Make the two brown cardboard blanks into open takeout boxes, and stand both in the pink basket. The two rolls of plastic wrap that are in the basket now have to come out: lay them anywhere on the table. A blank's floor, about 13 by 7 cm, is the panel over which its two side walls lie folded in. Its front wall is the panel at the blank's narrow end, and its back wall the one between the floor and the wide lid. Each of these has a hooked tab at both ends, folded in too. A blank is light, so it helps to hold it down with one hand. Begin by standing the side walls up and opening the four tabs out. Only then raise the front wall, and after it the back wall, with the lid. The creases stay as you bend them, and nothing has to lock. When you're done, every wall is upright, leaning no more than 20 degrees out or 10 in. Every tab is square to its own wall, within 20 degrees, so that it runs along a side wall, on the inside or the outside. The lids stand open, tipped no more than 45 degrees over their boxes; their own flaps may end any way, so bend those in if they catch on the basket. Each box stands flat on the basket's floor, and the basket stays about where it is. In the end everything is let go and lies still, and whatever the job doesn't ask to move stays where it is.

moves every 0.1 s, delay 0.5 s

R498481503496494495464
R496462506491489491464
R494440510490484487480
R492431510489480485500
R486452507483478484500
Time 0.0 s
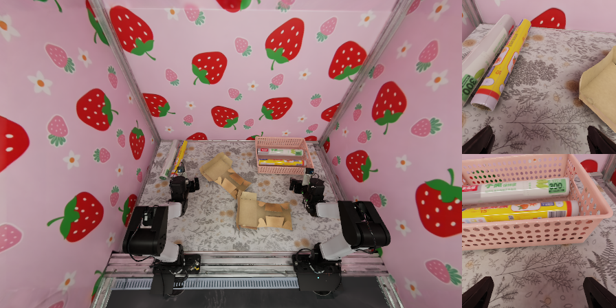C550 R600711379505546589599505491094 L442708379493547588600497509094

R481473506478477483500
R484495504477476483500
R489510501477477482500
R489517498479476482500
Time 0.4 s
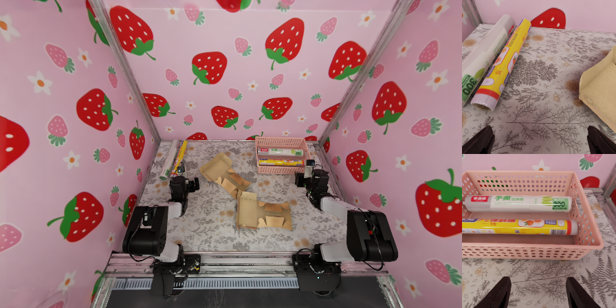C550 R599691385501546589600495501058 L442708379493547588600497509094

R489512499481476483500
R488503503485475483500
R486499505486475484500
R487501505486476483500
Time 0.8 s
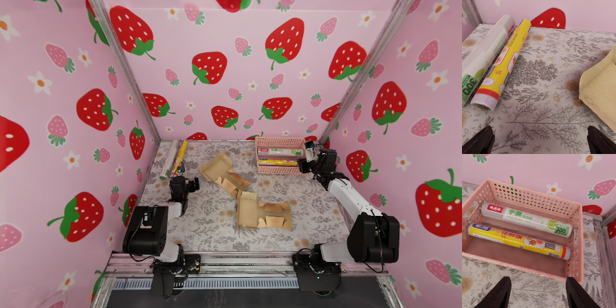C550 R597680391493559580596481522058 L442708379493547588600497509094

R488504505485476483500
R488506504485476483500
R490507503485477483500
R491508501485477483500
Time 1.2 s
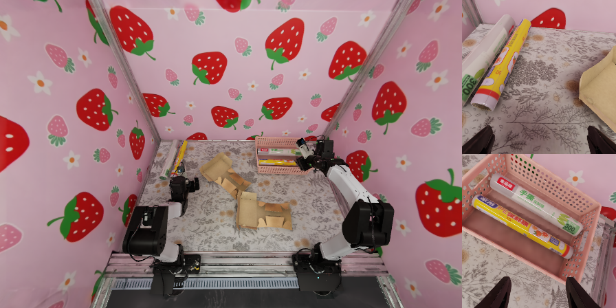C550 R595681394489572568585471544058 L442708379493547588600497509094

R492509499485477482500
R492511499485477482500
R493512499484477482500
R491518508486478482500
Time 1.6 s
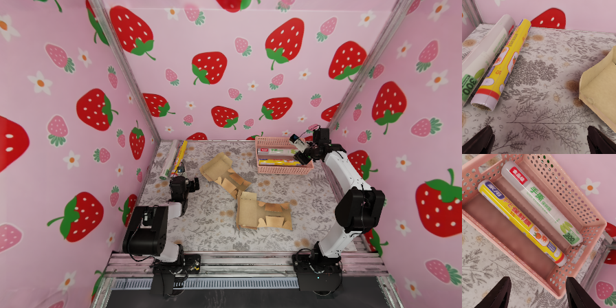C550 R593679400488581558568465564058 L442708379493547588600497509094

R490525515488478482500
R492524507490484487500
R493532503490485488500
R495536501491487489500
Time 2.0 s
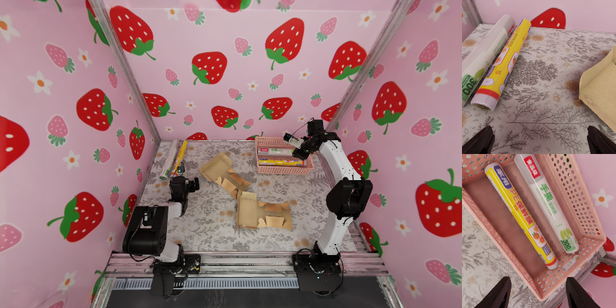C550 R591679404490588547547462580058 L442708379493547588600497509094

R495536507494487489500
R494531506495489492500
R493528505495491493500
R494523504496492495500
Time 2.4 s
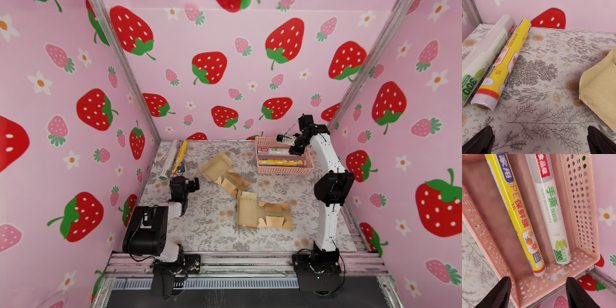C550 R589686411495592539528464589058 L442708379493547588600497509094

R494521503496493495500
R493520502496494496500
R493517502496494497500
R493515501497495497500
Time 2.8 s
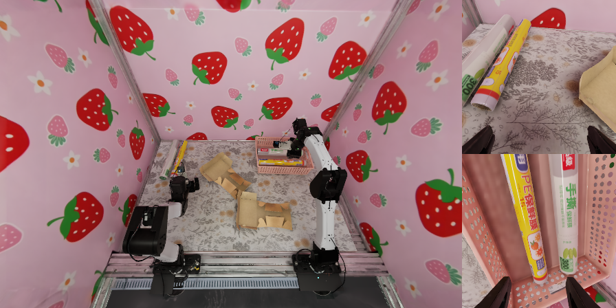C550 R588695412499594534517467593058 L442708379493547588600497509094

R494514500497495498500
R494514498496496498500
R494517498495496498500
R494518498495496497500
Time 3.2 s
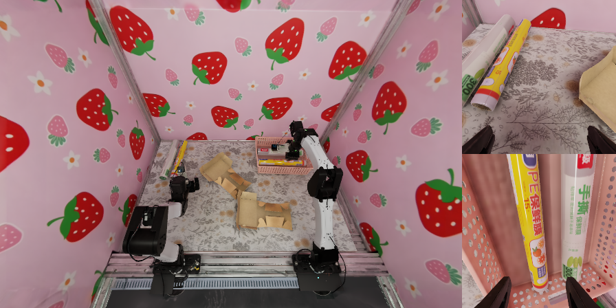C550 R588700414501595531512469594058 L442708379493547588600497509094

R494514497496496498500
R495509496496497498500
R495506496497497499500
R495505496497498499500
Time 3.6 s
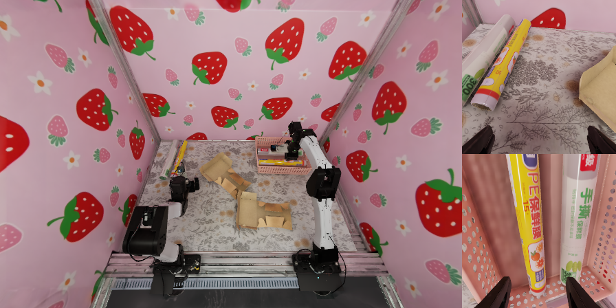C550 R587703415501595530510470595058 L442708379493547588600497509094

R495506495497498499500
R495506495497498499500
R496506495497498499500
R498506496497498499500
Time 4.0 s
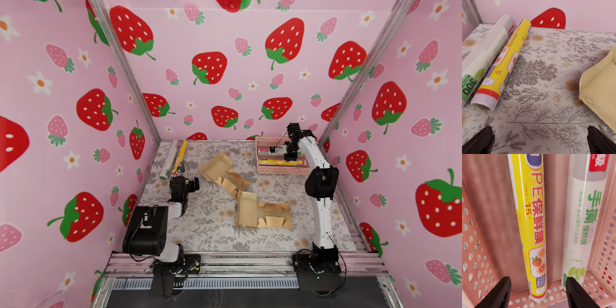C550 R587704415502596530508470595058 L442708379493547588600497509094

R500505497
R501502498
hold
R501497501
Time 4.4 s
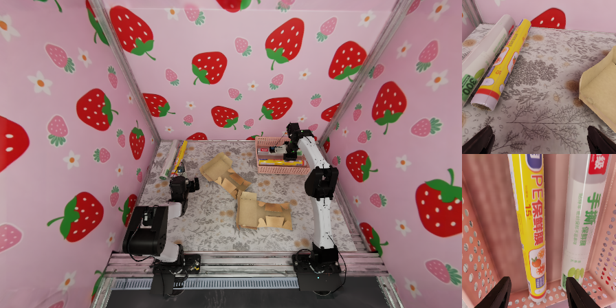C550 R586705414502596529507471596058 L442708379493547588600497509094

R500497501
R500497501
R500497501
R500498500
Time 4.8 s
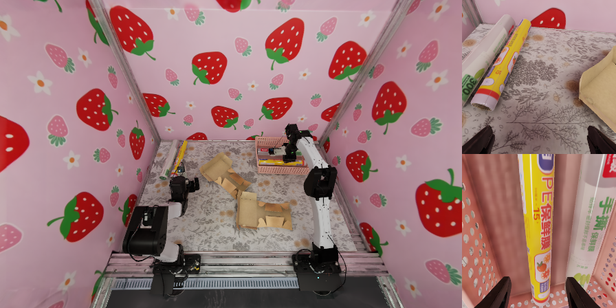C550 R586706414502596526506474596058 L442708379493547588600497509094

R500498501
hold
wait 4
R503513505
R505526509500499501500
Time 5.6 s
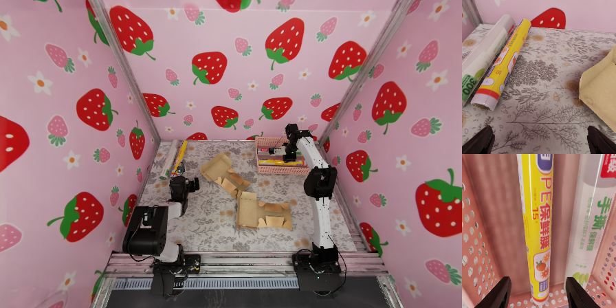C550 R586706414502596527506473596058 L442708379493547588600497509094

R506535512500498502500
R507540511499498502500
R505538510
R504532508
R501526507500499501500
R500523506
R500522505
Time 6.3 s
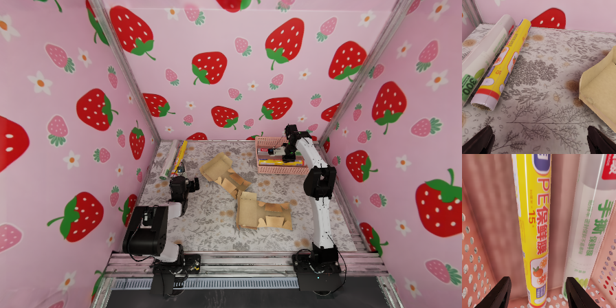C550 R586711416502596527504473596058 L442708379493547588600497509094

R502522503
R502519502
R501519503
R500519504
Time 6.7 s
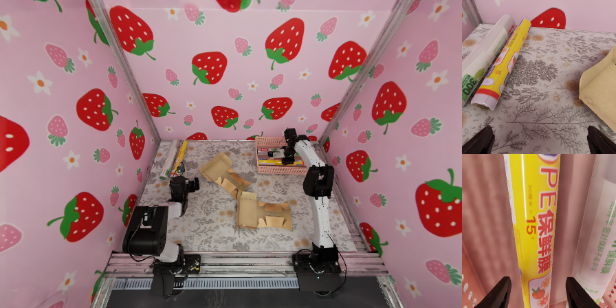C550 R587717418502596527503473596058 L442708379493547588600497509094

R500518504
R501513504
R502507504
R502504503
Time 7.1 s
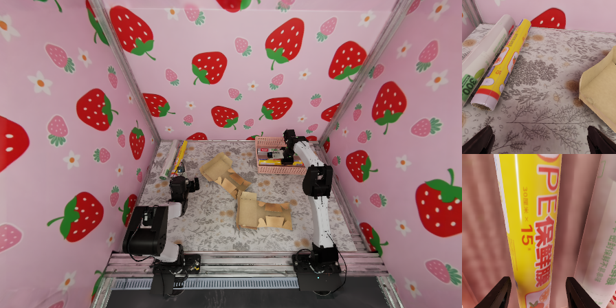C550 R587720419502596528503472596058 L442708379493547588600497509094

R502504503
R502505503
R500504502
R500505501
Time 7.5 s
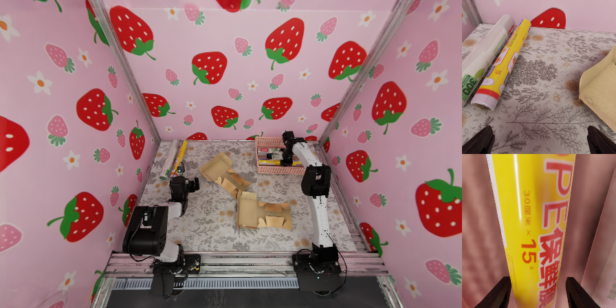C550 R587724419502597526503474596058 L442708379493547588600497509094

R500504500
R501503500
R501502499
R500502499
hold
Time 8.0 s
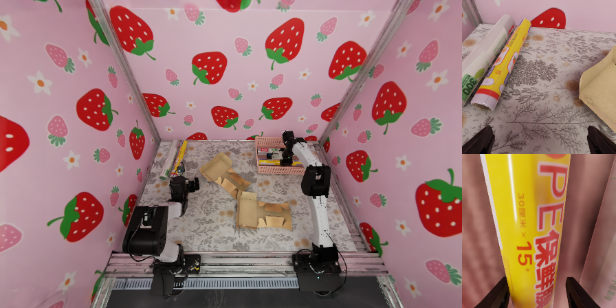C550 R586724420501596527503473596058 L442708379493547588600497509094

hold
R499502498500500499460
R499504497500499499460
R500504497500500499460
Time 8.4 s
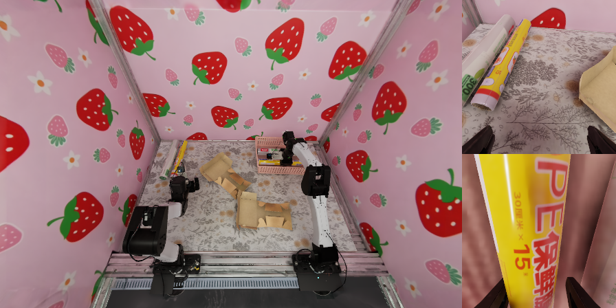C550 R587725420501596527503473596058 L442708379493547588600497509094

R501504497500500499462
R501504497500500499462
R501504497499500499462
R501504497
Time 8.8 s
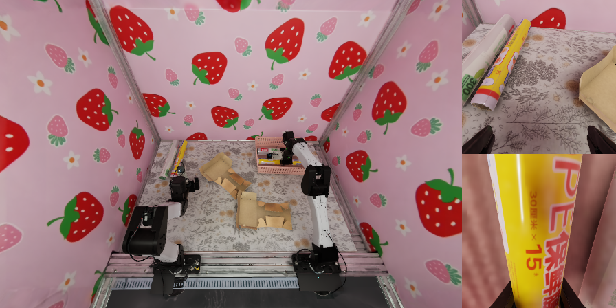C550 R587725420501596527503473596038 L442708379493547588600497509094

R501504497
R501504497
R501504497
R501503497
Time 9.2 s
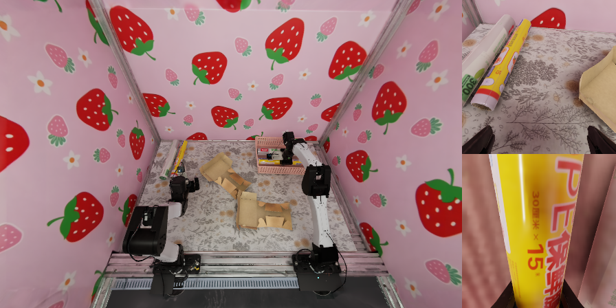C550 R587725420500596528503472596038 L442708379493547588600497509094

R501504497
R501504497
R502503497
R502503497
R500488488498500499490
R498472479496500499490
R497452479498500499490
R496432482501500499490
R496417487506500499490
R495421496509500500490
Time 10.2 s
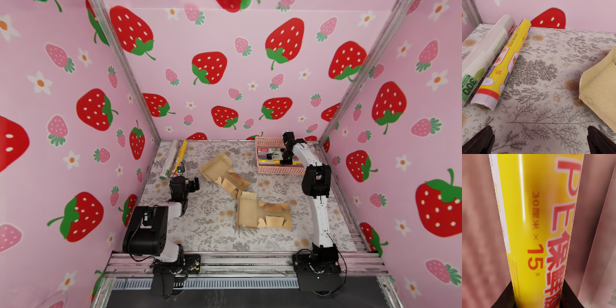C550 R587725420500596528503472596038 L442708379493547588600497509094

R496419495510500500490
R496418502514502501490
R495413508518504501490
R495425508516504501490
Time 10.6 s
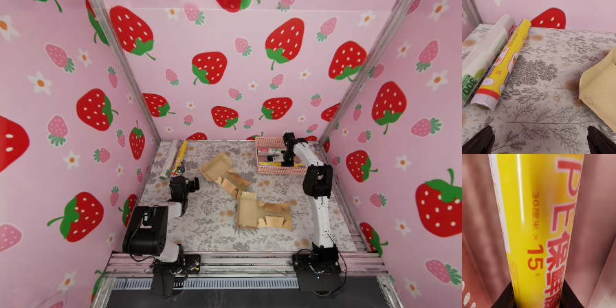C550 R587718413502598521503479598038 L442708379493547588600497509094

R506441495513510501490
R518459478508516502490
R523468472506518502490
R526467479509520501490
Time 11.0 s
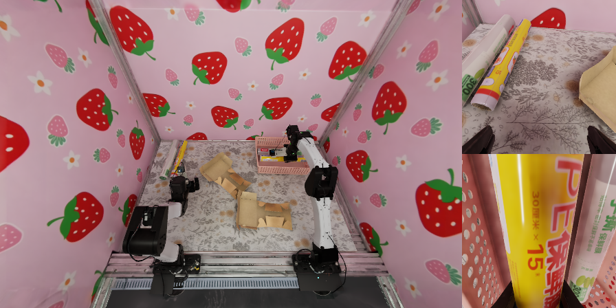C550 R587705413502596527503473596038 L442708379493547588600497509094

R530469484511522501490
R530473482510522501490
R529474479509523501490
R529472479510523501490
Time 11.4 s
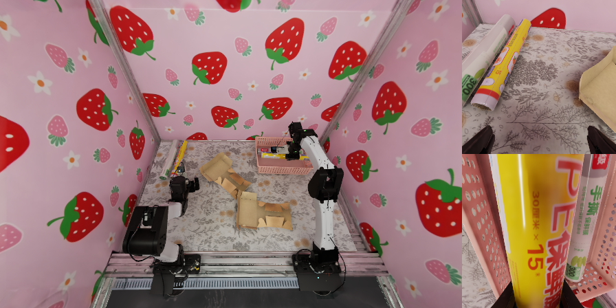C550 R590699405505596526513473595038 L442708379493547588600497509094

R524470483510520500490
R525470481510521500490
R527472480510522500490
R524474481509520500490
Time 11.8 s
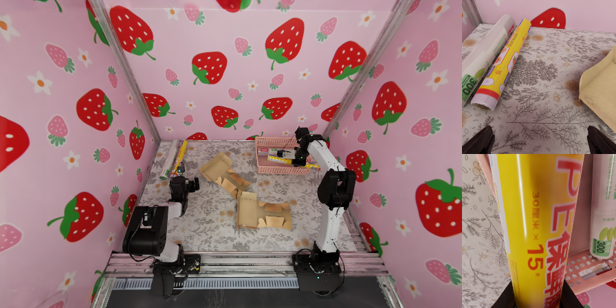C550 R598700396510597524529474592038 L442708379493547588600497509094

R527475479508521500490
R527475478508522499490
R524477480508520499490
R525477477507520499490
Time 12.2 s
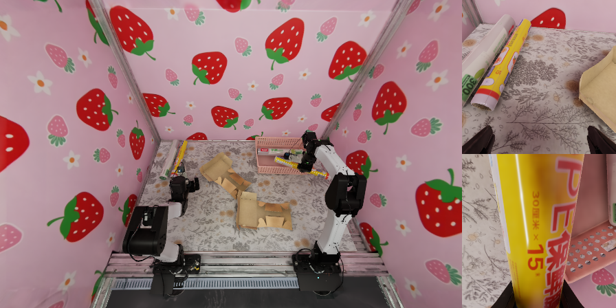C550 R607700385515597521548475584038 L442708379493547588600497509094

R525478474506520499490
R524480474505520499490
R526480471505521498490
R527481469504522498490
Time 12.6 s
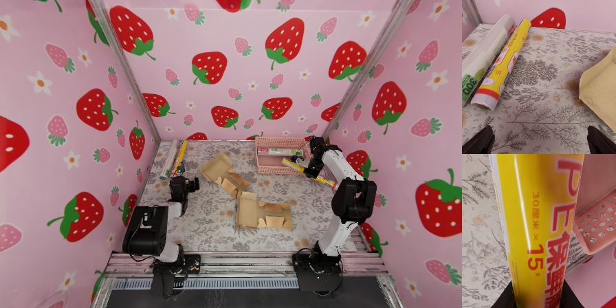C550 R614700376518597517562475574038 L442708379493547588600497509094

R524482472504519498490
R526481472504520498490
R526482470504521498490
R522483474504519498490
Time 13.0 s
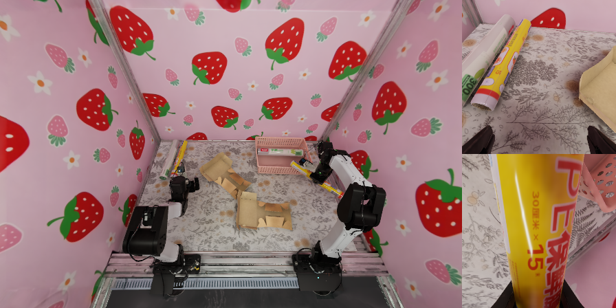C550 R621700368521597513573476564038 L442708379493547588600497509094

R528482475506520497490
R532482478509521496490
R526482484509517496490
R518496496508511496490
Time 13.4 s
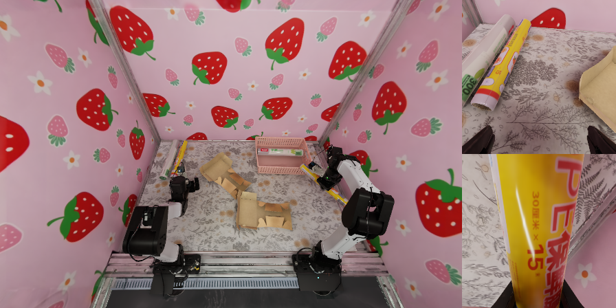C550 R628700358522597508584477549038 L442708379493547588600497509094

R508510509508505496490
R503521514507501497490
R504526514507501497490
R505526516508501496490
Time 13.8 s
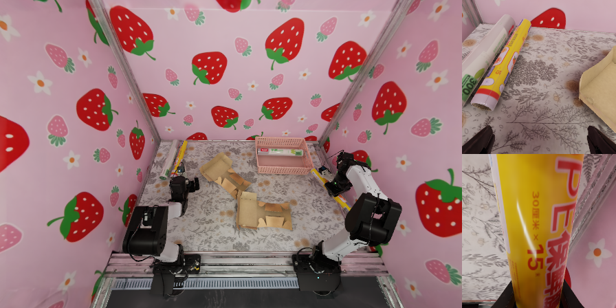C550 R637701348523597503592477531038 L442708379493547588600497509094

R504521515508501496490
R504515514507501497490
R505510514506501497490
R504508512505501497490
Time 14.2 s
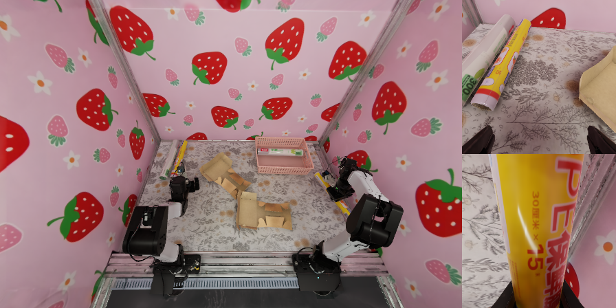C550 R637711346524597503593476529038 L442708379493547588600497509094

R503506509505501498490
R503503508504501498490
R503501509504501498490
R503500510504501498490
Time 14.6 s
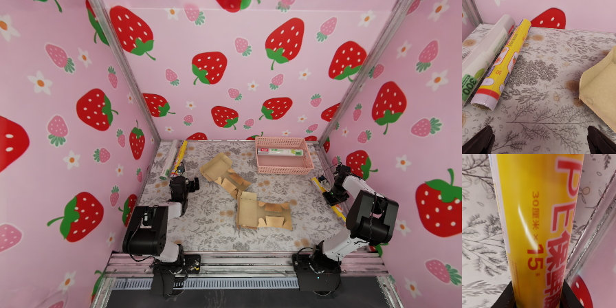C550 R637719346524597503593476529038 L442708379493547588600497509094

R503499508504501498490
R503498508504501498490
R503498507503501498490
R503499505502501498490
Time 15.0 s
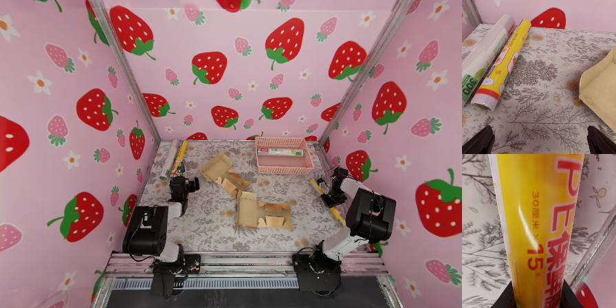C550 R637724345524597503593476529038 L442708379493547588600497509094

R503500504502501498490
R502499503
R502498502
R502497501
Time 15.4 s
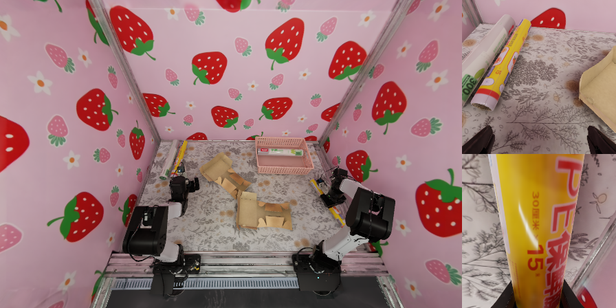C550 R637725347525597505593474528038 L442708379493547588600497509094

R502496501
R502496501
R502496501
R501496501
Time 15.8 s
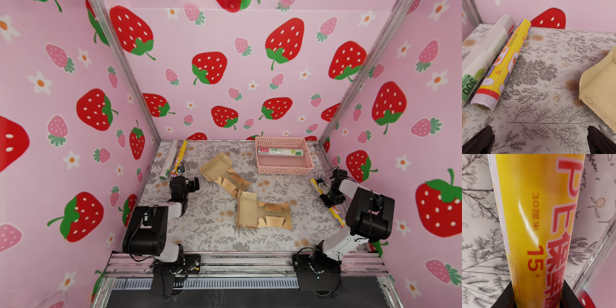C550 R638726347526596507592473528038 L442708379493547588600497509094

R502496501
R502496502
R502497502
R502497502
R501497502
R500497503
R500498503
R499498503
R499499502
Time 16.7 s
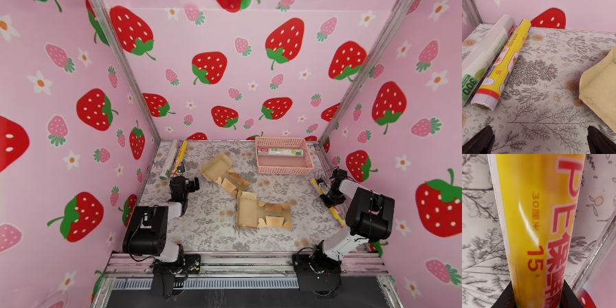C550 R638725347527596506592473527038 L442708379493547588600497509094

R499499502
R499499502501499500529
R499499502501499500529
R499499502501500500527
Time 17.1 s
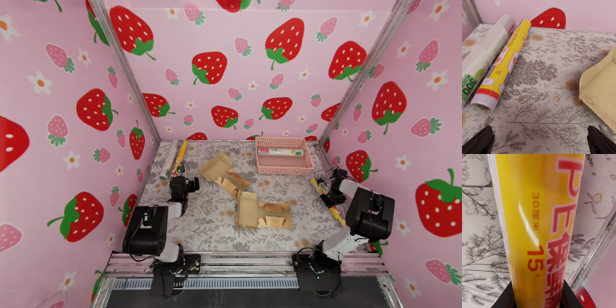C550 R638725347527596506592472527038 L442708379493547588600497509094

hold
hold
hold
hold
R497494498500500501500
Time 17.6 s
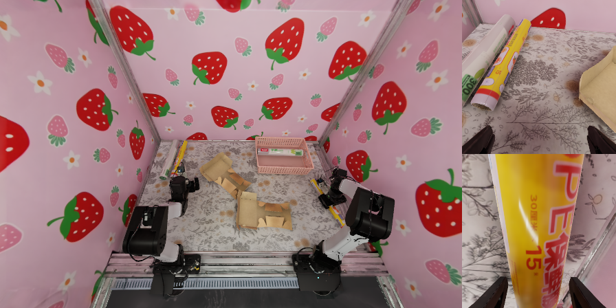C550 R638725347527596506592472527066 L442708379493547588600497509094

R494488495499501502500
R490472494499500501500
R487459494
R483451501500496499500
R480451505500493499500
R479463512498488499500
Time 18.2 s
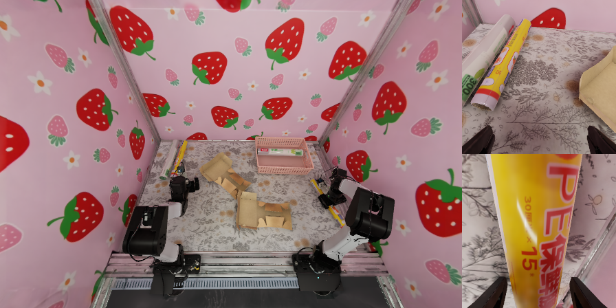C550 R638724347527596506592472527066 L442708379493547588600497509094

R479475516496486499500
R481483519496485498500
R481489523496484498500
R481494525496483498500
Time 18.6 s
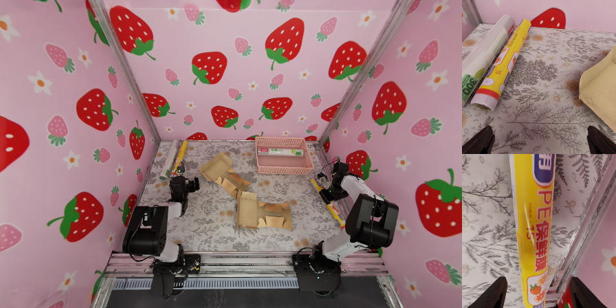C550 R633707352528595513590469531066 L442708379493547588600497509094

R481494528497482497500
R488498518497487498500
R487500520499487497500
R486502524499485497500
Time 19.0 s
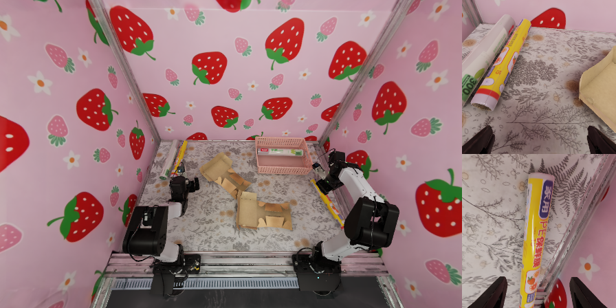C550 R627699361528594520585466541066 L442708379493547588600497509094

R481502533501483497500
R479502540502481497500
R478502541503480497500
R478503541504480497500
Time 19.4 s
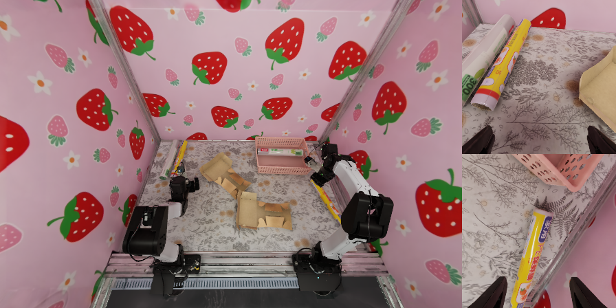C550 R621695369527593525578464552066 L442708379493547588600497509094

R477503541504480497500
R476504542503479497500
R478504540503480497500
R477504540503480497500
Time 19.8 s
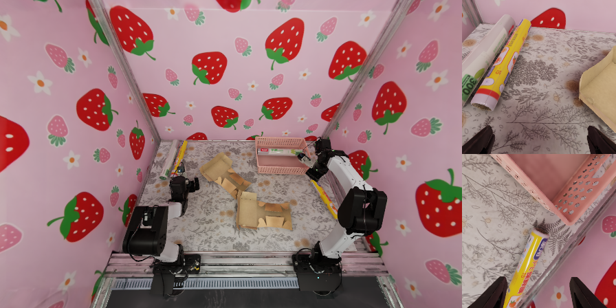C550 R615694380525591532567460563066 L442708379493547588600497509094

R476505539503479497500
R476504539503480497500
R475507540503480497500
R475509541503479496500
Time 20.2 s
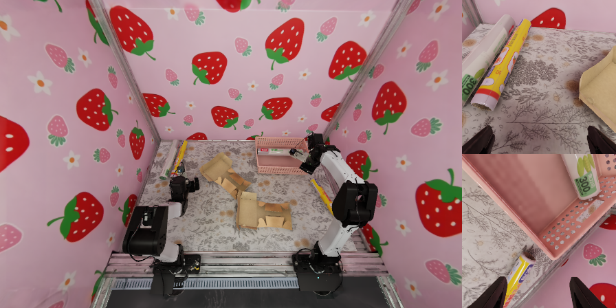C550 R607693394520589541551454573066 L442708379493547588600497509094

R477510538503480497500
R477516538503480497500
R477520537503480497500
R476523537503481497500
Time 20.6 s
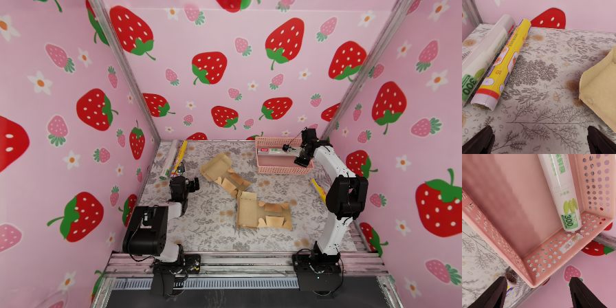C550 R601692405516587547538450578066 L442708379493547588600497509094

R481521528502485498500
R485522522501488498500
R490521518501490498500
R492521518501492498500
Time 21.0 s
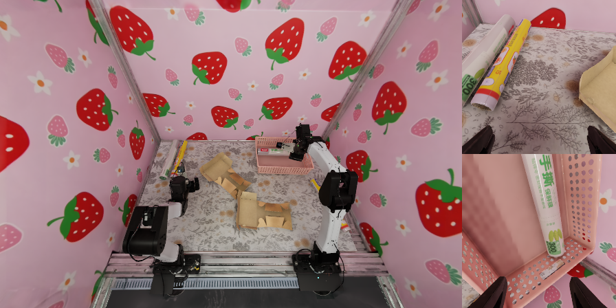C550 R593694418509584554520446582066 L442708379493547588600497509094

R493523516500493498500
R493522514499494499500
R493520512499494499500
R494518511500495499500
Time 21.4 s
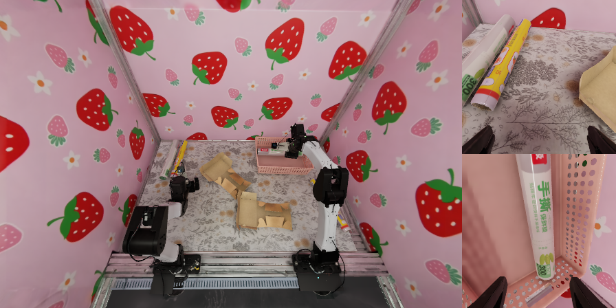C550 R590698423505583555511445582066 L442708379493547588600497509094

R494518509499495499500
R494518509499495500500
R494518510499495500500
R495517506499496500500
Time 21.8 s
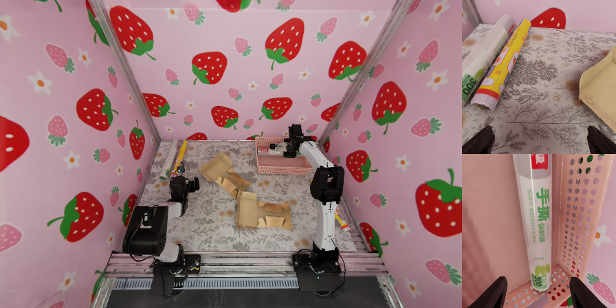C550 R589702427504583555507444583066 L442708379493547588600497509094

R496515505499496500500
R497514503499497500500
R497514503499497500500
R497514503
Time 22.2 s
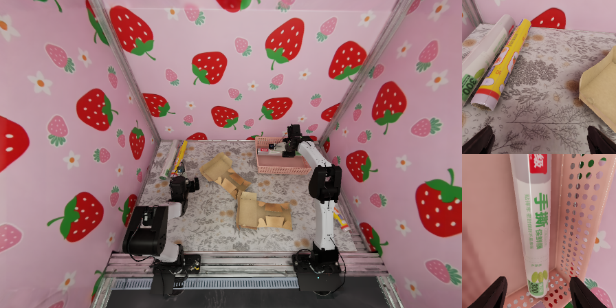C550 R588703429504583556505444583066 L442708379493547588600497509094

R497514503
R497513502
R498510500
R499504500
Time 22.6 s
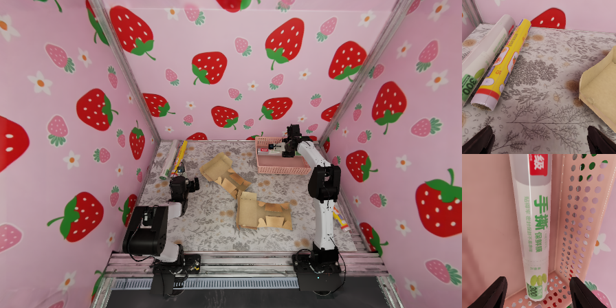C550 R587704429503583556504444583066 L442708379493547588600497509094

hold
hold
hold
hold
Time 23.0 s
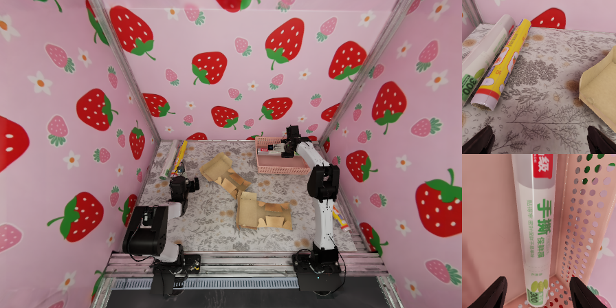C550 R587707430502583555502445583066 L442708379493547588600497509094

R505511508
R509520515
R511524519500501500500
R511525517499502500500
R509518513
R508511511500502500500
R508508508
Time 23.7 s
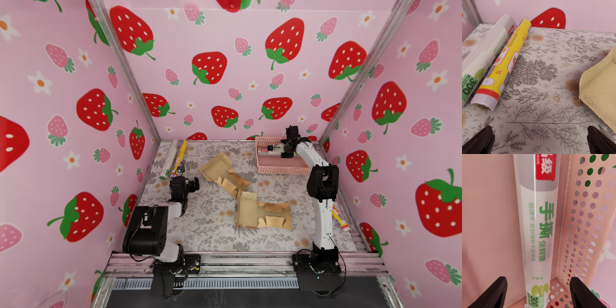C550 R586709432501583555502445583066 L442708379493547588600497509094

R508507507
R508506504
R507505506
R506503507
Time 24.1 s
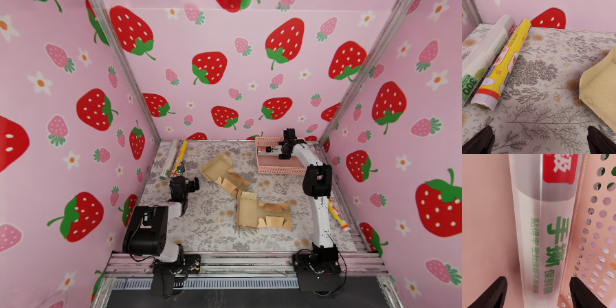C550 R586718436501584554501446584066 L442708379493547588600497509094

R505504508501501500500
R505506505
R506506503
R507503502
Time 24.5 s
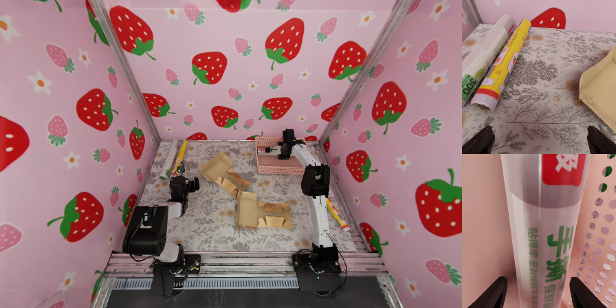C550 R586720438501584555501445584066 L442708379493547588600497509094

R508501500
R508500500
R507500500
R507500500
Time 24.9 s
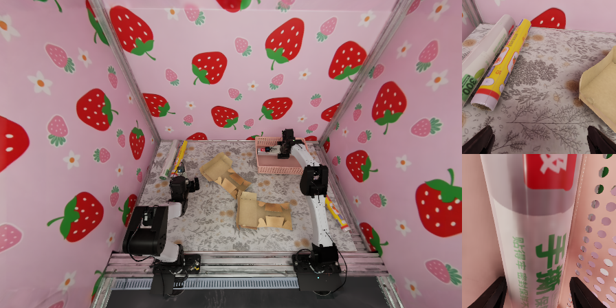C550 R586721440501583556501444583066 L442708379493547588600497509094

R506501499
R505502498
R504503498
R501502499
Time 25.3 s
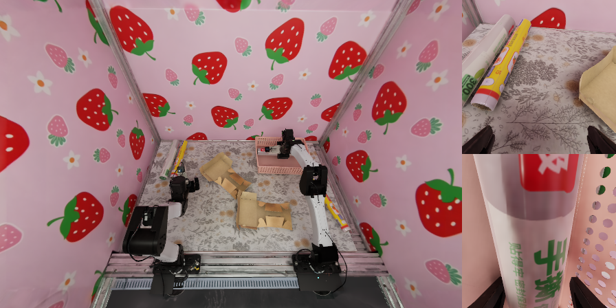C550 R586721440501583556501444583066 L442708379493547588600497509094

hold
R499503500500500500460
R499506501500500500460
R500507502501500500460
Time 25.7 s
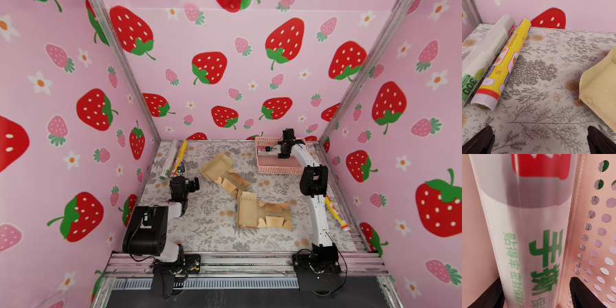C550 R587721440502583555502445583066 L442708379493547588600497509094

R500506502501500500460
R500506502501500500460
R499506501501500500460
R499506502
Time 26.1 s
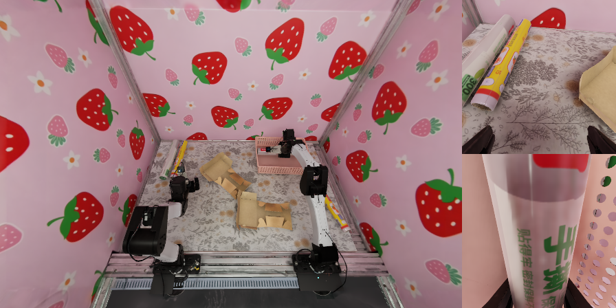C550 R587722440502584554502446584048 L442708379493547588600497509094

R499506501
R500506499
R500506498
R500506496
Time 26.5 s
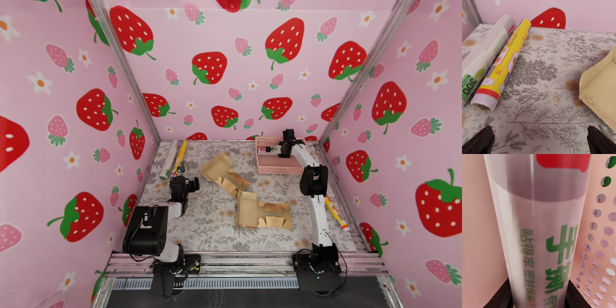C550 R587722440502584555502445584048 L442708379493547588600497509094

R500506495497500500490
R501506494497500500490
R501506494497500500490
R500506494497500500490
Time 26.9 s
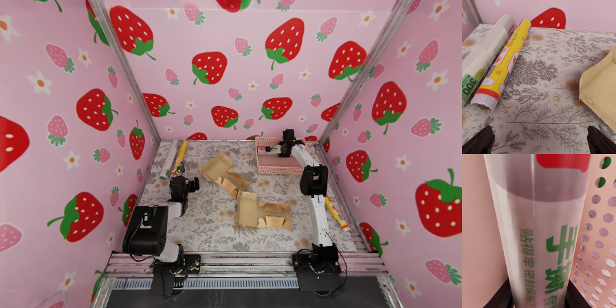C550 R587722442502582557502443582048 L442708379493547588600497509094

R500506494497500500490
R500506494496500500490
R499484487496500500490
R497462480496500499490
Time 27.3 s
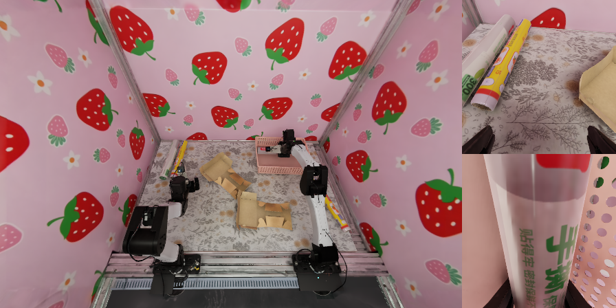C550 R587722442502582558502442582048 L442708379493547588600497509094

R496441478498500499490
R497422480502501499490
R496423492507501499490
R495425505512501500490
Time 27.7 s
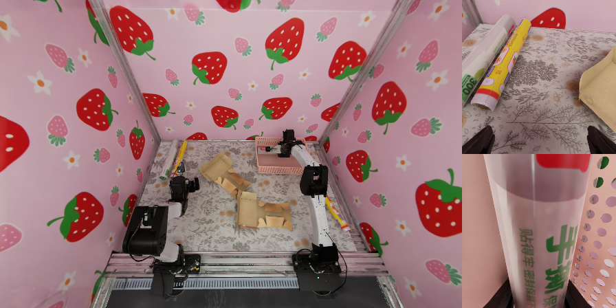C550 R587722442502581558502442581048 L442708379493547588600497509094

R495415507515500500490
R495419510516501501490
R496421512517501501490
R495424516518501501490
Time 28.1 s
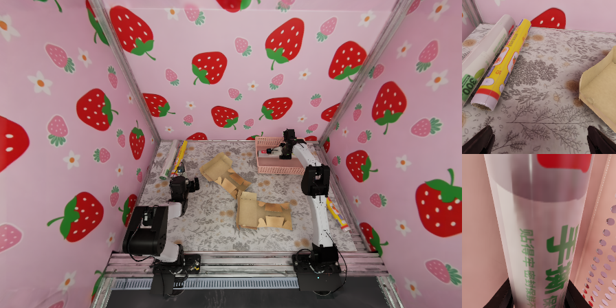C550 R588720432503589546501454589048 L442708379493547588600497509094

R495428518518501501490
R496415513518501501490
R495417513518501501490
R496425511517501501490
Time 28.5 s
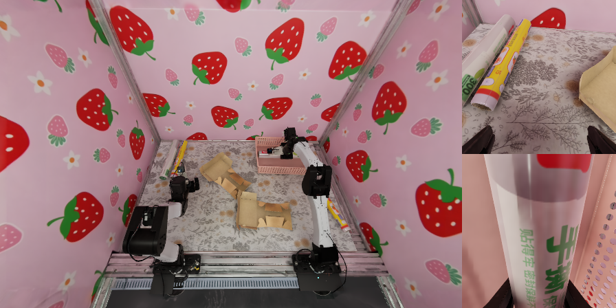C550 R588716430503590544501456590048 L442708379493547588600497509094

R498416513520503501490
R498429512518503501490
R499414516522505501490
R499422515520504501490
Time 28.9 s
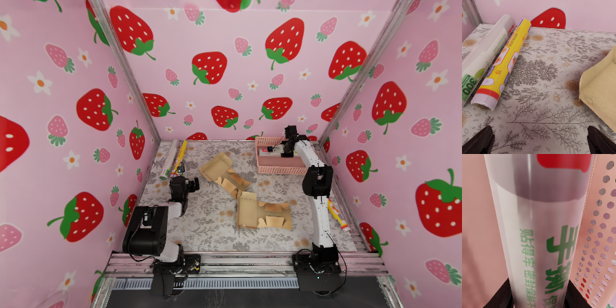C550 R588709431503588547501453588048 L442708379493547588600497509094

R499429514519503501490
R504450496514508501490
R509467478509513501490
R513469468509517502490
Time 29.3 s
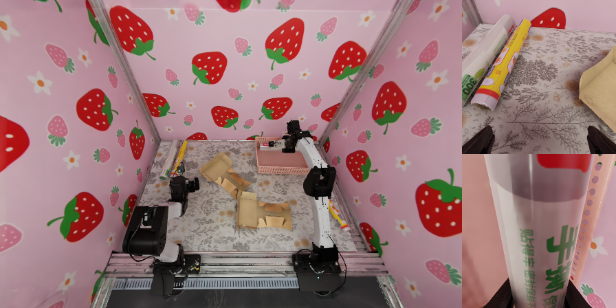C550 R587700432503585553503447585048 L442708379493547588600497509094

R509455488515513502490
R509449494519514502490
R511452492519516501490
R514461478515518501490
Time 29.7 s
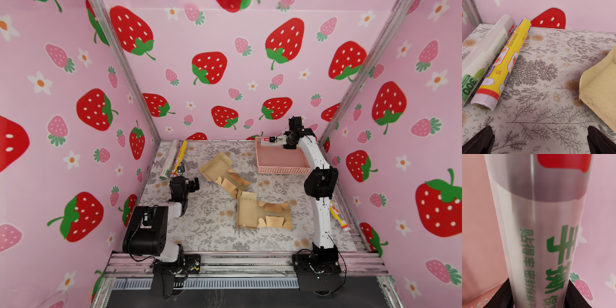C550 R589697428507584553507446584048 L442708379493547588600497509094

R515463473514519500490
R516462474515520500490
R516463476515520500490
R517465476514520500490
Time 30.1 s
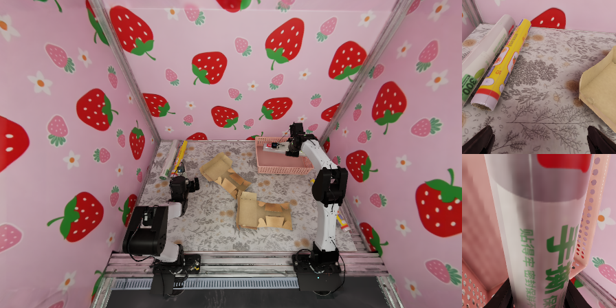C550 R592696418514585551518447583048 L442708379493547588600497509094

R517469475512520500490
R518473472510520499490
R514474480510516499490
R515475476509516499490
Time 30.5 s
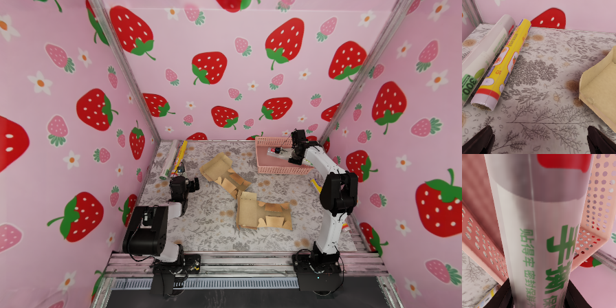C550 R597696403523585547531448579048 L442708379493547588600497509094

R517476472509518499490
R519477467509519498490
R521477464509520498490
R523478464509521497490
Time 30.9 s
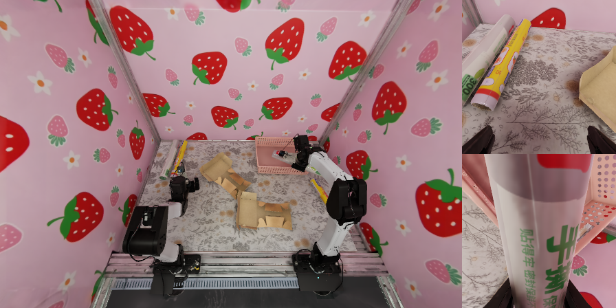C550 R601696392531585543543447573048 L442708379493547588600497509094

R524480465508522497490
R525482464507522497490
R525483462507522497490
R524484462507521497490
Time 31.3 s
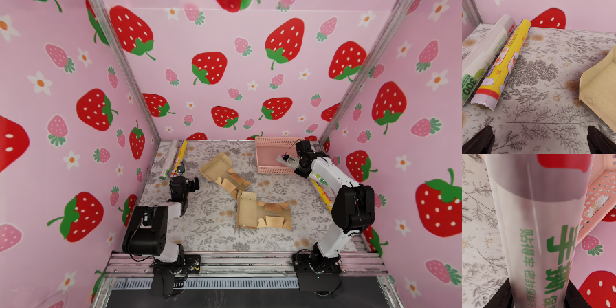C550 R606696379538585537555447564048 L442708379493547588600497509094

R525484461507522497490
R525484461507522496490
R523486462506521496490
R524486463508521496490
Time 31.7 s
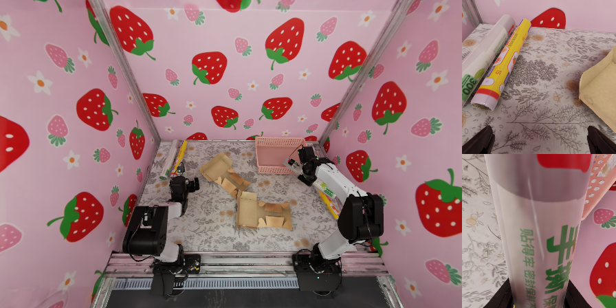C550 R609696368543585531564447556048 L442708379493547588600497509094

R526486464510522496490
R521500479510516496490
R515514494509510496490
R509523507507505496490
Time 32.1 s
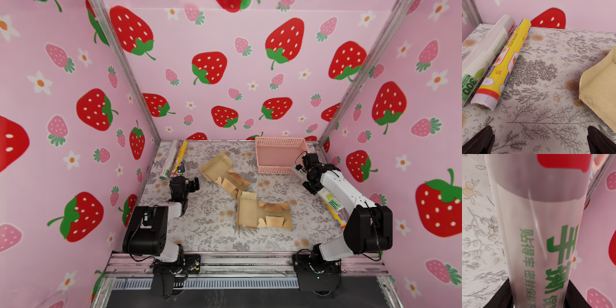C550 R614696354548585523574447542048 L442708379493547588600497509094

R507527514508503496490
R506528517509503496490
R506522516510502496490
R507518513508502496490
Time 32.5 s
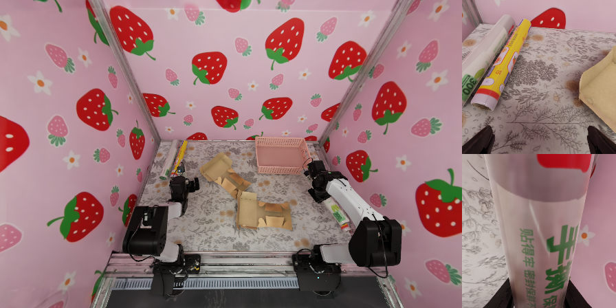C550 R618700343551585516579447530048 L442708379493547588600497509094

R507513512508502496490
R507511510506502496490
R507510508505502496490
R507506508504502496490
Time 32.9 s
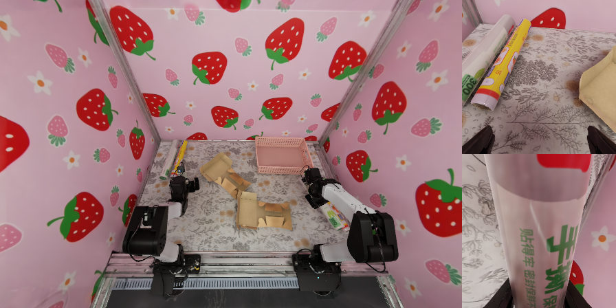C550 R618712343551585515580447530048 L442708379493547588600497509094

R507504508504502496490
R507499508505502496490
R507499507505502496490
R507500507505502496490
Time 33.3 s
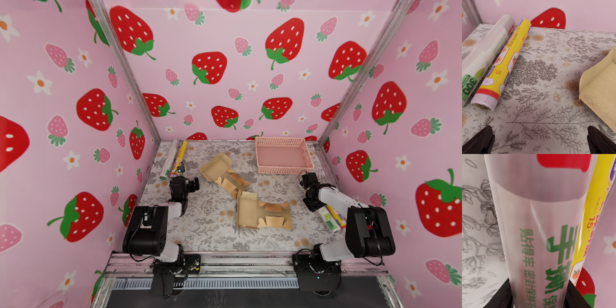C550 R618719343551585515580447529048 L442708379493547588600497509094

R507499507504502496490
R507500506504501496490
R507501504502501496490
R507501502501501496490
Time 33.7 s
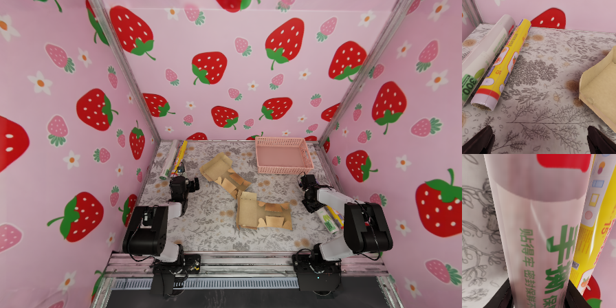C550 R618721343551585515579447529048 L442708379493547588600497509094

R507500502500501496490
R506500501500501496490
R506500501500501497490
R506500501500501497490
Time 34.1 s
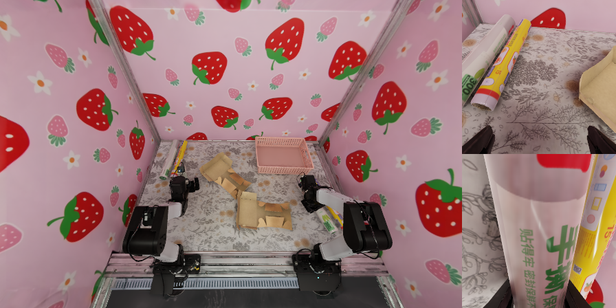C550 R618723344551584517580446528048 L442708379493547588600497509094

R505500501
R505500501
R505500500
R504500500
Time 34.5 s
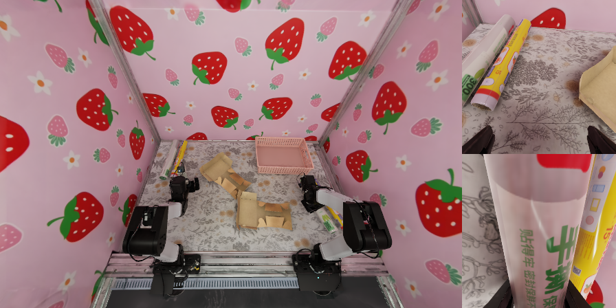C550 R618723344552584517579445527048 L442708379493547588600497509094

R502500499
hold
hold
hold
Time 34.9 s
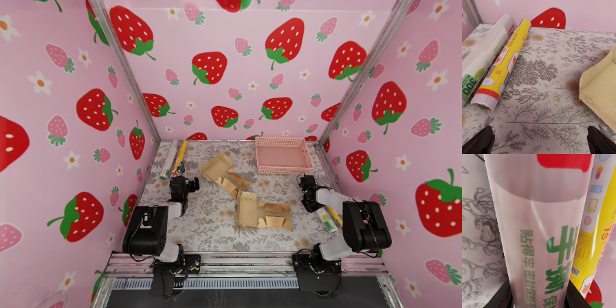C550 R619723344553583517578444527048 L442708379493547588600497509094

R500500499500500500518
R501500499500500500518
R500500499500500500517
hold
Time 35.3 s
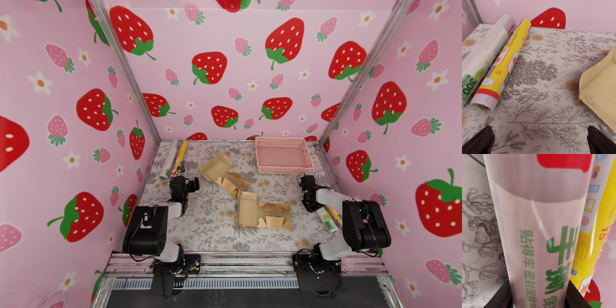C550 R620723344554582517578443527048 L442708379493547588600497509094

hold
hold
R497495495499500500500
R496489491498502500500
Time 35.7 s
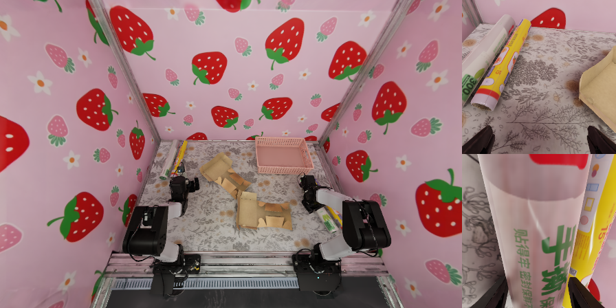C550 R620723344555582517578443526064 L442708379493547588600497509094

R489476489
R483463490500501499500
R473454495504498500500
R469452495505496500500
R467462486503493501500
R465472480501491502500
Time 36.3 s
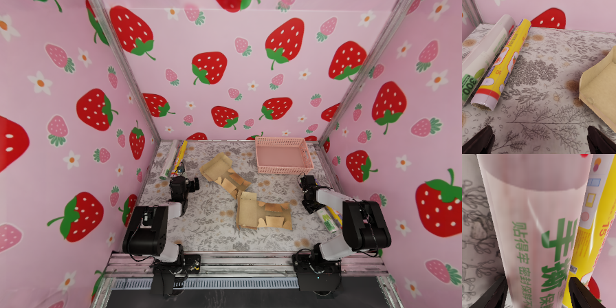C550 R620722341555583513578444528064 L442708379493547588600497509094

R467478478501490503500
R464480481502489504500
R462480484503488505500
R461481486503488505500
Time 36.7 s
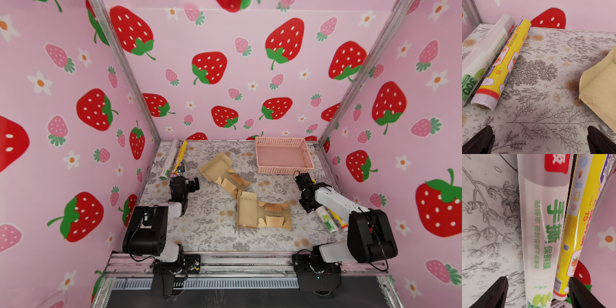C550 R609709340552583521576444532064 L442708379493547588600497509094

R460483486503487506500
R458484486504487506500
R461487486503488506500
R460489485502487506500
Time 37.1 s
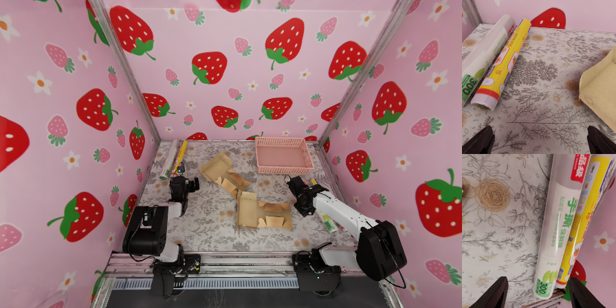C550 R599705335548583528572444542064 L442708379493547588600497509094

R458491485501487505500
R459492486501487505500
R458492485501487505500
R458492484501487505500
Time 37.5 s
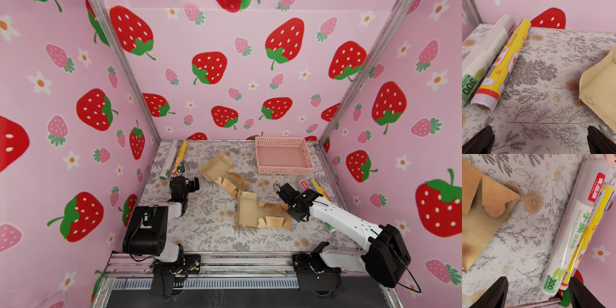C550 R586703331541584537564445554064 L442708379493547588600497509094

R459491485501487505500
R457491486502487507500
R456491487502487508500
R451490487502486509500
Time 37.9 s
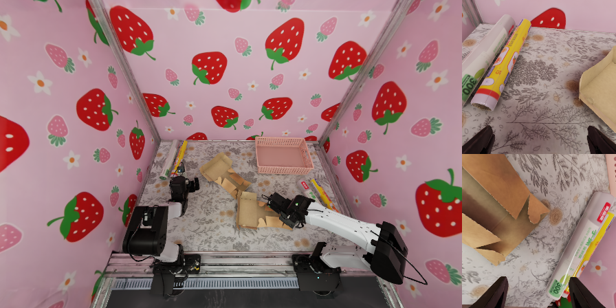C550 R573702326531584544553446565064 L442708379493547588600497509094

R462491492502491508500
R460492490501490508500
R458493487501487508500
R452492483501484508500
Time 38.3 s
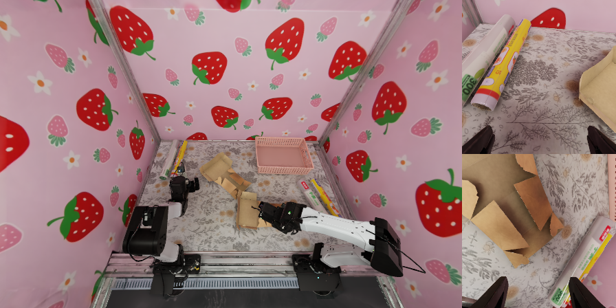C550 R563701322523584549544446572064 L442708379493547588600497509094

R448494482501483508500
R450496484500484508500
R454497485500485507500
R461496487500487507500
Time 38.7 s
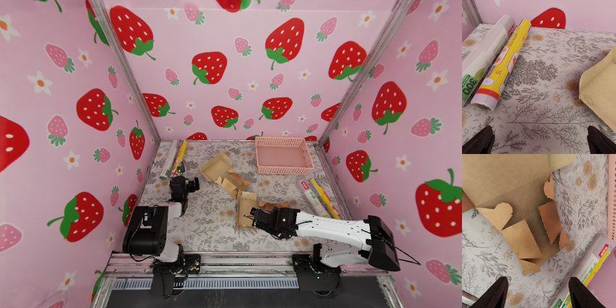C550 R551700318513584552534447577064 L442708379493547588600497509094

R466498488500489506500
R471499489500490505500
R474500489499491504500
R477499490499492504500
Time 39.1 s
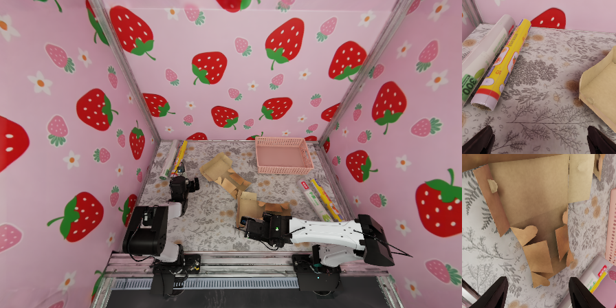C550 R540701314504584554525447581064 L442708379493547588600497509094

R479498491499493504500
R479498491499494504500
R480498491499494504500
R480498491499494504500
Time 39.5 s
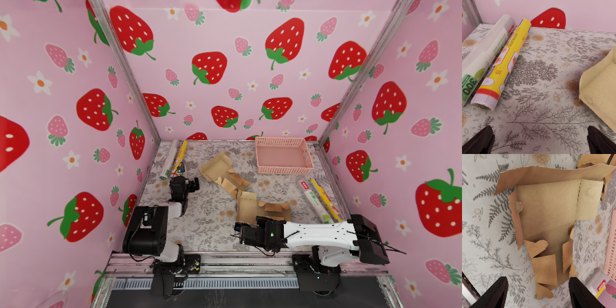C550 R534703312498584554517447583064 L442708379493547588600497509094

R481497491499495504500
R483496493499496504500
R485494494499497504500
R486493495499497505500
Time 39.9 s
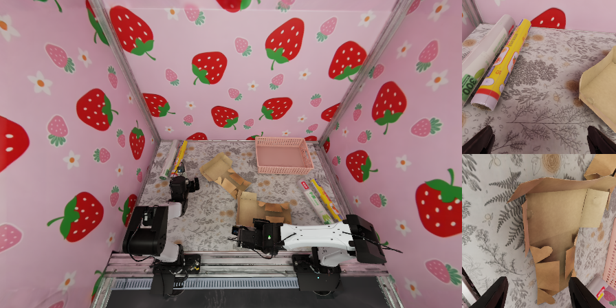C550 R532705310497584554513447584064 L442708379493547588600497509094

R487492495499498505500
R487493495499498505500
R488493495499498505500
R490494496499498504500
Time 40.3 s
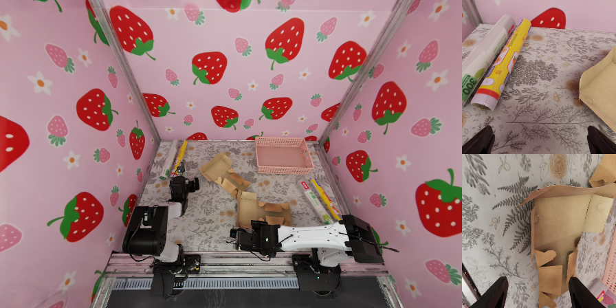C550 R530706309496584554511447584064 L442708379493547588600497509094

R493496497499499503500
R497497499
R498498499
hold
hold
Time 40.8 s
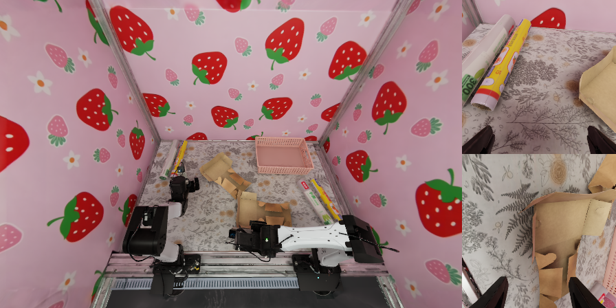C550 R528705309493584553511448585064 L442708379493547588600497509094

hold
hold
R499512507502500502465 L506499491497506500460
R498526513504500505465 L513498483494511501460
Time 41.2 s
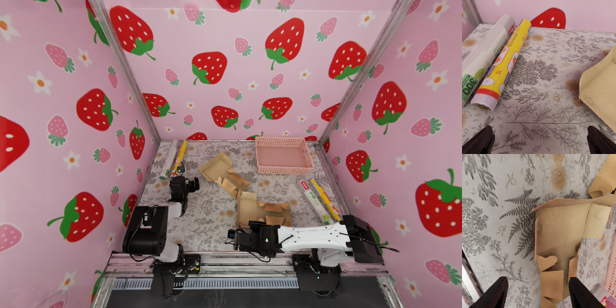C550 R527705308492585552511449585064 L442708379493547588600497509094

R500533516505500505481 L516497479493514501460
R500532517504500503500 L519500474491517502468
R495523518503500504500 L519507472488518502478
R494519516502500502500 L519511472487517502493
R499518512 L516511476488514502500
R501517510 L514508480490512501500
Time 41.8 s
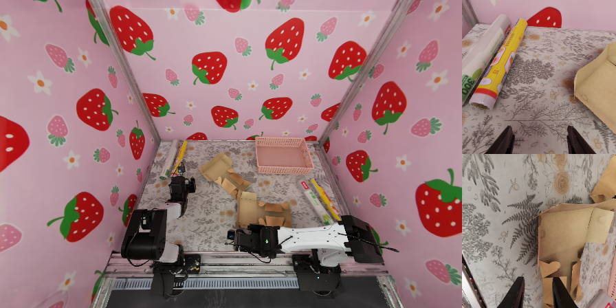C550 R527712309488584553511448585031 L445704376500547588600497501037

R503517508 L512504484493510501500
R504517508 L510499488495509501500
R505517507500502497500 L509496491497509501500
R506516507499502497500 L509494492498508500500
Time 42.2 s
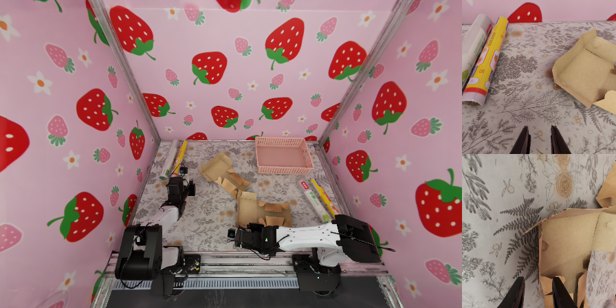C550 R525715313485583554513447584031 L449704370510554584599498489022

R507516507499502497500 L509492493498508500500
R507515507499501497500 L508491494499507500500
R507514504499501497500 L506492497499506500500
R508514503499501496500 L504495498500504500500
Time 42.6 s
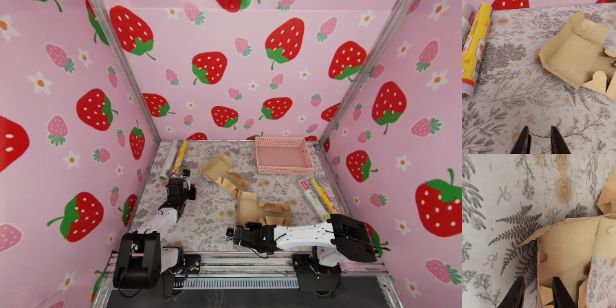C550 R523717315484582555514447584031 L452705365517560579598498481022

R508513502499501496500 L503496499500503500500
R509512502500501496500 L502495500
R509511502500501497500 L502495500
R509511502500501497500 L502495501
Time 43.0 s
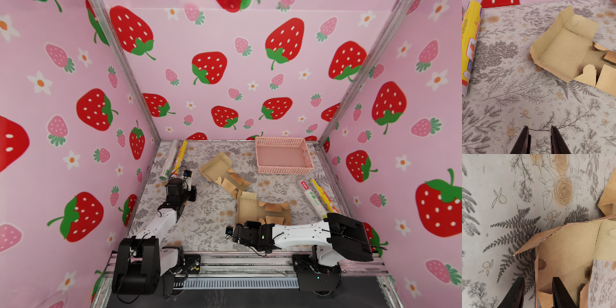C550 R523718316484582555514447584031 L453704364520561577597498476022

R508509502500501497500 L501494501
R505505502 L500495501
R502502502 L500497501
hold
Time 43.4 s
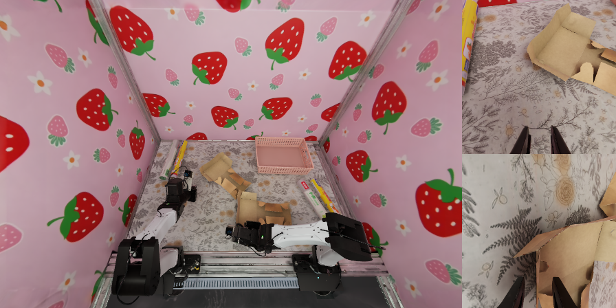C550 R523719316484582555514447584031 L454704363521561576597497475022

hold
hold
hold
R500499500500500500469 L509498489496508501500
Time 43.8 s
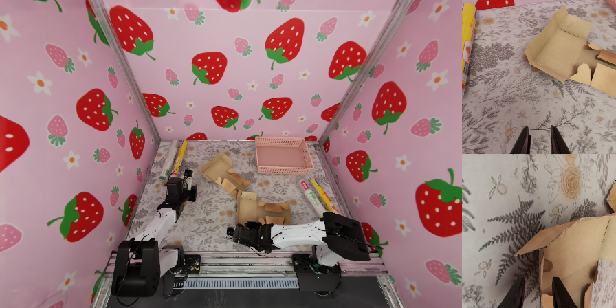C550 R525721316486583554513447584031 L454703363522560577596498474022

R500499500500500500469 L519496478493515502500
R500499500500500500488 L527494468490522502500
L531496462488525502500
R500498510499509500500 L532501456485527502500
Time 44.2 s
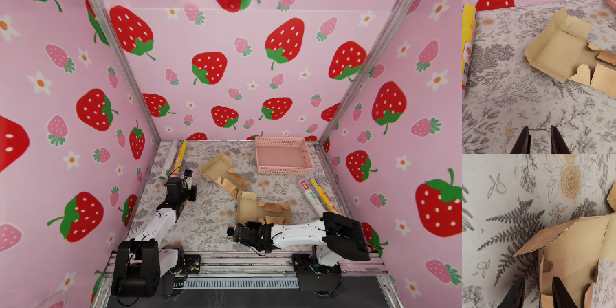C550 R525722316486583554513447584031 L454703363522560577596498474022

R501497519499517500500 L533505452483528502500
R500495527498524500499 L532506451482528502500
R502493528499528500499 L531505451481527502500
R505492527499529500499 L529504452481526502500
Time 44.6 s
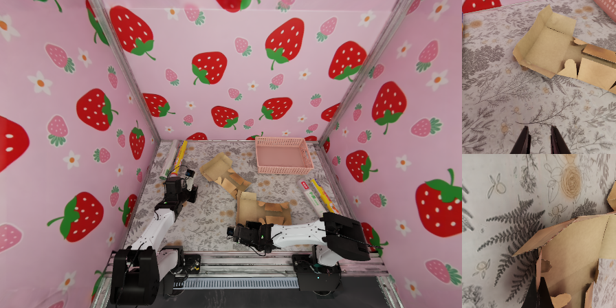C550 R525722316486583554513447584002 L459698358532564570591498460022

R508492526499530499499 L527503453481526502500
R509494525498529500499 L526502453482525502500
R509496523497528500499 L526500453483525501500
R512497523497528500499 L526498453484525501500
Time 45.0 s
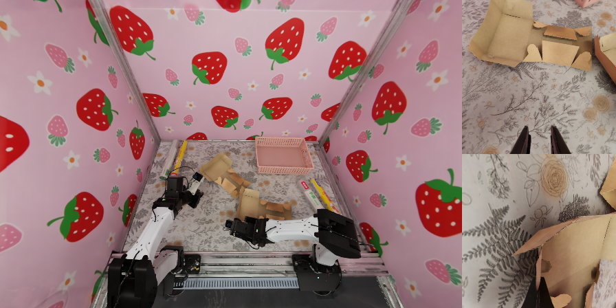C550 R524721325498584554531449580002 L469696346547574548576493435022

R512497523497528500499 L525496455484524501500
R514498522497528500499 L524492459487523501500
R515498521496527501499 L523489463490521501500
R516498520496527501499 L515493472492514500500
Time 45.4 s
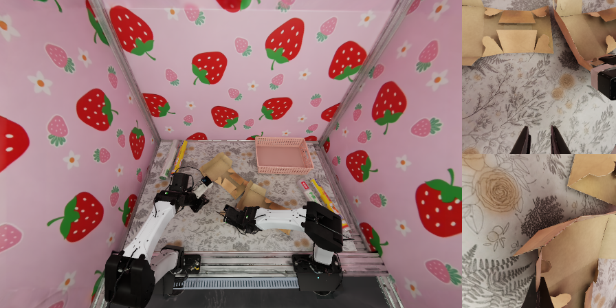C550 R524720332510585552551451571002 L476694337554579528560487421022

R516498519496527501499 L507499480493508500500
R516499518496527501499 L501504486493504500500
R517499516496527501499 L500505489494502500500
R520499515496527501499 L500504491495502500500
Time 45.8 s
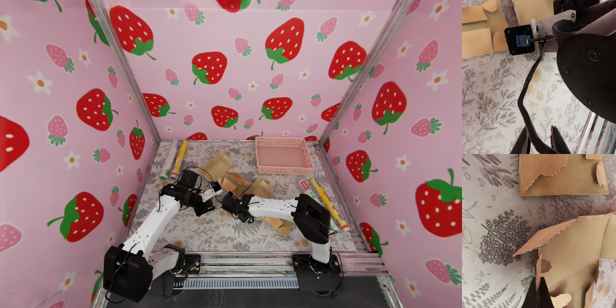C550 R527719343523586546571453553002 L485689326557582507538481410022

R521498514496527502499 L501503492495501500500
R521499513496528502499 L501503493496501500500
R521499512496528502499 L501503495497500500500
R520499509497527502499 L500502497
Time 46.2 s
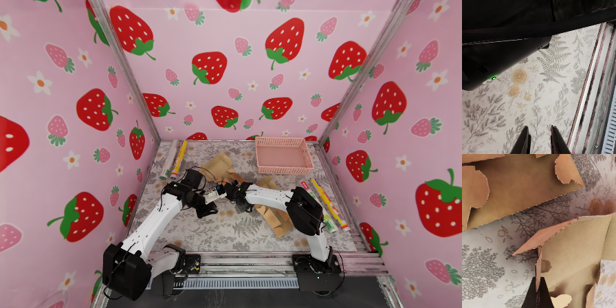C550 R531719352532587537583456533002 L486689324557582502534479408022

R521499507497527501499 L500501498
R521499505497527502499 L500502498
R520499505497528502499 L500502499
R521499503497528502499 L499502499
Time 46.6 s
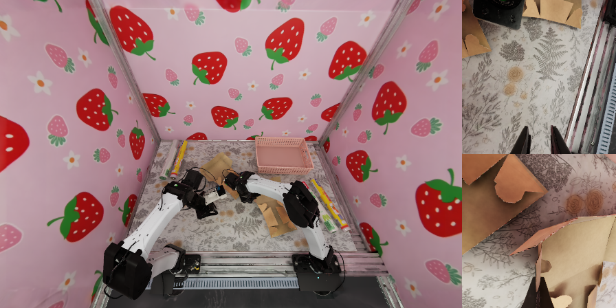C550 R535719358536589529590459512002 L486689323557582500534476409022

R519499502497528502499 L499502499
R518499499497528502499
R517499497498528502499
R516499495498528502499
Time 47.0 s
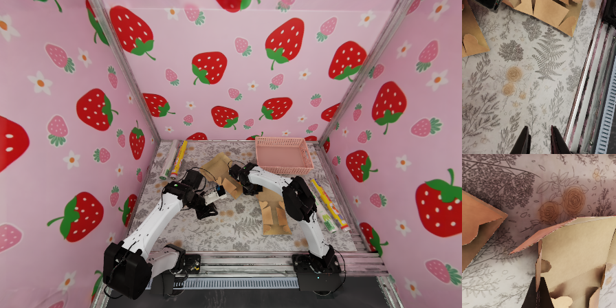C550 R541719364539590519592462488002 L486689322557582499534476409022

R515498494498528502499
R511498493498529503499
R508498491499529503499
R505498488499529503499
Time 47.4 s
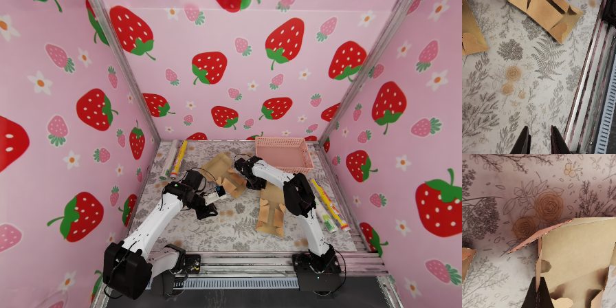C550 R546719367539591509587466464002 L486690322557582499534475409022

R503498487499529502499
R495498484500529502499
R489499482500528502499
R484500480500529502499
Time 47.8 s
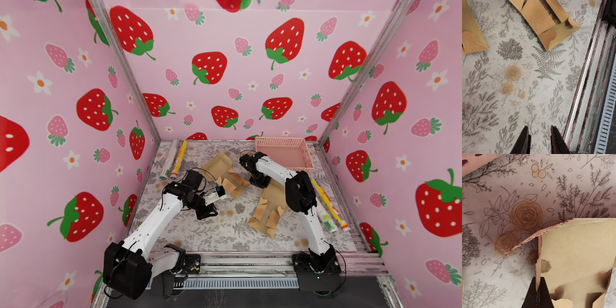C550 R550718368537593501576471441002 L486690322557582499534475409022

R483500480500528501499
R485499482499521500499
R486501483498515500499
R488502485497511500499
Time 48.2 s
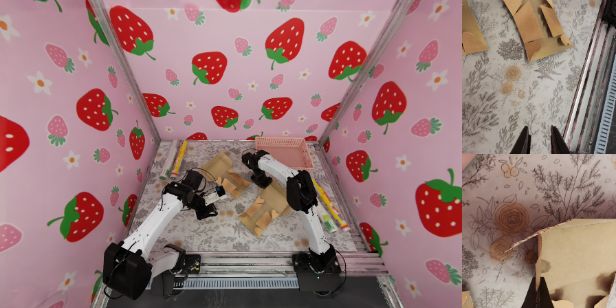C550 R549718367532595496559477423002 L486690322557582499534475409022

R490502487497509499499
R489503488497507499499
R489502488498506499499
R490502488497506499499
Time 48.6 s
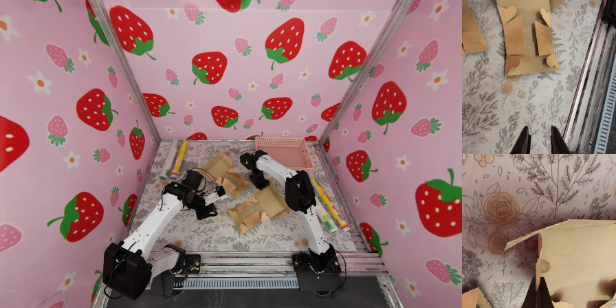C550 R544719365528596493542481411002 L486690322557582499534475409022

R491502489497505499499
R494501490497504499499
R497500489497503499499
R498499490497502499499
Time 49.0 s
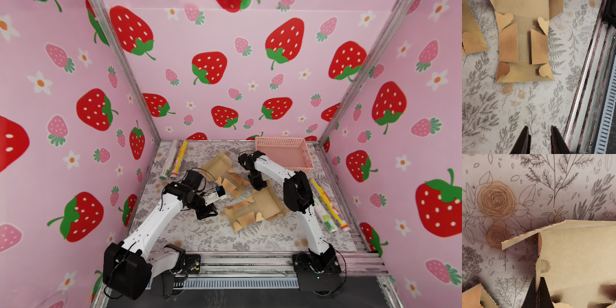C550 R541720365527596492536483408002 L486690322557582499534475409022

R498499490497501499499
R498499490497501499499
R499499490497501498499
R500499492497500498499
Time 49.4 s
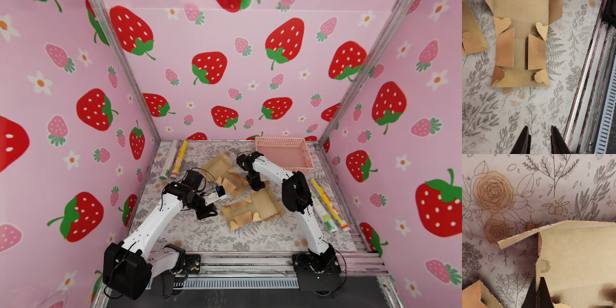C550 R540721364526596492533483407002 L486690322557582499534475409022

R502499495497500498499
R502500498
hold
hold
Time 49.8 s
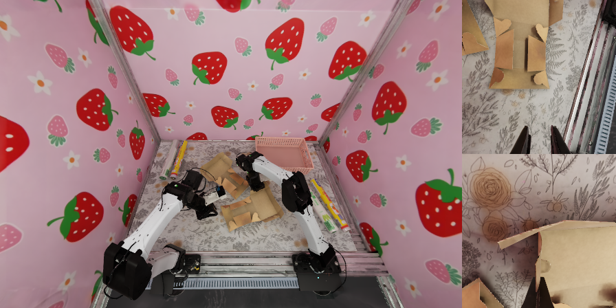C550 R539720363526596491532482407002 L486690322557582499534475409022

hold
hold
hold
R500500501501500501521 L509511505502499500505
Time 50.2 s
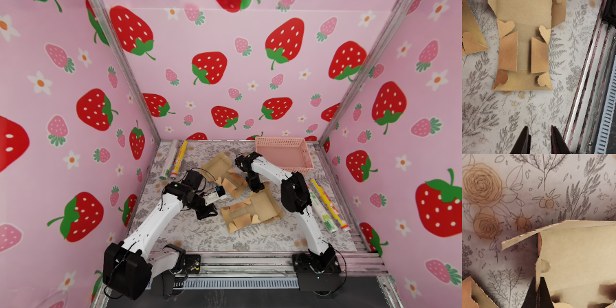C550 R539720362527596489532480407002 L486690322557582499534475409022

R500500501501500501521 L517522511503497500505
R500500501501500501515 L521527514504496500500
R498487501508499503500 L524529516504495499500
R496473500515499505500 L527531516505495499500
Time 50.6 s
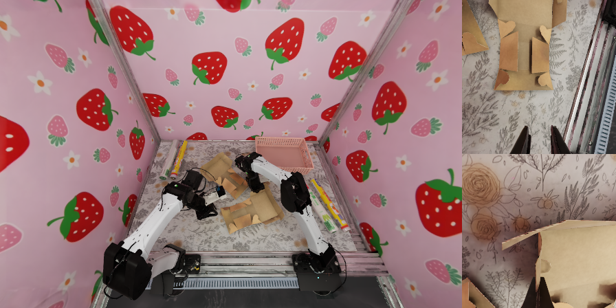C550 R539720362527596488531480407002 L486690322557582499534475409022

R495468502516499506500 L522524513504496499500
R489453505521493508500 L521524507502498500500
R489449504522488509500 L522525502500500501500
R494462502517488505500 L517522500
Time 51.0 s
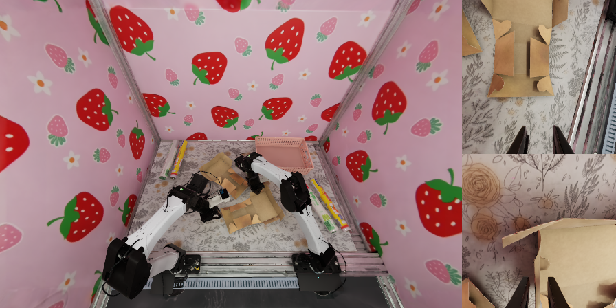C550 R539721361527595488531479407021 L491698322558582500534476409026

R495473505508468501500 L511515501
R496485509500448497500 L504504508
R498493508494431492500 L502501509
R499493506492422491500 L501502506
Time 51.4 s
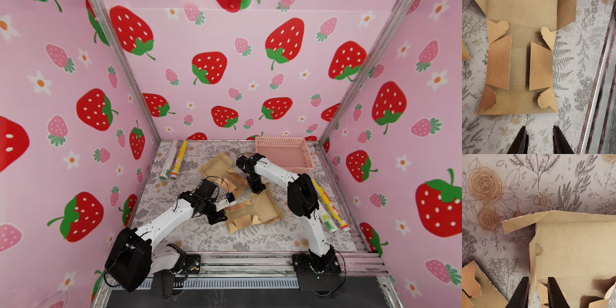C550 R539713359523597501536492407021 L498706322558582499533476409026

R499493506491418490500 L500502505
R499493506491416490500 L500503505
R499492506490415489500 L499503504
R498492506490414489500 L500502503
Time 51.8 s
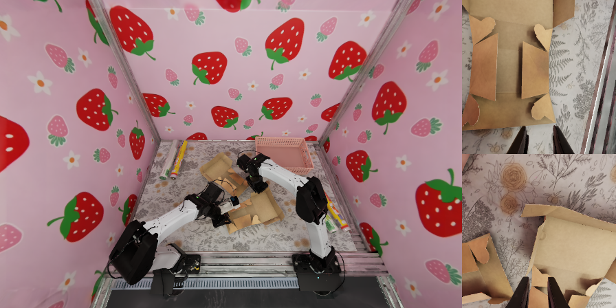C550 R538708358520598509567493426021 L501709320558582498532475409026

R498491506490414490500
R497492505489414490500
R497492505489414490500
R497492505489414490500
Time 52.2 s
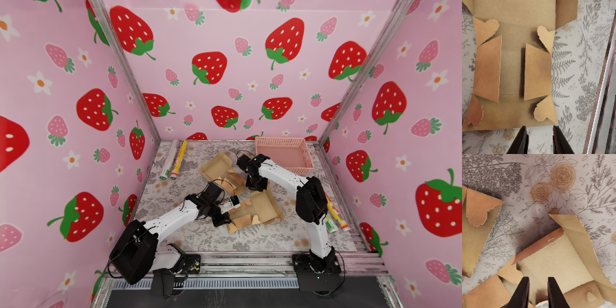C550 R539708358520597510598480496021 L501710321557582499533476409026

R495494502494433501500
R494496499498454512500
R492495495500470522500
R486489498502478530500
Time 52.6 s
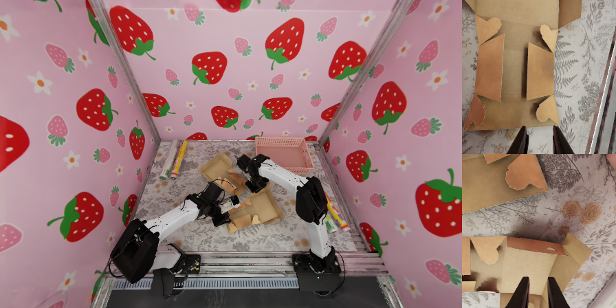C550 R540707360520597511568478570021 L501710322557582499534476409026

R480487500503481533500
R477489498502482534500
R477491495502481533500
R479491494502481532500
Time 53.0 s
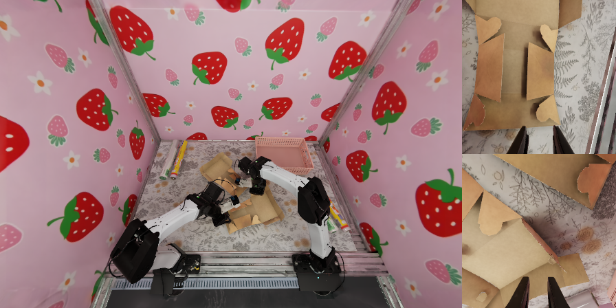C550 R542711357514599509523488597021 L501710322557582499534476409026

R481489494503481531500
R481487494503480531500
R482487493503480531500
R483487492503480531500
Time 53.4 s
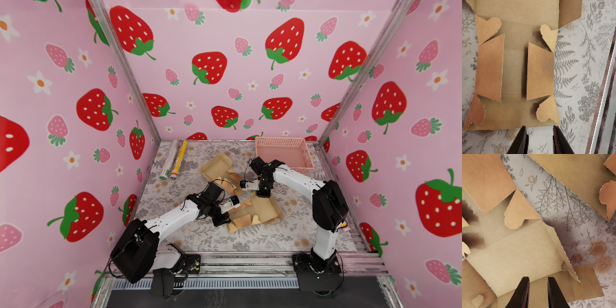C550 R541712353488599504512497599021 L501710322557582499534476409026

R485491491502481530500
R485492491502483527500
R486493492502485524500
R486491496503489519500
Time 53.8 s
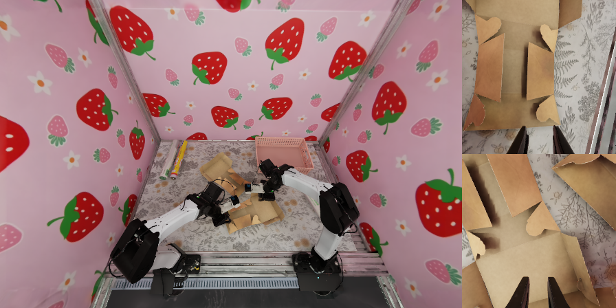C550 R540714349463593495496503600021 L501710322557582499534476409026

R488493495502490518500
R490495494501490518500
R493497492500489519500
R494497493500491517500
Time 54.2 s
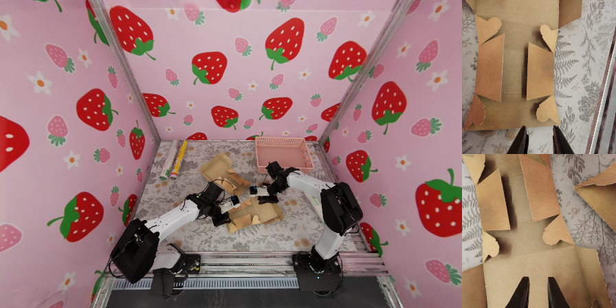C550 R539715346448585488484505599021 L501710322557582500534476409026

R493496493499491517500
R493496492497491517500
R494496493497493515500
R495495495498495512500
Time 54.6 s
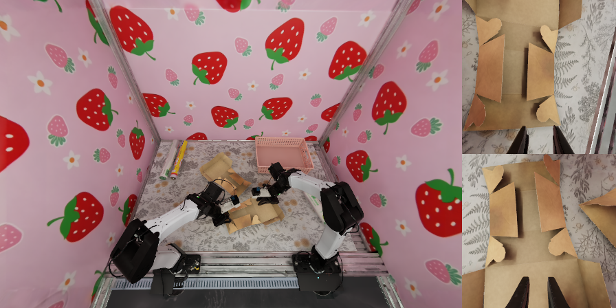C550 R538715344439578483476502597021 L501710322557582500534476409026

R494491497500497509500
R494491498500498508500
R495492498500499506500
R495492499500499506500
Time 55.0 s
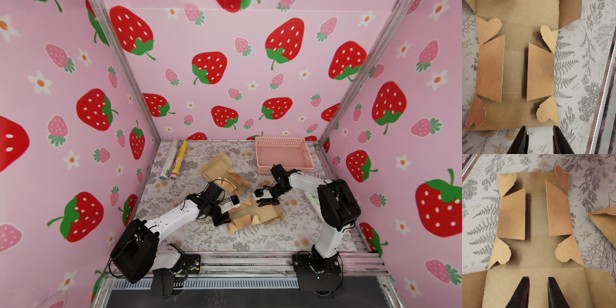C550 R538717342433570476469503595021 L501710322557582500534476409026

R496494499500499505500
R497495499500499503500
R499497500
hold
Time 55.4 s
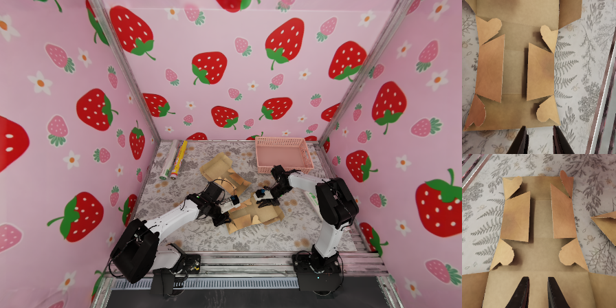C550 R537716342430567475467502594021 L501710322557582500534476409026

hold
hold
hold
R492512500503500500500 L505512503500500499500
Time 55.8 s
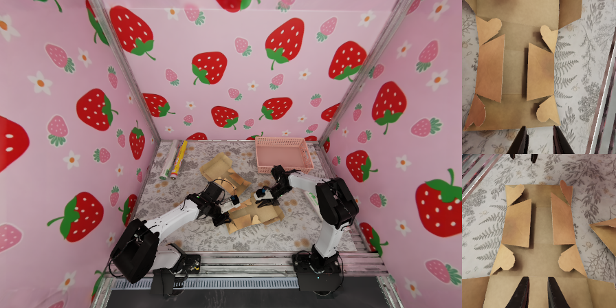C550 R536715341428565474466501594021 L501710322557582500534476409026

R483524499505500501500 L510523506501500498500
R484526499505501501500 L510524506
R488529498 L505525499
R494528503502502499500 L503522494501500499500
R497526504502501499500 L501520490
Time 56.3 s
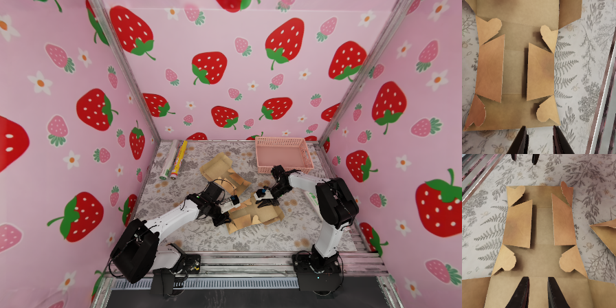C550 R536715341428565474466501594021 L501710322557582500534476409026

R498524502 L500519488499501501500
R504524499499501499500 L499513493
R509525497497502498500 L499509496
R509520497497502498500 L498507497
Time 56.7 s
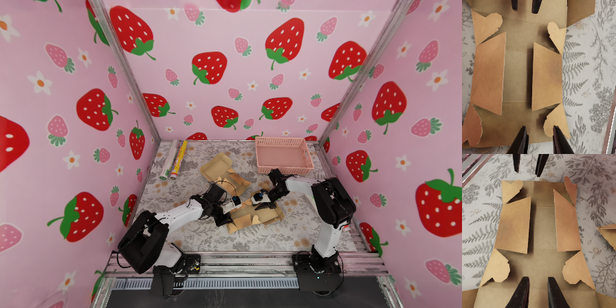C550 R533723341427564476466497594021 L503718323557582500534476409026

R507517497498501497500 L497507496
R507517497500500495500 L498506494500499500500
R507517497500500495500 L500505491501498500500
R507517497500500495500 L500503489500498501500
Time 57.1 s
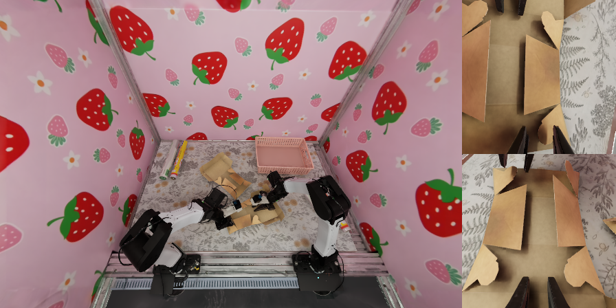C550 R533727341427563475467498594021 L504720321558582499532476409026

R507517497500500495500 L501499490
R506517497500500494500 L502493495501497501500
R506516497500500493500 L502490496500497501500
R507516498501500493500 L505485494500497501500
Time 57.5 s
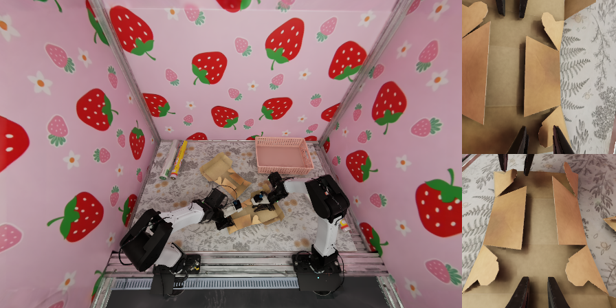C550 R533727341425561475467499595021 L504722320558582498533475409026

R507516498501500493500 L508480493501497501500
R507516498501500493500 L511479488502498500500
R507516498501500493500 L510483485502499500500
R507516498501500493500 L504492486501500501500
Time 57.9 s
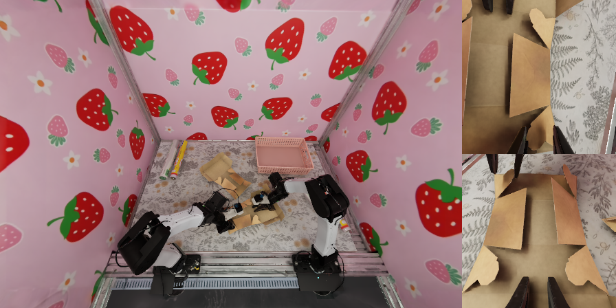C550 R533727341424559475468499595021 L506721317558582498533475409026

R507516498501500493500 L500497489500500502500
R507516498501500493500 L496487503501500501500
R507516498500500493500 L495475514502501499500
R507516498501500493500 L497475514503501498500
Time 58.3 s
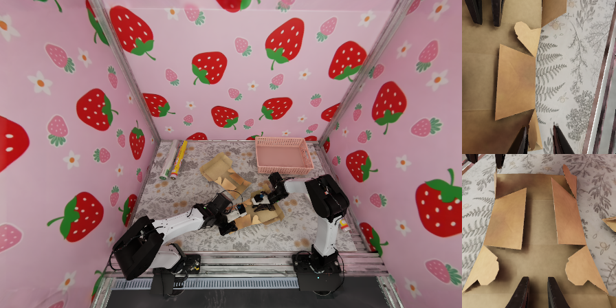C550 R533727341423559475468499595021 L510715312559581498531475408026

R507516498501500493500 L501482524503501497500
R507516498501500493500 L503495528
R507516498501500493500 L505500539501501500500
R507516498501500493500 L506500532
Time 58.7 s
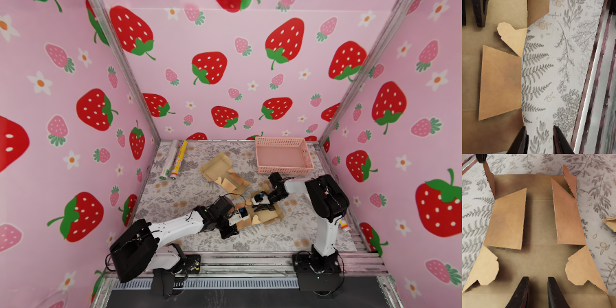C550 R533727341423559475468499595021 L510713311557582497531475408026

R507516498501500493500 L506507527503502498500
R507516498501500493500 L506516526503501497500
R507516498501500493500 L506522528503500498500
R507516498501500493500 L505525515502501499500
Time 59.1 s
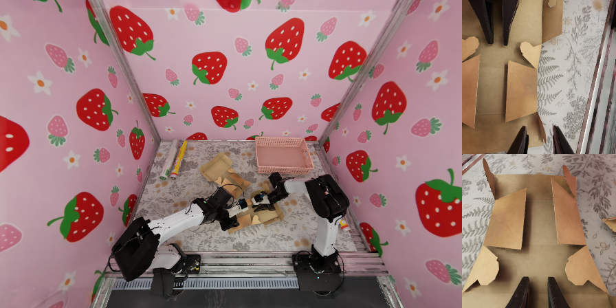C550 R533727341423559475468499595021 L511710321558581499533475409026

R507516498501500493500 L504524501502502500500
R507516498501500492500 L503519493
R507516498501500492500 L500519489500502500500
R507516498501500492500 L500513492
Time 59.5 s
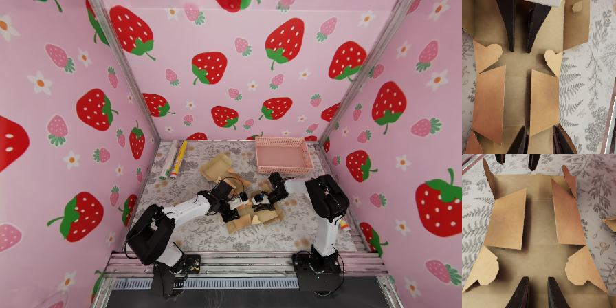C550 R533727341423559475468499595021 L511716329557582499535475410026

R507516498501500492500 L501507498
R507516498501500492500 L500504499
R507516498501500492500 L499504498
R507516498501500492500 L501500496501499500500
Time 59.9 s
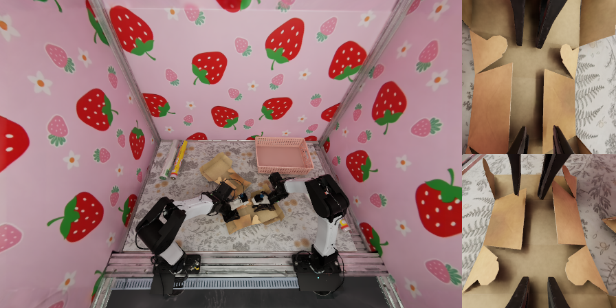C550 R533727341423559475468499595021 L512723328557582498533475409026

R507516498501500492500 L503496495502499499500
R507516498501500492500 L503498489
R507516498501500492500 L501499488501499500500
R507516498501500492500 L500493491501498501500
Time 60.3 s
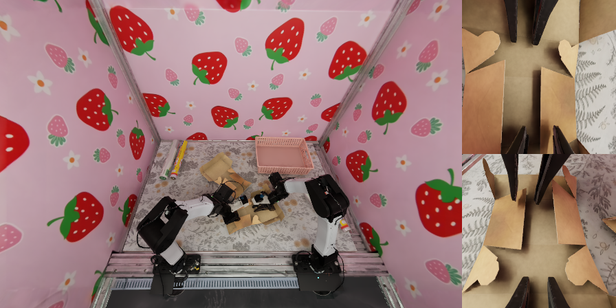C550 R533727341423559475468499595021 L512723328558582499533476409026

R507516498501500492500 L500486495500497502500
R507516498501500493500 L501479491
R507516498501500493500 L503474488
R507516498501500493500 L506473486500498500500
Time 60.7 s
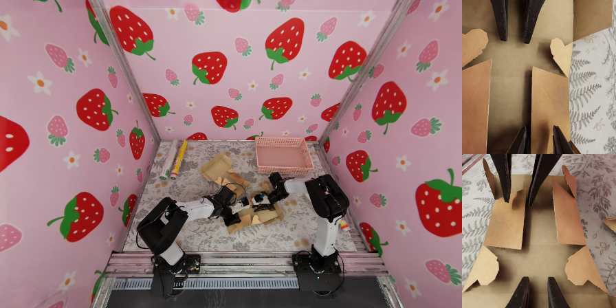C550 R533727341423559475468499595021 L513724325558582498532475409026

R507516498500500492500 L508474486
R507516498501500492500 L507482482501498500500
R507516498501500492500 L505488480501499501500
R507516498501500492500 L501494483500500501500
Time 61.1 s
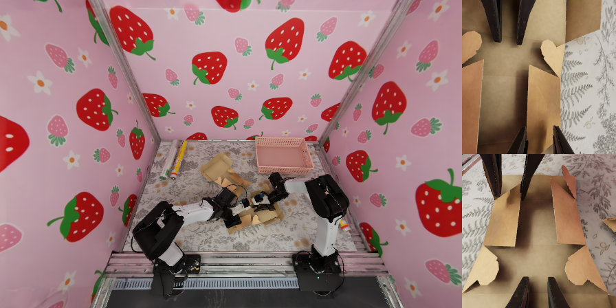C550 R533727341423559475468499595021 L514720322557582499534476409027

R507516498501500492500 L496499486500500502500
R507516498501500492500 L491492503502499503500
R507516498501500492500 L490480517504499502500
R507516498501500492500 L492476520505499501500
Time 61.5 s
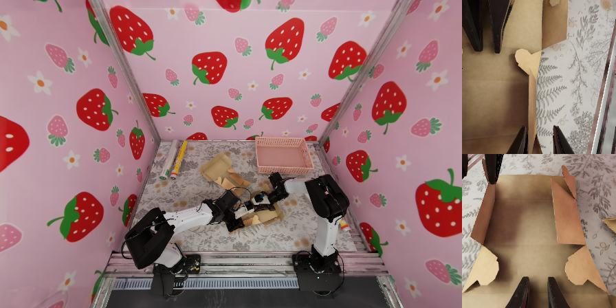C550 R533727341423559475468499595021 L518714316558581498532475408027

R507516498500500492500 L485480526512499503500
R507516498501500492500 L474491525517500507500
R507516498501500492500 L469494531523500509500
R507516498501500492500 L470492537526500508500
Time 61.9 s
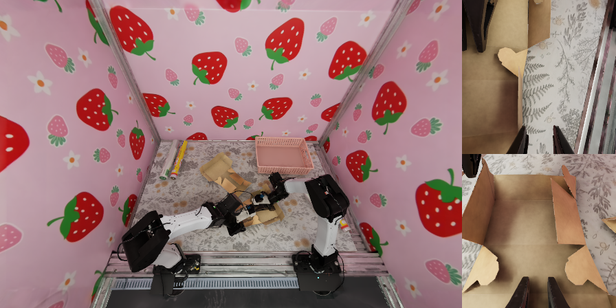C550 R533727341423559475468499595021 L517712315557582498532475409027

R507516498501500492500 L477495528521501506500
R507516498501500492500 L479497527520501506500
R507516498501500492500 L481499526519501506500
R507516498501500492500 L481499526519500505500
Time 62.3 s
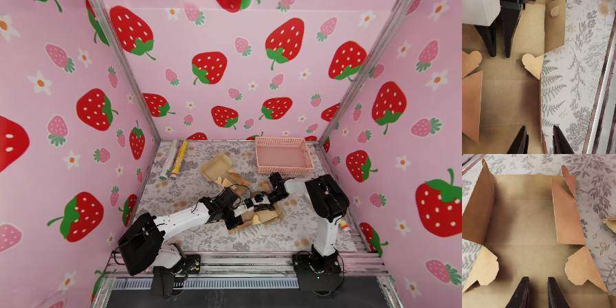C550 R533727341423559475468499595021 L513708322555583508533487407027

R507516498501500492500 L486496521515500504500
R507516498501500492500 L488498517512500503500
R507516498500500492500 L489499514510500503500
R507516498501500492500 L488502512509499503500
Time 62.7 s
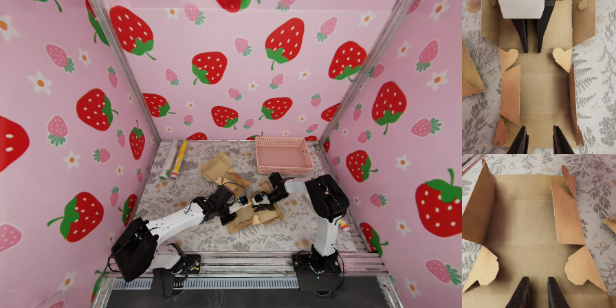C550 R533727341423559475468499595021 L507708329550584522533505406027

R507516498501500492500 L489503510508499503500
R507516498501500492500 L490501511507499503500
R507516498501500492500 L490500511507499502500
R507516498501500492500 L490501511507498502500
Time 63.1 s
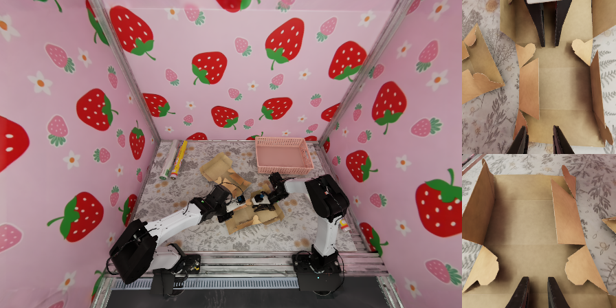C550 R533727341423559475468499595021 L503709333547583530532515407027

R507516498501500492500 L491502509506499502500
R507516498501500492500 L493499507505499502500
R507516498501500492500 L495497507505499501500
R507516498501500492500 L496497506504499501500
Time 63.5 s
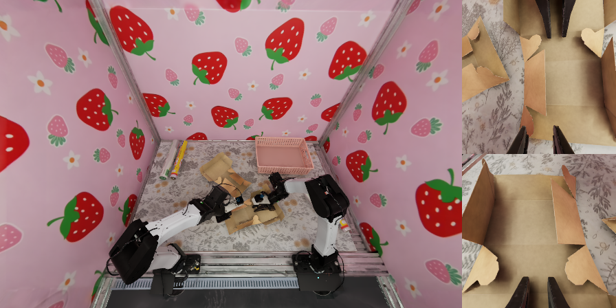C550 R533727341423559475468499595021 L501711335545583532532518407027

R507516498501500492500 L496497506504499501500
R507516498501500492500 L496497505504499501500
R507516498501500492500 L497497505503499500500
R507516498501500492500 L498497503
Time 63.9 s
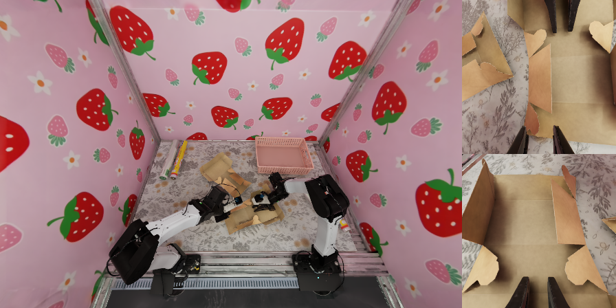C550 R533727341423559475468499595021 L500712335544583534532521408027

R507516498500500492500 L499498502
R507516498501500492500
R507516498501500492500
R507516498501500492500
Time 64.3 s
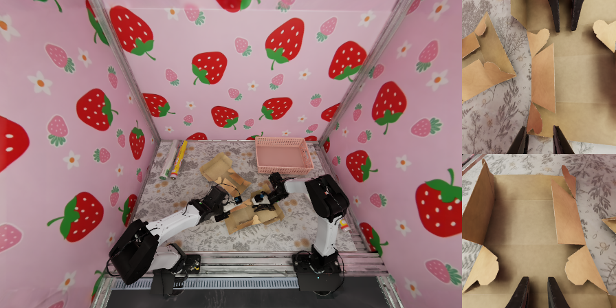C550 R533727341423559475468499595021 L499712336543583536533523408027

R507516498501500492500
R507516498501500492500
R507516498501500492500 L504507497500501500500
R507516498501500492500 L508513495499502500500
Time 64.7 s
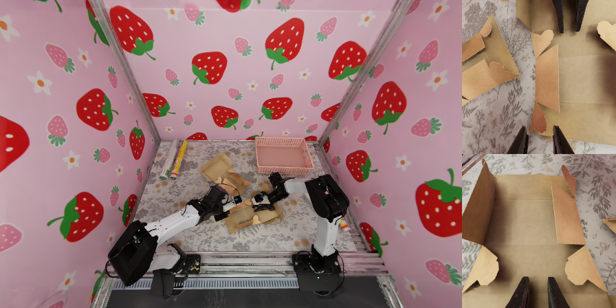C550 R533727341423559475468499595021 L499711337543582537533524409027

R507516498501500492500 L506520497499503499500
R507516498500500492500 L502523501499503499500
R507516498501500492500 L497526505497502500500
R507516498501500492500 L495526508496502501500
R507516498501500492500 L499511516497502500500
R507516498501500492500 L502498519498502499500
R507516498501500492500 L506488522500502498500
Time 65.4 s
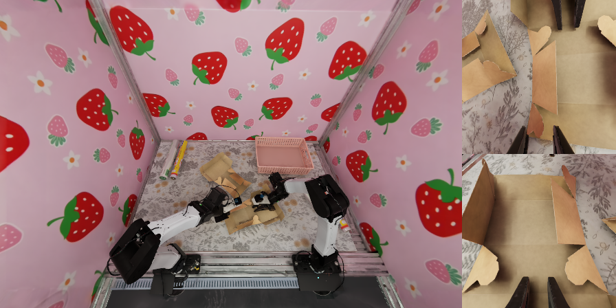C550 R533727341423559475468499595021 L499716336543583536532524408027

R507516498501500492500 L507485523500502497500
R507516498501500492500 L503495513497502499500
R507516498500500492500 L498504503494501501500
R507516498500500492500 L503492494496500501500
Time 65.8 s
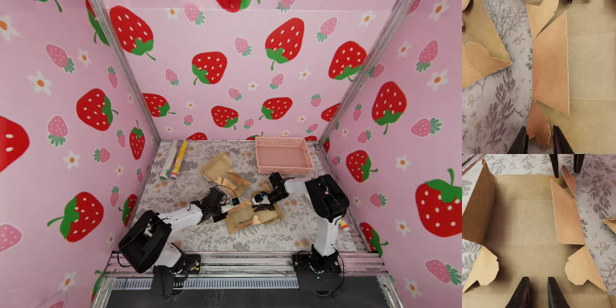C550 R533727341423559475468499595021 L495721341541585535533522408027

R507516498501500492500 L510475491499498499500
R507516498501500492500 L513468493502498498500
R507516498501500492500 L523474488503498496500
R507516498500500492500 L528489481501498497500
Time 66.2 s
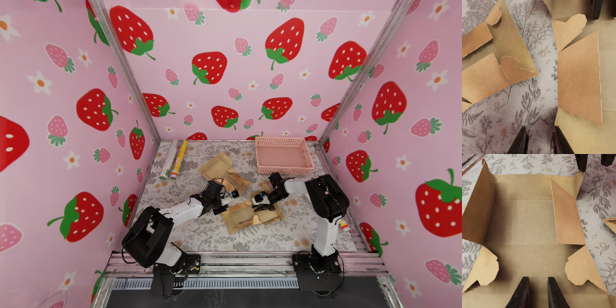C550 R533727341423559475468499595021 L495719346541584536534522409027

R507516498501500492500 L523500482
R507516498501500492500 L523508482498498500500
R507516498501500492500 L523515482498499501500
R507516498501500492500 L521518482498500501500
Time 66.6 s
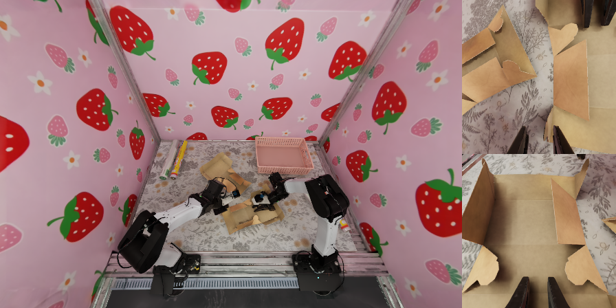C550 R533727341423559475468499595021 L498711345543581539534525410027

R507516498501500492500 L513523490497500501500
R507516498500500492500 L502523502498499500500
R507516498501500492500 L493527508496498501500
R507516498501500492500 L488531508495499503500
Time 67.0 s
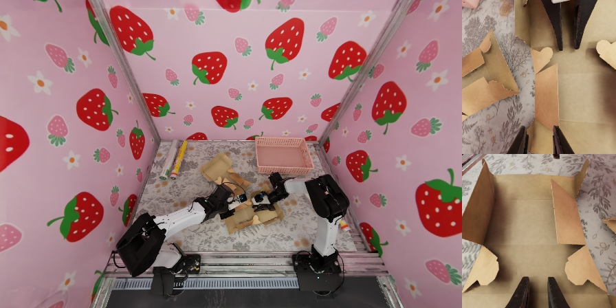C550 R533727341423559475468499595021 L507712338544581538532525409027

R507516498501500492500 L493510513497501502500
R507516498501500492500 L500489518499503499500
R507516498501500492500 L506474521501503497500
R507516498500500492500 L505477526500502497500
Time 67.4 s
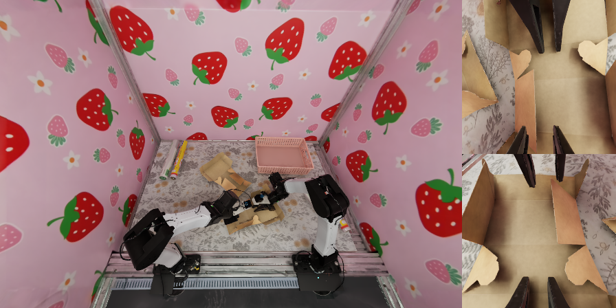C550 R533727341423559475468499595021 L508720336542584535531523408027

R507516498500500492500 L499487526
R507516498500500492500 L495498516496500501500
R507516498500500492500 L494506506494500503500
R507516498501500492500 L503495489493501501500
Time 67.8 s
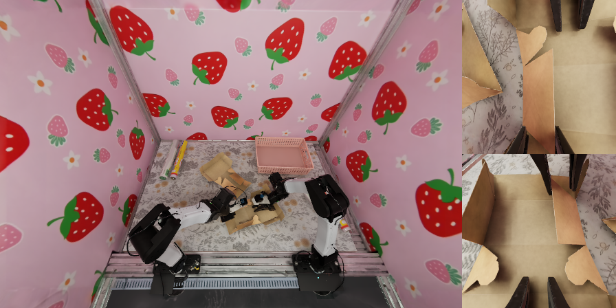C550 R533727341423559475468499595021 L506718343542583536532523408027

R507516498500500492500 L510481479494502499500
R507516498500500492500 L511478480495502498500
R507516498500500492500 L517474474491501494500
R507516498501500492500 L519477468485500491500
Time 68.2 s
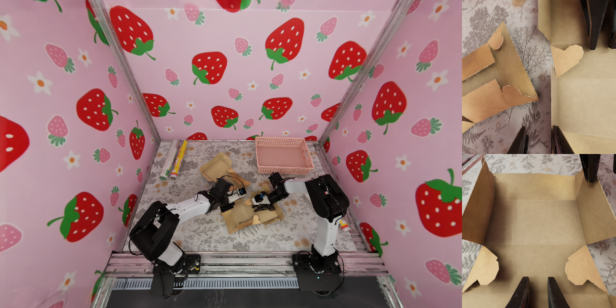C550 R533727341423559475468499595021 L504716349541584536534523409027

R507516498500500492500 L517485470484500492500
R507516498500500492500 L517489464481500492500
R507516498500500492500 L517492460479500492500
R507516498500500492500 L518496453475500492500
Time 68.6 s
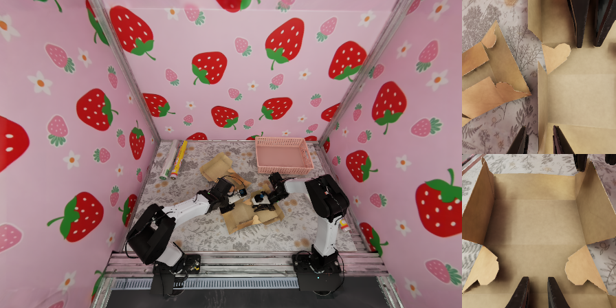C550 R533727341423559475468499595021 L505711345542584534533521408027

R507516498500500492500 L518499449474499491500
R507516498501500492500 L520499454476499490500
R507516498500500492500 L522501458479500490500
R507516498500500492500 L515512469485499494500
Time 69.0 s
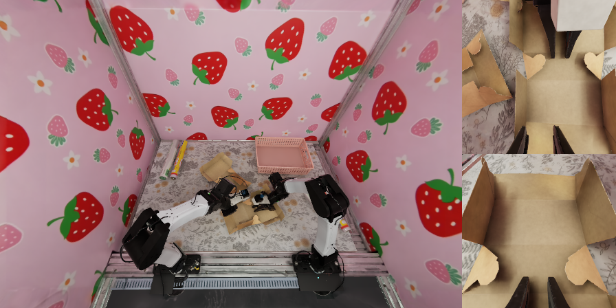C550 R533727341423559475468499595021 L509709336548585522534505406027

R507516498501500492500 L510522480490498498500
R507516498500500492500 L505527480492498501500
R507516498500500492500 L505528477493499502500
R507516498501500492500 L507510479496500500500
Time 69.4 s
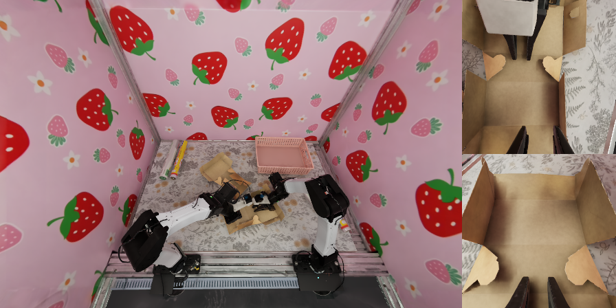C550 R533727341423559475468499595021 L514709323555583505533484407027

R507516498500500492500 L510492485
R507516498500500492500 L507490489499500499500
R507516498500500492500 L503495487499501500500
R507516498500500492500 L500488501499499499500
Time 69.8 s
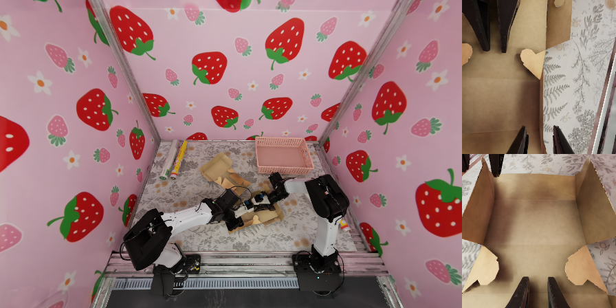C550 R533727341423559475468499595021 L516717315555584499533476409027

R507516498501500492500 L498481513500498499500
R507516498500500492500 L498482513
R505504498501500493500 L501484509
R504495499501499493500 L502491499
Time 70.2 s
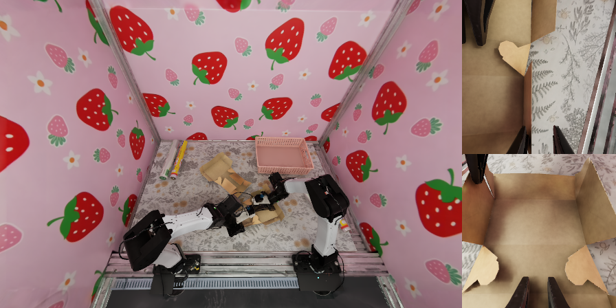C550 R533727341423559475468499595021 L517715312556583498532476408027

R503488499501499494500 L501495496
R502482499502499494500 L502495496
R501478499502500496500 L503495497
R498475499 L503496498
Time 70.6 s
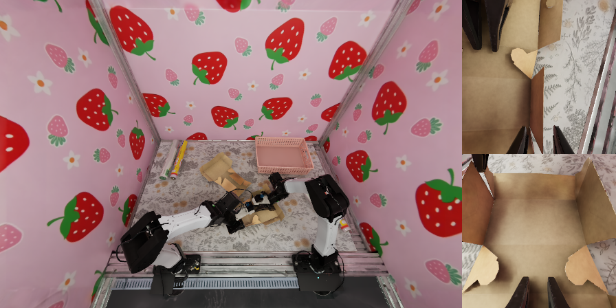C550 R533727341423559475468499595021 L517712316557582501535477409027

R494472501 L502498499
R493473502502499503500 L501499499
R493473502501500503500
R494472501501500503500
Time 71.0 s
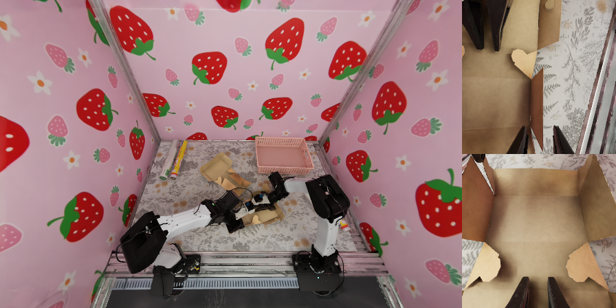C550 R534727340427564475468501595021 L517711316556583500534476409027

R495470500
R494469500501500502500
R494471501502500503500
R493475502502500503500
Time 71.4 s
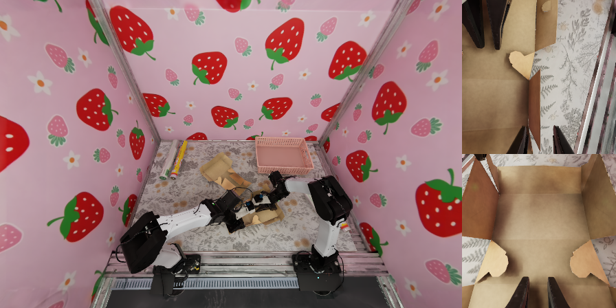C550 R535725340429566474467502594021 L517710315557582499533476409027

R493478501501500504500
R493479502501500504500
R492479502502500504500
R492479503502500504500
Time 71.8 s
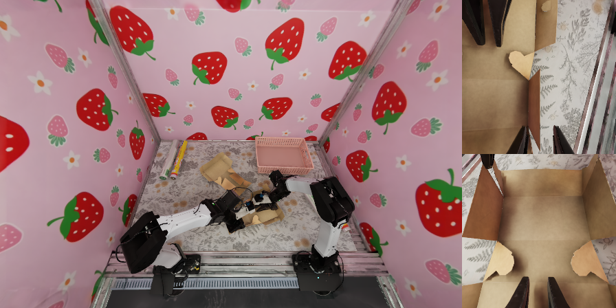C550 R536723339430566474467503594021 L517710315557582499533476409027

R493481503502500504500
R495486502501500503500
R497493499
R498497498
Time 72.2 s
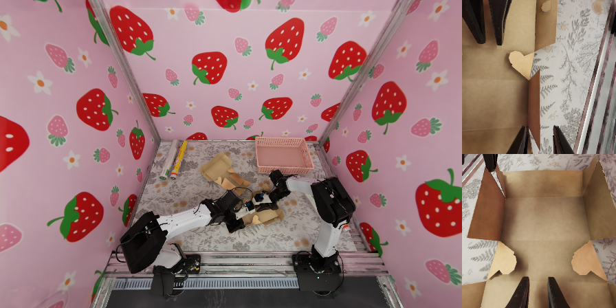C550 R535721339430567474467503594021 L517710315557582499533476409027

R498499498
hold
hold
hold
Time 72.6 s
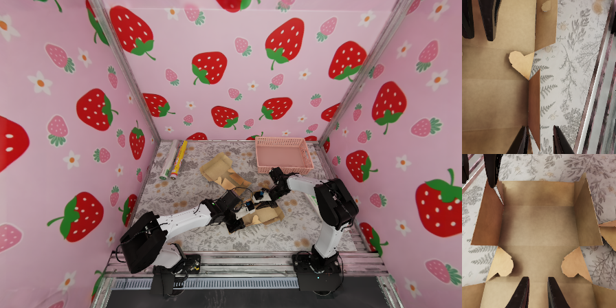C550 R534718340429566475467500594021 L517710315557582499533476409027

hold
hold
R500501501500500500510 L498497512507499496507
R500501500500500500510 L495493524514498491507
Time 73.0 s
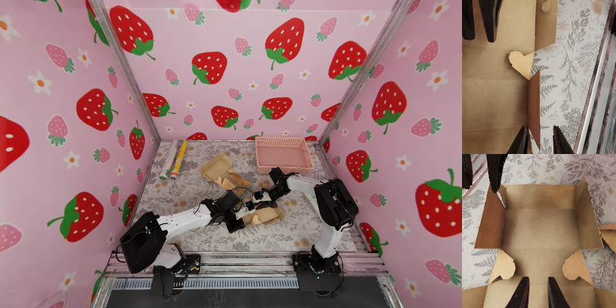C550 R534717340428565474467501594021 L517710315557582499533476409027

R500501500500500500506 L492500533521498488500
L491508538524498487500
L492522534522499489500
L494528531520499490500
L496531528518499490500
R500502493495500494500 L499528519513500493500
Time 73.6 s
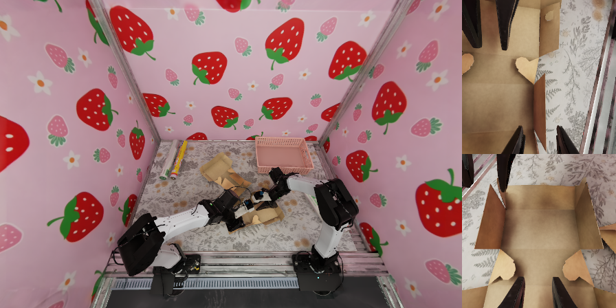C550 R534717340428565474467501594030 L516709320563578507533482408033

R500503486489499487500 L502522512509500495500
R500508482485499481500 L507510509508501494500
R503514483483499476500 L506508507506501495500
R508526482485500480500 L502509504503501497500
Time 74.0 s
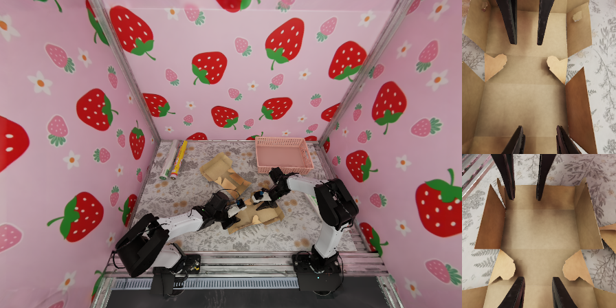C550 R534717340428565474467501594030 L511720328567571521535494406033

R512533482489501485500 L499511502
R513526483493501490500 L498510500
R511519485496501493500 L497509498
R507513492498500495500 L496509497
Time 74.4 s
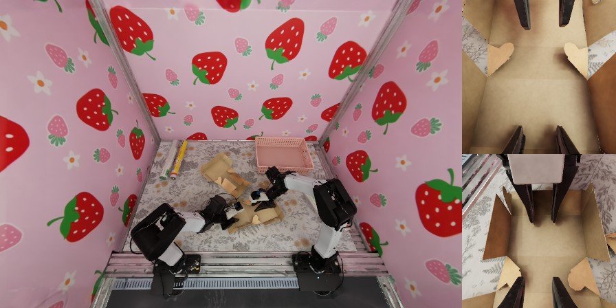C550 R531717336436569466465513593030 L512726331570566525535499406033

R505510496500500496500 L495509496
R505508499500500496500 L495509496
R505508499500500496500 L495509496
R507508493500500496500 L495509496498500502500
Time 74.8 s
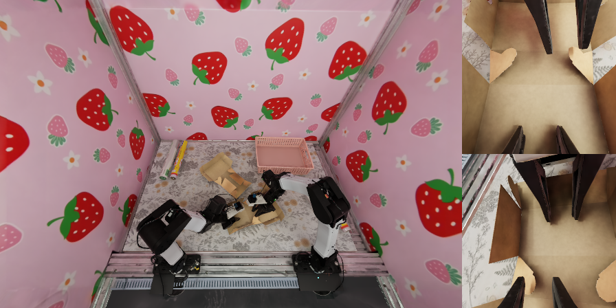C550 R533721331441571461467523592030 L512727332572564526534501406033

R508508488500500496500 L495509496498500503500
R509498479499500496500 L495509496497500503500
R509486476499500496500 L495509496497499503500
R507481478502500498500 L495508496497499503500
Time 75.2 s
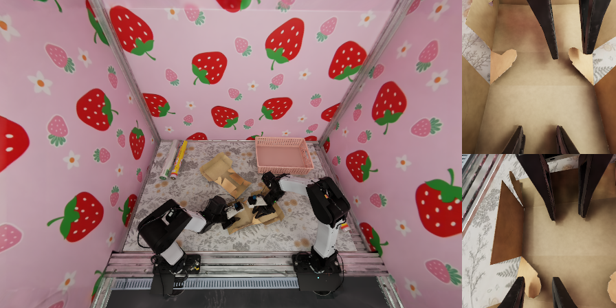C550 R533722331441571461468523592030 L513727332573563527534501406033

R506484478502500499500 L495508496497499503500
R508493480499500497500 L495508497497499503500
R509498484498499496500 L495508496497499503500
R505494504499500496500 L495508496497499503500
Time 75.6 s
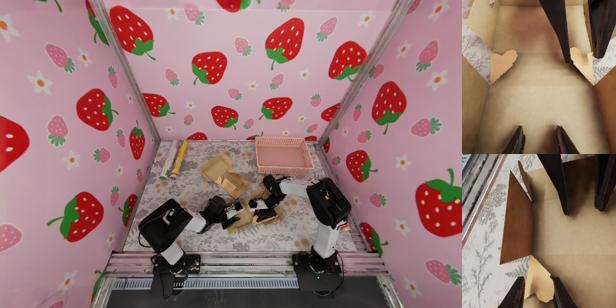C550 R534723325443571460468526591030 L513727332574563526533501406033

R503488520501501497500 L496507496497499503500
R501486526503501498500 L496507496497499503500
R498489531510500501500 L496507497498499503500
R500494530515500502500 L496506497498499503500
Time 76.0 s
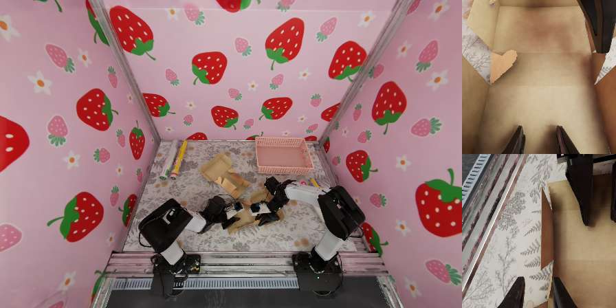C550 R535718319442572461467524591030 L513727332574562526533501406033

R498498533520499504500 L496506497498499503500
R496498540526500506500 L496506497498499503500
R497497534522500506500 L496506497498499503500
R497498531521500505500 L496506497498499503500
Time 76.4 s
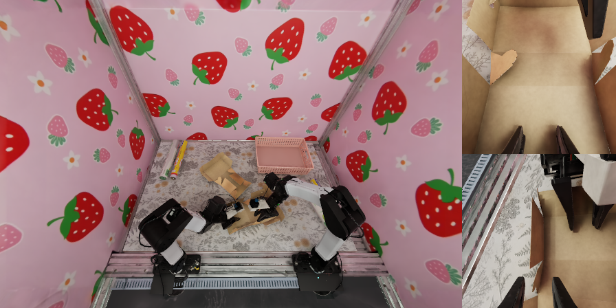C550 R533713326441572465468519593030 L513727332574562526533501406033

R497500529519500504500 L496506498498499503500
R498502528518500504500 L496506498498499503500
R498500526516500504500 L496506498498499502500
R500499521513500502500 L496506497498499503500
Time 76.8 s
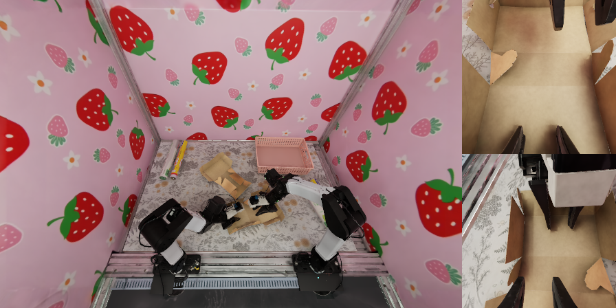C550 R532712334437574478467500594030 L513727332574562526533501406033

R501502517510500502500 L496506497498499503500
R502506513508501501500 L496506497498499503500
R502508512507501501500 L496506498498499503500
R502510511507501501500 L496506498498499502500
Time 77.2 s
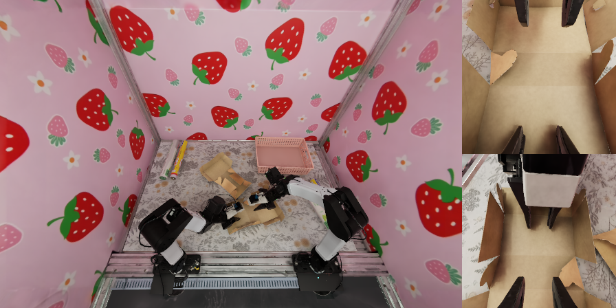C550 R530713339434574486467489594030 L513727332574562526533501406033

R501510513507501501500 L496506498498499503500
R501510512506501500500 L496506497498499503500
R502508511505501500500 L496506497498499503500
R503508509503501499500 L496506497498499503500
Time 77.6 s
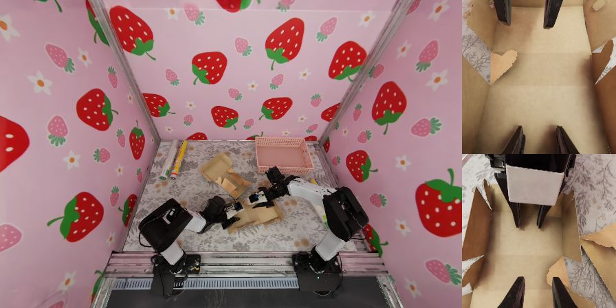C550 R529713341432573490467482593030 L513727332574562526533501406033

R504509507 L496506498498499503500
R504508506 L496506497498499503500
R504508506 L496506498498499502500
R504507505 L496506498498499503500
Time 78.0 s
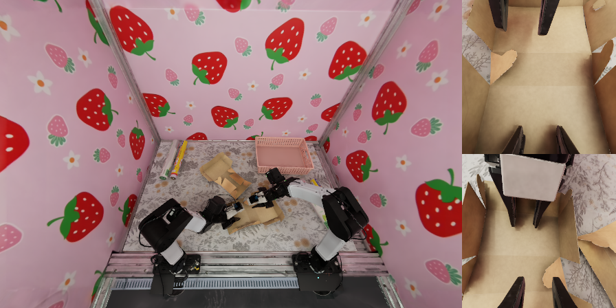C550 R528714343430571493468478592030 L513727332574562526533501406033

R503505504 L496506497498499503500
R502502502 L496506497498499503500
L496506497498499502500
L496506498498499503500
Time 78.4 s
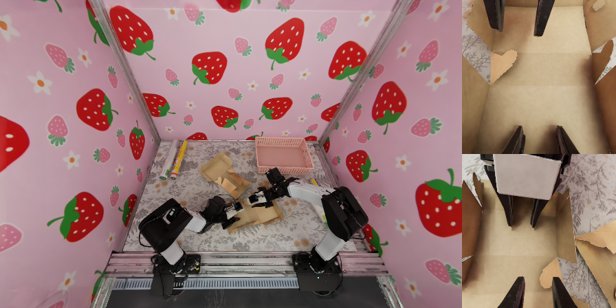C550 R529715343431572493468478592030 L513727332574562526533501406033

L496506497498499503500
L496506497498499503500
L496506498498499503500
R498504499500500501500 L496506498498499503500
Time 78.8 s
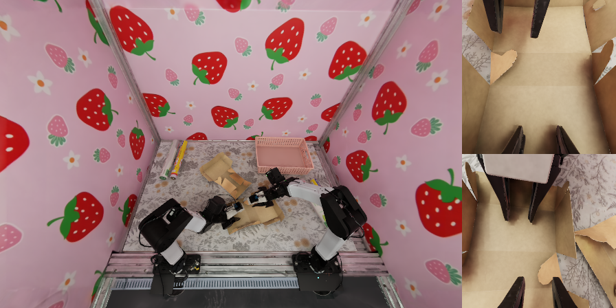C550 R529716345431573495468477592030 L513727332574562526533501406033

R495507500 L496506498498499503500
R494515501 L496506497498499503500
R494519504 L496506498498499503500
R495519506 L496506497498499503500
R495515507 L496506498498499503500
R496507507 L496506497498499503500
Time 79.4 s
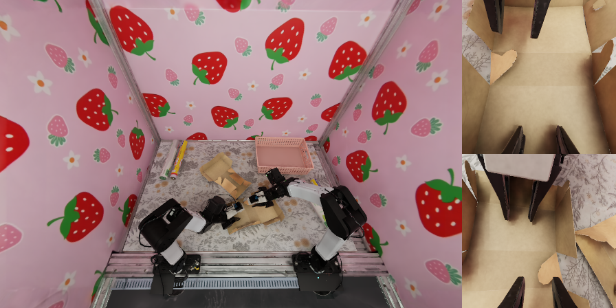C550 R529718345431573495468477592030 L513727332574562526533501406033

R496502505 L496506498498499503500
R497499503 L496506498498499503500
R497499501 L496506498498499503500
R493499504499499500500 L496506497498499503500
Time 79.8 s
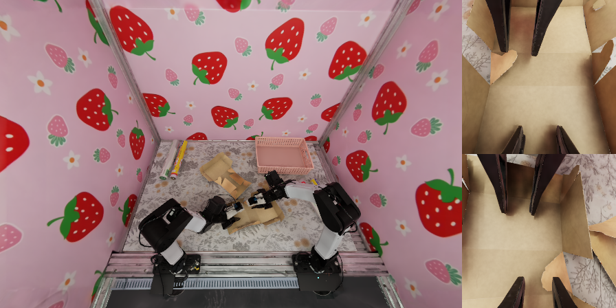C550 R529724345432573494468478592030 L513727332574562526533501406033

R489499506498499500500 L496506497498499503500
R490498509497500500500 L496506498498499503500
R492497508497500500500 L496506498498499503500
R493488505 L496506498498499503500
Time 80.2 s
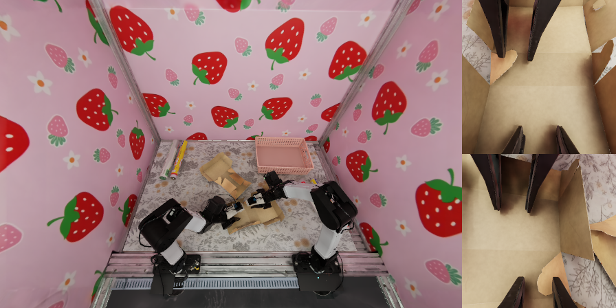C550 R528724346431572495468476592030 L513727332574562526533501406033

R494480504499500501500 L496506498498499503500
R492481505498500500500 L496506498498499503500
R491483507 L496506497498499503500
R488482512 L496506497498499503500
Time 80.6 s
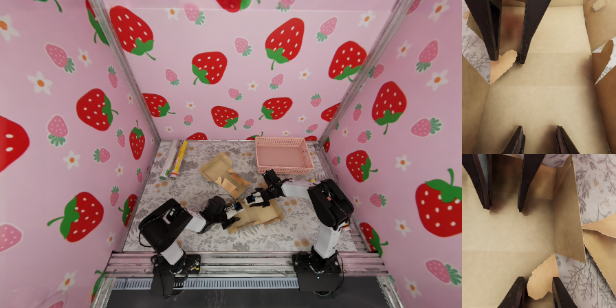C550 R527725349432573494468477592030 L513727332574562526533501406033

R487484514 L496506498498499503500
R490491508497500499500 L495506498498499503500
R494496502495500499500 L496506498498499503500
R501489492497500499500 L496506497498499503500
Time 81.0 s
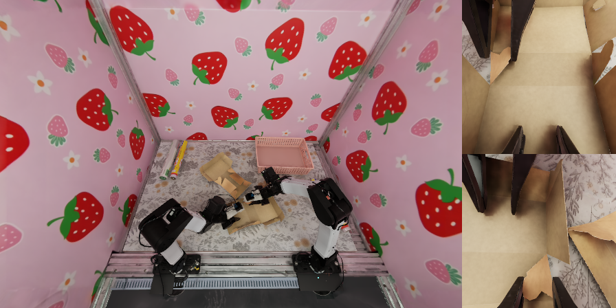C550 R526722351432573494468478592030 L513727332574562526533501406033

R505479488500500500500 L496506497498499503500
R504478489 L503494503498500501500
R503479492 L509484507499501500500
R500485497 L514477510499502498500
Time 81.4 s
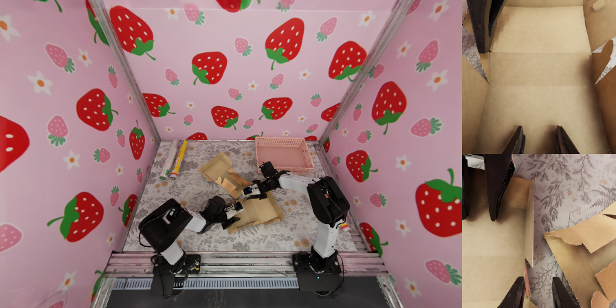C550 R523719356431573495468477592030 L513727332574562526533501406033

R500491496 L517471511501502496500
R500492496 L517470512503502495500
R500492496 L513468508505501494500
R500492497 L509467506506501494500
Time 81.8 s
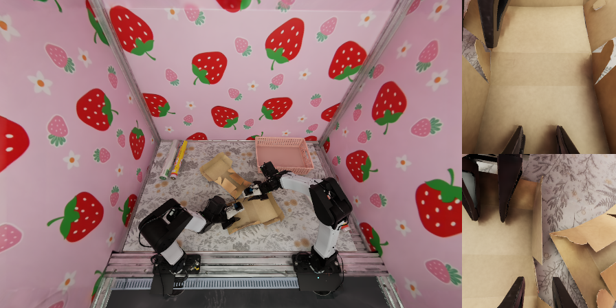C550 R524716354432573494468477592030 L513727332572565524533499406033

R499493498 L507466505507500494500
R499496499 L508465505508501493500
L509466506508501492500
L509467505508501492500
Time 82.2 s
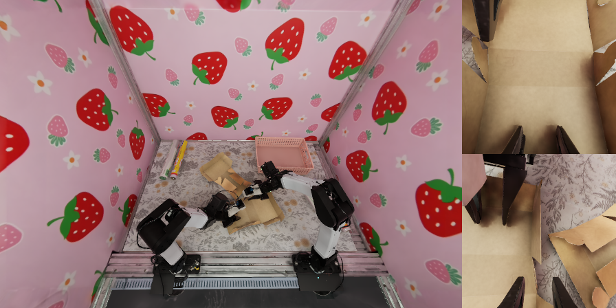C550 R525715353432573494468478592030 L513727332569569521533496406033

L509467506509501492500
L510467507509501491500
L513468509509501490500
L515469511510501490500
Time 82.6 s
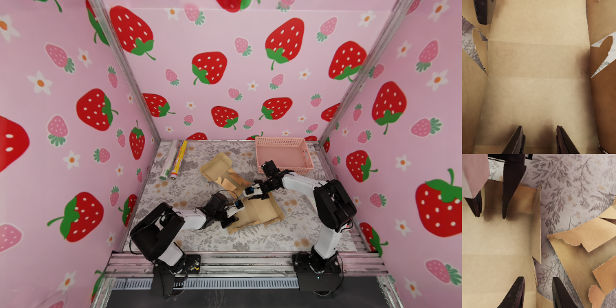C550 R525714353432573494468477592030 L510725330566572520534495406033

L516469512510501490500
L517468513510501489500
L518467514511502489500
L518467514511502488500
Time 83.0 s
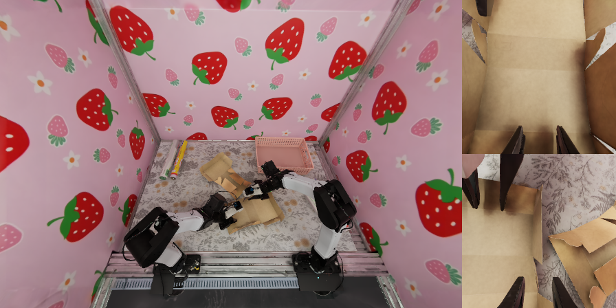C550 R525714353432573494468477592030 L508724328565574520535494407033

L518470513510502489500
L516476512508501491500
L513482509506501493500
L510486507504501495500
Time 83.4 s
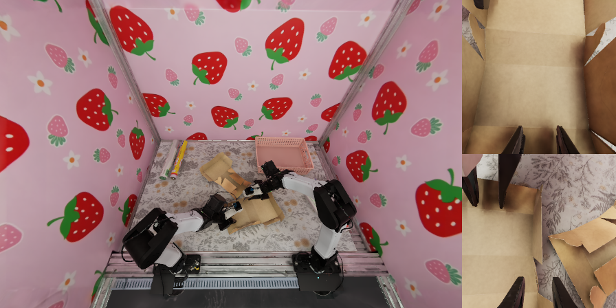C550 R525714353432573494468477592030 L508723328565573521535495407033

L506490505502501496500
L503495502
hold
hold
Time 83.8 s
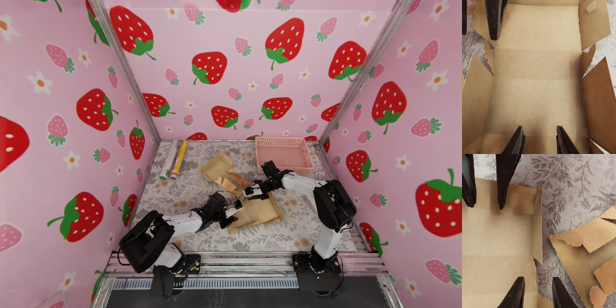C550 R525714353432573494468477592030 L510719330569569524534499406033

hold
L499501500
L499502500
hold
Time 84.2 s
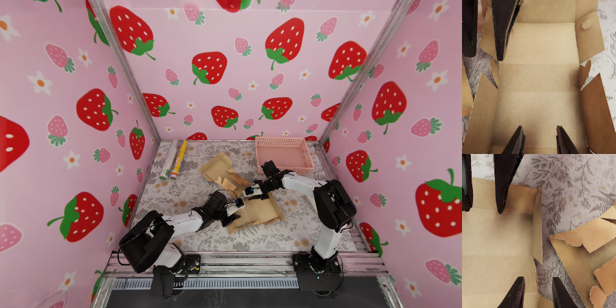C550 R525714353432573494468477592030 L513716331572565525533500406033

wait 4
R510501489493500502500 L491491494496495504500
R521502478486499503500 L484481488493490508500
R523503475484499504500 L482479489493488509500
R526503470482498504500 L479490478493487509500
R525501466481498505500 L474511467490485512500
R524500465481497505500 L471520460489485513500
R517499471485497505500 L473527461491487511500
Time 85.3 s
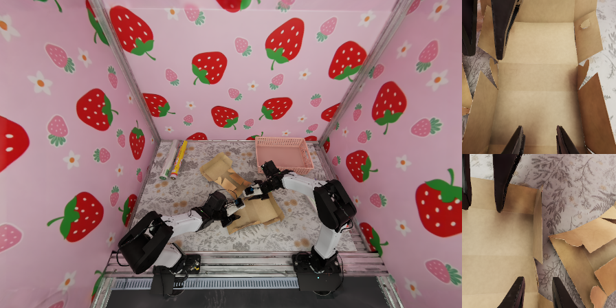C550 R525714352431572492468479592031 L511713330570567525535498407033

R509498479490498504500 L476530468493489510500
R504498484494498504500 L479532473495491509500
R503499487495498503500 L484524486497492507500
R503499488495499503500 L491520498500493504500
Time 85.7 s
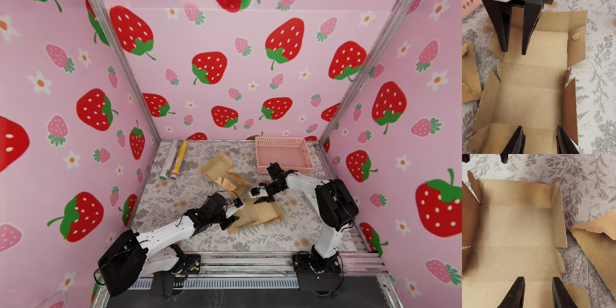C550 R533716346430569482469494595031 L509706321566569528543496410033

R503499490496499502500 L496519506501494502500
R502499491496499502500 L498518506501496502500
R501498494 L499516506502497501500
R500498497 L500513506503497500500
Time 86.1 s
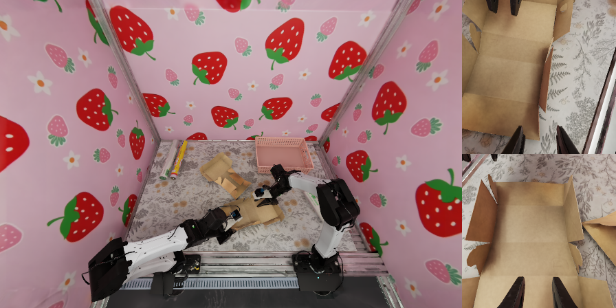C550 R535715343429567478469498595031 L505712310561575526546493412033

R501500499 L500514505503497500500
L499514505502497501500
L500512504
L501511503502499500500
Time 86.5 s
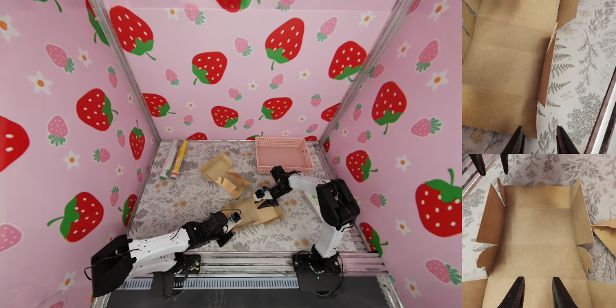C550 R535715341428565475467500594031 L505716311559576527549493413033

L502511502
L500509501
L498507501
L496506502
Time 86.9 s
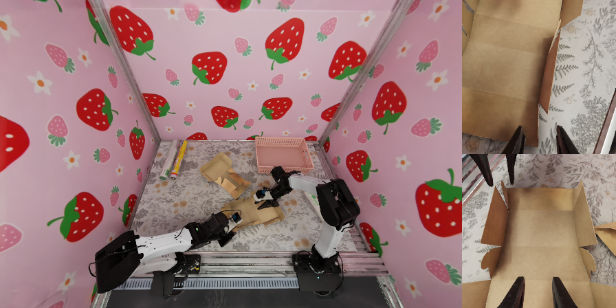C550 R535715340428564474467501594031 L507719311560575528550493414033

L495507501
L494507501
L494508501
L495507501
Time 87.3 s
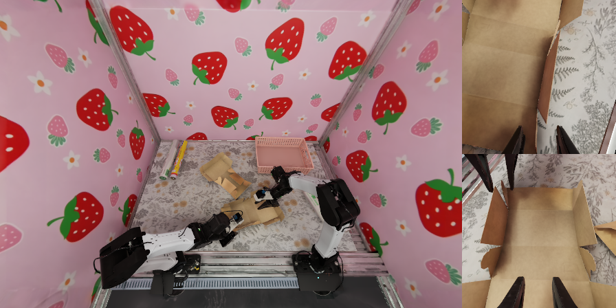C550 R536715340428564474467501594031 L508720312561575528549492413033

L497504501
L499501501
hold
L500500500500500499467
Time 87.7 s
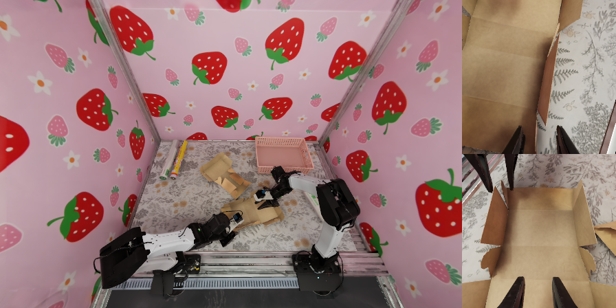C550 R536715340428564474467501594031 L508721312560574528549493413033

L500500500500500500467
L500500500500500500487
hold
hold
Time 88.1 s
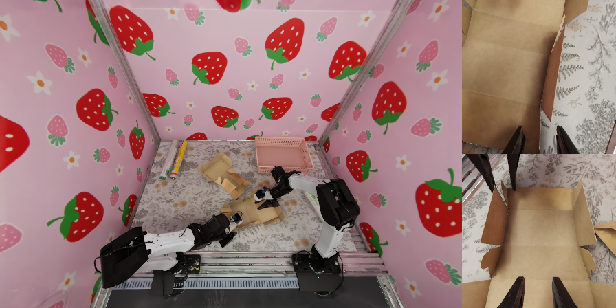C550 R536715340428564474467501594031 L507721312559575530550494414023

hold
hold
hold
hold
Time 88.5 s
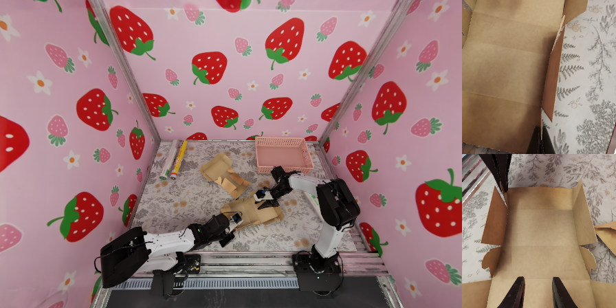C550 R536715340428564474467501594031 L507722312559575530550494414002

hold
L497500500500501508499
L495501500501501517499
L496499500502502521499
L496500500503502522499
L495502500503502519499
L496503500502502515499
L497503500502502512499
L499501500502502509499
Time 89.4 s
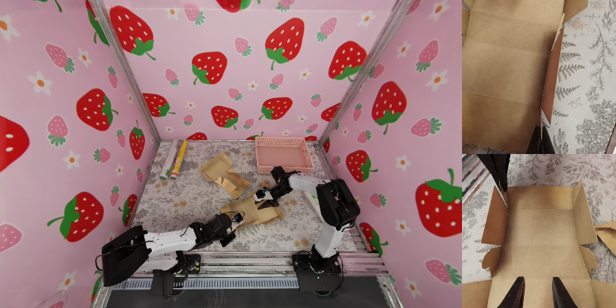C550 R536715340428564474467501594031 L508720312553580530550499413002

L499500500501502506499
L499500501501501504499
L498500501501501503499
L499499501501501503499
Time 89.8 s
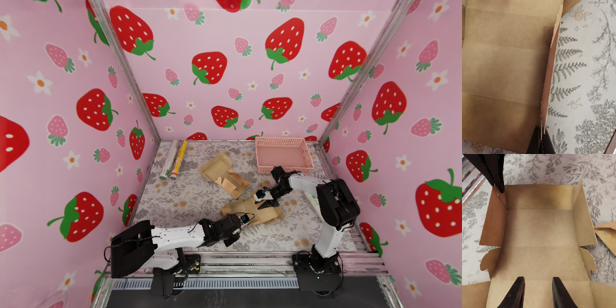C550 R536715340428564474467501594031 L509720312541586530548508413002

L499499501501501503499
hold
hold
hold
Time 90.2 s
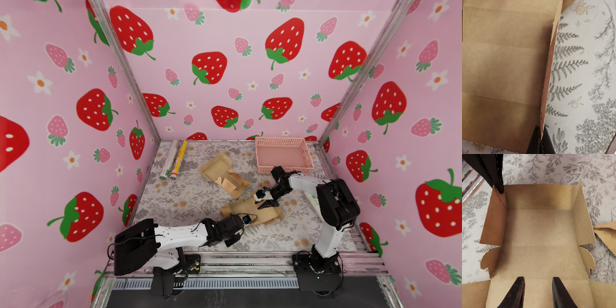C550 R536715340428564474467501594031 L509721312539587530547509412002

hold
hold
hold
L500500500500500500533
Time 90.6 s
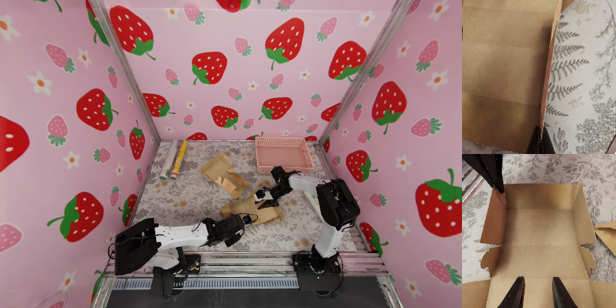C550 R536715340428564474467501594031 L508720312538587531547511412002

L500500500500500499533
L501500500500500499521
hold
hold
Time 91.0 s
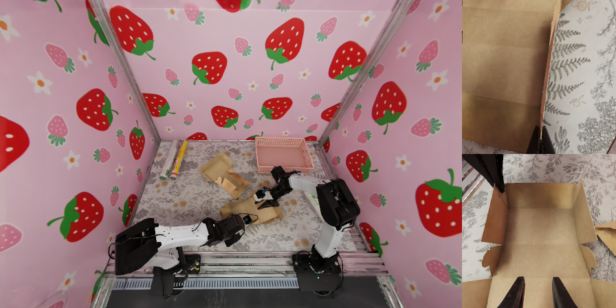C550 R536715340428564474467501594031 L508720312537588531546512412002

hold
L499486494498502500500
L497473488496504500500
L498473488496504500500
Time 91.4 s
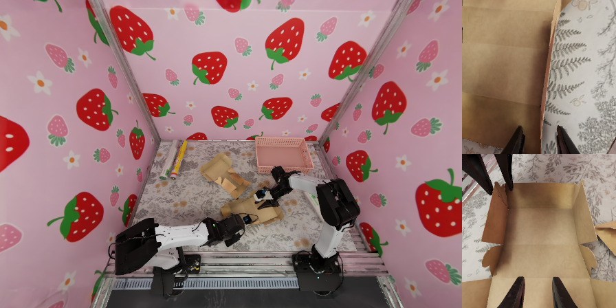C550 R536715340428564474467501594031 L508720312537588531546512412034

L493470497492504497500
L484475506488504497500
L476483518486501497500
L477490524486500496500
L479498523486500496500
L480513516484498496500
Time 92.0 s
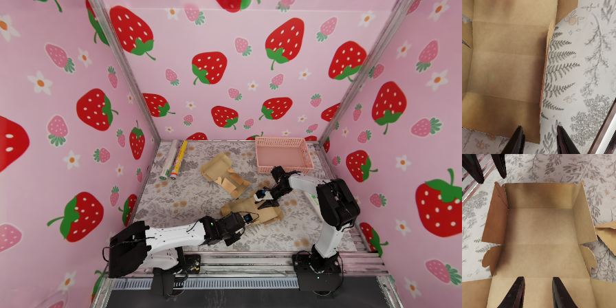C550 R536715340428564474467501594031 L509712311540587529544509411034

L483524510484495496500
L488525502486496496500
R485502499501501502500 L495518496483484493500
R470505498502502505500 L500508494480472491500
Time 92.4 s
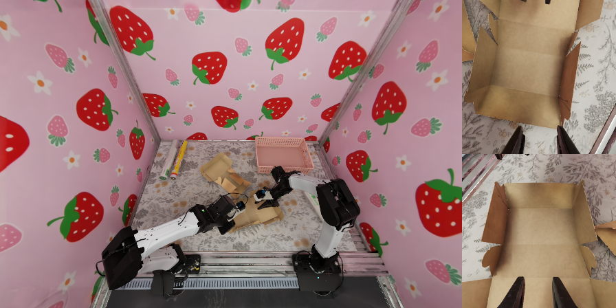C550 R536715340428564474467501594031 L500708323541589522552497415034

R460507498502502507500 L503502495477462490500
R455508490501500508500 L502502495473452490500
R456509487499498508500 L501502495470445490500
R464509486497498507500 L501502496473451491500
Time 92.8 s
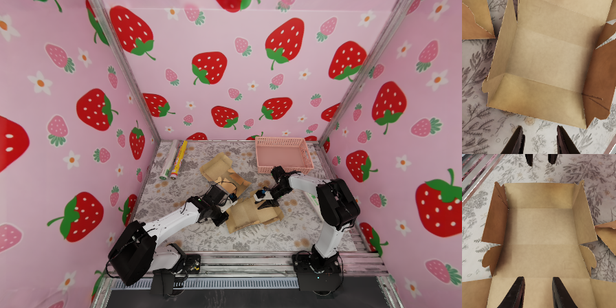C550 R535715341428564475468500595031 L495715326540591514559486420034

R477516492497499505500 L501502496470445490500
R490522497497501503500 L501502496467438489500
R496523498497501502500 L506507496474447492500
R497520497497499502500 L511512496483460496500
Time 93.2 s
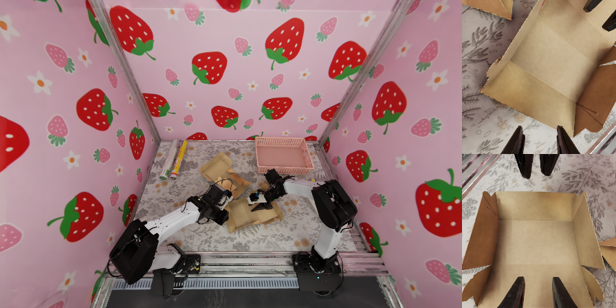C550 R523719337426562476466496594031 L496714326542590513585466459034

R500517498497500502500 L505525495489476500500
R505517499496500501500 L495535494492485501500
R504513498496500501500 L491534493493490502500
R503511497496500501500 L494525494495494502500
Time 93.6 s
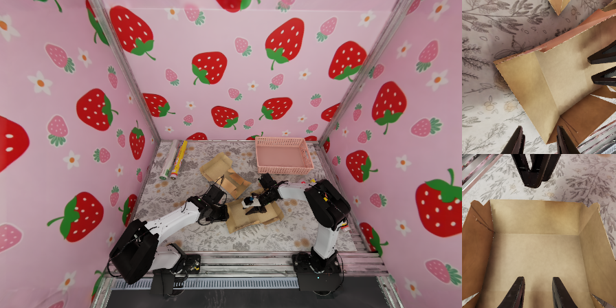C550 R520725335425561475467498594031 L497714326543589514589456514034

R503510497 L499511499498496501500
R503510497 L499503501499498501500
R503511497 L506501505500497501500
R503511497 L515501509500496499500
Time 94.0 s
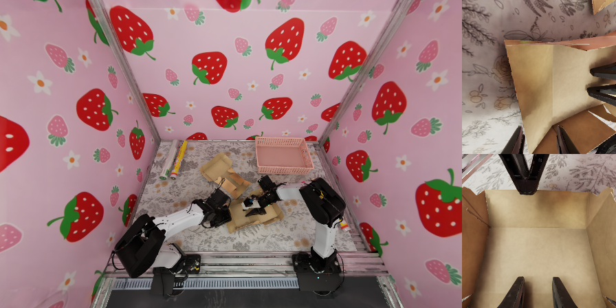C550 R520727335424559474467499594031 L498723323540591511587459528034

R503510497 L519500509500497500500
R503510497499500497500 L517500507499497500500
R503510497500500496500 L507492502498497502500
R503509498500500496500 L501485498497497502500
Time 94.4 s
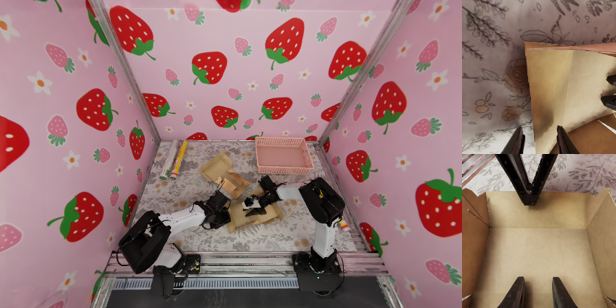C550 R520727335423558473467499594031 L498724324539591512586459530034

R503509498500500496500 L497487498495497508500
R504509499500500495500 L495492498493498514500
R503509499500500495500 L497494500492499516500
R503509499500500496500 L497498501491499517500
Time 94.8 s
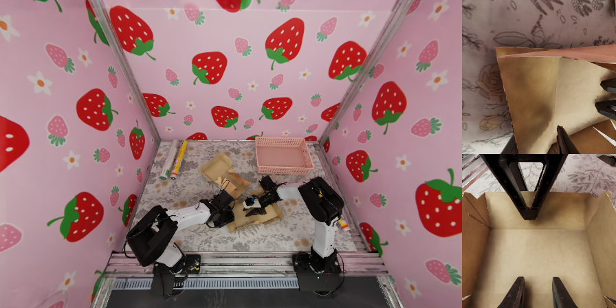C550 R520727335422556473467500594031 L503724326538592512586460531034

R503509499500501496500 L491501501491498516500
R503509499500501495500 L488503503491498515500
R503509499500501495500 L490504503491499513500
R504509499500501495500 L495504504492500511500
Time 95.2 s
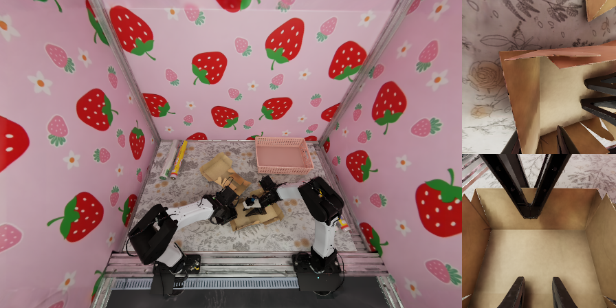C550 R520727335421555473466499594031 L506720328530595509589468532034

R504494499502500493500 L494503501494500508500
R504479499503499492500 L492503498496500506500
R504465500505498491500 L490503496497499505500
R503464500505498492500 L490503496497499504500
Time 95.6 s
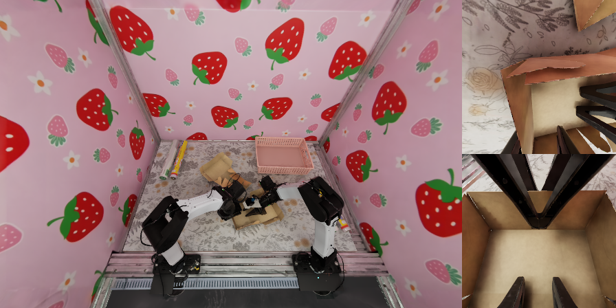C550 R520727335421555472466499594031 L507719331520598503592480533034

R507455506505498499500 L491502497497499504500
R514452511504499503500 L491502497497499504500
R521449515504500505500 L493502497497499503500
R518453515504501506500 L495502498498500502500
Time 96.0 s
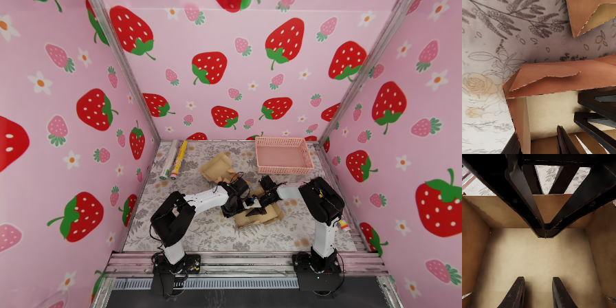C550 R522727335426561473467501594031 L508719332518598502593483533034

R515451513505508506500 L497501499
R513449512504515505500
R514448513504521505500
R516449518504525505500
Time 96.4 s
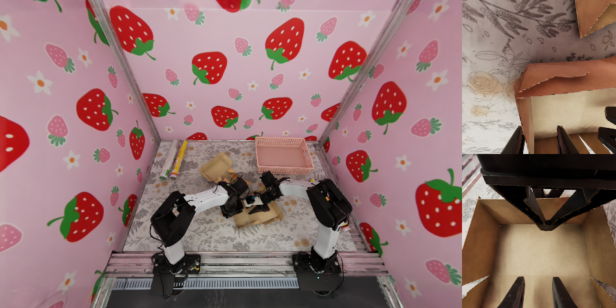C550 R528718339428565476468500595031 L506720331515599500593486534034

R516460519502527504500
R513468517501527504500
R511473515501526504500
R510475516501526504500
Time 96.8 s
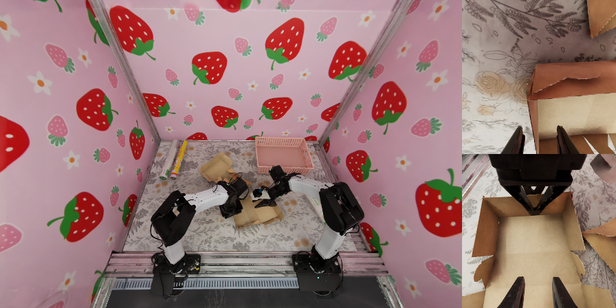C550 R533710342426566485478497598031 L506720331514599499593487534034

R510475518502527504500
R510475519503527504500
R509476518503527505500
R508476518504526505500
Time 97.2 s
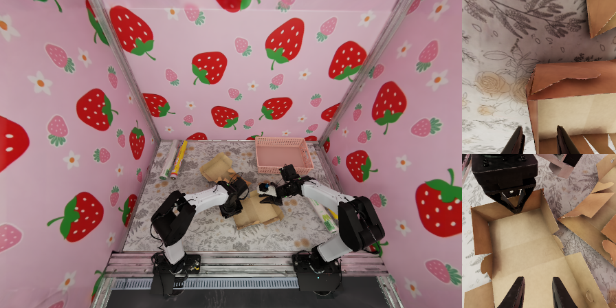C550 R541705345426567506507499600031 L506720331514599499593487534034

R508476518504526505500
R509475519504527505500
R509475519504527505500
R509476518504527505500
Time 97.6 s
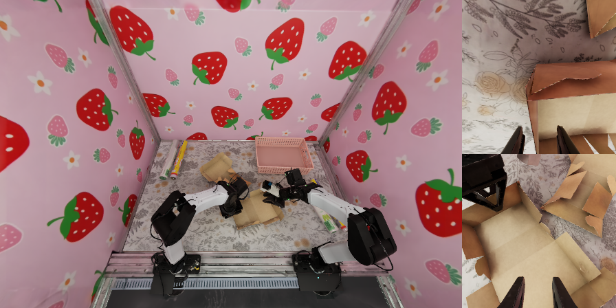C550 R546705347432570523532501595031 L506720331514599499593487534034

R509476515505527505500
R509476513505528505500
R508477509504528505500
R508479506503528504500
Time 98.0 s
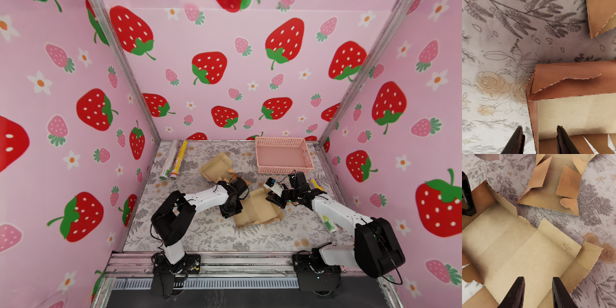C550 R550705350441572537554501584031 L506720331514599499593487534034

R509480505503528505500
R509480504503528505500
R508485503502523503500
R506489503502518502500
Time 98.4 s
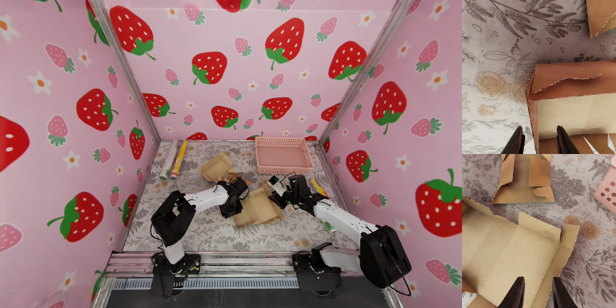C550 R555705350454574549574501568031 L506720331514599499593487534034

R505491502502513502500
R502492502502509502500
R500493501502507502500
R498494501502505502500
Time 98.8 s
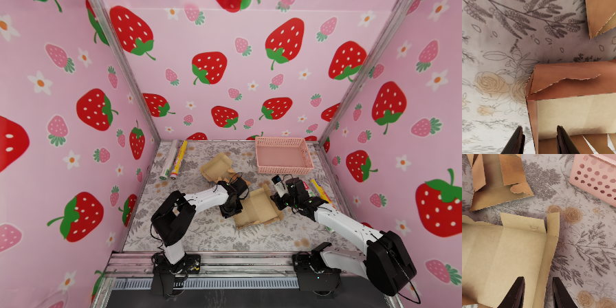C550 R558706349470577557589500546031 L506720331514599499593487534034

R498494501502505502500
R497493501502504502500
R496490502503503503500
R494487503504502504500
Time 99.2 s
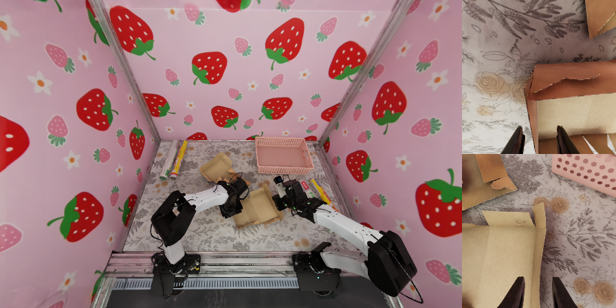C550 R561707349477578558592498539031 L506720331514599499593487534034

R494486504504501505500
R493486504504500505500
R493485504505500505500
R493485504505500505500
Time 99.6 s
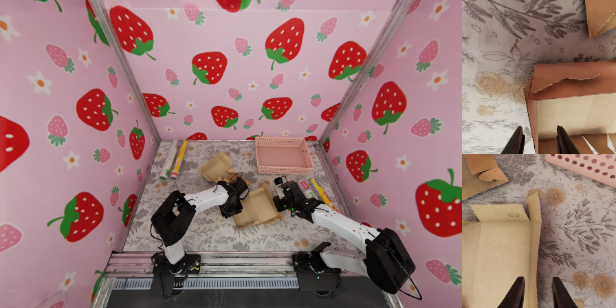C550 R562710348482580557594496535031 L506720331514599499593487534034

R493486504504500505500
R493487504504500504500
R494489504503500503500
R495491504503500503500
R497492505503500502500
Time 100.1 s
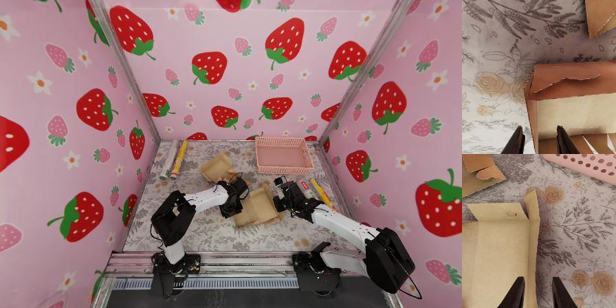C550 R562710348482580557594497534031 L506720331514599499593487534034

R497493504502500502500
R498495503
R499497502
hold
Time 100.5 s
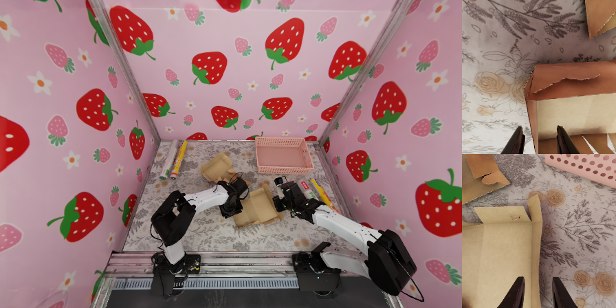C550 R561708347481579558594498534031 L506720331514599499593487534034

hold
hold
R502499505 L500500500500500500466
R504498511500501499500 L500500500500500500466
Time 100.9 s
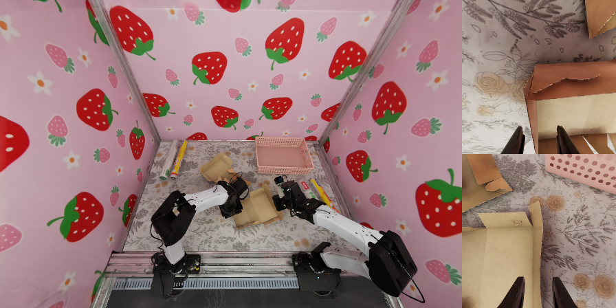C550 R560707349480578560594499534031 L506720331514599499593487534034

R505513507 L500500500500500500488
R506530501498500497500
R506539495497499496500
R506538493497499496500
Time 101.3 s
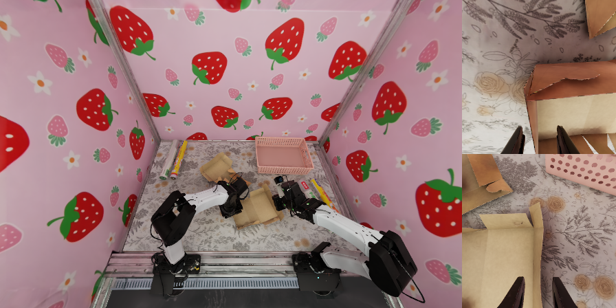C550 R560706349479577560594499534031 L506720331514599499593487534012

R504529497499499497500
R504524498500500498500
R505523497499501498500
R506520496498501497500
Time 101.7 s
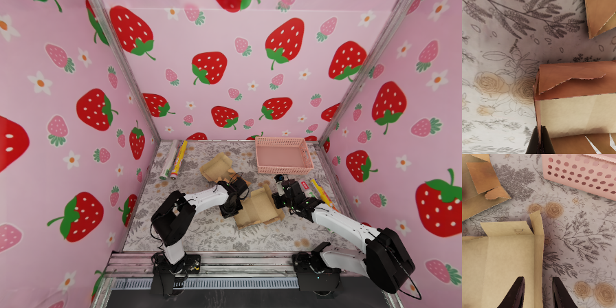C550 R561710350480577560595500533031 L506720331514599499593487534002

R502513496498500498500
R499508496
R498507495499500498500
R496506495499499498500
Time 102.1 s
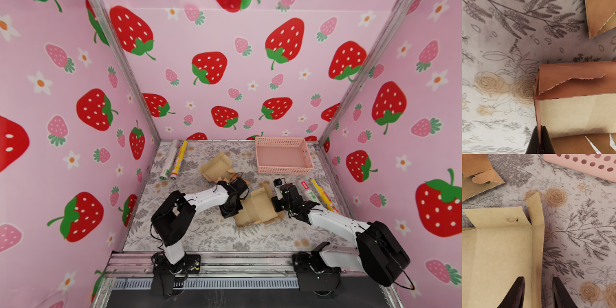C550 R561716350480578560595499533031 L506720331514599499593487534002

R495504495
R496503496500500498500
R497503498
R499503498
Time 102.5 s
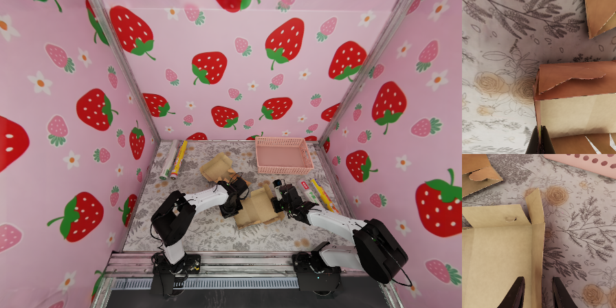C550 R560717350479577560595500533031 L506720331514599499593487534002

R501503499
R502504499
R502504500
R502504499
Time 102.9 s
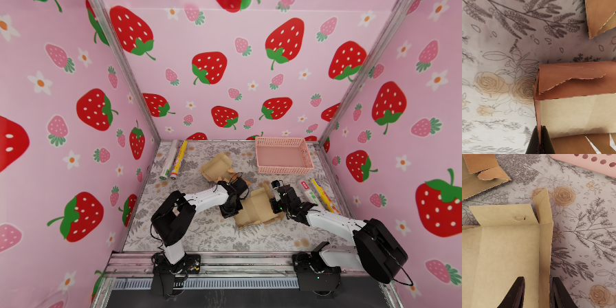C550 R558717349478577560594500534031 L506720331514599499593487534002

R502504499
R502504499
R502503500
R501502500
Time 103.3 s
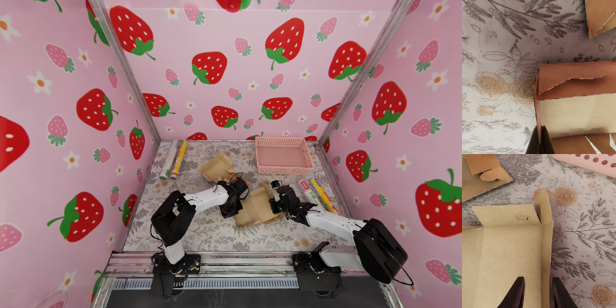C550 R558716349478577560594500534031 L506720331514599499593487534002

hold
hold
hold
R502500500500500501469 L500500499500500500540
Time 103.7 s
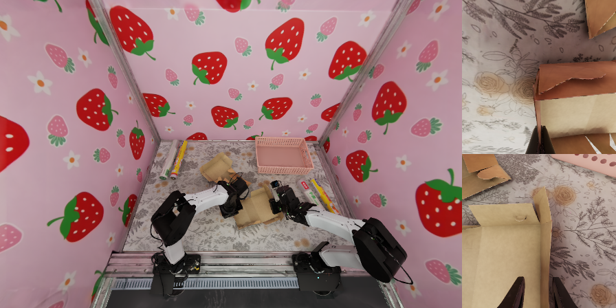C550 R558717349480577560594498533031 L506720331514599499593487534002

R503500501500500501469 L500500500500500500540
R503500501500500501487 L500500500500500500540
L500500500500500500540
L486505504497500506540
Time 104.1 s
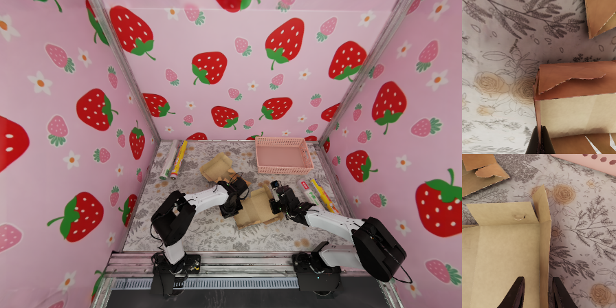C550 R558717349480578560594498533022 L506720331514599499593487534009

L473509509495500512525
L474513506494500514510
L479514500494502515500
L485511494497503510500
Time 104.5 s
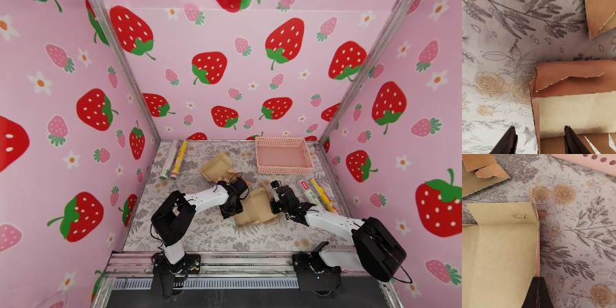C550 R558717349480578560594498533002 L506720331514599499593487534076

L486508495499502505500
L487509494500502504500
L488512493499501504500
R502494493498500498499 L492509496500501503500
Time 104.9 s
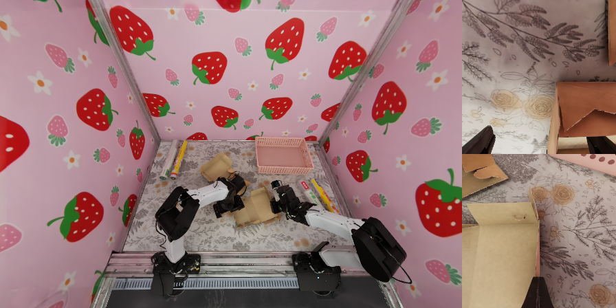C550 R559717349480578560594499533002 L500724334505600494593497537093

R503488488496500497499 L493508498500501503500
R502476488496501497499 L493509497500501504500
R499466491497503497499 L492509496499501504500
R493460492498503497499 L491508496499501504500
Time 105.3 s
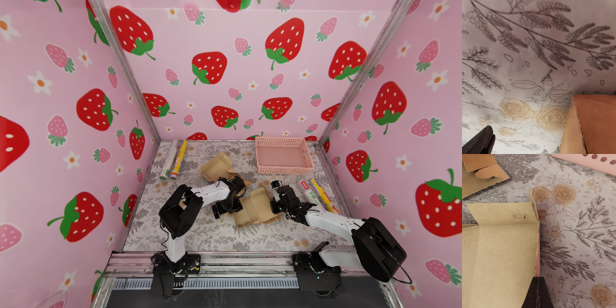C550 R558717349479577560594499534002 L499727333502600492594501535093

R490460491498505498499 L491507495499501504500
R492466492498505498499 L491506495499501504500
R487470491497505498499 L491506495499501504500
R481471491497505497499 L491506495499501504500
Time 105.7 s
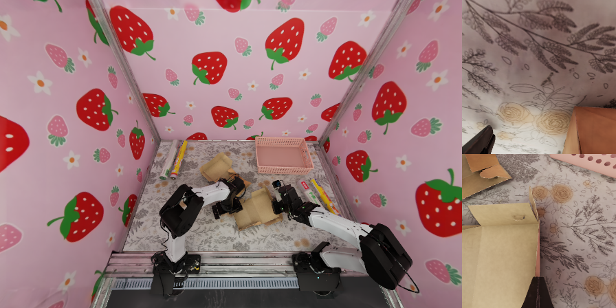C550 R558709347479578559594499534002 L499727333502600493594500535093

R481475491498506496499 L491506495499501504500
R477479491498505496499 L492506495499501504500
R475482490499505498499 L492506495499500504500
R473482490499505499499 L492506495499500504500
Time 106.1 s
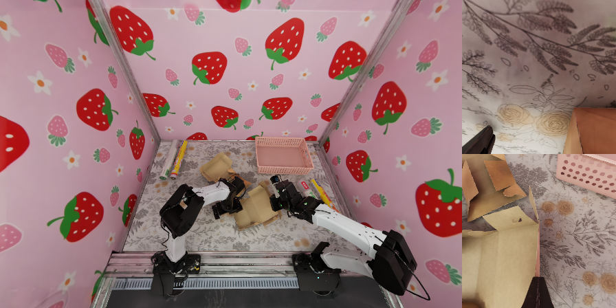C550 R553699345479578559594499535002 L499727333502600493594500535093

R482489494499505499499 L492506495499500504500
R485493495499505499499 L492506495499500504500
R487495496500505498499 L492506494498500504500
R484494495500505498499 L492506495498500504500
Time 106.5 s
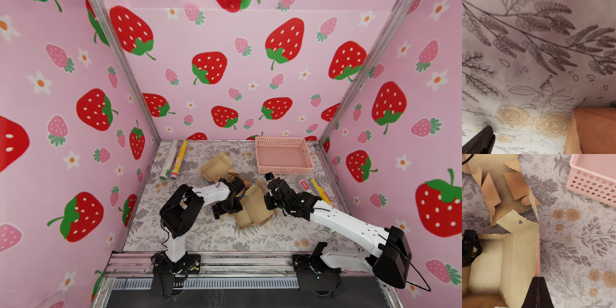C550 R544690343480578559593497536002 L499728334502600493594500534093

R485494496500505499499 L492506495498500504500
R491496498500505499499 L492505495499500504500
R493496500501504499499 L492505495498500504500
R494496501501504499499 L492506494498500504500
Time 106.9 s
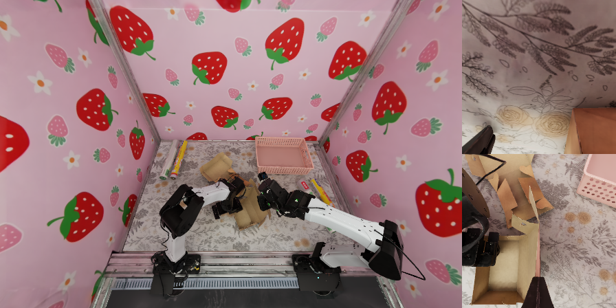C550 R537686340479578559593498536002 L499728334503600493594500534093

R493496501501504499499 L492506494498500504500
R492496502502504499499 L492506495498500504500
R491495502502503499499 L491506495498500504500
R491495503502503500499 L491506495498500504500
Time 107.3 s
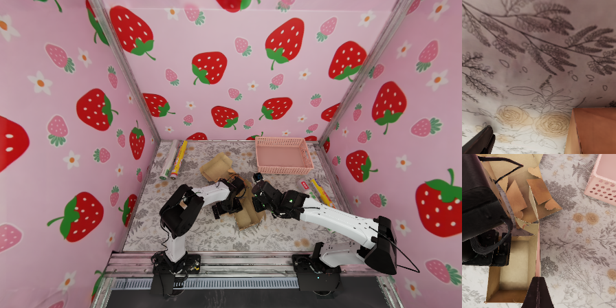C550 R532685338478578558593499536002 L499728334503600493594500534093

R493495503502503500499 L492506494498500504500
R496495504502504500499 L492506494498500504500
R497495504502504500499 L491506494498500504500
R497495504502504500499 L491506494498500504500
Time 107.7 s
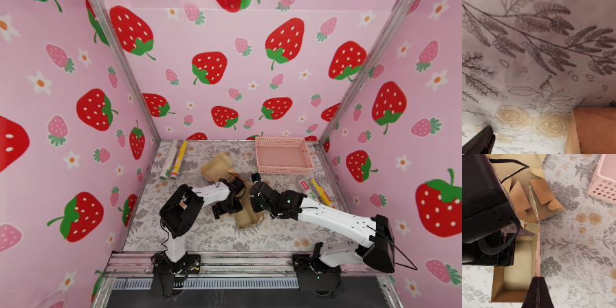C550 R530685338478578558593499537002 L499728334503600493594500534093

R497495504502504500499 L491506494498500504500
R497495504502504499499 L491506494498500504500
R499496505503504500499 L492506494498500504500
R501496505503503500499 L492506494498500504500
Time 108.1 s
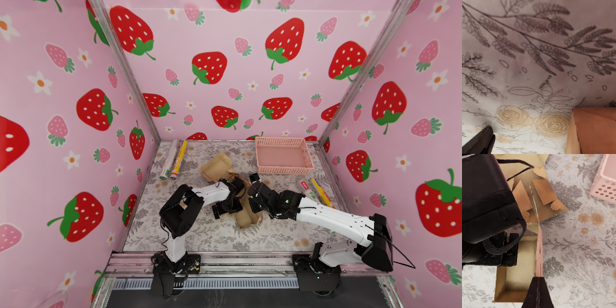C550 R529685337478579558593499537002 L499728334503600493594500534093

R502496505503503500499 L492506494498500504500
R502497505503503500499 L491506494498499504500
R501496505502503501499 L492506494498499504500
R500496505502502501499 L492506494498499504500
R499496504 L492506494498500504500
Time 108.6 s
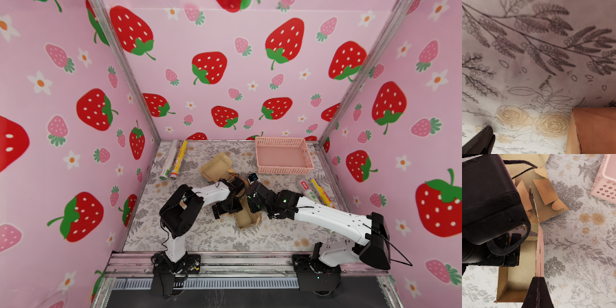C550 R528684337479579558593498536002 L499728334503600493594500534093

R498496503 L492506494498500504500
R498497503 L492506494498499504500
R498497504 L492506494498499504500
R498497503 L492506493498499504500
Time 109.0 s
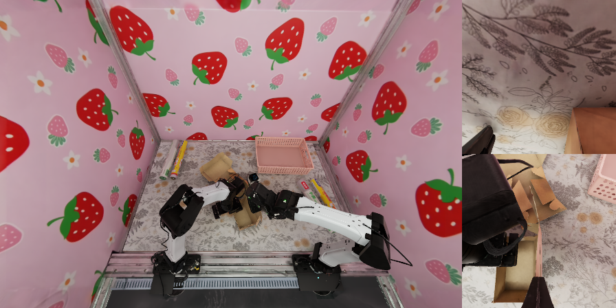C550 R529684337480579558594497535002 L499728334503600494594500534093

R497497502 L492506494498500504500
R497497502 L492506493498500504500
R498497502 L492506493498500504500
R498497503 L492506493498499504500
R498497502 L492506493498499504500
R498497502 L492506493498499504500
R498495502 L492506493498500504500
R498493502 L492506493498500504500
R498493502 L492506493498500504500
R499494502 L492506492497499504500
R500496501 L492505491497499504500
R500496501 L492505491496499504500
R500496501 L492506491496500504500
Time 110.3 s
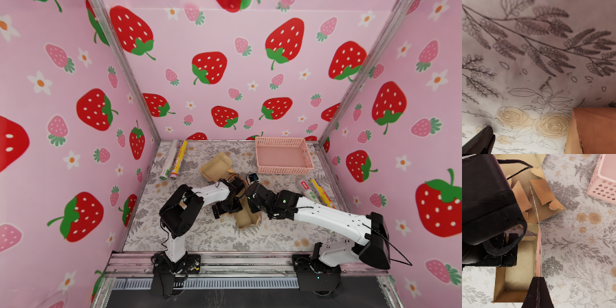C550 R528684337481578559594497535002 L499728334502600494594500534093

R500496501 L492505491496500504500
R500496501 L492506491496499504500
R500496501 L492505491496499504500
R500496501 L492506491496500504500
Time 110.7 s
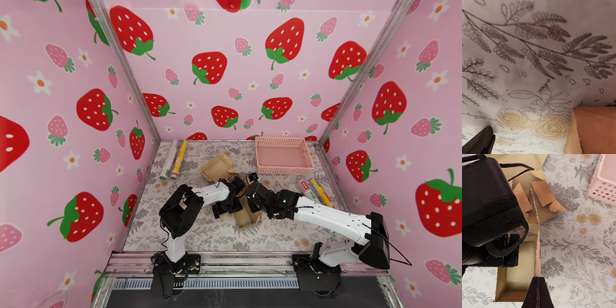C550 R528684337480578559594497535002 L499728335502600495594499534093

R500497501 L492506491496500504500
R500498501 L492506490496500504500
L492506490496500504500
L492506490496500504500
L499493493499501497500
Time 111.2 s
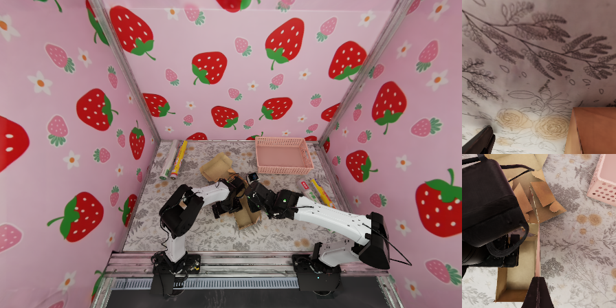C550 R528683338480578559594498535002 L499728335502600495594499534093

L507479496501502489500
L507480496501502489500
R503506496 L510467497503502485500
R505516486493496496499 L511457500505502481500
R505520483491495494499 L511455501505501481500
R506520484491495494499 L508450502507501479500
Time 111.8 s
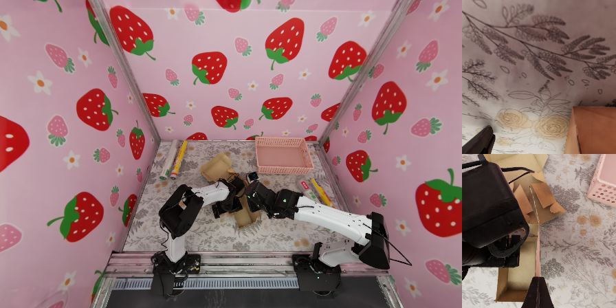C550 R527681339479576561594498533002 L498727335504600496594498534093

R506519486492496495499 L503451500508501478500
R505515488494497496499 L500457498507502480500
R504504490495497496499 L494467511510497485500
R503493492497496496499 L489479524512493490500
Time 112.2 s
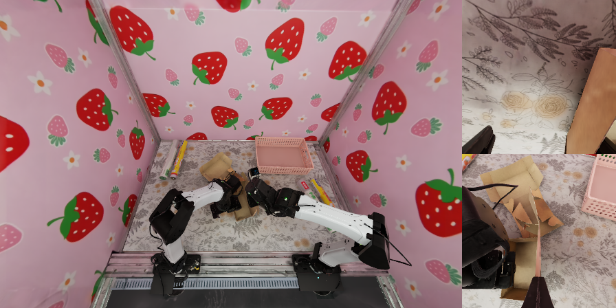C550 R526678342479572566595500531002 L499718335516599500593485533093

R501488494498496497499 L488488526512492493500
R505475504501498500499 L493484526513493493500
R511466513503499502499 L500475524514495493500
R517459519504501503499 L502470525516495492500
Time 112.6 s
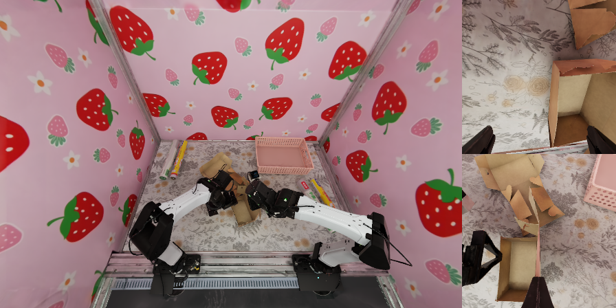C550 R529683338481578560594497533002 L496707336532594508588467534093

R515463518504501503499 L502472522514496493500
R513466520504500501499 L499478521512495494500
R513470524503499500499 L497484519510495495500
R511474524 L497486517509495496500
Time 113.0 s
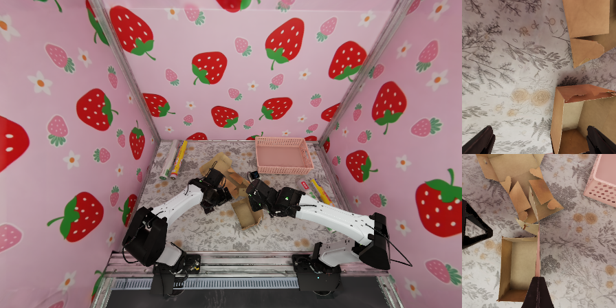C550 R530679338481579558594497535002 L492707341533593516585463538093

R515476529503500499499 L496486517509495496500
R516481529503500498499 L497484518510495496500
R517484530 L496484518510494496500
R518484532503500499499 L496484518511494495500
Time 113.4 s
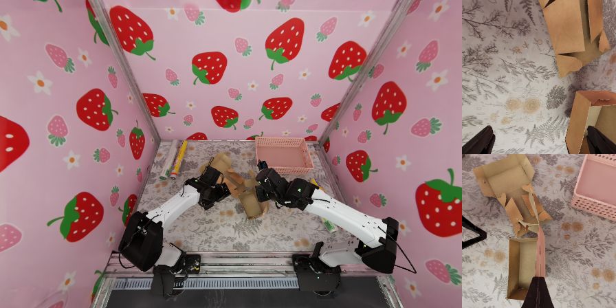C550 R537667345480576561595500531002 L490704346534591525582458539093

R517483534505500500499 L496483518511494495500
R517482536506500501499 L496483519511494495500
R518482537506500501499 L496482521511494495500
R519480539506500501499 L496483521511494496500
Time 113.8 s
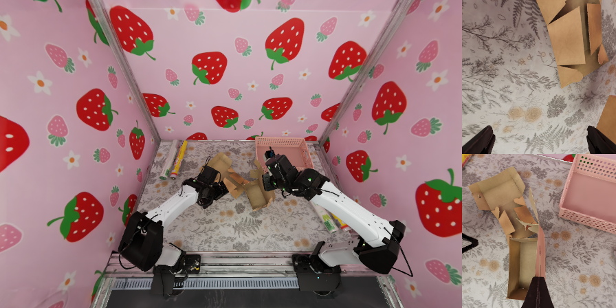C550 R545661354482575564596499527002 L487704349532590530581457541093

R518481538506500501499 L496484520510494496500
R519481538506500501499 L496484520510494496500
R520482538505500501499 L495484520511494496500
R519482537505500501499 L495484519511494496500
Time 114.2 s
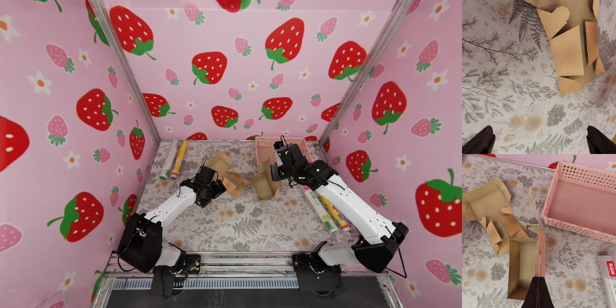C550 R554657363485574566597499523002 L484704352531588535578455543093

R519483538506500501499 L496484519510494496500
R520486538506499500499 L496483520510494495500
R521486540507500500499 L496483521511494495500
R523488543507500500499 L495486521510493496500
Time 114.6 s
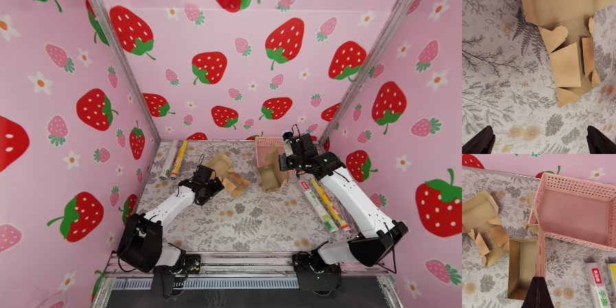C550 R562653371487572568598499519002 L482704355529587540576454545093

R524489544508501500499 L495488520510494497500
R523491542508501500499 L495489521509494497500
R524492542507501500499 L495490521509494497500
R525491543507500500499 L495489521509493496500
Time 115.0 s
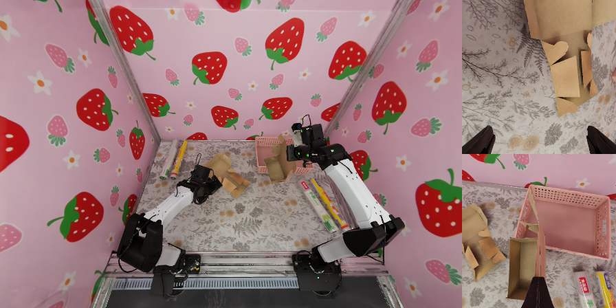C550 R571650381490571570599499515002 L479704358527585545574452547093

R525491543508500500499 L495488520510494496500
R526494542507501499499 L494487521510494496500
R526496542506501499499 L494487522510494497500
R524495541506501499499 L495486521510494497500
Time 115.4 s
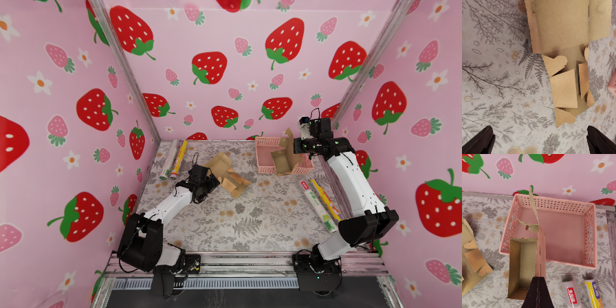C550 R581650390493570572599499510002 L476704362525583549572450549093

R526496541505501499499 L495486521510494497500
R528497540505502499499 L494486521511494497500
R527498538505502499499 L494487521510494497500
R526505537504502499499 L493487522511493496500
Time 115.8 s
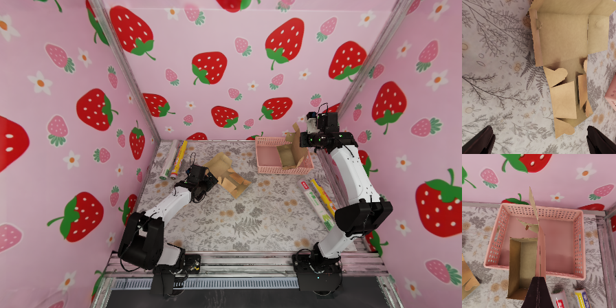C550 R592650401496568574600499506002 L473705366522581554568448551093

R523509539504501499499 L491485524512492496500
R512523533501500499499 L491485524512492496500
R502533526497499499499 L493484523512493497500
R496535520496498499499 L495484521511495497500
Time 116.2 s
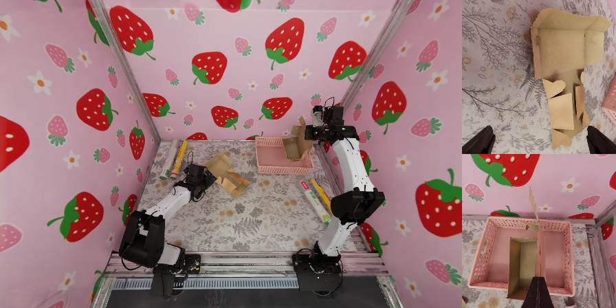C550 R601648411500565576600499501002 L471705369519579558566446552093

R494532519496498499499 L497484519510496497500
R494525517 L498484516509496497500
R494523516498499499499 L499490512507497497500
R494520515498499499499 L499493510506497498500
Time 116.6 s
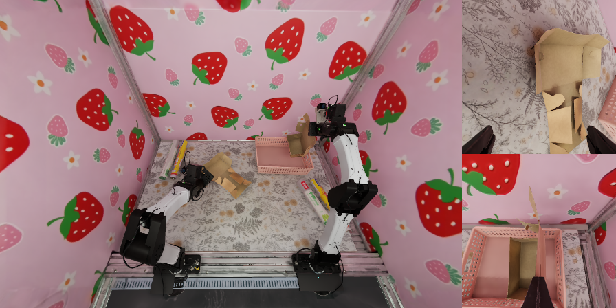C550 R607654418502566575600499498002 L467705373515576563563443553093

R495520514 L498497509504498498500
R496519514498499499499 L498496509504498498500
R496517513 L499494509505498498500
R496517514499499499499 L500493509505498498500
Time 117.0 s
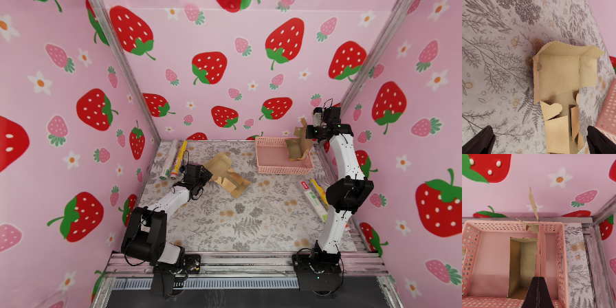C550 R607661420501570571600499499002 L466705375514574566561441553093

R496516513499499499499 L501493509505498498500
R496515513499499499499 L500493509505498498500
R496513512 L500492509505498497500
R496509511 L501490509506498497500
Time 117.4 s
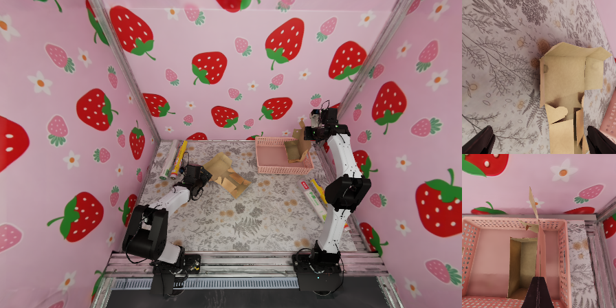C550 R606665421501572569600500499002 L464708374512576564561443556093

R495506510 L502489510506499497500
R496505510 L502488510506499497500
R496505510 L502488510506499497500
R496505510 L502487510506499497500
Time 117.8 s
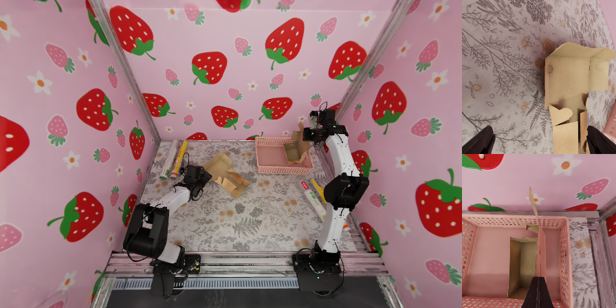C550 R606668422501574568600500499002 L464710374511577563561444557093

R496505510 L503488509506499498500
R497504509 L503490506504500498500
R498502507 L502492504503500499500
R501498505 L502494502
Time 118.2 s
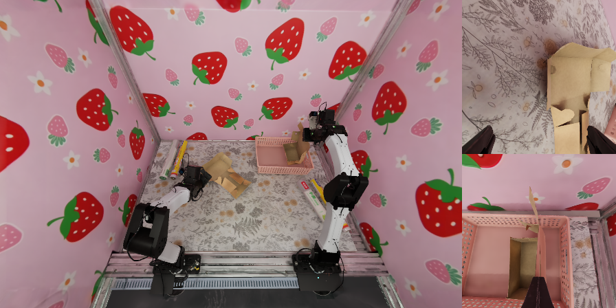C550 R606668422501574568600500499002 L464709375511576564560443556093

R502495504 L502495502
R501496503 L502495501
R501498501 L501496501
L501496501
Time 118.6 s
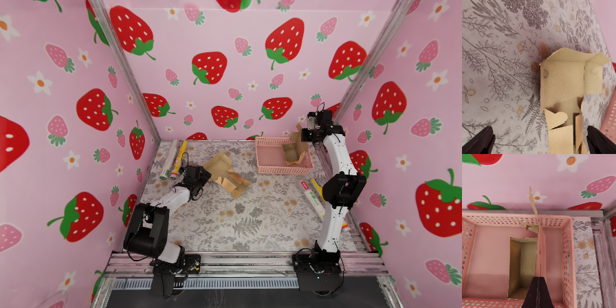C550 R605671423500575567600500500002 L464708376511574567559441555093

R500502499 L501496501
R500502499 L501497501
R500503499 L500498501
R500503499 L500498501
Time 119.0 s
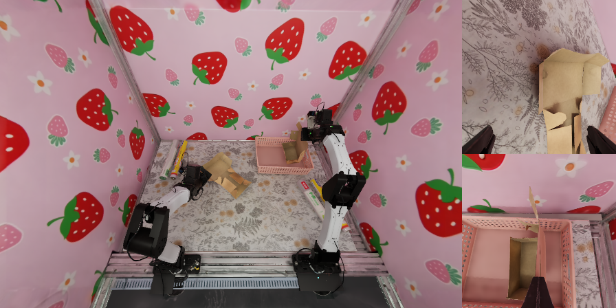C550 R605669425501572569600499500002 L464708376512573567558440555093

R500503499
R500502499
R500502499
R500502499
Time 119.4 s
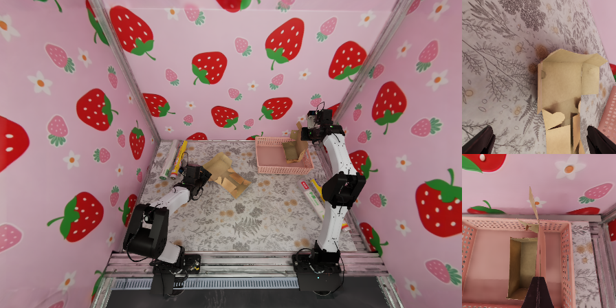C550 R605669425501572569600499500002 L464707377512573568558440555093

R500502499
R500502499
R500502499
hold
R505507499497500501499
R508511500496500501499
R509511500496500501499
R507509500497500500499
R507505500498500501499
R506502501499500501499
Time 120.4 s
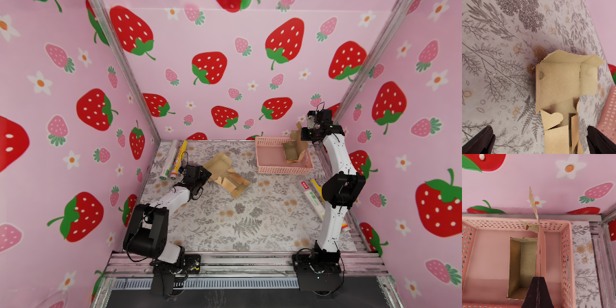C550 R605670425501573568600499500002 L464707377512573568558440555093

R505500502
R505502502499500501499
R504502503
R504504503499501501499
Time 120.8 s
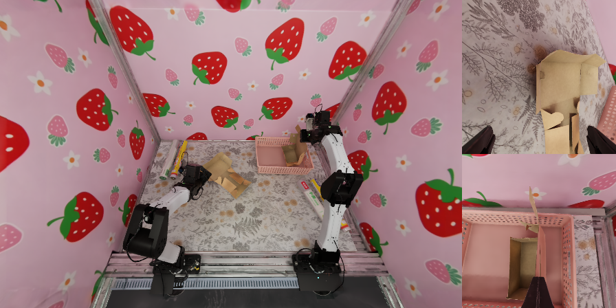C550 R606675425501577564600499500002 L464707377512573567558440555093

R504503502
R504500501
R504497500
R504495500
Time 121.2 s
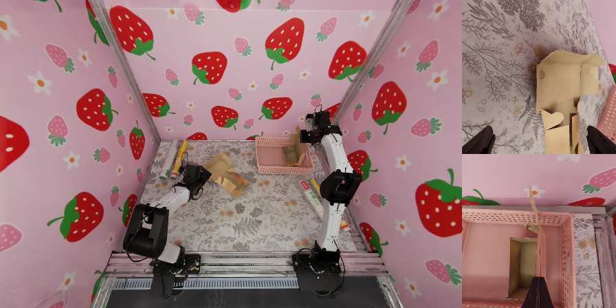C550 R606677426501577563600498500002 L464707377512573567558440555093

R504495500
R504495500
R504497500
R502499500
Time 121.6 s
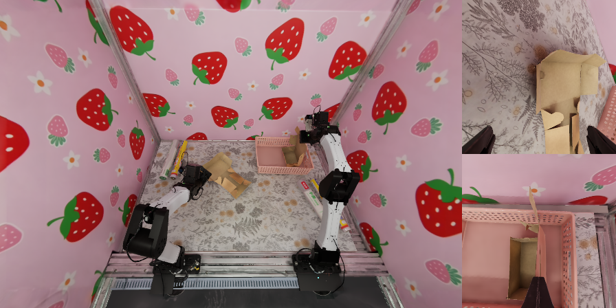C550 R606678426501578562600499500002 L464707377512573567558440555093

hold
hold
hold
hold
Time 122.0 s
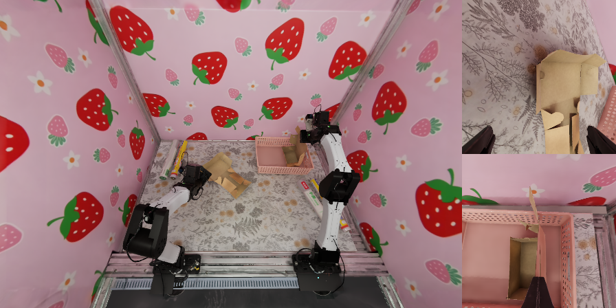C550 R607677426501578563600498500002 L464707377512573567558440555093

hold
hold
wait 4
R500502501
R500505502
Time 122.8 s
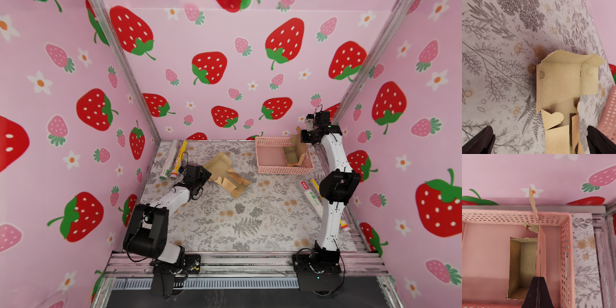C550 R607677426501578563600499499002 L464707377512573567558440555093

R500505502
R500505502
R500505502
R500505502
R501505502
R500503501
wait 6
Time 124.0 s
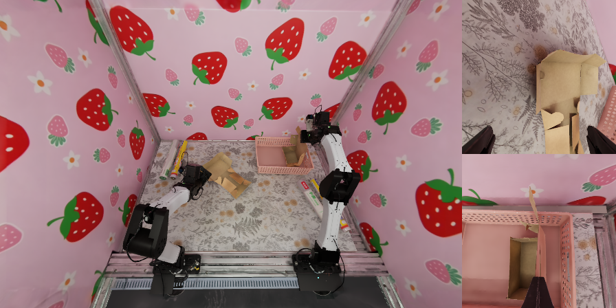C550 R607679427501578563600499499002 L464707377512573567558440555093

R499500500500499499523 L500500500500500500460
R498500500500499500523 L500500500500500500460
R503501500500499500516 L502512509500500500460
R507503500 L503523517500499500476
R509504500 L505531523499499500486
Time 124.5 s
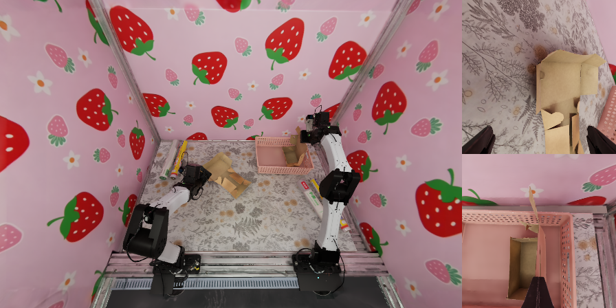C550 R607679427501578563600499499002 L464707377512573567558440555093

R509503500 L505531522
R510502500 L504523520
R508502501 L504515519
R507503500500497499500 L504514517502500498500
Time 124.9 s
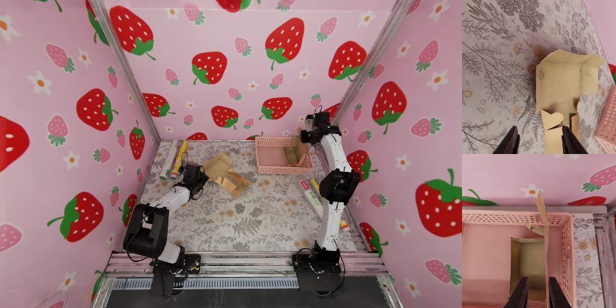C550 R608679427501578563600500499023 L464708378512573568558440555032

R506504500500497499500 L503513513
R505506500 L502513511
R505506500 L503512509
R505504500500498499500 L503511510500500499500
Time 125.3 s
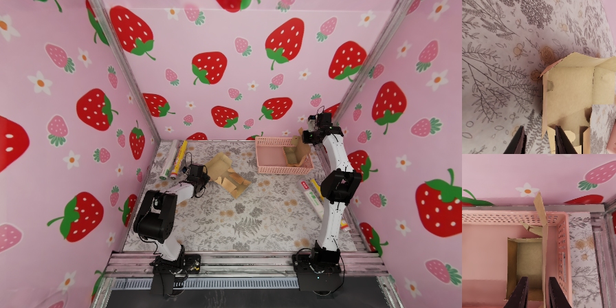C550 R611679427501578563600500498023 L465717384511574566558442556030

R506503501 L502512509
R506502501500499498500 L501512509500499499500
R505503500 L501512506
R503503500 L500511503
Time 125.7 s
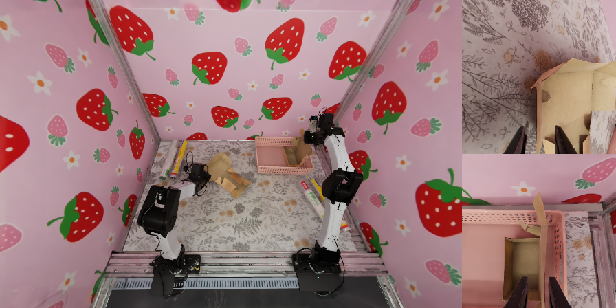C550 R613682427501578563600500498023 L466719387511573567558441555030

R502503500 L500509502
R501503500 L500509501
R501503500 L500509501
R501503500 L500510501
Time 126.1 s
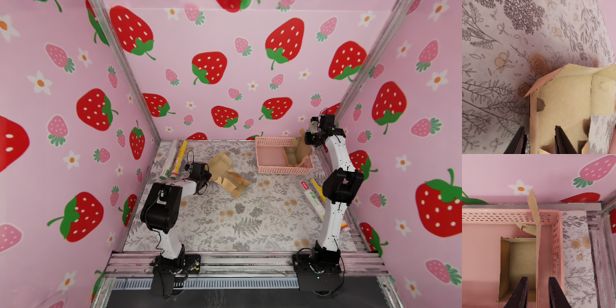C550 R615682427501578563600500498023 L466720390511573568558440555030

R501503500 L500508500
R501503500 L500505500
R501502500
hold
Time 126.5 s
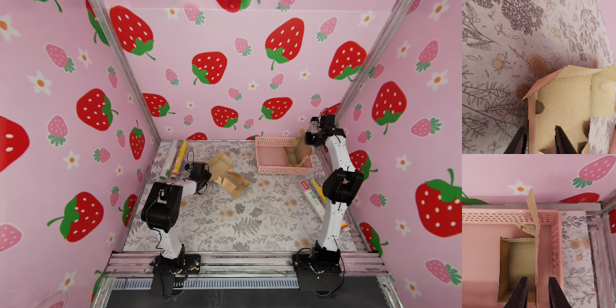C550 R615682427501578563600500498023 L466720390511572568558440554030

hold
hold
hold
R507495501501500500500 L499501499500500500470
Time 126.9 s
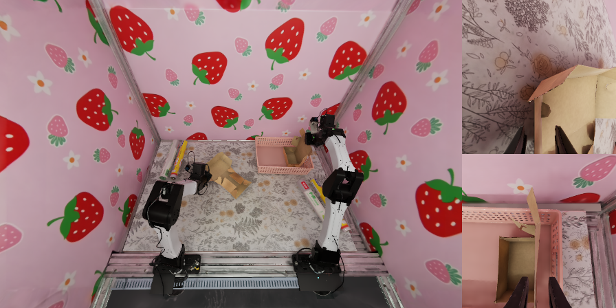C550 R615683427501578562600499500023 L467722391511573568558440555030

R513491502503500500500 L499501499500500500470
R511476499506500500500 L499501499500500500489
R505461494508500499500
R496447492511499499500
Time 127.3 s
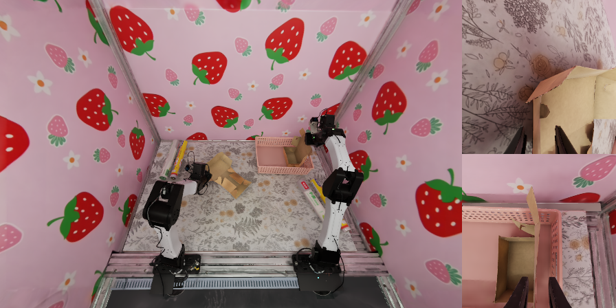C550 R615683427501578562600499500023 L467722391511573568557440555021

R493444491511499499500
R492432490514498498500 L502501498499505501499
R492429489516498498500 L504501497498511502499
R492428488517498498500 L507500497497516502499
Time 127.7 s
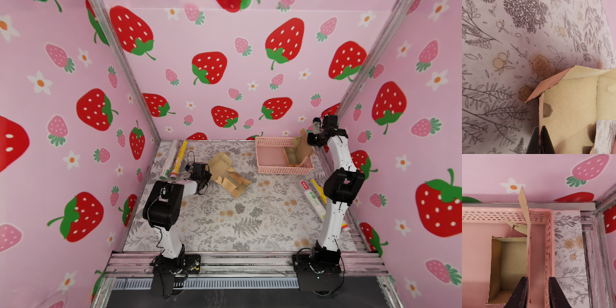C550 R620683427503578562600498497023 L467722391511573568557439555002

R492437490515498498500 L508500497497515502499
R492452478512498499500 L510499497496517502499
R492468466507498500500 L513500496496519503499
R492477454504498500500 L513499496496521503499
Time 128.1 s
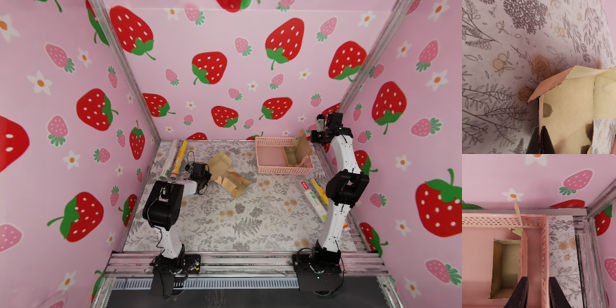C550 R620671424504572569600497497023 L466722391513573567559440553002

R494470468507498500500 L511500495496517502499
R495468469509498500500 L513501495496518502499
R497473466508498500500 L516502494496519502499
R497480457506499500500 L519501494496521502499
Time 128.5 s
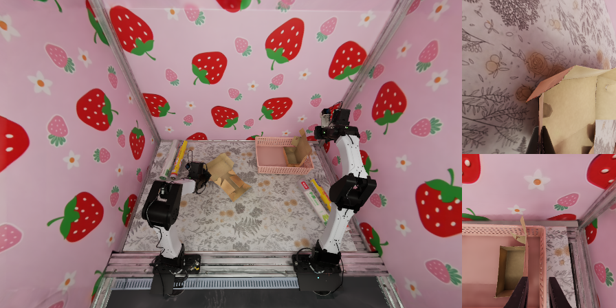C550 R619665419505569572600496498023 L467722391519574564566442548002

R492479455506497500500 L521500494496522502499
R487477456508494499500 L523500493496523502499
R483480457507492500500 L525500492497524502499
R480487462505486500500 L530501489496527503499
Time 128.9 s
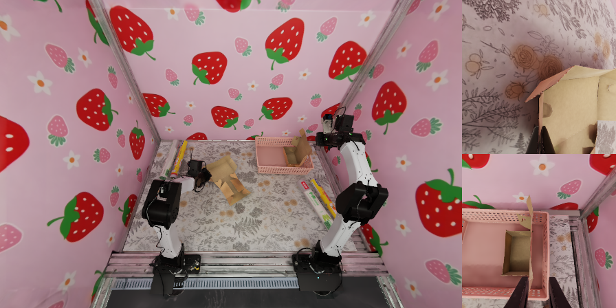C550 R618663408504569572600496499023 L470722390526576559574445539002

R478493467504481501500 L534502487496529503499
R474499473503476501500 L538501487496531504499
R469504475503473501500 L540500486496532503499
R465503477503471502500 L540500485496531503499
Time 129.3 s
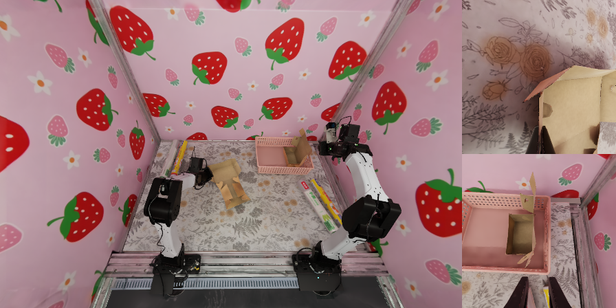C550 R616663393502570572600496501023 L474722390534578552581447526002

R463502476503470502500 L540500484497531503499
R462503476503470502500 L541499482497531503499
R461507475502469503500 L542499481497531503499
R459509474501469503500 L543499480498530503499
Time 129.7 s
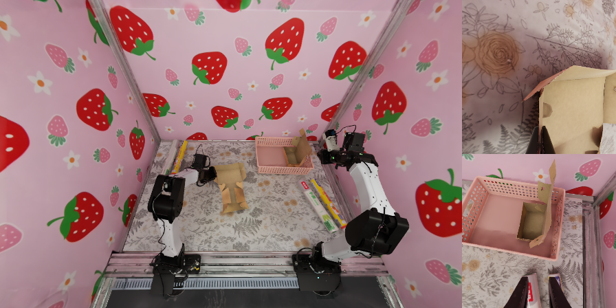C550 R610667384486570570597497522023 L484722390543581540587452503002

R459509474501468504500 L543499479498530503499
R460510473500469504500 L544499476498530503499
R460512472500469504500 L544499476498530503499
R460511473500469504500 L544499474498530502499
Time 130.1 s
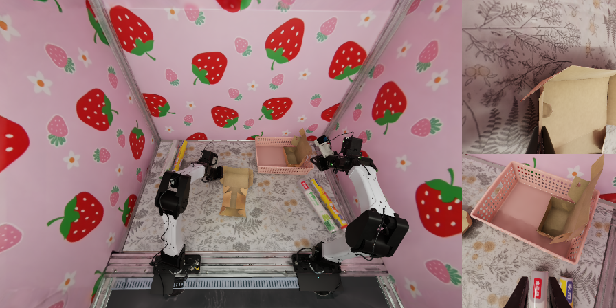C550 R602671380469570565590498544023 L494721389548583529588455482002

R460507473500469504500 L544499473498530502499
R461506473500469504500 L543499471497530502499
R462504473501470505500 L543499469497529503499
R462503473501470505500 L542499468498529503499
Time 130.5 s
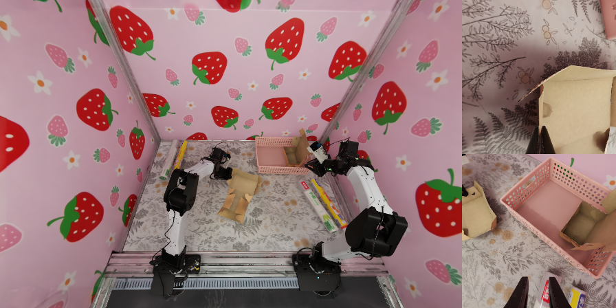C550 R595675376453569555575498566023 L506721386551585517581459459002

R463502473501470505500 L541499466498529503499
R465502474500472505500 L537500465497528503499
R468500475500475505500 L531501466497525503499
R473498476499479505500 L523502469496522503499
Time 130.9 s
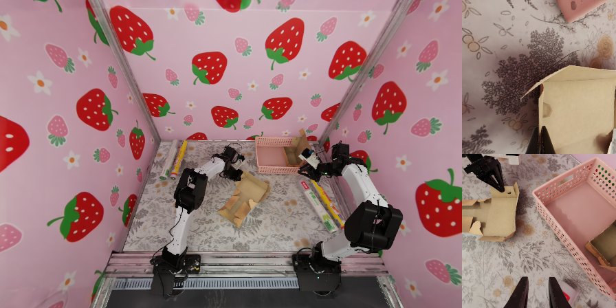C550 R586681370439569539553499585023 L520721382551586505569463437002

R477496480499483505500 L519501475496517501499
R481496483499487505500 L516500481497513500499
R483495486498490505500 L514499484497511500499
R485495487497492505500 L513498486498509499499
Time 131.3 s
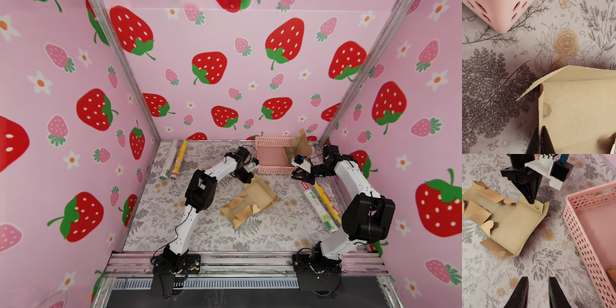C550 R577685366431569522529498596023 L534721377548588495551468420002

R485494488497493505500 L513499487498508499499
R486494488497494505500 L512499486498507499499
R486493488497494505500 L513499488498507499499
R486493488496495505500 L513499488498507499499
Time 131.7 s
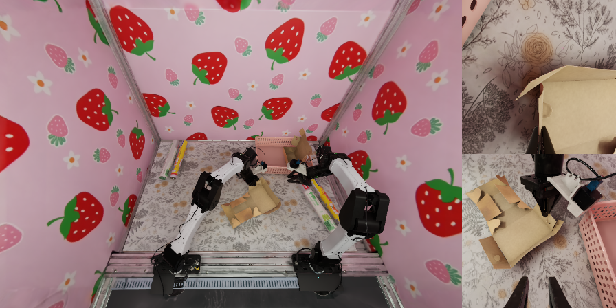C550 R573688364429569514516497599023 L539721374546588490541469414002

R487493488496495505500 L511499488498507499499
R488492489496497505500 L506499487497505500499
R490490490496497505500 L504499488496504500499
R490490490496498505500 L503500488496504500499
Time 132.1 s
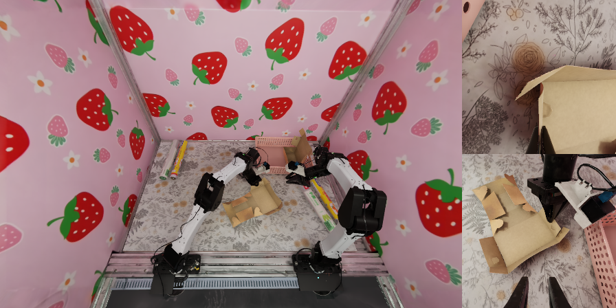C550 R572689363428569510510496599023 L542721374546588490537471412002

R490490490496498505500 L503500489496504500499
R490489490496498505500 L503500488496504500499
R492490491496499505500 L503500488496503500499
R495492493497499503500 L503500488496503499499
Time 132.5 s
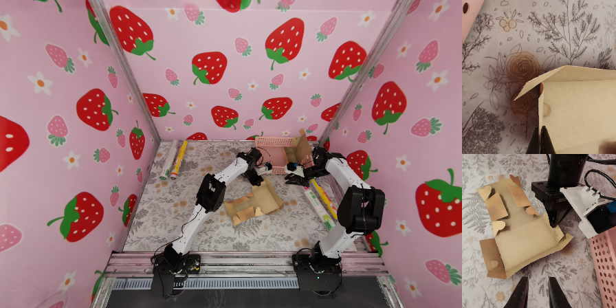C550 R571690363428569508508496600023 L544721374546588490535472411002

R498496495 L502499491497502499499
R499498498 L501500494
L500500497
hold
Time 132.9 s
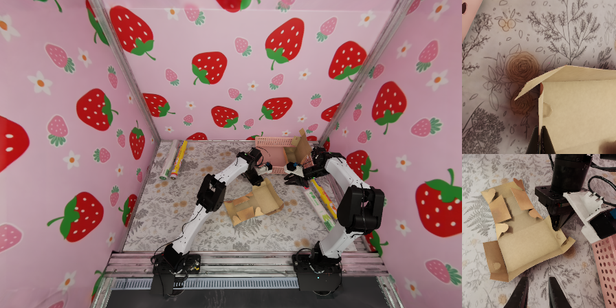C550 R569688361426566506507499600023 L544721373546588489534471410002

hold
hold
hold
hold
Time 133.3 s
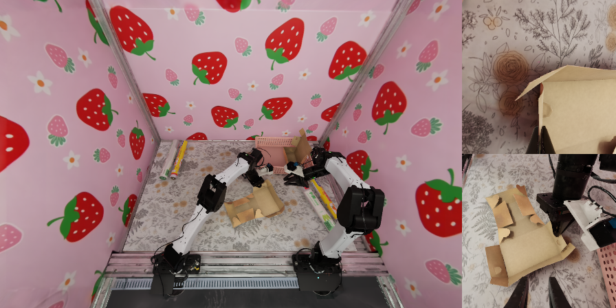C550 R568687360424565504506501600023 L545721371546588486532469410002

L499499501501500500521
L499499501501500500521
L500498501501500500515
L502493504
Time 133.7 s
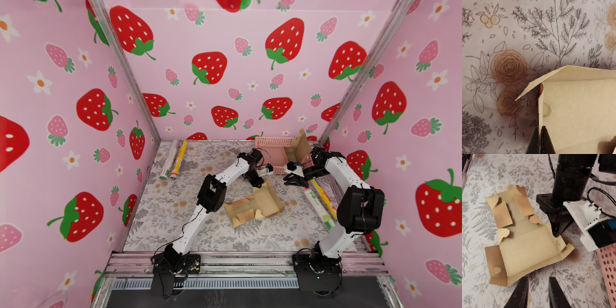C550 R568687360424565504506501600023 L545721371546588485532468411004

L502493504
L502493504
L496479507503500498500
L490466510503499497500
L485457511503499496500
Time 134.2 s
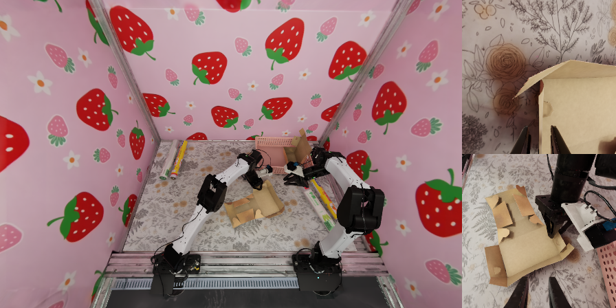C550 R568687360424565504506501600023 L544723370545588484532467411022

L481453508504499495500
L477453506505498494500
L474461491505498495500
L474471478504498495500
L479479477504498495500
R491511498502496500500 L481486478505498494500
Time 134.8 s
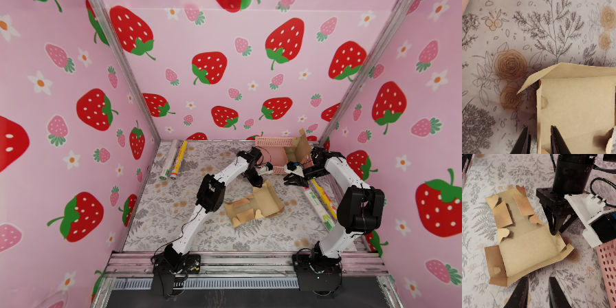C550 R568687360424565504506501600023 L541713373548587488531470410022

R482522497503492500500 L481493479505498494500
R475533495503489500500 L476499473503497495500
R482528496502492500500 L484497486503497495500
R483529496501492500500 L484496486504497495500
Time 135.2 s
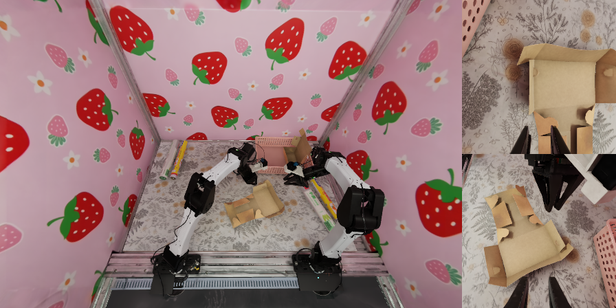C550 R568687360424565504506501600023 L533704365550586491532471410022

R481530495500491500500 L483497484504497494500
R475533491499489500500 L476501474502497495500
R472538488498487500500 L475500472503496495500
R472539487498487500500 L476500474505496494500
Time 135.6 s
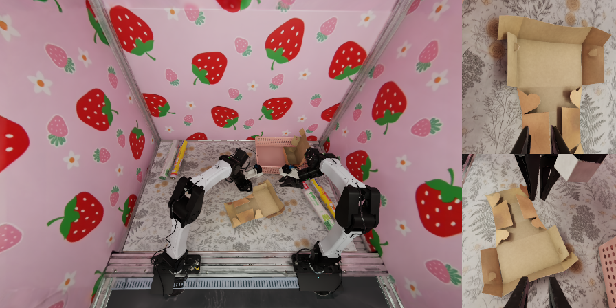C550 R561693359424565499496496600023 L525703355553585494532474409022

R476536489498489500500 L478503477504496494500
R479530489497490500500 L481508482503497495500
R484524490497492500500 L486511487501497497500
R487519491497494500500 L488513488500498498500
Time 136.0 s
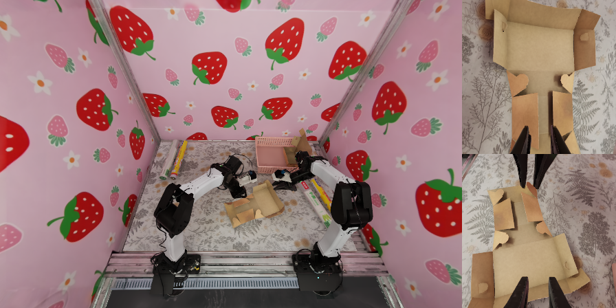C550 R554700357425565492485496599023 L518703347555583496532475409022

R490516492497495500500 L490512490
R492513494497496500500 L491510492
R494512495497497500500 L493507494
R494510496497498500500 L494506495
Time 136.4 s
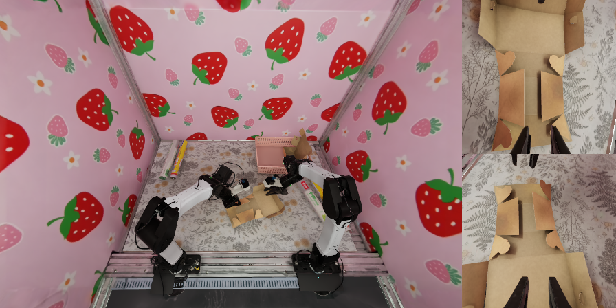C550 R545710354427565481473497596023 L511705338558582500532477408022

R495509496498498500500 L494506495
R495508496498498500500 L494507495
R496508497497498500500 L495506496
R498507497497499500500 L496505496498498501500
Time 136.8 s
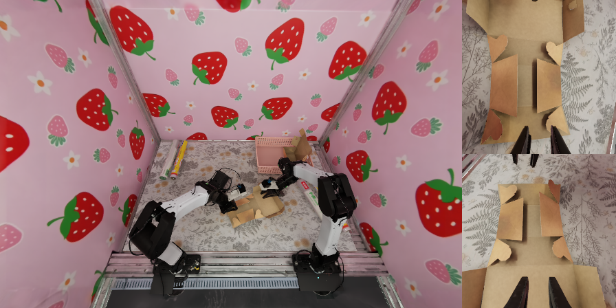C550 R543712353428565477469499595023 L508708334558582500533477408022

R500506498 L496506496497499502500
R501505496 L496505497497499502500
R500505496 L496505497497499502500
R500505497 L496505498497499501500
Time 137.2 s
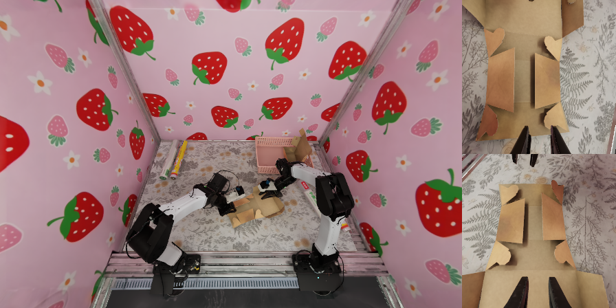C550 R541713352428565476467498594023 L507710333558581501533477408022

R500504497 L497504498
R500503497 L497504498
R500501497 L497504498
R500500498 L497504499
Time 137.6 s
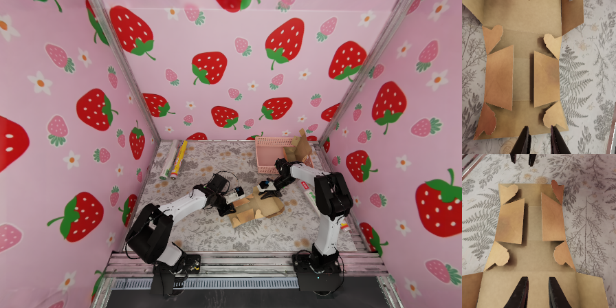C550 R541714352428565475466499594023 L507710332558582500533477408022

R500500498 L498504499
R500499498 L499503498
R500500498 L500503498
R500500498 L500503498
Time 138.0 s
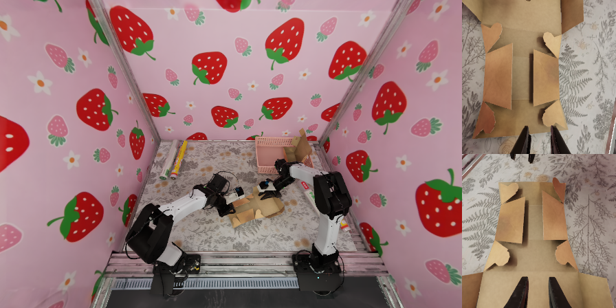C550 R541715352429565475466500594023 L506710332557582500533477409022

L500503498
L500502499
hold
hold
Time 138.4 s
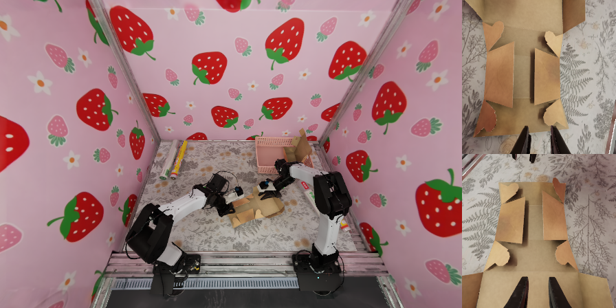C550 R541715352428565474466500594023 L506710332557582500534476409022

hold
hold
R495509491 L506513499502499500505
R489517484501500500500 L512527497502499500505
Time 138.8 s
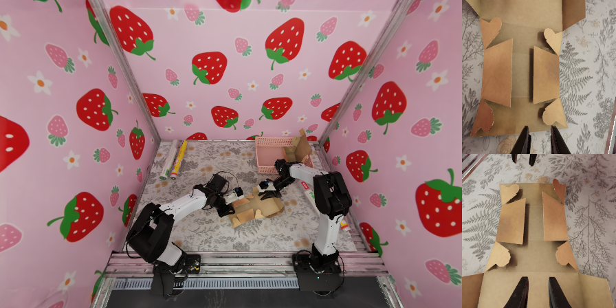C550 R541715352428565474466500594023 L506711332557582499534475409022

R486519484 L513531497503498500500
R489520495504501501500 L510524499504498500500
R495521508505502501500 L506514503506498499500
R498520512505502501500 L503507503505498499500
R499519510504502501500 L501507498503499499500
R502517513504502501500 L501504499
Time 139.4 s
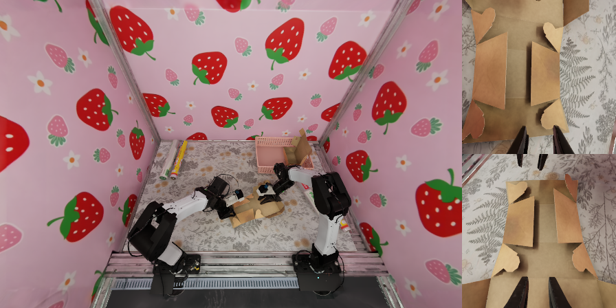C550 R539721344430564469464506593023 L507718328556583496534473410026

R505517517505502501500 L501501501503500500500
R506516516504502499500 L503498504504500500500
R506516514505501497500 L503498504504500500500
R506516514507500494500 L504500502503499501500
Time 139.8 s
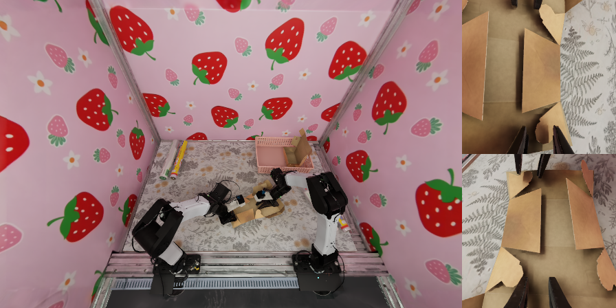C550 R538727344429564470464504593023 L508723327557582497534473410026

R507516514507500493500 L505502500503498501500
R507516514507500493500 L505499498503498501500
R508516514507501493500 L505495497504498500500
R508516512506500493500 L506489498504498500500
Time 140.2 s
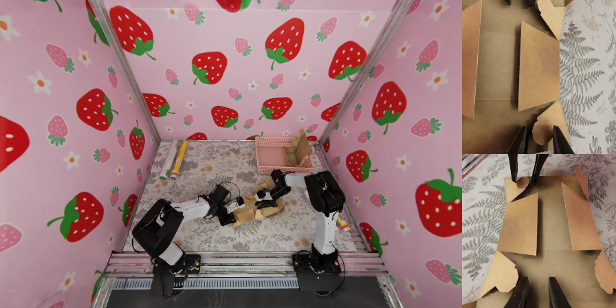C550 R537727344424558470466504594023 L508724326557582497534473410026

R507515509506500492500 L507484497503498500500
R508515509505500492500 L508481495
R508515508505500492500 L507481495
R508515508505500492500 L509479496502498500500
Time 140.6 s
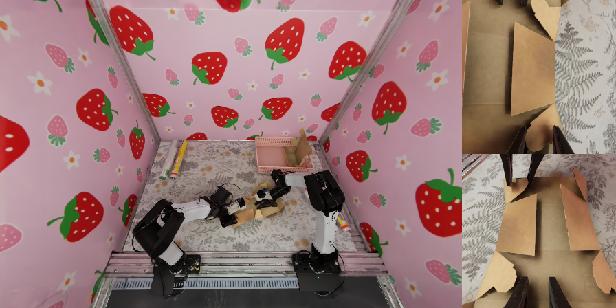C550 R537727345424557470465503594023 L509724324556583498535474410026

R508515508505500492500 L511478498503498500500
R508515508505500492500 L512481495503498499500
R508515508505500492500 L511485492503499499500
R508515508505500492500 L506490491502500500500
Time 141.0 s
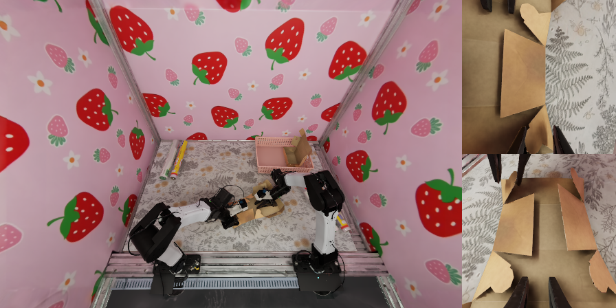C550 R536727345424557470465503594023 L511721321556583498535474410027

R508515508505500492500 L501495492501500502500
R508515508505500492500 L499485504502500500500
R508515508505500492500 L499473516504500498500
R508515508505500492500 L501468520505501497500
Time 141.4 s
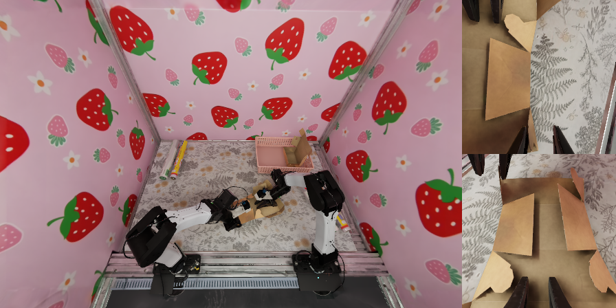C550 R536727345424557470465503594023 L515717317557582498533474409027

R508515508505500492500 L505476531505501496500
R508515508505500492500 L504490532503502498500
R508515508505500492500 L503502532
R508515508505500492500 L503504524
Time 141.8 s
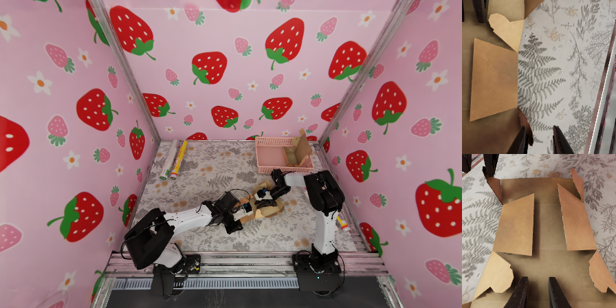C550 R536727345424557470465503594023 L514716316555583496534473410027

R508515508505500492500 L503502519502502500500
R508515508505500492500 L503500517502502499500
R508515508505500492500 L503501517
R508515508505500492500 L503502517
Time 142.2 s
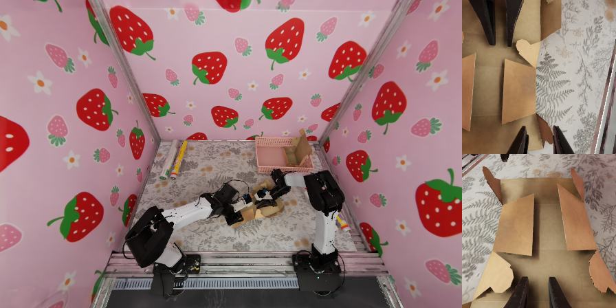C550 R536727345424557470465503594023 L515713326557582499535475410027

R508515508505500492500 L504500515503501498500
R508515508505500492500 L505498515503501498500
R508515508505500492500 L506497515504501498500
R508515508505500492500 L505497516504501498500
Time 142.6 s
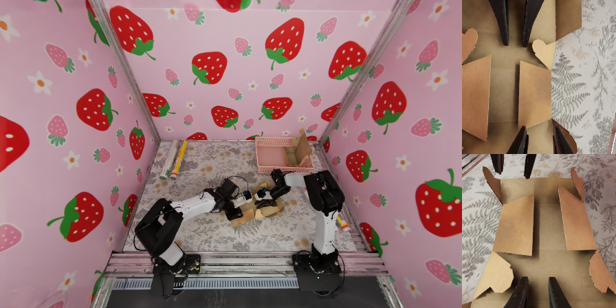C550 R536727345424557470465503594023 L515716330556583498535474410027

R508515508505500492500 L505497515504501498500
R508515508505500492500 L504496513503501498500
R508515507505500492500 L505494511503501497500
R508515508505500492500 L505493509503501497500
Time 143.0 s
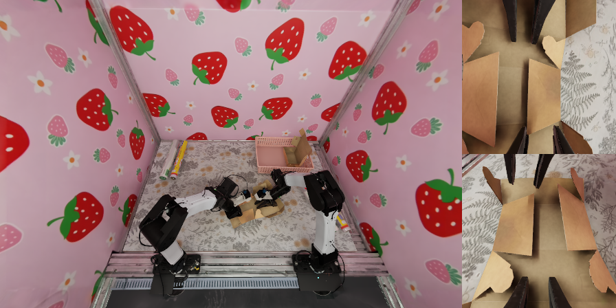C550 R536727345424557470465503594023 L515718333555583498536474411027

R508515508505500492500 L505493508504501497500
R508515508505500492500 L505493508503501498500
R508515508505500492500 L504493507503501498500
R508515507505500492500 L503494507503501498500
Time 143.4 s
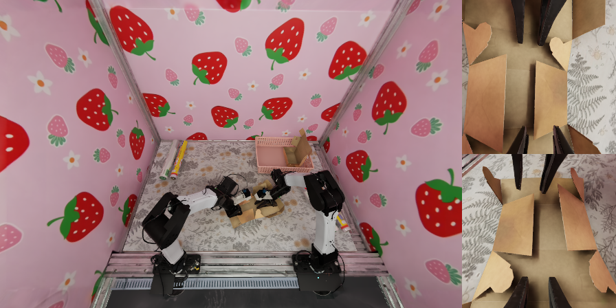C550 R536727345424557470465503594023 L515719334555584498537474411027

R508515508505500492500 L502497504
R508515507505500492500 L501499502
R508515508505500492500
R508515507505500492500
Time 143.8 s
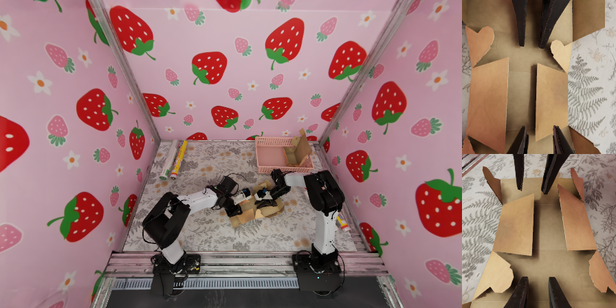C550 R536727345424557470465503594023 L515718336556583499536475410027

R508515507505500492500
R508515508505500492500
R508515508505500492500 L499506499500499501500
R508515508505500492500 L498513499500498501500
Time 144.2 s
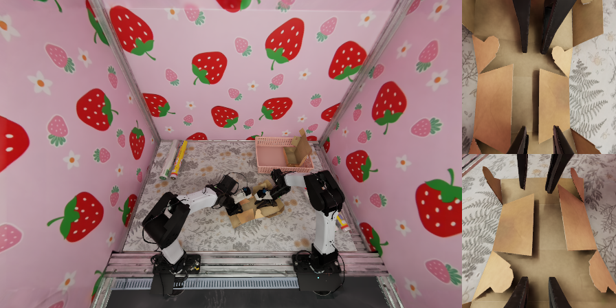C550 R536727345424557470465503594023 L516718336557582500535475410027

R508515507505500492500 L500519495
R508515508505500492500 L500524490499499502500
R508515508505500492500 L500523488498500502500
R508515507505500492500 L502518490
R508515508505500492500 L501512493
R508515507505500492500 L499509494
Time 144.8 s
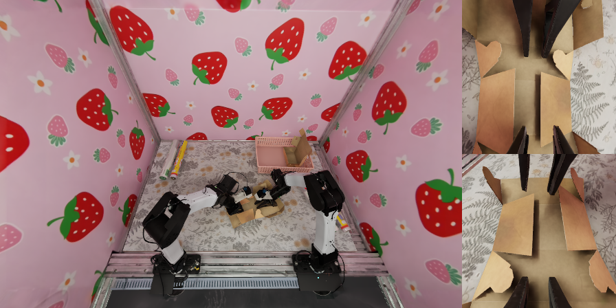C550 R536727345424557470465503594023 L517718337558581501535477409027

R508515507505500492500 L496508494
R508515508505500492500 L495509493498498502500
R508515507505500492500 L497505492499498502500
R508515507505500492500 L500498494501498501500
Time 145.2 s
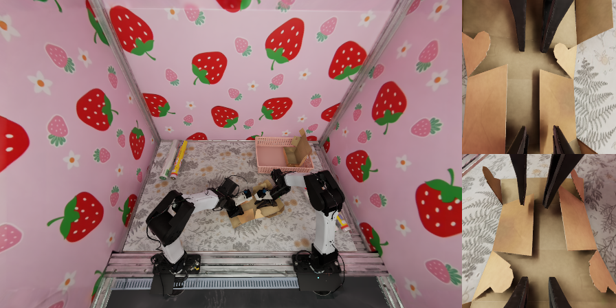C550 R536727345424557470465503594023 L518723336558581500534476409027

R508515507505500492500 L502497492
R508515507505500492500 L502497489501499500500
R508515507505500492500 L501490491501498501500
R508515507505500492500 L502481495
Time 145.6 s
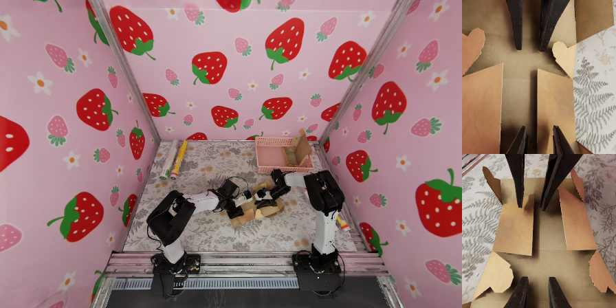C550 R536727345424557470465503594023 L517725333557582499535475410027

R508515507505500492500 L503474490
R508515507505500492500 L505469486
R508515507505500492500 L509468483500499499500
R508515507505500492500 L512469483
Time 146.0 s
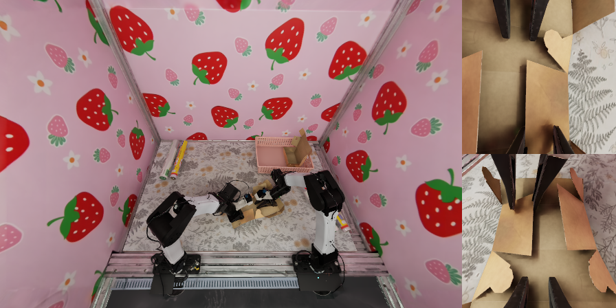C550 R536727345424557470465503594023 L517726331556583501536476410027

R508515507505500492500 L512477481501499499500
R508515507504500492500 L511484479
R508515507505500492500 L504491481501500500500
R508515507505500492500 L497497484499500501500
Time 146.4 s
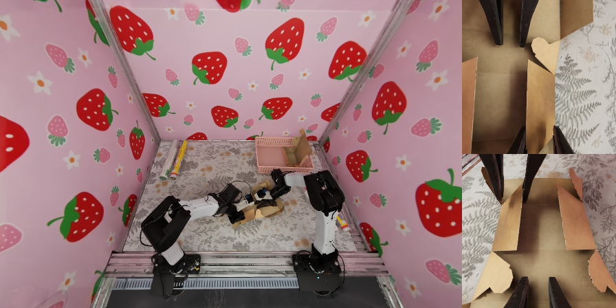C550 R536727345424557470465502594023 L519719327556583501536476410027

R508515507504500492500 L493487503502499501500
R508515507504500492500 L492475518504499501500
R508515507504500492500 L493472521505499500500
R509515506504500492500 L485476528512500502500
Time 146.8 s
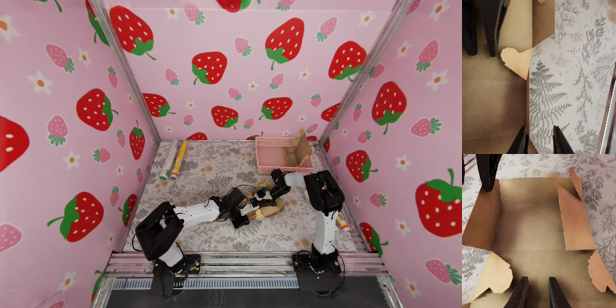C550 R536727345424557470465502594023 L523715319557582499533476409027

R509515506504500492500 L473488527517501507500
R509515506504500492500 L475494521515501507500
R509515506504500492500 L476491527519501507500
R509515506504500492500 L478489531521501506500
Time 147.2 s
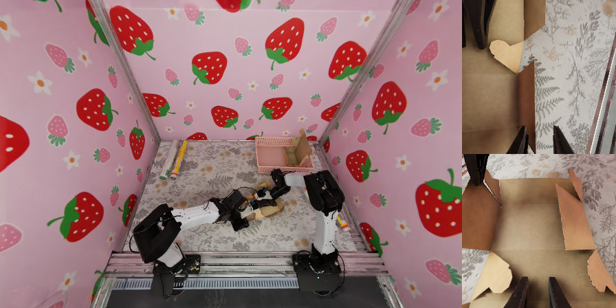C550 R536727346424557470465502594023 L522713321556583500535476409027

R509515506504500492500 L482489527519501504500
R509515506504500492500 L481491528519501504500
R509515506504500492500 L482493526518501504500
R509515506504500492500 L481494527518501505500
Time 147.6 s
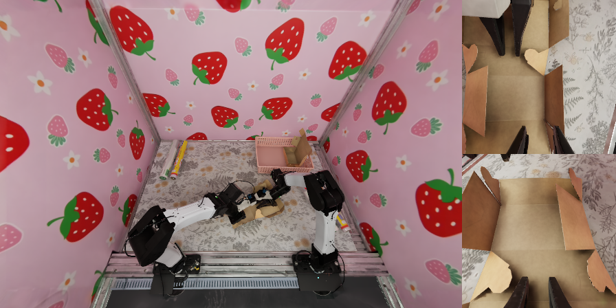C550 R536727346424557470465502594023 L517710328553584511536490407027

R509515506504500492500 L486493522515501503500
R509515506504500492500 L489494518512501503500
R509515506504500492500 L490495515510501502500
R509515506504500492500 L490497513509500502500
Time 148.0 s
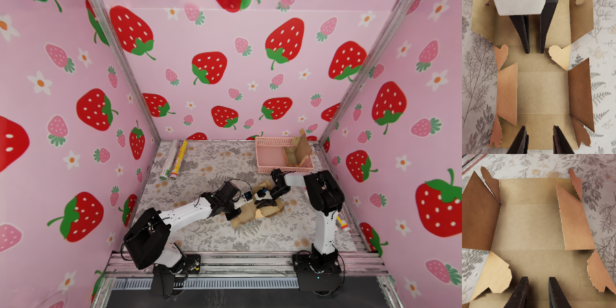C550 R536727346424557470465502594023 L512710335549584523536505407027

R509515506504500492500 L490498512508500502500
R509515506504500492500 L491498511507500502500
R509515506504500492500 L491497512507499502500
R509515506504500492500 L491498511506499502500
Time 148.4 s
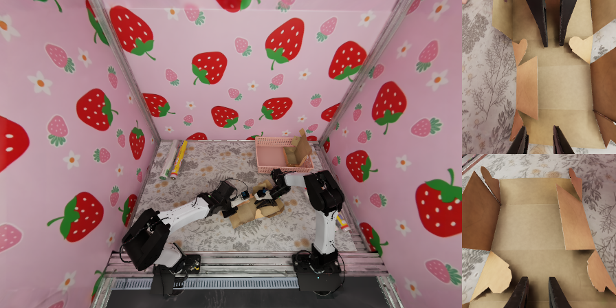C550 R536727346424557470465502594023 L508710339546584531535515407027

R509515506504500492500 L492498509505499502500
R509515506504500492500 L494497508505500501500
R509515506504500492500 L496496506504500501500
R509515506504500492500 L496496505504500501500
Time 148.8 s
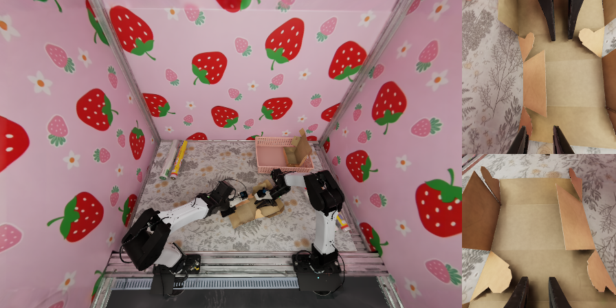C550 R536727346424557470465502594023 L506712341543583534535519408027

R509515506504500492500 L496496505503500500500
R509515506504501492500 L496496505503500500500
R509515506504501492500 L497495504
R509515506504500492500 L499495503
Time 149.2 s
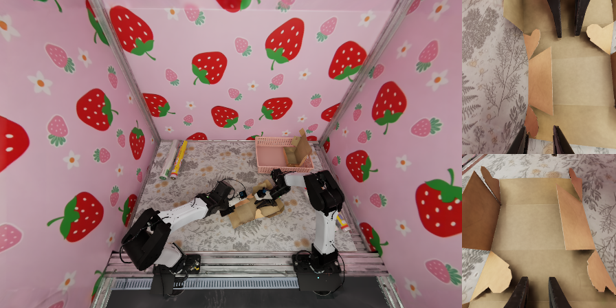C550 R536727346424557470465502594023 L505712342543583535535521409027

R509515506504500492500 L500496502
R509515506504500492500 L500497501
R509515506504501492500
R509515506504501492500
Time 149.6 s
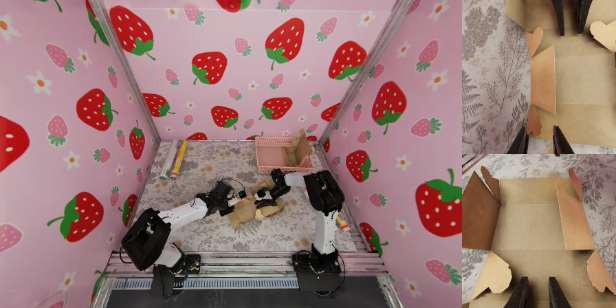C550 R536727346424557471465502594023 L504712343542583537534523409027

R509515506504500492500
R509515506504500492500
R509515506504500492500
R509515506504501492500 L504507497
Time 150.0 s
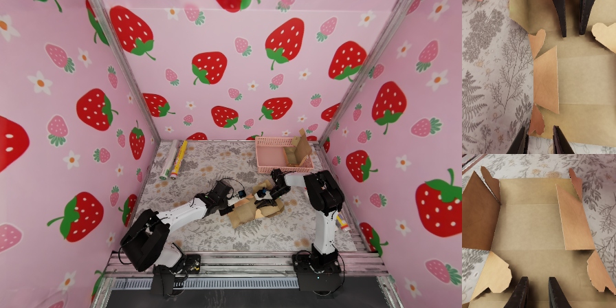C550 R536727346424557471465502594023 L504711343543582538534524409027

R509515506504501492500 L508514495
R509515506504500492500 L505521497499500500500
R509515506504500492500 L500526501498501499500
R509515506504500492500 L494530505496500500500
R509515506504501491500 L492530507495501501500
R509515506504501491500 L497515514496501500500
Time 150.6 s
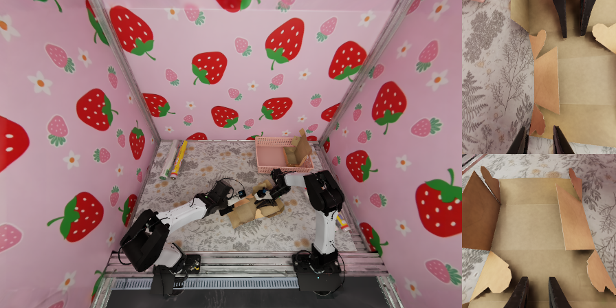C550 R536727346424557471465502594023 L504712344543582539535525409027

R509515506504500492500 L502500519498502499500
R509515506504500492500 L505491521499502498500
R509515506504500492500 L507488522500502498500
R509515506504501491500 L502498511497502500500
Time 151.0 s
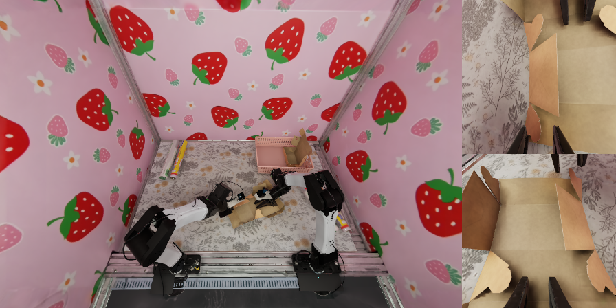C550 R536727346424557471465502594023 L502720344541584537535523409027

R509515505504501491500 L498508501493501502500
R509515505504500492500 L503496493495500501500
R509515505504500491500 L510479491499499499500
R509515505504500491500 L513470492502498498500
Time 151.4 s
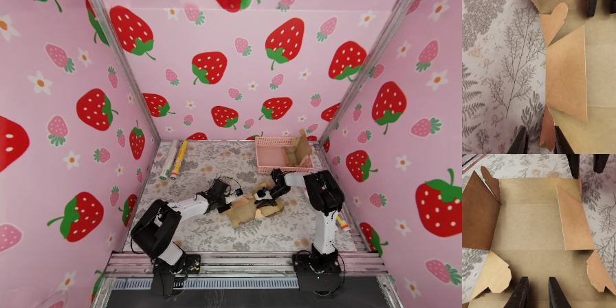C550 R536727346424557471465501594023 L501718352541583539537524410027

R509515505504500491500 L524474487503498496500
R509515505504500492500 L531486481502498497500
R509515505504500492500 L526498482
R509515505504500491500 L524509482499499499500
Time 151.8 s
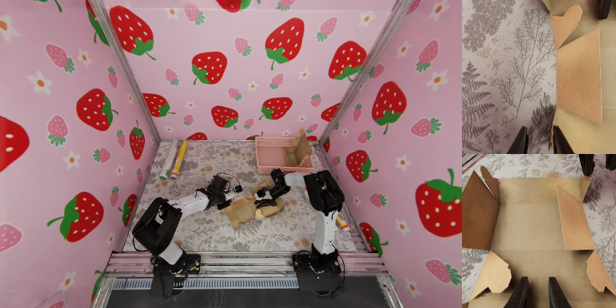C550 R536727346424557471465501594023 L500718352539584537537522410027

R509515505503501491500 L523517483498500500500
R509515505503501491500 L521522483
R509515505504500492500 L512527489497500501500
R509515505504500491500 L501527500
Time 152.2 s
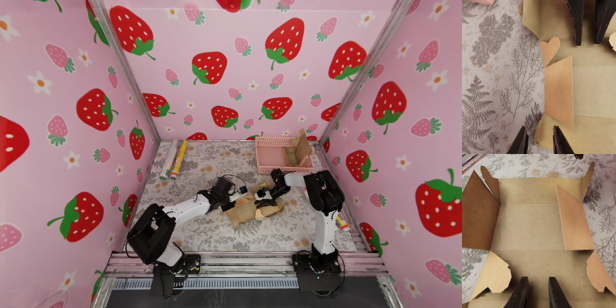C550 R536727346424557471465501594023 L509711345543582539535525410027

R509515505504500491500 L496521508499497500500
R509515505504500491500 L494517511500497500500
R509515505504500492500 L497510508
R509515505504500491500 L500508504
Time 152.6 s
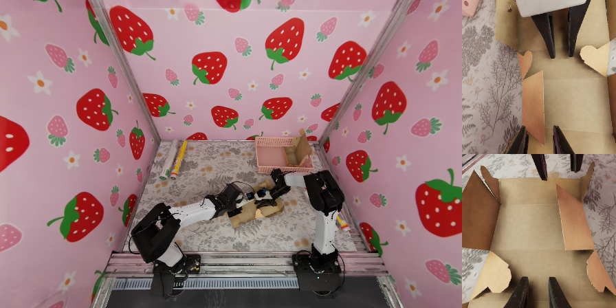C550 R536727346424557471465501594023 L515716341543582537532524408027

R509515505504500491500 L501507500
R509515505503501491500 L500508499
R509515505504500492500 L499509500497502502500
R509515505504500492500 L498510501496503503500
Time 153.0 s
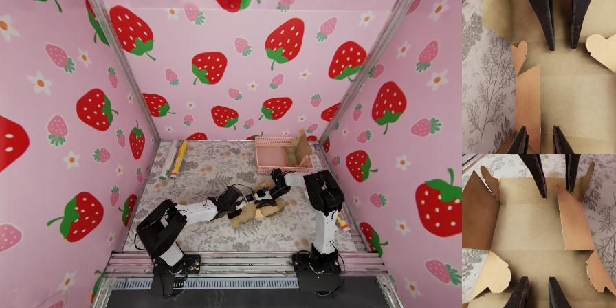C550 R536727346423557471465501594023 L513720343542582539536524410027

R509515505504500491500 L497497510497503502500
R509515505503501491500 L498481519
R509515505503501491500 L501476518500502499500
R509515505503500491500 L499483521499502499500
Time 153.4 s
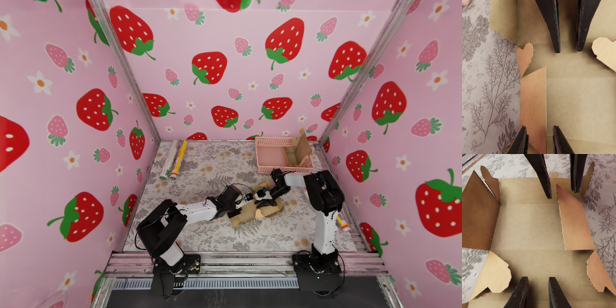C550 R536727346423557471465501594023 L513720344543581539536525410027

R509515505503500491500 L494494520497501500500
R509515505503500491500 L492500515496500501500
R509515505503500491500 L493503509495500502500
R509515505503500491500 L502492493496501501500
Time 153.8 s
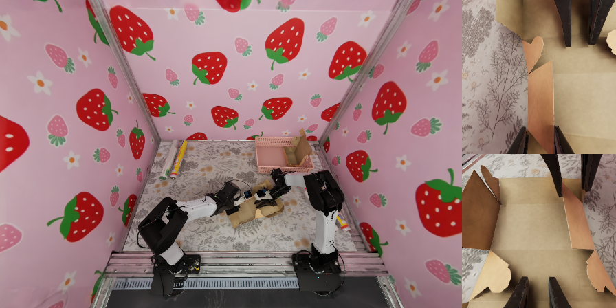C550 R536727346423557471465501594023 L511716351542582539536525410027

R509515505503500491500 L510477485497500498500
R509515505503500491500 L512474486499500497500
R509515505503500491500 L514477476497499496500
R509515505503500491500 L513487467493498497500
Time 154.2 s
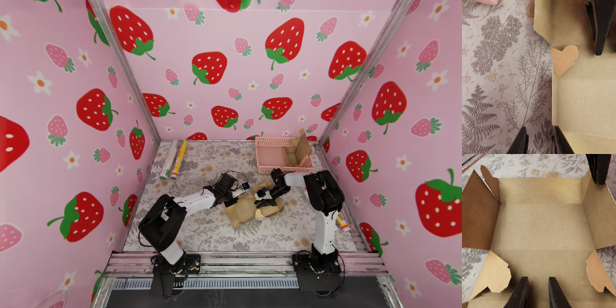C550 R536727346423557471465501594023 L508715356540582540538525411027

R509515505503500491500 L511496463490498498500
R509515505504500491500 L511498459489498498500
R509515505504500491500 L511498457489497497500
R509515504503500491500 L510497463491497497500
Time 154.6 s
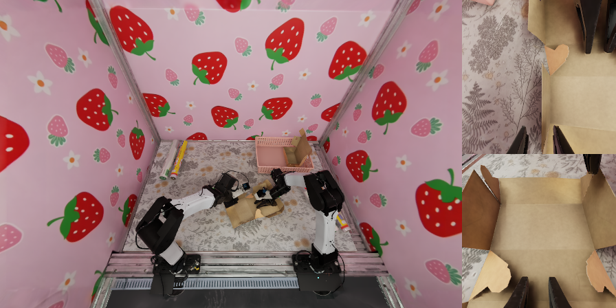C550 R536727346423557471465501594023 L510711352542583538537523410027

R509515504503500491500 L511499462491496497500
R509515504503500491500 L512501461490496496500
R509515504503500491500 L510503466491496497500
R509515504503500491500 L512503465492498497500
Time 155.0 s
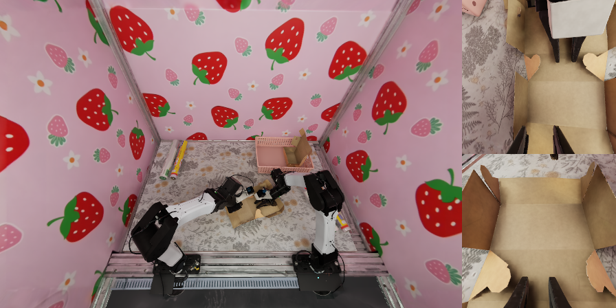C550 R536727346423557471465501594023 L514709341544584532537516408027

R509515504503500491500 L515501465493500496500
R509515504503500491500 L514500468494500496500
R509515504503500491500 L510503483495500497500
R509515504503500491500 L505505499497498498500
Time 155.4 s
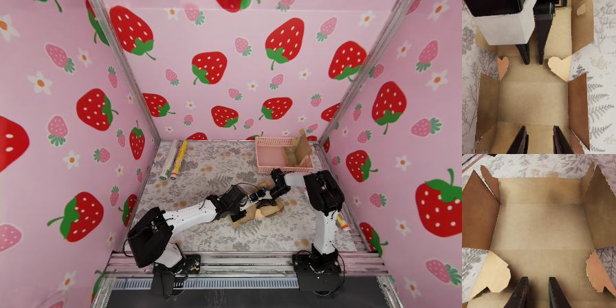C550 R536727346423557471465501594023 L520709329548584526537508407027

R509515504503500491500 L502511504498498498500
R509515504503500491500 L501519501497499499500
R509515504503500491500 L498527498496500501500
R509515504503500492500 L496529498495500502500
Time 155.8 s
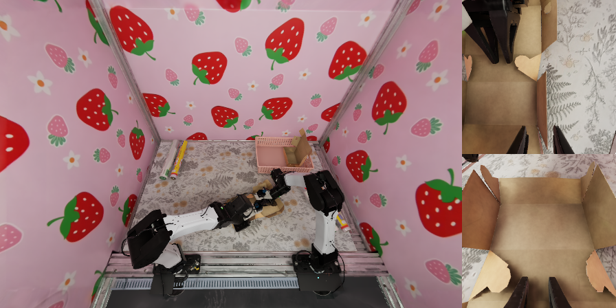C550 R536727346423557471465501594023 L523710320550584521535503406027

R509515504503500491500 L498510503497500500500
R509515504503500491500 L502490507499500497500
R509515504503500491500 L501489506499500498500
R509515504503500491500 L498494504498500501500
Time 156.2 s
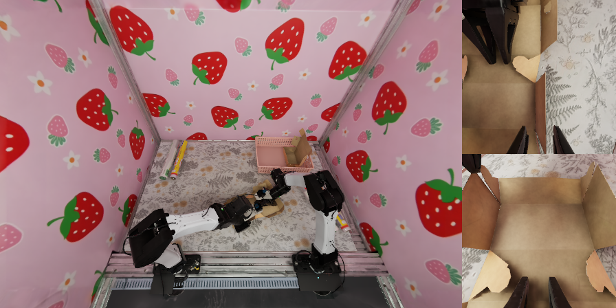C550 R536727346423557471465501594023 L522715321549585521536502407027

R509515504503500491500 L503487498499501500500
R509515504503500491500 L508479493500503498500
R507503504504500492500 L509479493501503497500
R506494505504500493500 L508483495501502497500
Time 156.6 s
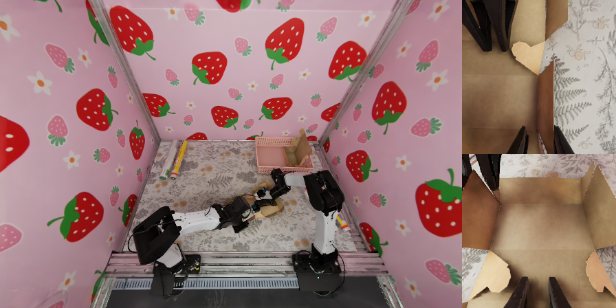C550 R536727346423557471465501594023 L521717323548586520538501408027

R504487505504500493500 L505490496
R504482506505500494500 L504494496
R503477505504501496500 L504494497
R501474502502501498500 L504494497
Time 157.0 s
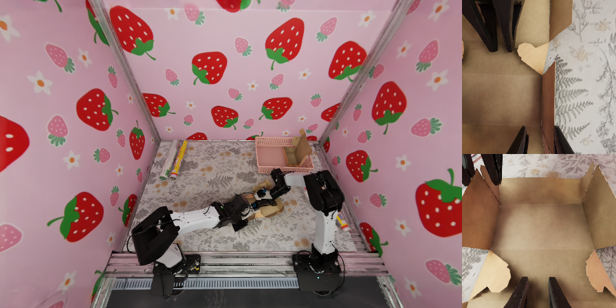C550 R536727346423557471465501594023 L521714323548585521538501407027

R498471500 L504494498
R496468500 L503495499
R496470499 L501497499
R497470497
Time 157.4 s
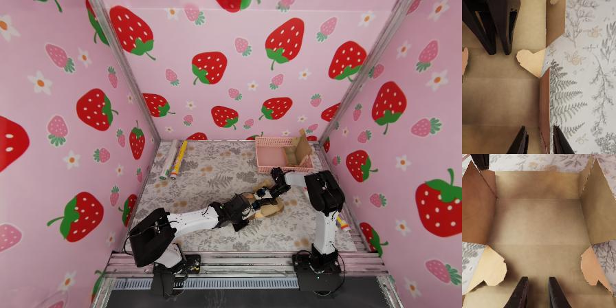C550 R538727348427563473465499594023 L521713323549585520537501407027

R498471495499500501500
R499469494498500500500
R498471495
R497473495
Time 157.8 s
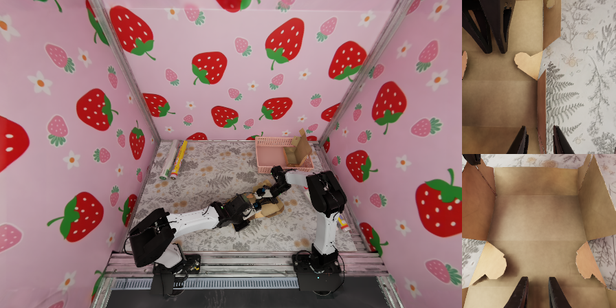C550 R538725349429565474465499594023 L522712322549585520537501407027

R497476495
R496477495
R496476496500500503500
R495479497501500503500
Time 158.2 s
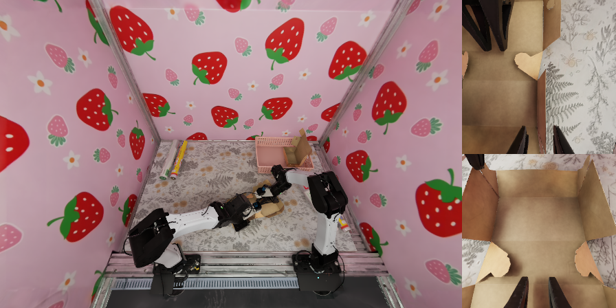C550 R539723349430566473465501594023 L522712322549585520537501407027

R495485498500500503500
R496493498
R498498499
hold
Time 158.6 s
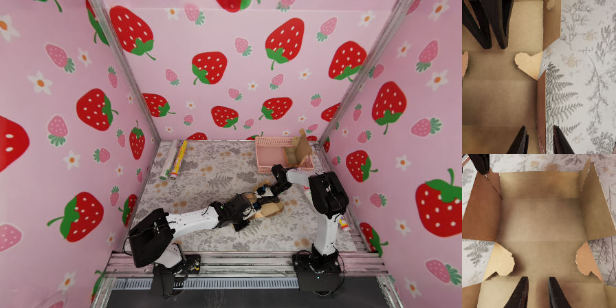C550 R539720348430566473465501594023 L522712322549585520537501407027

hold
hold
hold
R500502501
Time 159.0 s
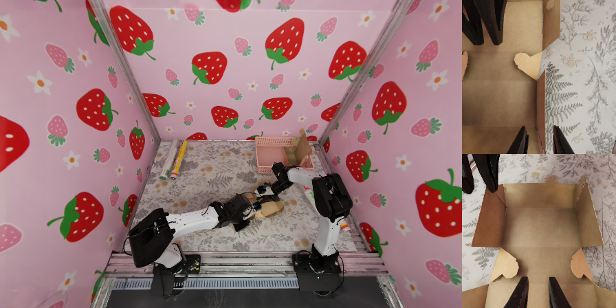C550 R538717347429565473465501594023 L522712322549585520537501407027

R500502501
R500502501
R500502500
R500503500
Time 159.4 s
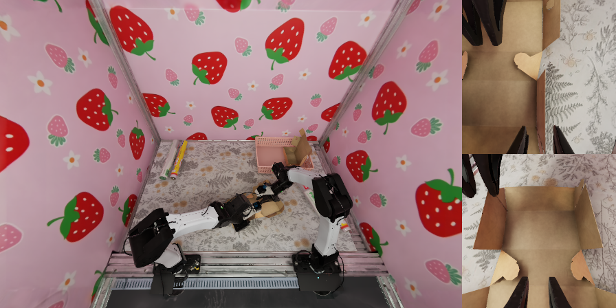C550 R538717347429564473465501594023 L522712322549585520537501407027

R501503500500500500509 L501488510502502493507
R501502500500500500509 L501476519505504486507
R500502500500500500505 L502476518506504486500
R500504494495500493500 L496482526509504484500
R500506488490499487500 L493491531510504482500
R500506488490499487500 L492498526508504486500
R503512486488498483500 L493505526508502488500
R506516484486498480500 L497511525509503488500
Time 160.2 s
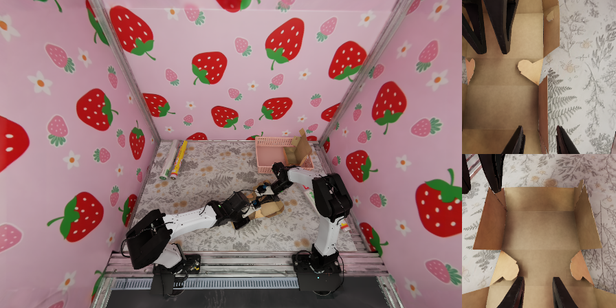C550 R538716347429564473465501594031 L522706326557579522537499407033

R507516486488499481500 L496516520507502491500
R507516485491499486500 L494529514504501496500
R509515486494500491500 L498532505503502497500
R508517487496500494500 L498539501501502499500
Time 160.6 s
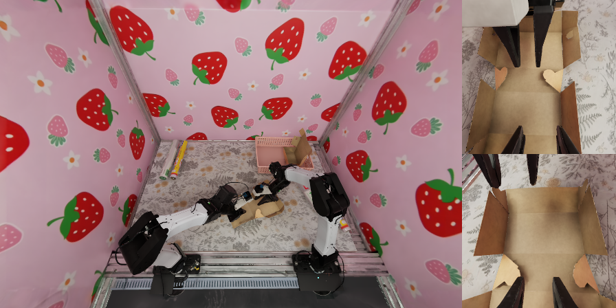C550 R536717346433567468464509593031 L518706335567569527538500407033

R508516488497500495500 L497530501
R507512489498500495500 L498524503
R505508490499499496500 L499520503503501499500
R505506492500499496500 L499521503
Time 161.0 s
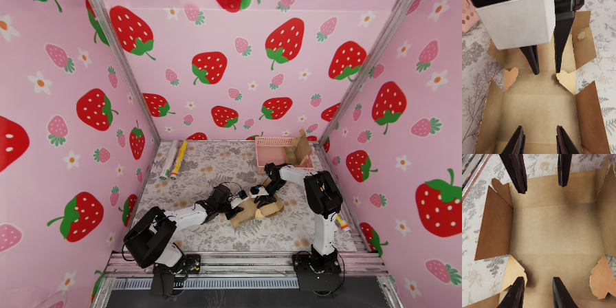C550 R536721343441571462465520591031 L517714338571565528537500407033

R504504493500499497500 L498519502502501500500
R504503496501499497500 L498514504502500499500
R504502496501499497500 L497513503
R505504492501499497500 L496512502
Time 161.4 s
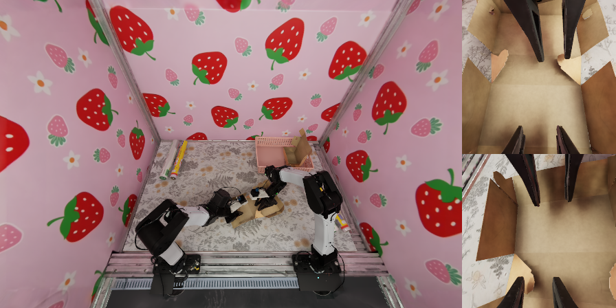C550 R537723340442571460466524591031 L516723337571565527537499407033

R506505487502499497500 L495511500
R506503485502499497500 L494511499
R505497487502499498500 L493511498499500503500
R505492488501499497500 L493511498498500503500
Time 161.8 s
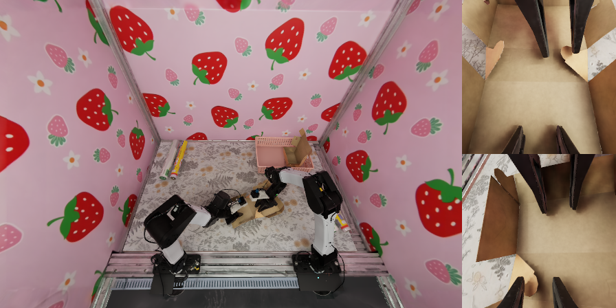C550 R537724340442571459465524591031 L517727338572564528537499407033

R506488489499500497500 L493511498498500503500
R506483487 L493511498498499503500
R506480484 L494510498498499503500
R506481480501499498500 L494510497498499504500
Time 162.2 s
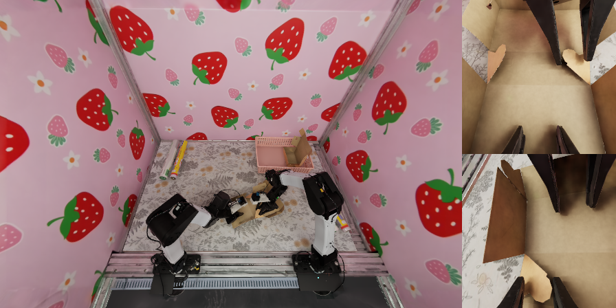C550 R539726335443571458465526590031 L517727338572563528537500407033

R506484479502499499500 L494510497498499504500
R507488480500499498500 L494510497497499504500
R507492483498499497500 L494509496497499504500
R504488502500500498500 L495509496497499504500
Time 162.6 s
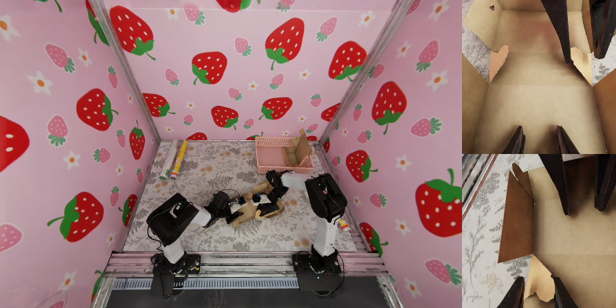C550 R539723333443571458466526590031 L517727339573562528536500407033

R501483517502500498500 L495509497497499503500
R500481523503500499500 L495508497498499503500
R497483530510500501500 L495508497498499503500
R498490529514500503500 L495508497498499503500
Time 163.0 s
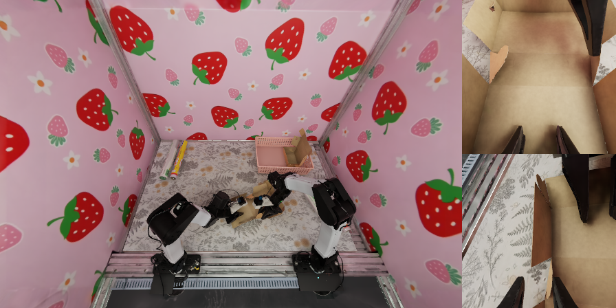C550 R540719328444571459465525590031 L517727339573562528536500407033

R498496531519500504500 L495508497498499503500
R495496537524500506500 L495508497498499503500
R496495532522499506500 L495508497498499503500
R496496529520499505500 L495508497498499503500
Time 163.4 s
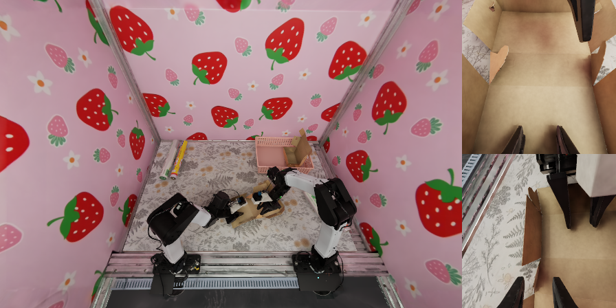C550 R538713335442572463465519592031 L517727339573562528536500407033

R498498526518500504500 L495508497498499503500
R498499524516500504500 L495508497498499503500
R499499522515500503500 L495508497498499503500
R500497520513500503500 L495508497498499503500
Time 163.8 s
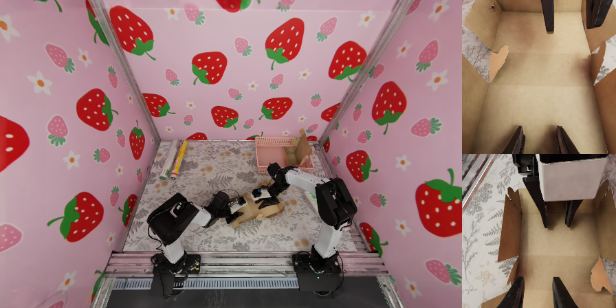C550 R536713342438574474465504594031 L517727339573562528536500407033

R499497517512500503500 L495508497498499503500
R499498515511500503500 L495508497498499503500
R498498515510500503500 L495508497498499503500
R497497514510500503500 L495508497497499503500
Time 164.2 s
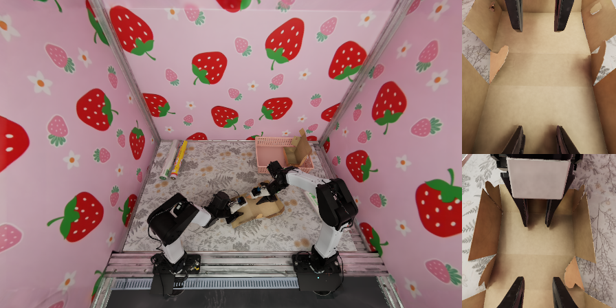C550 R534714348435574483465490593031 L517727339573562528536500407033

R499497512509500503500 L495508497497499503500
R500497509507500502500 L495508497497499503500
R501497506505500501500 L495508497497499503500
R501496506504500501500 L495508497497499503500
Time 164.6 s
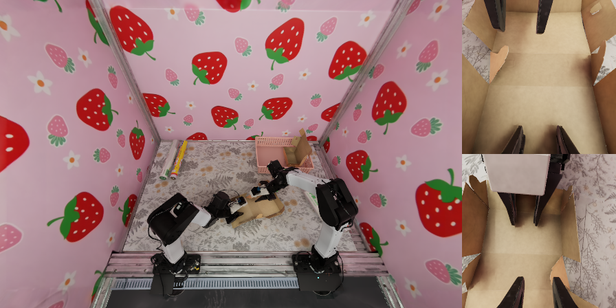C550 R533714351433573487465484592031 L517727339573562528536500407033

R502496505504500501500 L495508497497499503500
R502496505504500501500 L495508497497499503500
R502496504504500501500 L495508497498499503500
R502497503 L495508497497499503500
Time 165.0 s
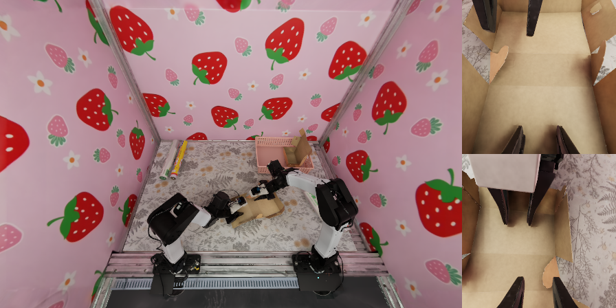C550 R532715353432573490465480592031 L517727339573562528536500407033

R501497502 L495508497497499503500
R500497501 L495508497497499503500
L495508497498499503500
L495508497498499503500
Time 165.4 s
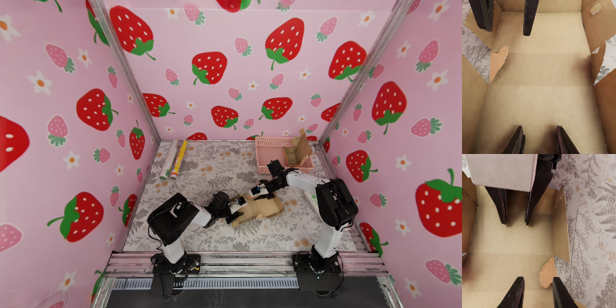C550 R532714353431572491465478591031 L517727339573562528536500407033

L495508497497499503500
L495508497497499503500
R499503500501501499500 L495508497497499503500
R497504501502502500500 L495508497497499503500
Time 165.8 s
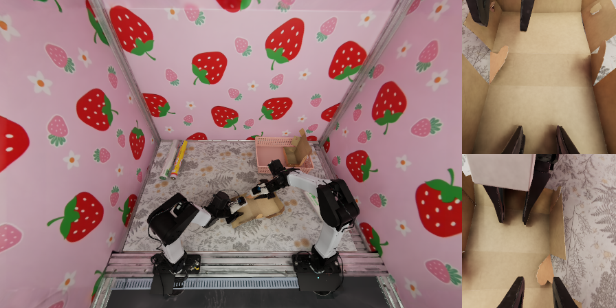C550 R532713354431572493465476591031 L517727339573562528536500407033

R496513502501502500500 L495508497497499503500
R494520503499501500500 L495508497497499503500
R494523506 L495508497497499503500
R495527506497501499500 L495508497497499503500
R496524503496501498500 L495508497497499503500
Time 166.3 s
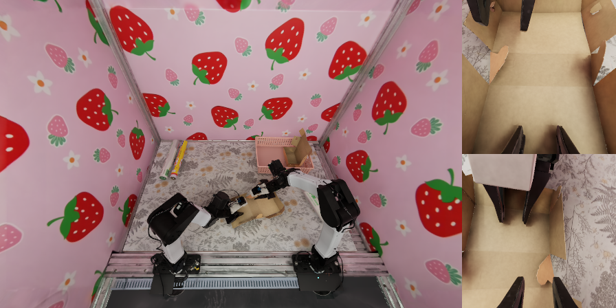C550 R533714354431572494466475591031 L517727339573562528536500407033

R496516501497501499500 L495508497497499503500
R497511500497501499500 L495508497497499503500
R497510499496500499500 L495508497497499503500
R496510499494501498500 L495508497497499503500
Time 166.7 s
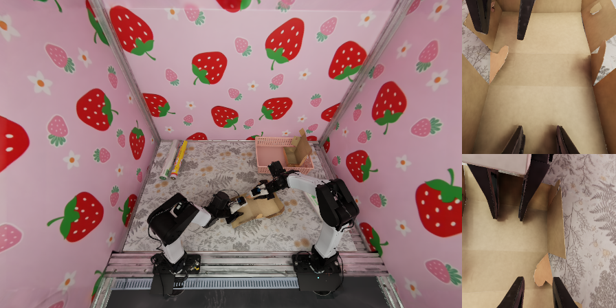C550 R532718355431572495466474590031 L517727339573562528536500407033

R493509501492501497500 L495508497497499503500
R490502507493501497500 L495508497497499503500
R487493513496500498500 L495508497497499503500
R488492515497500499500 L495508497497499503500
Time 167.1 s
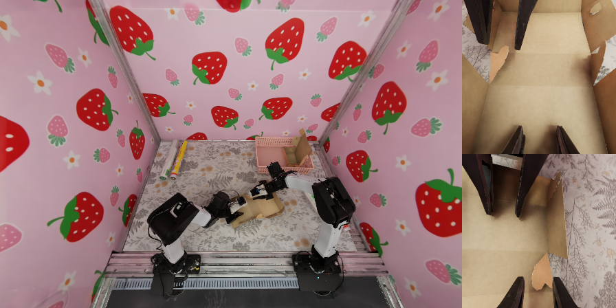C550 R532719356431572496467473590031 L517727339573562528536500407033

R489494514497500499500 L495508497497499503500
R493501507495500498500 L495508497497499503500
R496505500494500497500 L495508497497499503500
R503498492496501498500 L495508497497499503500
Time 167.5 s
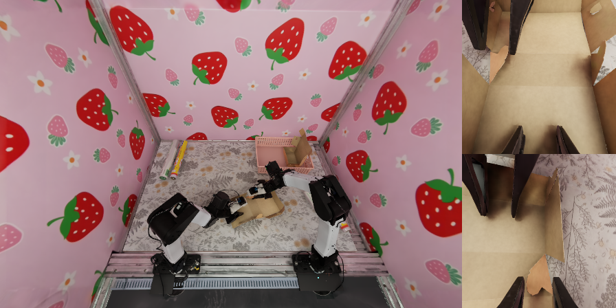C550 R529719359431572494467476591031 L517727339573562528536500407033

R508488487498501499500 L495508497497499503500
R507488489 L502496502498500502500
R505487493 L509485507499501500500
R502491498 L513478510
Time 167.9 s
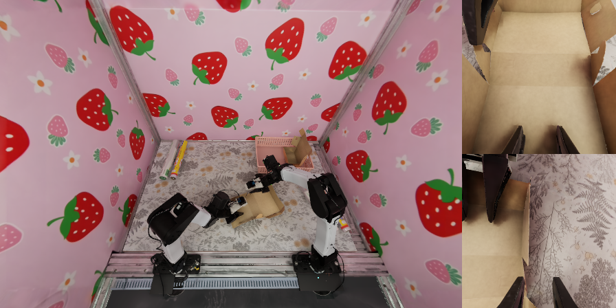C550 R527716364431572495467474591031 L517727339573562528536500407033

R502497498 L515473511501501498500
R502497498 L515471510502501496500
R502497499 L511469506504501495500
R501497499 L507467503505501495500
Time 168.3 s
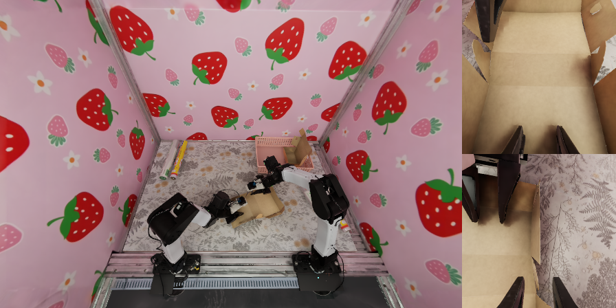C550 R528714361431573494467476591031 L517727339573563527535500406033

R500498499 L505466501505501495500
R500498500 L507466501506501493500
L508467501507501493500
L508468501507501493500
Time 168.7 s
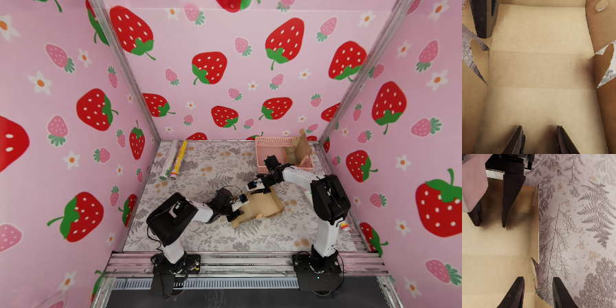C550 R528714361432573494466476591031 L517727340569568525536497407033

L509467502507501493500
L510466504507501492500
L512468506508501491500
L513470506508502491500
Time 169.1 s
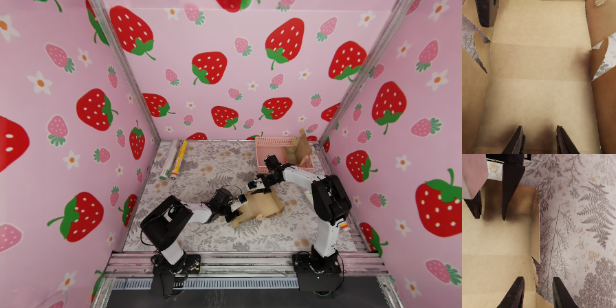C550 R529713361431573494467476591031 L515725337566571524537496407033

L514470508508502490500
L516469509508502490500
L517468509509502489500
L518467509509502489500
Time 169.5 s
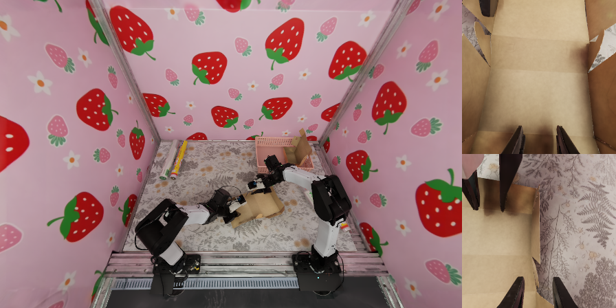C550 R529713361432573494467477591031 L512724336564573524538496408033

L516470510508502490500
L514478508506502492500
L511485505504501494500
L508490504502501496500
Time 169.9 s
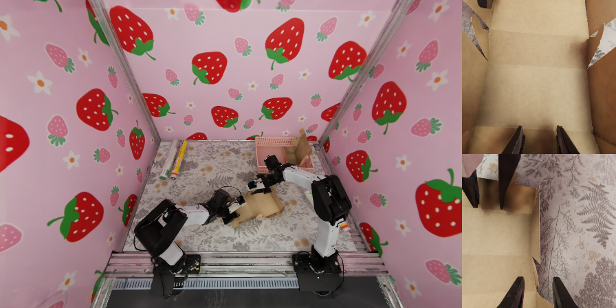C550 R529713361432573494467477591031 L512724336564573524539496408033

L506492503501501497500
L503495503
L501498502
hold
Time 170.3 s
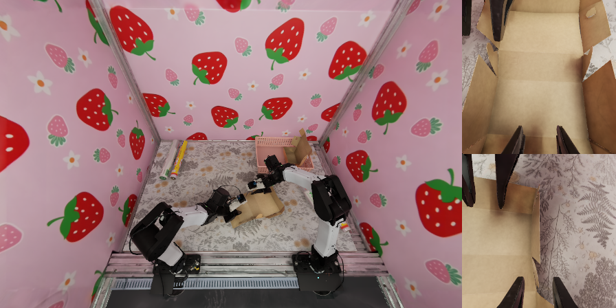C550 R529713361432573494467477591031 L515718337569567527537500407033

L498502500
L499502500
L499502499
L499502499
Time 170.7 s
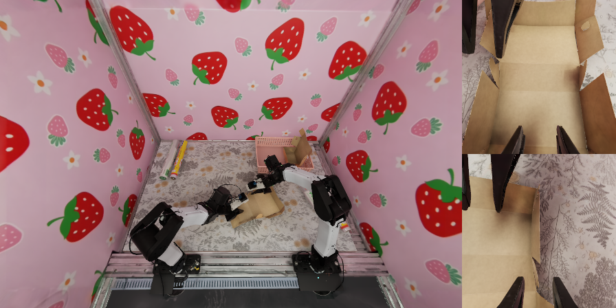C550 R529713361432573494467477591031 L517716338571565527536500407033

L499502500
L499502500
L499502499
hold
L488502497495497506500
L477503494490494512500
L468503490486492517500
L461505488483490520500
L456510483480489523500
L452514478478489525500
L455512479478487524500
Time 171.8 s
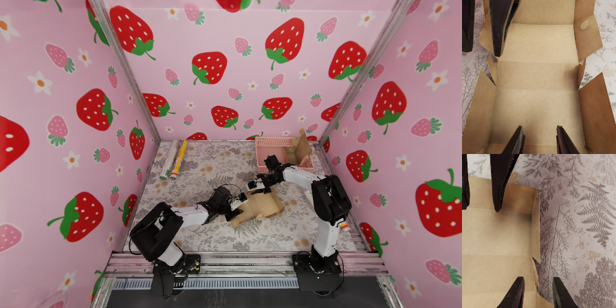C550 R529713361432573494467477591031 L515717337569568525537497407033

L458509481478484522500
R494496487494499504500 L468507486475470513500
R487491473487498507500 L476508489472455506500
R486490470486498508500 L483510491475456503500
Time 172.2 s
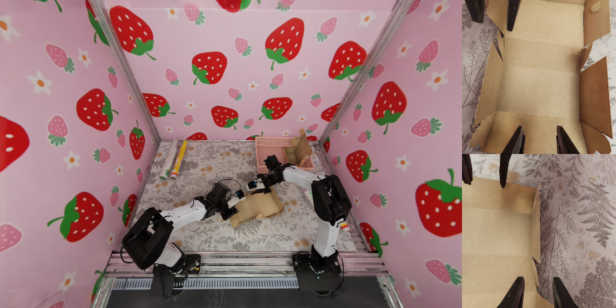C550 R529713361432573494467477591031 L507715335555582519545491411033

R484498466484497510500 L488508494474447500500
R482508465484497511500 L490507497472439498500
R485519464483497510500 L492506498471434497500
R487527465484497508500 L492506499471433497500
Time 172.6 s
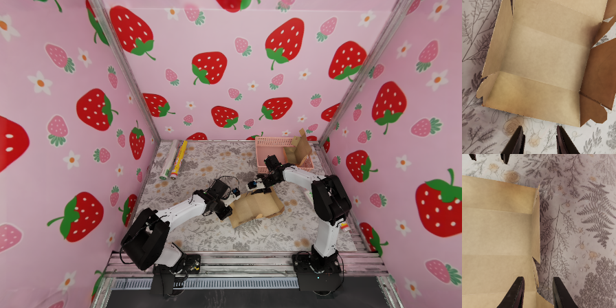C550 R528713360431572492468479592031 L499715332541590511565479427033

R489526471486497507500 L492505499475443498500
R493529481490498505500 L499517498483459500500
R495528489494499504500 L506529497490472502500
R496524494496499503500 L502534497494483503500
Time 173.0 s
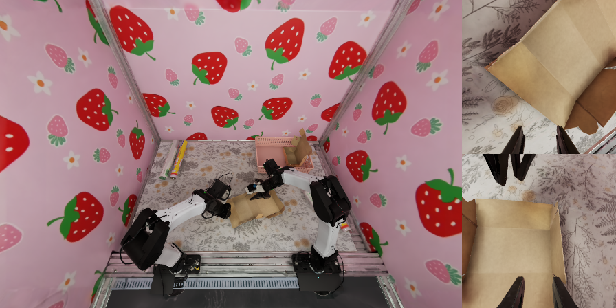C550 R525715350427565481467491594031 L498715330539591510590464476033

R496521494497498503500 L493535495496489504500
R501516497497499502500 L490527497498493504500
R506515497497500502500 L494522498499496504500
R505512497497500502500 L495520498499497504500
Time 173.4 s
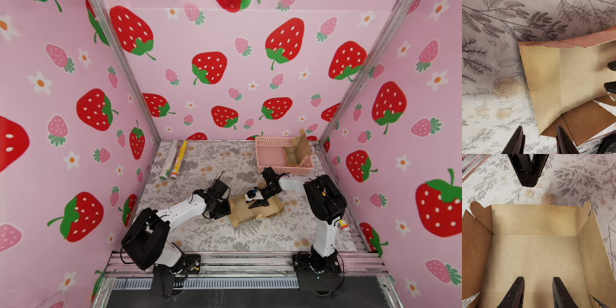C550 R525724343425561474466499594031 L500718330539592510588460527033

R503511495497499502500 L494519497499498505500
R501510495497499501500 L494515500500498504500
R501510494497499501500 L497511503501498504500
R501510495497499501500 L500510503501498504500
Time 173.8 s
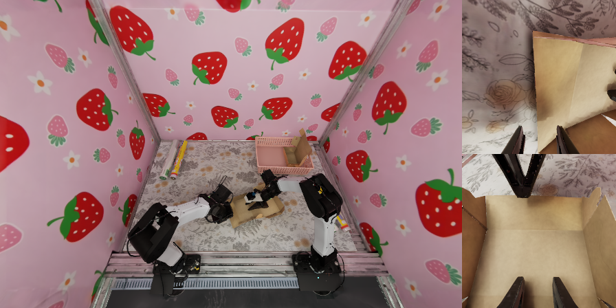C550 R524727344425561474466499594031 L501724329538592509586461532033

R501510495497499501500 L501510502500499505500
R501510495 L500510499498499506500
R502510495 L497511496496499508500
R503509497 L493507493495499510500
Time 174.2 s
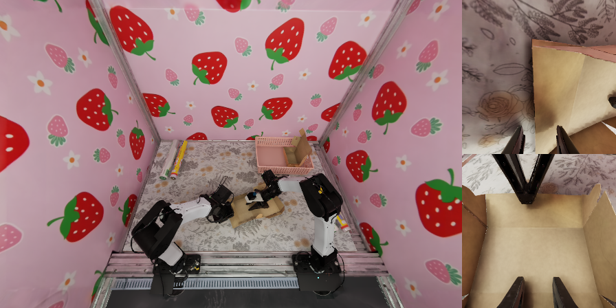C550 R525727344425561474467499594031 L502726331539591511585460534033

R503509497500500496500 L491504491495499511500
R504509497500500496500 L492499494494499514500
R504508497499500496500 L493495498493500517500
R504508497499500496500 L498494503493500519500
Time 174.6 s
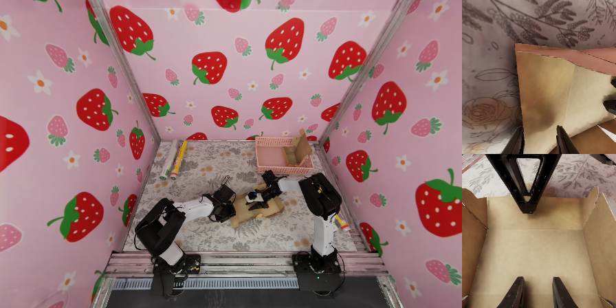C550 R525727344422557473467499594031 L505726332538592511585460534033

R504508497499500496500 L501493506495501518500
R504508497499500496500 L497498508495501516500
R504508497499500496500 L490504508494500516500
R504508497499500496500 L490505507494500513500
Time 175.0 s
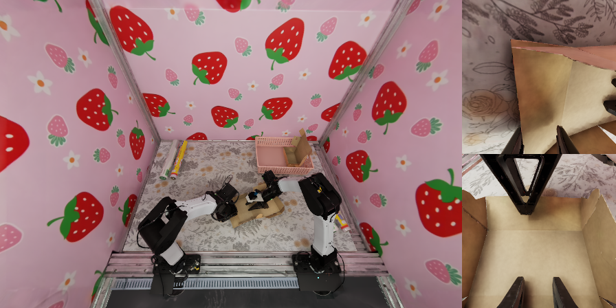C550 R525727344422556473467499594031 L505724331531595507588469535033

R504508497499500496500 L497502508495500510500
R504493497501499494500 L496501505497500507500
R504478497502498493500 L492503502498500506500
R505464498504497491500 L487507497498500507500
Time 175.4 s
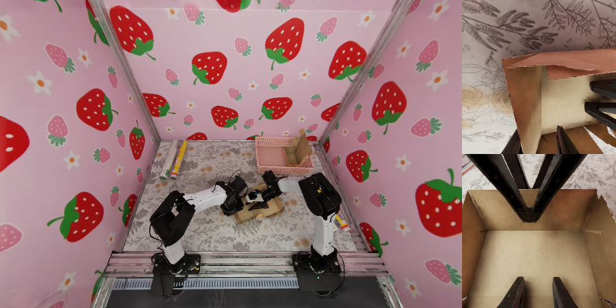C550 R525727344421556473467499594031 L510720336522597503591478535034

R504462498504498492500 L486508496497500507500
R509453507504499498500 L487508496498500507500
R514447515505501504500 L487508497498500507500
R519442521505502507500 L489507498498500506500
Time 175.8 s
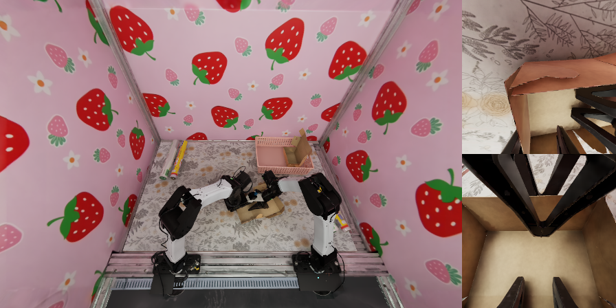C550 R525727343423557473466499594031 L513718339520598502592481535034

R517446519505502508500 L491506498499501504500
R515444518506509508500 L495503499
R513442516506516508500 L498501500
R514441517506522507500
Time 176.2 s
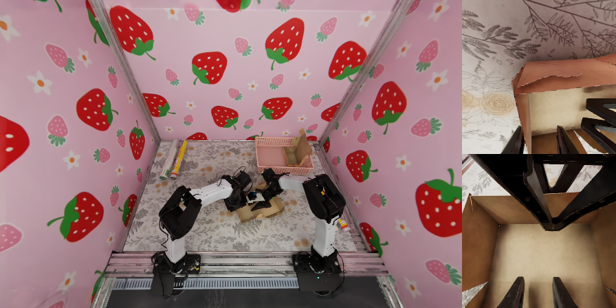C550 R529723343431567471464503593031 L512719339518598501592483535034

R515443523506527506500
R515453525505528505500
R513462522504528505500
R511468519503527505500
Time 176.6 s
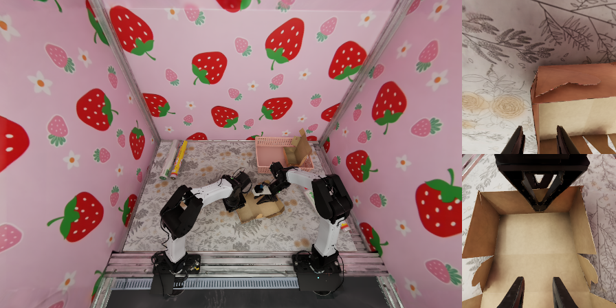C550 R537714348429567478471501596031 L510720339514599500593487535034

R509469520503527506500
R509468522504528506500
R510468523505528506500
R510469523506528506500
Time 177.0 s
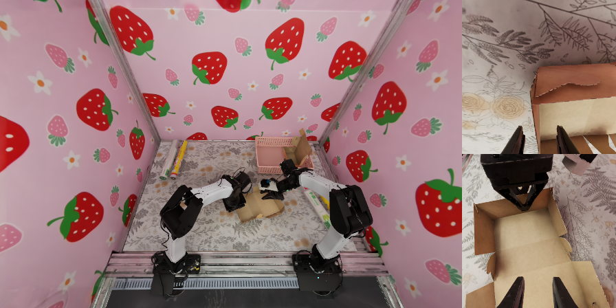C550 R543706351427568498497499600031 L510720339514599500593487535034

R510469524506528506500
R509469523507527506500
R507468523507526506500
R508468523507527506500
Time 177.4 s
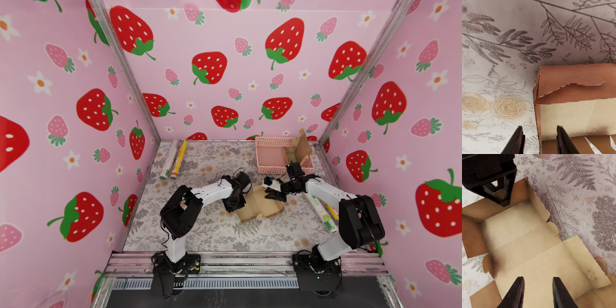C550 R548706352431571514522502597031 L510720338514599500593487535034

R509468523508527507500
R508469520508527507500
R507469517508527507500
R506468516508527507500
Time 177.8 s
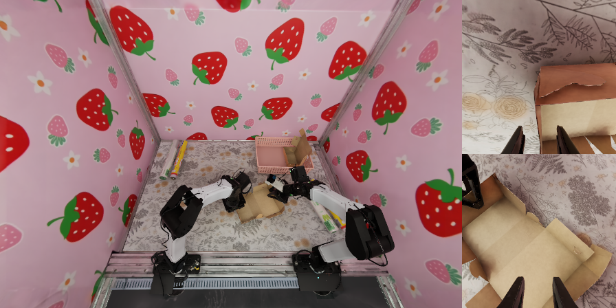C550 R554707356441574532550502586031 L510720338514599499593487535034

R505468515508528507500
R505470513508528507500
R506471512508528507500
R505476510507523506500
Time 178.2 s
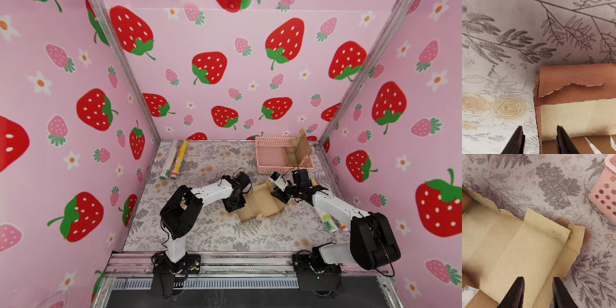C550 R559708357452576544569502573031 L510720338514599500593487535034

R503480509507517505500
R501482508506512505500
R498483508506508505500
R496482508506506505500
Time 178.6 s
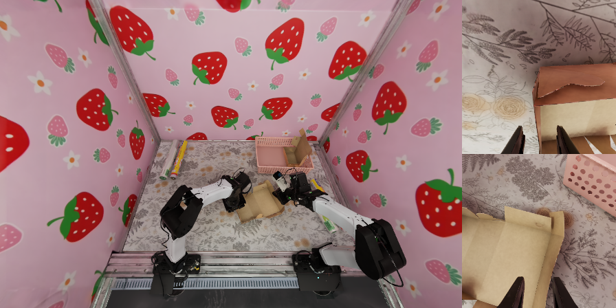C550 R562708356467578553585500553031 L510720338514599500593487535034

R495484506506505505500
R494486505505504505500
R494487505504504505500
R493486506504503506500
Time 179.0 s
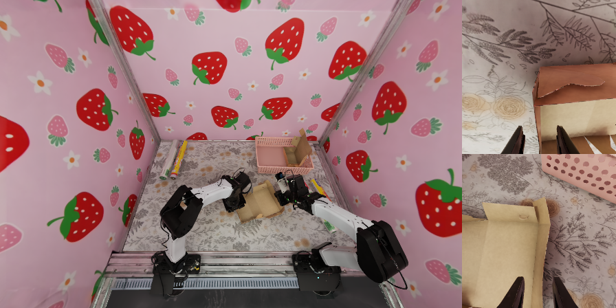C550 R566710356478580556592497540031 L510720338514599500593487535034

R493483507505502506500
R492481508506501507500
R491480508506501507500
R490480508506500507500
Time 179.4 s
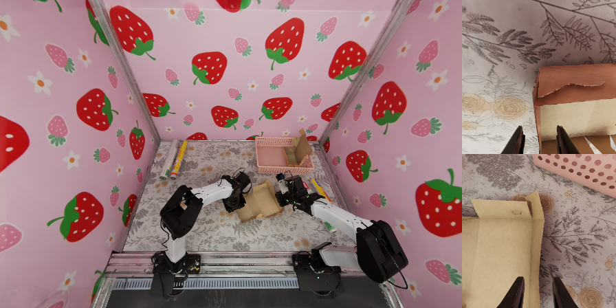C550 R567712355482581556593496536031 L510720338514599500593487535034

R490480508507500507500
R490480508507500507500
R490480509507500507500
R492481508506500506500
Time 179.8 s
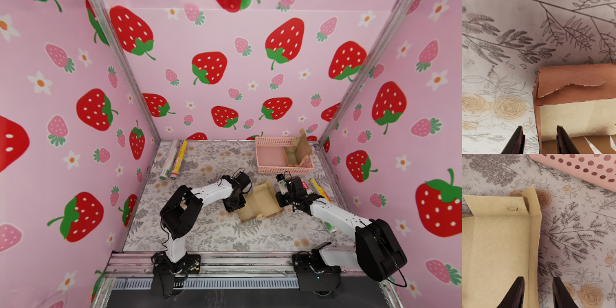C550 R567713354484582555594495535031 L510720338514599500593487535034

R493485507505499505500
R494489506503499503500
R496493505502499502500
R498495504
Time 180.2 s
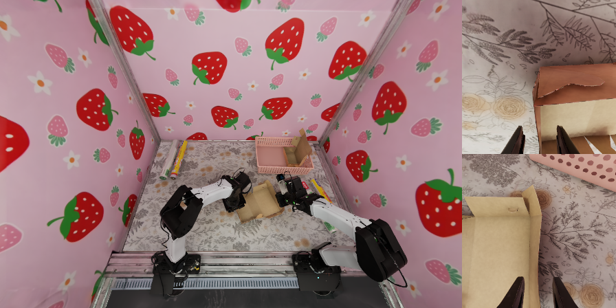C550 R567712355483581556594496534031 L510720338514599500593487535034

R499498502
hold
hold
hold
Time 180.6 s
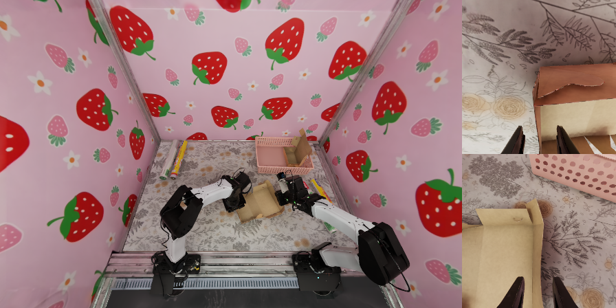C550 R565709356480578559594499534031 L510720338514599500593487535034

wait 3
R501499508503500500500 L500499500500500500466
R501497517505500501500 L500499500500500500466
R503512512503500500500 L500499500500500500488
R504526504500500498500
R505536495498500497500
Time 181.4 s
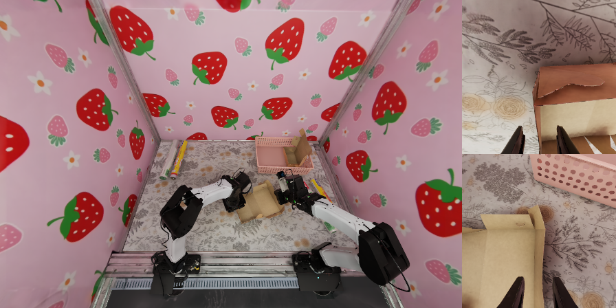C550 R565708357479577560594499534031 L510720338514599500593487535034

R505532492497500497500
R505525494
R504519498
R505522497499501499500
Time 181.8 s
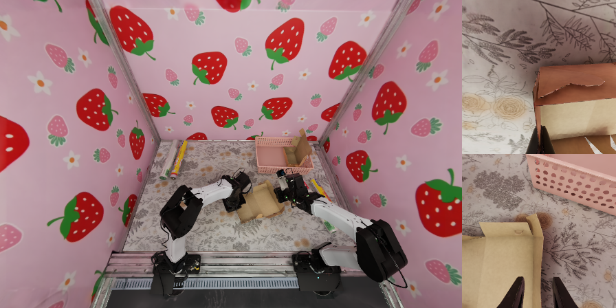C550 R564710360478575562594499534031 L510720338514599500593487535002

R507526494497502498500
R506522494497502498500
R502514494
R499508494499500499500
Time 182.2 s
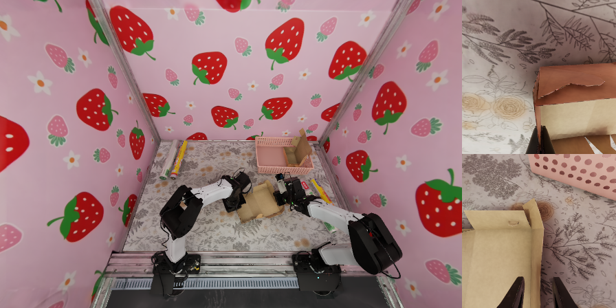C550 R565716359479576561594499534031 L510720338514599500593487535002

R498506493
R496505492
R495504492499500499500
R496503493
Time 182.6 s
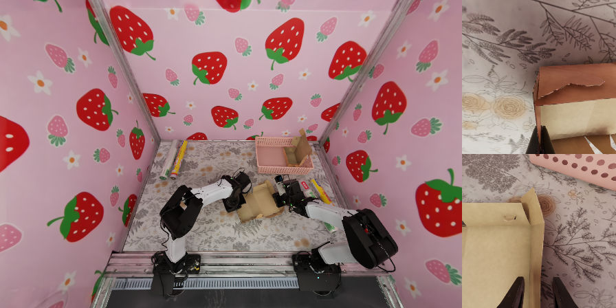C550 R565720358479577560594499534031 L510720338514599500593487535002

R499503494
R501503495
R502503496
R503503496
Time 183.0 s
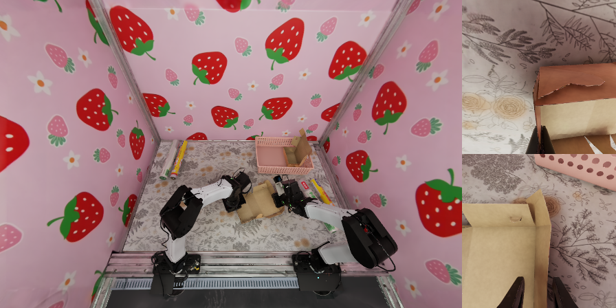C550 R563720358478577560593499536031 L510720338514599500593487535002

R503503496
R503503496
R503503496
R503503496
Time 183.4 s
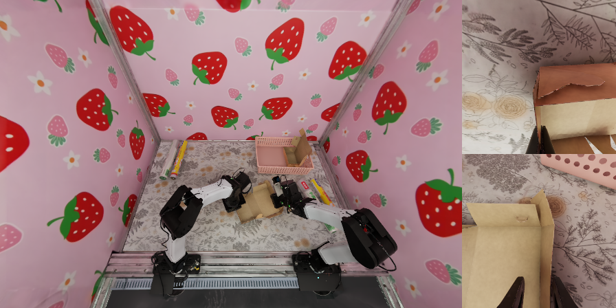C550 R562720357478577560593499536031 L510720338514599500593487535002

R502504496
R502504497
R501503498
hold
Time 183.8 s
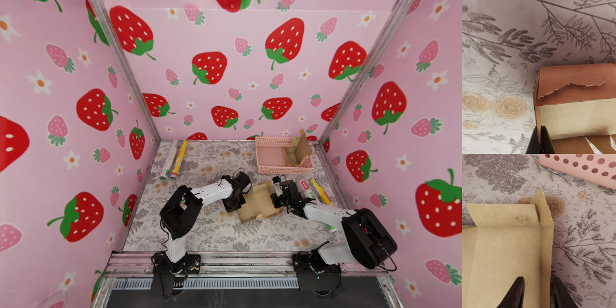C550 R562719357479577561594499535031 L510720338514599500593487535002

hold
hold
hold
R500501500500500500468 L500500500500500500540
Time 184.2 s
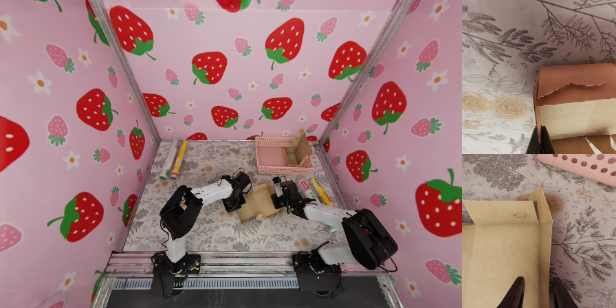C550 R562720356479577560594499534031 L510720338514599500593487535002

R501501500500500500468 L500500500500500500540
R501501500500500500487 L500500500500500500540
L500500500500500500540
L487505502497499506540
L473509505494499512526
L474514503493500514510
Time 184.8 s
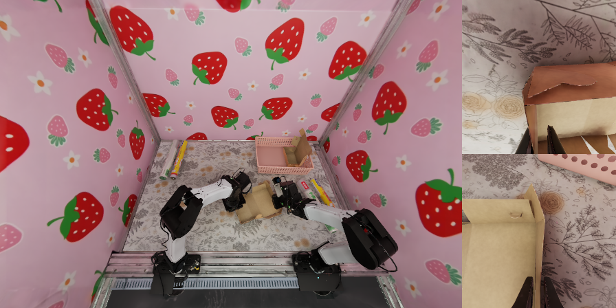C550 R562720356479578560594498534001 L510720338514599500593487535041

L479522498493502516500
L483524492494503512500
L484520492497502507500
L486519493498502506500
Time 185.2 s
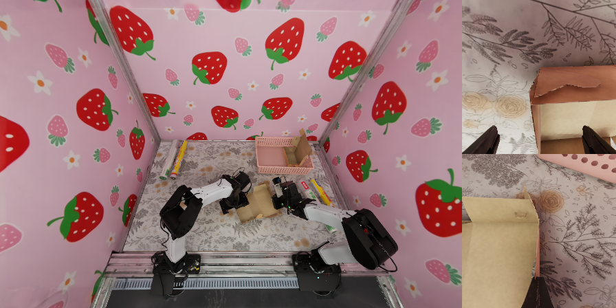C550 R562721356480578560594498534002 L507719340512599499592490537092

L488522491497502506500
R501491496498499500499 L491519495498502505500
R503483492496500499499 L492519496498502505500
R501469491496501498499 L491519494497502506500
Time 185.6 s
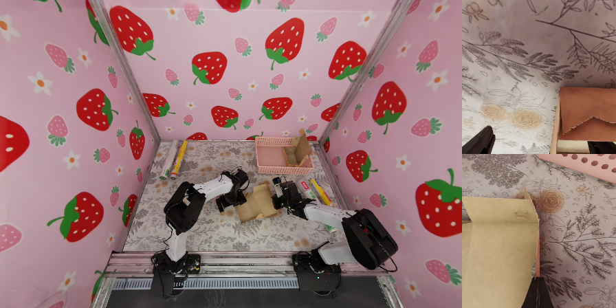C550 R562721356480578560594498534002 L504722341505600495593497537093

R497457493497502499499 L490519494497502506500
R497464495498502499499 L490518494497502506500
R494468491497502499499 L490517494497501505500
R492470488497503498499 L490517494497501505500
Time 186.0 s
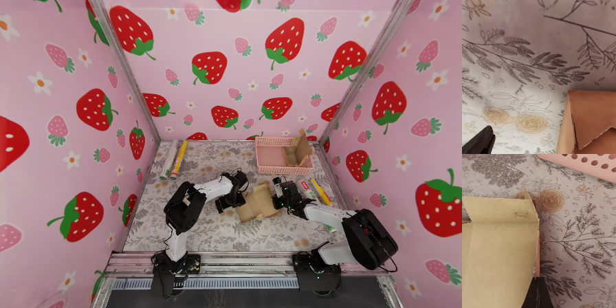C550 R563718355480579558594498534002 L503724340504600494593498537093

R489465489498503498499 L490516494497501505500
R482462490499504498499 L491516494497501506500
R477464489499504498499 L491516494497501505500
R478472489498504498499 L492514494498501505500
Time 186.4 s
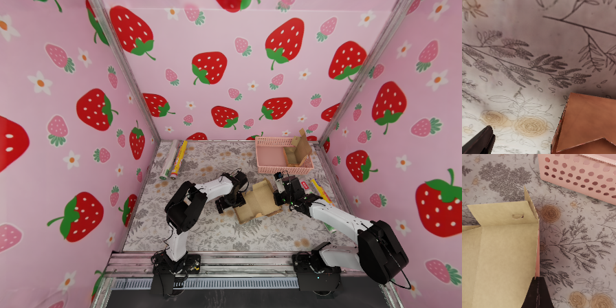C550 R561707355479578559594499534002 L503725340504600494593499536093

R478477490498505498499 L493509494498501504500
R480480490499505497499 L493506495498501504500
R477479490500505497499 L493506495498501504500
R485486493500505498499 L493506494498501504500
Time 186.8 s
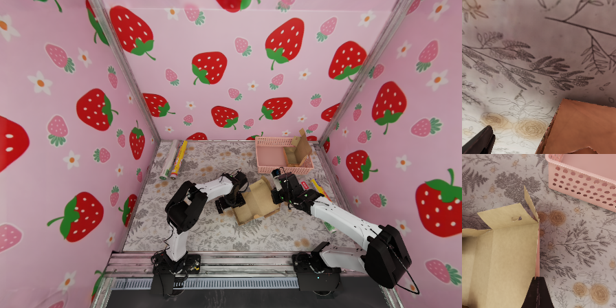C550 R554696352479578559593499535002 L502727340502600493593500536093

R487490495500505498499 L493506494498500504500
R489492495500505498499 L493506494498500504500
R486491495500504498499 L493505495498500504500
R487492496500504499499 L493505495498500504500
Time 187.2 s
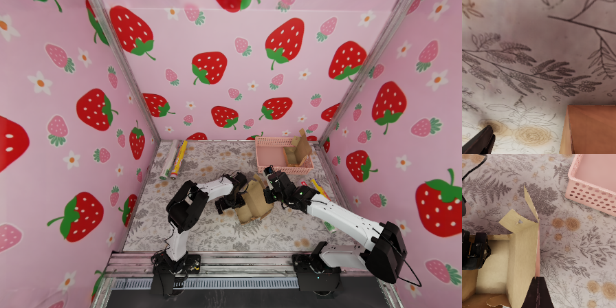C550 R542688348477578559593499537002 L502728340502600494593500536093

R491494498500503499499 L493505495498500504500
R493495499501503499499 L493505495498500504500
R493496499501503499499 L493506494498500504500
R492496499 L493505494498500504500
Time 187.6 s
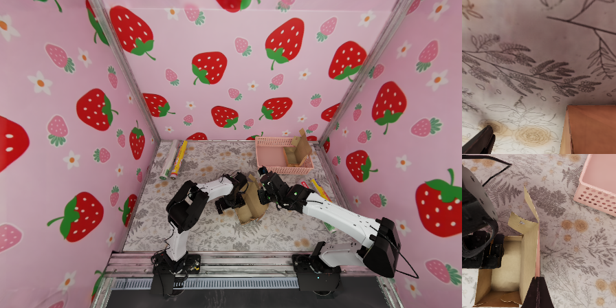C550 R537686346478578559593499537002 L502728340502600494593500535093

R491496500 L493505495498500504500
R491496500501502500499 L493506495498500504500
R492496501 L493505495498500504500
R495496502 L493505495498500504500
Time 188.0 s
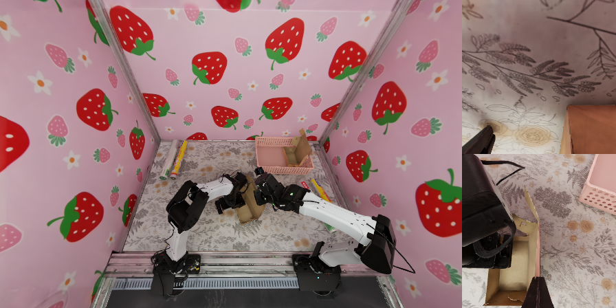C550 R534685345478578559593499537002 L502728340502600494593500535093

R496497502 L493505495498500504500
R498497503 L493505494498500504500
R498497503 L493506494498500504500
R498497503 L493505494498500504500
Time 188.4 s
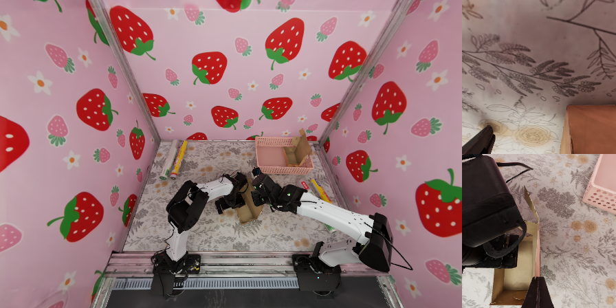C550 R532684344478578558593499537002 L502728340502600494593500535093

R498497503 L493505495498500504500
R499497503 L493505495498500504500
R500497503 L493506495498500504500
R501497503 L493505495498500504500
R501498503 L493505495498500504500
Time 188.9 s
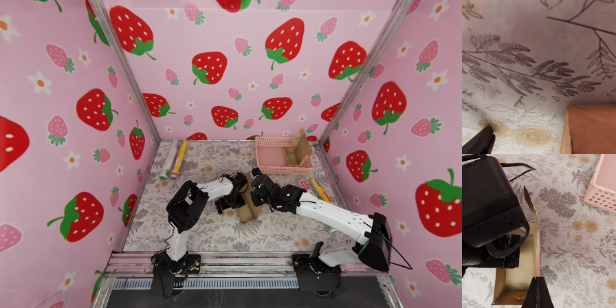C550 R531684344478578558593499537002 L502728340502600494593500535093

R501498503 L493506495498500504500
R501498503 L493506494498500504500
R501498503 L493506494498500504500
R500498503 L493506494498500504500
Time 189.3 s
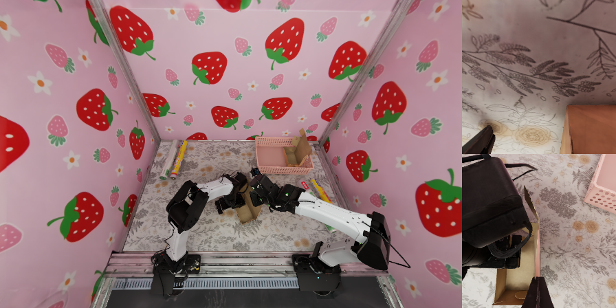C550 R530684344479578558593498537002 L502728340502600494594500535093

R500498503 L493506494498499504500
R500497502 L493506494498499503500
R499498502 L493506494498499503500
R499498502 L494491493501500496500
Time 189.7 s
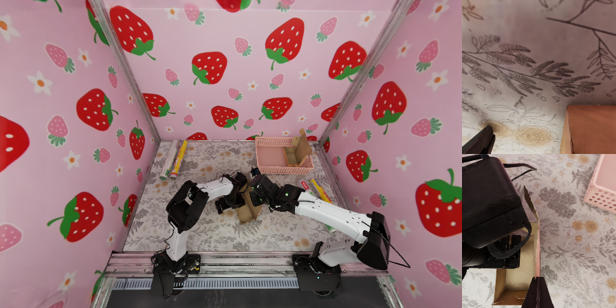C550 R531684344479578558593498536002 L502727340502600494594500535093

R499498502 L494476492504500488500
R499498502 L497462493505500483500
R498498500 L506447500507501478500
R499501496498497500499 L518443509510501475500
R500504494497497499499 L515442506511503474500
R500504494497497499499 L508444502511503474500
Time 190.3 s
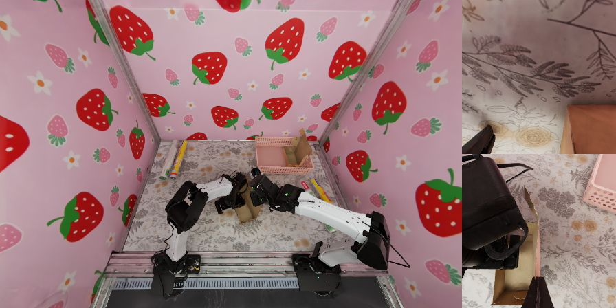C550 R531684345480578559594498534002 L500728339503600495594499535093

R500504493497497499499 L506449502510504476500
R501499491497497497499 L495458504509503481500
R502494489496496496499 L484470504507503486500
R502491490497497496499 L480478502505502490500
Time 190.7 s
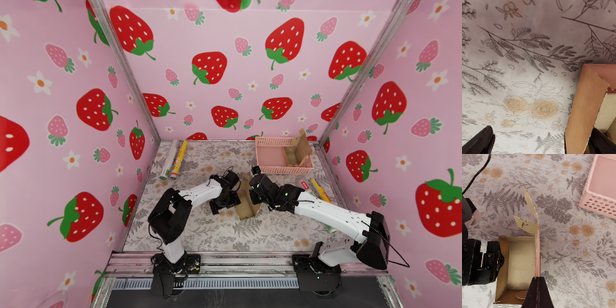C550 R531683346480576562595498533002 L498716338518598501592483535093

R505483500498498497499 L488481502505503492500
R509477509499500497499 L500481502505504492500
R512473516500501498499 L505482503505504492500
R514473521501502498499 L505483503505503492500
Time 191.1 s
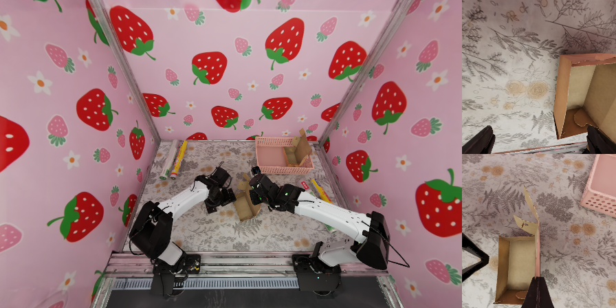C550 R531682345480577561594498533002 L493707338531595506589469534093

R515476521500501498499 L504483504505502492500
R512478521500501498499 L504483504506502492500
R515481524500501498499 L504482505506502492500
R517485527501502498499 L504482505506502492500
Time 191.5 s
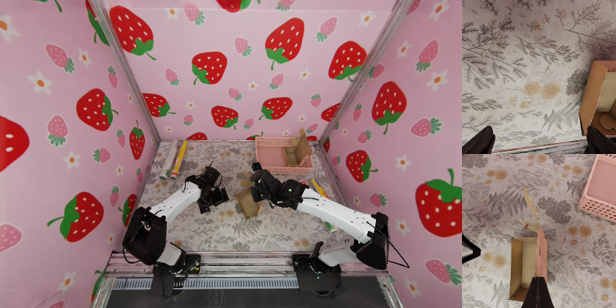C550 R532671349479575562595499533002 L487707337531595505589469534093

R518489526500502497499 L504482505506502492500
R519490528501502497499 L503483505506501493500
R518489529501502498499 L503482505506501493500
R518491529501502499499 L504482505506501493500
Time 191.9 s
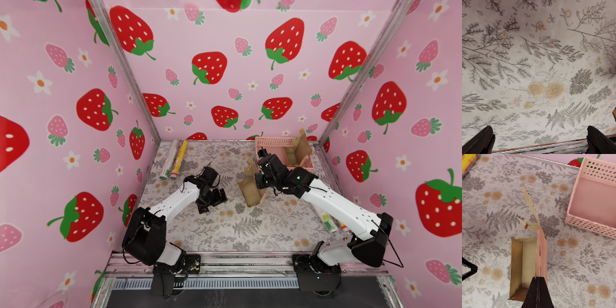C550 R535662357480573565596500529002 L486707337532595505589469534093

R518490530501502499499 L503483505506501493500
R517490531501502499499 L503483505506501493500
R516490531502502499499 L503483505506501492500
R516490533503502500499 L504483506506502492500
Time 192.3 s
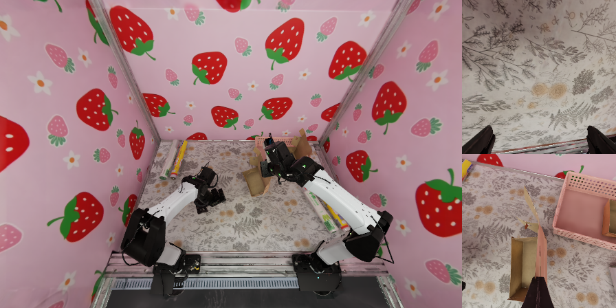C550 R543656368485571569597499523002 L484707337532595505589469533093

R516491534504502500499 L504483506506502492500
R515490538505503501499 L504483506506502493500
R508493528504501501499 L505483505506502493500
R509495530504501501499 L505483505506501493500
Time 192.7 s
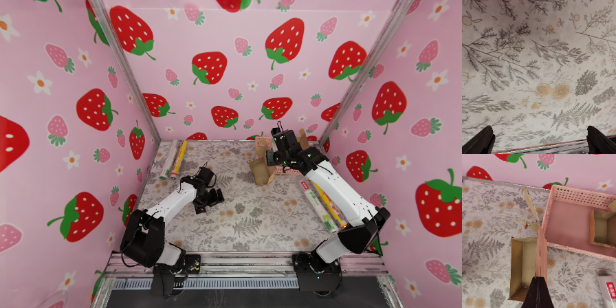C550 R550651379488569572599499517002 L482707337532595505589469534093

R513497533504502501499 L504483505506501493500
R515497537505503501499 L504483506506501493500
R519500540505504500499 L503483506506501493500
R519501540504504500499 L503484506506501493500
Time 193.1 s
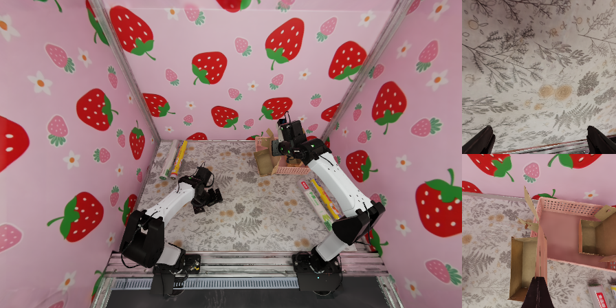C550 R556649388492567574599499512002 L481708337532595505589468533093

R516499539504503500499 L503484506506501493500
R517499540505503501499 L504483506506502493500
R519500540504504500499 L504483506506502493500
R518501537504503500499 L504483506507502493500
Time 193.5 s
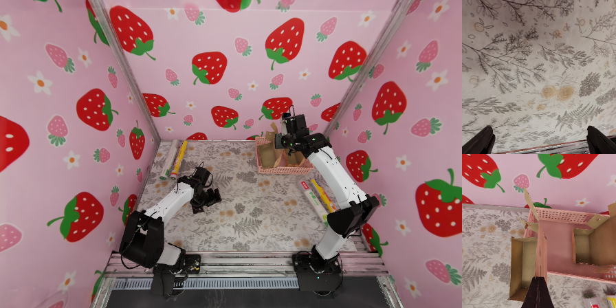C550 R562649397495565576600499507002 L479708337532595505589468533093

R514506535503503501499 L502484506506501493500
R511514531502503501499 L501485506506501493500
R504526524497501501499 L500487506506501493500
R499534518493500501499 L501488505505501493500
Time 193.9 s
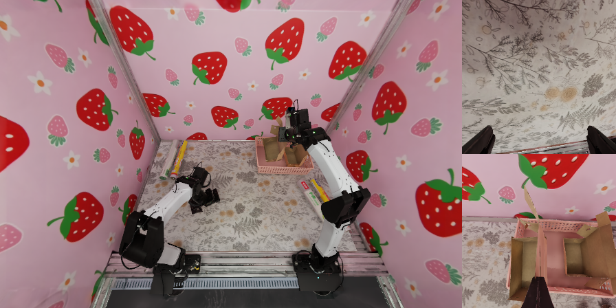C550 R570648411500562579600499500002 L477708337531595505589469533093

R497529511494499501499 L504487505506502493500
R496528508493499501499 L504487507506502494500
R498527507494500501499 L504489507505501494500
R498529508493500501499 L503489508505501494500
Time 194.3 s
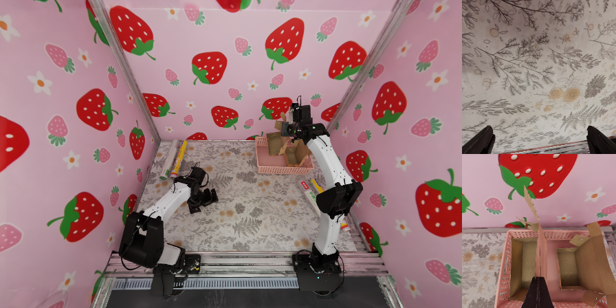C550 R575652418504562579600499496002 L475709337532595505589469534093

R499526506494500501499 L504490507505501494500
R499522506495500501499 L505491506504501494500
R499517505496500501499 L506492505504501495500
R498516506496501501499 L506492506504500495500
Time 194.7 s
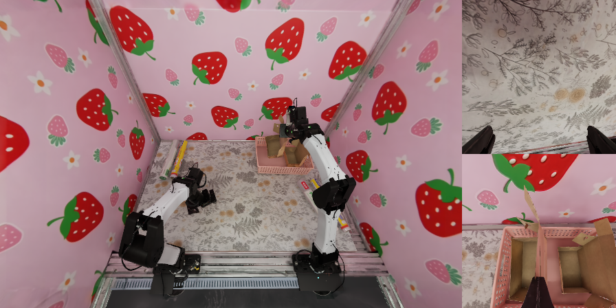C550 R574658421503566575600499497002 L473709337531595504589469534093

R498518506496501501499 L505493506504500495500
R499519505496501501499 L505493507504500495500
R499519504496501500499 L504493508504500495500
R499518504496501500499 L505492508504500495500
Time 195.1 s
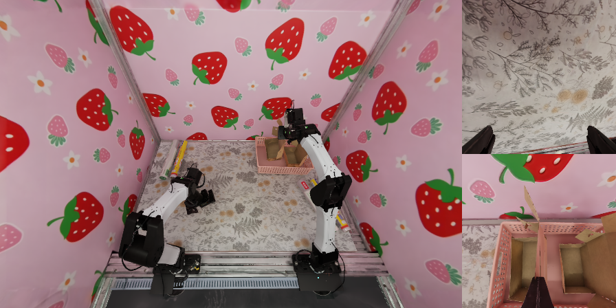C550 R574664422503569573600498498002 L472710337531595504589469534093

R499516504497501500499 L505491508504500495500
R499513503497501501499 L506490508505500494500
R500510502 L507490508505500494500
R500509502 L507489508505500494500
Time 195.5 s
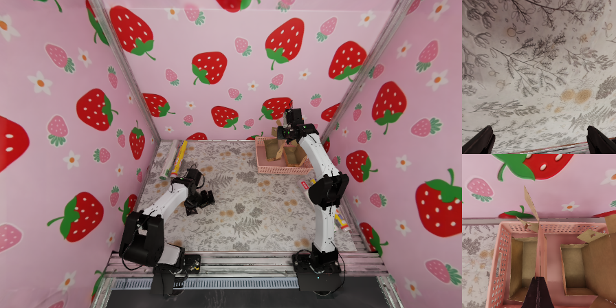C550 R573666424503570571600498497002 L471712336531595502589470535093

R500510502 L508488509506501494500
R500510502 L507489509506501495500
R500510501 L506489508505500496500
R500506500 L504491507504500497500
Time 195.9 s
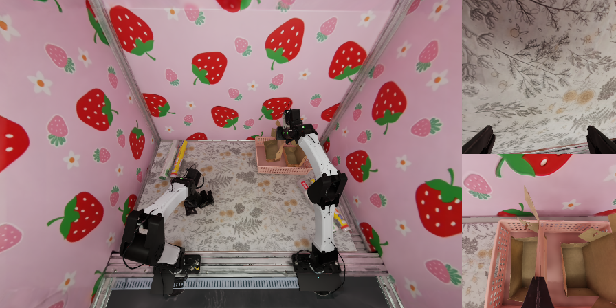C550 R573667424503571571600498497002 L471712336531595501589471535093

L502493506503500499500
L501495505
L500497503
hold
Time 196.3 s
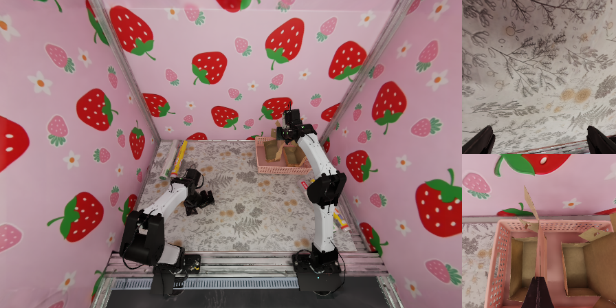C550 R573670425503572569600498497002 L472711336534594503588467534093

hold
hold
hold
R500507500498500499499
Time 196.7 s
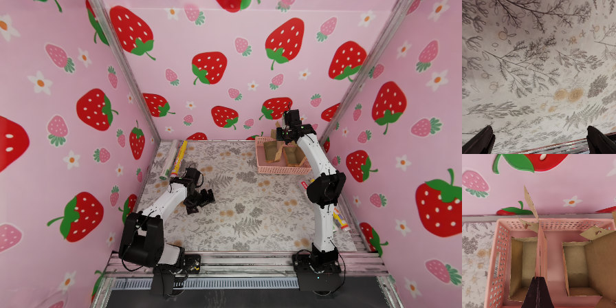C550 R573670425503572569600499496002 L473709337535593505588465533093

R499512501496499499499
R499512501496499499499
R500515502495500500499
R500512502495500500499
R501509503496500500499
R500505502
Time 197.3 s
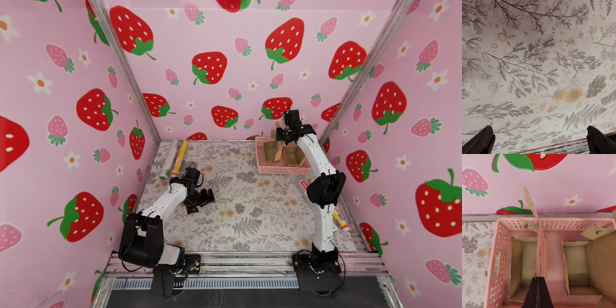C550 R573672425503573568600499497002 L473709338535593505588465533093

R500507501
R500506502
R499506505498500500499
R499507506
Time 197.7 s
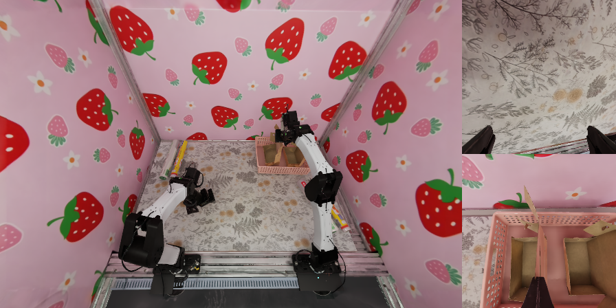C550 R573675426503576565600498497002 L472709338535593505588465533093

R500506504
R501506499
R501502498
hold
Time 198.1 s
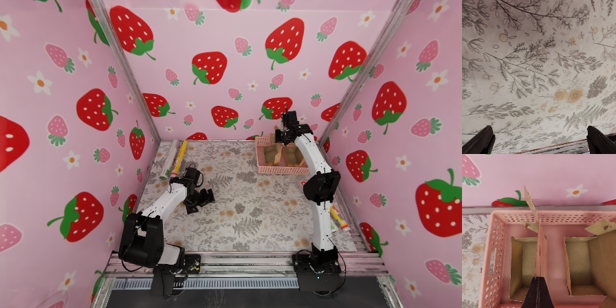C550 R573677427503577564600498497002 L472709338535594505588465533093

hold
hold
R499501499500499500523
R497501499500499499523
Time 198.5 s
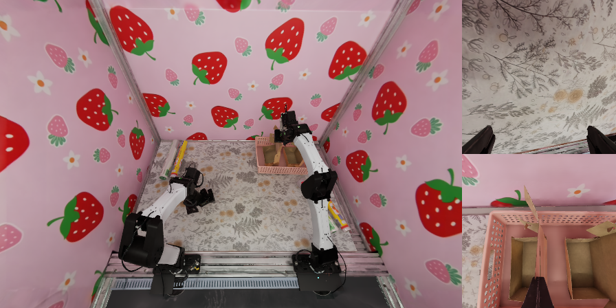C550 R573678427503578563600498497002 L472709338535594505588465533093

R505504498498498499516
R512500498498498500500
R518503498497498500500
R521506498496499499500
R519508498496498499500
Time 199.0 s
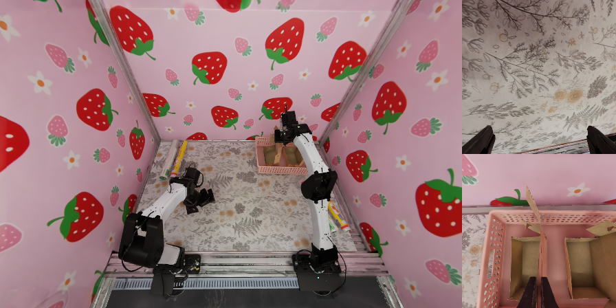C550 R573680427504579561600498497023 L472709338535594505588465533093

R516510498496497499500
R515504500498497499500
R513498500500497499500
R514495499500497499500
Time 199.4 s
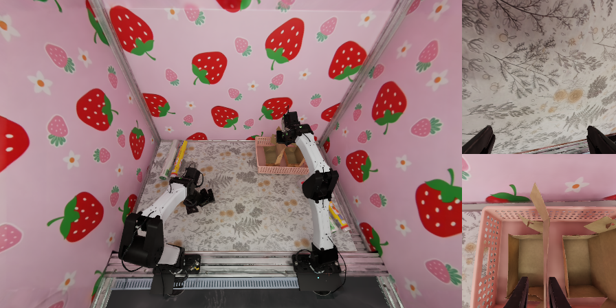C550 R580681427504580560600499495023 L472709338535594505588465533093

R517492498
R512470495506498499500
R505447492512499499500
R499424489519498500500
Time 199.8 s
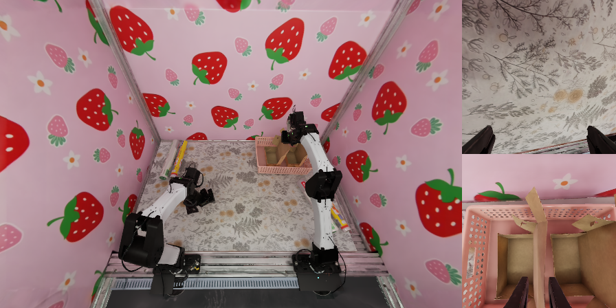C550 R585682427504581558600499495023 L472709338535594505588465533093

R496425493519498500500
R495416494523498500500
R494442484516498499500
R492466470509498499500
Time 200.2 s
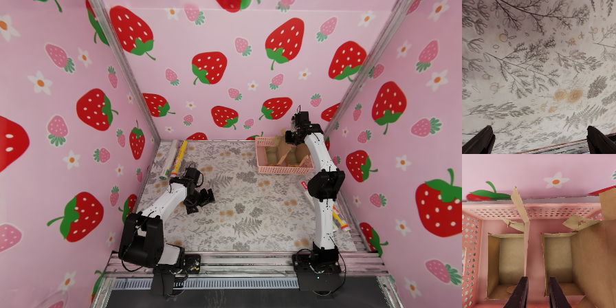C550 R590682426504582557600499494023 L472709338535594505588465533093

R491480459505498499500
R492478469506498499500
R494476470508499499500
R497478469508500499500
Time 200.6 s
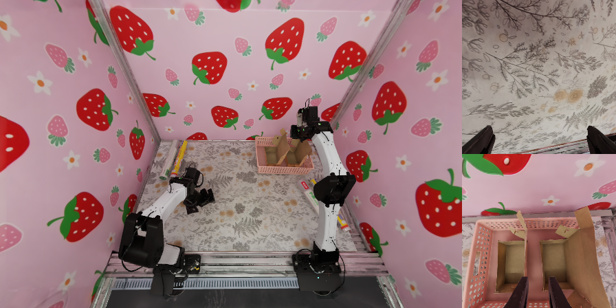C550 R591663423504572569600501494023 L472709338535594505588465533093

R497484463506500499500
R497480472507500499500
R497480478507500499500
R497484481506500500500
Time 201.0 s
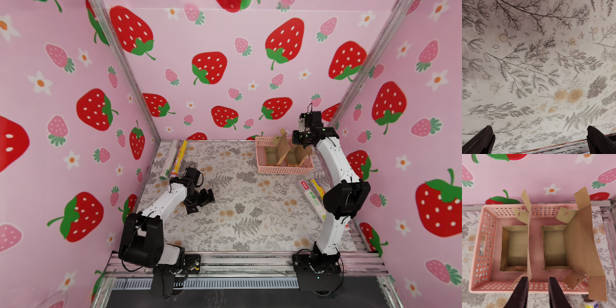C550 R589663410502573568600501496023 L472709338535594505588465533093

R498490481504500500500
R498489483504500500500
R497487486504500500500
R497487489504499500500
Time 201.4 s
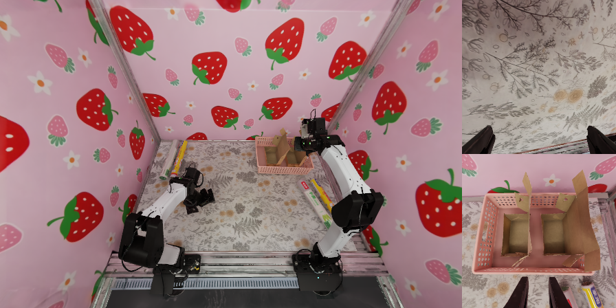C550 R589662399502573568600500496023 L472709338535594505588465533093

R496488489504499500500
R496490489504499500500
R496489488504499500500
R496488490504499500500
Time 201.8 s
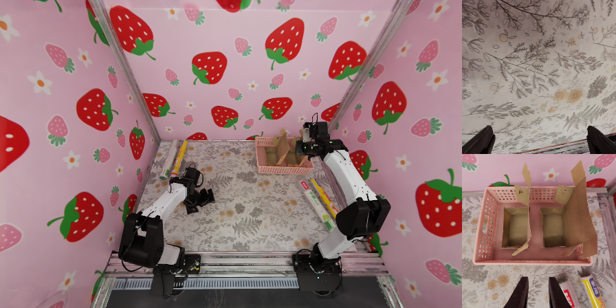C550 R589663393502575567600500496023 L472709338535594505588465533093

R496487493504499500500
R496487495504499500500
R496489496504499500500
R496489496504499500500
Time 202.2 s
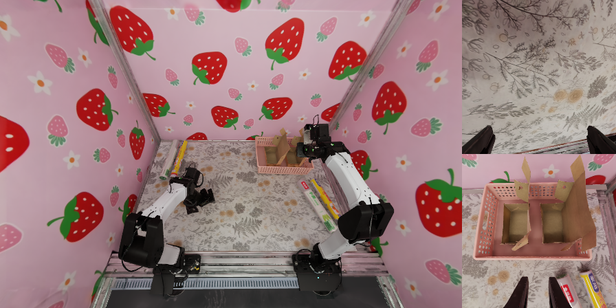C550 R589664390502575566600500496023 L472709338535594505588465533093

R496489496504499500500
R496488497504499500500
R496488498504500500500
R498492500503500500500
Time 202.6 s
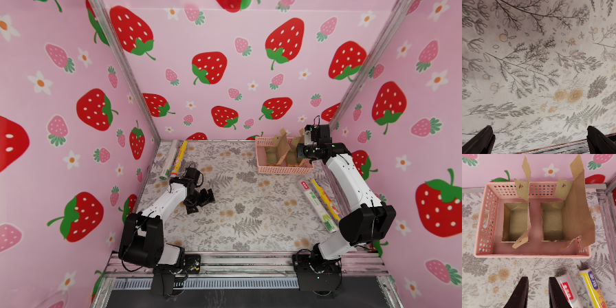C550 R589664390502575566600500496023 L472709338535594505588465533093

R500497501
R502500502
R502501501
R502501501
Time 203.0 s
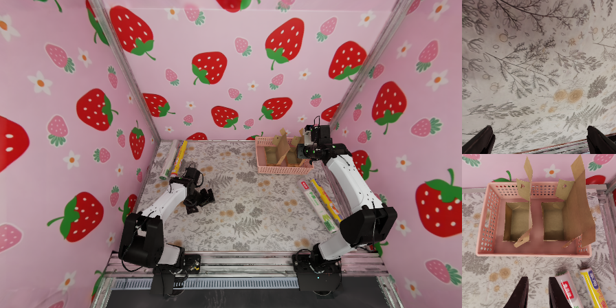C550 R588662388501574568600501497023 L472709338535594505588465533093

hold
hold
hold
hold
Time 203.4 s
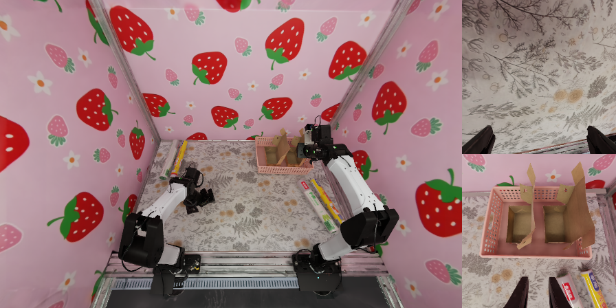C550 R588660389501572569600501497023 L472709338535594505588465533093

hold
hold
hold
hold
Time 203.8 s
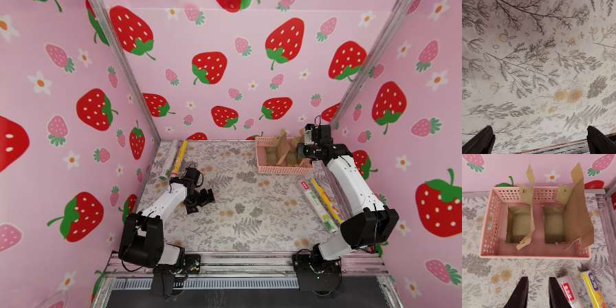C550 R588660389502572569600501497023 L472709338535594505588465533093

hold
hold
hold
hold
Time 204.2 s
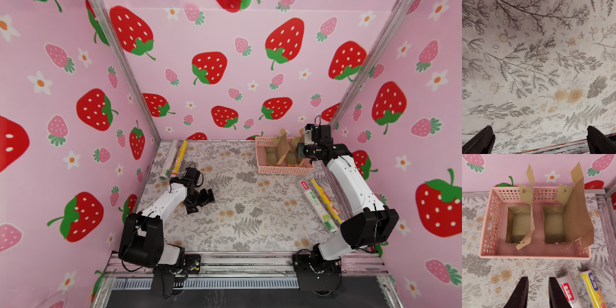C550 R588660389502572569600501497023 L472709338535594505588465533093

hold
hold
hold
hold
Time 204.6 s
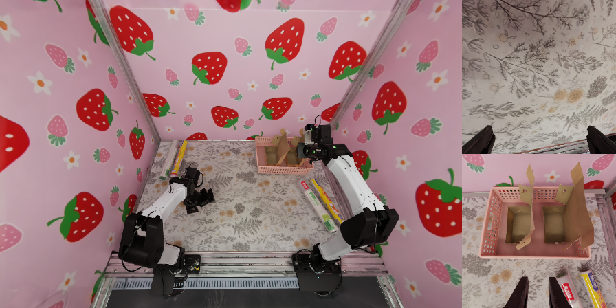C550 R588660389502572569600501497023 L472709338535594505588465533093

done
